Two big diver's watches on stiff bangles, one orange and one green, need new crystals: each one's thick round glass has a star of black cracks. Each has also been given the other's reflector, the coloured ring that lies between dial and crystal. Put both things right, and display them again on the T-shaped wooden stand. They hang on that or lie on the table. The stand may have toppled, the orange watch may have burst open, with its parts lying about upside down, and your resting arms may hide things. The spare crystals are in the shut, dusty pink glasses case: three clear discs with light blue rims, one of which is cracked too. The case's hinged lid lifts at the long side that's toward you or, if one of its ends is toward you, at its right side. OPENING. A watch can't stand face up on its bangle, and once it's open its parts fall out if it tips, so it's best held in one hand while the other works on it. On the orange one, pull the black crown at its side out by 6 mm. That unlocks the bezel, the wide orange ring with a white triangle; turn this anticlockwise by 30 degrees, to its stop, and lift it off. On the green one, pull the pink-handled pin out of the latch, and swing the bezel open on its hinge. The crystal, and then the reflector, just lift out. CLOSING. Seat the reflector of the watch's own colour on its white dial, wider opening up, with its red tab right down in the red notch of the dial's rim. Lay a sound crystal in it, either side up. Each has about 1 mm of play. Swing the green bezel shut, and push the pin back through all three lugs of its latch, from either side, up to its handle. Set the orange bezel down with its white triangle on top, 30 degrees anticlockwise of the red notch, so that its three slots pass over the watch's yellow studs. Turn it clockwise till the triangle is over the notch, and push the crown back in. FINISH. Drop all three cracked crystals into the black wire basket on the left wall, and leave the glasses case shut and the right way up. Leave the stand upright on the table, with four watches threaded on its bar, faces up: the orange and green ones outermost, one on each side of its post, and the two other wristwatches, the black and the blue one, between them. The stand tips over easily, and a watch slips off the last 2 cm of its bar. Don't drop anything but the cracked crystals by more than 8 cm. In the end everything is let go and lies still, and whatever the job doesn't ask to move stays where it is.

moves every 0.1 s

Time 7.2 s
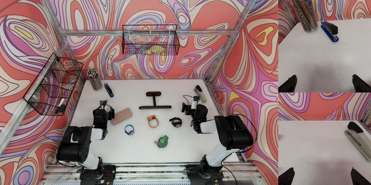C551 R588701390501535594600502498093 L433701377483540590598511514093

R491497499497494496460
R483494498495487491460
R475489498494481488468
R469482501495477487488
R466482501495475486494
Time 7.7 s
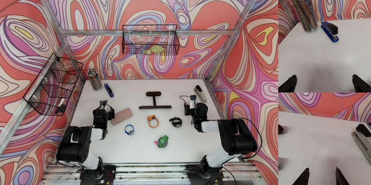C551 R583699389491542590599492513043 L433701377483540590598511514093

R465486498494474486500
R464489496494473486500
R464489495494472487500
R464489495496471488500
R464489494497471489500
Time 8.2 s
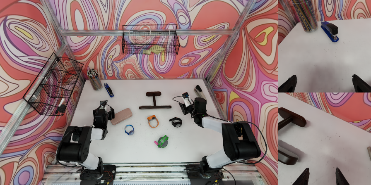C551 R572696388472551581588480543043 L433701377483540590598511514093

R463490493498471489500
R462490493499470490500
R462491493500470491500
R463494493500470492500
R463500492499469492500
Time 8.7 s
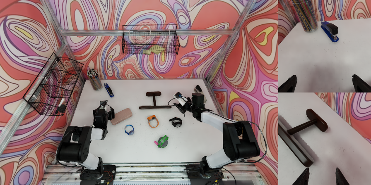C551 R560693387454556569566470569043 L433701377483540590598511514093

R463504492499469493500
R462506491499469494500
R462506490500469495500
R461507490501468496500
R462507489502468498500
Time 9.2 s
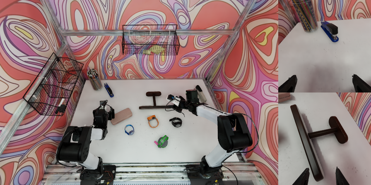C551 R548696386438561550536466587043 L433701377483540590598511514093

R462508489503468499500
R461508488503469501500
R460508489504471502500
R461508491504474503500
R465507492503478504500
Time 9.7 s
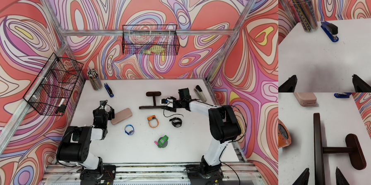C551 R535701384426560530506462592043 L433701377483540590598511514093

R472506495502484504500
R477504497501490503500
R481503498500493503500
R483501500500495503500
R484500502501496503500
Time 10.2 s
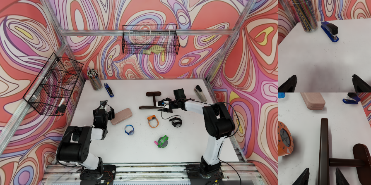C551 R529705383423560523498462592043 L433701377483540590598511514093

R485500503501496503500
R485500503501497503500
R486500503500497503500
R488499502500498503500
R491498502499498503500
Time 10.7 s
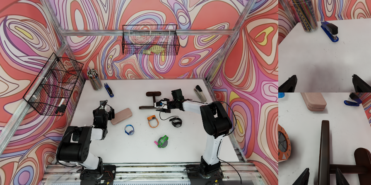C551 R526707384423559522496460592043 L433701377483540590598511514093

R493497502499499503500
R494497502
R494497501
R494497501
R494497500
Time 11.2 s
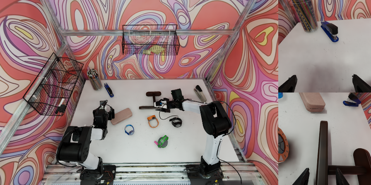C551 R525706385422559523497460592043 L433701377483540590598511514093

R495497499
R497498498
hold
hold
hold
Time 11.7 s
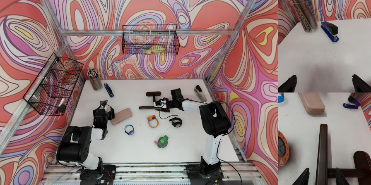C551 R524706384421557521496461592043 L433701377483540590598511514093

hold
R494505502501500499500
R489508503
R488508503501501498500
R490507505502502498500
R494505508502503498500
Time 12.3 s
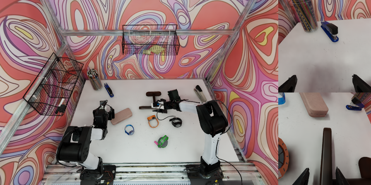C551 R520708383420557519495462592043 L433701377483540590598511514093

R495506510503503498500
R498505509502503498500
R498505508502503498500
R498505508502503498500
R496505509502503498500
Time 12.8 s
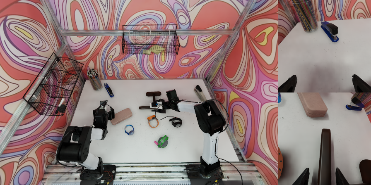C551 R517710384420557520495461592043 L433701377483540590598511514093

R496506508502503497500
R498505507502503497500
R501503507502503498500
R503502507502503498500
R503502506502503498500
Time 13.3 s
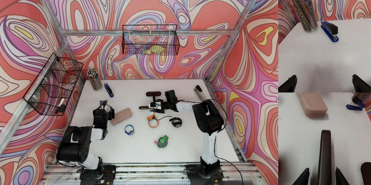C551 R516711385420557520495461592043 L433701377483540590598511514093

R503502506502503498500
R503502506502502498500
R503502504501502498500
R503502503
R502501502
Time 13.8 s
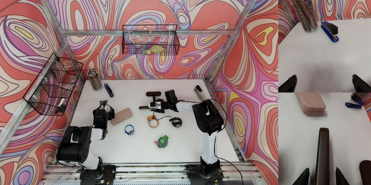C551 R516711386422558522496460592043 L433701377483540590598511514093

hold
hold
hold
R501500500500500500460
R501500500500500500460
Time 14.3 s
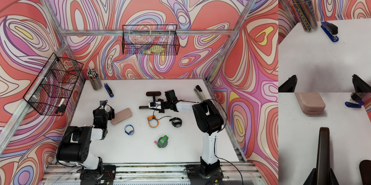C551 R516711386422558522496460592020 L433701377483540590598511514093

R500500500500500500480
R500500499500499500480
R500500499500499500480
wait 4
R499490499 L509499493493497496481
R499480499 L517499487486494493481
R500471500498500501490 L524496483481491490490
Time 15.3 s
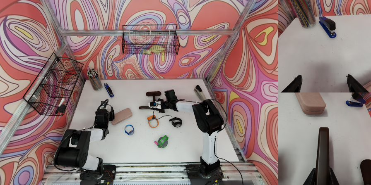C551 R516711386423560521496462593020 L437700375484546587599508514075

R500462502498502503490 L524496481478489489500
R499453505493504506490 L519506475473486489500
R498445507490506509490 L517514468469485490500
R497441510486508512490 L516514465469485490500
R497440509485508514490 L517511464470485490500
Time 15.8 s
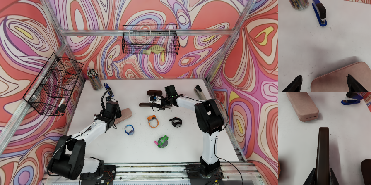C551 R517704388423561517504477597020 L449697370486570570597497523075

R496442507483508515490 L517510464470485491500
R495445506482508515490 L518511464469486491500
R495448505481508515490 L519510463469487491500
R495451505480507515490 L521508462470487490500
R495456505479507514490 L523506462470487490500
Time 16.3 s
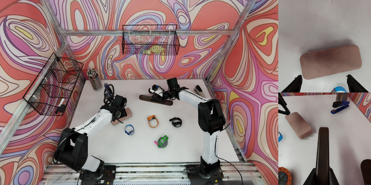C551 R516690393418555514518502598020 L459698362489590543592493538075

R495461505478506514490 L524504462470488489500
R496467504476506513490 L524503462470488489500
R496470503475506513490 L525502461470488489500
R497471503475506513490 L526501461470489489500
R497470503476506513490 L527500461470489489500
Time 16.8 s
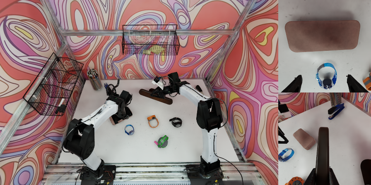C551 R516683397414550508527531591020 L469698354501599514585492552075

R496470503476505513490 L527501461469489490500
R496471503476505513490 L528503460469489490500
R496473503477504512490 L523517463475491492500
R497476502478504512490 L517527466481493495500
R497478500482503510490 L511528472486495498500
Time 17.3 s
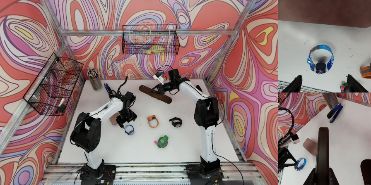C551 R516678400410544504531557576020 L478703345512599489579497561075

R497478500481503510490 L506520481490497499500
R497477502480503511490 L504509490494498500500
R497476504478503512490 L501503492496499500500
R498477504477503512490 L499502491495499501500
R498478504475503512490 L498502490495499502500
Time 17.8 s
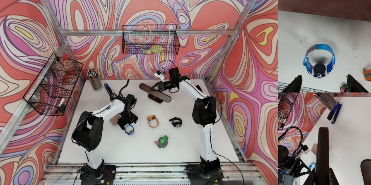C551 R515677403407538501531576556020 L480706344515598487578497563075

R497480503475502511490 L498502490495499502500
R497486501478501511490 L497502490495500502500
R498492499482500509490 L497502491495500502500
R499494497486500508490 L498502493496500502500
R498494498491499507490 L499501495
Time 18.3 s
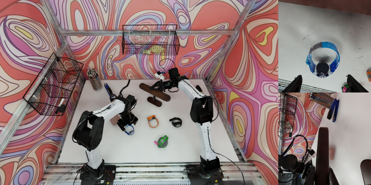C551 R515679405406533497530589535020 L480707342513598483578501563075

R498493497496498507490
R498494497498498507490
R499497496499498506490
R499498496500498506490
R499493497501497506490
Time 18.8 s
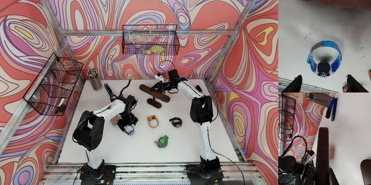C551 R515682405405532496529590532020 L480707341513597482578502563075

R499488497501497506490
R499486497501497505490
R499486497501497505490
R499486497501498505490
R499486497501498505490
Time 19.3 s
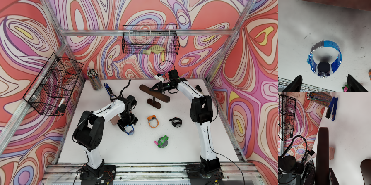C551 R515682405405531496528591532020 L480707341513597482578502563075

R499487498502498505490
R499489498501498504490
R500491498
R500493499
R500495500
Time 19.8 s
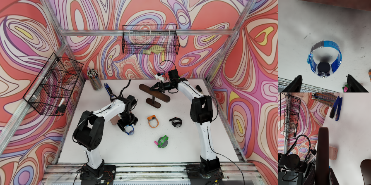C551 R514680404404527494524592532020 L480707341513597482578502563075

R500496500
R500496500
R500496500
R500497500
R500497500
R500497500
R500497500
R500497500
R500497500
R500497500
R500497500
R500500500
R500503500499501501490
R500505500
R501508500
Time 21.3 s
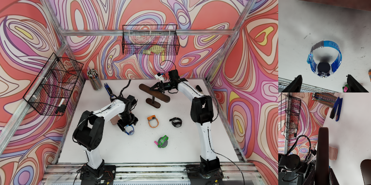C551 R514680404404526494523592532020 L480707341513597482578502563075

R500509500
R500509500
R501510499
R501510499
R501510499
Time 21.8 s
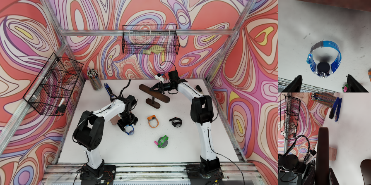C551 R514682404404526495523592532020 L480707341513598482578501563075

R501508499
R501507499
R501507499
R501506499498499500514
R501505499497499500506
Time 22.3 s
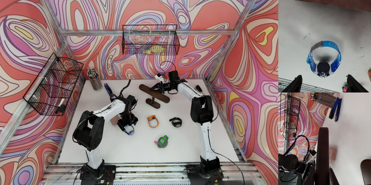C551 R514682404404526495523592532025 L480707341513598482578501563075

R501505499497499500505
R500506500
R499504501499500500525
R499504501500500500525
R499505502500500499514
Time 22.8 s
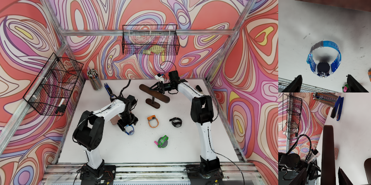C551 R515681404403524493521593531051 L480707341513598482578501563075

R500507502
R503507502
R507509501498501498500
R510509501498501497500
R511509502499501497500
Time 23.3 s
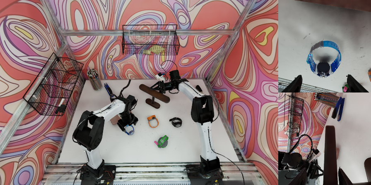C551 R516679404403523494520593532051 L480707341513598482578501563075

R514507502499501497500
R517509500498501497500
R520510500498500497500
R520509500498500498500
R517511500
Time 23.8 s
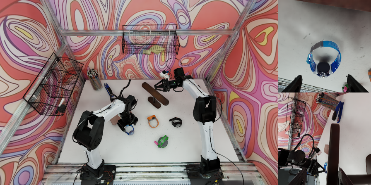C551 R523674406403523496520592535051 L480707341513598482578501563075

R509518498496499498500
R507524497494499497500
R506527498493499497500
R507528499493500497500
R508530499492500497500
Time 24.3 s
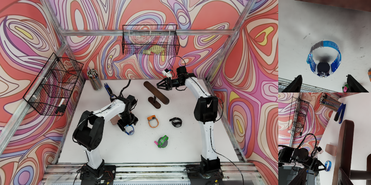C551 R527671405403522495519591537051 L480707341513598482578501563075

R509531500492500496500
R509530501493500496500
R505530501493500497500
R502531499492500497500
R500531499492499497500
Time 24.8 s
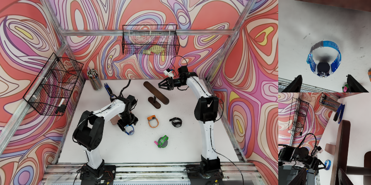C551 R529671405403523496520591537051 L480707341513598482578501563075

R500532499492499497500
R500531500493500497500
R500532500492500497500
R500528500493500497500
R500521500495500497500
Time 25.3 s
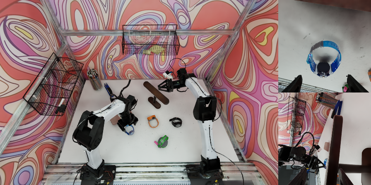C551 R529677405403523494520593531051 L480707341513598482578501563075

R500511500498500498500
hold
R501497501
R500497501
R500496501
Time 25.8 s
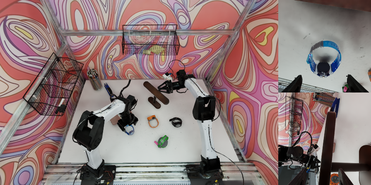C551 R529680405403524493521593530051 L480707341513598482578501563075

R500496501
R500496501
R500497500
R500497500
R500497500
R500497500
R507495497500500500508
R514493495501500500508
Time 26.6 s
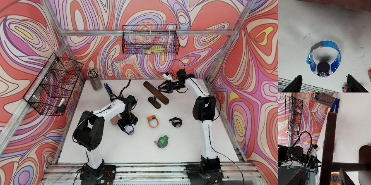C551 R530679405403525493522593531057 L480707341513598482578501563075

R521493492501502499505
R525496489501504498500
R527496484501509497500
R527491482505512496500
R526486485508515496500
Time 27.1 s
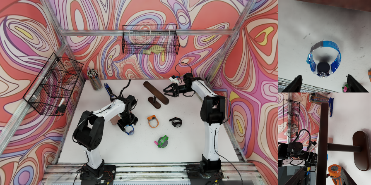C551 R540679398404529501528593525059 L480707341513598482578501563075

R525485493511517497500
R524490497510518498500
R524495498509519499500
R523495499509519501500
R523492498509519502500
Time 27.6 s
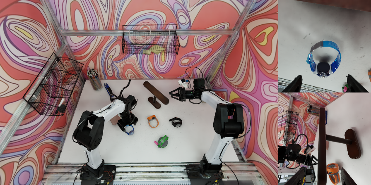C551 R550678391408530524536590524059 L480707341513598482578501563075

R522490498510519503500
R522488497510519504500
R520489495510519505500
R519489493511519505500
R514490490511518506500
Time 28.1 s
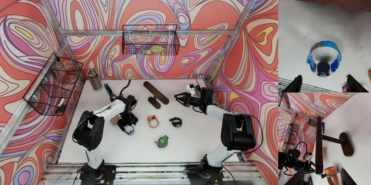C551 R557679385414525545537590521059 L480707341513598482578501563075

R511491487512518507500
R499494485511515508500
R489496484511513508500
R489491491510509506500
R486489497510507504500
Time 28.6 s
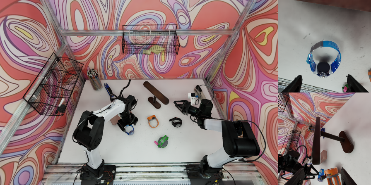C551 R555683377420517558534592519059 L480707341513598482578501563075

R486487502510506504500
R488490501508505503500
R489496501505504502500
R491500504503504502500
R490504504502503501500
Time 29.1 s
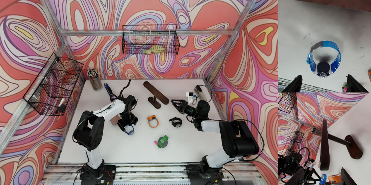C551 R550680377422512561533591525059 L480707341513598482578501563075

R493505503501503501500
R494504503501503501500
R494502503502502501500
R492503503
R492503504
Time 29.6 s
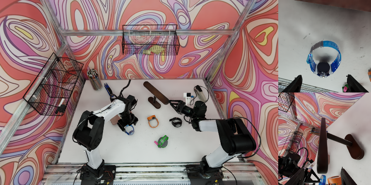C551 R547682378422513561533591524059 L480707341513598482578501563075

R492501504502502501500
R495499504503502501500
R497497504503502502500
R499496504503502502500
R499496503503502502500
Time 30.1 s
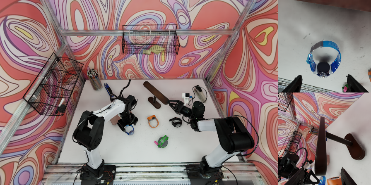C551 R545683378422513561533591523059 L480707341513598482578501563075

R499496503503502501500
R499497502
R499498502
hold
hold
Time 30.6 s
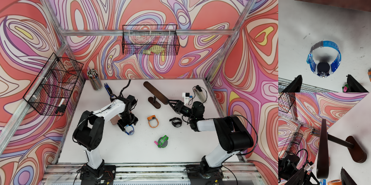C551 R545682379423510563533591525059 L480707341513598482578501563075

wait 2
R500502499
R500502499
R500502499
R500502499
R500502499
R497503503
R494504507498499500500
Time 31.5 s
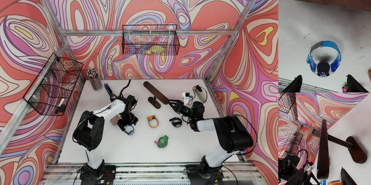C551 R545683379423511563533591525059 L480707341513598482578501563075

R493503509
R493498511
R494496510
R494497509
R494498509
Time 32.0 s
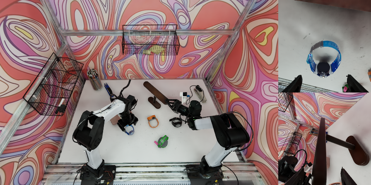C551 R542684381422511562533591524059 L480707341513598482578501563075

R494497509
R495497509
R497496508
R499497506
R500497505
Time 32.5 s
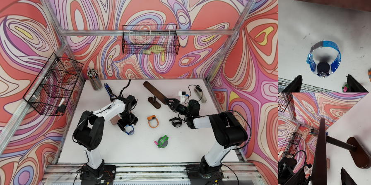C551 R540684383422511562533591524059 L480707341513598482578501563075

R500497504
R500497504
R499497504
R500498503
hold
hold
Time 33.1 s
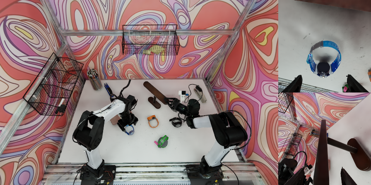C551 R540683384423511562533591525059 L480707341513598482578501563075

hold
R500500501500500500460
R500500501500500500460
R500500500500500500460
R500502499499500500479
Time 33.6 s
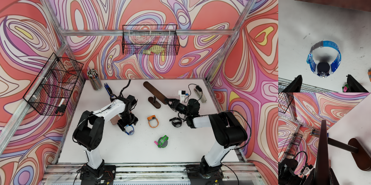C551 R540683384422510562532591525020 L480707341513598482578501563075

R501502500500500499480
R501502500500501499480
R501502500500501499480
R501502500
R501502500
R501502500
R501502500
R501502500
R502502500
R501502500
R501502500
R502502500
R502502500
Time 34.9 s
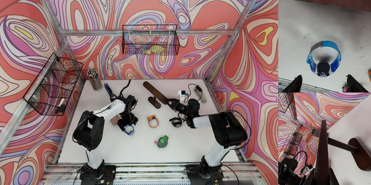C551 R539683384422510562532591525020 L480707341513598482578501563075

R502502500
R502502500
R502502500
R503502501499497500490
R504502502499493500490
R504502503499489500490
R504502504499486500490
R502502503499485500490
R500502501499484501490
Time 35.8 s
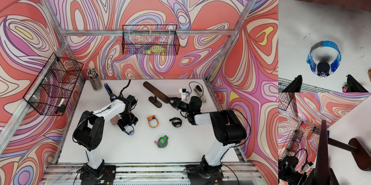C551 R542683386417510555531591529020 L480707341513598482578501563075

R499501500498483501490
R499501499498482501490
R498501498498481501490
R497502497498481501490
R497502496497482501490
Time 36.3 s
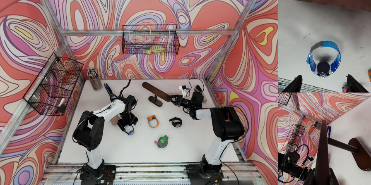C551 R544683390411511545528590533020 L480707341513598482578501563075

R496502495497482502490
R495502494497482502490
R495502493496482503490
R495502492496484503490
R495502490496487503490
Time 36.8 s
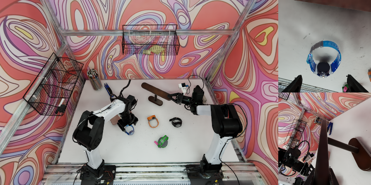C551 R546683392407511536525590537020 L480707341513598482578501563075

R494502489495489503490
R494502488495490503490
R494502489494491503514
R494502489494491503508
R494502489494491503507
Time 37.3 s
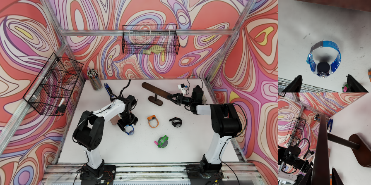C551 R545685390406513532524592532029 L480707341513598482578501563075

R496495493499493503500
R497488497504495503500
R498487500505497502500
R499490501505499501500
R500493502504500500500
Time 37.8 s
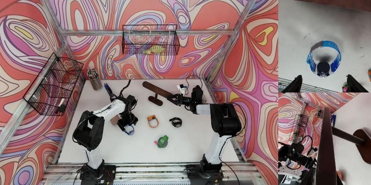C551 R544684389404511526519593532029 L480707341513598482578501563075

R500495502504501500500
R500496502504501500536
R500497501503501500536
R500499501501500500519
hold
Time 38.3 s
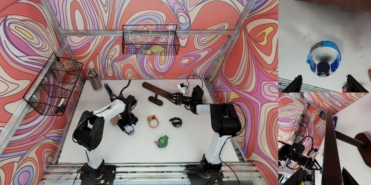C551 R544683389404509527519591536064 L480707341513598482578501563075

R500502500
R500502500
R500502500
R500502500
R505501498
R509501497
R514500495
R516498494
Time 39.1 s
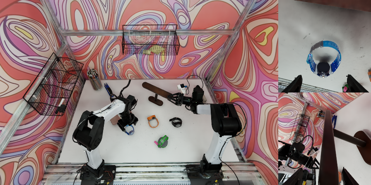C551 R546683389404510526518592533064 L480707341513598482578501563075

R521497493
R521495490
R519493489
R512492490503499499500
R510493490503499499500
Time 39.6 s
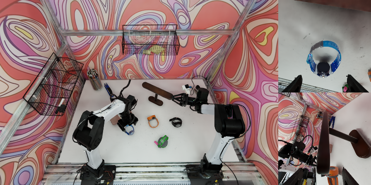C551 R553684388404510527519593533064 L480707341513598482578501563075

R509494491
R510493491
R511493492
R511492492
R510491492
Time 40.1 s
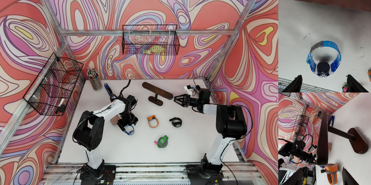C551 R556684386404511527520593532064 L480707341513598482578501563075

R508491493503499500500
R505490495503499500500
R503489496504499500500
R502489496504499500500
R502489497504499500500
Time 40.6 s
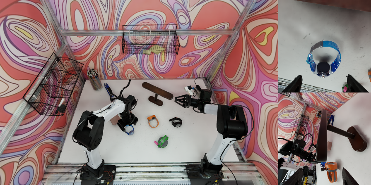C551 R557684385404511527519593531064 L480707341513598482578501563075

R502489497504499500500
R502491498504499500500
R502494499
hold
hold
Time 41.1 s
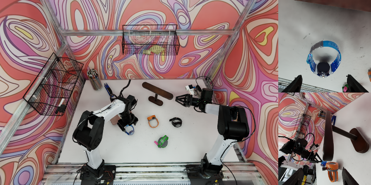C551 R558681385404510526519592535064 L480707341513598482578501563075

hold
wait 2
L501507498
L503513496500499499500
L503514496
L503516494
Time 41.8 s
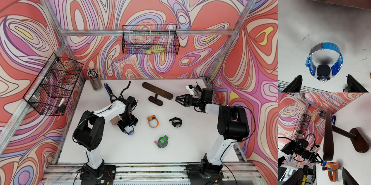C551 R558681385404510526519592535064 L480709341513598483577501563075

L504514496
L503515496
L502512496
L502512496
L502513495
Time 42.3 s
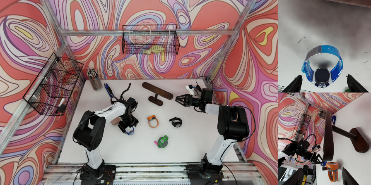C551 R558681385404510526519592535064 L481712341514598484577499563075

L502515494
L502516494
L501514495497499501500
L501512495497499501500
L500511495497499501500
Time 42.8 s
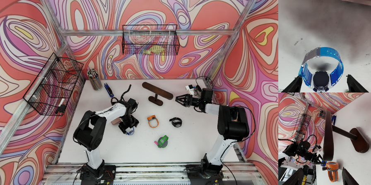C551 R558681385404510526519592535064 L482714341514598485577498564075

L500511494497499501500
L500511494496500501500
L499510493496500501500
L500508494497500501500
L500505496
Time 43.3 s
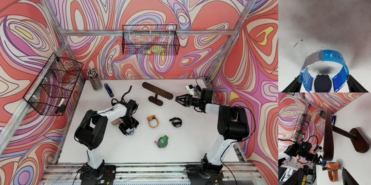C551 R558681385404510526519592535064 L481716339514598483577501564075

L501502499
hold
hold
hold
L499500500500500500495
L499500500500500500495
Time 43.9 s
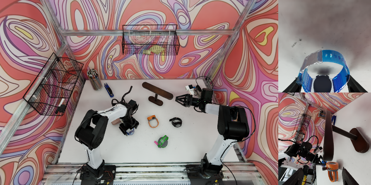C551 R558681385404510526519592535064 L482716339514598483577501564071

L499500500500500500495
L499500500500500500495
L499499500500500500495
L500499500500500500495
L500499500500500500495
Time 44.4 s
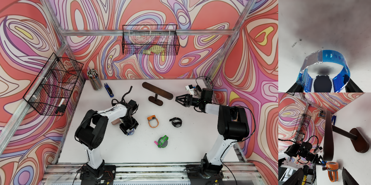C551 R558681385404510526519592535064 L482716339514598483577501564063

L500499500500500500495
L500499500500500500495
L500499500500500500495
L500499500500500500495
L500499500500500500495
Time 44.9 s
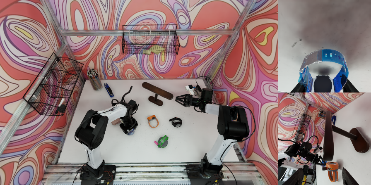C551 R558681385404510526519592535064 L482716339514598483577501564054

L500500500500500500495
L500499500500500500495
L499499500500500500495
L500499500500500500495
L500500500500500500495
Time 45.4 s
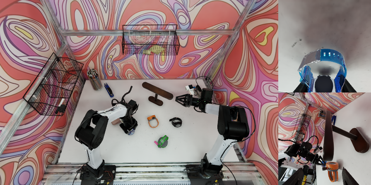C551 R558681385404510526519592535064 L482716339514597482577501564048

L500499500500500500495
L499500501500500500495
L499500501500500500495
L500500500500500500495
L500500500500500500508
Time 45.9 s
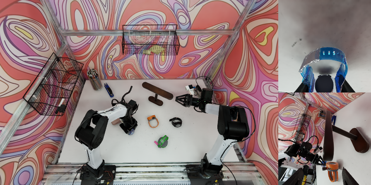C551 R558681385404510526519592535064 L482716339514597482577501564046

R505499494499501499489 L502485503499499498500
R511498488498501499489 L504471506498498496500
R515497484497501498494 L508459509498497495500
R505495472493501494500 L513461517495494489500
R492495461488500490500 L516467520492491485500
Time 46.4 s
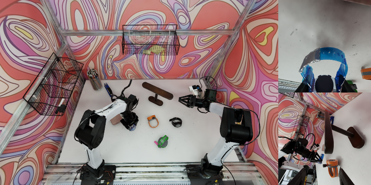C551 R562679381405514529523592532054 L485706344521596482574496567046

R488499463487500491500 L513480514491492487500
R480503471484500487500 L516487515489492486500
R475508479480501483500 L521487516487492483500
R469507484478503479500 L525482525487489480500
R468502486479504477500 L527479529487488478500
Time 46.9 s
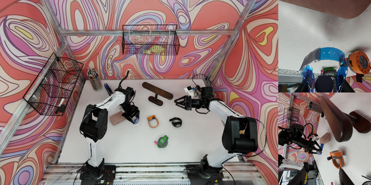C551 R552675373409534524539590519054 L491701354541588475565491575046

R469502489479507476500 L528478527486487477500
R471504492478509475500 L529478526485487476500
R471506494478511474500 L529477526485487476500
R473506495479512473500 L529476528485487475500
R472508496482514471500 L529475529485487475500
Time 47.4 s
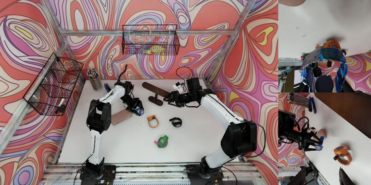C551 R536668371424561521563577504054 L500694366566570472550487586046

R473514497483517470500 L529475530485486475500
R473517497486519470500 L528474530484486475500
R474516499490521470500 L528474531485486475500
R488516500493518476500 L521479525490490480500
R490517503497518478500 L513484516494494486500
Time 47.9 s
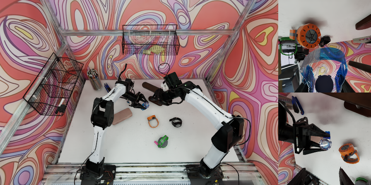C551 R519666370447581525582557490054 L509689375584548474534491594046

R491518503499518480500 L507487510497497490500
R488516507502517481500 L504490508498498493500
R489521506501513485500 L503493508499498494500
R497525508500510488500 L502495507499498495500
R503527510499508490500 L501497505500499496500
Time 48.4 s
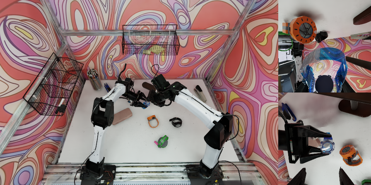C551 R513669370462587533587545480054 L510687377587543475531491595046

R503524510500506492500 L501498503
R502521509500505494500 L501499502
R499518508501504495500
R498519507500503495500
R497522506500502495500
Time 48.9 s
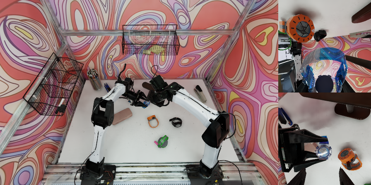C551 R513673373466587535587543477054 L510686378588541475531491595046

R497522506500502495500
R498518504500502496500
R500517502499502495500
R501518501499501495500
R501518501499501495500
R501517501499501495500
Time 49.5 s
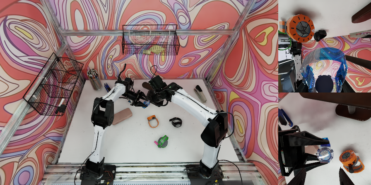C551 R512673374466587536587544477054 L510686378588541475531491595046

R501518500498501495500
R502516500498501496500
R502512499499501497500
R502505500
hold
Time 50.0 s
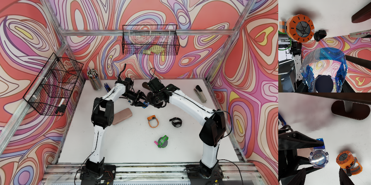C551 R512678374470589535589539476054 L510686378588541475531490595046

R500497501
R500498500
R500498500
R500498499
R500498499
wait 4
R497502503
R495505507500499500500
R494505507
R493508509
R493507509
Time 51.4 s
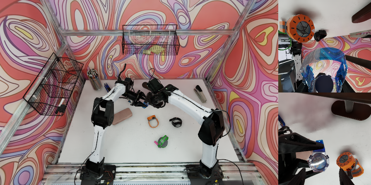C551 R511680375471589535589539475054 L510686378588541475531491595046

R493506509
R493505509
R493506509
R493508509
R494507508
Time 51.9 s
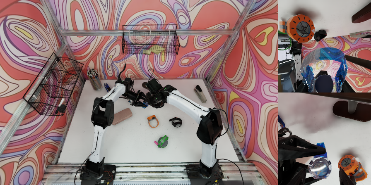C551 R510682377470589535589539476054 L510686378588541475531491595046

R495505506
R496503505
R497502505
R497502504
R497501504
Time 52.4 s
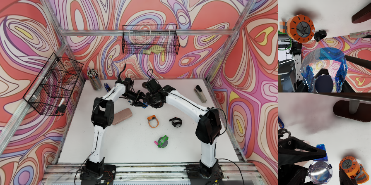C551 R509684377471589535589539476054 L510686378588541475531491595046

R498499503
R499498502
hold
hold
hold
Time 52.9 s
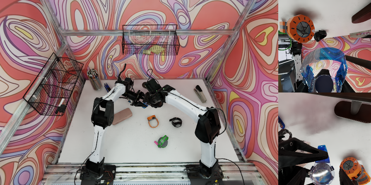C551 R509684378470589535589539476054 L510686378588541475531491595046

R500500499500499500495
R500500499500499500495
R500500500500500500492
R500500500500500500492
R500500500500500500492
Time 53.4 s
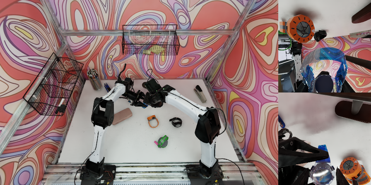C551 R509684378470589535589539477042 L510686378588541475531491595046

R500500500500500500492
R500500500500500500492
R500500500500500500492
R500500500500500500495
R500500500500500500495
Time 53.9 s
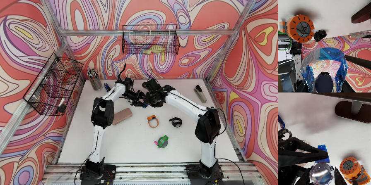C551 R509684378470589535589539477038 L510686378588541475531491595046

R500500500500500500506
hold
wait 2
L501500499499500500516
L501500499499500500516
L501500499500500500510
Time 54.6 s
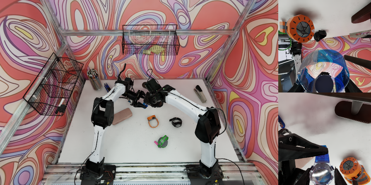C551 R509684378470589535589540477038 L510686378588541475531491595062

hold
hold
hold
hold
hold
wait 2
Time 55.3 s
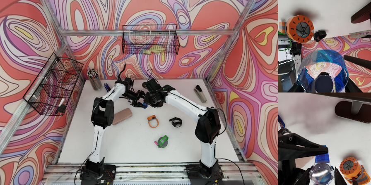C551 R509684378470589535589540477038 L510686378588541476531490595062

hold
hold
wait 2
R502495498 L487492504
R503491496 L474486507
R509478495501501499500 L472488512507500502495
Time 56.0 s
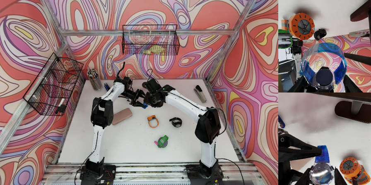C551 R509683378470589535589539477038 L507683379588541477530488595061

R514465494502502498500 L475498515513500504495
R521454495503503497500 L486512509514501506495
R527448495505504495500 L496513507516502506495
R533447494505505494500 L501510508518502506495
R531459493504505494500 L502501509518502504495
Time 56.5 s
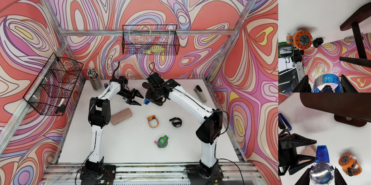C551 R513669378472588539589539476038 L501688383585549483530479593052

R538468492504506492500 L504497510519502503495
R546475492505508490500 L504498510520502503495
R553474493506509489500 L505501510521502504495
R545478494506508490500 L505500510518502503495
R547484494506508489500 L505499511519502504495
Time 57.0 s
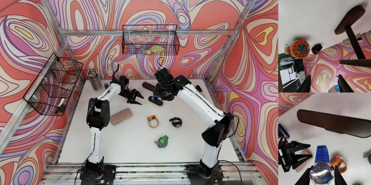C551 R526660378482587547589534471038 L501690385583555491532466588043

R550491494505509488500 L505499513521501504495
R556494493505510486500 L504500512522501504495
R547492495506508489500 L504497512520501503495
R547493495507508489500 L505497515521502503495
R549496496507509488500 L505498516522502504495
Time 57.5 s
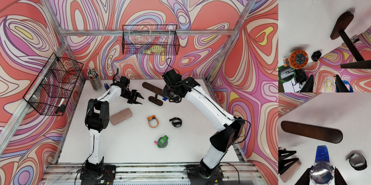C551 R541660377497586551590524465038 L502693387580560501535454582034

R553498497508510487500 L505499515523502504495
R544495500508509490500 L505497513520502503495
R539503500508508490500 L505495515521501503495
R536511501508507491500 L505495517523501504495
R540520500507507490500 L506496517524501504495
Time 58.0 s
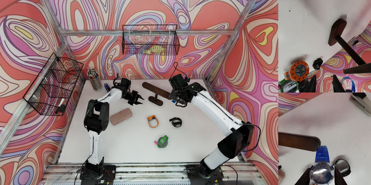C551 R556666376511584554589515458038 L502696389576564510538443573025

R532512502507506492500 L506493516521502503495
R523513505508506494500 L506494518524502504495
R516518508509505495500 L505495520527502505495
R514519505507505495500 L505495517525501504495
R505509508506504496500 L506494520528501505495
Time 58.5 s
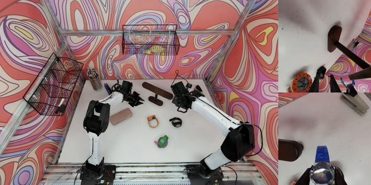C551 R563677376519582555588510454038 L503700391573565521543433561016

R496496513507503498500 L507493524532501505495
R491494515506503498500 L508494527536502506495
R487495515504503498500 L509494530537502507495
R490495510504503498500 L514495534537501506495
R497494505504503499500 L516495536534501505500
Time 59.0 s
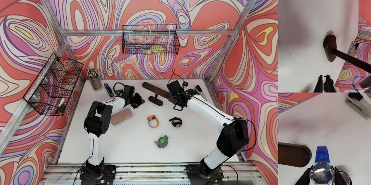C551 R558677381519580557589511455038 L505704396568562539550422538004

R503495501503504499500 L516497533529500504500
R505494501503504499500 L515504528521500503500
R504494501503504499500 L513508523514500503500
R505494501503504498500 L512507520510500502500
R504495501502503499500 L512501519509500501500
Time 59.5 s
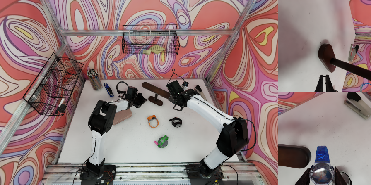C551 R559677381521579558588511453038 L509708401566559546553420527003

R502496500 L513495520510500500500
R501497500 L513494519510500500500
L513496518509500500500
L513498517508500500500
L511497515507501500500
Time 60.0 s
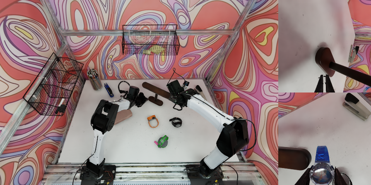C551 R559676382522578559587512452038 L512709404566558547553419525003

L509496514507500499500
L507494513507500499500
L506495512507500500500
L506495512507500500500
L506495512507500500500
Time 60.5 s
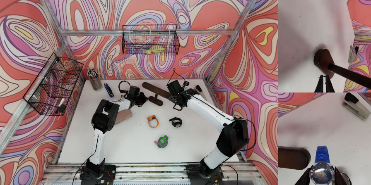C551 R559676381522578558587511452038 L512709405566557548553419524003

L505495510506500500500
L504496506505501500500
L502497503503501500500
L501498502
hold
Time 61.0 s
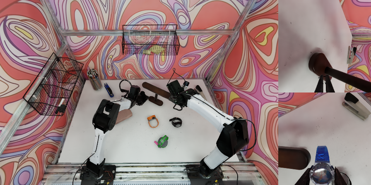C551 R559676381522578558587511452038 L514707407567555551553417520003

hold
hold
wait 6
L504504504
L508507508
L510508509499499500500
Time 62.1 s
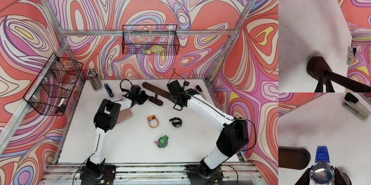C551 R559676381522578558587511452038 L515708409567554551553417519003

L508510505
L504511501
L502510500
L500507501
L501505501
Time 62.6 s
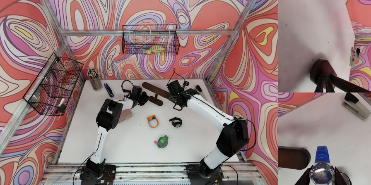C551 R559676381522578558587511452038 L517713410566556550554418520003

L501505501
L501505501
L501505501
L500505500
L500505499
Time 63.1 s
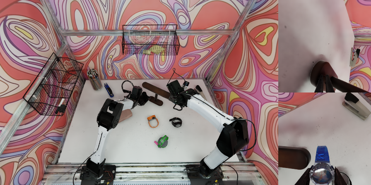C551 R559676381522578558587511452038 L517713411567554551553417519003

L500505498
L500505498
L499505498
L500505498
L499505498
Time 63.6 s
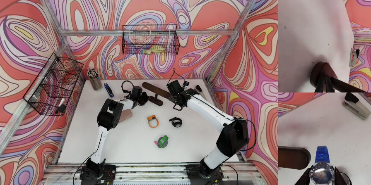C551 R559676381522578558587511452038 L517713411567554551552417519003

L499505497
L499505497
L499505497
L499505497
L499505497
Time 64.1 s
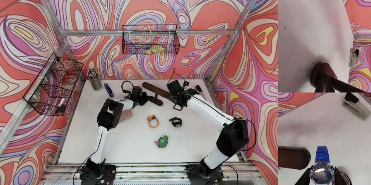C551 R559676381522578558587511452038 L517713411567553552552417519003

L499505497
R498500501 L499505497
R497500502 L499505497
R495501503 L499505497
R495503503500501499500 L499504497
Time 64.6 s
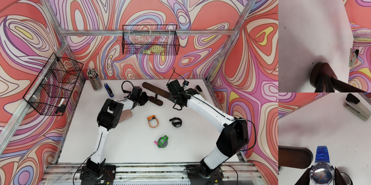C551 R558675382521578559587512453038 L517713411567553552552417519003

R495505504 L499504498
R495507505 L499504498
R494509506499502498500 L499504498
R494511506498502498500 L499504498
R493511507498502497500 L499504498
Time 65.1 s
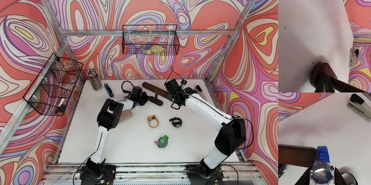C551 R555674383519577560588514454038 L517713411567553552552417519003

R493509508498502497500 L499504498
R493509508498503497500 L499504498
R493508508499503497500 L499504498
R492507508499503498500 L499504498
R492507508 L499504498
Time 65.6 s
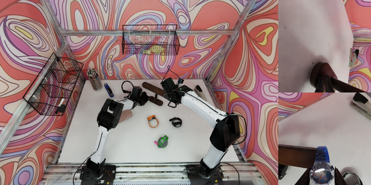C551 R551675385520578559588513453038 L517713411567553552552417519002

R491507509 L499503498
R490507509 L500502499
R489507511 L500503499
R488508511 L500502499
R487508512 L500502499
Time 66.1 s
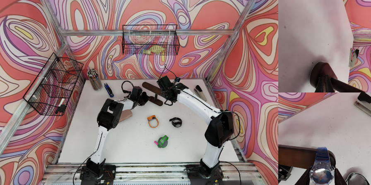C551 R546674389520578559587513453038 L517713411567553552552417519002

R487508512500502498500 L499502499
R487508512500502497500 L499502499
R488508512500502497500 L499502499
R488508511500502497500 L499502499499500501505
R488508511500502497500 L499502499499500501505
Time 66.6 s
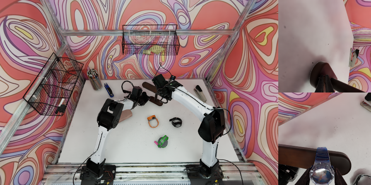C551 R540675393520578559588513454038 L517713411567553552552417519002

R488508511500503497500 L499502499
R487508512500503497500 L499502499
R487509512500503497500 L499502499
R487509511500502497500 L499502499
R492509508499502497500 L499502499
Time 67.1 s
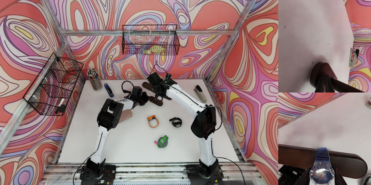C551 R534675397520578559588513454038 L517713411567554552552417519002

R497508505499502497500 L499502499
R501510504498504495500 L499502499
R501511505497505494500 L499502499
R501513505496505492500 L499502499
R502515504495506490500 L499502499
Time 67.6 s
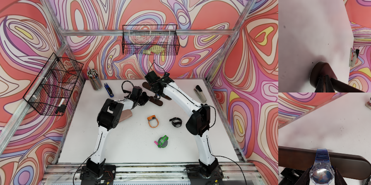C551 R532674399523579557587510451038 L517713411567554552552417519002

R504515501496505491500 L499502499
R505515500497504493500 L499502499
R505515498497503495500 L499502499
R505514500498502495500 L499502499
R505514500498502495514 L499502499
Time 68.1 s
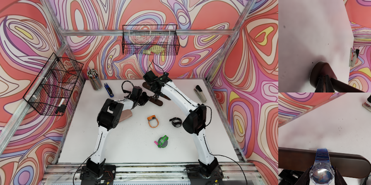C551 R532674399527579556586507450040 L517713411567554552552417519002

R505514500498502495512 L499502499
R505514500498502495507 L499502499
R504513500497501496500 L499502499
R503510499498501497500
R502505498
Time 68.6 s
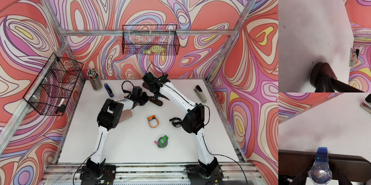C551 R533678399531578554585502448049 L517713411567554552552417519002

R501501499
hold
R497492495500499501500
R494485490501498502500
R491478486502497503500
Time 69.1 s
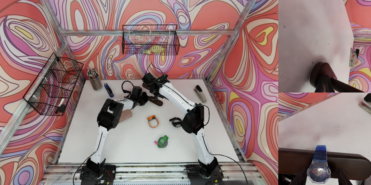C551 R532679398531578554586501449049 L517713411567554552552417519002

R490471484503497505500
R494471488504498505500
R499473492504499505500
R502479496503499504500 L499502499
R502484497502500503500
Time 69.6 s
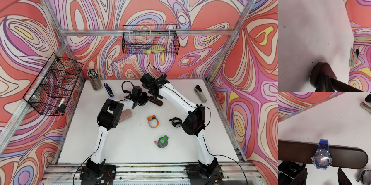C551 R530675395529578555587502451049 L517713411567554552552417519002

R501486498502500503500
R501485498502500504500
R501485498502500504500
R501487499502500503500
R500493499
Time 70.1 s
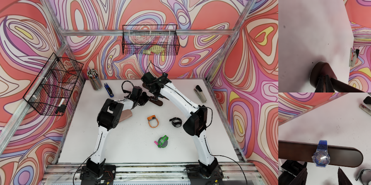C551 R531671394528577557587505451049 L517713411567554552552417519002

hold
R499502501
R499502501
R498502501
R498502501
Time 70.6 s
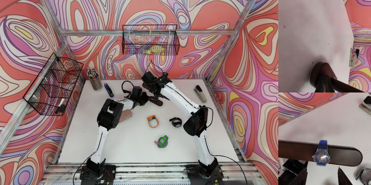C551 R530670394527578557587506451049 L517713411567554552552417519002

R499503501
R499504501
R500505501 L499502499
R499505501
R500505501
R495498488500495501533 L499495499
R491491476502490502533 L499488500
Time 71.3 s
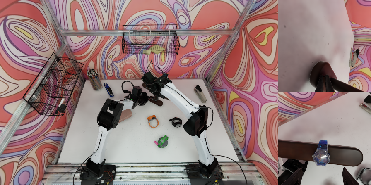C551 R531672392527579556587504451073 L517713410566554551553417520002

R490485472503489503518 L500485500
R487478468506483505500 L492476495
R488483467507479504500 L485466491503500498500
R493493475505482502500 L487466493504500497500
R490498480506482502500 L487450500509500494500
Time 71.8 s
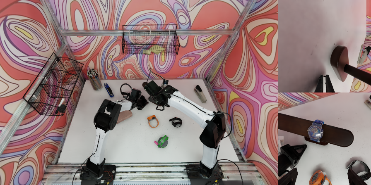C551 R530671378516579560595505468082 L512718400562566542559425531003

R488501482507482502500 L486432507514500492500
R490505477506481501500 L482425508516500491500
R489496486506485502500 L491425518519500490500
R489488497506491503500 L503426528522501488500
R491488503505495503500 L512431531523502487500
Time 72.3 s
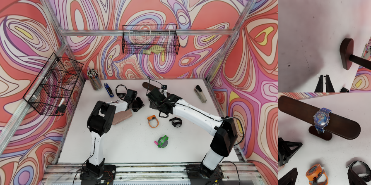C551 R529675372507577563598505483082 L504715394559571539561430537003

R494491502504496502500 L513435531523502487500
R495492501503497502500 L513434531523502487500
R496492500503497502500 L513433532523502487500
R497494499502498501500 L513435532523501488500
R498503488503493500500 L507430528521501489500
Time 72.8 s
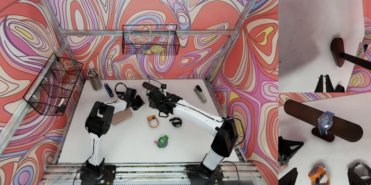C551 R527673372504575566599507486082 L504708395562566542558425532003

R498513478503488499500 L501429520518500491500
R499519473502485498500 L497435512514500493500
R495520475504484499500 L498455508511500496500
R492522477505483500500 L502475508508501497500
R491523478505484500500 L504490509506501498500
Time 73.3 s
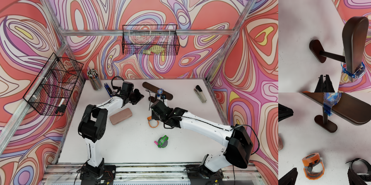C551 R529683359494575566600503506082 L503691397565559548554420524003

R491524479505484500500 L504495509505500498500
R490524480506484501500 L504493511506500498500
R491527478506484501500 L504492512507500498500
R491516487505488502500 L504491512507500498500
R489517490506489502500 L504493511506500498500
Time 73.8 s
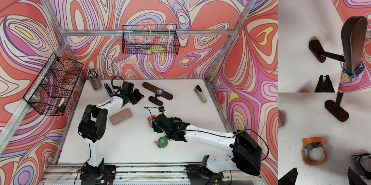C551 R529695349483573567597500525082 L503690397565558549554419523003

R488518492506489503500 L503496509505500498500
R490524488506488502500 L502500506503500499500
R491520491505490501500 L501502503
R488511501504494503500 L500502501
R487506509503497504500
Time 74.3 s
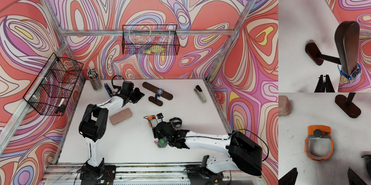C551 R527703345474569567593498537082 L504689399566555551553418520003

R489509512502498503500
R493513511
R496514510
R497513509
R497513508
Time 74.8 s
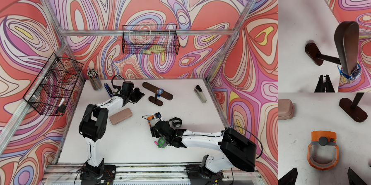C551 R524706348471567568592500539082 L504689399566555551553418520003

R498513508
R499512507
R499510505
R500508504
R500507503
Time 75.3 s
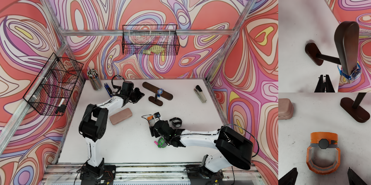C551 R523707349471567568592500540082 L504689399566555551553418520003

R501507502
R501508502
R502508502
R502507502
R501503501
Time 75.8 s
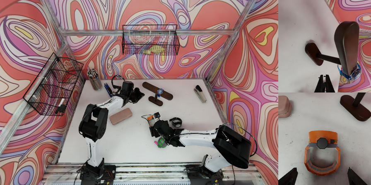C551 R523709349472568568592499539082 L504689399566555551553418520003

hold
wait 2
R497506505
R495510510501501502500
R495509510
R494504511501500503500
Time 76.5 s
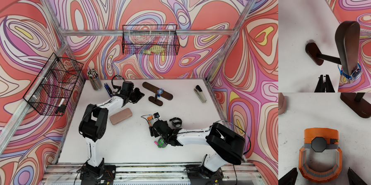C551 R523713351473569567592499538082 L504689399566555551553418520003

R493500510502500503500
R493501510
R493500508
R494500507
R494500508
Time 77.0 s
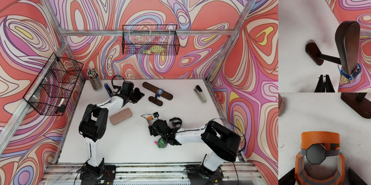C551 R522715353472568568593501537082 L504689399566555551553418520003

R493500509
R493500510
R493498509
R494496507
R494494505
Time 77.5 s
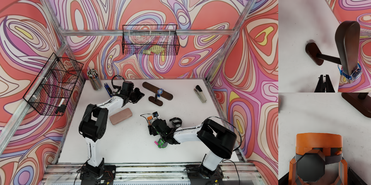C551 R521717355472568567593501537082 L504689399566555551553418520003

R494493505
R495494504
R495494504
R496495503
R498497502
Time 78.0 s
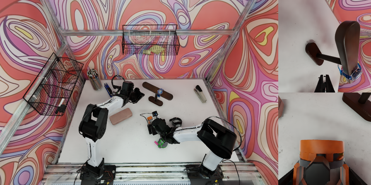C551 R520716356471567568593501538082 L504689399566555551553418520003

hold
hold
hold
R500500500500500500460
R500500500500500500460
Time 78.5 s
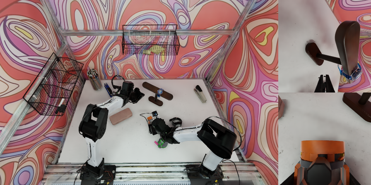C551 R520716356471567568592501538067 L504689399566555551553418520003

R500500500500500500460
R500500500500500500460
R500500500500500500460
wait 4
R499485498501499501490
R498470496503497501490
R497459495504496502490
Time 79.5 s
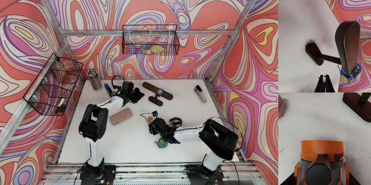C551 R521714355471568568592500539067 L504689399566555551553418520003

R494455492509493505490
R490459488513490506490
R491472484513489505490 L500494486495499501524
R493481483512490504490 L500487473490498502524
R492480487512491505490 L501480461487497502513
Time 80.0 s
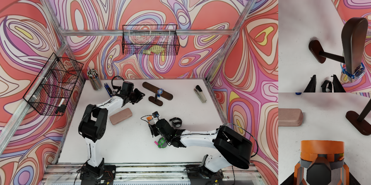C551 R519704351461559571587499549067 L503690396565559548554420526027

R492479492511493506490 L500475465490497501500
R491475493512493508490 L502474461489497502500
R491475492512493509490 L501481457486497503500
R490475489512492509490 L500483452482496504500
R491476491511493508490 L500483461486496503500
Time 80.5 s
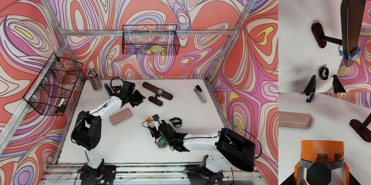C551 R517701347453551572583496556067 L504682383563567540555426538027

R491475491511493508490 L499478461487496503500
R491474490512492509490 L499475460487496503500
R491473488512491509490 L499473454485495504500
R491476490511492508490 L499475462488496503500
R491474490511492509490 L498476460487496503500
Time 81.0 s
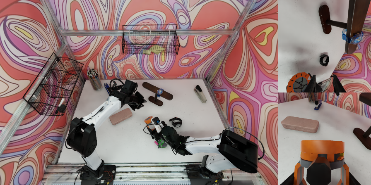C551 R515698344445542572577494563067 L505674370560574530556434550027

R491473488512492510490 L496478458485495504500
R491473486512491510490 L497477452484495505500
R492474489511493509490 L497479459487496504500
R491472489511492510490 L496478457487496504500
R492471488512492510490 L494479455485495504500
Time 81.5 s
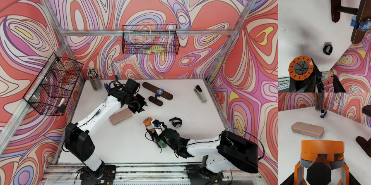C551 R513694341437533571572491568067 L506668357556580519557445562027

R492472486513491510490 L495477450484495505500
R493474488511492509490 L495479458487496504500
R493473487511492510490 L494479457486496504500
R493474486511491509490 L492480455485495505500
R493474484512490509490 L494477449483495505500
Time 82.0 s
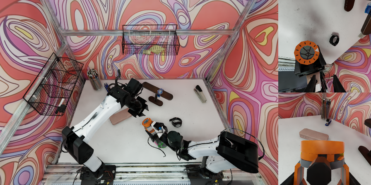C551 R511690338430522567566487574067 L506661344553584508557458571027

R494477486510492508490 L494480455486496504500
R493476486511491509490 L494482453485496504500
R493478485510491508490 L494485453484496504500
R494480485510491508490 L496485452484496504500
R495481485509492508490 L496485456485496503500
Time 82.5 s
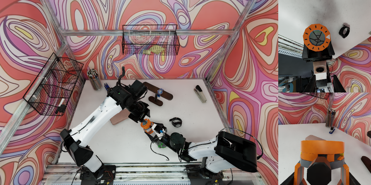C551 R509685334423512563561483578067 L508655330550587497556471578027

R497483488507494507490 L494489467489496503500
R497483488507494506490 L496497476492497502500
R497483488507494506490 L499502482495498501500
R497484487507494506490 L501506484496499501500
R498486488506494506490 L502507485497499501500
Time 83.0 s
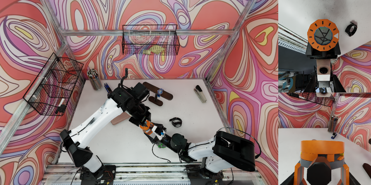C551 R508683332420506559557479580067 L508656325548587492555477580027

R499488489506494506490 L503506487
R499488489505495506490 L502505489
R499487490505495505490 L501504490
R499486490505495505490 L501505490
R500487491505496505490 L500503491
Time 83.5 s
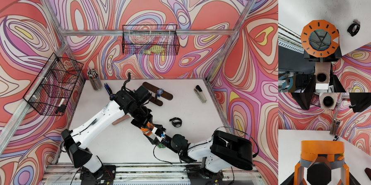C551 R507681331417503556554477581067 L511659324548587491555478581027

R501488492504497505490 L499501491
R501491493503497505490 L497499493
R501493493502498504490 L496498492
R501493493502498504490 L495499492
R502492494502498504490 L495499492
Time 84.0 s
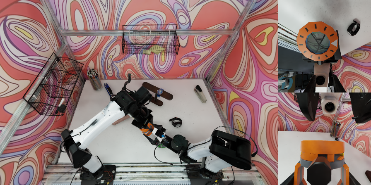C551 R507680330416500555553477581067 L511660323549587491554478581027

R502493495501498503490 L495499493
R501494497 L496500495
R500495498 L497502497
R500495499 L498503498
R501496500 L498502499
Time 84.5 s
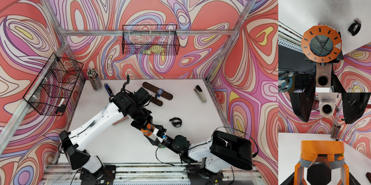C551 R507679329415498553552477582067 L510659322548587491554478581027

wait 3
R500502501
R500502501
R500502501
R500502501
R500502501
R500502501
R500502500
L504506499499499498500
R500502501 L507510497499499497500
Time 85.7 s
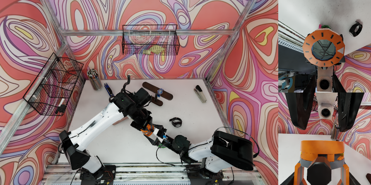C551 R507678328415497553552477582067 L510661321547588490554480582027

L509510497500499496500
R500502501 L512505498501499495500
L513501500502500495500
L512500501501500495500
L511501501501500496500
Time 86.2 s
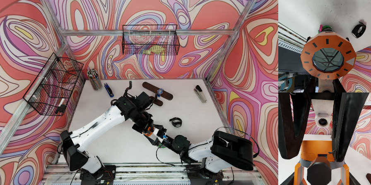C551 R507678328415497553552477582067 L512665320548587490554480582027

L510503500501500497500
L510504500
L509503500
L507501502
L506499502
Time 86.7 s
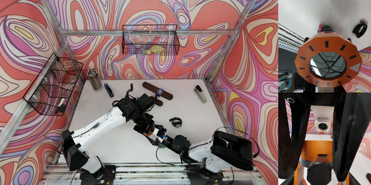C551 R507679328415498553552477582067 L513667320549587490554479582027

L505498502
L505498501
L505498501
L504499501
L503499501
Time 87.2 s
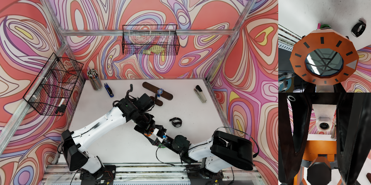C551 R507679328415498553552477582067 L514667320550586491553478582027

hold
hold
hold
L500500499500500500494
L500500499500500500494
L500500500500500500488
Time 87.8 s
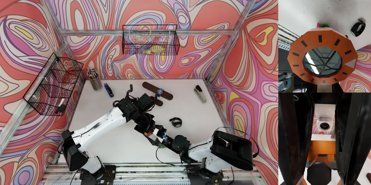C551 R507679328415498553552477582067 L514667320550586491553478582020

L500500500500500500488
L500500500500500500490
L500500500500500500493
L500500501500500500495
L500500500500500500495
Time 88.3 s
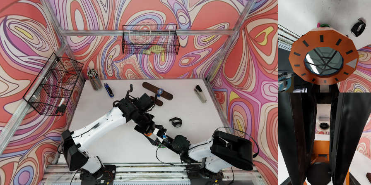C551 R507679329415498553552477582067 L514667320550586491553478582013

L500500500500500500504
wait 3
L501499499
L503498498
L504497497
L506496496
L505496496
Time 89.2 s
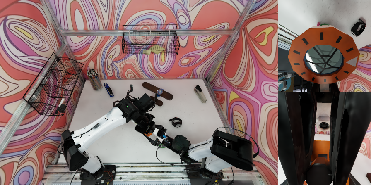C551 R507679329415498553552477582067 L515666320550586491553478582013

L504497497
L503498498
L503498498
L503498498
L503498498
L503498499
L502498499
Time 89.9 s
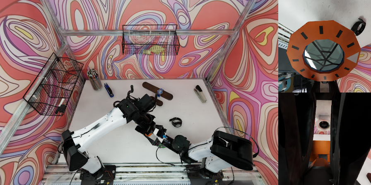C551 R507679328415498553552477582067 L515666319550586491553478582013

L502499500
hold
hold
hold
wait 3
L501500500500500499520
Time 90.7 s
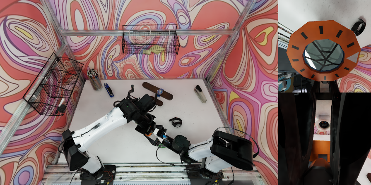C551 R507679328415498553552478582067 L516666319550586491553478582016

L500500500500500499520
L499500501500500499513
L496501502
L491495503499499499500
L487489503498500498500
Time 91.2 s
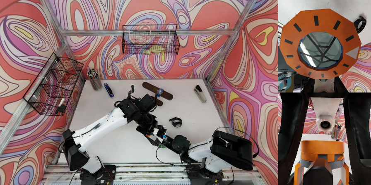C551 R507679328415498553552477582067 L517665319551585490553477582032

L484483504497501496500
L480479504497501495500
L483483502498501497500
L485490498
L488493496
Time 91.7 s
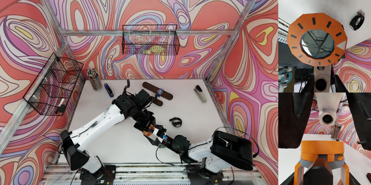C551 R507679329415498553552477582067 L515661320555582487553478582032

L488496498
L489496499
L489496500
L491496500
L493497500
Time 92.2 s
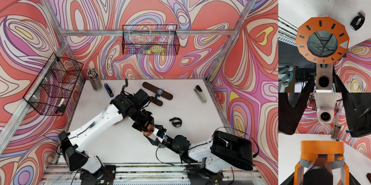C551 R507679329415498553552477582067 L513660320555582486553478582032

L496499500
hold
hold
hold
hold
L494492505505506500540
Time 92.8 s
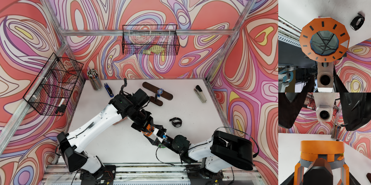C551 R507679329415498553552477582067 L512659320555582487554477581042

L488483510510511500540
L483481513514516500522
L481489513516520501500
L480510511514521504500
L482521510513520504500
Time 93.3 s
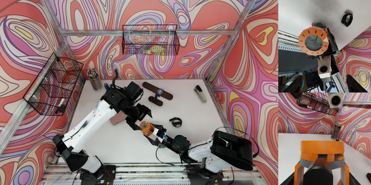C551 R507679329415498553552477582067 L505652325556583492566462565073

L486524509511517504500
L490525506509514503500
L495519506508511501500
L498515506508508500500
L499512506507506500500
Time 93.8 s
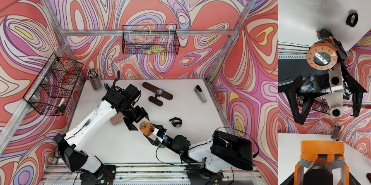C551 R507679329415498553552477582067 L502660326552585490575460552073

L499511506507505500500
L499512507506504500500
L499512507506504501500
L499512507505504501500
L499509506504503501500
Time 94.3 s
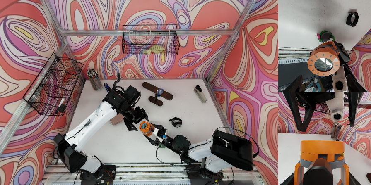C551 R507679329415498553552477582067 L501663327552585491578458546073

L499507505503501501500
L500506504
L500506503
L499506503
L499505503
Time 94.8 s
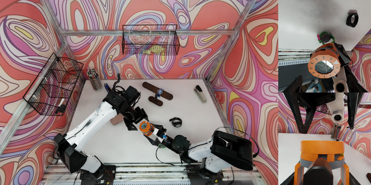C551 R507679329415498553552477582067 L501664327552585491578457545073

L500504503
L500502502
hold
hold
hold
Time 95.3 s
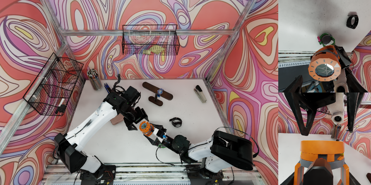C551 R507679329415498553552477582067 L501665328551586492578457545073

hold
L503503499
L505506498498500499500
L506509499
L505507499497499499500
L507506499
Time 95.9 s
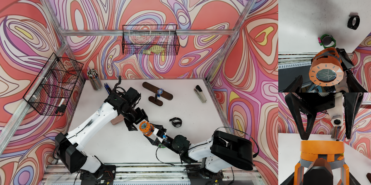C551 R507679329415498553552477582067 L501667328551586492578458545073

L508506498
L509508498
L509507497
L508505498
L506503498
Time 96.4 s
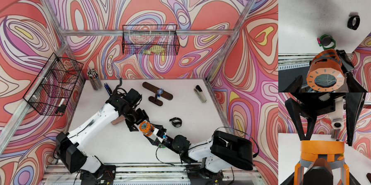C551 R507679329415498553552477582067 L503669328551585493578457545073

L505503498
L504503497
L504503497
L503502497
L503502498
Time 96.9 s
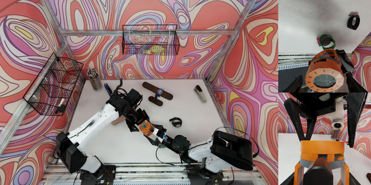C551 R507679329415498553552477582067 L503669328552585492578457546073

L502502499
L501502499
hold
hold
hold
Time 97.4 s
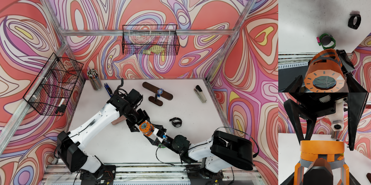C551 R507679329415498553552477582067 L504669328552585491578458547073

L500500500500500500495
L500500500500500500495
L500500500500500500490
L500500500500500500490
L500500500500500500490
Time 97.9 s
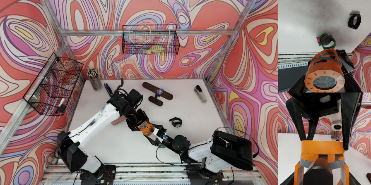C551 R507679329415498553552477582068 L504669328552585491578458547061

L500500500500500500490
L500500500500500500495
L500500500500500500495
L500500500500500500495
L500500500500500500505
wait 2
L500500500496493501500
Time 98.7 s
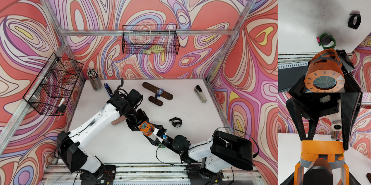C551 R507679329415498553552477582068 L504669328552585491577458547061

L500500500493487502500
L500500501489482502500
L500500501488480502500
L500500501487478502500
L500500501487477503500
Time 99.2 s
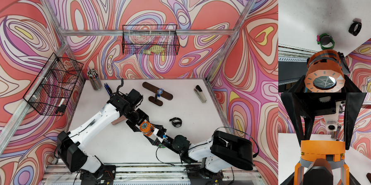C551 R507679329415498553552477582068 L504669328552585491566467567061

L500500501486477503500
L499500501486477503500
L499500501490483502500
L499500501494489501500
L499500501497494501500
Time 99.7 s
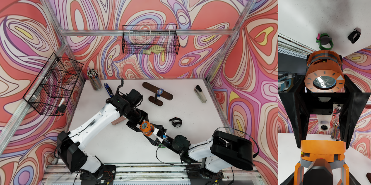C551 R507679329415498553552477582068 L504670328552585491551477583061

L499500501499497501500
hold
hold
L498497501
L496495501
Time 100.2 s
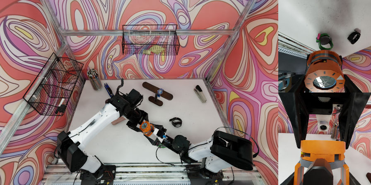C551 R507679329415498553552477582068 L504670328552585491550478584061

L495492501
L493490501
L492485501
L490482502
L484473503
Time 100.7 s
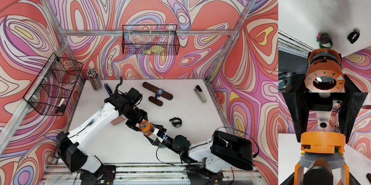C551 R507678328415497553552477582068 L503666328552585491549479584061

L479466503
L483473501
L488485497
L493497494497502501500
L496498495498502501500
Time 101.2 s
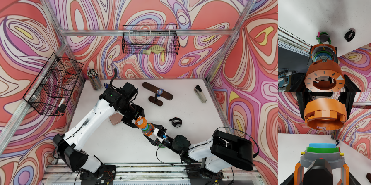C551 R507678328415497553552477582068 L499659329552585492549478584061

L497497498
L498497499
L499496500
L499496501
L499497500
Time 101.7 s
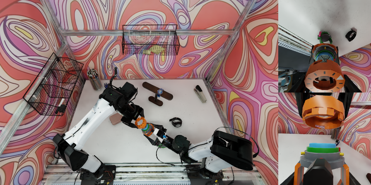C551 R507679328415497553552477582068 L498659329551585491550479584061

hold
hold
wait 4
L487505503504502502500
L472511506508504506500
L464515506511506508500
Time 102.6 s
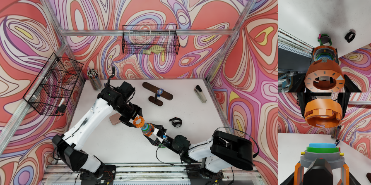C551 R507679328415498553552477582068 L494660330550586493551477583061

L458518505512508511500
L456519505513510512500
L456520506512511513500
L455523506511512514500
L455524505510513515500
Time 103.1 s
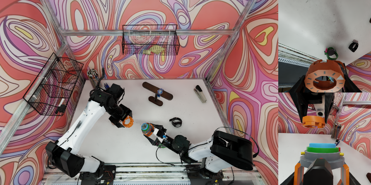C551 R507679328415498553552477582068 L479666333540592500561473574061

L454526505509513516500
L455528505508514515500
L456530505507514515500
L457531506507514515500
L470521505506512511500
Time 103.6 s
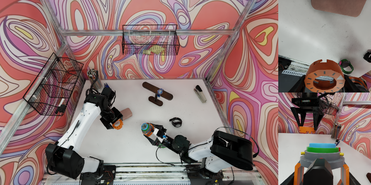C551 R507679328415498553552477582068 L463676334527596501574479564061

L471522506506512511500
L469525507506512511500
L462532506505512513500
L471524505504509511500
L472523507504510511500
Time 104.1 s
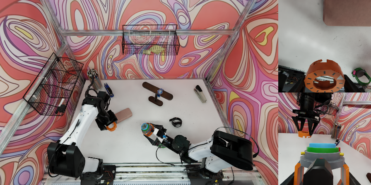C551 R507679329415498553552477582068 L453685336518598501582484555061

L470526508503511511500
L463535507501512512500
L472528505501509510500
L473529506500510510500
L472530507500511510500
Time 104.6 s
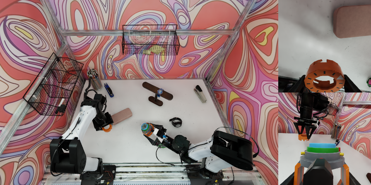C551 R507679329415498553552477582068 L444694338511599501588490546061

L467536507498511511500
L473530504498509509500
L482528503500508507500
L488526502501506506500
L490528500500504505500
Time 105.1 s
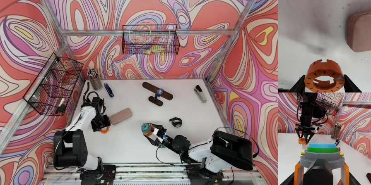C551 R507679329415498553552477582068 L438705340506600499592495539061

L491526500500502505500
L491522501500501505500
L492518501501501505500
L492516500500501505500
L492514499500501504500
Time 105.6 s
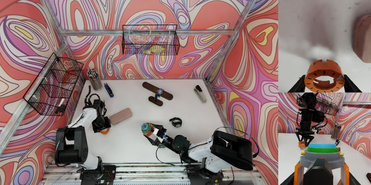C551 R507679329415498553552477582068 L437711340504600499593496537061

L493514498499501504500
L493514497499500504500
L494516496499500504500
L494513495499500504500
L494510496499500504500
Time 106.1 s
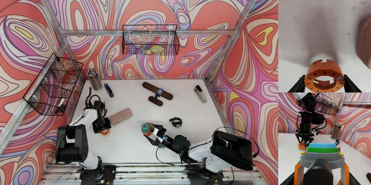C551 R507679329415498553552477582068 L437714341504600500593496537061

L494507496499500504500
L494506496498500504500
L494506495498500504500
L494506495498500504514
L495505495498500503514
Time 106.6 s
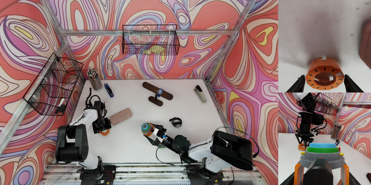C551 R507679329415498553552477582068 L436715340502600499593498537069

L497504496499500502510
L498502498
hold
hold
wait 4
L504478500500501499495
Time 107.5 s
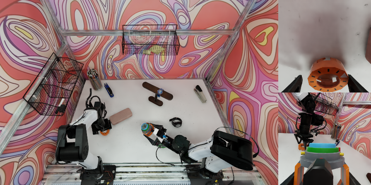C551 R507679329415498553552477582068 L435715339501600498593500537073

L508457499500502498495
L524443497501505493490
L539439494502508489490
L553446485499511486490
L559452479497511484490
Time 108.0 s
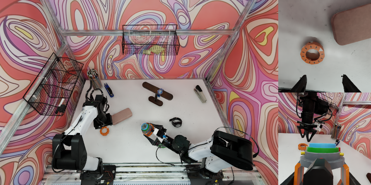C551 R507679329415498553552477582068 L445697340507600503596492527057

L559452479497510483492
L559451480497510482500
L559449482498510481500
L559449482498510481500
L559449481498510481500
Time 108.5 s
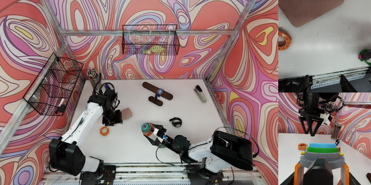C551 R507679329415498553552477582068 L466679337526597501596474510051

L559449481497510482500
L559450481497510482500
L559452482496510482500
L554462483496508484500
L546472485495507486500
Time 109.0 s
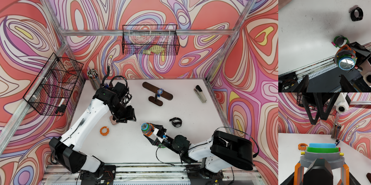C551 R507679329415498553552477582068 L487663332543590497590457496051

L538480486495505489500
L531484490496504491500
L525491492498502493500
L521497494499501494500
L518501496499501494500
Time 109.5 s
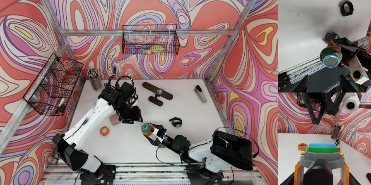C551 R507679329415498553552477582068 L495661330548588493587452494051

L516503496499501495500
L515503497499501495500
L515502496500501495500
L515502496500501495500
L514501496500501495500
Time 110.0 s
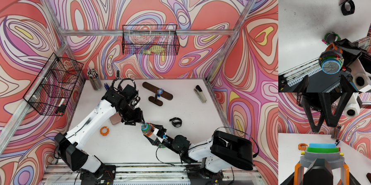C551 R507679329415498553552477582068 L498665329548587492587452494051

L512497497500501495500
L510495497500501495500
L509494496500501496500
L509494496500501496500
L508494495500501496500
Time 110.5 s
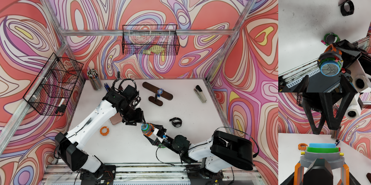C551 R507679329415498553552477582068 L499665330549587493587451494051

L508495496500501496500
L507495496499501496500
L504496497
L502497498
L501497498
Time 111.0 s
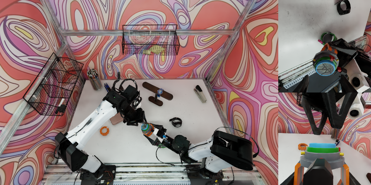C551 R507679329415498553552477582068 L500664329551585491585448494051

hold
hold
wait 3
L502504499500500501500
L504507498
L506510498500500502500
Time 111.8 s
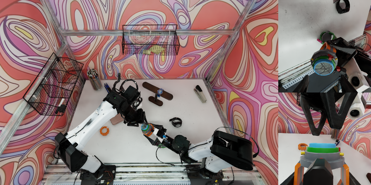C551 R507679329415498553552477582068 L502665328552585490585448493051

L505509500
L504508503
L503510504
L503511504
L503510504
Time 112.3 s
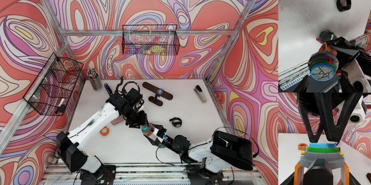C551 R507679329415498553552477582068 L504667326552585489585448494051

L502507505
L500505505502499502500
L499505505502499502500
L498505505502499502500
L498505504502499502500
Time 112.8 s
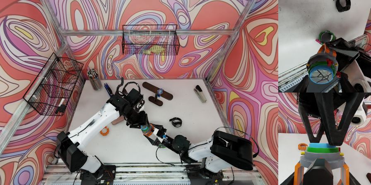C551 R507679329415498553552477582068 L504668327552585490585447493051

L498504504502499503500
L498503503
L499502503
L500501502
hold
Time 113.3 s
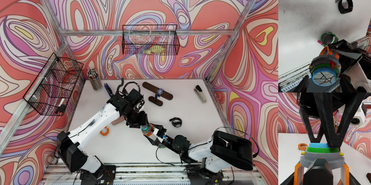C551 R507679329415498553552477582068 L504669327550586492586449493051

hold
hold
L501500500499500499495
L501500500499500499495
L501500500499500499495
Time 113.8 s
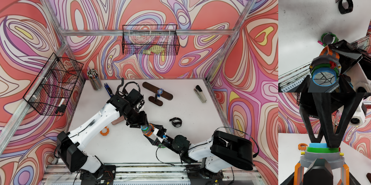C551 R507679329415498553552477582068 L504669328550586492586450493046

L501500500499500500495
L501500500499501500495
L500500500499501499495
L500498500500501499495
L500498500500501499495
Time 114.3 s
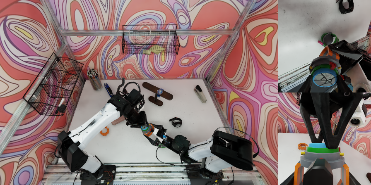C551 R507679329415498553552477582068 L504669328550586492586450493040

L501498499500501499495
L500498499500501499495
L500498499500501499508
hold
hold
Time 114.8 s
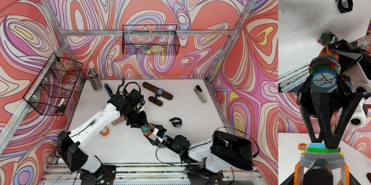C551 R507679329415498553552477582068 L504669327550586491586449492040

hold
hold
hold
L496494500
L493488501
L484477503501499501500
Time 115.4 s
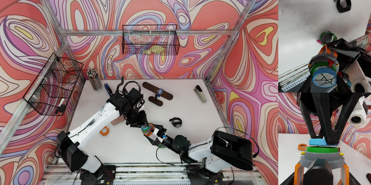C551 R507678329415497553552477582068 L503666328551586491585448492040

L477470505502499501500
L468472508506498504500
L462478510510498506500
L461484509512498508500
L457484512515497510500
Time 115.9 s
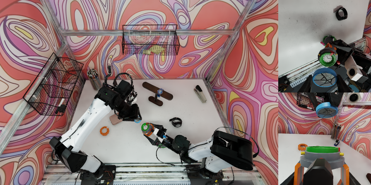C551 R507678329415497553552477582068 L493655332550587500586450490040

L456482515518496511500
L458484516518496511500
L457485517518496512500
L455485519518495513500
L458486519517495513500
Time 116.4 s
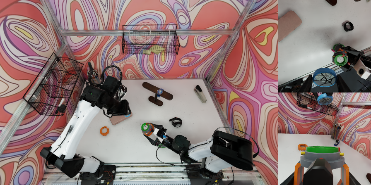C551 R507678329415497553552477582068 L479648338541589520591462485040

L457484519517495515500
L456483519517495516500
L457483519516494515500
L455483519516494516500
L454482518516493517500
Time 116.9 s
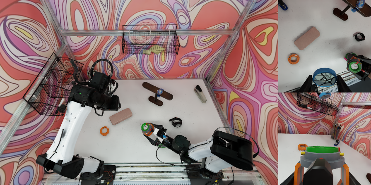C551 R507678329415497553552477582068 L466642344527589538596477485040

L457482518515493516500
L455480518515493517500
L454479519514492518500
L456479519514492517500
L455480520513491518500
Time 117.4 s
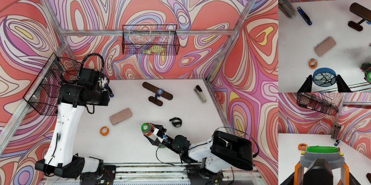C551 R507679329415498553552477582068 L451635350509585552599495490040

L454481522512491519500
L457480523512491519500
L456478525512490519500
L455477526511489520500
L456477525511488519500
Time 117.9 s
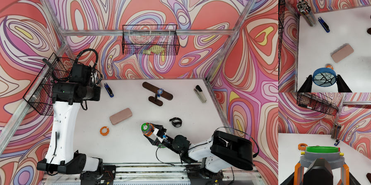C551 R507679329415498553552477582068 L437629356489579560599514499040

L454476525511488520500
L453476524510487520500
L454475523510487519500
L454474523509486520500
L453473522508486520500
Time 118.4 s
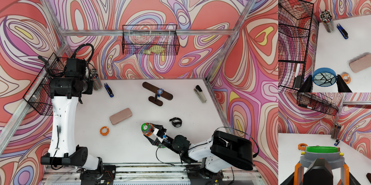C551 R507679329415498553552477582068 L423623363468571563594533511040

L455474521508486519500
L453474520507485520500
L452473520506484520500
L454473518506484519500
L453480519505484518500
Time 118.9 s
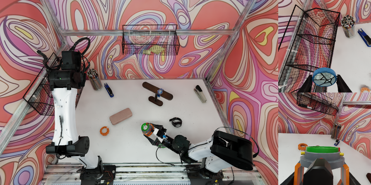C551 R507679329415498553552477582068 L409617370447561559583550524040

L451488519504484517500
L451491520503484516500
L462491516504487512500
L471498514504490509500
L476500510505492506500
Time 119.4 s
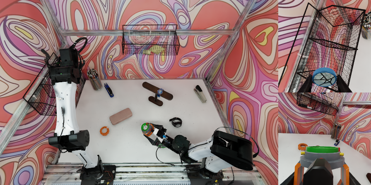C551 R507679329415498553552477582068 L397619376435555552574560530040

L477503509504492505500
L479504507504493504500
L482501507505494504500
L484503506504494504500
L486500505504495504500
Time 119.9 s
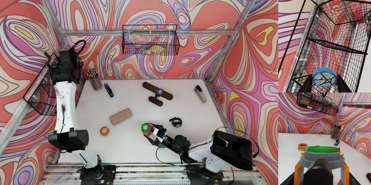C551 R507679329415498553552477582068 L393623378433555549573561532040

L487499504505495503500
L486499504504495503500
L486500504504495503500
L488498503504495503500
L491499503504496503500
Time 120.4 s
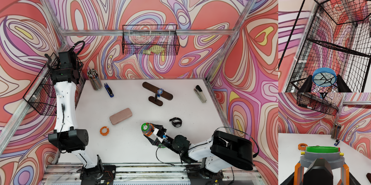C551 R507679329415498553552477582068 L391624379432554549572561533040

L492497502504496503500
L492497502504496502500
L492494501504496502500
L492494501504496502515
L493495500504496502515
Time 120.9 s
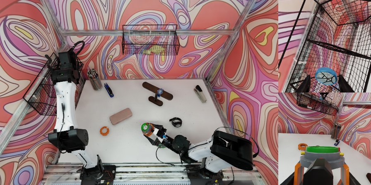C551 R507679329415498553552477582068 L390624380431553549571561534050

L495496500503496502509
L497499499501497501500
L498500498
hold
hold
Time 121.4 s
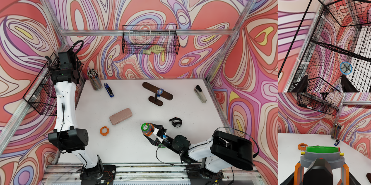C551 R507679329415498553552477582068 L388623380429551548569562537054

hold
hold
hold
L516485489501502501500
L530469479502503501500
L541468472503506498500
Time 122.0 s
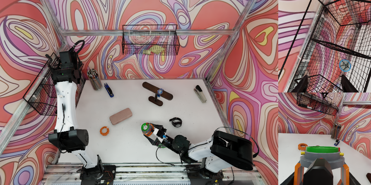C551 R507679329415498553552477582068 L392621378429551549570562537054

L547470469504509494500
L545486466501510491500
L544502471498512488500
L546514476497514485500
L542518481496514485500
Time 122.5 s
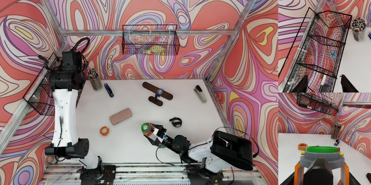C551 R507679329415498553552477582068 L408615368441555559579553531054

L543522482495514483500
L545523483495515482500
L543523485494514483500
L544522483494514482500
L546522482493514481500
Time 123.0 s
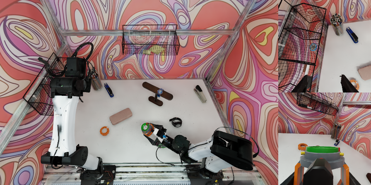C551 R507679329415498553552477582068 L421621363460566563591538517054

L543521482493513482500
L545522480492513482500
L546522478491512481500
L544521479491512483500
L545521478490511482500
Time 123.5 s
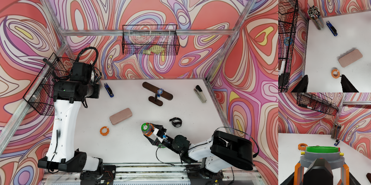C551 R507679329415498553552477582068 L436628357483577562598520503054

L546521477489511482500
L543520478489510483500
L543520476488510483500
L544520475487510482500
L542518475487509484500
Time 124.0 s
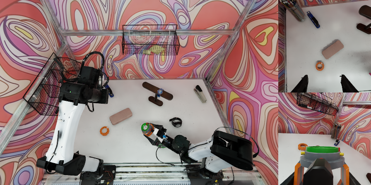C551 R507679329415498553552477582068 L450635352503585553600501492054

L544519474486509484500
L545519473485509483500
L541518474485508485500
L541517473484507485500
L543518473483507485500
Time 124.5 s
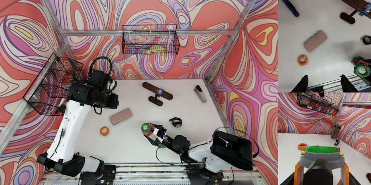C551 R507679329415498553552477582068 L464641346521589540598483486054

L541518474482507486500
L542519474481507486500
L543520474480507486500
L541519475480506488500
L543518475480506488500
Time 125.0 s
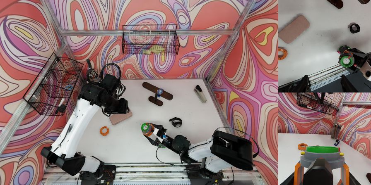C551 R507679329415498553552477582068 L478648339535591520593467485054

L545517476480506488500
L541516476481505489500
L540518477481505490500
L538518479482504491500
L535517480484504492500
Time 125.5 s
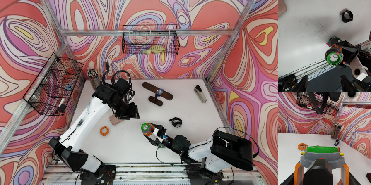C551 R507679329415498553552477582068 L491656333544590501589456489054

L529513483487503493500
L523512486490503494500
L519511488493503495500
L517512489494503496500
L515511489495503497500
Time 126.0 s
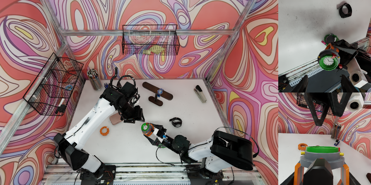C551 R507679329415498553552477582068 L497661331548588495587452492054

L513509490496503497500
L512507490496503497500
L511507490496503497500
L510507490496503497500
L509505489496503498500
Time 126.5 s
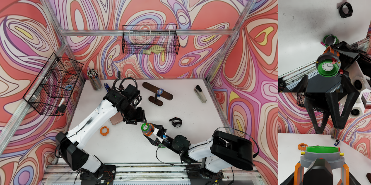C551 R507679329415498553552477582068 L500665331548587495587452493054

L507502489496503498500
L506500489496503498500
L505500490496503498500
L505500489496503498500
L505500489496504498500
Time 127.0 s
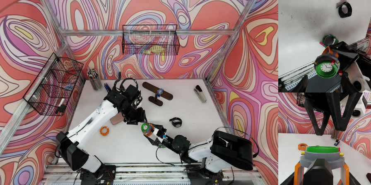C551 R507679329415498553552477582068 L501665330549587494587451493054

L503501490497503499500
L502501493497502499500
L500501495
L499500497
L499500498
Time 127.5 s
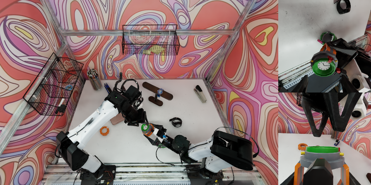C551 R507679329415498553552477582068 L502665328550586491586449493054

L498501499
hold
hold
hold
hold
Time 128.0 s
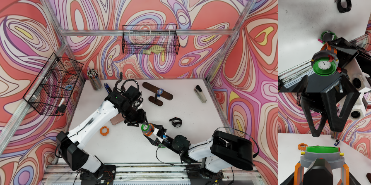C551 R507679329415498553552477582068 L502665328550586490586449492054

L502504500
L504507500501500501500
L506508500
L507505502
L507505504
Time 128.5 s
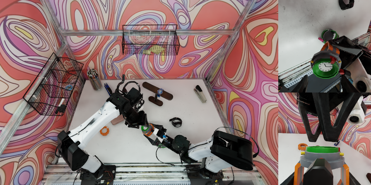C551 R507679329415498553552477582068 L502668326549586488586450492054

L506506505503499500500
L507507505503499500500
L506506505503498500500
L505504506503498500500
L503502506503498500500
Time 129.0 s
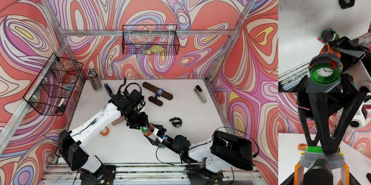C551 R507679329415498553552477582068 L504670326549586488586450491054

L502500507503498500500
L502500506503498500500
L502500506502498500500
L501500505502498501500
L501500504
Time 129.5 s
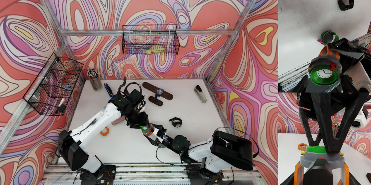C551 R507679329415498553552477582068 L504670327549586489586450491054

L501500503
L501500503
L501499502
hold
hold
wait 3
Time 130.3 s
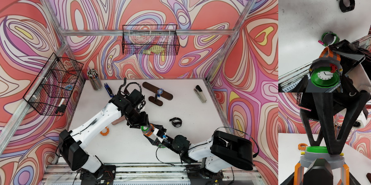C551 R507679329415498553552477582068 L504670327549587490587451492054

hold
hold
hold
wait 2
L500500499500500500495
L500500499500500500495
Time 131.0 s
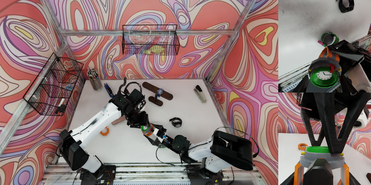C551 R507679329415498553552477582068 L505670328549587491586450491051

L500500499500500500495
L499500500500500500495
L499500500500500500495
L499500500500500500495
L499500500500500500495
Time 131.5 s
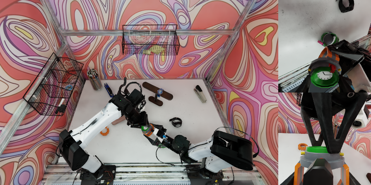C551 R507679329415498553552477582068 L505670328549587491586450491046

L499500500500500500495
L499500500500500500495
L499500500500500500508
hold
hold
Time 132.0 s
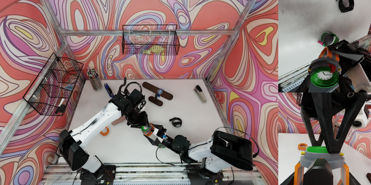C551 R507679329415498553552477582068 L505670327549587490586450491046

hold
L496494500
L493488501
L483481501501501501500
L475477501501502503500
R515504503497503499490 L470496499502504507500
R529507507494506497490 L469515495502506510500
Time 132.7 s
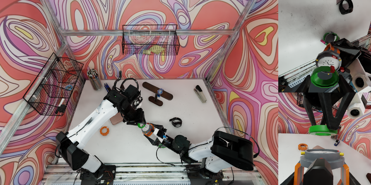C551 R508678329416498554553477582068 L499665329546588492588453489046

R542511508490509496490 L468532492503508514500
R534514507490507495490 L473530494502506512500
R533523506487506493490 L474530497504506512500
R535533507485507490490 L474531499506506512500
R542535507483508490490 L472536498507507513500
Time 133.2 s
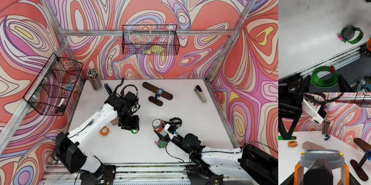C551 R524676334424501565564482575068 L489677325531595489593468481046

R531532503485505491490 L478528501506506510500
R530535502483504490490 L479528503507506510500
R532541502481504489490 L478530504507506510500
R539539503480505490490 L473537502507507513500
R530537500482503491490 L478529503506506510500
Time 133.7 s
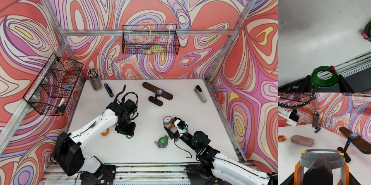C551 R540678339434510574573487567068 L481690323517598491594481472046

R528540498480502491490 L478529504507506510500
R529537497480501491490 L478530504508506510500
R536533500480503492490 L474536502507506512500
R526523498485501495490 L479529503506505510500
R522517496486499496490 L486530505506503507500
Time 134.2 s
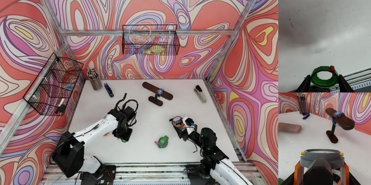C551 R556687342444528578580492560068 L473702323504600495593494465046

R524518497486499495490 L491534506505502505500
R532516500486502495490 L491542504504502504500
R523512498489499497490 L493535504503502504500
R520513497488498497490 L496524505503501502500
R522513498488498497490 L499515507503500501500
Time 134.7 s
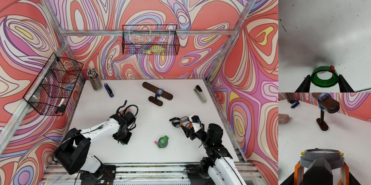C551 R570692345454542578585496552067 L471714323501600498593498463046

R529511501488501497490 L498513505
R521508499491499498490 L496512501
R520508499491498498490 L494510499
R523509500491499498490 L494507499
R531508503490502498490 L494506498
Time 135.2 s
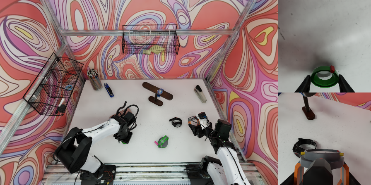C551 R585696348465554576590498543067 L472715324502600500593498463046

R522508501491500499490 L493506497499500503500
R520509501492500499490 L493506497499500503500
R523511502492500498490 L494505497499500503500
R529514504490502498490 L496503499
R521511502492501499490 L498501500
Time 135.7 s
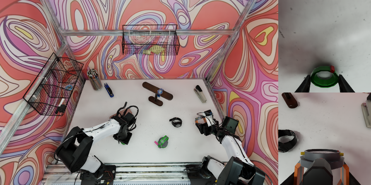C551 R598701351473565571593499537067 L471717324500600499593500463046

R510517499495500500490 L499500500500500500514
R503522497496499500490 L499500500500500500514
R502527497497499501490 L500500500500500500509
R500524496497499501490
R499520496
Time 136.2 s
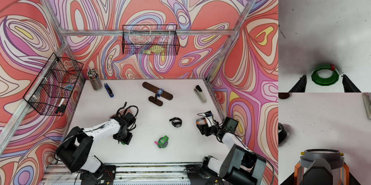C551 R601708352474567569593500536067 L471717324500600499593500463059

R497516497
R497517496
R496517495
R496515495
R495514495
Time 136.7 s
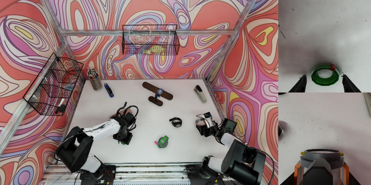C551 R602712352474567570593498536067 L471717324500600499593500463059

R495515495498499502490
R495514494498499502490
R495512494497499502490
R495509494497499502490
R495507494497499502490
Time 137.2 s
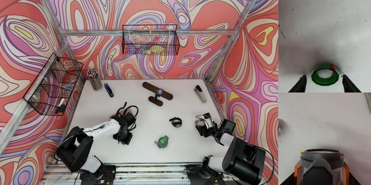C551 R602714352475567570593498536067 L471717324500600499593500463059

R494507493497499503490
R494507493497499503517
R494507493497499503517
R494507493497499503516
R494507494497499503500
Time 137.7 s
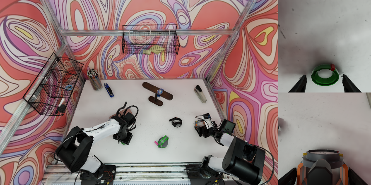C551 R602715352474567569593498536083 L471717324500600499593500463059

R495505495498499503500
R496503497
R497501498
R497500499
hold
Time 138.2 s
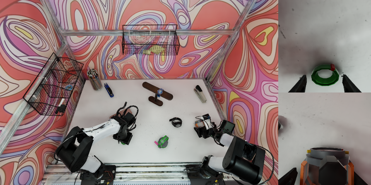C551 R601716351473568568593501537083 L471717324500600499593500463059

hold
hold
hold
R502497498500500500508 L500485500
R505495496500500500508 L500470500
R507493496500500499505 L500461500
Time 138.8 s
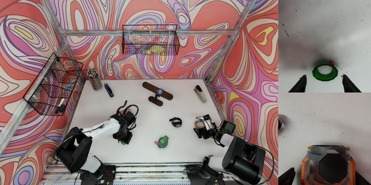C551 R601716349472569567593503536091 L471713325500600499593500463059

R509482490 L500469500
R512471485 L496484495
R508459485500499499493 L494495492497500502500
R499455487497498501493 L496497494
R491463489494497503495 L498497497
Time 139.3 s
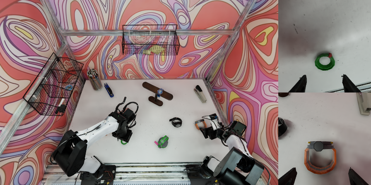C551 R606703346475568569594499535085 L471708325500600499593500463059

R484466491490498505500 L499497498
R479467493487499506500 L500497499
R478462496485501505500 L500497500
R487473495488503503500 L501497501
R484479495484506502500 L501497502
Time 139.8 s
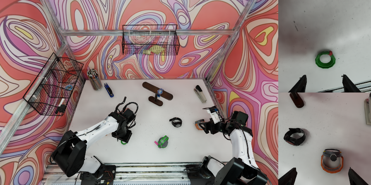C551 R598690346468573560592508539084 L470707324499600499593500463059

R477483496479508501500 L502498502
R477481499481507500500
R479482501480511498500
R477489500477514497500
R480492500480513496500
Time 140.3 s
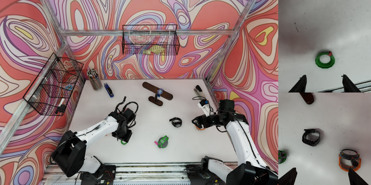C551 R584683347466584542591518537084 L471707324499600499593500463059

R480493502483515492500
R479495503486517489500
R474494506487516487500
R478505509491518486500
R483515510495519485500
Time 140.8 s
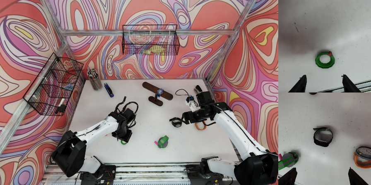C551 R569683347479594526595514528084 L471707324499600499593500463059

R485523510498518485500
R491528514501515488500
R497531516502513490500
R501529517503511492500
R500521517505508494500
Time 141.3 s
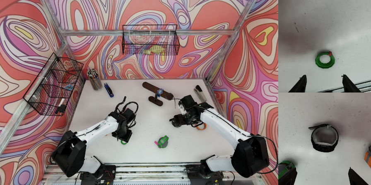C551 R564696347492598520598505517084 L471707324499600499593500463059

R500515518504506495500
R502511517502505496500
R502510516501504496500
R503507515502503496500
R502503515503503497500
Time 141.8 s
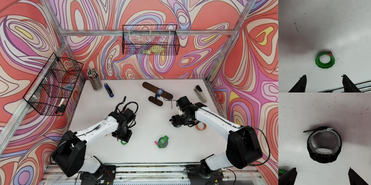C551 R563703349495599516599503515084 L471707324499600499593500463059

R502501516503503497500
R502502515502503497500
R502501516502503497500
R502498515503503498500
R502496514504502498500
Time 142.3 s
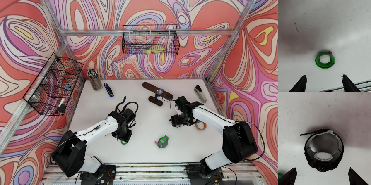C551 R563706351496599513599502515084 L471707324499600499593500463059

R503494512505502498500
R503494512505502498500
R503494512505502498500
R503494511504502498500
R502494510504502498500
R502496507503502498500
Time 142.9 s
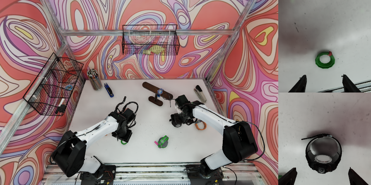C551 R562705353496599516599502514084 L471707324499600499593500463059

R503499503
R502500501
hold
hold
hold
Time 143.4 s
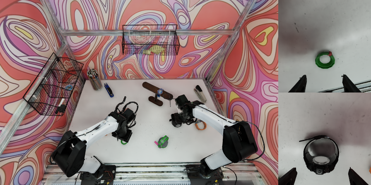C551 R563705354498599517599500512084 L471707324500600499593500463059

hold
R498506502495501499500
R497511505491502499500
R498511503491502499500
R499512498489502499500
R500510494488502499500
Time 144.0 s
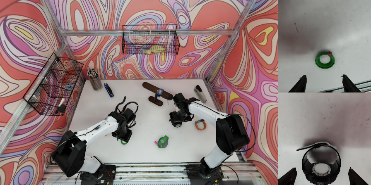C551 R562708357501600510599498510084 L471707324500600499593500463059

R499509495489502500500
R500509492488501500500
R500509490488501501500
R500507491489500501500
R500508490488500501500
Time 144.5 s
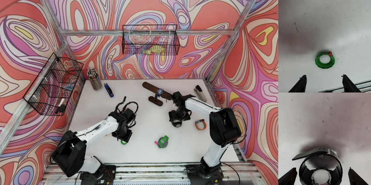C551 R562711359503600501600497508084 L471707324500600499593500463059

R499508489487500501500
R499507489488499501500
R499505488490499501500
R500502487493499501500
R500500489494499501500
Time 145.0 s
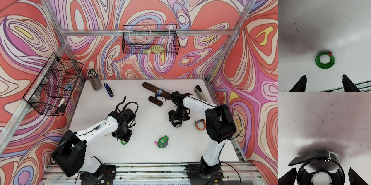C551 R562713359504600494600497508084 L471707324500600499593500463059

R500500490495499502500
R499500490495499502500
R499501492496499501500
R500501494497499501500
R500501496
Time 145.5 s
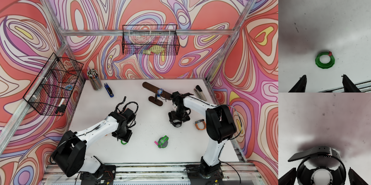C551 R562713357502599490600499508084 L471707324500600499593500463059

R500501498
hold
hold
hold
R501501499500500500495
R501501499500500500495
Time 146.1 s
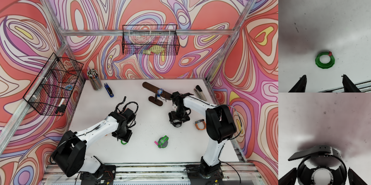C551 R562713356502599489600499509081 L471707324500600499593500463059

R501501499500500499495
R500501499500500500495
R500501499500500500495
R500501499500500500495
R500501500500500500495
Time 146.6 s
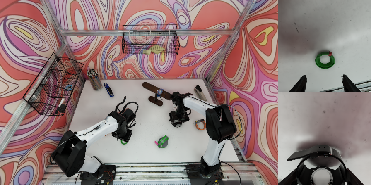C551 R562713356502599489600499509073 L471707324500600499593500463059

R500500500501500500495
R500500501501500500495
R500500501501500500495
R500499502501500500495
R499499501501500500495
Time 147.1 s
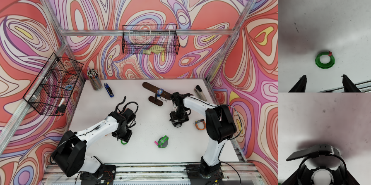C551 R562714356502599489600499509065 L471707324500600499593500463059

R500498501501500500495
R500499501500500500495
R500499501500500500495
R500499501500500500495
R500499500500500500495
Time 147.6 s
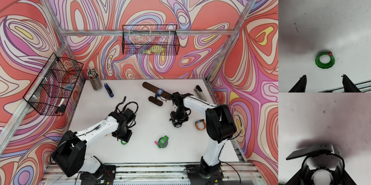C551 R562714356502599489600499509058 L471707324500600499593500463059

R500499501500500500495
R500499501500500500495
R500499501500500500495
R500499501500500500495
R500499500500500500495
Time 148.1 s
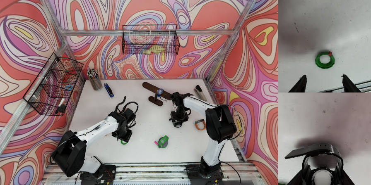C551 R562714356502599489600499509054 L471707324500600499593500463059

R500499501500500500508
hold
hold
hold
hold
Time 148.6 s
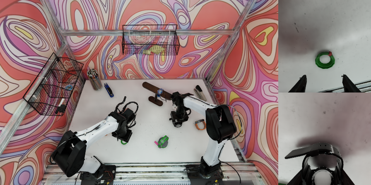C551 R562714356502599489600499509054 L471707324500600499593500463059

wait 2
R500494496504500500500
R500487493508500500500
R499475486514501501500
R498463482519502502500
R497468487518502502500
R493476493509509505500
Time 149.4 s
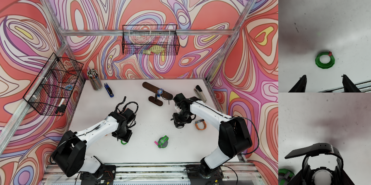C551 R562703350499600504600501509054 L471707324500600499593500463059

R491486496500515508500
R487492496492519511500
R483491498489520513500
R483494499488519513500 L512493503503496498505
R485498496487517512500 L525486507506492495505
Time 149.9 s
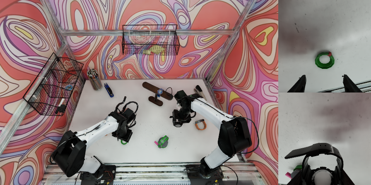C551 R558700350488599498599511490054 L472706325500600500593500464063

R486498494487515511500 L536480511508489493500
R488498495491511509500 L527485508506490495500
R488497497492511509500 L527486508505489495500
R487497497491512509500 L528485509506487495500
R487497499490513510500 L536480511508486494500
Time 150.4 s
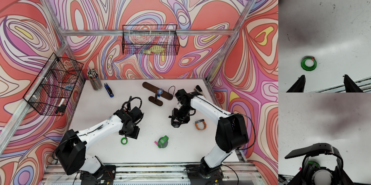C551 R555699349478597489595518475054 L485699328508599508597495474064

R489498499492510508500 L526485510507489496500
R489497498491511508500 L526485511507488496500
R487496497490511509500 L527484512508487496500
R486496498489513510500 L535480514510486494500
R489497498492510508500 L525484512508489495500
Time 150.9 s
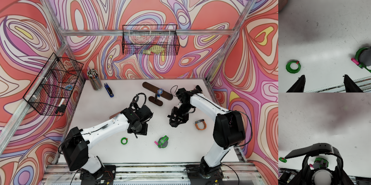C551 R552698350469593482590523462054 L498692331513598518598489486064

R488497497491511508500 L525484513508487495500
R487496498490511509500 L527483514509486495500
R486496498489513510500 L536479515510486494500
R489497498491510508500 L526484512509489496500
R488496497491511509500 L525484513509488495500
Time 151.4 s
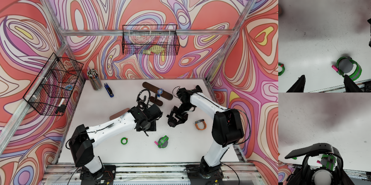C551 R549698349460589478583525450054 L509686335517595527599483498064

R487495498490511510500 L526483514509487495500
R486495498488513511500 L535478516511485494500
R488496498490510508500 L526483513509489495500
R487495498490511509500 L524486513509488496500
R486494498489512510500 L525488516509487496500
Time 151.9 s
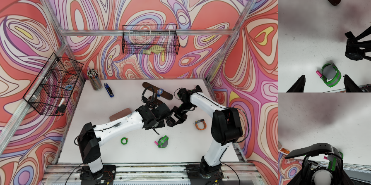C551 R547697349450583475574526438054 L521680339520590538597476509064

R486494499488513511500 L533485518510486495500
R485495499487514512500 L527500520508489496500
R484495499486514512500 L516513521506491498500
R484496498487514512500 L508521522505494500500
R483496498485515513500 L506515517505496500500
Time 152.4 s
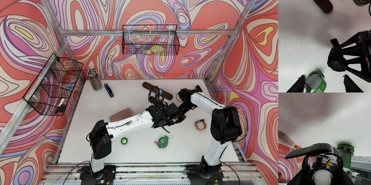C551 R543695350438574473561524425054 L531681344520587544594471515064

R482497497484517514500 L502509513504497500500
R481496498482519516500 L498504510504497500500
R480495498481520516500 L497504508503497501500
R484494500486515513500 L496504507503497501500
R485492501488514513500 L495505507503498502500
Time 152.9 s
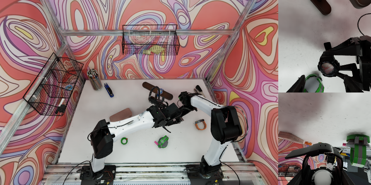C551 R538695349424560475542516411054 L532682345520586546594470516064

R485491501489513513500 L496505506502498502500
R486491500488513513500 L497502504
R486488501489514513500 L499501502
R486486502490514514500
R486485501490514514500
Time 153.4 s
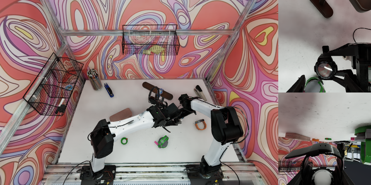C551 R535696349416550480526506404054 L531683347518586548594470517064

R488485502494510512500
R491486502497506509500
R494486502499503507500
R495488499500501506500
R496489498500501506500
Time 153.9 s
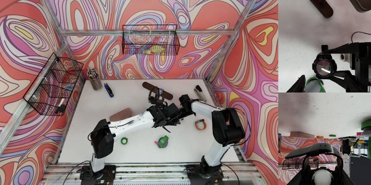C551 R533695350412545484519502402054 L531683347518586548594471517064

R496489497500501506500
R497491497500500505500
R498494497500500503500
R499498499
hold
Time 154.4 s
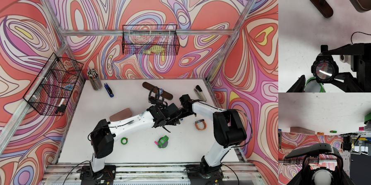C551 R533692350410541484518503402054 L531683347518586548594471517064

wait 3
L501504503
L502508505
L502510507499501500500
L502508507
L503505507
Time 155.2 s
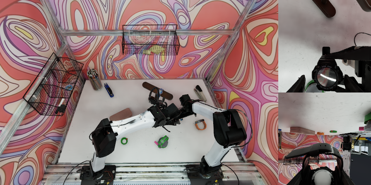C551 R533692350410541484518503402054 L531686348516586548594472519064

L505504506
L506506505500503498500
L505508505
L504506504
L505502503
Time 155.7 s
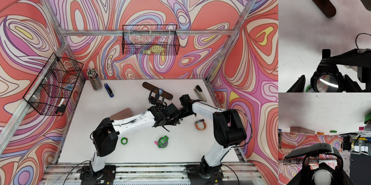C551 R533692350410541484518503402054 L531689350517586548594472518064

L505499502
L504498501
L503499501
L503499501
L503499501
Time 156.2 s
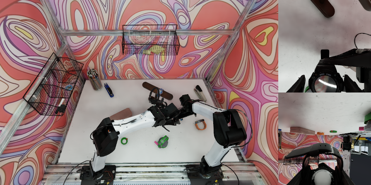C551 R533692350410541484518503402054 L532688350518586547594471517064

L502499501
hold
hold
L500499500500500500495
L500499500500499500495
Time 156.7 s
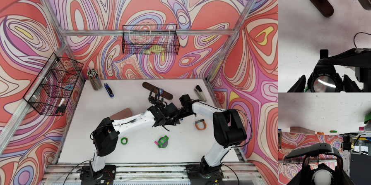C551 R533692350410541484518503402054 L532688350519586547594471516061

L500499500500499500492
L500499500500499500492
L500498500500499500492
L500498500501499500492
L500498500501499500495
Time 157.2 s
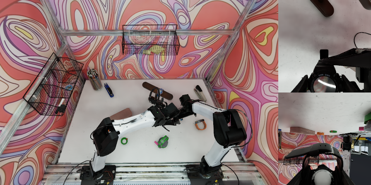C551 R533692350410541484518503402054 L532689350519586547594471516054

L500498500501499500495
L500498500501500500506
hold
hold
hold
L499498501
L499498501
L499498501
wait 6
R500500500500500500516
R500500500500500500516
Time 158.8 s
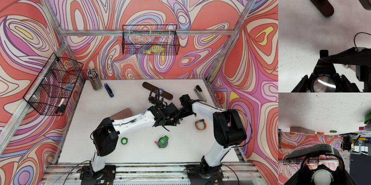C551 R533692350410541484519503402065 L532689350518586547594471516054

R500501500500500500509
hold
hold
hold
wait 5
R513494502499500500511 L500496497
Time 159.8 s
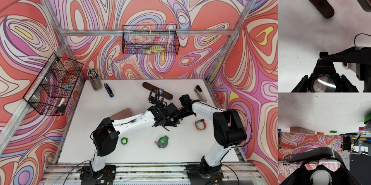C551 R533692349410541484519503402072 L532689351518586548594471516054

R525488504499500500510 L499492494
R527488509504502496495 L488486500499503500500
R522493513508505492495 L477481507499506500500
R511500510509505489495 L469481514500511500500
R503500511511506488495 L461486520501513501500
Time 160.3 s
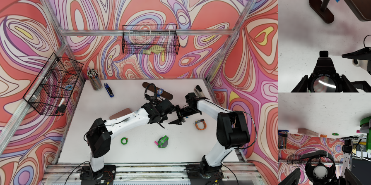C551 R540690353413548491515509401071 L525682354521585548594470513054

R500503514511507488495 L463491522502516502500
R499504513508506490495 L479496514501515501500
R500505516508507490495 L483494514503517500500
R500504517510508490495 L481492516505518499500
R499503517511509489495 L475490519506519499500
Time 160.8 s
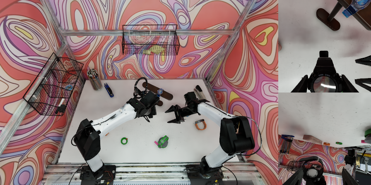C551 R540692355420559501511517402062 L511680361525585547596472499054

R499500516510507492495 L481489518506515499500
R499500519511508491495 L484487518508516499500
R500502520511508490495 L483489518509517499500
R499503519513509489495 L477489521510519500500
R500499518511508492495 L483490518509515499500
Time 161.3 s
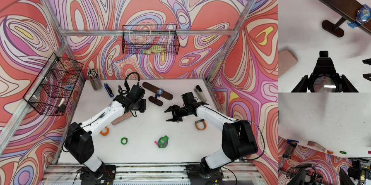C551 R539694358428568513508526404054 L498676369530581550595474485054

R501499520512509491495 L486488521511516500500
R500499522513509490495 L487489522513517500500
R499500522514509489495 L483488526514518501500
R500499522515510489495 L479487534516517501500
R501498524516511489495 L483486537517517502500
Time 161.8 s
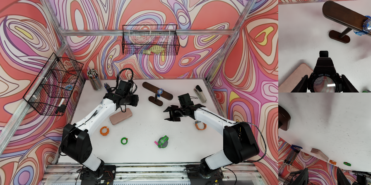C551 R538697361439575525506536407045 L486673379534576556593480470054

R501497525516511489495 L487487539517518502500
R501494523513509492495 L496491530513516501500
R502494523513509492495 L501495535512514501500
R502495523514510492495 L505494542513514500500
R500496523515510490495 L503492551514513500500
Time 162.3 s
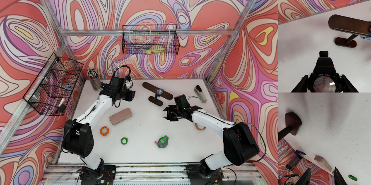C551 R537698365450578538505546412037 L480673390538571560590489457054

R500496520513508493495 L503492542513511500500
R501495522514509493495 L507493542511510500500
R502497523514510492495 L513495543510509499500
R501498523515510490495 L515497551510509499500
R501498521512509492495 L511501541508507499500
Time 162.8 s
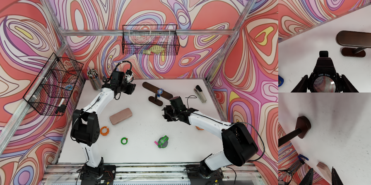C551 R536698368461577551505557418028 L481673406540567563587495450054

R502500522512509492495 L511503539507506499500
R502501522513510491495 L513502542507506498500
R501501522514510490495 L516501550507506498500
R501500519512509492495 L513502540506505498500
R502499522514511490495 L515506536505505499500
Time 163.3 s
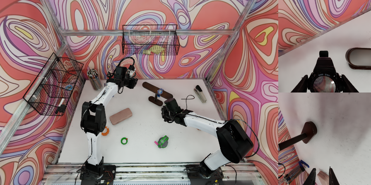C551 R535700372474575561508565424020 L484675420541564565585499448054

R502499525517513488495 L519508535504505499500
R501499523515511490495 L518506531504505499500
R502498526517512489495 L519508514502505499500
R503495530520514488495 L519509498500504500500
R501498536521513487495 L523505493501504499500
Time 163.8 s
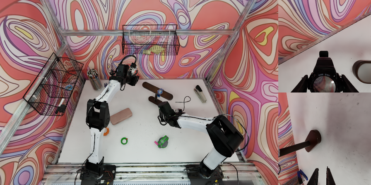C551 R535705376491569572512573432011 L487676428541562567585500447054

R500498539520512487495 L524506492501504499500
R501492539519510490500 L521503493501503499500
R500488536516508495500 L513495498503502498500
R499488530513505498500 L508490502504501498500
R499490527510504499500 L506490503504501497500
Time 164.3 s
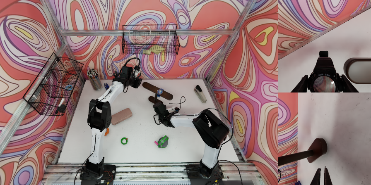C551 R535709385503560580516579441005 L492680425542564564584500445054

R500492524508503499500 L506490502504501497500
R501494522506503500500 L506490502504501497500
R502494521506503500500 L506490502504501497500
R501495520506503500500 L506490502504501498500
R500496519505502500500 L506490501503502498500
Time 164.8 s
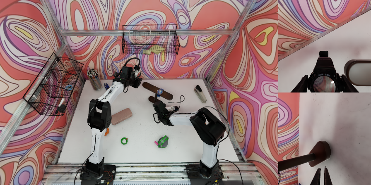C551 R535710388504558581516580442005 L492679425542563565584500446054

R500495517505502500500 L505492500502502499500
R500494515505502500500 L503495499
R499493513505502501500 L502497500
R498493512505502501500 L501498500
R499493512505502501500 L501498500
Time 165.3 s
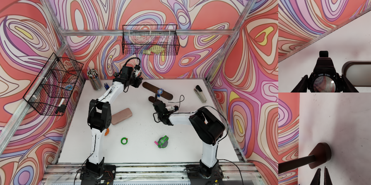C551 R535710390504558582516580442005 L493678425543562566583500445054

R499493512505502501500 L501498500
R500494510504502500500 L500498500
R501495507503502500500
R501497504 L500498501
R501499501
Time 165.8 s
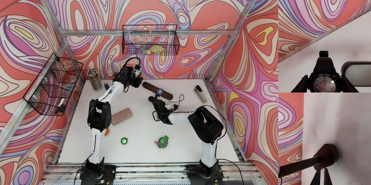C551 R534708392505554584514583445005 L494677425544561566583500445054

hold
L499502499
L499504499
L499504499
R502503507 L499504499
R503505514 L499504499
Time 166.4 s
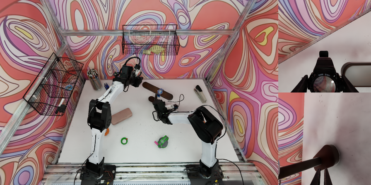C551 R535709394506554584514583446005 L494676426544561566583500444054

R503506516499499499500 L499503499
R501508512 L499503500
R497509507499497501500 L499503500
R495509505499497502500 L499502500
R494507503499497502500 L500502500
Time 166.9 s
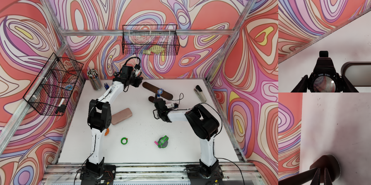C551 R537712398509555583515582445005 L494677425544561566583500444054

R494505502500497502500 L499502500
R494506501500497502500 L500502500
R494508501500497502500 L500502500
R495510500499497502500
R495509499499497502500 L500502500
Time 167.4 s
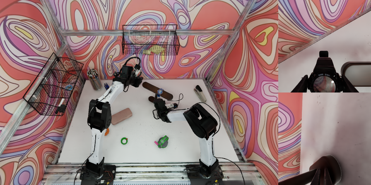C551 R537713399508553584515583446005 L494677425544561566583500444054

R496509497498497501500
R497509496497497501500
R497509496497497500500
R497509496497497500500
R497509496497497500500
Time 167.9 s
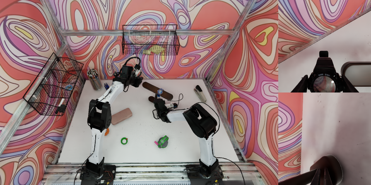C551 R536713399507552585514584447005 L494677425544561566583500444054

R498509496497498500500
R499508495497498500500
R499508495497498500500
R500508495497499500500
R501508495497499499500
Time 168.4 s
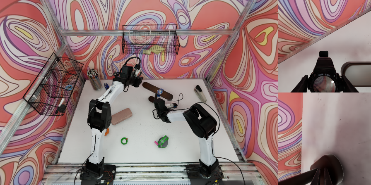C551 R536713400506552585514584447005 L494677425544561566583500444054

R501508495497499499500
R502508496497499499500
R502507496497500499500
R502507496497500498500
R501507495497499498500
R502507496497500498500
R502507496497500499500
R502506497497500499500
R502505497
R501505497
R501505497
R501505497
R501505497
R501505497
R502505497
R502505497
R501505497
R501505497 L501501499
R501505497 L503501498
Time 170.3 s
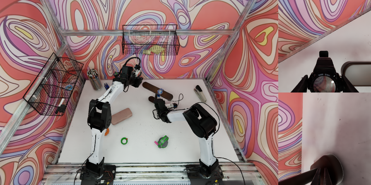C551 R536713400505552585514584448004 L494678425544562565583500444054

R502505497 L505501498
R502505497 L507498498
R502505497 L508497498
R501505497 L507497498
R501505497 L506496498
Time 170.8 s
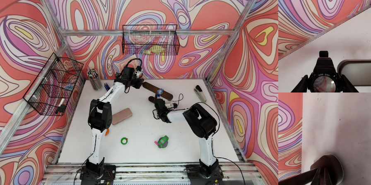C551 R536713400505552585514584448004 L496680424544563564583500444054

R501505497 L506494499503499499500
R501505497 L507492498503499498500
R501505497 L508490497503499498500
R502505497 L511490494
R502505497 L513490492
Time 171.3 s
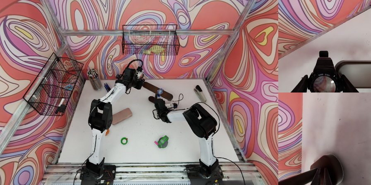C551 R536713400505552585513584448004 L498680423544562565583499444054

R502505497 L513491491
R501505497 L512491491
R502505497 L511491491
R502505497 L510491491
R502505497 L511491491
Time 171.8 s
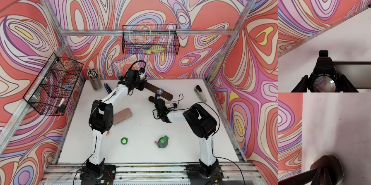C551 R536713400505552585513584448004 L502680421544562565583500444054

R501505497 L512491490
R501505497 L516491488
R501505497 L517492486
R502505497 L518493485
R502505497 L517493486
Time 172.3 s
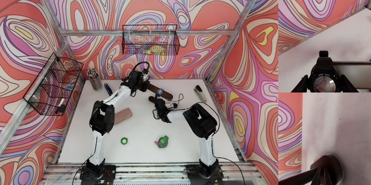C551 R536713399505552585513584448004 L508680417544561565583500444054

R502505497 L516493487
R501505497 L516493487
R501505497 L515494486
R502505497 L515493487
R502505497 L515493487
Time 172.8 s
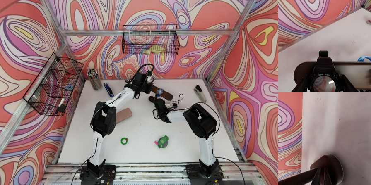C551 R536713399505552585513584448004 L514680413544562565583501444054

R502505497 L515493487
R502505497 L515493487
R502505497 L515493487
R501505497 L511493490
R501505497 L505493493
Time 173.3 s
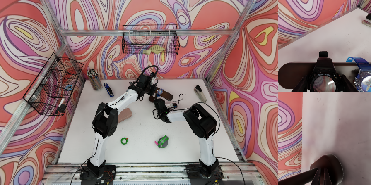C551 R536713400505552585513584448004 L520680409544562565582501443054

R502505497 L501494497
R502505497 L500494499
R502505497 L500494499
R501505497 L500494499
R502505497 L500494499
R502505497 L501494499
R502505497 L500494499501500500514
R501505497 L501494499501500500512
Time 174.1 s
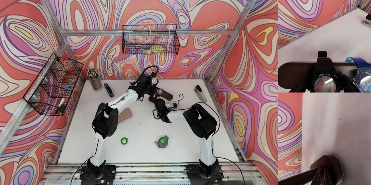C551 R536713400505552585513584448004 L520680409544561565583500444062

R501505497 L501494499501500500507
R502505497 L500494499
R502505497 L500494500
R502505497 L499495500
R502505497 L499496501
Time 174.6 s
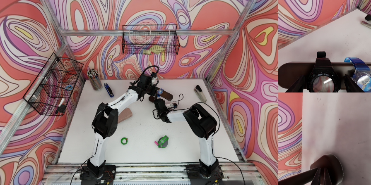C551 R536713399505552585513584448004 L520679408545561565582500443066

R502505497 L499497501
R502505497 L495494495
R501505497 L491488489
R502505497 L488484484
R502505497 L486486481
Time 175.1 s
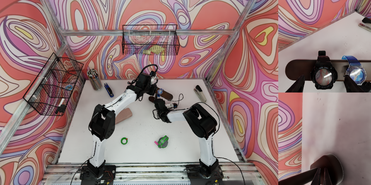C551 R536713399505552585513584448004 L518672405545559567583501444066

R502505497 L490497487
R501505497 L494508493497500502500
R501505497 L497516498496500502500
R501505497 L497519498496500502500
R502505497 L498518499496500502500
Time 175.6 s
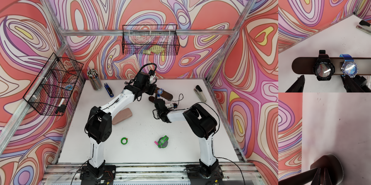C551 R536713399505552585513584448004 L517669403546558567583501444066

R502505497 L498518499496500502500
R502505497 L499514500497500502500
R502505497 L499513501
R502505497 L499512501
R502505497 L499511501
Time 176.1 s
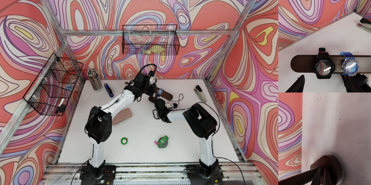C551 R536713399505552585513584448004 L517670402545560566583500444066

R501505497 L500509501
R501505497 L500507501
R502505497 L501504500
R502505497
R502505497
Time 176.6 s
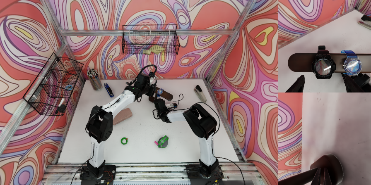C551 R536713399505552585513584448004 L517673402544561565583500444066

R502505497
R502505497
R501499497
R501493497
R500491484
R500488472
R499485461
R496481459
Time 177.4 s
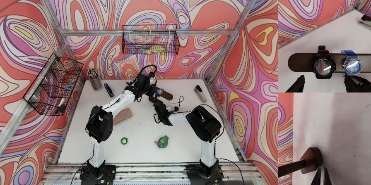C551 R537717388506561579519577439004 L517673402544561565583500444066

R494466466507503503500
R493452473511503505500
R494446477513504506500
R498438484514499503500
R501432489514494501500
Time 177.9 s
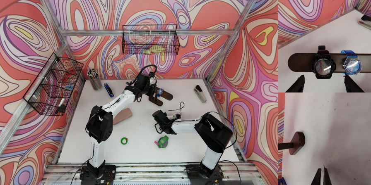C551 R537714369504567574528570435004 L517673402544561565583500444066

R505434497514488498500
R504440502512484496500
R502449506510480495500
R502452509510479494500
R500453511510480495500 L496488492500500500495
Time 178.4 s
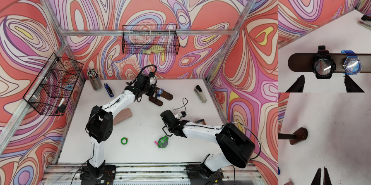C551 R544707362496571570551562440004 L517673402544561565583500444065

R497453512511481496500 L491476483499501500495
R496454514512482498500 L488467475499501500492
R497454514513483498500 L490454470498501500492
R498454515513484498500 L496448468497502500492
R497453515514484499500 L502451468495503501492
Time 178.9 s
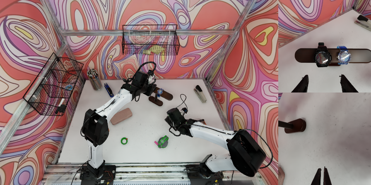C551 R547704359488577562570551450004 L514663396544564563582500443051

R497453516514484499500 L506466460492504502492
R497452517514484499500 L506482451489504504493
R498451518514484498500 L505493446487504505500
R497450519515484498500 L505498446487504506500
R496446522517484499500 L504499448489503505500
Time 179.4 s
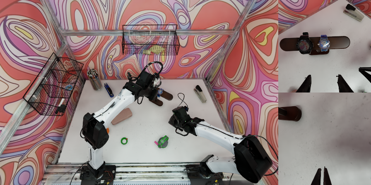C551 R552704354483584552583541462004 L519661380544574550578496438043

R496444524517484499500 L503499450490503504500
R497444524518484499500 L502502450491502505500
R497445524518484498500 L501508451490502506500
R498447523518484498500 L500513452490502507500
R498447524517484498500 L500516453490502508500
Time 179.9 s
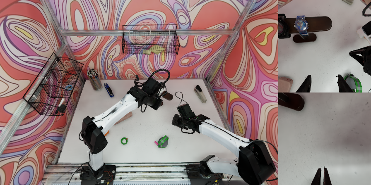C551 R555701352479588543592533478004 L524666362542583538575493434043

R499448525517483497500 L499515453491501508500
R500448525518483497500 L500513454492501508500
R500450524518483497500 L499512454493501508500
R501452523518483496500 L499511455494501509500
R501451524518483496500 L498512456494501509500
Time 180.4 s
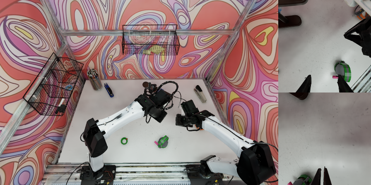C551 R558697349478591534597525496004 L528674345535590527572493431043

R502452524518483496500 L498512456495501510500
R503453524518483496500 L497514456495501511500
R503456524517483495500 L496516457495500511500
R504457524517482495500 L497521459496500512500
R504459524517482494500 L497527463496500513500
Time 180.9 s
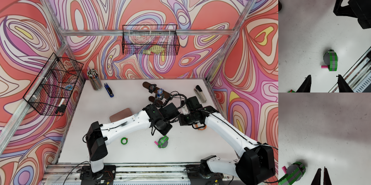C551 R561692347478594526597519516004 L532679328528594520569495427043

R505461524516483494500 L497529467496500513500
R501465525517488496500 L494523479497499511500
R502466526517489497500 L493523490498498508500
R502466526517489497500 L493522498500498506500
R502465529518489497500 L495523501500498505500
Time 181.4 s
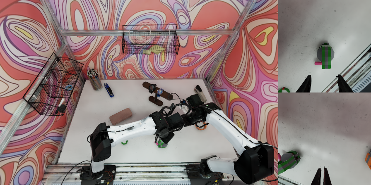C551 R564690344480596519594514531004 L532688321520597516568498427043

R501465530519490498500 L498521502501499504500
R501467529519492498500 L500517502501499503500
R500469530519494499500 L499513502
R501468530518493498500 L498509501
R503468530518491497500 L497506501
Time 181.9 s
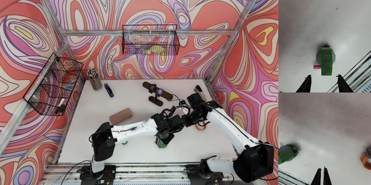C551 R565688343482597515591511540004 L533692322520597517568499427043

R504467530518490496500 L496505500500499503500
R505467529518489496500 L495505500500499503500
R504469529518491497500 L495505500500499503500
R503472530519494498500 L495505500500499503500
R501474531519497499500 L495504500500499503500
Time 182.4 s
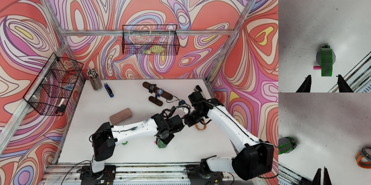C551 R567686342483598511586509550004 L533693322519597517569499427043

R500474532520498500500 L495504499
R499474534520499500500 L495502499
R499474534520500500500 L496501499
R499476532519501500500 L498500499
R499481527516501501500
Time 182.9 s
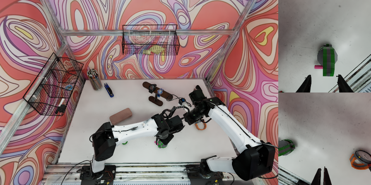C551 R567683346484597518585505552004 L532694322517597517569500428043

R499486520513501501500
R498491515509500501500
R498495511506500501500
R498498507503500501500
R498499504
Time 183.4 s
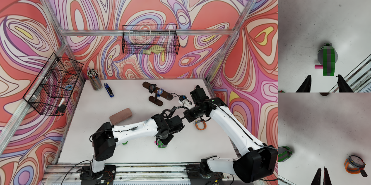C551 R567680350483595527586500552004 L532694322517597517569501428043

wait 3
R500501499
R500501499
R500501499
R500502498
R500502498
R500502498
R500502498
R500502498 L504505498500501500500
R500502498 L506511497500502499500
R499502498 L506511497
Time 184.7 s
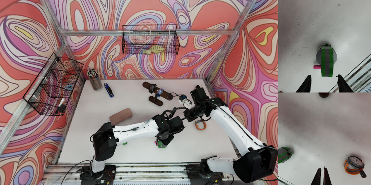C551 R567679351483594528586500552004 L533695321517597517569501427043

R499502498 L506513499
R499502498 L505513501
R499502498 L505514501
R500502499 L503511501
L503510501
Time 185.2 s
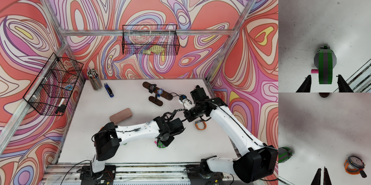C551 R567679350483594528586500552004 L534698321517597517568500427043

L504510501
L503512502
L503513502
L502510501
L502506501
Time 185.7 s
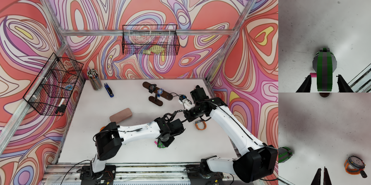C551 R567680350483595527586501552004 L535701321517597517568500427043

L501504501
L500504501
L500504500
L500504500
L500503500
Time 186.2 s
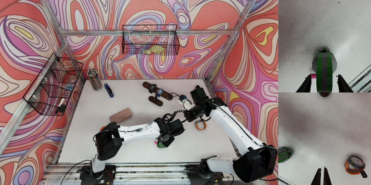C551 R567680350483595527586501552004 L535702321518597517568500427043

L500502501
hold
hold
L500501500500501500460
L500501499500501500460
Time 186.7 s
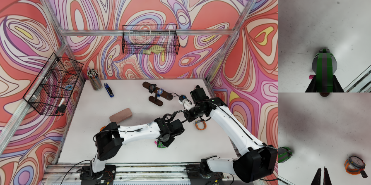C551 R567680350483595527586501552004 L535702322518597517568500427023

L500501499500501500478
L499500500500500500478
L499500500500500500477
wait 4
L499485501502501502490
L498470502504502504490
L498464503505502504490
L499464508511505507490
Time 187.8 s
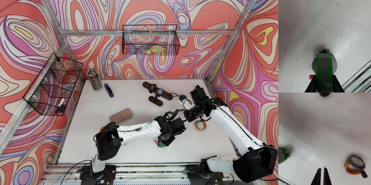C551 R567680350483595527586501552004 L535697322516597518566503425024

L495471509516507511490
L492479511519508515490
L490483513521509517490
L490484516522509517490
L490482518523509517490
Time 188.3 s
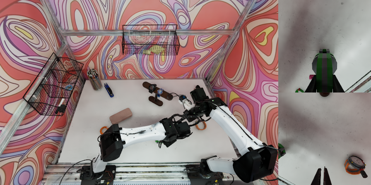C551 R567680350483595527586501552004 L533694324503594534554527421024

L491479519524509516490
L493478520525509516490
L493477520525510515490
L494477520525510515490
L493476520525510516490
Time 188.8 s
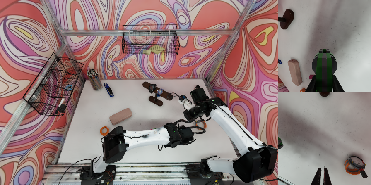C551 R567680350483595527586501552004 L531691328493583555537553424024

L492478519526509517490
R485496496496502500540 L492481518524508516490
R471492493492503501540 L492482516523508515490
R462488492490505501540 L493481516521507513490
R461483493491508501540 L495480515521507512490
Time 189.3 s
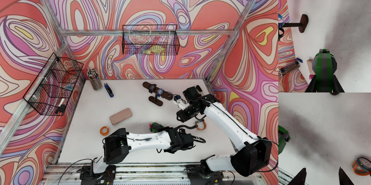C551 R558679349482597519585506552062 L528690332486569571517572433024

R463483491490510501530 L497478515521507511490
R465484490489511500511 L498478513521507511490
R464485489488511500500 L498477513521507511490
R463485487488511500500 L498476513521507510490
R463485486488511501500 L498475512521507510490
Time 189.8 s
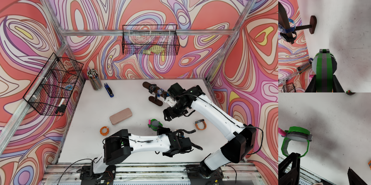C551 R541674346483598507589512545082 L526690335484555582499583444024

R463489485487510501500 L500474510517505506490
R466492486487510501500 L503472508514503502490
R470495486488509500500 L504471506511502498490
R477496488490507500500 L502473504510501498490
R485501490493505500500 L501474503509500498490
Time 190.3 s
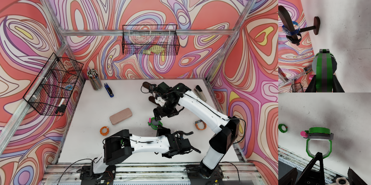C551 R529673342482598495592518536082 L526690336485549586493586449024

R492505493495504499500 L500473503509500498490
R495508494496503499500 L501475503508500497490
R495510495496502499500 L501478503506500497490
R495511495497501499500 L501484503504500498490
R494511497 L501492501
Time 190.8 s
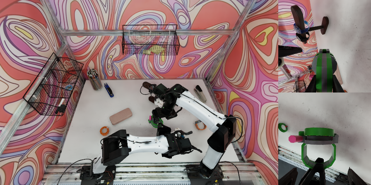C551 R528676341483598491593519533082 L526683337486543589495590456024

R493510497498500499500
R493509498 L500502500
R494507499 L500503500
R496504499 L501503500
R496502499 L501503500
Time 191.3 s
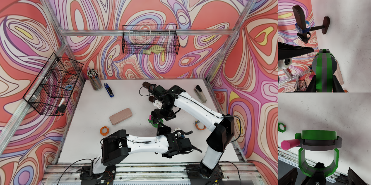C551 R527679341483598490593519533082 L526683337486543589494590456024

R497501499 L501502500
R497501498 L501503500
R497501498 L500502500
R497501499 L500502500
L500502500
L500502499
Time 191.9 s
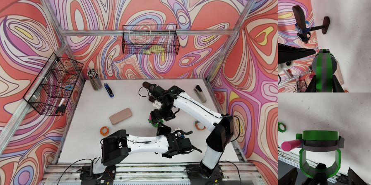C551 R526679340484598489593519532082 L526683337486543589494590456024

L500502499
L500502500
L500502500
L500502500
L500502499
R497504502501501502500 L500502500
R495508503501501504500 L500502500
R494511503501501505500 L500502500
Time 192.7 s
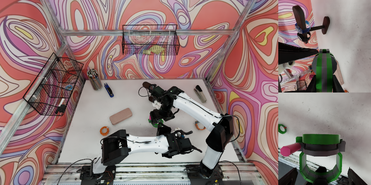C551 R525681341483598489593520532082 L526683337486543589494590456024

R495509502501501504500 L500502500
R496506503501501504500
R497504502501501503500
R498506500
R499507499
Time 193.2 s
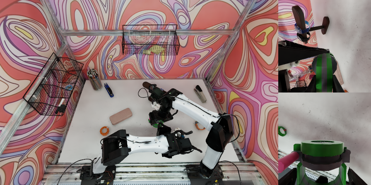C551 R523685341480598490592522531082 L526683337486543589494590456024

R499506499
R499503499
hold
R500500498
R501500497
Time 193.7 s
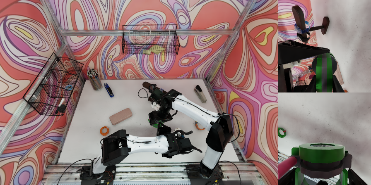C551 R523686342480597490592522531082 L526683337486543589494590456024

R501500497
R501498498
R500497499
R500496499
R500496499
R501497500
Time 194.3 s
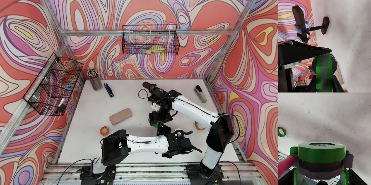C551 R523687341480597490592523531082 L526683337486543589494590456024

R501498500
hold
hold
hold
R500500500500500500460
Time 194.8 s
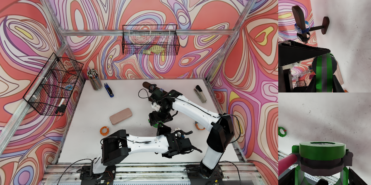C551 R523686341479597490592523531075 L526683337486543589494590456024

R500500500500500500460
R500500500500500500460
R500500500500500500460
R500500500500500500460
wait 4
L500501500500500500516
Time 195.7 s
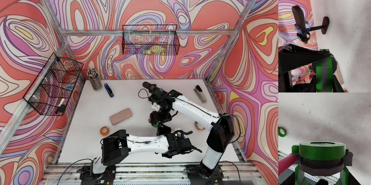C551 R523686341479597490592523531067 L526683337486543589494590456024

L500501500500499500516
L500500500500500500514
hold
hold
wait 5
L502493486
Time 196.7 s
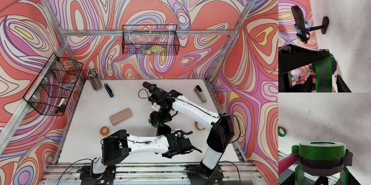C551 R523686341479597490592523531067 L526683337486543589494589456039

L504487473
L492482467498499497486
L477484467497499495486
L465488475495497495492
L458485480493496492500
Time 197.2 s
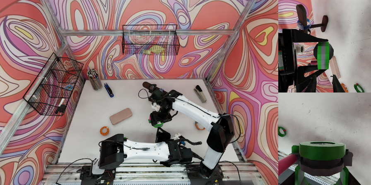C551 R523686341479597490592523531067 L523678327488544589498589455025

L457483482492496489500
L454487480491497489500
L464492483491498492500
L465493484489496491500
L463494485486494490500
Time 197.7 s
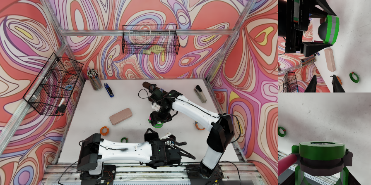C551 R523686341479597490592523531067 L509671322491552585512585449025

L463496485486493491500
R501495501 L464495488484490490500
R502490501 L467497491482487489500
R504489504505499500490 L470500493479485490500
R505490506509498500490 L472498496478483488500
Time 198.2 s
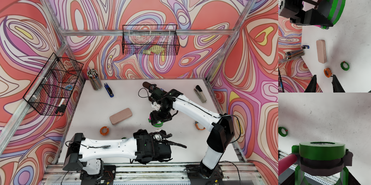C551 R523684341479597491592523531067 L498668319489568573530572438025

R507495508515497499490 L478496497478482487500
R507500511520496499490 L482496497478482486500
R506505513522495498490 L485497497478482486500
R504506517524495498490 L488498496478483486500
R503506522526496498490 L490497496478483486500
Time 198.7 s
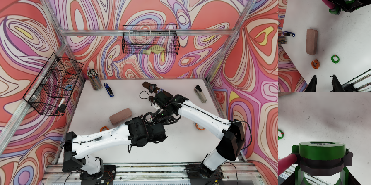C551 R526684342479597509591516539067 L492666322487584553557550435025

R502504523527497499490 L492497496478483485500
R501502525528498499490 L495497497478483485500
R501500526529499500490 L497498497478484485500
R500499527529500500490 L500499498479484484500
R501499527530501500490 L502501498480484484500
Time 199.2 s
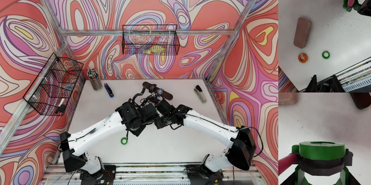C551 R528688345479592534589504545067 L488664326493595531579524443025

R500497528530502500490 L504501499480485483500
R500496528530503501490 L506500501481485481500
R500493529531504502490 L508499503482485480500
R500492529531505502490 L511498505483485479500
R500490529531506503490 L516497508483485478500
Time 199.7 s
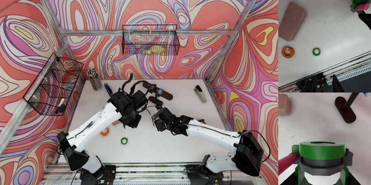C551 R529692349480579557590491544067 L486664330507599513592499461025

R500488530531507503490 L518497511484485477500
R501486529532509504490 L521497514485485476500
R501485528532510505490 L522497516486486475500
R502484527531511506490 L527496522486486474500
R503483527531512507490 L530496527487486473500
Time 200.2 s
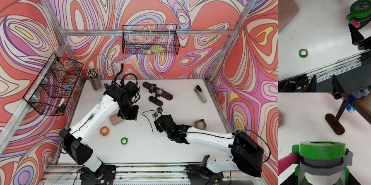C551 R530694355483560578592481535067 L489665338528596500595473485025

R503484526528512506490 L535497532488488475500
R503487522525512506490 L538498533490490477500
R504486519523512506490 L539497533491492479500
R505486517522512507490 L538498534493494481500
R506487515520512507490 L537498535493495482500
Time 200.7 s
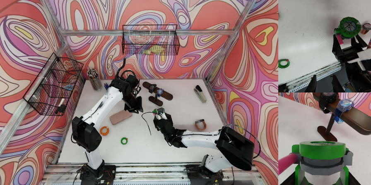C551 R530694360488541591595479522067 L499668351545589495589455502025

R507488514519512507490 L537499536494496483500
R506488511516511506490 L530497527495497486500
R508489510516511506490 L530500524495497487500
R509490510516512506490 L531501523495498488500
R510493509516512506490 L533503525495498488500
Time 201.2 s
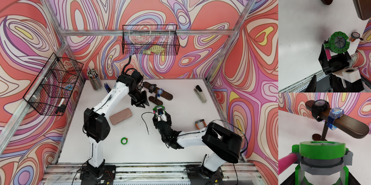C551 R531694364495527596597480511067 L509671363554584493584446510025

R510493507513511506490 L528503520496499489500
R510491506513511507490 L525506509496499491500
R510490505512511507490 L522505502497500492500
R510493505511511506490 L522505500499501492500
R509494504510510505490 L521509497498502493500
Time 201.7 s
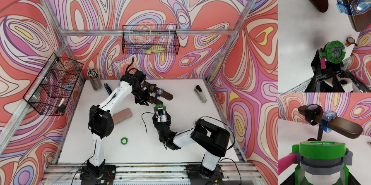C551 R532694366502518598599483501067 L514675368558581494581443514025

R508492503509509506490 L520511495497502494500
R507491503509508506490 L519508496498502494500
R506491503508507505490 L516506497498502495500
R506493505509509506490 L513505497498502495500
R507495506510511507490 L511504497497502495500
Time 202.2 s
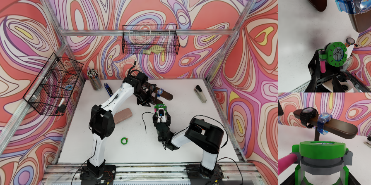C551 R532694368507512599599486495067 L517677368559581494581442513025

R508496508511513509490 L510503497497502495500
R509495505510511508490 L510503496497502496500
R509493502508509507490 L509503495497502496500
R510492500506507505490 L509503495497502496500
R508493500504505504490 L508502496497502496500
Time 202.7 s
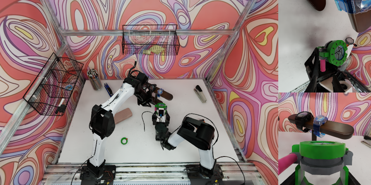C551 R533694369513506599599492488067 L518677368560579493580441514025

R507496500503505503490 L506501497498502497500
R507497500503504502490 L503500498
R506497500503504502490
R504499500502502501490
R502500500
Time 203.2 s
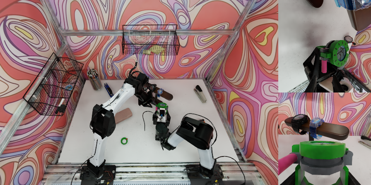C551 R534693369516503599599494484067 L520678368562578491578439514025

hold
hold
hold
hold
L504504497500501499500
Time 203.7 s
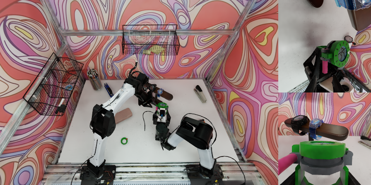C551 R534693369516503599599495484067 L520678367562578490578439514025

L507508495
L509508494500501498500
L510504496501501497500
L509499500502500497500
L508497502502499497500
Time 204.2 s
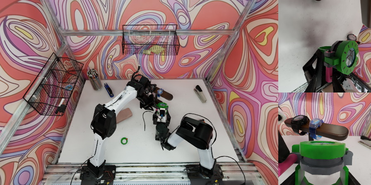C551 R534693369516503599599495484067 L522683365562578488579439513025

L507498502502499497500
L507500501
L507501501
L506498501
L504497502
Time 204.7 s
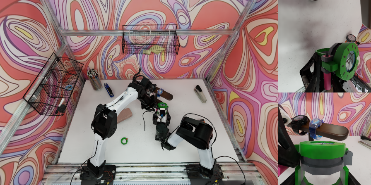C551 R534693369516503599599495484067 L525685365563577488578438512025

L502497502
L501496502
L501496501
L501496501
L501496501
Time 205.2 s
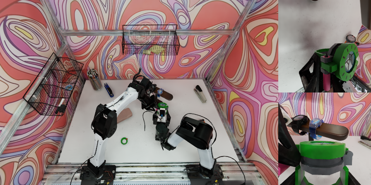C551 R534693369516503599599495484067 L525685365563577489578438513025

L501496501
L501496501
L501496501
L501497501
L501497501
L501497501
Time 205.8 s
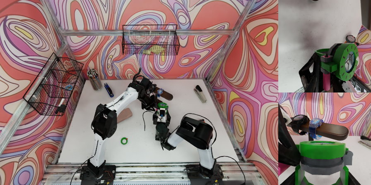C551 R534693369516503599599494484067 L525685365563577489577438513025

L500497501
L500497500
L500497500
L500497500
L500498500
L500498500
L500498500
L500498500
L500498500
L500498500
hold
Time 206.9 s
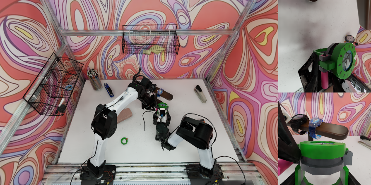C551 R535693369517503599598494484067 L525684365564576489577437513025

hold
hold
L499500500500500501495
L499500500500500501495
L499500500500500501490
L499500500500500501490
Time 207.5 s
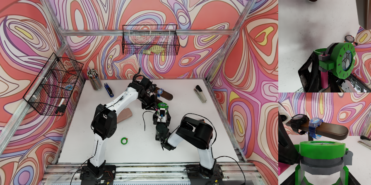C551 R535693369517503599598494484067 L525684365564576489577437513015

L499500500500500501492
L499501500500500501494
L500501500500500501495
L500501500500500501495
L500501500500500500495
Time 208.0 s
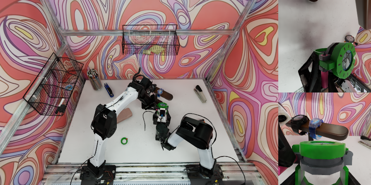C551 R534693369516503599599495484067 L525684365564577490577438513010

L500501500500500500505
hold
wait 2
L499500495
L498498491
L497496487
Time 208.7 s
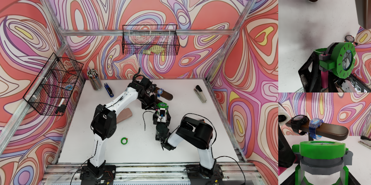C551 R534693369516503599599495484067 L525684365564576490577438512010

L496494483
L496493482
L496493483
L497493484
L497494485
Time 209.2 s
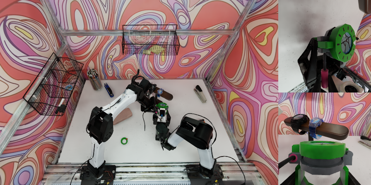C551 R534693369516503599599494484067 L524680358563577489577438511010

L497497490
L497502495
L485497500498497502500
L473490502498496503500
L463483502499495504500
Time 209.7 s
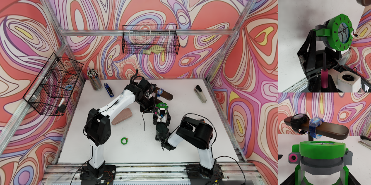C551 R534694369516503599598493484067 L521677356563577489577438512010

R498497498501496501490 L454490503500493507500
R495496495501492501490 L450500502502491510500
R493495492501488501490 L449513499501490513500
R493492494501490502490 L460519497499492512500
R491486493503488504490 L460522499499492512500
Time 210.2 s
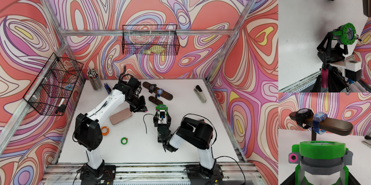C551 R534696367508506600599490492067 L506675356557582498581444517010

R489482493504487505490 L457523501500491513500
R489482491504485505490 L450525500501489514500
R490482493504488505490 L460518502502491512500
R489481493504487505490 L461517502503491512500
R489481492504487505490 L459519503503490512500
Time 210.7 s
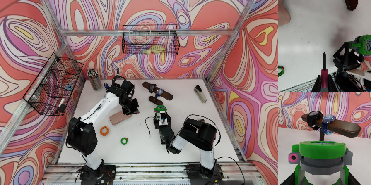C551 R532695365493506600599491507067 L493680355546589504585454524010

R489481491504485505490 L450524501502489514500
R491482493504488505490 L460519503501490511500
R490481493504488505490 L460518503502491512500
R489481492504487505490 L459520502503491512500
R490480491504485505490 L450523500502489514500
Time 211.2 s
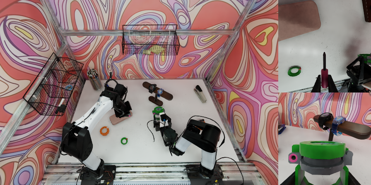C551 R528694361478507597597492523067 L478685354535593511587464533010

R492481493504488505490 L460518501502491512500
R491481493505488505490 L460518503502491512500
R490480492505487505490 L457520502502490512500
R490480490505485505490 L449523500502488514500
R492479492505488505490 L459518500502491512500
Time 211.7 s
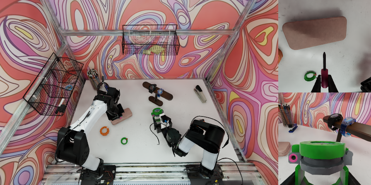C551 R526694359464508593593493536067 L464691354521596516587474542010

R491478492505488506490 L460517500502491512500
R490478491505487505490 L457518501503491513500
R490478489505485505490 L449522499502489515500
R491479491505488505490 L459518499501491512500
R490480490505487505490 L459517500502491512500
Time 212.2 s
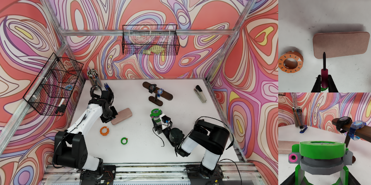C551 R524692356451507587587494549067 L451695354508598521585483550010

R490480490505486505490 L456518499502490513500
R491479488505485505490 L448520497502489515500
R492478490505488505490 L459516498501491513500
R491478489505487505490 L459517499502491513500
R490480489505486505490 L457519499502491513500
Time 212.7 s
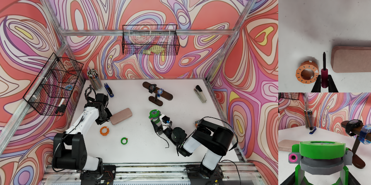C551 R521691353439506579579496561067 L438700353494597524581491558010

R491482488505484504490 L449523496502489515500
R492484489505487504490 L459517497502491512500
R491481487505486504490 L470525499502494510500
R490479486505485504490 L477534500502495508500
R490478486505484504490 L479543498500495507500
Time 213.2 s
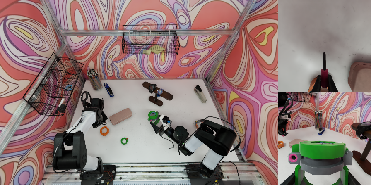C551 R519689350428505569569497572067 L427709352483595525577497564010

R489480484505481504490 L482539498499496506500
R487484481504478503490 L486529501500496505500
R486485479504476502490 L488517502501497504500
R484483477504474503490 L489511500500497504500
R483480477505473503490 L490511496499497504500
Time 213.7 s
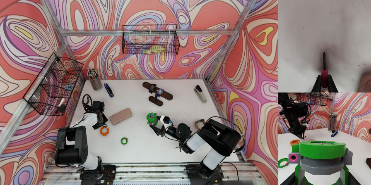C551 R516688345414504550550499587067 L426715354481594527577497564010

R482479478505473504490 L490511492497497503500
R483478477505473504490 L491512491496497503514
R484480476505473504490 L491511491496497503511
R486482477504475503490 L492510492496497503506
R488484480504477502490 L495506494498498502500
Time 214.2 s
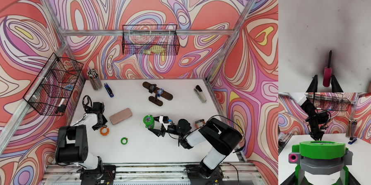C551 R511683339403500523523497597067 L424718353479595525576500565021

R490488483502480502490 L497502498
R493491487502486501490
R494493489501488501490
R494495490500488501490
R493493491500487501490
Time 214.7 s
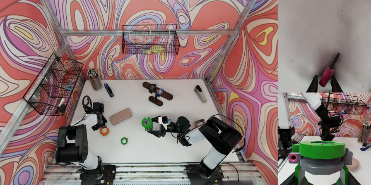C551 R508681335400498506506495600067 L423718352478594524575501566021

R494493491500487501490
R496494493500491501490
R498496495500494500490
R499498498499497500490
R499497500
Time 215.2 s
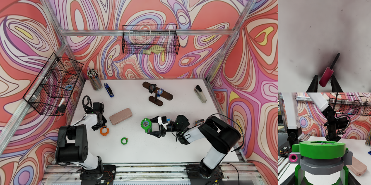C551 R507680333400498497498495600067 L423718352478594524575501566021

R499496501
R499496501
R499496501
R499497501
R500498501
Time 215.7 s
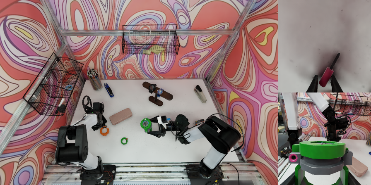C551 R507680333400498497497496600067 L423718352478594524575501566021

hold
hold
hold
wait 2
L509479492500501501540
L518458486501502501540
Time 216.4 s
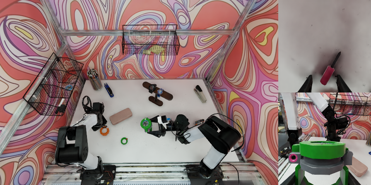C551 R507680333400498497497496600067 L424716351478595524575501566050

L534445480504506504535
L546441481507510507515
L552448477508511508508
L549453474508510509500
L546453475511508508500
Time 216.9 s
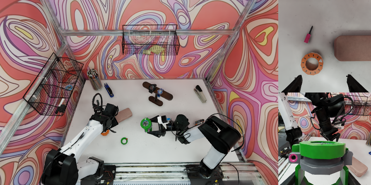C551 R507680333400498497497496600067 L446697343479590539586499550074

L545451477514507506500
L545449479516507504500
L544448480517507503500
L544447481518507500500
L544448481518507498500
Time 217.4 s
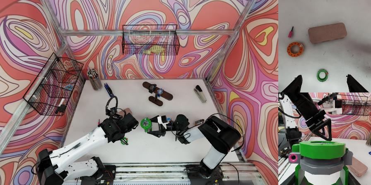C551 R507680333400498497497496600067 L469679334488580558595492531074

L545449482518508495500
L547451482518509494500
L542457485517508493500
L538463488515507492500
L534468491514506492500
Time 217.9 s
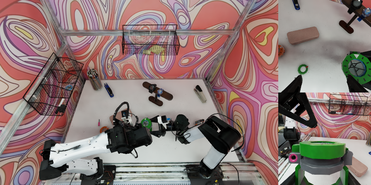C551 R507680333400498497497496600067 L488665325505569572597479513074

L525474495511504494500
L530483497510505492500
L532492498510506491500
L535497498510508490500
L529500498508507493500
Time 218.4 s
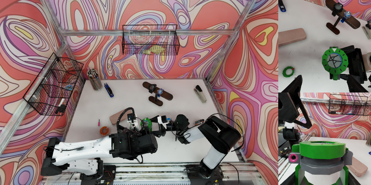C551 R507680333400498497497496600067 L498664323517562577595470504074

L522499505507505495500
L517497509506503496500
L513500512505502498500
L510500512504501499500
L509501511503501499500
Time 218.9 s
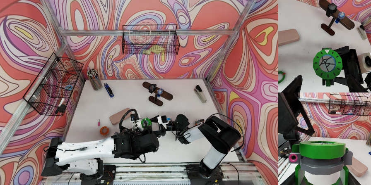C551 R507680333400498497497496600067 L503665326521558579594466500074

L509501509
L509502508
L509503507
L509503505
L508501502
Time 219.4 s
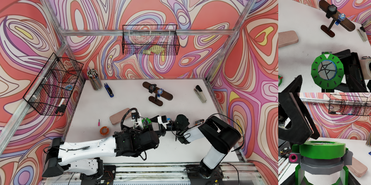C551 R507680333400498497497496600067 L504667329521557580594466500074

L508499501
L506499500
L506499500
L505499500
L505499500
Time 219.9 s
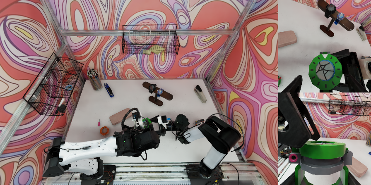C551 R507680333400498497497496600067 L505667329522557579594466499074

L503499500
L502498500
L501498500
L501498500
L501498500
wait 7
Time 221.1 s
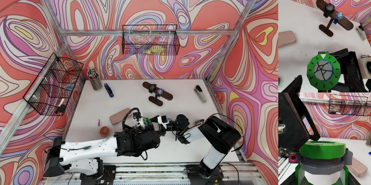C551 R507680333400498497497496600067 L505667329522557579594466498075

hold
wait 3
L500503504498499500500
L500505507497499500500
L500507509496498500500
L500506506497499500500
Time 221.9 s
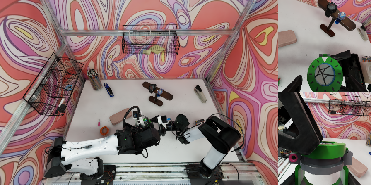C551 R507680333400498497497496600067 L505668331521559578594466501075

L502505505
L503505506
L503506508
L502506507
L501506504
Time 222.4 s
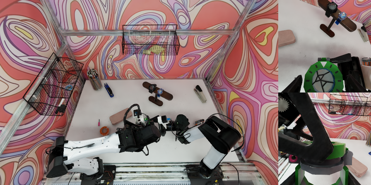C551 R507680333400498497497496600067 L506669333521559578594465502075

L500506502
L499507500
L499507500
L498507500
L498507500
L498507500
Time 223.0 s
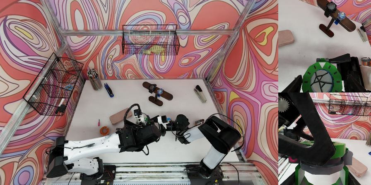C551 R507680333400498497497496600067 L506669333522559578594465501075

L498506500
L499504500
hold
hold
hold
L499500500499500500495
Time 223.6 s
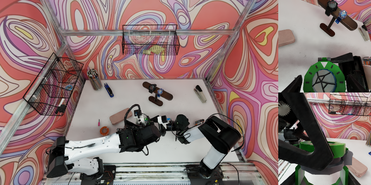C551 R507680333400498497497496600067 L506670333521559578594466501074

L499500500499500500495
L499500500500500500495
L500499500500500500495
L500499500500500500495
L500499500500500500495
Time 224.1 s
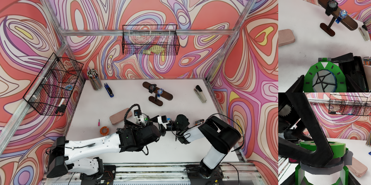C551 R507680333400498497497496600067 L506670334521560577594466501065

L500499500500500500495
L500499500500500500495
L500499500500500500495
L500499500500500500495
L500499500500500500495
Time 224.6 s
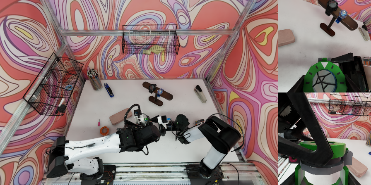C551 R507680333400498497497496600067 L506670334521560577594466501061

L500499500500500500508
hold
hold
hold
L499497500493503500500
L498495500485505500500
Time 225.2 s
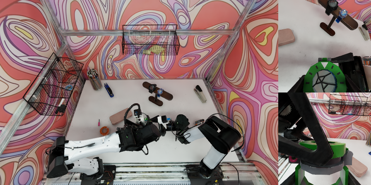C551 R507680333400498497497496600067 L506670334522562575594466501061

L498493500479508500500
L497493500476509500500
L497495500476509500500
R500502499 L497495500475509500500
R500502499 L497495501475509500500
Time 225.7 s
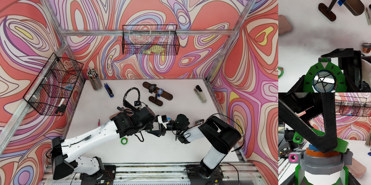C551 R507679334400497497497496600067 L505667335529582549594466500061

R500502499 L497495501475509500500
R500502499 L497496502476509500500
R500502498 L497496502476509499500
R500502498 L497496502476508499500
R500502498 L497496502476508499500
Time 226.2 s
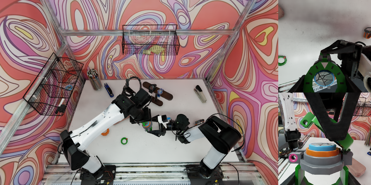C551 R507679334400497498498496600067 L505665336534593516594466500061

R500502498 L498497501483505499500
R500502498 L498498499490502499500
R500501498 L499498499496500499514
L499498499498499499514
L499498500499499500508
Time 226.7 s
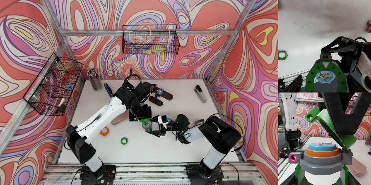C551 R507680334400498498498496600067 L504665337534594505594466501074

hold
hold
hold
hold
hold
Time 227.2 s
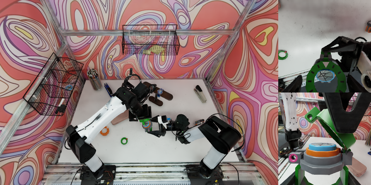C551 R507680333400498497497496600067 L504665337534594505594466501074

L502501490505498499500
L502502480511495499500
L501503472517493499500
L502497471521492499500
L501494489518492498500
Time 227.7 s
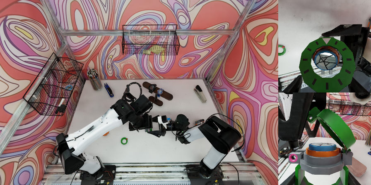C551 R507680333400498497497496600067 L504666325533593515594466499074

L501496504513492498500
L500499511508493499495
L499501509506496500495
L499501506505498500495
L499501505504498500495
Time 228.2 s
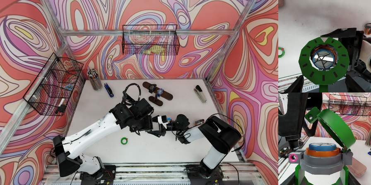C551 R507680333400498497497496600067 L505666326533592523594466501068

L498500503503499500495
L499498502502499499495
L499498500502500499495
L499499499501500499495
L499500499500500500495
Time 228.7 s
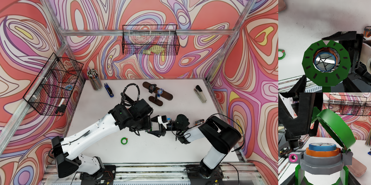C551 R507680333400498497497496600067 L504666327533591526594465502059

L500500499499500500495
L501500499499501500495
L501500500499501500495
hold
hold
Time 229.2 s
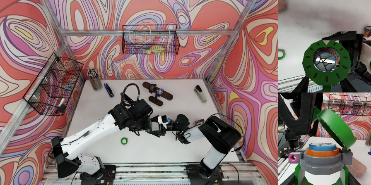C551 R507680333400498497497496600067 L504666327533591526594465502052

L501500498
L501500499
hold
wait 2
L500498507497501501500
L498495515495502501500
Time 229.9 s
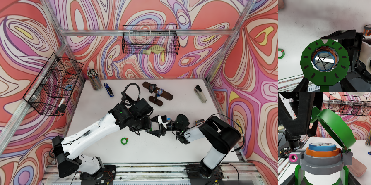C551 R507680333400498497497496600067 L505665328534591524594465501052

L497493523493503500500
L495494523492504500500
L497496522493505500500
L498499523494504500500
L499503523495504501500
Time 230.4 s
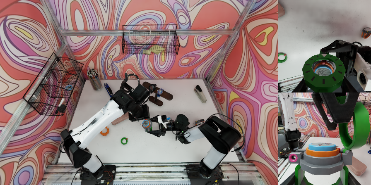C551 R507680334400498498498498600067 L504662338535592515593464503052

L499504523495504501500
L499506522496503501500
L500508522497502501500
L501510522
L502510523
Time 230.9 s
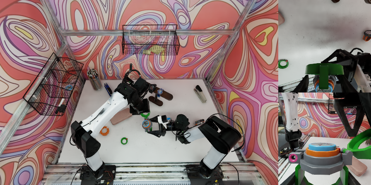C551 R507680333400498497497497600067 L504665348534593510594466502052

L501507517
L500504510
L498496491499501499500
L497491478498501499500
L497491477497501499500
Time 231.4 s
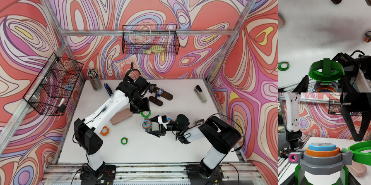C551 R507679333400498497497495600067 L504666349534594509594466501052

L495490471497500499500
L495493469496500499500
L495495469496500500500
L496496475496500500500
L497499479497499500500
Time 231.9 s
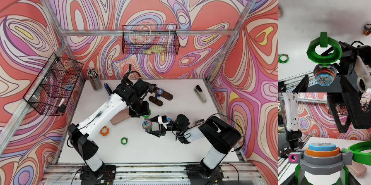C551 R507679333400497497497495600067 L504663341535593507594465500052

L497501481497499500500
L497502481
L498500483
L498500484
L498500485
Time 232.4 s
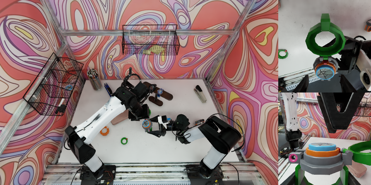C551 R507679333400497497497495600067 L503663336534594505594466500052

L498500487
L498500491
L499500494
L499500496
L499500496
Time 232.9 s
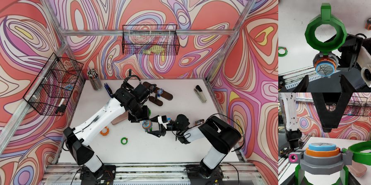C551 R507679333400498497497495600067 L503663334534594504594466501052

L499500496
L499500496
L499499497
hold
hold
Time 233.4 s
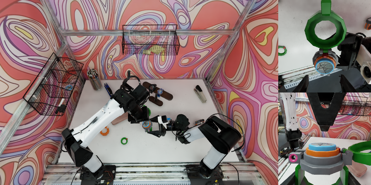C551 R507680333400498497497496600067 L503663333535593505594465501052

hold
hold
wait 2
L502505500
L504509499501501501500
L505511499
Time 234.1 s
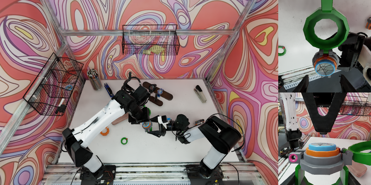C551 R507680333400498497497496600067 L504665332535594504594465501052

L505508501
L504505503
L504505504
L504507503
L504508503
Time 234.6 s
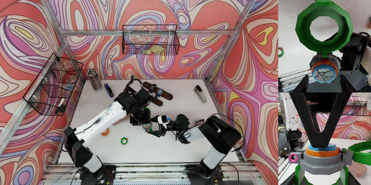C551 R507679333400498497497496600067 L505668332535594504594465500052

L502505503
L501502503
L501500503
L500500502
hold
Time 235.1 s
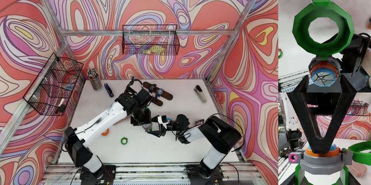C551 R507679333400498497497496600067 L506669332535594505594465500052

hold
hold
hold
L500500500500500501495
L500500500500500501495
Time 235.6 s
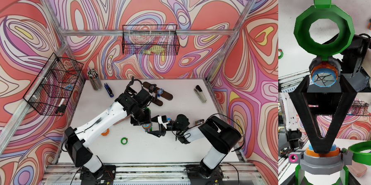C551 R507679333400498497497496600067 L506669332534594505594466500048

L500500500500500501495
L500500500500500501495
L500500500499500500495
L500500500499500500495
L500500500499500500495
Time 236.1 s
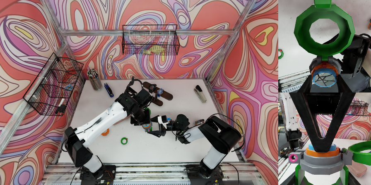C551 R507679333400498497497496600067 L506669332534594506594466500040

L501500500499500500495
L501500500500500500495
L501500501500500500495
L501500501500500500508
hold
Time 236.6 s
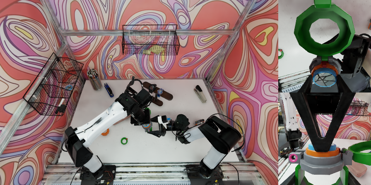C551 R507679333400498497497496600067 L506669332534594505594466500040

hold
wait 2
L498494499
L495487499
L489476499
L483468499501500500500
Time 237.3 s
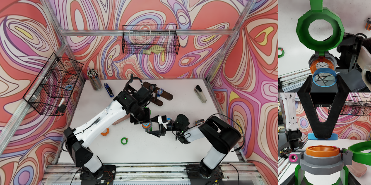C551 R507679333400498497497496600067 L505664332535593507594465500040

L472470503505500502500
L463475508508500505500
L457479509511500506500
L454477511514500506500
L453476513517500507500
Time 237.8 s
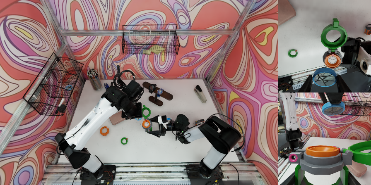C551 R507679333400498497497496600067 L494655336531594516595469499040

L453476516518499507500
L465483512514500506500
L465483513514500507500
L463482515514500509500
L457479518516499510500
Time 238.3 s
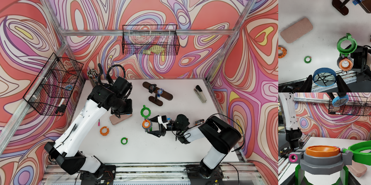C551 R507679333400498497497496600067 L480649341523592531597476497040

L465481513514499508500
L465481511514499509500
L463480513514499510500
L456477517515497512500
L465481513512498510500
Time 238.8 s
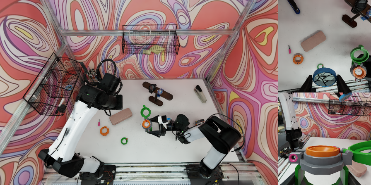C551 R507679333400498497497496600067 L467643347513588545599487498040

L465480512512498511500
L463480512512498512500
L456477515513496514500
L466481511511497511500
L466479512511497512500
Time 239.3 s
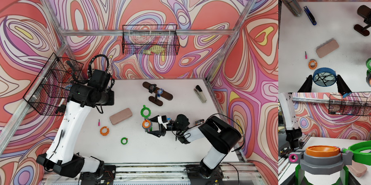C551 R507679333400498497497496600067 L455638351500585553600500501040

L463478514511497513500
L456474518513495515500
L467479514511497512500
L469479516510497513500
L466477517510496514500
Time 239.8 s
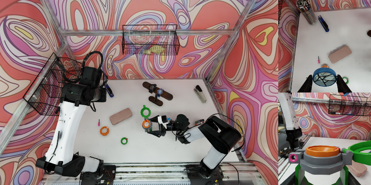C551 R507679333400498497497496600067 L443632355486579560599513506040

L458473521511493516500
L455474522510492517500
L455474523509492518500
L456474522508492518500
L455473521507492519500
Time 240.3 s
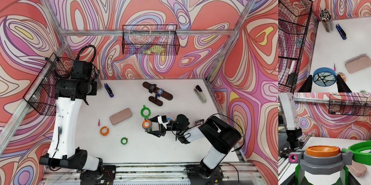C551 R507679333400498497497496600067 L427625362467571562594530516040

L454472520507491519500
L455472519506491519500
L455472519505490519500
L454472519504489519500
L455473518504489518500
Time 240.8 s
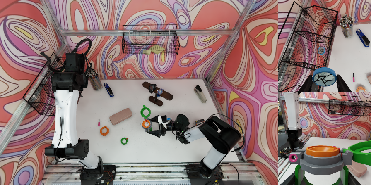C551 R507679333400498497497496600067 L412618369447561559584548527040

L454481518503489516500
L453487518502489515500
L454491518501489514500
L466490515502492511500
L474496513503495508500
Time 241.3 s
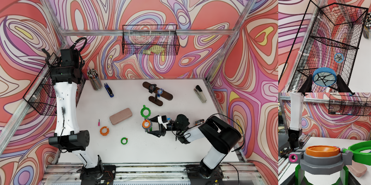C551 R507679333400498497497496600067 L397618375433555550573560533040

L480499510504496506500
L480503509504496504500
L483503507504497503500
L485499506505497503500
L487498505505498503500
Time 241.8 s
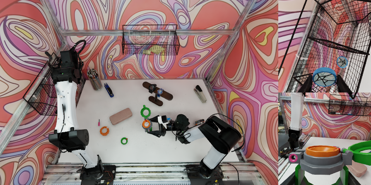C551 R507679333400498497497496600067 L392623378431554548571562533040

L489497504505498502500
L489497503505498502500
L490497503504498502500
L490499504504499502500
L492497503504499502500
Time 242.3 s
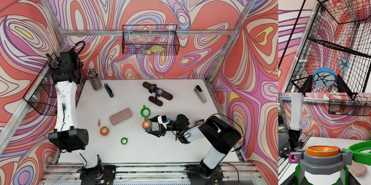C551 R507679333400498497497496600067 L390625379430554547570562534040

L493497502504499501500
L494494501504499501500
L495493501504499501500
L495493501504499501500
L495493501504499501515
L496494501504500501515
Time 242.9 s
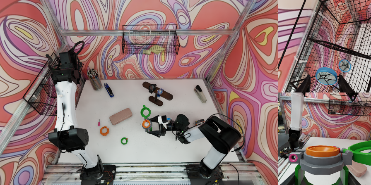C551 R507679333400498497497496600067 L389625380429553547570562536049

L498495501503500501509
L500497500
L501498498
L501499498
L501499498
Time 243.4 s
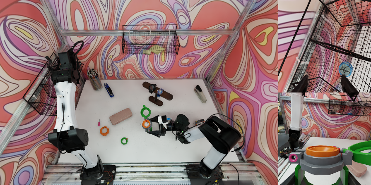C551 R507679333400498497497496600067 L388624380428551548569562537054

hold
hold
hold
L515485490501501500500
L530469480503503501500
L540468473504505498500
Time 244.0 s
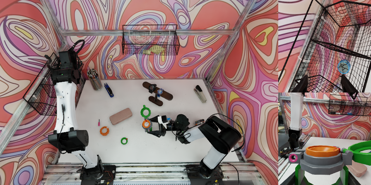C551 R507679333400498497497496600067 L393620378430550551570561536054

L545474470504506495500
L541487468502506492500
L527499479499503493500
L528512484498505490500
L533519486497507487500
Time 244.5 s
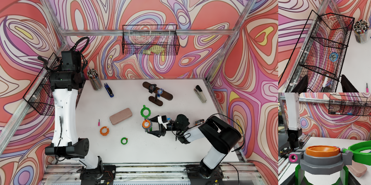C551 R507679333400498497497496600067 L407613369439552559578554533054

L538522485498509486500
L542522483498509484500
L542523484497509483500
L541523486496509483500
L542526486494508483500
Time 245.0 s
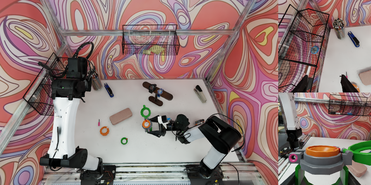C551 R507679333400498497497496600067 L422619363457562566590539522054

L543528484493508482500
L543527484492508483500
L542526482491507483500
L543526481491506483500
L542526481490506483500
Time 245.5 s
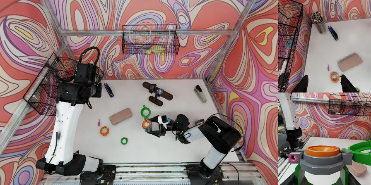C551 R507679333400498497497496600067 L438626358479572566597521509054

L542527480489505483500
L542525480488505483500
L542525480487505484500
L542526479486504485500
L542526478485504485500
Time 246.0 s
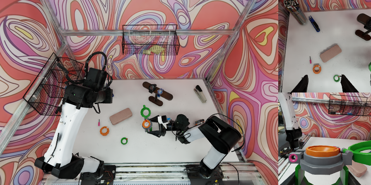C551 R507679333400498497497496600067 L455633352500581559600501499054

L542526478485503486500
L541525478484503487500
L542525478483502488500
L541525478482502488500
L542528479480502490500
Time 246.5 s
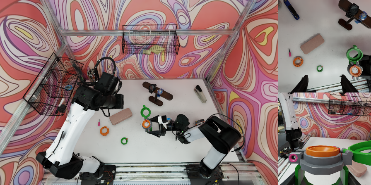C551 R507679333400498497497496600068 L471639345518587547598483493054

L542530479479502491500
L543529478478502492500
L542529477478501492500
L542527477478500493500
L541527477478500494500
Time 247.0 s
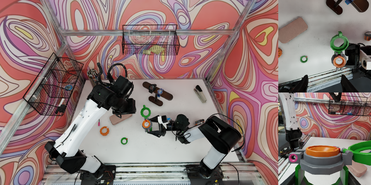C551 R507679333400498497497496600068 L487647338530592527595470494054

L541529480479500495500
L537529482481500497500
L533527485483500498500
L527523488486499499500
L519522491490499500500
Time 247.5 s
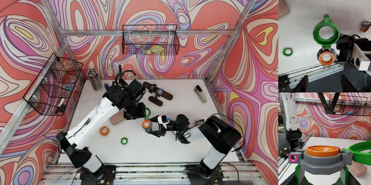C551 R507679333400498497497496600068 L499655334536593511593464499054

L513522493492499501500
L510522495494499501500
L509519496495500501500
L508517496496500501500
L507514496497500502500
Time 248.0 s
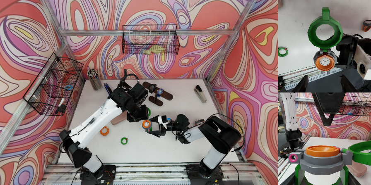C551 R507679333400498497497496600068 L502661334536593508593463501054

L507514496496500502500
L506514496496500502500
L504514496496500502500
L503513495496501503500
L502510495496501503500
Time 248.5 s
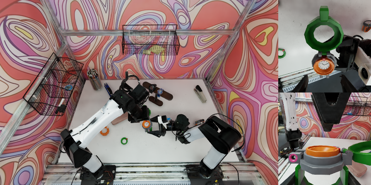C551 R507679333400498497497496600068 L504663334537593508593463501054

L502508494496501503500
L501508494496500503500
L501508494496500503500
L501508495496500503500
L499507496497500503500
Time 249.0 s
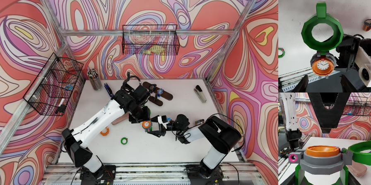C551 R507679333400498497497496600068 L504664333536593506593464501054

L498505497
L498502497
L498501498
hold
hold
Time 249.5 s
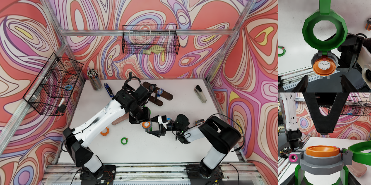C551 R507679333400498497497496600068 L504665333535594505594465502054

hold
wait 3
L502504501500501499500
L503508500
L505509501
L507505502501501497500
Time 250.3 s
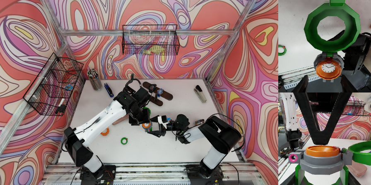C551 R507679333400498497497496600068 L504668332533594503594467502054

L508502503502501496500
L508503503502501497500
L508504503502500497500
L508502503502500497500
L507501503501500497500
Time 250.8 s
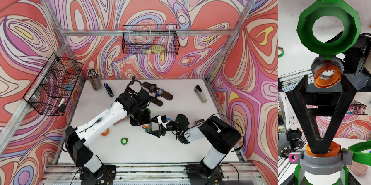C551 R507680333400498497497497600068 L505670332534594503594466502054

L505500503
R500498500 L504500503
R500498500 L504500502
R500498500 L503500502
L503499502
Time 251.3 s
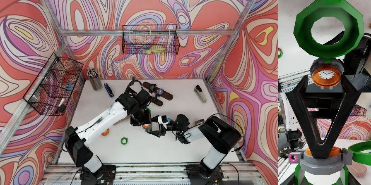C551 R507679333400498497497495600068 L506671332534594503594466502054

L503498502
L503498502
L502498502
L502499502
hold
R500502500
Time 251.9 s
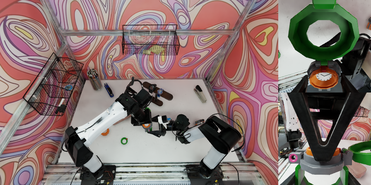C551 R507679333400497497497495600068 L507670333536593504593464501054

R500502500
R500502500 L498500500
R500502500
R500502500
R500502500
R500502500
L498499499
L498498499
L499497500
L500497501
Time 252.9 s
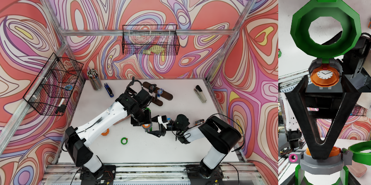C551 R507679333400498497497496600068 L506671332535594503594465501054

L500497501
L501497501
L501497501
L501497501
L500497502
hold
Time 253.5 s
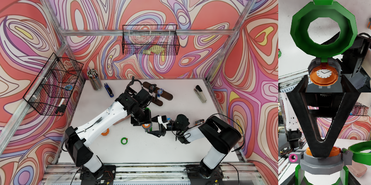C551 R507679333400498497497496600068 L506670332536593503593464501054

hold
hold
hold
L500500500501500500495
L500500500501500500495
L500500500501500500495
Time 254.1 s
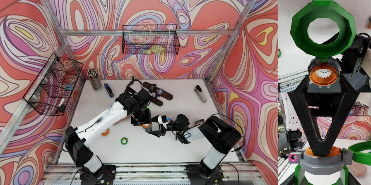C551 R507679333400498497497496600068 L506670332536593503593464501049

L500500500500500500495
L500500500500500500495
L500500500500500500495
L500500500500500500495
L500500500500500500495
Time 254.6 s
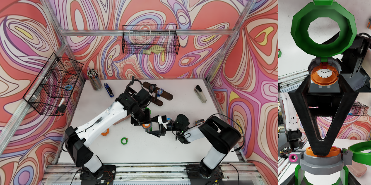C551 R507679333400498497497496600068 L506670332536593503593464501045

L500500500500500500508
hold
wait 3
L498494500
L496488500
L489478498
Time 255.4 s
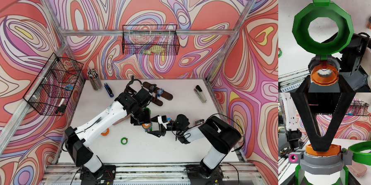C551 R507679333400498497497496600068 L506668332536593503593464501045

L483470497
L469482494501500504500
L458495490501501507500
L454505486501501509500
L452513485501502510500
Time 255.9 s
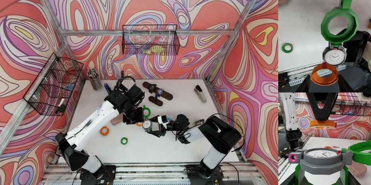C551 R507679333400498497497496600068 L495662330533594506594467502045

L453517487501502511500
L452521488501502511500
L453522490501502511500
L454523490501503511500
L456524490501503510500
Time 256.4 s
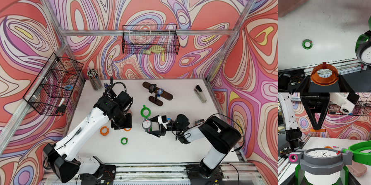C551 R507679333400498497497496600068 L478670326522597506597478502045

L458526490501504510500
L459528490500504509500
L461528492501504509500
L462530493500504508500
L464531494500505508500
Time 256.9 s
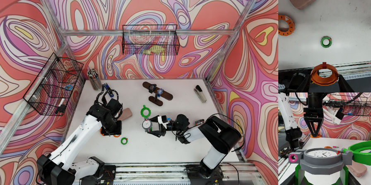C551 R507679333400498497497496600068 L463681322512599504599488502045

L465532495500505508500
L466532495500505507500
L466533494499505506500
L467533494499505506500
L468534494498506506500
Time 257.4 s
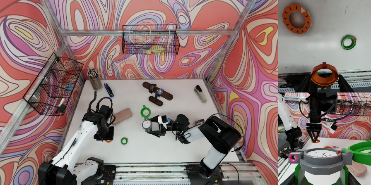C551 R507679333400498497497496600068 L450694318505600500600495502045

L470535495498507505500
L471534495498506504500
L480524497499506503500
L488523499500506503500
L493523500500505502500
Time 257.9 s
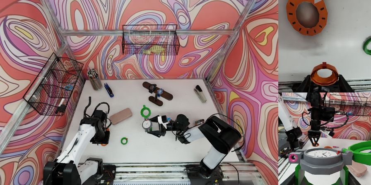C551 R507679333400498497497496600068 L442705317502600498600498498045

L494526498499503502500
L494523498
L495519499
L496516499
L496515498
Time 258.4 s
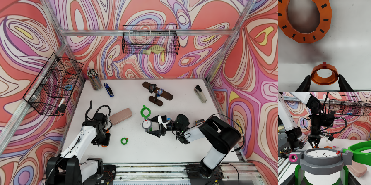C551 R507679333400498497497496600068 L441712318501600498600499497045

L496512497
L496511497
L497511496
L497513495
L497511494
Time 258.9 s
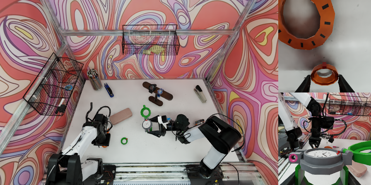C551 R507679333400498497497496600068 L440715318501600499600499496045

L497508495
L497505495
L497505494
L497504494
L497504493497501501514
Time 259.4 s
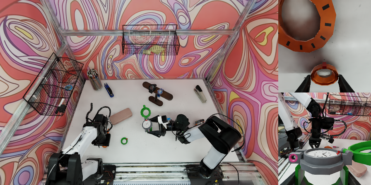C551 R507679333400498497497496600068 L440716318501600499600499496048

L498504494497501501514
L499503495498501501508
L499501497
hold
hold
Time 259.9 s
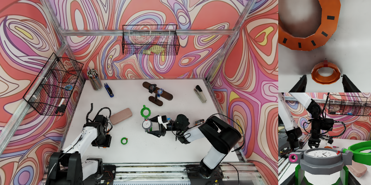C551 R507679333400498497497496600068 L440717317500600497600500495059

hold
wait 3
L505480501500501500500
L510461502500502500500
L522458508502506499500
L533466509502509499500
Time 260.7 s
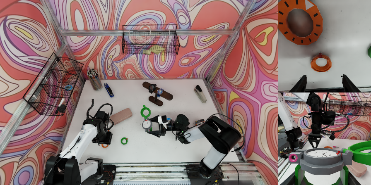C551 R507679333400498497497496600068 L444708319500600500599500489059

L536481502498509500500
L538487502497508500500
L539486507499508500500
L539486510501507499500
L540490511502507498500
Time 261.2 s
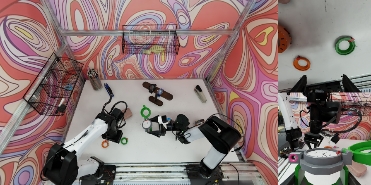C551 R507679333400498497497496600068 L459703321499600498596501471059

L537494510502506499500
L534497509502506499500
L529497510502504498500
L519502510503502497500
L513507509503500497500
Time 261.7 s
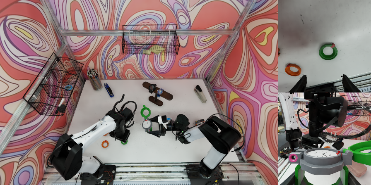C551 R507679333400498497497496600068 L468703323498600497593501463059

L510510507503499498500
L508512504
L506513502
L505512503
L506511503
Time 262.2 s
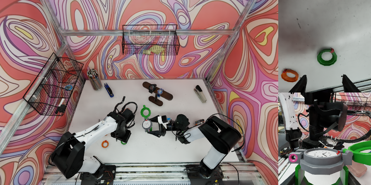C551 R507679333400498497497496600068 L469707323499600498593501463059

L506511503
L505509503
L505506503
L505503503
L504503502
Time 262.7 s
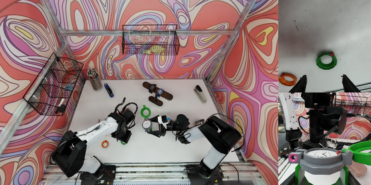C551 R507679333400498497497496600068 L470708324499600499593501463059

L504502501
L503503501
L503502501
L501502501
hold
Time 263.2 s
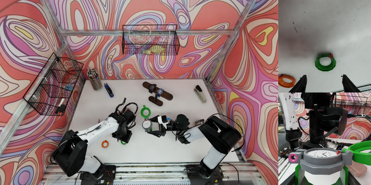C551 R507679333400498497497496600068 L471709324499600499593500464059

hold
hold
hold
L500507499
L501512499
L501512499
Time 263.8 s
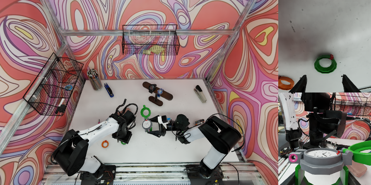C551 R507679333400498497497496600068 L470711323499600499593501464059

L502511501
L503509503
L502509502
L502506502
L502506502
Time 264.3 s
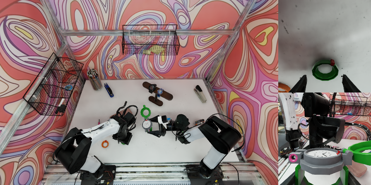C551 R507679333400498497497496600068 L470715323499600499593501464059

L502507502
L501509501
L501508501
L502504502
L502501502
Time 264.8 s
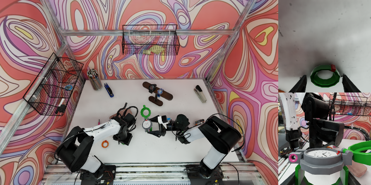C551 R507679333400498497497496600068 L471718323499600499593501464059

L502500502
hold
hold
hold
L500500500500499500495
L500500500500499500495
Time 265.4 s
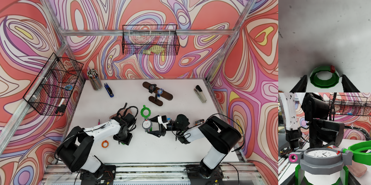C551 R507679333400498497497496600068 L471718324499600499593500464056

L500500500500500499494
L500500500500500500494
L500500500500500500494
L500500500500500500494
L500500500500500500494
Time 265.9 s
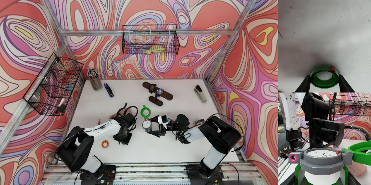C551 R507679333400498497497496600068 L471718324499600500593500464046

L500500500500500500494
L500500500500500500495
L500500500500500500495
L500500500500500500507
hold
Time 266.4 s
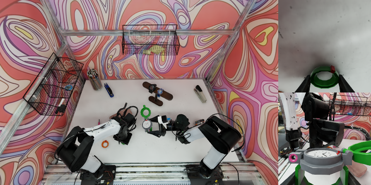C551 R507679333400498497497496600068 L471718324499600500593500464046

hold
hold
L502476500500497499500
L504453500500494497500
L510439500501487494500
L515436499502481491500
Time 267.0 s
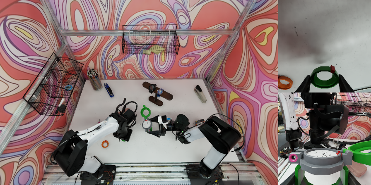C551 R507679333400498497497496600068 L473706326503600504596498471046

L515446492498477491500
L514453488495475490500
L516453489494473489500
L517451490495473488500
L520449492495473487500
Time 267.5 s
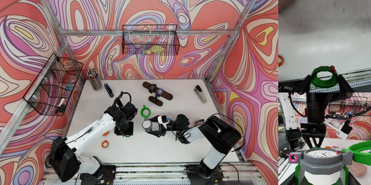C551 R507679333400498497497496600068 L480688326514599505599486500046

L520449492494473487500
L521450494493473487500
L522450495492473487500
L527451498491473487500
L531453502490474487500
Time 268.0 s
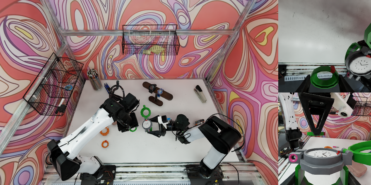C551 R507679333400498497497496600068 L489669327527596507591472532046

L535467507490479489500
L534480510491484492500
L530490510493488494500
L525493509495491495500
L519496506497494495500
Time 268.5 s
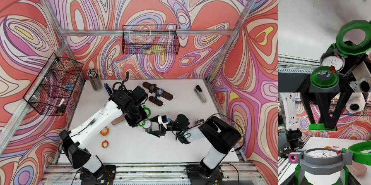C551 R507679333400498497497496600068 L500664331532595505582470550046

L515499504499497495500
L513503502500499496500
L512505502500500496500
L511507501499500497500
L510507502
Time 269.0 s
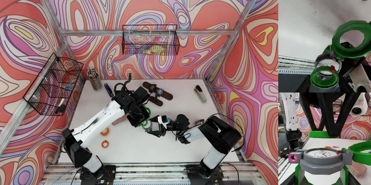C551 R507679333400498497497496600068 L503666332533594505580469551046

L510506501
L510507501
L508505501
L507502501
L506500500
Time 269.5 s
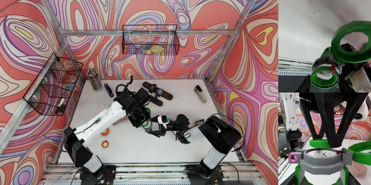C551 R507679333400498497497496600068 L504669333533594505580469552046

L505499500
L505499499
L505499499
L504499499
L503500499
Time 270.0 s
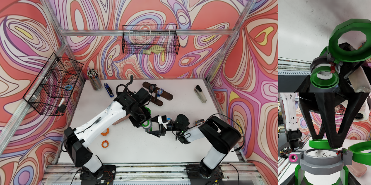C551 R507679333400498497497496600068 L505668333535594505579468552046

hold
hold
hold
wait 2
L500503500
L501505499
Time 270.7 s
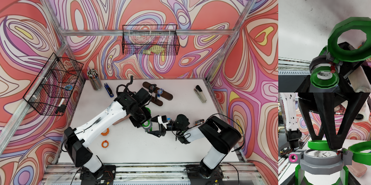C551 R507679333400498497497496600068 L505669333535593504579468551046

L502504499
hold
L501498501
L500499502
L500499502
L499499501
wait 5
L499499501
L500499501
L501501501
L502503501
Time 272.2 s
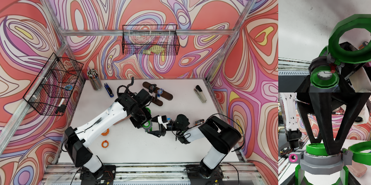C551 R507679333400498497497496600068 L506670332536593504579467551046

L501502501
L501503501
L501502500
hold
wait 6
L500501500500500500515
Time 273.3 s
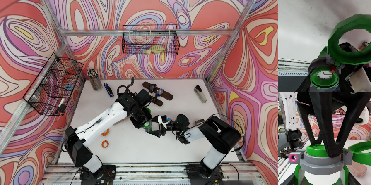C551 R507679333400498497497496600068 L506670333536593504579467551048

L500501500500500500515
L500500500500500500510
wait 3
L496492499
L493483499
L493483499
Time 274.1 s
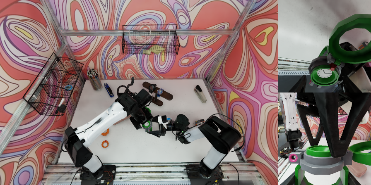C551 R507679333400498497497496600068 L506669332536593504579467552060

L495486499
L496494498
L496496499
L497495500
L497495500
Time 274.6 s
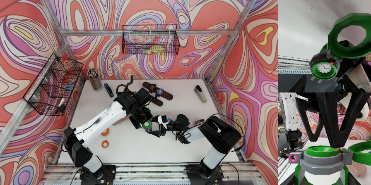C551 R507679333400498497497496600068 L506667332535593504579468552060

L498495501
L499496501
L499497501
L499498501
L499499501
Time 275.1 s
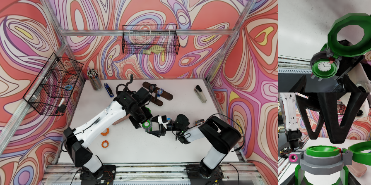C551 R507679333400498497497496600068 L505667332535593504580468551060

hold
hold
hold
L489489503502505499523
L478480505504510497523
L470484509507516496512
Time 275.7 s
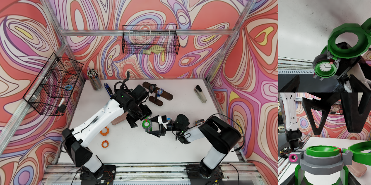C551 R507679333400498497497496600068 L501664335536593506581466548083

L468494507508522494500
L471505505509526494500
L474514505509529494500
L478515507512529493500
L480513510515529492500
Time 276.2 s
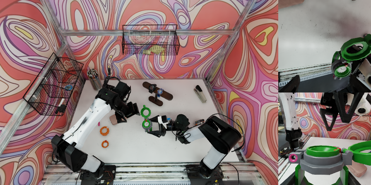C551 R507679333400498497497496600068 L486666339543590505587457523083

L481512511518528491500
L483512512520528491500
L483514513521527491500
L484515514522527491500
L484516515523526492500
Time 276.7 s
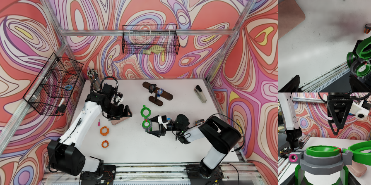C551 R507679333400498497497496600068 L475672344551585510586450491083

L484516515525525492500
L484517515526525492500
L484517515527524492500
L485518516527524493500
L485520516528523493500
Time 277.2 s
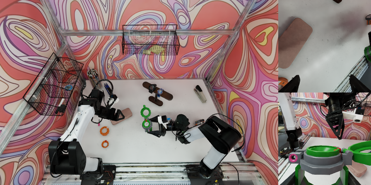C551 R507679333400498497497496600068 L464681349559579519577452458083

L486522516528522494500
L485525516528521495500
L486526516528520496500
L486525517530519497500
L486524517530518498500
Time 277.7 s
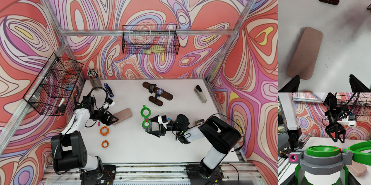C551 R507679333400498497497496600068 L454692354564571529566468433083

L486523517531517499500
L488524518530516500500
L492523517529514500500
L497518514524512500500
L506513513518509499500
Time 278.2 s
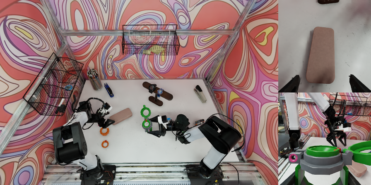C551 R507679333400498497497496600068 L448702359566564539557492418083

L512509512512507498500
L515509510508505496500
L516510506505504496500
L517509503503503495500
L516508502502502495500
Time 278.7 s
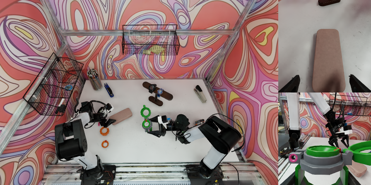C551 R507679333400498497497496600068 L449704363566561543554501416083

L515508502501502495500
L515509502500502495500
L514508500500502495500
L512507498499502495500
L510505496499502495500
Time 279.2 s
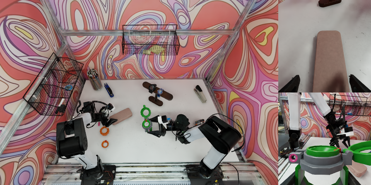C551 R507679333400498497497496600068 L451706365567560544553503416083

L510504496498502495500
L510504495498502496500
L510504495498502496500
L509503495499502496500
L506502497499501497500
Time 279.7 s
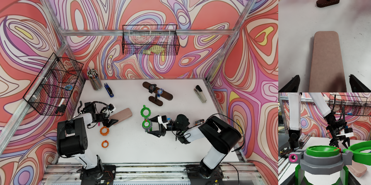C551 R507679333400498497497496600068 L453707364569559543553500415083

L503500499
hold
hold
hold
hold
L507505502
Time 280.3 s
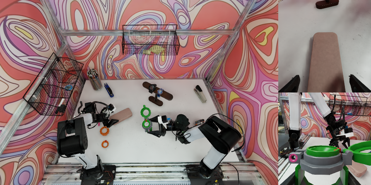C551 R507679333400498497497496600068 L454707364570558542552500415083

L512508504
L511508505
L507509507
L504507510501497501500
L504508509501498502500
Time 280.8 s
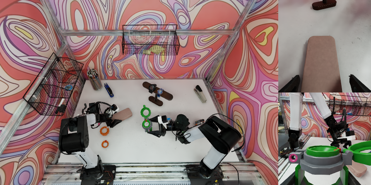C551 R507679333400498497497496600068 L459710365572556541550498414083

L501507507500498502500
L500506508501497503500
L500507508501497503500
L501508508501498503500
L501509508500498504500
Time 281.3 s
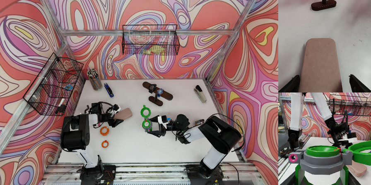C551 R507679333400498497497496600068 L462711366573556540550497414083

L499507507500497504500
L497505506501497504500
L496503505501497503500
L495504504500497504500
L495504504500498504500
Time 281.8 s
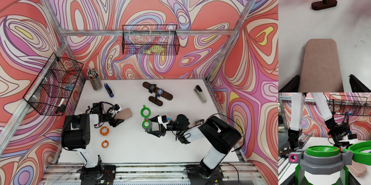C551 R507679333400498497497496600068 L463712367572556541551498414083

L495504504500498504500
L496503504500498503500
L497502503
L498500502
L499499502
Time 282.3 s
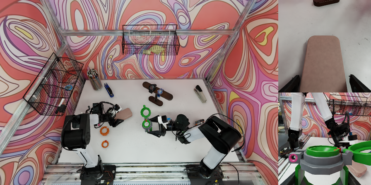C551 R507679333400498497497496600068 L461713368569559542552499415083

L500499502
L500498502
L500498502
L500498501
L500498501
L500498501
L500498501
L500498501
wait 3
L500499500501500500495
L500499500501500500495
L500499500501500500494
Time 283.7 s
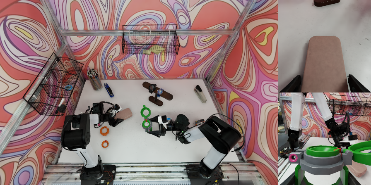C551 R507679333400498497497496600068 L461713368569558542553499415078

L500500500500500500494
L500500500500500500494
L500500499500500499494
L500500499500500499494
L500500499500500500494
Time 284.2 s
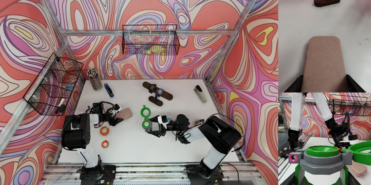C551 R507679333400498497497496600068 L461713368569558542553500415069

L500500499500500500494
L500500499500500500495
L500500499500500500495
L500500499500500500507
hold
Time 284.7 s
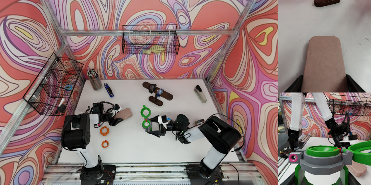C551 R507679333400498497497496600068 L461713368569558542553500415069

hold
hold
L500496500494500496500
L499492501488500493500
L499491502483500489500
L500491502480501486500
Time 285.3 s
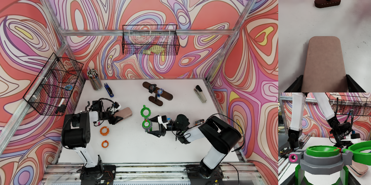C551 R507679333400498497497496600068 L461711370572559538552490415069

L500494499477501485500
L501494497476501484500
L502493496476501484500
L502492496476501484500
L501492496475501483500
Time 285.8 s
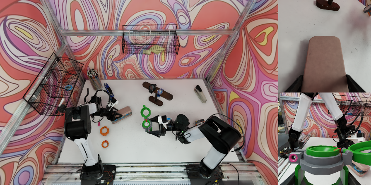C551 R507679333400498497497496600068 L460710372580555523549462422069

L501492496475501483500
L500493494475500483500
L500493493475500484500
L500493494475500484500
L500494494474500483500
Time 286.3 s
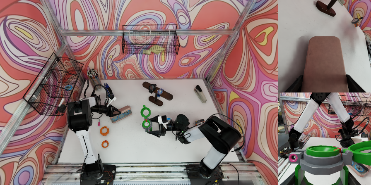C551 R507679333400498497497496600068 L459708375588545511541436435069

L500496495473500483500
L499497495472500482500
L500498493478500486500
L501499492486500491500
L502501490492501495500
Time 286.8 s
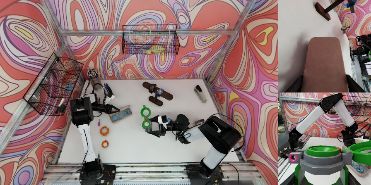C551 R507679333400498497497496600068 L458707376594534504531419450069

L502501491492501496500
L502501491492501497500
L502501492492500497500
L501501493493500497500
L501501494494500498500
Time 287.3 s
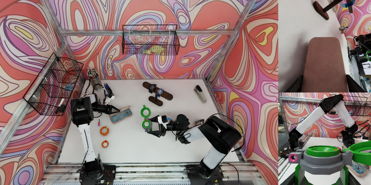C551 R507679333400498497497496600068 L459707375595531502528417452069

L500501495495500499500
L500501497497501500500
L500502497
L499502498
L499502499
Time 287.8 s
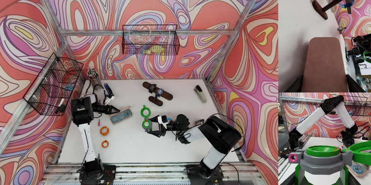C551 R507679333400498497497496600068 L459707374596529501527415455069

L499502499
hold
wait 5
L500501500500500501516
L500501500500500501516
L500500501501499500510
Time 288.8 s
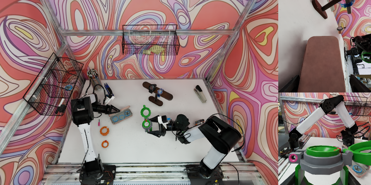C551 R507679333400498497497496600068 L459706373596529500527414457083

L500504502503500501500
L500504502503500501500
L500504502503500501500
L500504502503500501500
L500504502503500501500
L493496513503500501500
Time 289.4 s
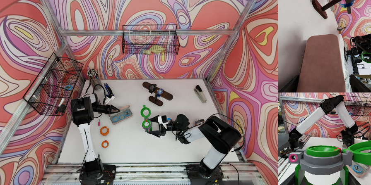C551 R507679333400498497497496600068 L459706373595530500527414457083

L487488524503500501500
L487480525508502506495
L492471516510504510495
L499467503512506514494
L502461501515507517494
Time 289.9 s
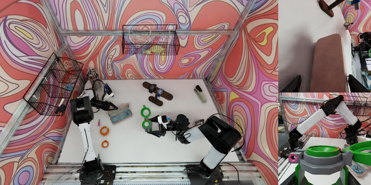C551 R507679333400498497497496600068 L453704379590543497536422450077

L504457502519507519494
L507459503520508520494
L507464503520509520494
L506468502519508520494
L505470502519508520494
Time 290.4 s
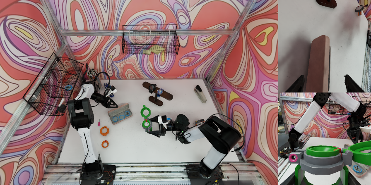C551 R507679333400498497497496600068 L454694378574567497547445431066

L505468502519508520494
L508473497517508522494
L511479493515507523494
L514487488512506524494
L515493485510505525494
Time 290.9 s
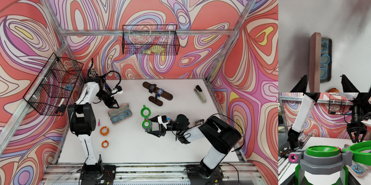C551 R507679333400498497497496600068 L458689374549587499551470419055

L510494492509502517494
L508494494509501516494
L507493496509500514494
L508492495509500514500
L510489498509501509500
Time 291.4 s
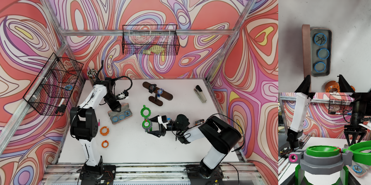C551 R507679333400498497497496600068 L461692369527596499552485416046

L509488499508500507500
L507489499508500505500
L509490497507500506500
L511489496507501505500
L512488497508501505500
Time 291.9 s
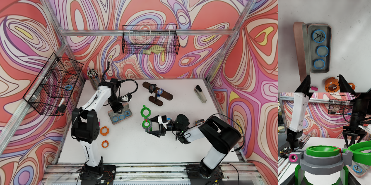C551 R507679333400498497497496600068 L462693366514599500552493415046

L510488497507501504500
L508488499507500502500
L507488501507500499500
L507488502506500497500
L508487502506500496500
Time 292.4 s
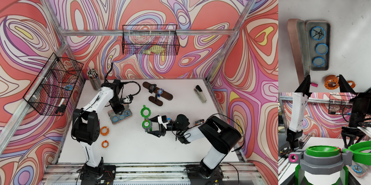C551 R507679333400498497497496600068 L462693365507600501552497415046

L509487503506500496500
L509487503506500495500
L509488503505500496500
L507493501503500496500
L506498500501500497500
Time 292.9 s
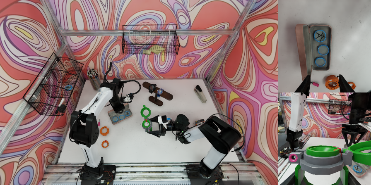C551 R507679333400498497497496600068 L463690366510599507552501415046

L504501500
L502501500
hold
hold
hold
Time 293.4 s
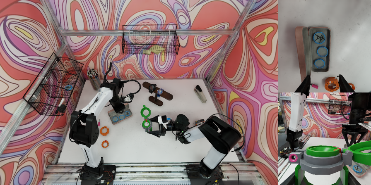C551 R507679333400498497497496600068 L464690366511599507552500415046

hold
L502502499502493499500
L504503498505485497500
L506503499507479496500
L508499503510476495500
L508499507511474495500
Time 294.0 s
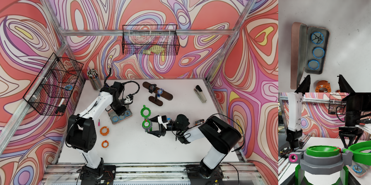C551 R507679333400498497497496600068 L466692363513598513567501426046

L506500508512473496500
L505501509512471496500
L504500511512471497500
L503499512513470497500
L503499513513470497500
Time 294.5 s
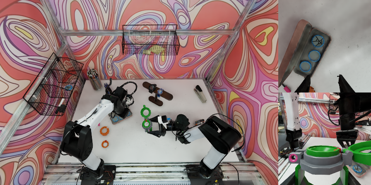C551 R507679333400498497497496600068 L470694361513596526586502450046

L502499512513470497500
L501498512513470496500
L501500513514469496500
L500501514514469496500
L500509519513470497500
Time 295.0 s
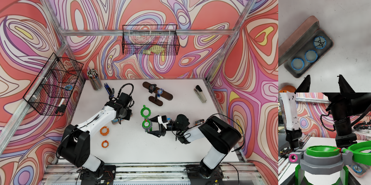C551 R507679333400498497497496600068 L473697361507592538598501480046

L499514524513473497500
L497513524511478499500
L496516523508485501500
L496515522506491502500
L495514520505494502500
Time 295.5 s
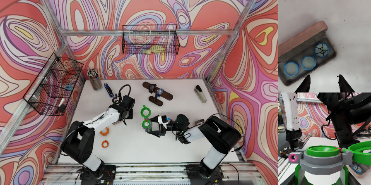C551 R507679333400498497497496600068 L474702365502589546600498498046

L494513517504496503500
L493511515504496503500
L494511514504497503500
L493511514503497503500
L492512514503497504500
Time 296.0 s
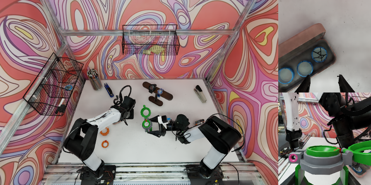C551 R507679333400498497497496600068 L475705368503588547600498498046

L491511514502497504500
L491508512502497504500
L491506510502497504500
L491504509503497503500
L491504509502497504500
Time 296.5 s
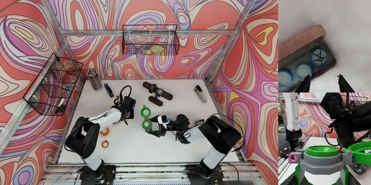C551 R507679333400498497497496600068 L475707369503588547600497499046

L491504509502497504500
L491503508502497504500
L492502508502497503500
L495500506502498502500
L497499504
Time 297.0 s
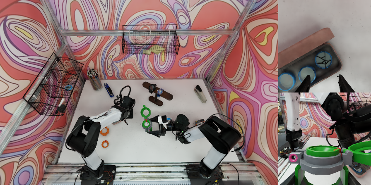C551 R507679333400498497497496600068 L473708370499588548600500502046

L499499503
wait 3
L501498501
L501499500
L501499500
hold
L501499500
hold
L501502503
L501505505
L501507507
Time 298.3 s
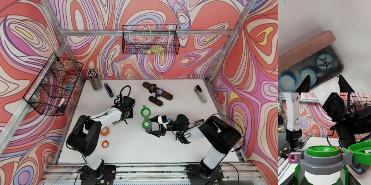C551 R507679333400498497497496600068 L472709371498587548600501502046

L501506505
L501505505
L502504506
L502506507500501499500
L502507506
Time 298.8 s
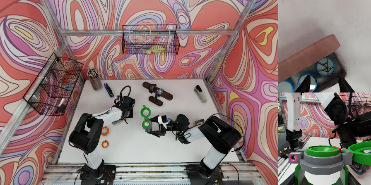C551 R507679333400498497497496600068 L472711373497587548600502502046

L502505504
L503502502
L503501501
L503501501
L503501500
L503501500
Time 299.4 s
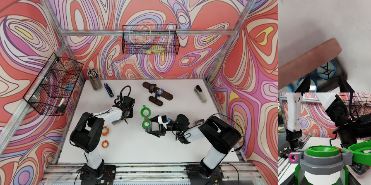C551 R507679333400498497497496600068 L472712374498587549600502502046

L503501500
L502501500
hold
hold
hold
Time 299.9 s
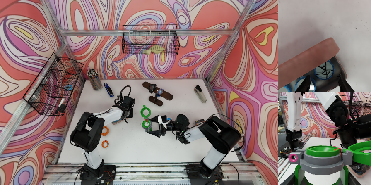C551 R507679333400498497497496600068 L473712374499588548600501501046

hold
L499501500
L499502501
L499504502
L499507503
L500508503
L500508504
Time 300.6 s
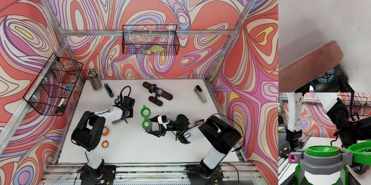C551 R507679333400498497497496600068 L472714375499588548600501501046

L500508504
L500507505
L500505504
L501503502
hold
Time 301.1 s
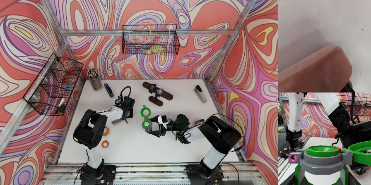C551 R507679333400498497497496600068 L472717376499588548600501501046

hold
hold
L501500500500501500495
L500500500500501500495
L500500499500501500494
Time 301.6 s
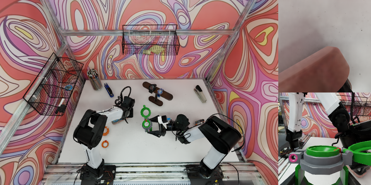C551 R507679333400498497497496600068 L472717377499588548600501501041

L500500499500500500494
L500500499500500500494
L500500499500500500495
L500500499500500500495
L500500499500500500507
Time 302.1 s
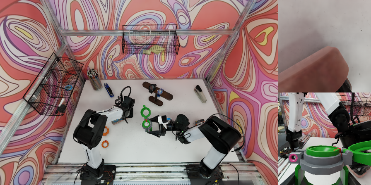C551 R507679333400498497497496600068 L472717377499588548600501501039

hold
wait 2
L500489496
L499478493
L499459483
L500440476
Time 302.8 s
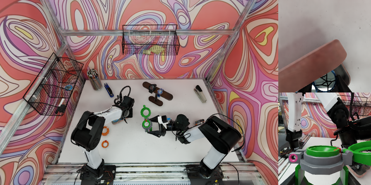C551 R507679333400498497497496600068 L471711374499588548600501500039

L493428475502498502500
L486427475502497504500
L468436481500494510500
L453444486499493515500
L445448491499492518500
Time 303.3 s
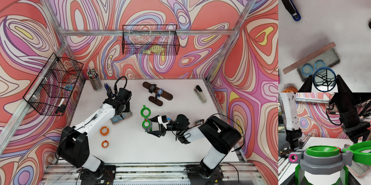C551 R507679333400498497497496600068 L466684370495584553600504504039

L439448493500491520500
L439445493501492520500
L440442493502493520500
L440441493502493520500
L440440493502493520500
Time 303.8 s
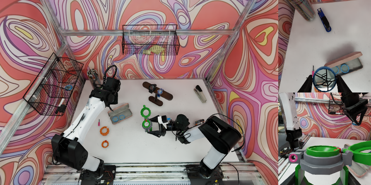C551 R507679333400498497497496600068 L446662372474579555596522515039

L441440493502493520500
L442441493501493520500
L443443494501493521500
L444446495500493521500
L445450496499493520500
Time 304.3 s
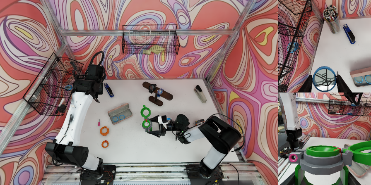C551 R507679333400498497497496600068 L425638373454567558589539526039

L445449497498492520500
L446448497499492519500
L447447497499493519500
L449461499498493517500
L452473501497494515500
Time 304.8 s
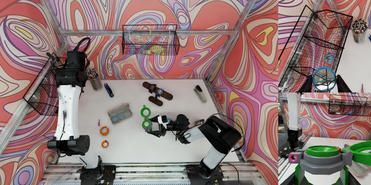C551 R507679333400498497497496600068 L404618374436554555576553536039

L457484504496494512500
L471489506497496509500
L480497508499497506500
L485505507500498504500
L484509507500498503500
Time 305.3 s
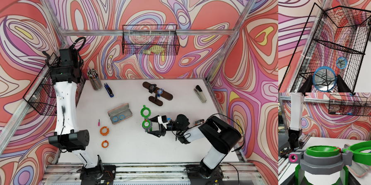C551 R507679333400498497497496600068 L394619377431552549571561535039

L485509506501498502500
L489502504503498501500
L492499504504499501500
L494498503504499501500
L494501503503499501500
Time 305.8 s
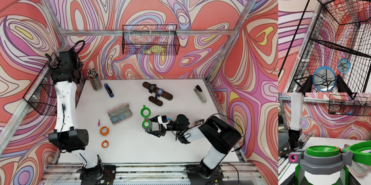C551 R507679333400498497497496600068 L390623379429552547570563535039

L494500503503499500500
L494500502503499500500
L495498501503499500500
L497498501
L498497501
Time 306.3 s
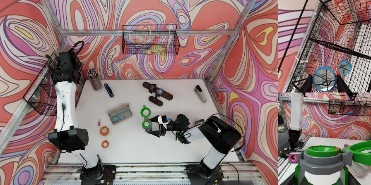C551 R507679333400498497497496600068 L389624379429552547570562536039

L498497501
L498497501
L498497501503500501515
L498497500502500501515
L499498499501500500510
L500495497
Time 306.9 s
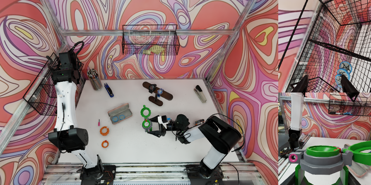C551 R507679333400498497497496600068 L388625380429552547569562536054

L501495497
L501495497
L501495497
L501496498
L501497498
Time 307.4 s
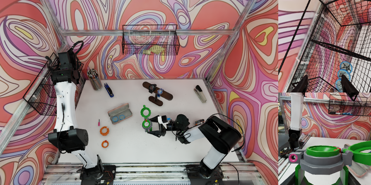C551 R507679333400498497497496600068 L388624380429551548569562537054

hold
hold
hold
hold
hold
hold
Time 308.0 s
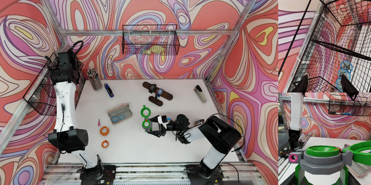C551 R507679333400498497497496600068 L388624379429551548569562537054

hold
hold
L514484491502501501500
L528469482503502501500
L538474477505503498495
L543486474505502495495
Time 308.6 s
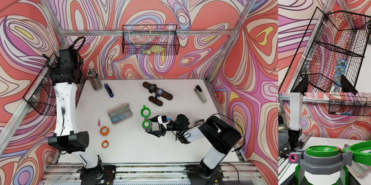C551 R507679333400498497497496600068 L397615376432549554572558538051

L538506474502500492494
L533526482499499489495
L530540489498498488500
L530547492497498486500
L521534496499498490500
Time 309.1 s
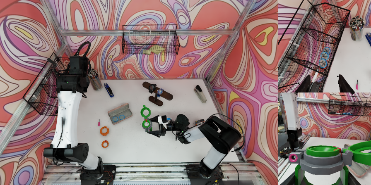C551 R507679333400498497497496600068 L411622368439556556579547539045

L522530496500498489500
L524532495501497488500
L531539493500498487500
L523532495499498490500
L522532496499498490500
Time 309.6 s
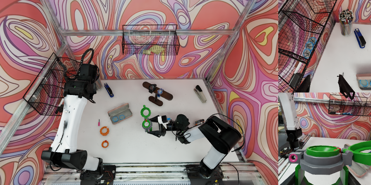C551 R507679333400498497497496600068 L419632366447563556584535541045

L523534496499497489500
L529542494498497488500
L522532496499498491500
L521533496499497491500
L522534496500496491500
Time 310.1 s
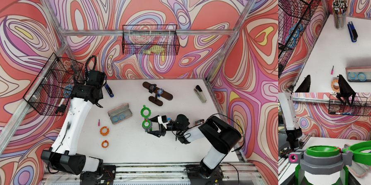C551 R507679333400498497497496600068 L428643363453570554587525543045

L527540495499496490500
L521532497499497492500
L520532498499496492500
L521534497499496492500
L525542494498496491500
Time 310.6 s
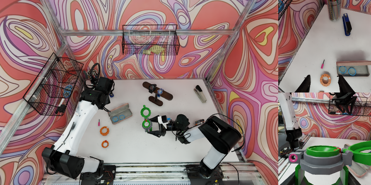C551 R507679333400498497497496600068 L436655361459576551587515547045

L519534495498497494500
L518534496499496494500
L520535496499496493500
L523543494498496493500
L518534495498497495500
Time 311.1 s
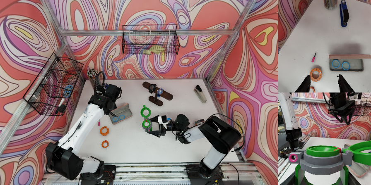C551 R507679333400498497497496600068 L444668358464580548586508550045

L518534495498496495500
L519537495497495495500
L522546493496495495500
L517539494495496497500
L516541494495496497500
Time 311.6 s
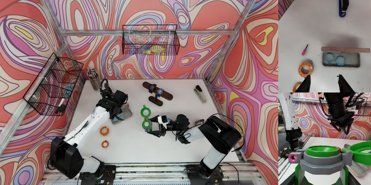C551 R507679333400498497497496600068 L451678357468583546584502554045

L517542494496495497500
L520550491494495497500
L515541492494496498500
L508541498495496499500
L503539501497497500500
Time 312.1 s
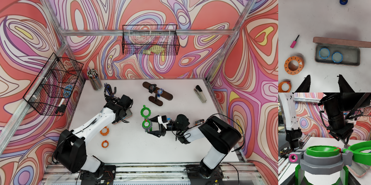C551 R507679333400498497497496600068 L457690356471586542581498559045

L501543502496498501500
L499536500496499502500
L497530502497499502500
L494526502497500502500
L492527501496500503500
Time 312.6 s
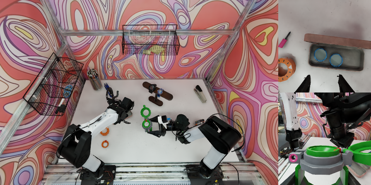C551 R507679333400498497497496600068 L458699359472586542580497560045

L491526499495500503500
L492524498495501504500
L492523498495502504500
L491523497495502504500
L491524496495502504500
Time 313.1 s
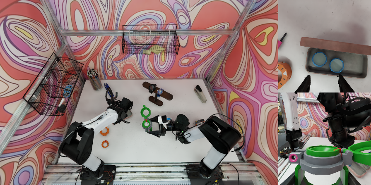C551 R507679333400498497497496600068 L457703361472586542579495561045

L492523495494502504500
L493520494494502504500
L494517493494502504500
L494516492494502505500
L493516491494502505500
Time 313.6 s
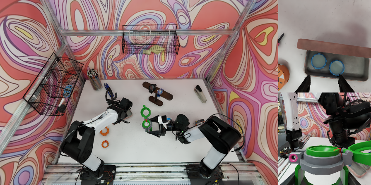C551 R507679333400498497497496600068 L456704362473586542579495561045

L493516491494502505500
L494513492495501504500
L495507495497501503500
L497502498
L497501498
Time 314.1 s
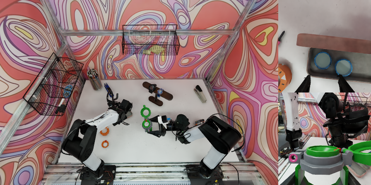C551 R507679333400498497497496600068 L455708360471587539580501560045

L498500499
hold
hold
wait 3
L497502502
L496505503
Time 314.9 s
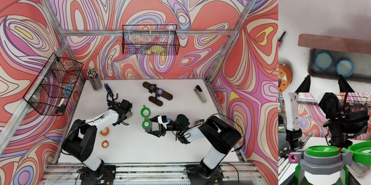C551 R507679333400498497497496600068 L454708360470587538580501560045

L495507505
L498506504
L499506505
L500506506
L499507507
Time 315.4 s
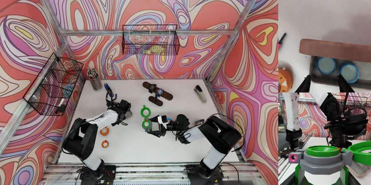C551 R507679333400498497497496600068 L452711361469587538580502560045

L499507507
L501505506
L502502505
L503501503
L503501502
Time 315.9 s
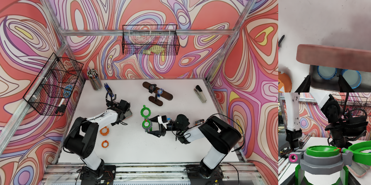C551 R507679333400498497497496600068 L451712362469587538580503560045

L503501502
L503501502
L503501502
L503501501
L502501500
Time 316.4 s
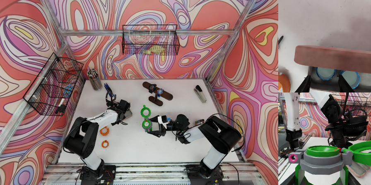C551 R507679333400498497497496600068 L452712362469587539580502560045

L502501500
L502501500
hold
hold
hold
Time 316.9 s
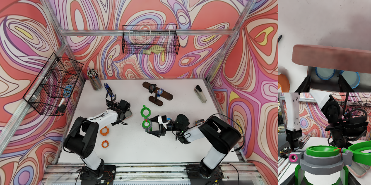C551 R507679333400498497497496600068 L452712362470587538580501560045

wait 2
L501501501
L501502501
L500504502
L499505503
L498507504
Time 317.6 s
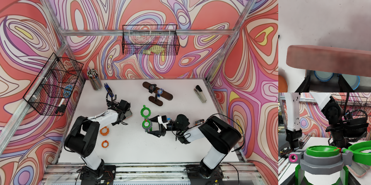C551 R507679333400498497497496600068 L452713363470587539580501560045

L497508504
L496508504
L496508503
L497505503
L498503501
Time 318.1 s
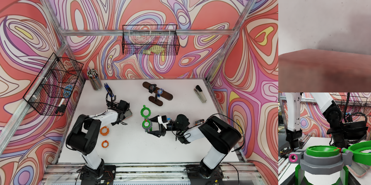C551 R507679333400498497497496600068 L451716364470587538580501560045

hold
hold
hold
hold
hold
hold
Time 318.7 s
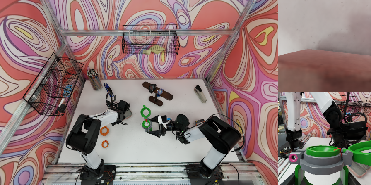C551 R507679333400498497497496600068 L451716364470587539580501560045

hold
L500500500500500500495
L500500500500500500495
L500500500500500500494
L500500500500500500494
L500500500500500500494
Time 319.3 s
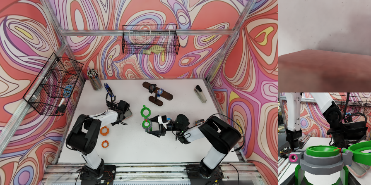C551 R507679333400498497497496600068 L451716364470587538580501560040

L500500500500500500495
L500500500500500500507
hold
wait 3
L502489498
L504479495
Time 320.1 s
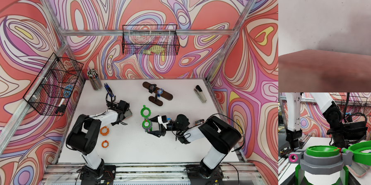C551 R507679333400498497497496600068 L451716364470587538580502560039

L509460488
L515442483
L523429481503503498500
L525428475502506498500
L523440472500511497500
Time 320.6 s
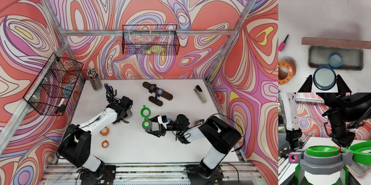C551 R507679333400498497497496600068 L459696359475587542584497555039

L522450471498516496500
L523458473498520495500
L526459477499524494500
L529459479501526494500
L530459481502527494500
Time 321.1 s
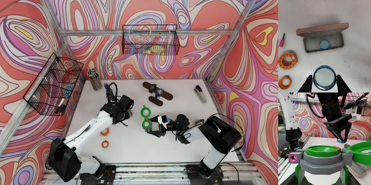C551 R507679333400498497497496600068 L468681351492588546594492533039

L531461481503528493500
L531462482504528493500
L531465482505528493500
L532465482506528493500
L532467482507528492500
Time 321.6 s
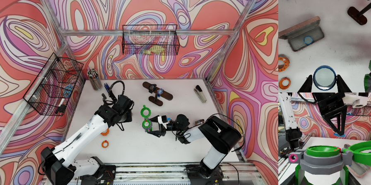C551 R507679333400498497497496600068 L478671345514587548599484500039

L532468483508528492500
L532469483509528491500
L534469485511528490500
L535470486512528489500
L535473486513528489500
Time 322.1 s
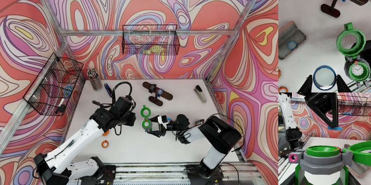C551 R507679333400498497497496600068 L487665339535582546592479468039

L535477485513527490500
L535479484513527490500
L537482485514527490500
L536485487514526489500
L530485490512520490500
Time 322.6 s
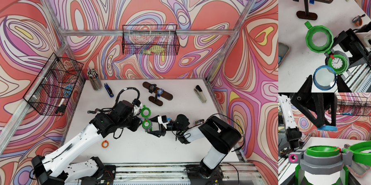C551 R507679333400498497497496600068 L497664333552575541578478441039

L525489494510514491500
L521490497508509492500
L518493498507506493500
L515493499506505493500
L514492500506504493500
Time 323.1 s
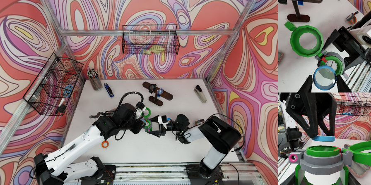C551 R507679333400498497497496600068 L501667332557572540572479434039

L514492500505503493500
L514492500505503493500
L514492500505503494500
L512491500504503494500
L511489500504503494500
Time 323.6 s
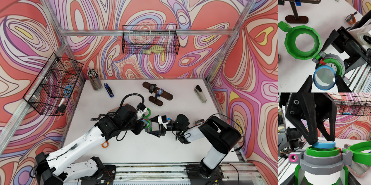C551 R507679333400498497497496600068 L502669333559570540571479433039

L509489499503502495500
L509490499503502495500
L508490498503502496500
L508490498503502496500
L507491499502502496500
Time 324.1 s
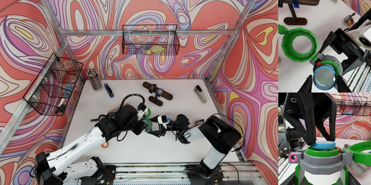C551 R507679333400498497497496600068 L504668332560569540570479431039

L504492500502501497500
L503493500
L501495500
L501496499
L500496500
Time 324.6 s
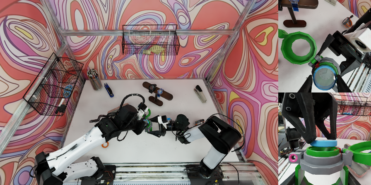C551 R507679333400498497497496600068 L505667332562567541569479431039

L500497500
L500498500
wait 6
L501499500
L502500500
L503502501
L503503501
L503505501
L504506501
L503507501
L502508501
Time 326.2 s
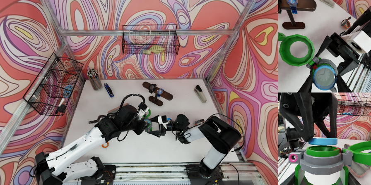C551 R507679333400498497497496600068 L506666332563566541568478430039

L501509501
L500509501
L500510501
L500510501
L499510501
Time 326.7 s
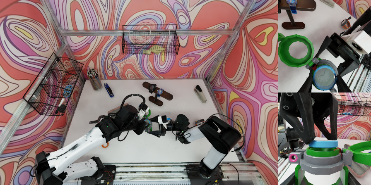C551 R507679333400498497497496600068 L506667332563566541568478430039

L499507500
L499503500
L499503500
L498503500
L498503500
L498503499
L498502499
L498502499
L499502499
L499502499
L499502499
L498502499
L497502499
L496502499
L495502499
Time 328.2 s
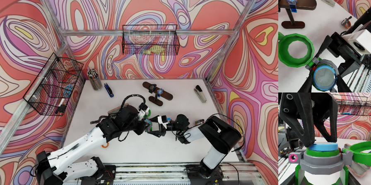C551 R507680333400498497497496600068 L506668333563566541568478430039

L495502499
L495502499
L496502499
L497502498
L497502498
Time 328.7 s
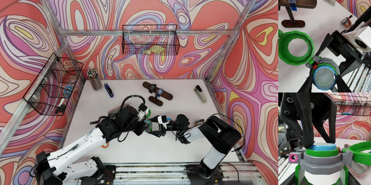C551 R507680333400498497497496600068 L506668332563566541568478430039

L498499499
L498500499
L498500500
L498499500
L498499500
hold
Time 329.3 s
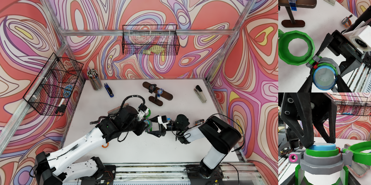C551 R507679333400498497497496600068 L505668332563567540568478430039

hold
hold
hold
L499500500500500500516
L499500500500500500516
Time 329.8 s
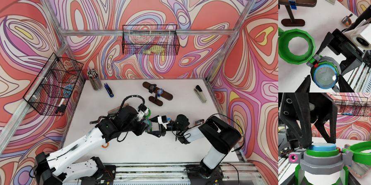C551 R507679333400498497497495600068 L504669332562568540568478430050

L501499501500500499510
L504496502
L504496502
L504496502
L501487502
L497479501
L497480501
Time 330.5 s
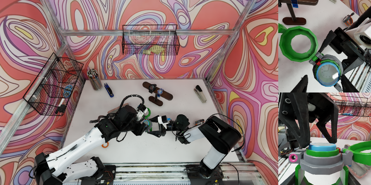C551 R507679333400497497497495600068 L503668332561568540569478431055

L499481500
L501488498
L501493497
L502493498
L502492498
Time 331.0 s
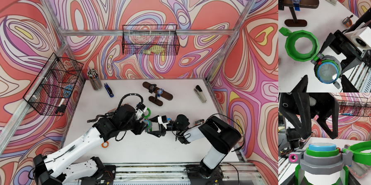C551 R507679333400497497497495600068 L503666332562567540569478431055

L502492499
L502495499
L501498499
hold
hold
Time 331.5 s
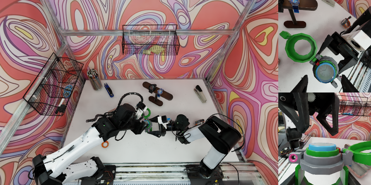C551 R507679333400498497497496600068 L503664332563567540568478430055

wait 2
L492489507498499495495
L483478515496498490495
L478482526493497483492
L481491529492499479492
L487503529491503476492
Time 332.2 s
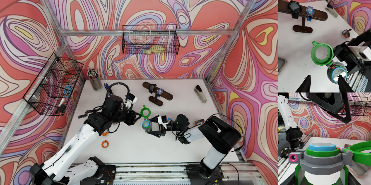C551 R507679333400498497497496600068 L494658342569558543569463438043

L491510530492505475492
L498509521494506480492
L499505522497507479492
L497501526498507478492
L494504527498506479492
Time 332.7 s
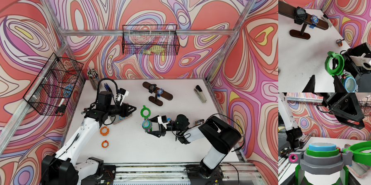C551 R507679333400498497497496600068 L488662355582543538557443441028

L492509530498506479492
L493508529500508477492
L494506526501507479492
L505513517502508479492
L517517508503510478492
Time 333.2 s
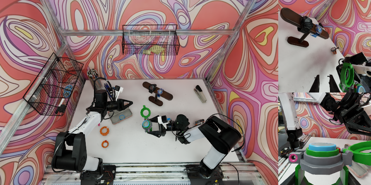C551 R507679333400498497497496600068 L485668367591523534539429441013

L528519494503509482494
L534515483504507487495
L538504474506505491500
L527497482507502493500
L523504493504498496500
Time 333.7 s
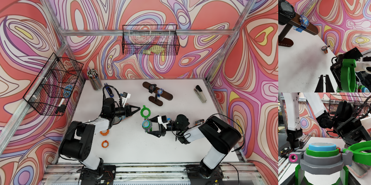C551 R507679333400498497497496600068 L498674360597509524523426436003

L524511499501496497500
L530517500499497498500
L531521500498497499500
L519515502499496499500
L508507504500495499500
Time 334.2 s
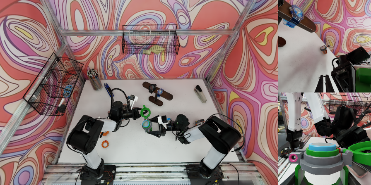C551 R507679333400498497497496600068 L509679359597508523522426437003

L496490504501495499500
L491479502501496499500
L487470498
L485465496
L485468493
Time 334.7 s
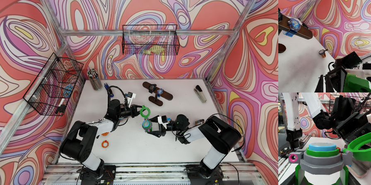C551 R507679333400498497497495600068 L505669359596506528523428435002

L487472488
L489475480497501501500
L490477476497501501500
L491482471497501501500
L493489468497501501500
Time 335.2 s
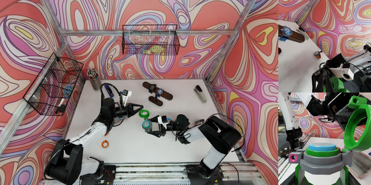C551 R507679333400498496497495600068 L501655351596505528523429434002

L495501465495501502500
L497512463494501502500
L501520463493500502500
L503523464494499502500
L505528468494498502500
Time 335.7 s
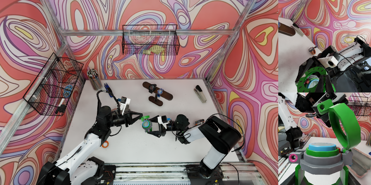C551 R507680333400498496497496600068 L501654336597504526521429433002

L506531472494498502500
L507535480494497502500
L507536486495496502500
L504526495497496501500
L503520499499496500500
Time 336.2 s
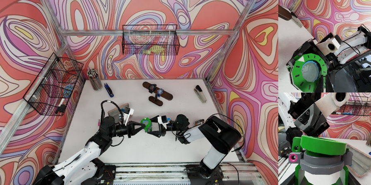C551 R507680333400498496497496600068 L504664327597508524522427436002

L503516501500496499500
L503515500499497499500
L501512501499497500500
L499508502499497500500
L499508501
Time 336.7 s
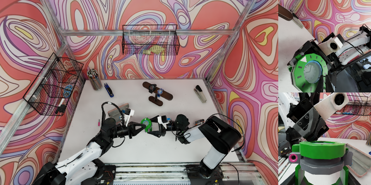C551 R507680333400498497497496600068 L505666327596507526523427435002

L497502500
L495497499
L493491498
L492488499
L495491501
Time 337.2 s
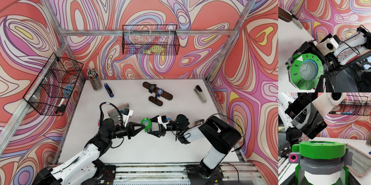C551 R507680333400498497497496600068 L503663326596507526523428435002

L497495503
L498501502
L499501502
L499499502
L499498501
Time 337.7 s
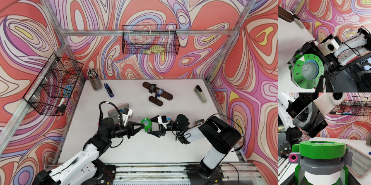C551 R507679333400498497497496600068 L503663326596508527524427436002

L500497501
hold
hold
hold
hold
hold
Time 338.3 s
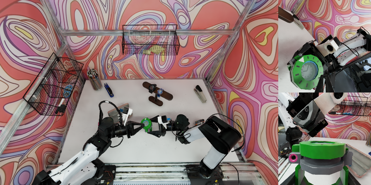C551 R507679333400498497497496600068 L503662327596508527524427437002

L485501499498499502526
L470501498497498504526
L462501496497498506514
L463509497493499511500
L466523500487499517500
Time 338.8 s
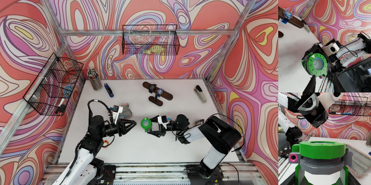C551 R507679333400498497497496600068 L490659329593513535533427440028

L478527499487501515500
L479533497485501516500
L475535498484500517500
L467533503484497520500
L464532504485496521500
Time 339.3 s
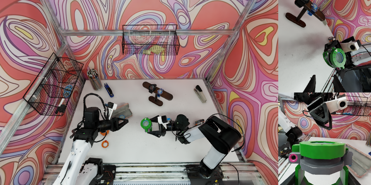C551 R507679333400498497497496600068 L478666335585537538552427456028

L465535500484497522500
L464537500483496523500
L463536501483496524500
L461534501483495524500
L460533502484495524500
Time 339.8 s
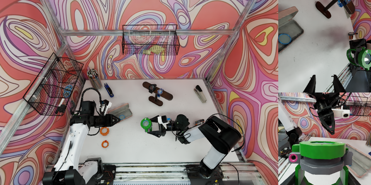C551 R507679333400498497497496600068 L464676341569564535572435475028

L459533502483495524500
L459533502483494524500
L458531503483494524500
L458530503483493524500
L457529503482493524500
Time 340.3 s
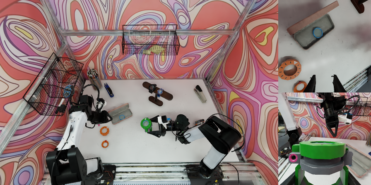C551 R507679333400498497497496600068 L449685347546584527588454493028

L456529503482493524500
L455528503481492524500
L455528502481491524500
L455527501481491524500
L457528499482491523500
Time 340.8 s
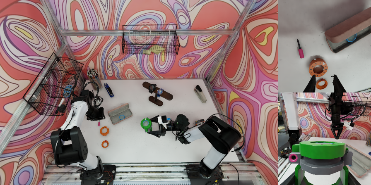C551 R507679333400498497497496600068 L434695353520597514597479508028

L461527498483492521500
L467525496485493518500
L477517493489495513500
L485516492492497509500
L490516491495498506500
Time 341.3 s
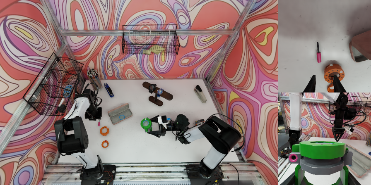C551 R507679333400498497497496600068 L425701355505600504599495515028

L492519491495498505500
L494522489494498504500
L495522487493499503500
L496521487493499502500
L496520486493499502500
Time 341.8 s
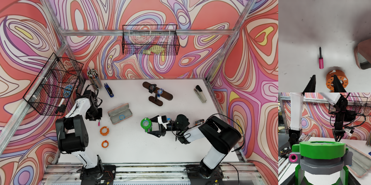C551 R507679333400498497497496600068 L424705356503600505599497516028

L496519486493499502500
L497518485493499502500
L497515485493499502500
L498513484493499502500
L498512484492499502500
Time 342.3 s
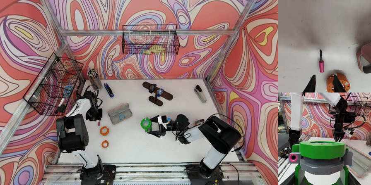C551 R507679333400498497497496600068 L424707357502600506599497516028

L498512484492499502500
L498511483492500502500
L498510484493500502500
L499509485494500502500
L499506490495500501500
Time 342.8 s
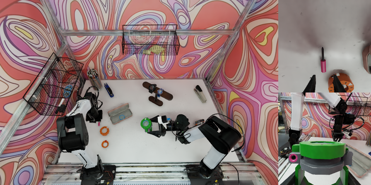C551 R507679333400498497497496600068 L423710354501600502599499517028

L500503494497500501500
L500501497
L501499498
hold
hold
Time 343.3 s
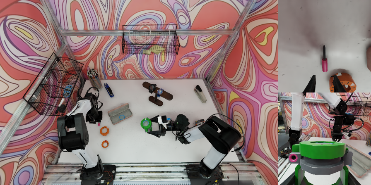C551 R507679333400498497497496600068 L423710353500600499599500517028

hold
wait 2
L500505500495499498500
L500510500490498497500
L500510502490498498500
L501509503494498498500
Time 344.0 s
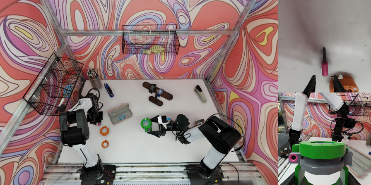C551 R507679333400498497497496600068 L423714352502599490598500518028

L501505502
L500505503
L501508503
L501511503
L501512502
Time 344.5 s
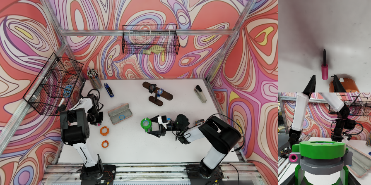C551 R507679333400498497497496600068 L423716352502599489598500519028

L501511502
L501508503
L501506504
L501504504
L501504503
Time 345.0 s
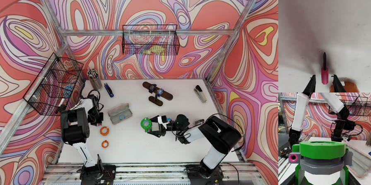C551 R507679333400498497497496600068 L423717352502599489598500519028

L501504502
L501504502
L501503502
L501502502
hold
hold
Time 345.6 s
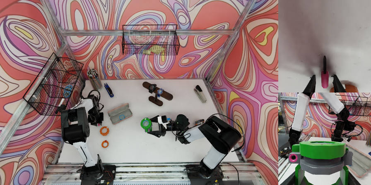C551 R507679333400498497497496600068 L423718352502599489598500519028

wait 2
L500500500499500500494
L500500500499500500494
L500500500499500500488
L500500500499500499488
L500500500500500499490
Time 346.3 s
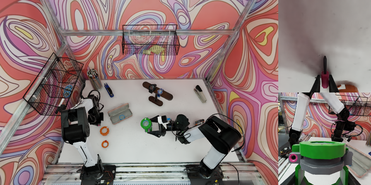C551 R507679333400498497497496600068 L423718352502599489598500519012

L500500500500500500493
L501500500500500500494
L500500500500500500495
L500500500500500500495
L500500500500500500504
hold
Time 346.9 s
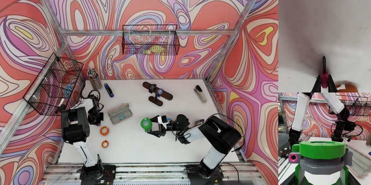C551 R507679333400498497497496600068 L423718352502599489598500519010

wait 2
R500505497498497499490 L504485498501502500500
R501511495496494498490 L507471496502504501500
R501515492495492497490 L509459494504506501500
R501520489493489496490 L518455491510512503500
R501521487492487495490 L526459486514517504500
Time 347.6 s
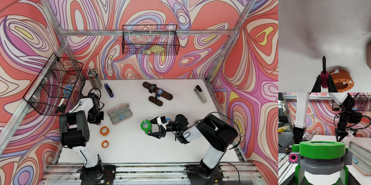C551 R507684331401500490490500599068 L427710351501600493599500514010

R501515490493489497490 L532470478514522505500
R501509492495492498490 L532479475513523506500
R501506494496495499490 L529482479515523507500
R501503496498497499490 L528482483517523507500
R501503498 L527481485518522507500
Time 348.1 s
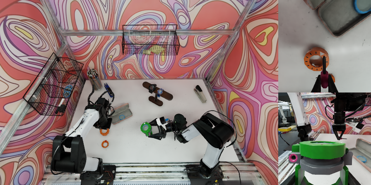C551 R508686329402502483483504598068 L443702339498600508599504483010

R501503499 L527481486518522507500
R500503499 L527481486518521507500
R500503500 L527482486519521507500
R500503500 L527481486519520507500
R500502500 L526481486519519507500
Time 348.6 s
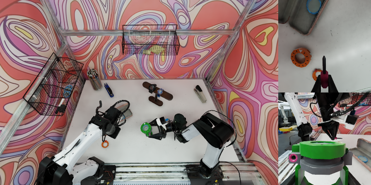C551 R508686329402502482482505598068 L457695330498596528587515453010

R500502500 L526481487519517506500
L525482486519516506500
L524482486519516506500
L524481486519515505500
L524481487520515505500
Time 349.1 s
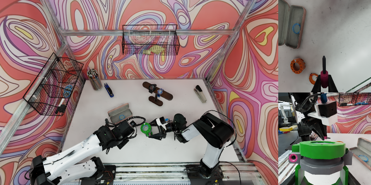C551 R508687329402502481482506598068 L472690321504590544566530432010

L524479488520515504500
L525477490521515503500
L527475491521514501500
L519477498517508499500
L521478502517508498500
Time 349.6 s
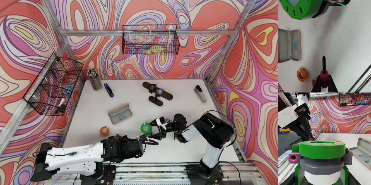C551 R508687329402502481482506598068 L482687313511582556544546423010

L522479503516508497500
L525480502516509497500
L522485508513507495500
L516489515510503494500
L513492517508501494500
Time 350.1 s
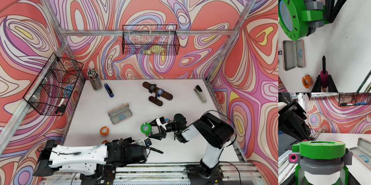C551 R508687329402502481482506598068 L488686312516577562536554424010

L509497516507500495500
L507499514507500496500
L506499513506500496500
L507498513506500496500
L507498513506500496500
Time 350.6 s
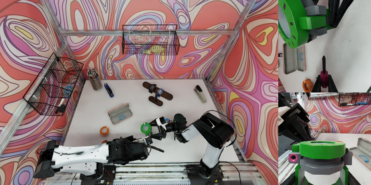C551 R508687329402502481482506598068 L490688315517576563535555424010

L506497511505500496500
L505495508505500496500
L504494507504500496500
L503494506504500496500
L503494506504499496500
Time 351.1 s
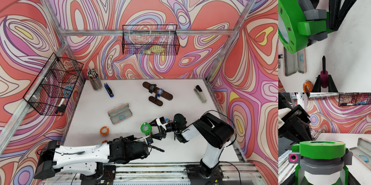C551 R508687329402502481482506598068 L491689317518575564534556425010

L502495505504499496500
L502494505504499496500
L501494504503499497500
L500494504503499498500
L500496502
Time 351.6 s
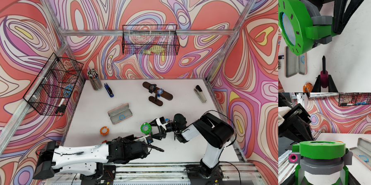C551 R508687329402502481482506598068 L491688318520573566537557426010

L500498501
hold
hold
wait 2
L503500498498499500500
L505499497497498500500
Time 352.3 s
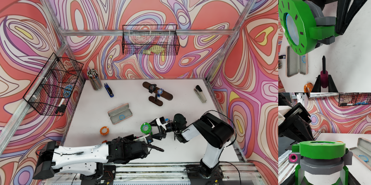C551 R508687329402502481482506598068 L491688318519572567537558427010

L507498496496497500500
L509496497496497500500
L509495498497498500500
L507497497
L504499496
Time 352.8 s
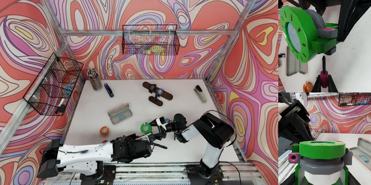C551 R508687329402502481482506598068 L493687319517573566540557428010

L503499496
L502499496
L503499497
L503498497
L503499497
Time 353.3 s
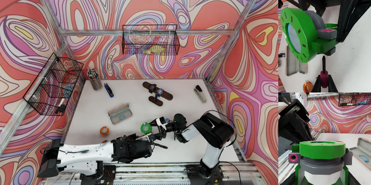C551 R508687329402502481482506598068 L494686318516573566540556428010

L502500497
L500501498
L500501498
hold
hold
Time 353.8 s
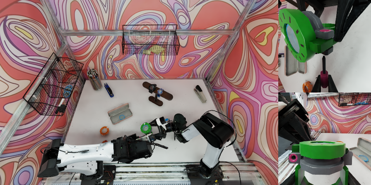C551 R508687329402502481482506598068 L494687318516574565539556427010

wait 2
L502500500
L503500500
L504499500
L505499501
L505498501
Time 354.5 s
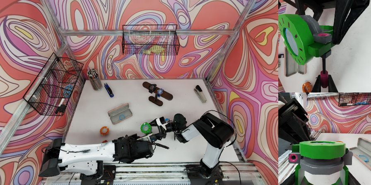C551 R508687329402502481482506598068 L495686317516574565539555426010

L505498502
L505498502
L505497502
L504498501
L504498501
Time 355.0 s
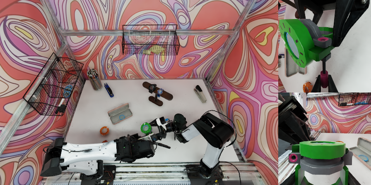C551 R508687329402502482482506598068 L496686318515575565538556426010

L504498501
L504498501
L504498501
L504498501
L504498501
L504498501
L503498501
L503498501
L503498501
L503499501
L503499501
L502499501
L502499501
L502499501
L502499501
L502499501
L502499501
L502499501
L502499501
L505498501
L507498502500499499500
L510496503
L513495503
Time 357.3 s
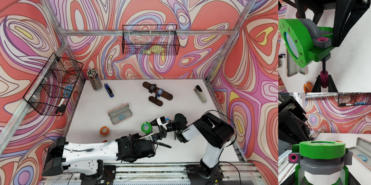C551 R509687330402502482483506598068 L497686319514574565538557427010

R498500499 L515493502
R497500497 L517493501498501497500
R497500496 L519492501498501496500
R497500496 L522491501498501494500
R497500495 L522491500499501493500
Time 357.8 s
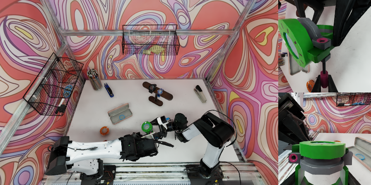C551 R509687331401502484484506599068 L497685319509575565536559427010

R496500494 L525491500499501492500
R496500494 L527490500499501491500
R496500494 L527490500499501491500
R496500493 L527490500499502489500
R495500493 L527490500499502488500
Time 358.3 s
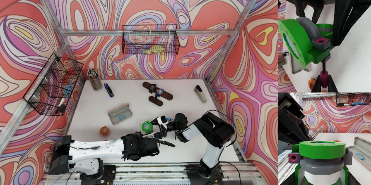C551 R509687331401502484484506599068 L497685320506576565534560427010

R495500493 L527490499499502488500
R495500493 L527491499499502488500
R495500493 L527490499499501488500
R495500493 L527490499499501488500
R495500493 L527490499499502488500
R495499493 L527491499499502487500
R495500493 L528491499499502487500
R495500493 L527491499499501487500
R495500493 L527491499499501487500
R495500493 L527491499499502487500
R495500493 L527491500499502487500
R495500493 L500500500500500500500
R495499493
R495500493
R495500493
R496499493 L499501499
R496499493 L496502499
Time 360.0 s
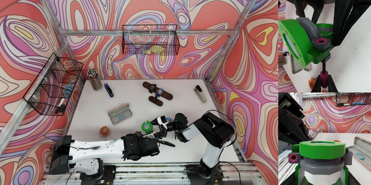C551 R509687331401502484484506599068 L497685320506576565534560427010

R496500493 L493504498
R496499493 L492505497500501498500
R498499495 L492506497499502495500
R500500495 L491506496498502494500
R501499496 L489506496498502493500
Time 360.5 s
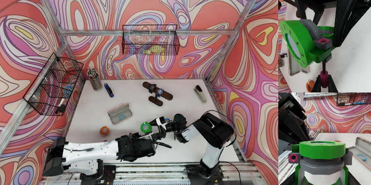C551 R507687330401502483484506598068 L496685319514575565536557427010

R502499499 L488507494498503495500
R502500500 L489507497
R503500502 L490505499
R503501503 L491505500498499505500
R502501503 L492504501498499505500
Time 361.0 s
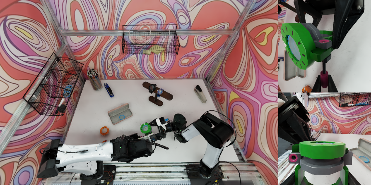C551 R507686329402502481481505598068 L496685318521574564538554425010

R502501503 L493503501499498505500
R501501502 L494502501498499505500
R501501502 L494502500498499505500
L493502500498499505500
L492502499498499505500
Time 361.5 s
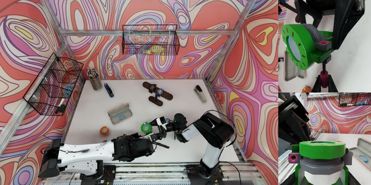C551 R508686329402502481481505598068 L497685318521574564538554425010

L491503499498499505500
L491503499498499505500
L491503499499499505500
L491503499499499505500
L491503499499499505500
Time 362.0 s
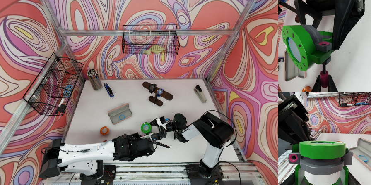C551 R508687329402502481481505598068 L498685318520574564538554425010

L491503499499499504500
L491503499499499504500
L492503499499499503500
L492503499499499503500
L493503500
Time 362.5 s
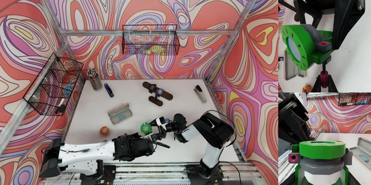C551 R508687329402502482482506598068 L497686318519575563537554425010

L494502500
L496501500
R500498499
R500497500 L503499500
R500497500 L503499500
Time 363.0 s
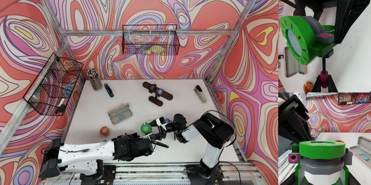C551 R508687329402503482482507598068 L494686318516576563536554424010

R500497500 L503499501
R500497500 L503499501
R500497500 L503500500
R500498500 L502500500
R499498500
R499498500
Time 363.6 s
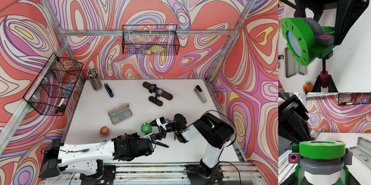C551 R508687329402502482482506598068 L495686318517576563537554425010

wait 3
L501501500
L502502500
L503501500
L504500501
L505499501
L506499501
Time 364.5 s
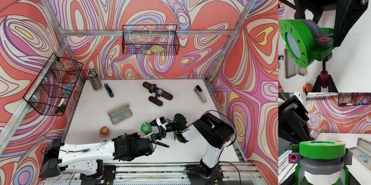C551 R508687329402502482482506598068 L496686318518576563537554425010

L507498501
L508496501
L507496501
L507496500
L506497499
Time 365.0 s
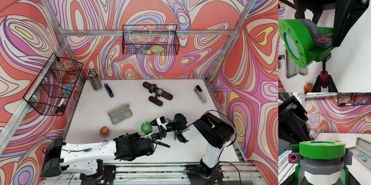C551 R508687330402502483483506598068 L496686319516575564537555425010

L506497499
L506497499
L506497499
L506497500
L506497500
L506498500
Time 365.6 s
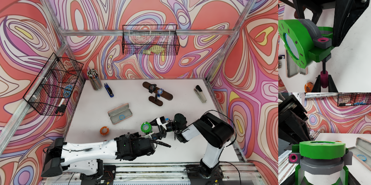C551 R508687330402502483483506598068 L496686319515576563536556425010

L507498500
L506498500
L506498500
L506498500
L506498500
L506497499
L505496498
L504495498
L504495497
L505494498
L506493499
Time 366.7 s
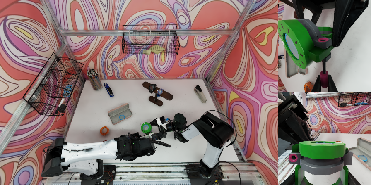C551 R508687329402502482482506598068 L496686318514576563536555425010

L506494499
L506494500501501497500
L506494500501501497500
L506494500501501497500
L506494500501501497500
L506494500501501497500
L506494500501501497500
L506494500501501497500
L506495500501501497500
L505495500501501497500
L506495500501501497500
L505495500501501497500
L505495500501501497500
L504496500501501497500
L502496499501501497500
L501497499501501497500
L499497499501501497500
L499497499501500497500
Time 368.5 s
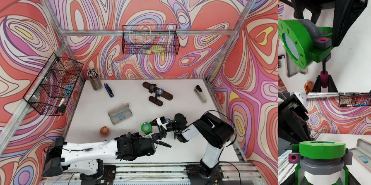C551 R508686329402501481481505598068 L496685318515576563536555425010

R500502500 L499498499501500497500
R501503501 L497500500
R503503503 L488503501501499504500
R503503504 L484505501501499506500
R503503504 L484505501501499506500
R503503503 L485505501501499506500
R502503502 L485505501501499506500
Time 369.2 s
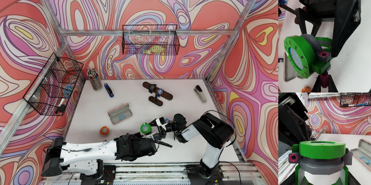C551 R507686328402501480480505598068 L500684318521575563539553424010

R502502502 L485505501501499505500
R502503502 L486505501500499506500
R502502502 L486504501500499506500
R502502502 L487504500500499506500
R502502501 L488504499500499506500
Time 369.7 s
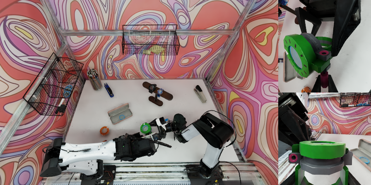C551 R507686328402501480480505598068 L499684318521575563539553424010

R502503501 L490503500500499505500
R502503501 L492503500500499504500
R502502501 L495501501
R502502501 L498500501
R502502501
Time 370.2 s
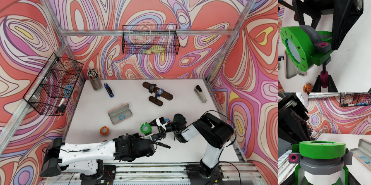C551 R507686328402502480480505598068 L497685317518576563536554424010

R502502501
R501502501
R501502501
R501502501
R501502501
R501502501
R501502501
R501502501 L503499500501497500500
R501502501 L505499499501494500500
R501502500 L507497500501494501500
R500501498 L511495500500497500500
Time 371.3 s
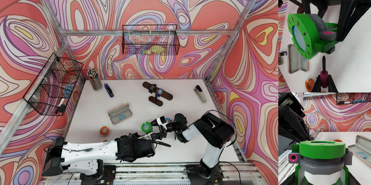C551 R509688330401503484484509598068 L495684319511574566540558428010

R496496494503497502490 L519495498498500497500
R495493495504497503490 L521499496497502497500
R495493495504497503490 L522501496496503497500
R496493497504498502490 L523501496496503497500
R498494498503498502490 L524500496496503497500
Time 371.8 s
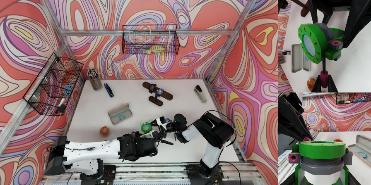C551 R508688330401503484484509598068 L496682320509574567541559430010

R498494498503498502490 L526500496496503497500
R498495498503498502490 L524501496496503497500
R499496498502498502490 L521503495496503496500
R499497497 L519505494496503496500
R499497497 L518506494496503496500
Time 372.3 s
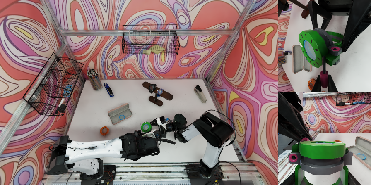C551 R508687330401502484484506599068 L498680320509573567541559430010

R499498497 L518506494496504496500
R500498497 L518506495495504496500
R500498497 L518506495495504496500
R500497498 L516506495495503497500
R500497498 L512506495496503498500
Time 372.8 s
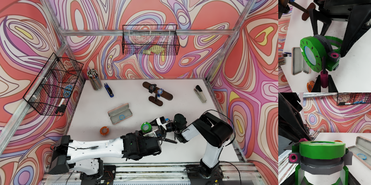C551 R508688330401502483483507598068 L501680320511573567542558430010

R500497498 L508507495496503499500
R499497499 L507507495496503499500
R499497499 L507507495496503499500
R499497499 L507507495496503499500
R499497499 L507507495496503499500
R499497499 L507507495496503499500
R499497499 L507507495496503499500
R499497499 L506507495496503499500
R499497499 L507507495496503499500
R500497499 L507507495496503499500
R499497499 L504504495496504499500
R499497499 L502501496495505499500
R500497500 L499499497495506498500
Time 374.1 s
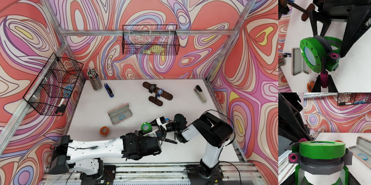C551 R508687329402502482482507598068 L501679320512574567541557429010

R500498500 L497497497495506498500
L493501497496505498500
R501502503 L488506497498503499500
R502503504498503498490 L483510497
R502504504498503498490 L479512497
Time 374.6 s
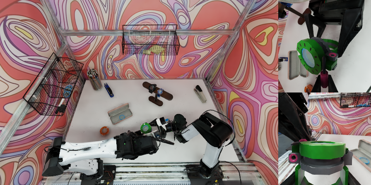C551 R507686328402501480480504598068 L500679318520575563540553425010

R502504505498503498490 L475515497499500504500
R502504506498503498490 L473517496498500505500
R502504506499503498490 L474520496498500506500
R502503505499503499490 L477523496498500507500
R502502504 L480524496498499507500
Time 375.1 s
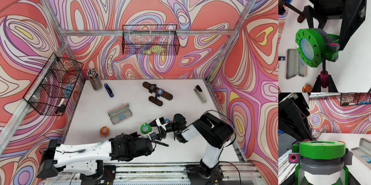C551 R507687328402502480480506598068 L497682318523573564542552426010

R501500503 L480525496498499508500
R501499502 L479526496498500509500
R500498502 L480524495497500510500
R500497501 L482522495496501511500
R500497501 L483520495495501512500
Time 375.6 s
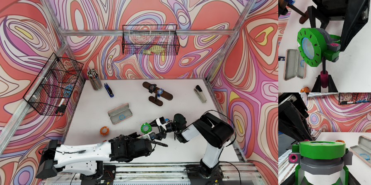C551 R508688329402503481481508598068 L497683319524571566545553428010

R500497501 L485519495495501512500
R500497501 L487517494495501511500
R499497501 L488516494495501511500
R499498500 L487517494495502511500
R498499499 L487517493495502510500
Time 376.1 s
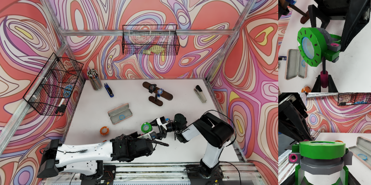C551 R508687330402502482482506598068 L498682319522570567545554429010

R498499499 L487517493494502510500
R498499498 L487517493494502510500
R498500498 L487518493494502510500
R499500498 L487518492494502510500
R499500498 L487518492494502509500
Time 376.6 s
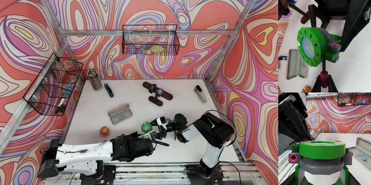C551 R508687330402502483483506598068 L498682320522570568545554429010

R499500498 L487518492494502509500
L487518492494502509500
L487518492494502509500
L487518493494502509500
L487518493494502509500
L487518493494502509500
L500500500500500500500
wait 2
L498504499
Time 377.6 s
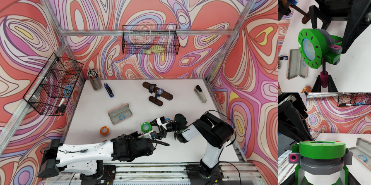C551 R508687329402502483483506598068 L498682320521570568545555430010

L498504499
L498504499
L497502498
L496501497
L495499496
L494498496
L494498496
L494498496
L491500496
L487501495
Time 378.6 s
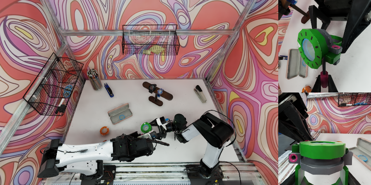C551 R508687329402502482482506598068 L498682320522570568545554429010

L484503495
R501502502 L481505494
R502503503 L480507495
R502503502 L480505496
R502504502 L482502498
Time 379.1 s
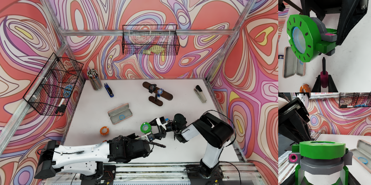C551 R507686329402501481481504598068 L494684317523573565544552427010

R502505501498501498490 L483499499
R502505500 L483499499503498501500
R501505500 L482500499503498501500
R501504500 L485499500503498501500
R501504500 L487497501503498501500
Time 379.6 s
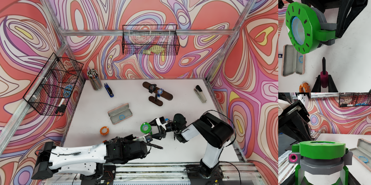C551 R507686329402502481481505598068 L492685316523573565543552426010

R501502500 L489496502503498501500
R501502500 L489496502503498501500
R501501500 L489496502503498501500
L489496502503497501500
L491497502503498501500
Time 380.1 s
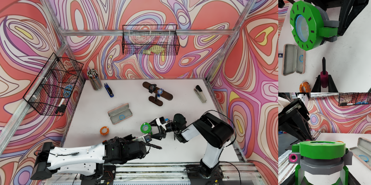C551 R508687329402502481482506598068 L491685316523573565543552426010

L493498503503498501500
L495499503502498501500
L498498502
L500498501
hold
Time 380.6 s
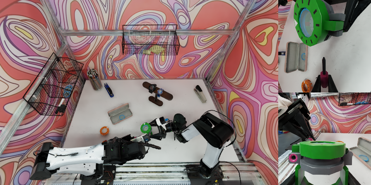C551 R508687329402502481482506598068 L489685317521572567544554428010

L502499500
L502499500
L502499500
L502499500
L502499500
L502499500
L502498500
L502498500
L504501500499501501500
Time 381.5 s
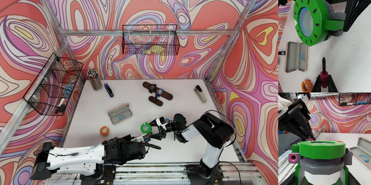C551 R508687329402502481482506598068 L489685317520572567544554428010

L506504500499502502500
L507507499498502504500
L508509499497503504500
L507506499497502502500
L508502499498502500500
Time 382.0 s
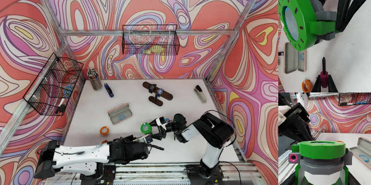C551 R508687329402502481482506598068 L490688317517574566540556427010

L509499499
L510497500
L510497501
L510497501
L510497501
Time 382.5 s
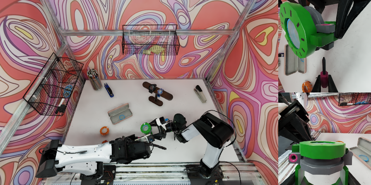C551 R508687329402502481482506598068 L493687317517573566540556427010

L508498500
L505499499
L503500499
L502500499
L502500499
L502500499
L502500499
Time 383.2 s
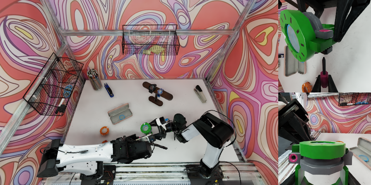C551 R508687329402502481482506598068 L494687317518574565540555427010

L502500499
L502499500
hold
hold
hold
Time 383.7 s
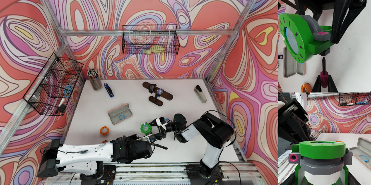C551 R508687329402502481482506598068 L495686317519574564539554426010

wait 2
L500501501
hold
L501501502
L501502503
L500502502
L500502501
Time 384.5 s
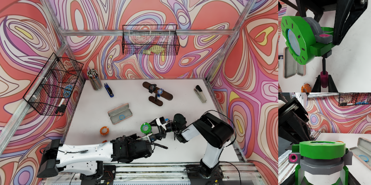C551 R508687329402502481482506598068 L495686318519574565540554426010

L500502501
L500502501
L500502500
L500502500
hold
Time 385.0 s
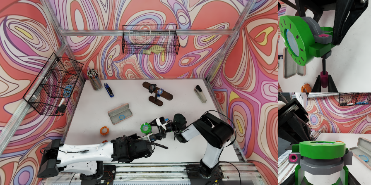C551 R508687329402502481482506598068 L495687318519574564539554426010

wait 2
L500501500
L501502500
L502501501
L502501501
L503499501
L504498501
L504497501
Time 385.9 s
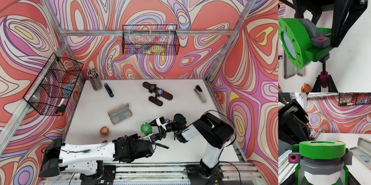C551 R508687329402502481482506598068 L496687318518574564539555426010

L504497501
L504497501
L503497501
L503497500
L503497500
L503497500
L503497500
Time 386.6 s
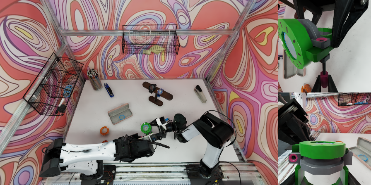C551 R508687329402502482482506598068 L496687318518574564539555426010

L502498500
L502498500
L502498500
L502498500
L502498500
L502498500
L502499500
L502499500
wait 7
L500498501
L500497501
L500496501
L501496500
L501496500
L500498500
L500498500
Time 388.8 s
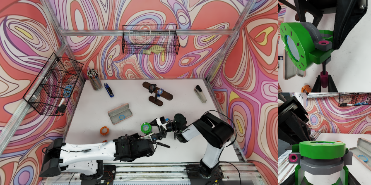C551 R508687329402502481482505598068 L497686318519574564539554426010

L500498500
hold
L498499500
L498499500
L498499500
L498499500
L498499500
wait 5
L500499500
L501499500
L502498501
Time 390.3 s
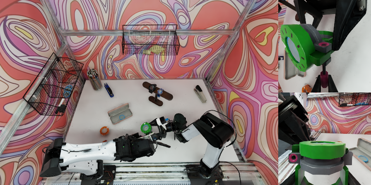C551 R508686329402502481481505598068 L497686318519574564539554426010

L503498501
L505498501
L506498501
L506498502
L506498502
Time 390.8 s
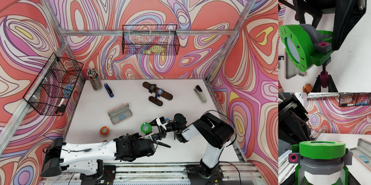C551 R508686329402502481481505598068 L497685318518575564538555425010

L506498502
L506498502
L506498502
L505499502
L505499501
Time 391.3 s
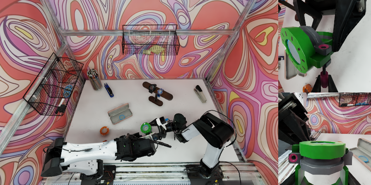C551 R508686329402502481481505598068 L498685318518575564538555425010

L504499501
L503499501
hold
hold
hold
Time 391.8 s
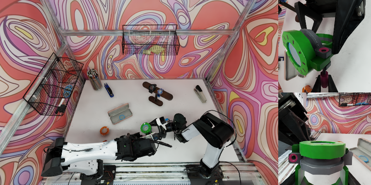C551 R508687329402502481481506598068 L499685319519575564539554426010

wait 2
L500500501
L501499501
L503498501
L503498501
L503497501
L503498501
L503497501
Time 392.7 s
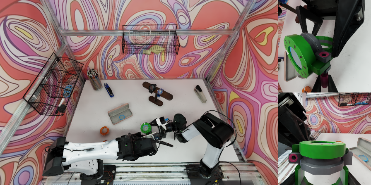C551 R508687329402502482482506598068 L500684319519574564539554426010

L503497501
L502498501
L501498501
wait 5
L502498500
L503497501
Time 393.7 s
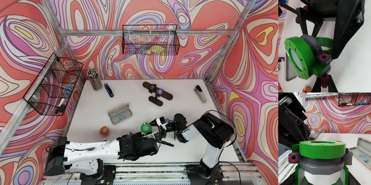C551 R508687329402502482482506598068 L501684319518574564539554426010

L505497501
L505497501
L505497501
L504497501
L505496502
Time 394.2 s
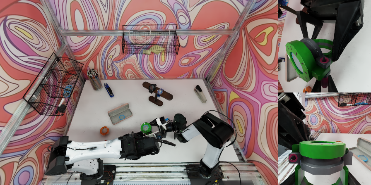C551 R508687329402502482482506598068 L502683319517575564539555426010

L507496502
L507496501
L506496501
L506497501
L506497502
L506496501
L506497501
L506497501
L505497502
L505497501
L506497501
L506497501
L505497501
L505497501
L505497501
L505497501
L505497501
L504497501
L504497501
L505497501
L504497501
L504497501
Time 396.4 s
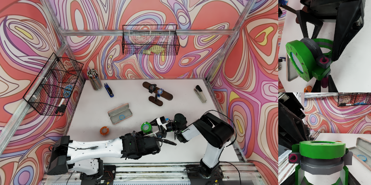C551 R508687330402502482482506598068 L502683320516575564538555426010

L504497501500500498517
L503497500500500499517
R500499498 L498501499499500501511
R500499492501496501490 L491507499500500505500
R499499491501496501490 L487498491500500506500
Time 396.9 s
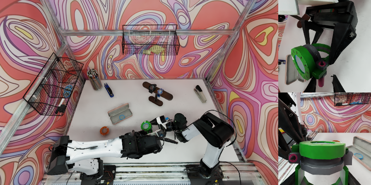C551 R508687332401502486486507599068 L506680320521574564542553426026

R499499492501496501490 L484488483499500505500
R500498492501496501490 L476479487496497500540
R501498496 L469475495492495495540
R493493514503505502490 L455490504488493498534
R482488529504510504490 L451507506485494503514
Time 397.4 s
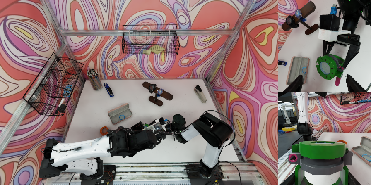C551 R506688328402503480480507598068 L505664322533567566557542429075

R475485536504513505490 L455521503483497507508
R469483542505515505490 L460525500482499507500
R470482544504517506490 L462525498481501505500
R471482544504517505490 L465524496481501504500
R471484545502518505490 L467524495480502503500
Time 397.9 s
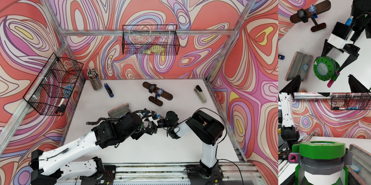C551 R494684338401499490490500599068 L495659331536568564569527433079

R471483546502518505490 L470524494479503501500
R472484546502518505490 L473523493479503501500
R482488536501515504490 L473519493478503497500
R493491526500512503490 L473517494476503494500
R499493518500509502490 L471516496474502491500
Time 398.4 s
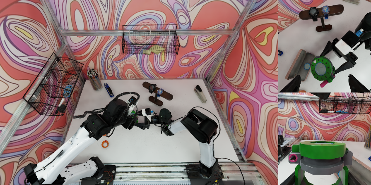C551 R486682347400496501501498600068 L485654342541567562578510438080

R500492516500507502490 L474516493473503488500
R500491514500506502490 L482521491471504487500
R500491513501506502490 L489528488470506488500
R500491512501505502490 L496532482471507490500
R501492509501503502490 L504537476474509494500
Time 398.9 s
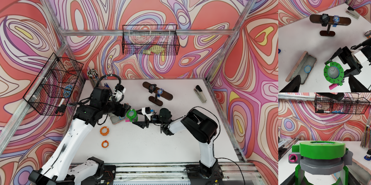C551 R486681349400495505506498600068 L476650352549565558582489443080

R501494506 L510538472477509496500
R501496502 L511540473479508498500
R501498500 L509540475480506500500
R501498500 L507542476480505501500
R501498500 L506545476479505501500
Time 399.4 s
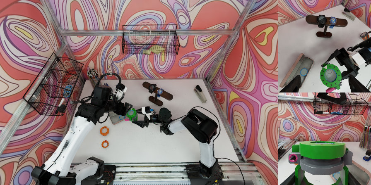C551 R485681350400495506506499600068 L478651354553564556579485441080

R501498500 L506546475479505501500
L506546475479504501500
L506544474479504501500
R500498499 L504542472480505502500
R500498498 L502541471480505502500
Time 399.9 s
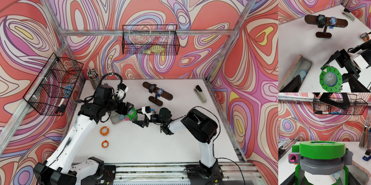C551 R486681350400495507507499600068 L480653355554563555579483441080

R500498499 L501541470480505502500
R500498499 L501540470480505502500
R500498499 L501540469480505503500
L500535471481504503500
L499527475484503503500
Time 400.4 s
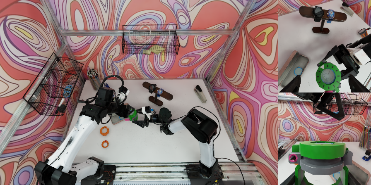C551 R486681350400495507507499600068 L481658352556567549577479440080

L497521480487502503500
L496516484490501503500
L496512488492500503500
L497508492495500502500
L498505495497500501500
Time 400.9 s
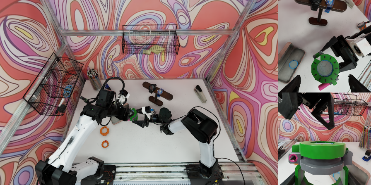C551 R486680350400495506507498600068 L481662348555572541577474442080

L499502498
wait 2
L500499501
L500499501
hold
L500498502
L500498502
L500498501
L500498501
L503505502500498500500
L506510502499497500500
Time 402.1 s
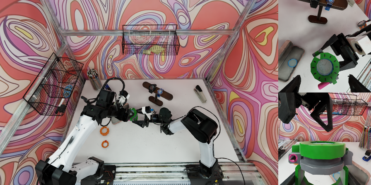C551 R486680350400495506507498600068 L481664347555573540577473442080

L506511501
L505509505501497500500
L504507508502497501500
L504507509502497501500
L503505508502498501500
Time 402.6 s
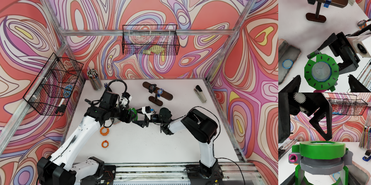C551 R486680350400495506507498600068 L484667347556573539577471443080

L502506508502498501500
L503506508502498502500
L504507508502498502500
L504508509501498502500
L501506508501498502500
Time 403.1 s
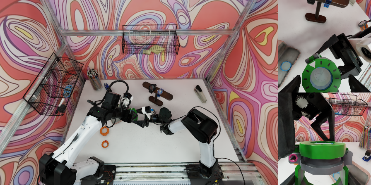C551 R486680350400494506507498600068 L485670349556573539577471443080

L500504507502498502500
L499502505502498501500
L499501504
L498501503
L498500503
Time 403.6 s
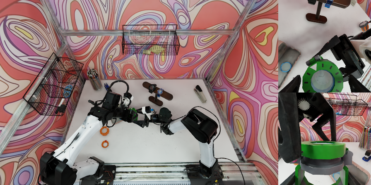C551 R486680350400494506507498600068 L486670350556573540578472444080

L498500503
L499500502
hold
hold
hold
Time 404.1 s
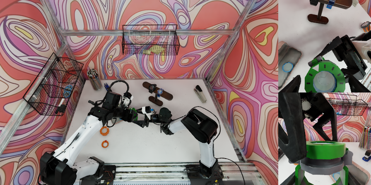C551 R486680350400494506507498600068 L485670350554573542579473444080

hold
L500500499500500500491
L500500499500500500491
L500500499500500500482
L500499500500500500482
L500499500500500500482
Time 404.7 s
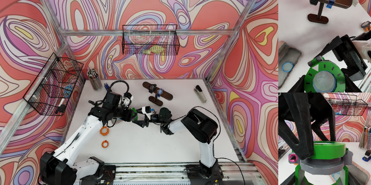C551 R486680350400494506507498600068 L485670350554573542579473444061

L500499500500500500482
L500499500500500500491
L500499500500500500491
L500499500500500500491
hold
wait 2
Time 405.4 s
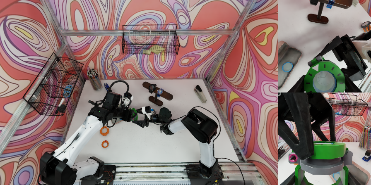C551 R486680350400494506506498600068 L485670350554573542579473444061

R500500500500500500516
R500500500500500500516
R500500500500500500515
R500505500
R500509499497500498500 L501498501
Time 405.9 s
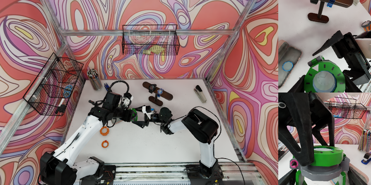C551 R486678350400492506507496600082 L485671350554574541579473445061

R500509500497500498500 L501498501
R500509500497500498500 L501498501
R500509500497500498500 L501498501
R500509500497500498500 L501498501
R500509500497500498500 L501498501
R500509500497500498500 L501498501
R500508500 L501498501
R500508500 L501498501
R500507499 L501498501
R500506499 L501498501
R500504499
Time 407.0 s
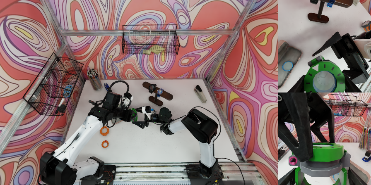C551 R486680350400494506506498600082 L485671350554574541579473445061

L501498501
L501498501
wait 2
R515500499
R529501498
R541500496502503499500
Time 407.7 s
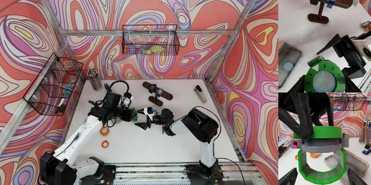C551 R491686350400499508508503600082 L485670350554573542579473445061

R544490494505504501500
R529478492508502503500
R528478492511506500500 L497497498
R531484491511512495500 L495494496
R526488492509511495500 L495494495
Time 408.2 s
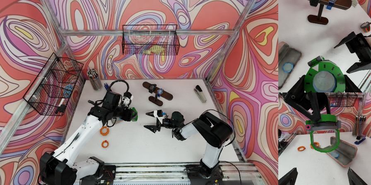C551 R506685346401503516516502599082 L485669350555572542579473444061

R528492498508515493500 L506492497501503502490
R533501501505518490500 L518490499504505504490
R530504500503516491500 L517492501504504504490
R528501502504515491500 L522497505505504506490
R527503503503514490500 L525500511506503508490
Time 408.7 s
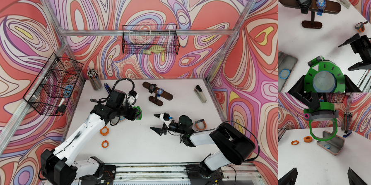C551 R517685344406512533533497594082 L493665350557572541574477437061

R532506500502515489500 L533497516508504508490
R525503500502512492500 L524496514508502506490
R525506500501512491500 L522495516509501506490
R529509499499513490500 L525494517510502506490
R535508497499515489500 L534492519511504507490
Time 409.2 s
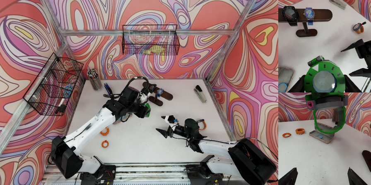C551 R527687342414521547546493588082 L507662354556571542570486430061

R527505498500511491500 L525495515509502506490
R528510497498511490500 L524496515510502506490
R532515496496512489500 L525495516510502506490
R538514493496514488500 L534493519512504506490
R529510495497510491500 L525495516510503505490
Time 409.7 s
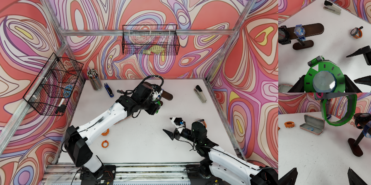C551 R539687341425529559559490580082 L522660358557569545565496424061

R530514494495510490500 L525496515510503506490
R535518492492511489500 L526495516510502506490
R541519490492512489500 L534493518512503506490
R531512491495509491500 L524499513509502506490
R531515489493508491500 L524501514509502507490
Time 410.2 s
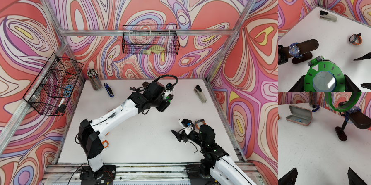C551 R552690339438538568570488570082 L535656362558566548559506420061

R534517487491509491500 L526500517510502506490
R542512487491511492500 L534498519511503506490
R528505488494506494500 L524503513508502506490
R525501487495503496500 L524507513508502507490
R526502485494502497500 L525510514509502508490
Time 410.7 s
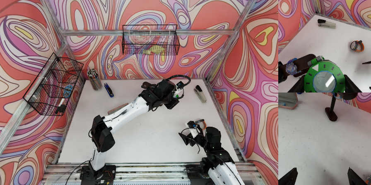C551 R568697336454552572581491558082 L549655367560562551554515417061

R535499486495504497500 L532510517510503508490
R521495488498500498500 L524513512508502508490
R517496488498497499500 L518524510506501509490
R519497488498496499500 L515532510505501509490
R530497490498500499500 L518537513506500508490
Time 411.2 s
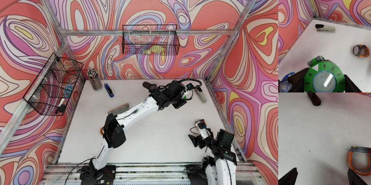C551 R585701333467561572590496544082 L560660370559562552549524416061

R518493493501496499500 L515531512505500507490
R516492497502494499500 L509528512505499506490
R520492502502496498500 L504521513505499504490
R532494505501500498500 L502519516506499503490
R524492505503499497500 L500519514505498503490
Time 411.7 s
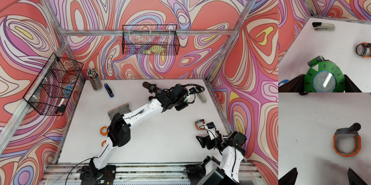C551 R597704331470567568593504538082 L565667372559562552545528415061

R523492516504498496500 L494522515503498504490
R522493525505498496500 L489523515502497505490
R525493531505500495500 L487519515502497504490
R525494528504502496500 L486515515501497504490
R518496525504502495500 L485511515501497503490
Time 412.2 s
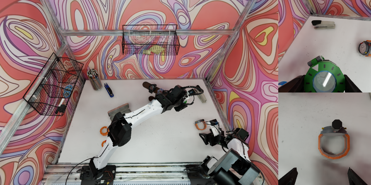C551 R603708337469568566593506537082 L564671374558563552545530416061

R512495524505501495500 L485507514502497502490
R506497522504501496500 L486507512502498502490
R505498518504501497500 L487506510501498502490
R504499514503502497500 L488499509
R502501512502501498500 L489496509
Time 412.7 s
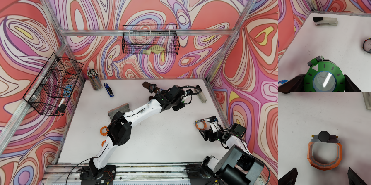C551 R605709343472568568593502536082 L562674376556564553545530416061

R500502510 L489497509
R500502510 L489497508
R500501509 L488497508
R500499507 L489497507
R501498505 L490496506
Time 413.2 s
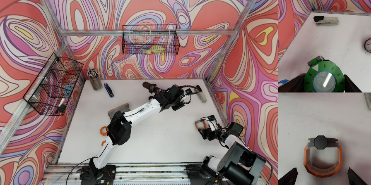C551 R605711346472568568593502536082 L561675377556564553545530416061

R501497503 L490495506
R500497502 L490495506
R499497502 L490495506
R499497502 L491494505
R499497501 L494491503
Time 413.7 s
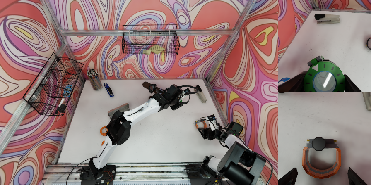C551 R605710346473568568593502536082 L559675378555564553545530416061

R499498501 L498491501
R499498501 L500495500
R499498501
R500498500 L500504500
L500504499
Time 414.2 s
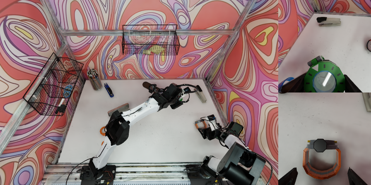C551 R605710346473567569593501536082 L559672378556563554546531417061

L500504499
L500504500
L500504500
L500504500
L500504500
L500503500
L500503500
L498504501
L496505502
L495505502
L494502503
L494497505
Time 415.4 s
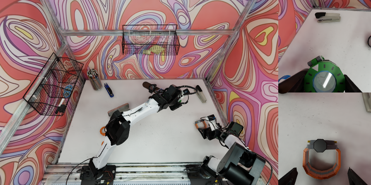C551 R605710346473567569593501536082 L558677378554565553545531416061

L493494505502500499490
L495490504
L498487503502500497490
L499484502502500497490
L499484502502500497490
L499484502502500497490
L499484502502500497490
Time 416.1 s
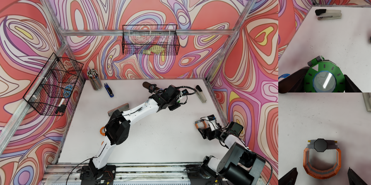C551 R605710346473568568593501536082 L556678379553566553545531416061

L499485502502500497490
L500489502
L501494502
hold
hold
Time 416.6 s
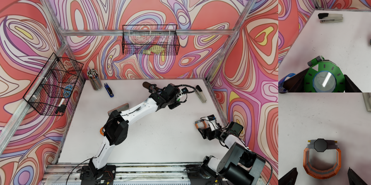C551 R605710346473568568593501536082 L556674379554564555546532417061

hold
L498501502
L496501504
L494501506
L492502506
L492502505
L492502503
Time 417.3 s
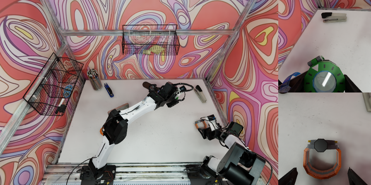C551 R605710346473567569593501536082 L553674383554563556547533418061

L492503502
L492504502
L492504502
L492504502
L492504501
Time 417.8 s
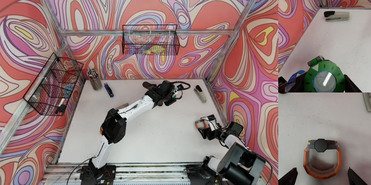C551 R605710346473567569593501536082 L550674386553563556547533418061

L492504501
L492504501
L492504501
L493504500
L496504498
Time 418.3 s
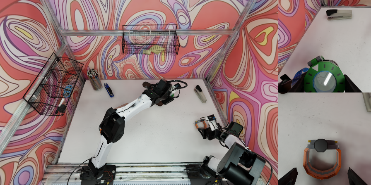C551 R605710346473567569593501536082 L546674388553563556548533418061

L499504496
L500506496497503497490
L500507498495505495490
L499508499494505494490
L499508500493505493490
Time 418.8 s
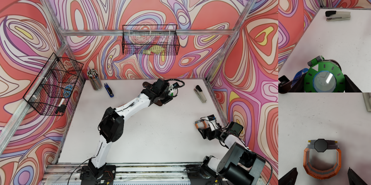C551 R605710346473567569593501536082 L546674389557562554546529416061

L501508497494505494490
L503508494495504496490
L505507493496503498490
L504506493497502498490
L503506493497502499490
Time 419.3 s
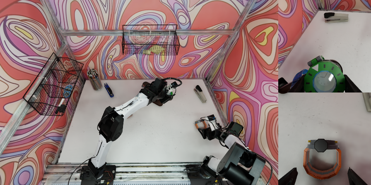C551 R605710346473567569593501536082 L545675389561561551545526415061

L503506494497501499490
L503505495497501499490
L502503496
L501503497
L500503498
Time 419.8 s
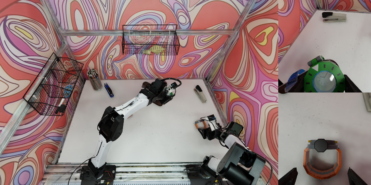C551 R605710346473567569593501536082 L546676388562562549545523414061

hold
hold
hold
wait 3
L500499500500500500514
L500499500500500500512
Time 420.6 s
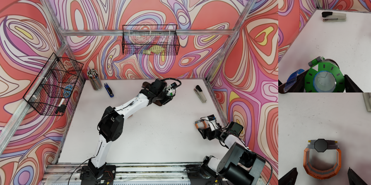C551 R605710346473567569593501536082 L546676388562561549545523414068

L500499500500500500508
L499503500
L499507499
L499507499
L499507499
L499507499
L493501494
L487494489
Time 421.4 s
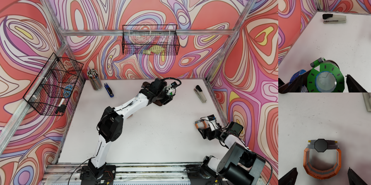C551 R605710346473567569593501536082 L546675388562561549545523414072

L481488485
L478481482
L484483488
L490492495
L494504500
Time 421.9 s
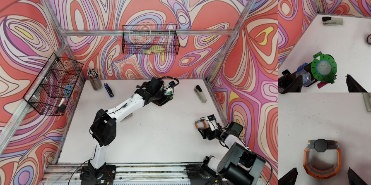C551 R605710346473567569593501536082 L541667383564559549545523414072

L495511501499500503500
L495510501499500503500
L495510501499499503500
L496509501
L497507501
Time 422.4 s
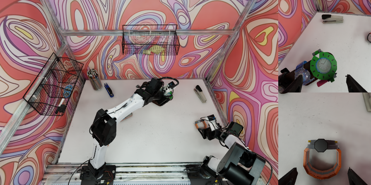C551 R605710346473567569593501536082 L540669383563561549545523414072

L498504501
L499502501
L499502501
L499501502
hold
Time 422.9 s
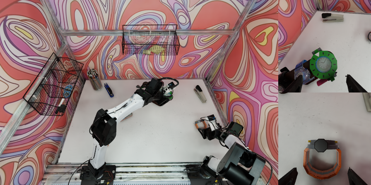C551 R605710346473567569593501536082 L540669383562562549545523414072

hold
hold
R498504505
R496508509
R498508509
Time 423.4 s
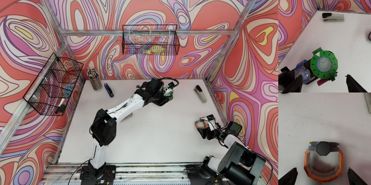C551 R603711347471567568593501538082 L540669383562562549545524414072

R500509510
R503508510501503499500
R502509510500503499500
R503509509500504498500
R504507511500504498500
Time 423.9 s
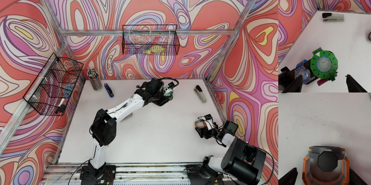C551 R602714350470566569592502539082 L540669383562562549545524414072

R504507510499504498500
R504507509499504498500
R505506506499504498500
R506504504499503499500
R505504503499503499500
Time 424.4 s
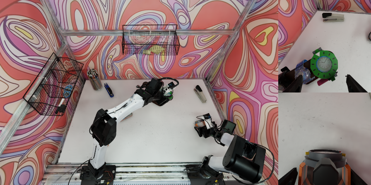C551 R601715352471566569593501538082 L540669383562562549545524414072

R505503503499503499500
R505502503499503499500
R505503502499503499500
R504502502
R503501502
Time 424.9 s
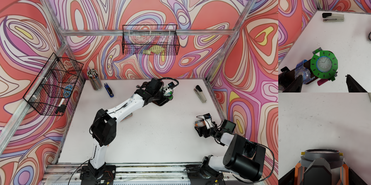C551 R602716352473567569593501536082 L540669383562562549545524414072

hold
hold
hold
hold
R500500500500499500460
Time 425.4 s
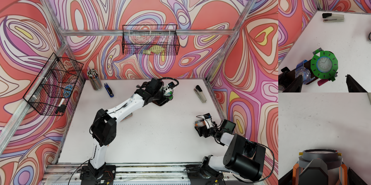C551 R603716352474567569594501535075 L540669383562562549545524414072

R500500500500499500460
R500499500500499500460
R499499500500500500460
R500499500500500500460
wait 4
R495485499501499500490 L489498492498499501491
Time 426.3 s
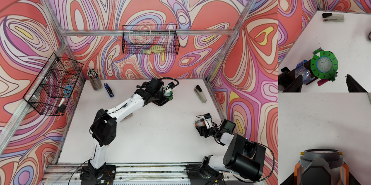C551 R603716352474567569594501535067 L540669383562562549545524414070

R490471498502498501490 L477495484497498502491
R487458498504497501490 L466492476495497502494
R490468499503498501490 L471488478497498501500
R478480495503496504490 L471488478497497501500
R465490490504493507490 L470497477495495502500
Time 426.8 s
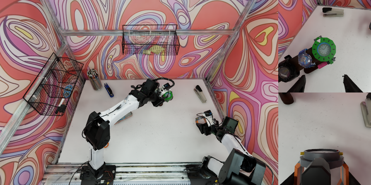C551 R598704352472564572592496539067 L531668378559565548546521414062

R456487489508491508490 L463510472491494505500
R464490490507493507490 L468509478492494505500
R464489492508493508490 L467507478493494504500
R462488493509492508490 L465507477493493504500
R456486492511491508490 L460510472492492505500
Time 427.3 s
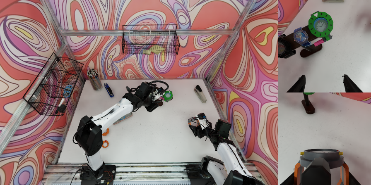C551 R583700348460555573587497550067 L520673370551573544551516415062

R467486496510493506490 L468506477493493504500
R469484497511494506490 L467506477493493504500
R468484498511495506490 L465509476492493505500
R461484495513493506490 L459514472491493506500
R473484499511497505490 L466510476493494505500
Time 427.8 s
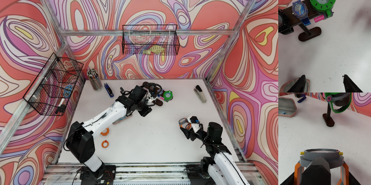C551 R566695344445543572578496562067 L508676362544580541556511418062

R476483502512499505490 L466510475493494505500
R474481502513499505490 L465511474492493506500
R465481499514496506490 L460515471491493507500
R476481502512499505490 L467512475492494506500
R478476505514501506490 L466512475492494506500
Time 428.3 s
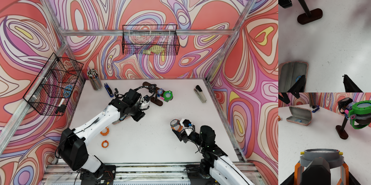C551 R552691340435533569571492570067 L497679355537585537561508421062

R475475505515500507490 L464513473491493506500
R466475502516498507490 L459516469490492507500
R476477503514500507490 L466513473492494506500
R476471505516500509490 L467513473492494506500
R474467504518500510490 L465515472491494506500
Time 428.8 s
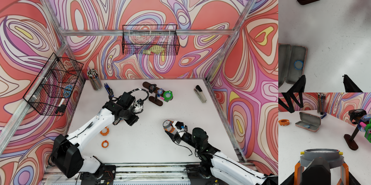C551 R539689338428526565564487576067 L486683348529590532566505425062

R465463501520497511490 L459517469490493507500
R474466502517499511490 L466514472491494506500
R475460504518500513490 L467514471491495506500
R472453503521498515490 L465515470491495507500
R463452500522495515490 L460518466489494507500
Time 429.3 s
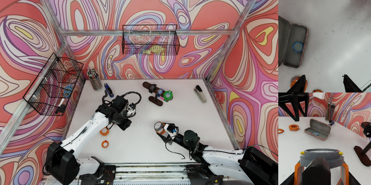C551 R525689335421519558555482581067 L474687341521594525572502431062

R472453502519497514490 L467514471491495506500
R471446502521497516490 L468514470491496507500
R468446500521497516490 L467515469490497507500
R462454497520495514490 L461518465489496508500
R472460498517497512490 L468515469490497507500
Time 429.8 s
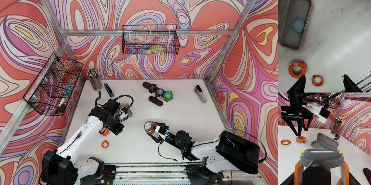C551 R510682333414505551548474584067 L462691334514597518578500437062

R488464501513500511490 L467515467490497507500
R499469503510502510490 L465516466489497507500
R503475503507502508490 L459519462488496508500
R503479503506502507490 L471514468490498506500
R503480503506502507490 L473517468490499506500
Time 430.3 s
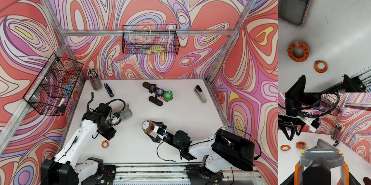C551 R508678332413499550548471583067 L450695327507599510582500443062

R503481503505502507490 L474519469490499506500
R502483503505502506490 L471521467489498506500
R502488502503502504490 L476517471491499505500
R501493502502502503490 L485518477493501504500
R501497502 L492519481495502503500
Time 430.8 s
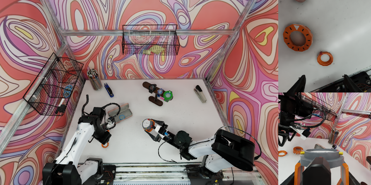C551 R508673333414491551551470581067 L441701321502600503585500447062

L496520484495502502500
R500502500 L496517488497502502500
R499503500 L497515490
R499504500 L497515490497501501500
R499503500 L497515489497500501500
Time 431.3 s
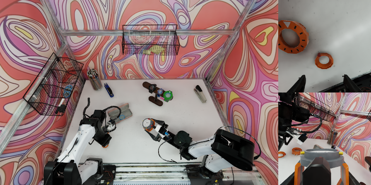C551 R508673333415491552552470580067 L441705320502600502584499446062

R500502499 L497515489497500501500
R500501499 L498513489497501501500
L498510489497501501500
L498507489497501501500
L498507488496501501500
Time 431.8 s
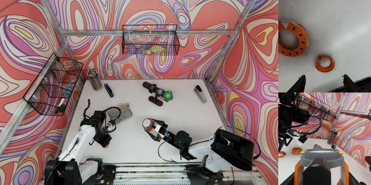C551 R508673333415491552552470580067 L441708320502600503584500446062

L498507487496500501500
L498506487496500501500
L498505489496500501500
L498501493
L499500495
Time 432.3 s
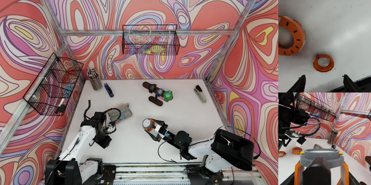C551 R508673333415491552552470580067 L441709318502600501584499446062

L499500496
L500500497
hold
hold
hold
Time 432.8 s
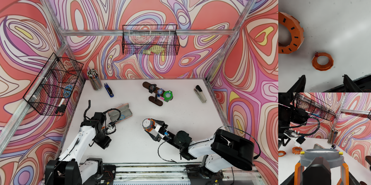C551 R508674333415491552552470580067 L440709317501600499584499446062

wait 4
L500507502501500501500
L500512504
L500512505
L500511508502499501500
L501510508
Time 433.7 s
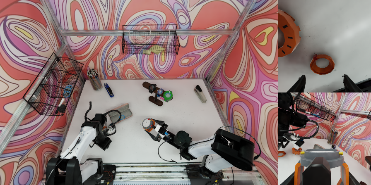C551 R508673333415491552552470580067 L440713317500600498584499446062

L501511507
L501511506
L501510506
L501510506
L501509506
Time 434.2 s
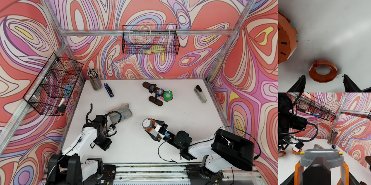C551 R508673333415491552552470580067 L440717317500600499584499446062

L501506506
L501503506
L501502506
L501501505
L501501504
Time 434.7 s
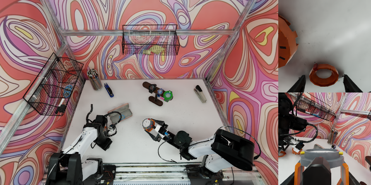C551 R508673333415491552552470580067 L440718318500600500584500446062

L501501503
L501500502
hold
hold
hold
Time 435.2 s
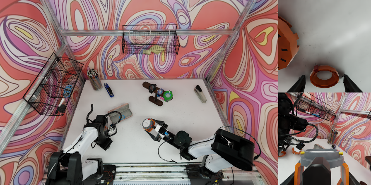C551 R508674333415491552552470580067 L440718318500600500585500447062

L500500500500500500495
L500500500500500500495
L500500500500500500494
L500500500499500500494
L500500500500500500494
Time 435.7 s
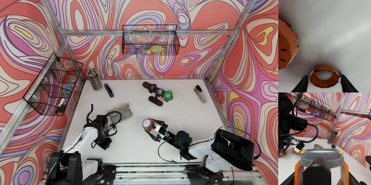C551 R508674333415491552552470580067 L440718318500600500585500447053

L500500500500500500494
L500499501501500500494
L500499501500500500494
L500499501500500500494
L500499501500500500494
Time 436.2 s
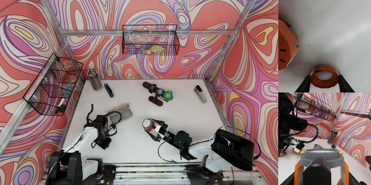C551 R508674333415491552552470580067 L440718318500600500585500447046

L500499501500500500495
L500499501500500500495
L500499501500500500507
hold
hold
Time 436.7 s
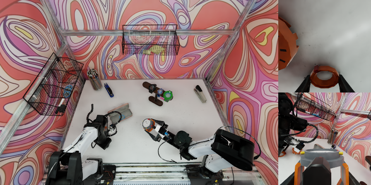C551 R508674333415491552552470580067 L440718318500600500585500447046

hold
L504477502501501499500
L508455502501502498500
L523443505502507495500
L535444501501510492500
L546453495498513489500
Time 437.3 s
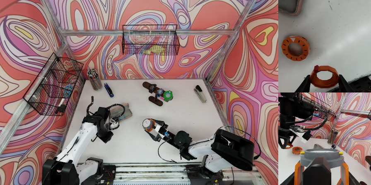C551 R508674333415491552552470580067 L448700324504600508579502439046

L549457493497512487500
L551457496498512485500
L552457499498512485500
L553456501498513485500
L553455502499513485500
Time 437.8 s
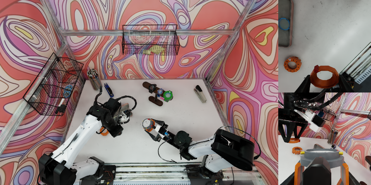C551 R508674333415491552552470580067 L468681327520598508565493424046

L553455502499513485500
L552455501500514485500
L553455502500514485500
L553455502500515485500
L548464502499514486500
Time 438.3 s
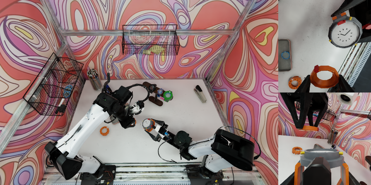C551 R508674333415491552552470580067 L488662331538592508548488413046

L541474500499512488500
L533483498498510491500
L527487498499509492500
L522495498499506493500
L517503498499505495500
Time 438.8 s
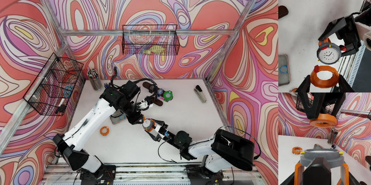C551 R508674333415491552552470580067 L499656332545589504539484409046

L515507499500504496500
L514510500500503496500
L513512501499502496500
L513510502499501496500
L513508502500501496500
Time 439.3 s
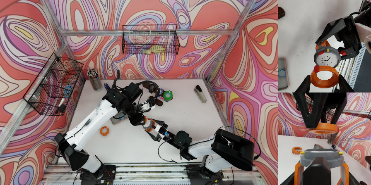C551 R508674333415491552552470580067 L501659331546589503537484408046

L513509501500501496500
L511508501500501497500
L509505501500501497500
L507502502500501497500
L506502502500501497500
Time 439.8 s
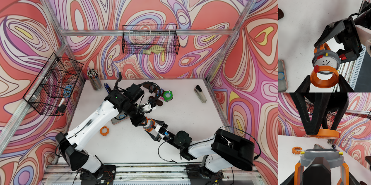C551 R508674333415491552552470580067 L503661331546589503536484408046

L506502502500501497500
L506502502500501497500
L505503501
L503502500
L502501499
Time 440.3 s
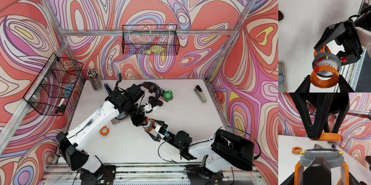C551 R508674333415491552552470580067 L504661332548588503536483408046

hold
hold
hold
hold
hold
L500503499
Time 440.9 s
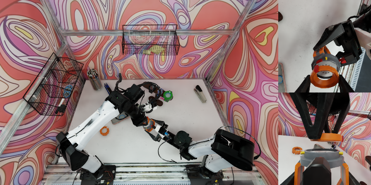C551 R508674333415491552552470580067 L504662332549587502535483408046

L501505499
L502507498
L503506498
L503502498
L502498499
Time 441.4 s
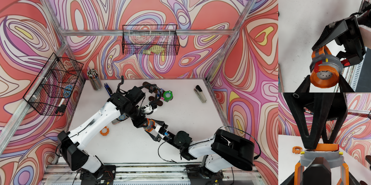C551 R509674333415492552552470580067 L505665331548588501535482408046

L501495499
R499498500 L501495499
R499498500 L501496499
R499498500 L500496499
R499498500 L499497499
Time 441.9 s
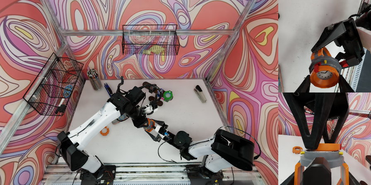C551 R508674333415492552551470580067 L505664331549587502535482408046

R499498500 L499498500
R499498500
R500498501
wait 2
R500498501
R500498501 L499502500
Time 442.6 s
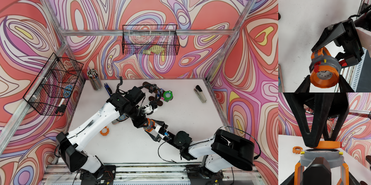C551 R508674333415492552551470580067 L505664331549587502535483408046

R500498501 L499504500
L500505499
L501504500
L502502500
L502503501
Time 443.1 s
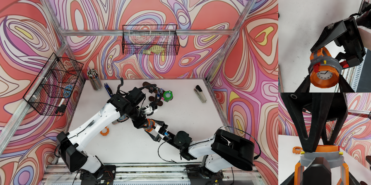C551 R508674333415492552551470580067 L505665331549587502535483408046

L502502501
L502502501
L502502501
L502502500
L502502500
L502502500
L502502500
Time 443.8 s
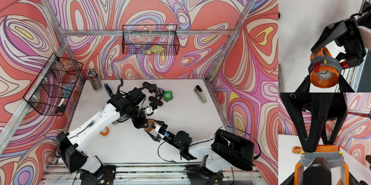C551 R508674333415492552552470580067 L505666331548587503536483408046

L502501500
R500498500
R500497500
R500498500
R500498500
R499498499
R499498499 L500501499499500500515
R499498499 L500501499499500500515
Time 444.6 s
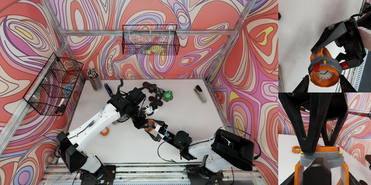C551 R508673333415491552552470580067 L506666331549587503535484408055

R499498499 L500501499499500500510
R500504499
R500505499
R500505499
R500505499 L494493500
R500505499 L489485500
R500505499 L490485498
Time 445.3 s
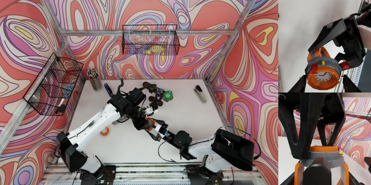C551 R508672334415490552553470580067 L505665330549587502535482408060

R500505499 L492487500
R500505499 L495492499
R500505500 L496494500
R501505500 L496493501
R501505500 L497494502
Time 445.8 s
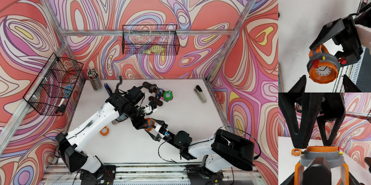C551 R508672333415490552552470580067 L504663330548587501535482408060

R501505500 L498496501
R501505500 L499497500
R501505500 L500498500
R501504500 L500498500
R500503501
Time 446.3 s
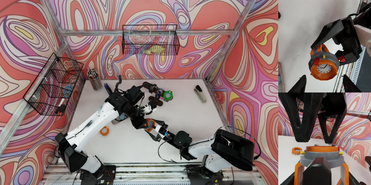C551 R508673333415491552552470580067 L504663330548587502535482408060

hold
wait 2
L483488507503502502495
L466477514505505504495
L457481522508508507494
L457496522508512511494
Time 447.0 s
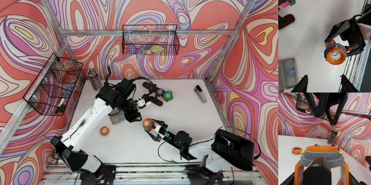C551 R508673333415491552552470580067 L495654337548587509534491406053

L465514515505514513494
L468524517505517517494
L469526521507519518500
L470527524509521519500
L471527525510521520500
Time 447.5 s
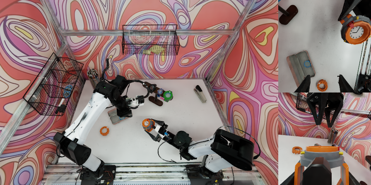C551 R508674333415492552552470580067 L483660344535593510516504401046

L473528524510522520500
L474530524509522521500
R500498500 L475533525508522521500
L475535525506521522500
L476536524505521522500
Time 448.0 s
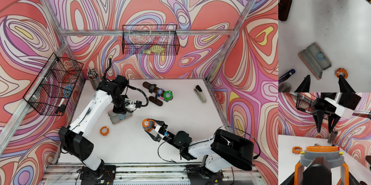C551 R508674333415492552552470580067 L475668352518597515487517402046

L476535524504522522500
L477535522503522522500
L478535522502522522500
L481536520501522523500
L482537518500521523500
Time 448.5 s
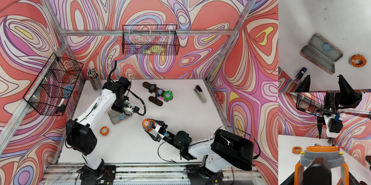C551 R508674333415492552552470580067 L469677360500598518458517411046

L490541513499521523500
L496544508498521523500
L501548505497518520500
L501549504497514516500
L499545504498510512500
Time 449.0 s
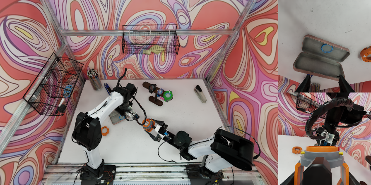C551 R508674333415492552552470580067 L469692364485597519438505422046

L497534503499506509500
L497528503499504507500
L496526502499503506500
L494527500498502505500
L493527498497501505500
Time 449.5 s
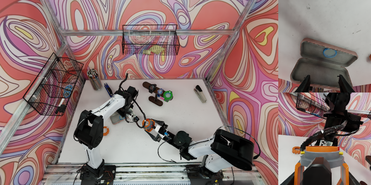C551 R508674333415492552552470580067 L469699366483596521434505425046

L493525498497501505500
L493523498497501505500
L493523497496500505500
L491523496496500505500
L491523496496500505500
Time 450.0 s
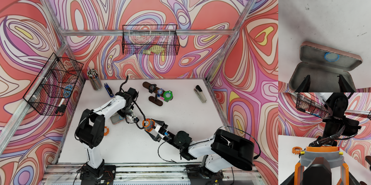C551 R508674333415491552552470580067 L469702367484596522433506426046

L490520494496500505500
L491517495496499505500
L491515494496499505500
L491515494495499505500
L491514493495499505500
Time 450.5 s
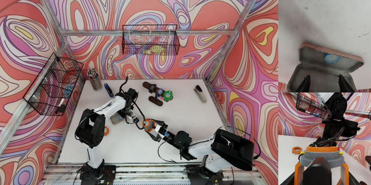C551 R508674333415491552552470580067 L469704367484596522433506426046

L491514493495499505500
L492512494496499505500
L494507495497500503500
L497503497
L498501498
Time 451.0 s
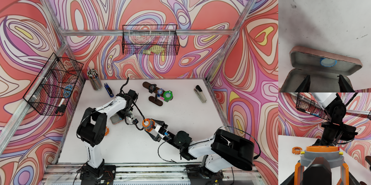C551 R508674333415491552552470580067 L467707366480596519433501425046

L499500498
L499500498
hold
hold
hold
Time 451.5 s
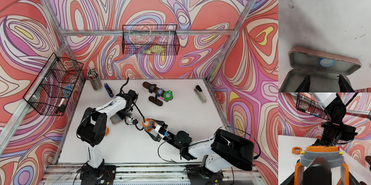C551 R508674333415491552552470580067 L467707366480596519433500426046

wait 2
L499503501
L497507501501499501500
L497506502
L497507504
L498506507
L498507506
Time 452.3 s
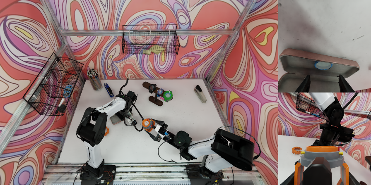C551 R508674333415491552552470580067 L465709365478596517434498425046

L498507506
L498507507
L498507507
L499505507
L501503506
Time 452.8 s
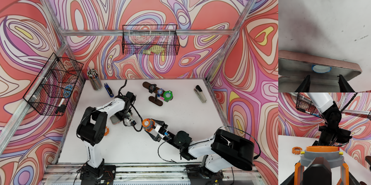C551 R508674333415491552552470580067 L463712365478596517434498425046

L503501505
L503501505
L502501504
L502501503
L501500502
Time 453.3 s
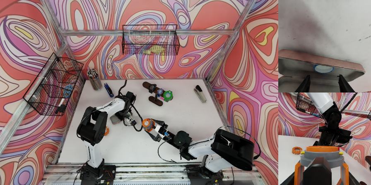C551 R508674333415491552552470580067 L463712366479596519434500425046

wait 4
L500501500
L500502500
L500505501
L499507501
L498508502
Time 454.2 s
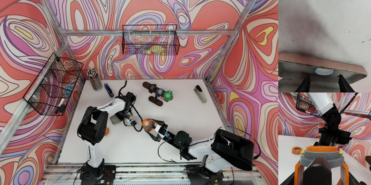C551 R508674333415491552552470580067 L463714367478596519434500425046

L498508503
L498508504
L497507504
L498505503
L498502503
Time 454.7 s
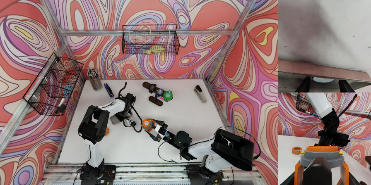C551 R508674333415491552552470580067 L463717367478596519434499425046

L499500503
L499499502
hold
hold
L499500501500500500495
L500500501500500500495
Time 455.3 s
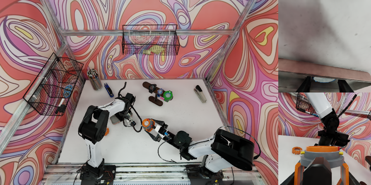C551 R508674333415491552552470580067 L462717367478596519434500425043

L500500501500500500494
L500499500500500500494
L500499500500500500494
L501499500500500500495
L501499500500500500495
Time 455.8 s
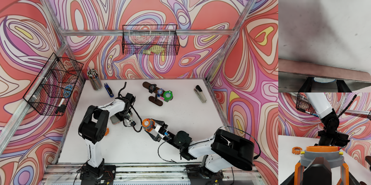C551 R508674333415491552552470580067 L462717367478596519434500425039

L500499501500500500507
hold
hold
hold
L502488499
L503477498
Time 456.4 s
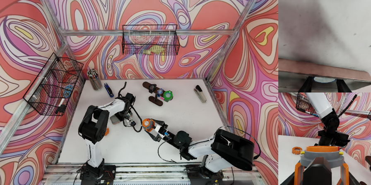C551 R508674333415491552552470580067 L462716367478596518434499425039

L507459495
L510443492
L511432481502500498500
L512428469503501497500
L508443457502503496500
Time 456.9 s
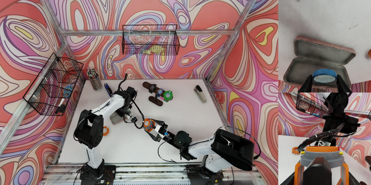C551 R508674333415491552552470580067 L466697365480596521433503426039

L505458451501503495500
L503471450501504494500
L502485462499503496500
L511479461500506491500
L520470458502509487500
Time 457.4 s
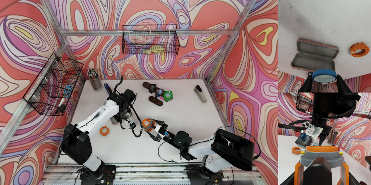C551 R508674333415491552552470580067 L467685351486596525428508431039

L529459452504513482500
L533451450505515480500
L535452454503515479500
L538452459502515479500
L546451467502516478500
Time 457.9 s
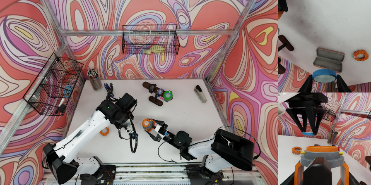C551 R508674333415491552552470580067 L479667335513594532419529448039

L551450471502516478500
L551463482500513482500
L546477491499509486500
L540491498498506490500
L534494500499504491500
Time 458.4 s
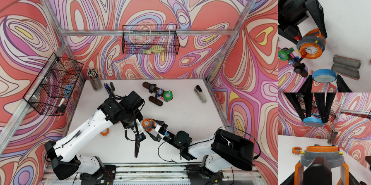C551 R508674333415491552552470580067 L495658331529591529417539460039

L529494500501503490500
L524495500502502490500
L521498499501501491500
L519502498500501493500
L517504497500501494500
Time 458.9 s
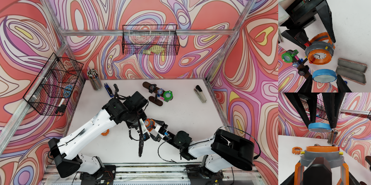C551 R508674333415491552552470580067 L499659332533590530418543461039

L517505497500501494500
L516505498500501494500
L516505498500501494500
L514502498500501494500
L513500498500501495500
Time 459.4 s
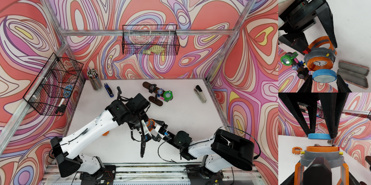C551 R508674333415491552552470580067 L501662332533590530418543462039

L512498498500501495500
L511497497500501495500
L510496497501501494500
L510495497501501494500
L508496497500500495500
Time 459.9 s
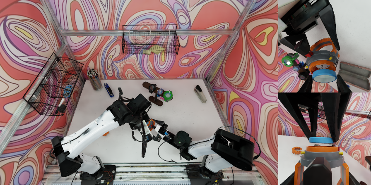C551 R508674333415491552552470580067 L503662332535589529419544462039

L505495497500500496500
L502496498
L500497499
L499498499
hold
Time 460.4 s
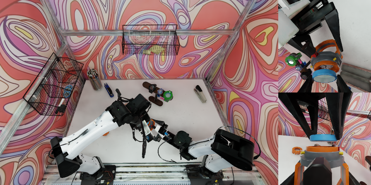C551 R508674333415491552552470580067 L504661331538588530420547462039

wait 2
L499503500
L499504500
L499505501
L500503501
hold
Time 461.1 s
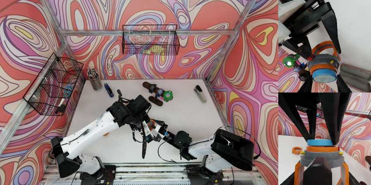C551 R508674333415491552552470580067 L504663331537588529420546462039

hold
L500499501
L500499501
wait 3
L500500502
L500500502
L500501502
L501502501
L502503501
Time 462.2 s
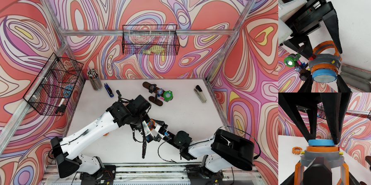C551 R508674333415491552552470580067 L504663331538588530420547462039

L503505501
L502505501
L501504501
L501503501
L501502501
L501502501
L501502501
L501502501
L501502501
L501502501
L500502501
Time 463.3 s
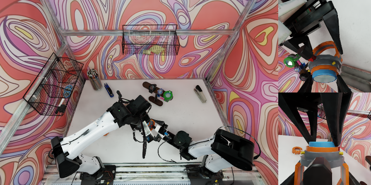C551 R508674333415491552552470580067 L505664331538588530420547462039

L500502501
hold
hold
L500501500500500500516
L500501500500500500516
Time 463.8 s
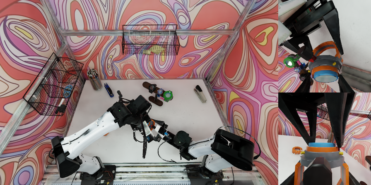C551 R508674333415492552552470580067 L505664332538588530420547462050

L499501500500500500510
hold
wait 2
L495492499
L490484499
L491484498
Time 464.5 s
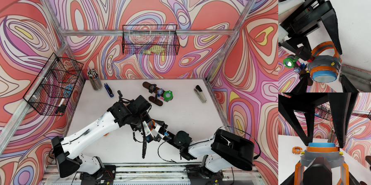C551 R508674333415492552552470580067 L504663331537588529420546463055

L493485499
L495490498
L496492498
L496491498
L497491499
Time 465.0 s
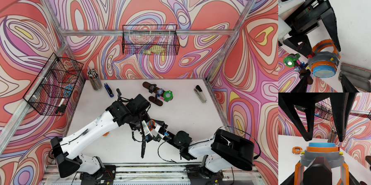C551 R508674333415492552552470580067 L503662331537588529419546462055

L498491499
L498493499
L499496499
hold
hold
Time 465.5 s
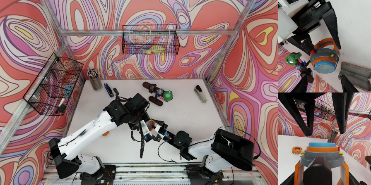C551 R508674333415492552552470580067 L503660331538588529420547463055

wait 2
L489493507498495500495
L477486513496490499495
L479487511496491499494
L480502513493488499494
L481516515490485499494
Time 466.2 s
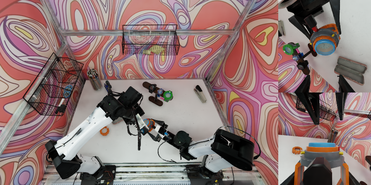C551 R508674333415492552552470580067 L496655337537587532426548452045

L478523522488479498494
L477529526486476498494
L480532527486476497494
L482531528486476496494
L482530529487476496494
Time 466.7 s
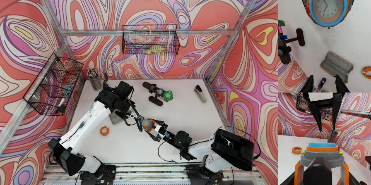C551 R508674333415491552552470580067 L484663348530591530447542426034

L482528529487476495494
L482529529487476495494
L482529529487475495494
L482529529487475495494
L482527530488475495494
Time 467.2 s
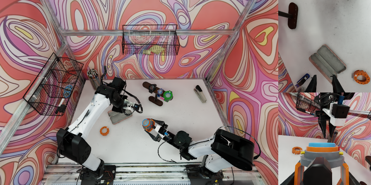C551 R508674333415491552552470580067 L474672359525594524476530408023

L482524531489475495494
L483522532490475495494
L483521532490475494494
L482523532489475494494
L481523532489474495494
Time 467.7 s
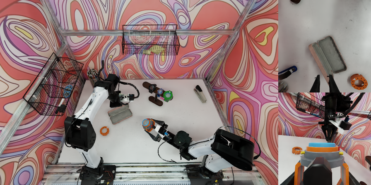C551 R508674333415491552552470580067 L465680372523595520508519402012

L481524531488474495495
L481525529488474495500
L480526526487474495500
L482533521487476496500
L485540517487478496500
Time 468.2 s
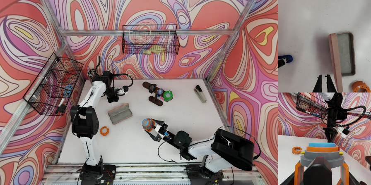C551 R508674333415491552552470580067 L456688384522596516540507408007

L495545506490485497500
L502547499494491497500
L509536490496496498500
L512524486498498499500
L513509486
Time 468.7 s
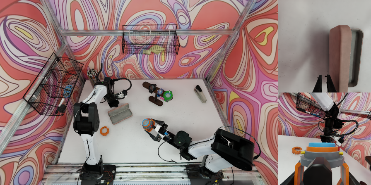C551 R508674333415491552552470580067 L454702382522597510549498413007

L515501484
L516498482
L516499481
L515503480
L514506479
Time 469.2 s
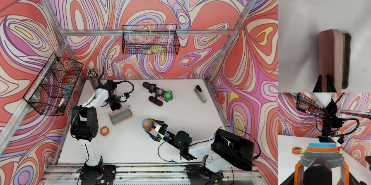C551 R508674333415491552552470580067 L459701376523596513549500413007

L513509480
L511510481
L511511482
L510511484
L507508489
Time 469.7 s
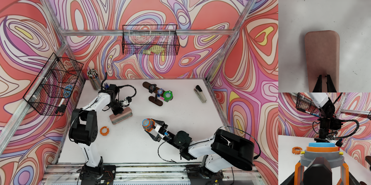C551 R508674333415491552552470580067 L463704369524596511549498413007

L504505494
L502484497
L501465496
L501466496
L501477496
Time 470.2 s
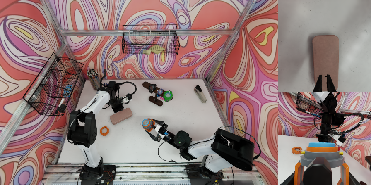C551 R508674333415491552552470580067 L464696371525596515549501413007

L500495490497500502500
L500505489495500502500
L501505492496500502500
L501504494497500502500
L501504496
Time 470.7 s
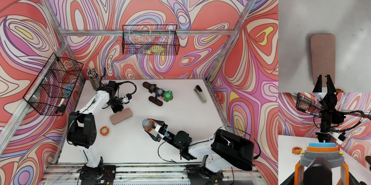C551 R508674333415491552552470580067 L464695369524596513549499413007

L500504497
L499503499
L499503500
L500503500
L500503500
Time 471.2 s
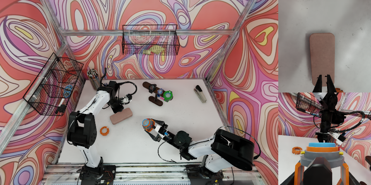C551 R508674333415491552552470580067 L464695369523597512550499413007

L500502500
L500502500
hold
hold
hold
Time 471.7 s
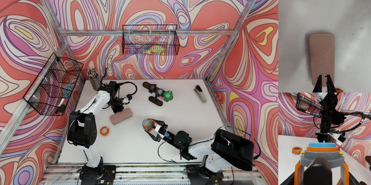C551 R508674333415491552552470580067 L464695368523597512550499413007

hold
hold
L494501494499492501540
L489501489497484501540
L484502484496477501540
L481496484497474501532
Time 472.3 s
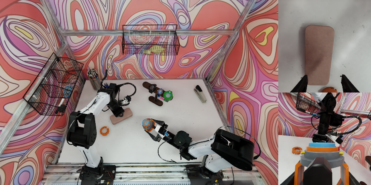C551 R508674333415491552552470580067 L462698364520598508560495420063

L480492485499472502522
L478492486499470502507
L477494485498470502500
L476496484497470502500
L476496483497470502500
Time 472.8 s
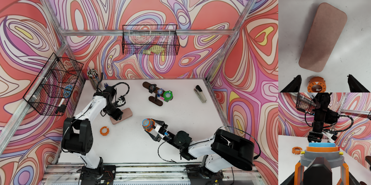C551 R508674333415491552552470580067 L456698358514599509583493445078

L477497482497470502500
L477497481497470503500
L477497481496470503500
L477497481496470503500
L476497480496470503500
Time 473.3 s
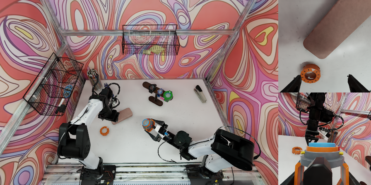C551 R508674333415491552552470580067 L449698352509599507597493477078

L476497479496470503500
L477498479496470503500
L477498479496470503500
L477499478495470503500
L477503478495470503500
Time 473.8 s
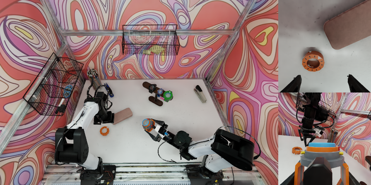C551 R508674333415491552552470580067 L442698346504600503599495512078

L478506478495471503500
L483505482497479503500
L488507488499486503500
L492509493500491502500
L493511496501494502500
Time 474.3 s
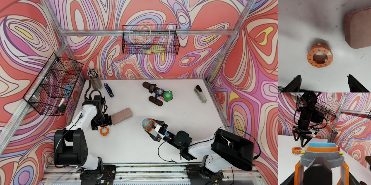C551 R508674333415491552552470580067 L438702340503600498595498532078

L493510499502495502500
L493509500502496502500
L493509500502496502500
L493510500502496502500
L493510499501496502500
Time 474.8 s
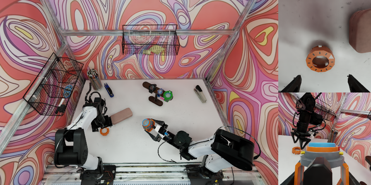C551 R508674333415491552552470580067 L438706340503600498594498535078

L493508500501497502500
L493506500501497502500
L493504500501498502500
L494503498
L494502498
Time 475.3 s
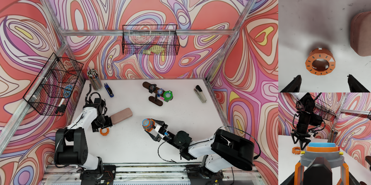C551 R508674333415491552552470580067 L438707340503600499594498535078

L494502498
L494502498
L495501498
L497500499
hold
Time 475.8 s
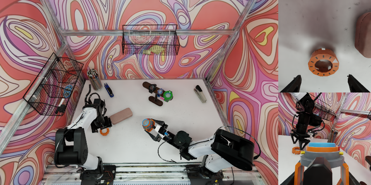C551 R508674333415491552552470580067 L436708340501600499593499537078

hold
hold
hold
L499505501
L499510502
L499511501
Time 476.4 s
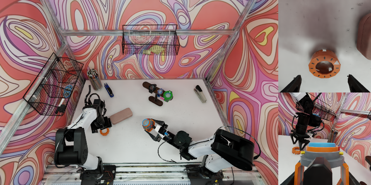C551 R508674333415491552552470580067 L436709340501600499593499537078

L500511502
L501512503
L501512502
L501513502
L501513501
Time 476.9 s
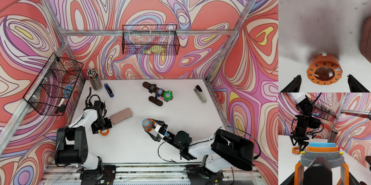C551 R508674333415491552552470580067 L436713340501600500593499537078

L501513501
L501511501
L500507501
L501505501
L501504500
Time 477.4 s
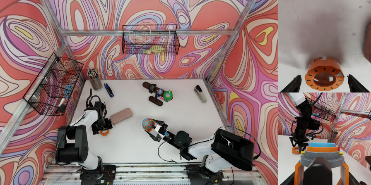C551 R508674333415491552552470580067 L436715340501600500593499537078

L501504500
L501504499
L501503499
hold
hold
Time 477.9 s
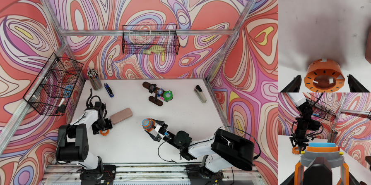C551 R508674333415491552552470580067 L436716340501600500593499537078

hold
L500500500500500500495
L500500500500500500495
L500500500500500500490
L500500500500500500490
L500500500500500500490
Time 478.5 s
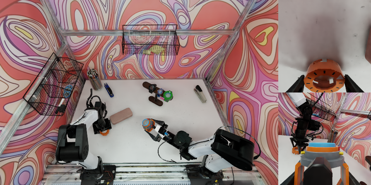C551 R508674333415491552552470580067 L436716340501600500593499537064

L500500500500500500490
L500500500500500500490
L501500500500500500490
L500500500500500500495
L500500500500500500495
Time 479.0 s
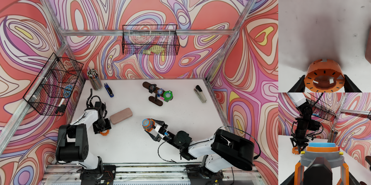C551 R508674333415491552552470580067 L436716340501600500593499537061

L500500500500500500495
L500500500500500500505
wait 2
L505478499500499499500
L509455499499498498500
L524440496499494494500
L540435494500490490500
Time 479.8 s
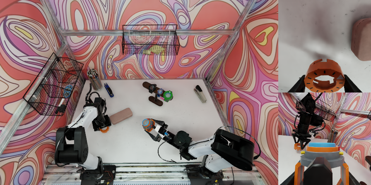C551 R508674333415491552552470580067 L439705342502600501592498539061

L552441484496487487500
L556447478493484484500
L557448478492482484500
L557446479493481483500
L557444480494480483500
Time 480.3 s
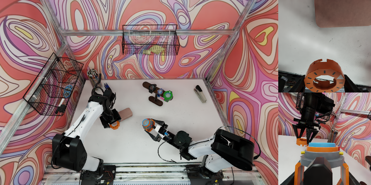C551 R508674333415491552552470580067 L460685339518598500584485552061

L556443480494480483500
L556443480493480483500
L556444481493480483500
L555445481493480483500
L555446482492480483500
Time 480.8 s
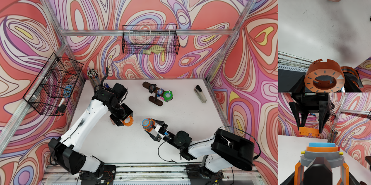C551 R508674333415491552552470580067 L482665335536593503569471567061

L550456485492482485500
L543467489492484487500
L535478491493487489500
L529481495495489491500
L524489498497493492500
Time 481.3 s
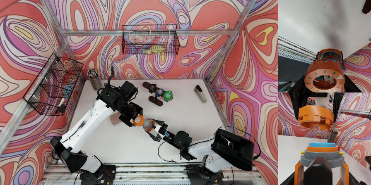C551 R508674333415491552552470580067 L496656331545589503555470578061

L520495501499495493500
L516500501500497494500
L514503500500498496500
L512503500500499496500
L511502500501500496500
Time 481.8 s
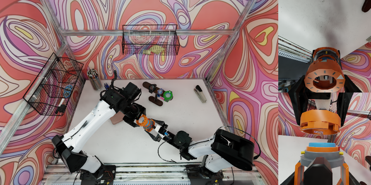C551 R508674333415491552552470580067 L500658331547588503551470580061

L511503501501500497500
L511503500501500497500
L509500500501500497500
L506499501
L505497501
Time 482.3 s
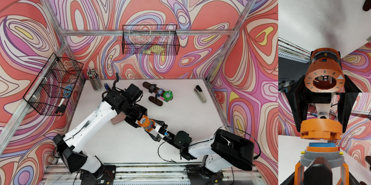C551 R508674333415491552552470580067 L502659331548588503551469580061

L504497500
L504497500
L504497500
L504498499
L503498499
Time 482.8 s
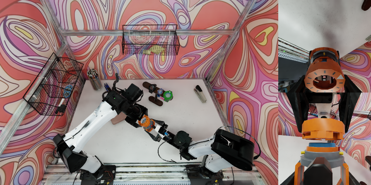C551 R508674333415491552552470580067 L503659331549587504551468580061

L501499499
L500499499
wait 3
L501500499
L502502499
L503503498
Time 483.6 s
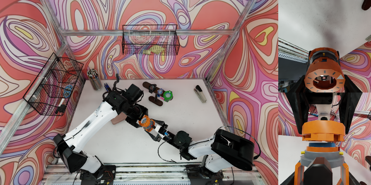C551 R508674333415491552552470580067 L503660331549587504550468580061

L504504498
L504503498
L504503499
L503501500
hold
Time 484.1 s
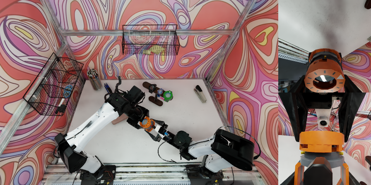C551 R508674333415491552552470580067 L505662331549587503551469580061

L500497500
L500497500
L500497499
L500498500
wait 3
L499499501501499501500
L498499502502499502500
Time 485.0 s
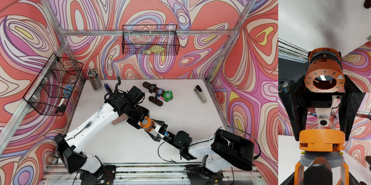C551 R508674333415491552552470580067 L505662331549587504550468580061

L498499502
L498498502
L498498501
L499498501
L499498501
L499498501
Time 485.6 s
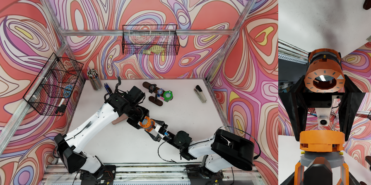C551 R508674333415491552552470580067 L505662331549587505551468580061

L499498500
L499498500
L500498500
hold
hold
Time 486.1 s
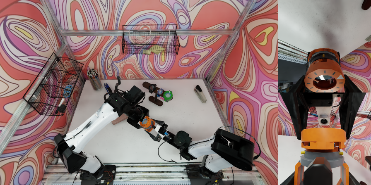C551 R508674333415491552552470580067 L505661331549587505550467580061

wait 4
L500502500
L500504500
L501505500
L502507500
L502509500
L503510501
L503510501
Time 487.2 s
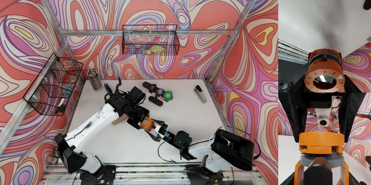C551 R508674333415491552552470580067 L505662331548588505551468580061

L504509502
L503508501
L503508501
L502507501
L502507501
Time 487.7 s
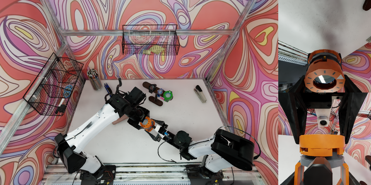C551 R508674333415492552552470580067 L505663331548588506550467580061

L502507501
L502507501
L502506501
R500497499 L502504500
R500496499 L502503500
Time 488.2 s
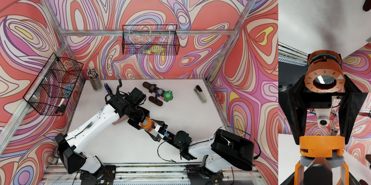C551 R509675334415493552552470580067 L505664331548588506550467580061

R500495499 L502502500
R499495499 L501501499
R499496499 L501501499
hold
hold
L500501499502506500500
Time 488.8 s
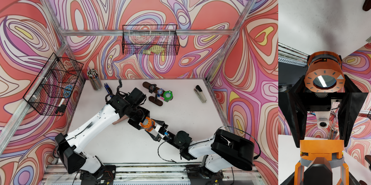C551 R509674333415492552552470580067 L505664331548587506550467580061

L500500499506512500500
L500501499509517501500
L499501500511519501500
L499501500512521501500
L499501500513523501500
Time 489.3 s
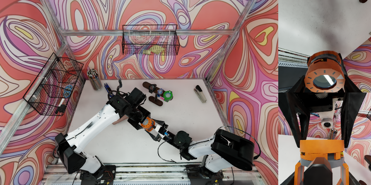C551 R509674334415492553552469580067 L506664331549587506562461567061

L499501500514524501500
L499500501514524501500
L499500501515524501500
L499500501515524500500
L499500501511518500500
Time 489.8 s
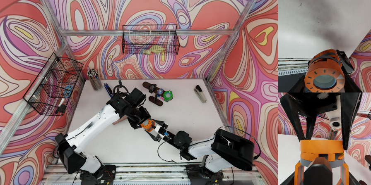C551 R509674333415492552552469580067 L506665331549587506578454543061

L499499501508512500500
R500498500 L499499502505507499500
L499499501503505499500
L499499501503504499500
L499499501503504499500
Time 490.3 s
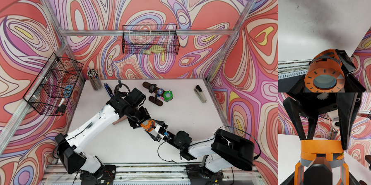C551 R509674333415492552552469580067 L506665331549587505580453538061

L500498501503503500500
R500498500 L500498501503503500500
R500498500 L500498501503503500500
R500498500 L500498501503503500500
L499498501503502500500
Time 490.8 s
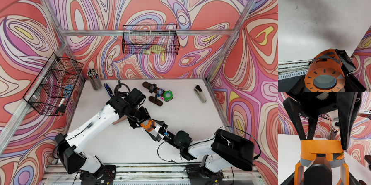C551 R509674333415492552552469579067 L506665331550587506580452537061

R500498500 L499498500502502500500
L499499500
hold
hold
hold
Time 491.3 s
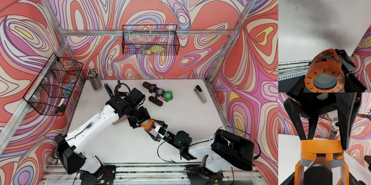C551 R509674334415492553552469579067 L506665331550586506580451535061

L500500500501501500514
L500500500501500500513
L499500500499497500509
R502510503500502495490 L499500500496494500500
R503514503500503493490 L499500500496493500500
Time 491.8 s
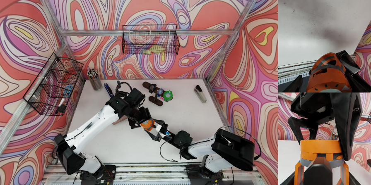C551 R508670332414487549551473582067 L506665331550586506582450528074

R502514503500503493490 L499500500496493500500
R502514502500503494490 L494488499496493500500
R502512502500502494490 L489475497496493500500
R502510503499502496490 L493461493492489499495
R502509502499502497490 L499453490489484498495
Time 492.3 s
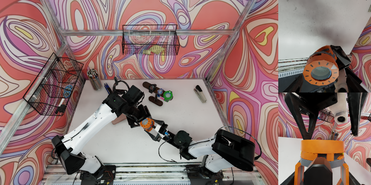C551 R508672333414490550551470581067 L505656331552585508579449535071

R501506500 L505464487484480499490
R501504500 L510479484479477501490
R501502501 L512501482476476502490
L512512485476476502490
L508513490482481502490
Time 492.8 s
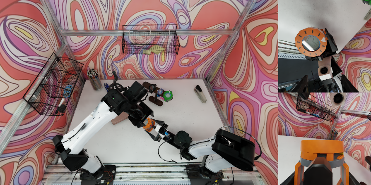C551 R508673333415491551551470580067 L509648325553585504565456562052

L507515495486484502490
L508514498490488501490
L509514499492490501490
L509512500494492500490
L508510500495493500490
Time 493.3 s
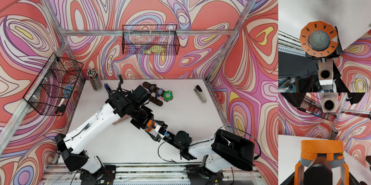C551 R508674333415492551551470580067 L511652323552586501558464573033

L508510500495493500492
L507509500496494499500
L506508500496494499500
L504505501497496500500
L503500501499497499500
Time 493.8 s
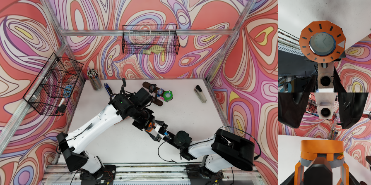C551 R508674333415492551551470580067 L513655323552586500554467577028

L502499500
L502499500
hold
hold
hold
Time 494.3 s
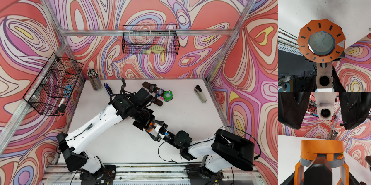C551 R508673333415491551551470580067 L514655323552585501553467578028

hold
L503506501498497501500
L505511501497496502500
L505512501497495502500
L506512502498496502500
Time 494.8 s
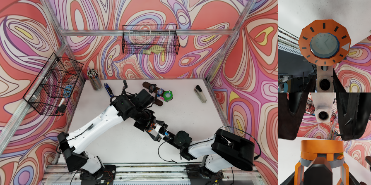C551 R508673333415491551551470580067 L514657322552586501550469581028

L506512503499497502500
L507511503
L507511503
L507512503
L507513503
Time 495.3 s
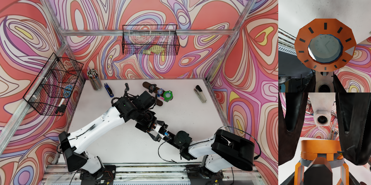C551 R508673333415491551551470580067 L516659322551586502549469581028

L506512503
L504510503
L503508503
L503507502
L502507502
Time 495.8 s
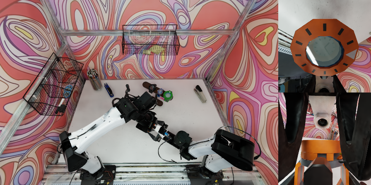C551 R508673333415491551551470580067 L517660323552586502549469582028

L502507502
L502506502
L501504501
hold
hold
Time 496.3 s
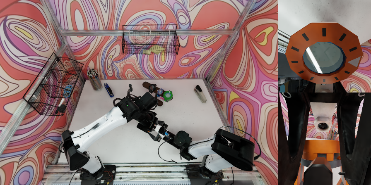C551 R508673333415491551551470580067 L517662323550586501549470582028

hold
L500500500500500500494
L500500500500500500494
L500500500500500500488
L500500500500500500488
L500500500500500500490
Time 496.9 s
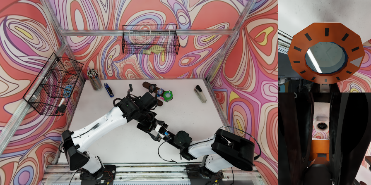C551 R508673333415491552552470580067 L517662323550587501549471582014

L500499501500500499492
L500499501500500499495
L500500500500500499495
L500499501500500500504
hold
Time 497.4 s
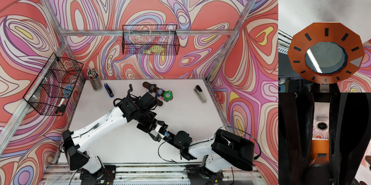C551 R509674333415491552552470580067 L517662323550587501549471582014

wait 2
L499500501
L497501503
L496502504
L494503505
L492504506
L491504507
R499498499 L492503505
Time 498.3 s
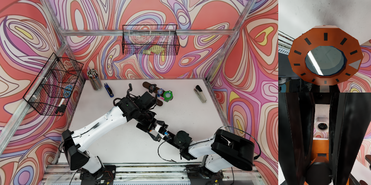C551 R509674334415492552552470580067 L517663324551586500550471582014

R499497499 L493502504
R499497499 L494501503
R499497499 L494500502
R499497499 L494500502
R499497499 L495500502
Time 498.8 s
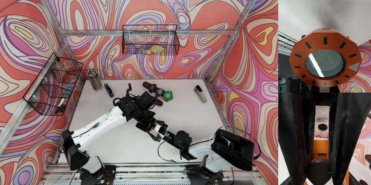C551 R509674334415492552552470580067 L516663324551586500550471581014

R499497499 L496500501
R499497499 L496500501
R499497499 L496500501
R500497499 L496500502
R500497500 L497500502
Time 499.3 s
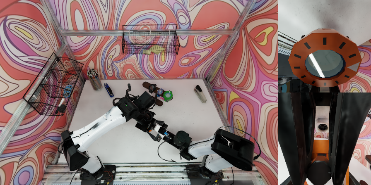C551 R508674333415492552552470580067 L516663324551586500550470581014

R500498500 L497500502
R500498500 L497500502
R500498500 L497500502
R501498499 L497500501
R501498499 L498500501
R501498500 L498500501
R501498500 L498500502
R501498499 L499500502
R501498499 L499500502
L499500502
L499500502
L499500502
L499500502
L501499500
L503497498
L503497498
L503498498
L503499499500499500520
L503499499500499500520
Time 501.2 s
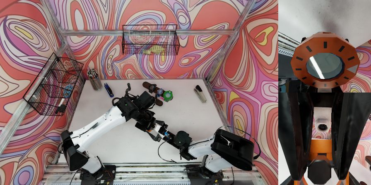C551 R508674333415491552552470580067 L515663325550587502549470582026

L504499497500501499512
L507499493499503498500
L508499493498503498500
L507499493498503498500
L507499494498503498500
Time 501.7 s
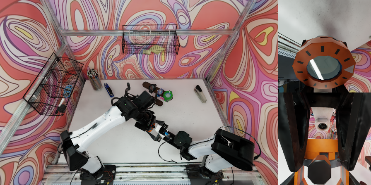C551 R509673333415491552552470580067 L514663326549587503548470582032

R499502501 L506500495499503498500
R499502501 L502494495499502498500
R499502501 L498487495498502499500
R499502501 L494481495
R499504501 L491478495
R498507502 L494486495
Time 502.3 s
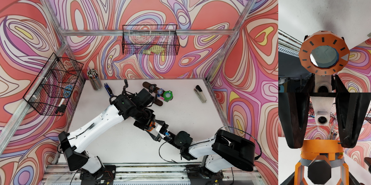C551 R509672333415489552552470580067 L513657324550587503548470582032

R498507502498500497490 L496494496
R499507502498500497490 L499498497
R499507502 L501499499499502498500
R499505501 L502498500500502498500
R499503501 L502498500500502497500
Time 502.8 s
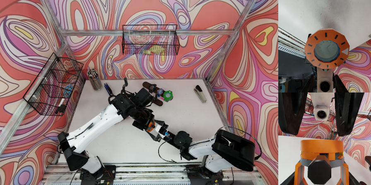C551 R509673333415491552552470580067 L512657324548588502549471582032

R499502501 L502498499500502497500
L502498499
L503498499
L502499500
hold
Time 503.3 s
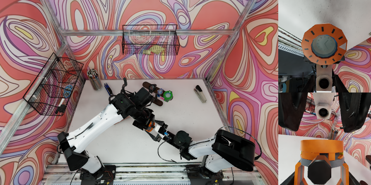C551 R508674333415493552551470580067 L513656324550586501550470582032

hold
hold
hold
hold
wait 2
L485498504497496503540
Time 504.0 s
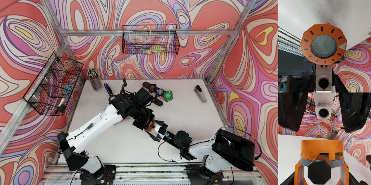C551 R508674333415492552551470580067 L512656324551586501549470582042

L471496508495493505540
L467495507495492505528
R490508502502504497490 L465499506494492506508
R479517504503509494490 L464505505492491506500
R475523505503511492490 L465511507491490507500
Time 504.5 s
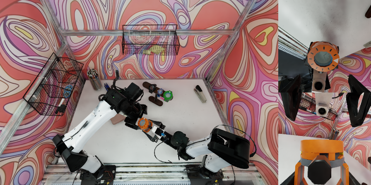C551 R503676332415494552551467580067 L500657330546589503538478590079

R476528508504515490490 L464517507490490508500
R479526512505518490490 L463520505489490509500
R480523513505518491490 L465519505489490508500
R481525512505519490490 L464519505489490509500
R481528512505519490490 L463520506488489509500
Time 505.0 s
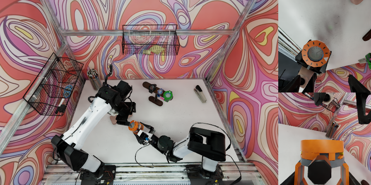C551 R491685334423500564557456569067 L486662336539592501524489596079

R483529511504518489490 L465520505488490509500
R483532511504518488490 L466525505487490510500
R485532511503518488490 L470528504487491510500
R485533509503517487490 L472528503487492510500
R492532507501514488490 L478522501489494508500
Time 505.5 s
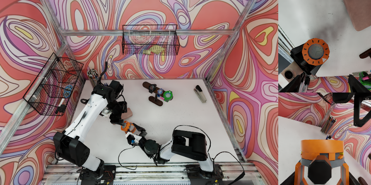C551 R480692336435502576563447556067 L474670340533594496510501600079

R501525505500510490490 L486521498491497507500
R507520504500507492490 L493521494492500506500
R507517502500505494490 L497522494493501505500
R505516501499504495490 L498520496494501504500
R504516500499503495490 L499517497495501504500
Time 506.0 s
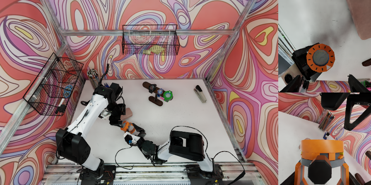C551 R480694337439504579565444552067 L472675339531595492508506599079

R504515500499502495490 L500515497495501504500
R503514499499502496490 L500515497495500504500
R502510499499501497490 L499516497494500504500
R502505499 L499514496495500504500
R501502500 L499511497495500504500
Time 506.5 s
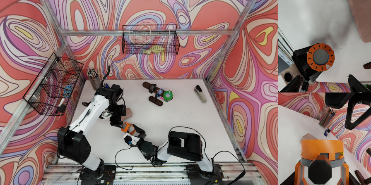C551 R481698337441507580563442551067 L473679339530595490508508599079

L499509496496500504500
L499507496496500504500
L499507495495500504500
L498506495495500504500
L498507495495500504500
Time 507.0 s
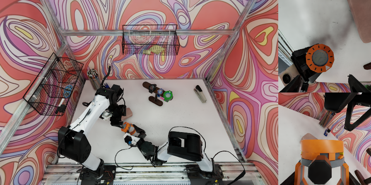C551 R481698337441507580563442551067 L473680340530595490508508599079

L498505495496500503500
L498503495497500502500
L498501495
L499501496
L499501498
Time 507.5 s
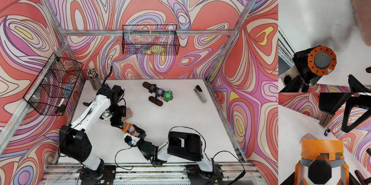C551 R481698337441507580563442551067 L472681339528595487508511599079

L500500499
hold
hold
hold
L500508498499501498500
L500515496498502496500
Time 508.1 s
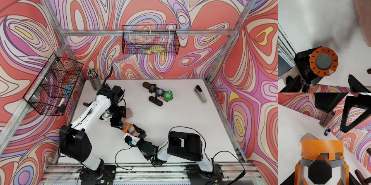C551 R481698337441507580563442552067 L472682337527595485508513599079

L501515497499502495500
L505511502502502495500
L507508506504501494500
L507507506504501495500
L507504505504501495500
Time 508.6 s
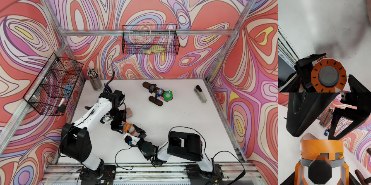C551 R481698337441508580563442552067 L472689335528594481509517598079

L507502505504501495500
L507502505504500495500
L507503504503500496500
L508503504504500496500
L508502504504500496500
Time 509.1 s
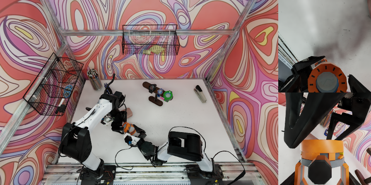C551 R481698337441508580563442552067 L473691335528594482510516598079

L507500504503500496500
L506497505503500496500
L506496504503500496500
L506496504503500496500
L505496504503500496500
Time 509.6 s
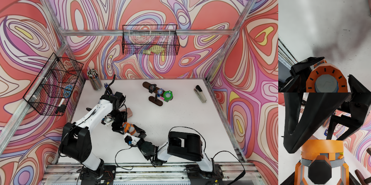C551 R481698337441508580563442552067 L473692336529594483510515598079

L505496503503500496500
L504496503502500497500
L503496502
L502496501
L501497501
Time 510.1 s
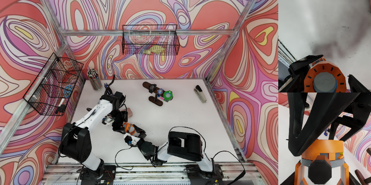C551 R481698337441508580563442552067 L474692336531594484510514599079

L500497501
hold
hold
hold
L500500501500500500491
L500500501500500500491
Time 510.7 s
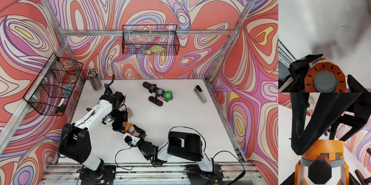C551 R481698337441508580563442552067 L474691336531594484510513599073

L500500501500500500482
L500499501501500500482
L500500501500500500482
L500500501500500500482
L500500501500500500491
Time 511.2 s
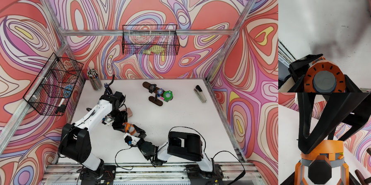C551 R481698337441508580563442552067 L474691336531594484510513599062

L500500501500500500491
L500499501500500500491
hold
hold
hold
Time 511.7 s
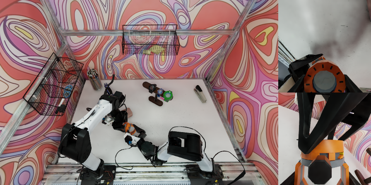C551 R481698337441507581563442551067 L474691336532594485510513599062

hold
R500500500500500500516
R500500499500500500516
R500500499500500500514
hold
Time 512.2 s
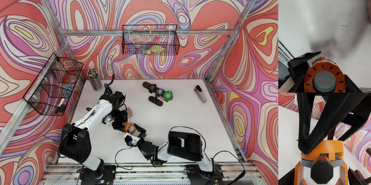C551 R481697337441507581564442551082 L474691336532594485510513599062

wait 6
R508500488 L498496500
R517500476 L497491501
R529497473499501500500 L497489506503504501490
R535491477498504503500 L497489511506508502490
R527492489498505503500 L497493511506508502490
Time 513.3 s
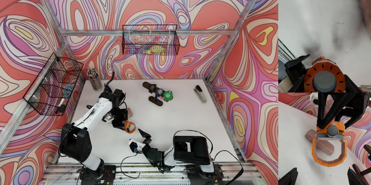C551 R489697328440509579561442553082 L475687339531594486514510599062

R530491501496507505500 L497497512507510503490
R535492509494508505500 L496500512507511504490
R545494512491509504500 L497500516509513505490
R534496511493507502500 L497499514508511504490
R534501512492508501500 L498499515509512504490
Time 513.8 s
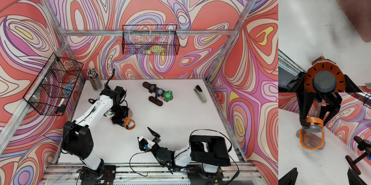C551 R502691329444509582570452553082 L474686343527596490525503597062

R537506511491507499500 L499499516510513504490
R545506512489508498500 L500499519511515504490
R535505510491507498500 L500499516510512503490
R533507509491506498500 L500499518511512503490
R536513509490505496500 L501499520512513504490
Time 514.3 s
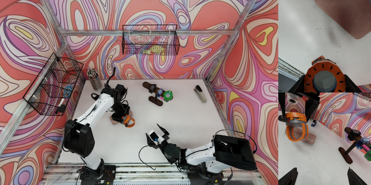C551 R516687333451514586577461551082 L474686348524597495539496592062

R544512510489506496500 L502498524513515504490
R533510507490504496500 L502498521511513503490
R531512505489503496500 L501498521512513503490
R534517505488503494500 L501498521512514504490
R543516507487504494500 L501497524514515504490
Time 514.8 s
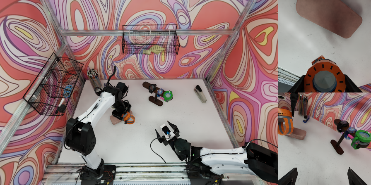C551 R531683337457519588583470547082 L474685353520598501552489584062

R532516505489503494500 L502498522512512503490
R531518503487502493500 L502498522512512503490
R533521503486502492500 L502497524513513504490
R541518505484503493500 L502496526515515504490
R530512502488502496500 L502496523513512503490
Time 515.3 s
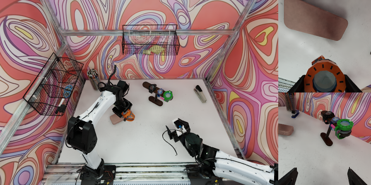C551 R548681341465526590588477541082 L474685358518598507564483574062

R527512501487500496500 L503496524513513503490
R528508501486500497500 L503495526514513503490
R537503505485502498500 L503495529515515504490
R525500501488500499500 L503495525514512503490
R521501499488497499500 L503495526514512503490
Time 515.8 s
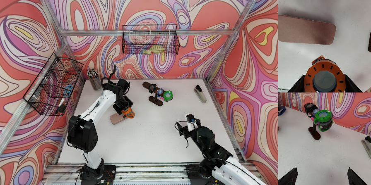C551 R562680344472535589592484535082 L475684363518597514575478562062

R523505499486496499500 L502494527515513503490
R534500502487499500500 L502494530516515504490
R521497500490496501500 L502494527514512503490
R515497498490493501500 L502493528515512503490
R517499500488493502500 L502493529516512503490
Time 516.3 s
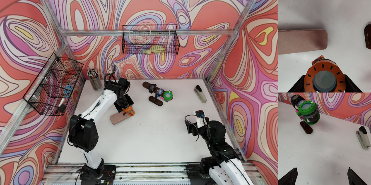C551 R577679346478545587595490529082 L476684368518596520584475547062

R529496503488497502500 L503492532517514503490
R517495501491495502500 L502493529515511503490
R514495501492493503500 L502493530515511503490
R517494501491494504500 L501491532516512503490
R531492505490498504500 L501489535518513503490
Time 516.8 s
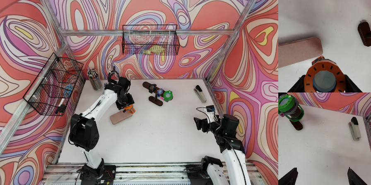C551 R591677349482554582597497523082 L477684373519595526591473531062

R520493503492496503500 L500489531516510502490
R503497500495493502500 L501488535519513502490
R492501496497492502500 L501488539521517503490
R491498496499493501500 L502487545523520503490
R494497498500495501500 L503488547524522504490
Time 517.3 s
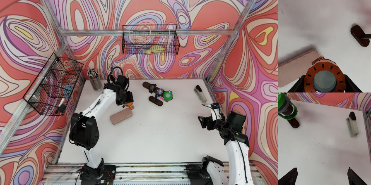C551 R595677350480559578597500524082 L476683381521591535596474510061

R495497499500496501500 L505486547525524503490
R496497499499496501500 L507482548526525503490
R497498499499497501500 L508479548527525502490
R498498500 L509478549527525502490
L509478548527526502490
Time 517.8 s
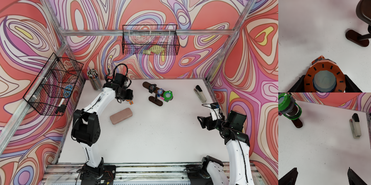C551 R594676350477559577596501528082 L477683392529585544595480478061

L509478548527526502490
L509477547527526501490
L509476546528526501490
L509475546528526501490
L510474545528527501490
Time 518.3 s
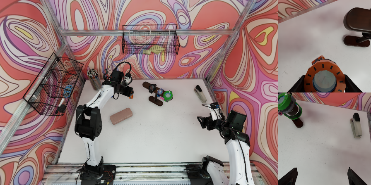C551 R594677350476559577596502528082 L478682404540578549585490448061

L510473545528527501490
L510474543528527501490
L509475541528527502490
L509475540528527502490
L513475540528527501490
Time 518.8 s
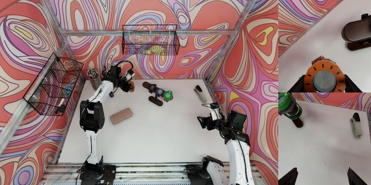C551 R594677350476559577596502528082 L479680417552568551565506424061

L517476538527527501490
L526479527522521501490
L532483516516515500490
L532485508512510499490
L529485507510507498490
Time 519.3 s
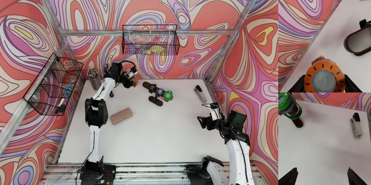C551 R594677350476559577596502528082 L485678424560563550550519416061

L527485504509505497490
L521486503508503497490
L517486503508502497490
L513486505508501497490
L512486505508501497490
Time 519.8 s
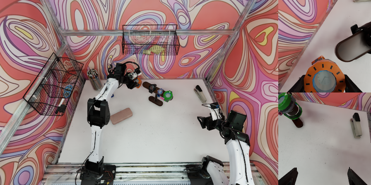C551 R594677350476559577596502528082 L491679423562563547547519414061

L512483505509500497490
L513483504509500498490
L514482502509500498490
L513477503510500497490
L509475505511500497490
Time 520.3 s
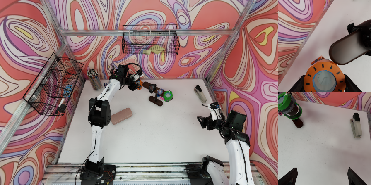C551 R594677350476559577596502528082 L494682421562564545546517413061

L506471507511499497490
L506469507512500497490
L506468508512500496490
L506468507512500496490
L506468507512500496490
L506470507511500497490
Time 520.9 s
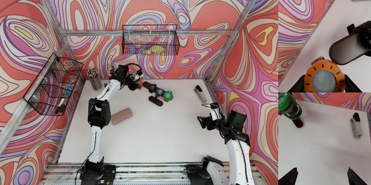C551 R594677350476559577596502528082 L494680421562563547547519414061

L505474507510500497490
L505483506507500498490
L502493505504500499490
L499501503
L498504502
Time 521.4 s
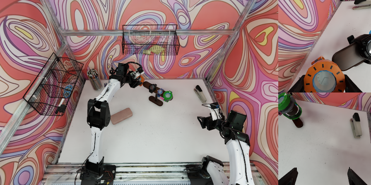C551 R594677350476559577596502528082 L496673422564557552547525415061

L498505501
L498505501
L498505501
L498505501
L498505501
L499505500
L500505500
L500505500
L501506500500502501490
L503507500500503502490
L505509500500505502490
L506510500500506502490
L505509500500505502490
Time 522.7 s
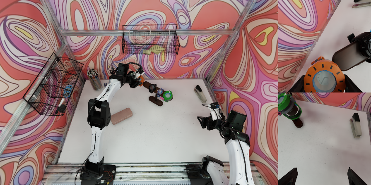C551 R594676350476559577596501528082 L496675423563558551545527415061

L505506499500504501490
L504502499500503500490
L504501499
L504501499
L504501499
L504501499
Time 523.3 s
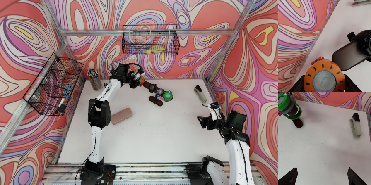C551 R594676350476559577596501528082 L496676423564558551543528414061

L504501499
L503501498
L502501498
L501500499
L501501499
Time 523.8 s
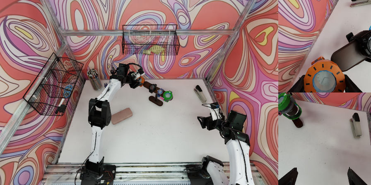C551 R594676350476559577596501528082 L497676423565558550542527413061

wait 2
L502500499
L504499499
L505499498
L505498498
L505498498
L505498497
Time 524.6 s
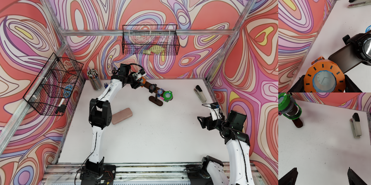C551 R594676350476559577596501528082 L500676422566558548540527413061

L505498496
L504498496
L503498496
L502496496501497500490
L502494496501496500490
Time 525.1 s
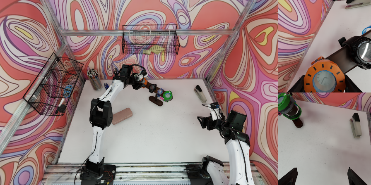C551 R594676350476559577596501528082 L503677420567558547539526412061

L504494493501497501490
L505495492500497501490
L506495491500497501490
L504494491500497501490
L503494491500496501490
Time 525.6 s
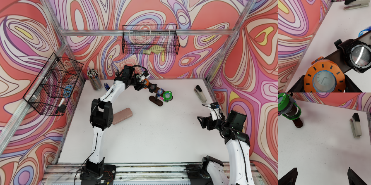C551 R594676350476559577596501528082 L506677418567558547539526412061

L501494493501496501490
L499493496501496501490
L497493497501496501490
L496493498501496501490
L496493498501496501490
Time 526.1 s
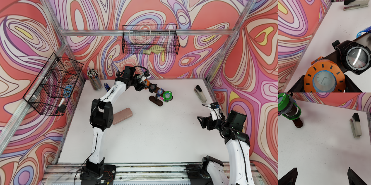C551 R594676350476559577596501528082 L507677417566558547540526412061

L496493498501497501490
L496493499
L496494500
L496495500
L497495500
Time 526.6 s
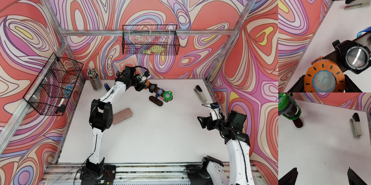C551 R594676350476559577596501528082 L506677417565559549541527413061

L498495500
L499496501
L499498501
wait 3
L502498500
L503498499
L505497499
L505496499
L506497499
L506497499
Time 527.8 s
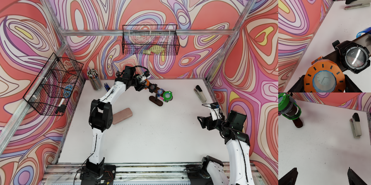C551 R594676350476559577596501528082 L506676416565559549541527413061

L506498500
L506500501
L505499501
L505499501
L505499501
L505499501
L505499501
L504499502
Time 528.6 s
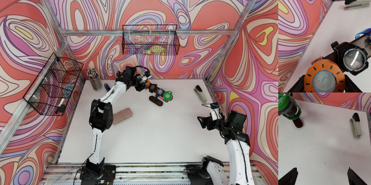C551 R594676350476559577596501528082 L508676416565559548541526413061

L502499502
L501499503
L500499503
L500499503
L500500502
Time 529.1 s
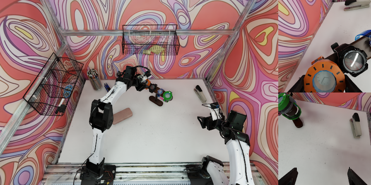C551 R594676350476559577596501528082 L508675416565558549541527413061

L500502502
L500503501
L500503501
L500503501
L500503501
L500504500
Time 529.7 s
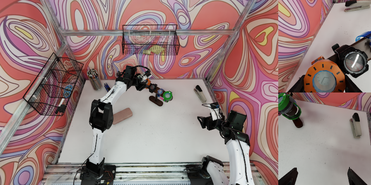C551 R594676350476559577596501528082 L508675417565558550541528413061

L500505500
L500505500
L500505500
L500506500
L500507500
L500507500
L501507500
L500507500
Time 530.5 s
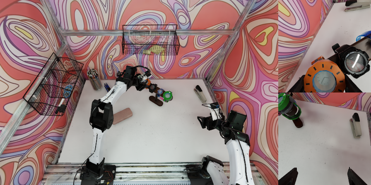C551 R594676350476559577596501528082 L508675417565558550541528413061

L500506499
L500507499
L500507498
L500507498
L500507498
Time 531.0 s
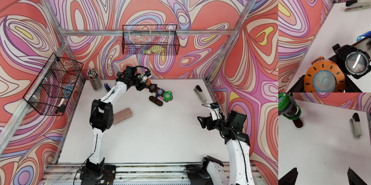C551 R594676350476559577596501528082 L508676417565557550541528413061

L500506498
L500504499
L500502499
hold
hold
hold
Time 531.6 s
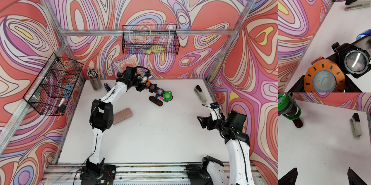C551 R594676350476559577596501528082 L508677417565558549541527413061

L500501500500500500515
L500501500500500500515
L500501499499500500511
L500503498
L500503498
L500503498
L500503498
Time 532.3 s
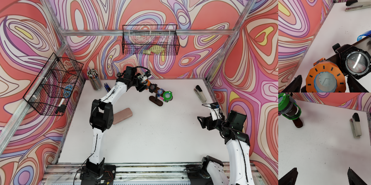C551 R594676350476559577596501528082 L508676417565557550542528414075

L500503498
L495498495
L490493491
L486488488
L482482486
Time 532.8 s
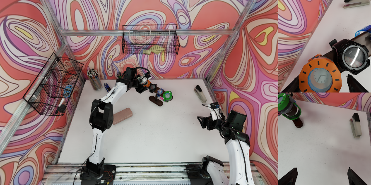C551 R594676350476559577596501528082 L507679415564560547541525412075

L481471485
L479465485504501498500
L483469489505501498500
L488475493504501498500
L494481496504501499500
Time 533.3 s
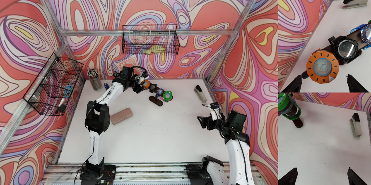C551 R594676350476559577596501528082 L503674412564560548542525413075

L495484496503501499500
L495484496503501499500
L495484497503501499500
L495485497503501499500
L496487498503501499500
L498493499
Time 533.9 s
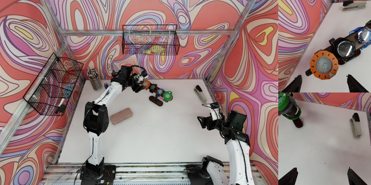C551 R594676350476559577596501528082 L502670411565558549542527413075

hold
L501503501
L500503501
L500503501
L500503501
L500503501
L500503501
L500503501
L500503501
L500503501
L490497491499497499500
L480492481498493499500
L472483474497491498500
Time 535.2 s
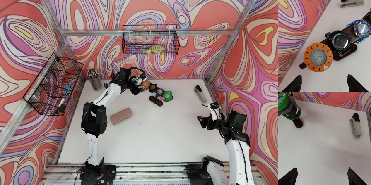C551 R594676350476559577596501528082 L499674406564561547543523412075

L471469473499485497500
L470468472500480496500
L477479477499482497500
L476487479497480497500
L474489480496478497500
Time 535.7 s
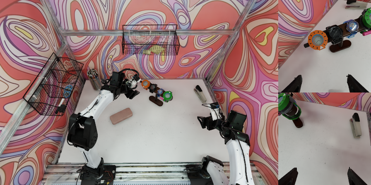C551 R594676350476559577596501528082 L489667393557561555558517421075

L477492482496480498500
L475487479497478498500
L473487476496477498500
L476492478495480498500
L474492476495478498500
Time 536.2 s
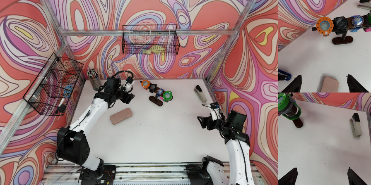C551 R594676350476559577596501528082 L480664384545563563576511436075

L472495473494477498500
L476499474493480499500
L476496473493480499500
L477497474494480498500
L477500472493481499500
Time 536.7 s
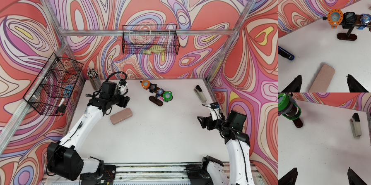C551 R594676350476559577596501528082 L472662374533566567588504453075

L483501480495485500500
L485499484495487500500
L487502486495488500500
L486502485496489500500
L488500485497490501500
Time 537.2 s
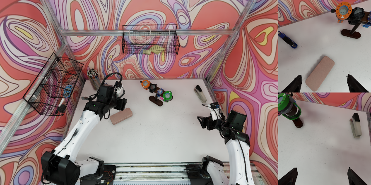C551 R594676350476559577596501528082 L467662368526569567593500465075

L489499487498491501500
L490499489498492501500
L490500490498492501500
L491500490498492501500
L491499491498493501500
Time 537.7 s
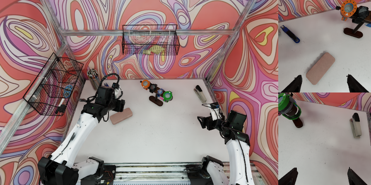C551 R594676350476559577596501528082 L464662364522571567596498471075

L493500493499494502500
L495500495499496502500
L496499496500496502500
L497499497500497502500
L497498498500497502500
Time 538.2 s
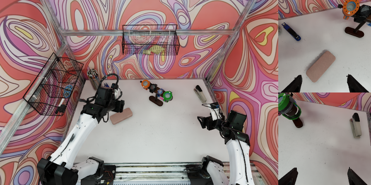C551 R594676350476559577596501528082 L464662363520572567596498473075

L497498498500497502500
L497498498
L498497499
L499497500
L500498501
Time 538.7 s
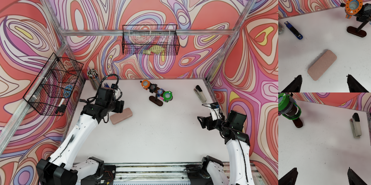C551 R594676350476559577596501528082 L463662363517572567597499476075

L500498501
L501498501
L501498501
L501498501
L501498501
L501498501
L501498501
L501498501
hold
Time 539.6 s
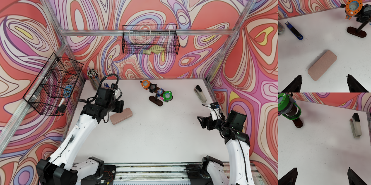C551 R594676350476559577596501528082 L463662363517572568597500476075

hold
hold
hold
hold
hold
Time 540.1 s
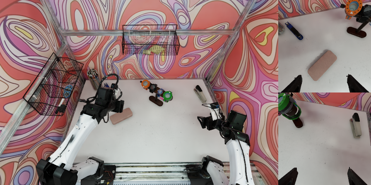C551 R594676350476559577596501528082 L463661363517572568597500476075

hold
hold
hold
hold
hold
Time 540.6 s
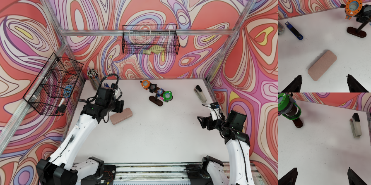C551 R594676350476559577596501528082 L463662363517572568597500476075

hold
hold
hold
hold
hold
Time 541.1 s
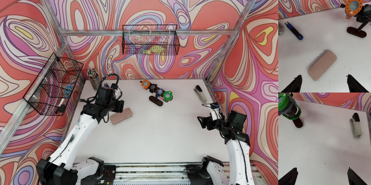C551 R594676350476559577596501528082 L463662363517572567597500476075

done
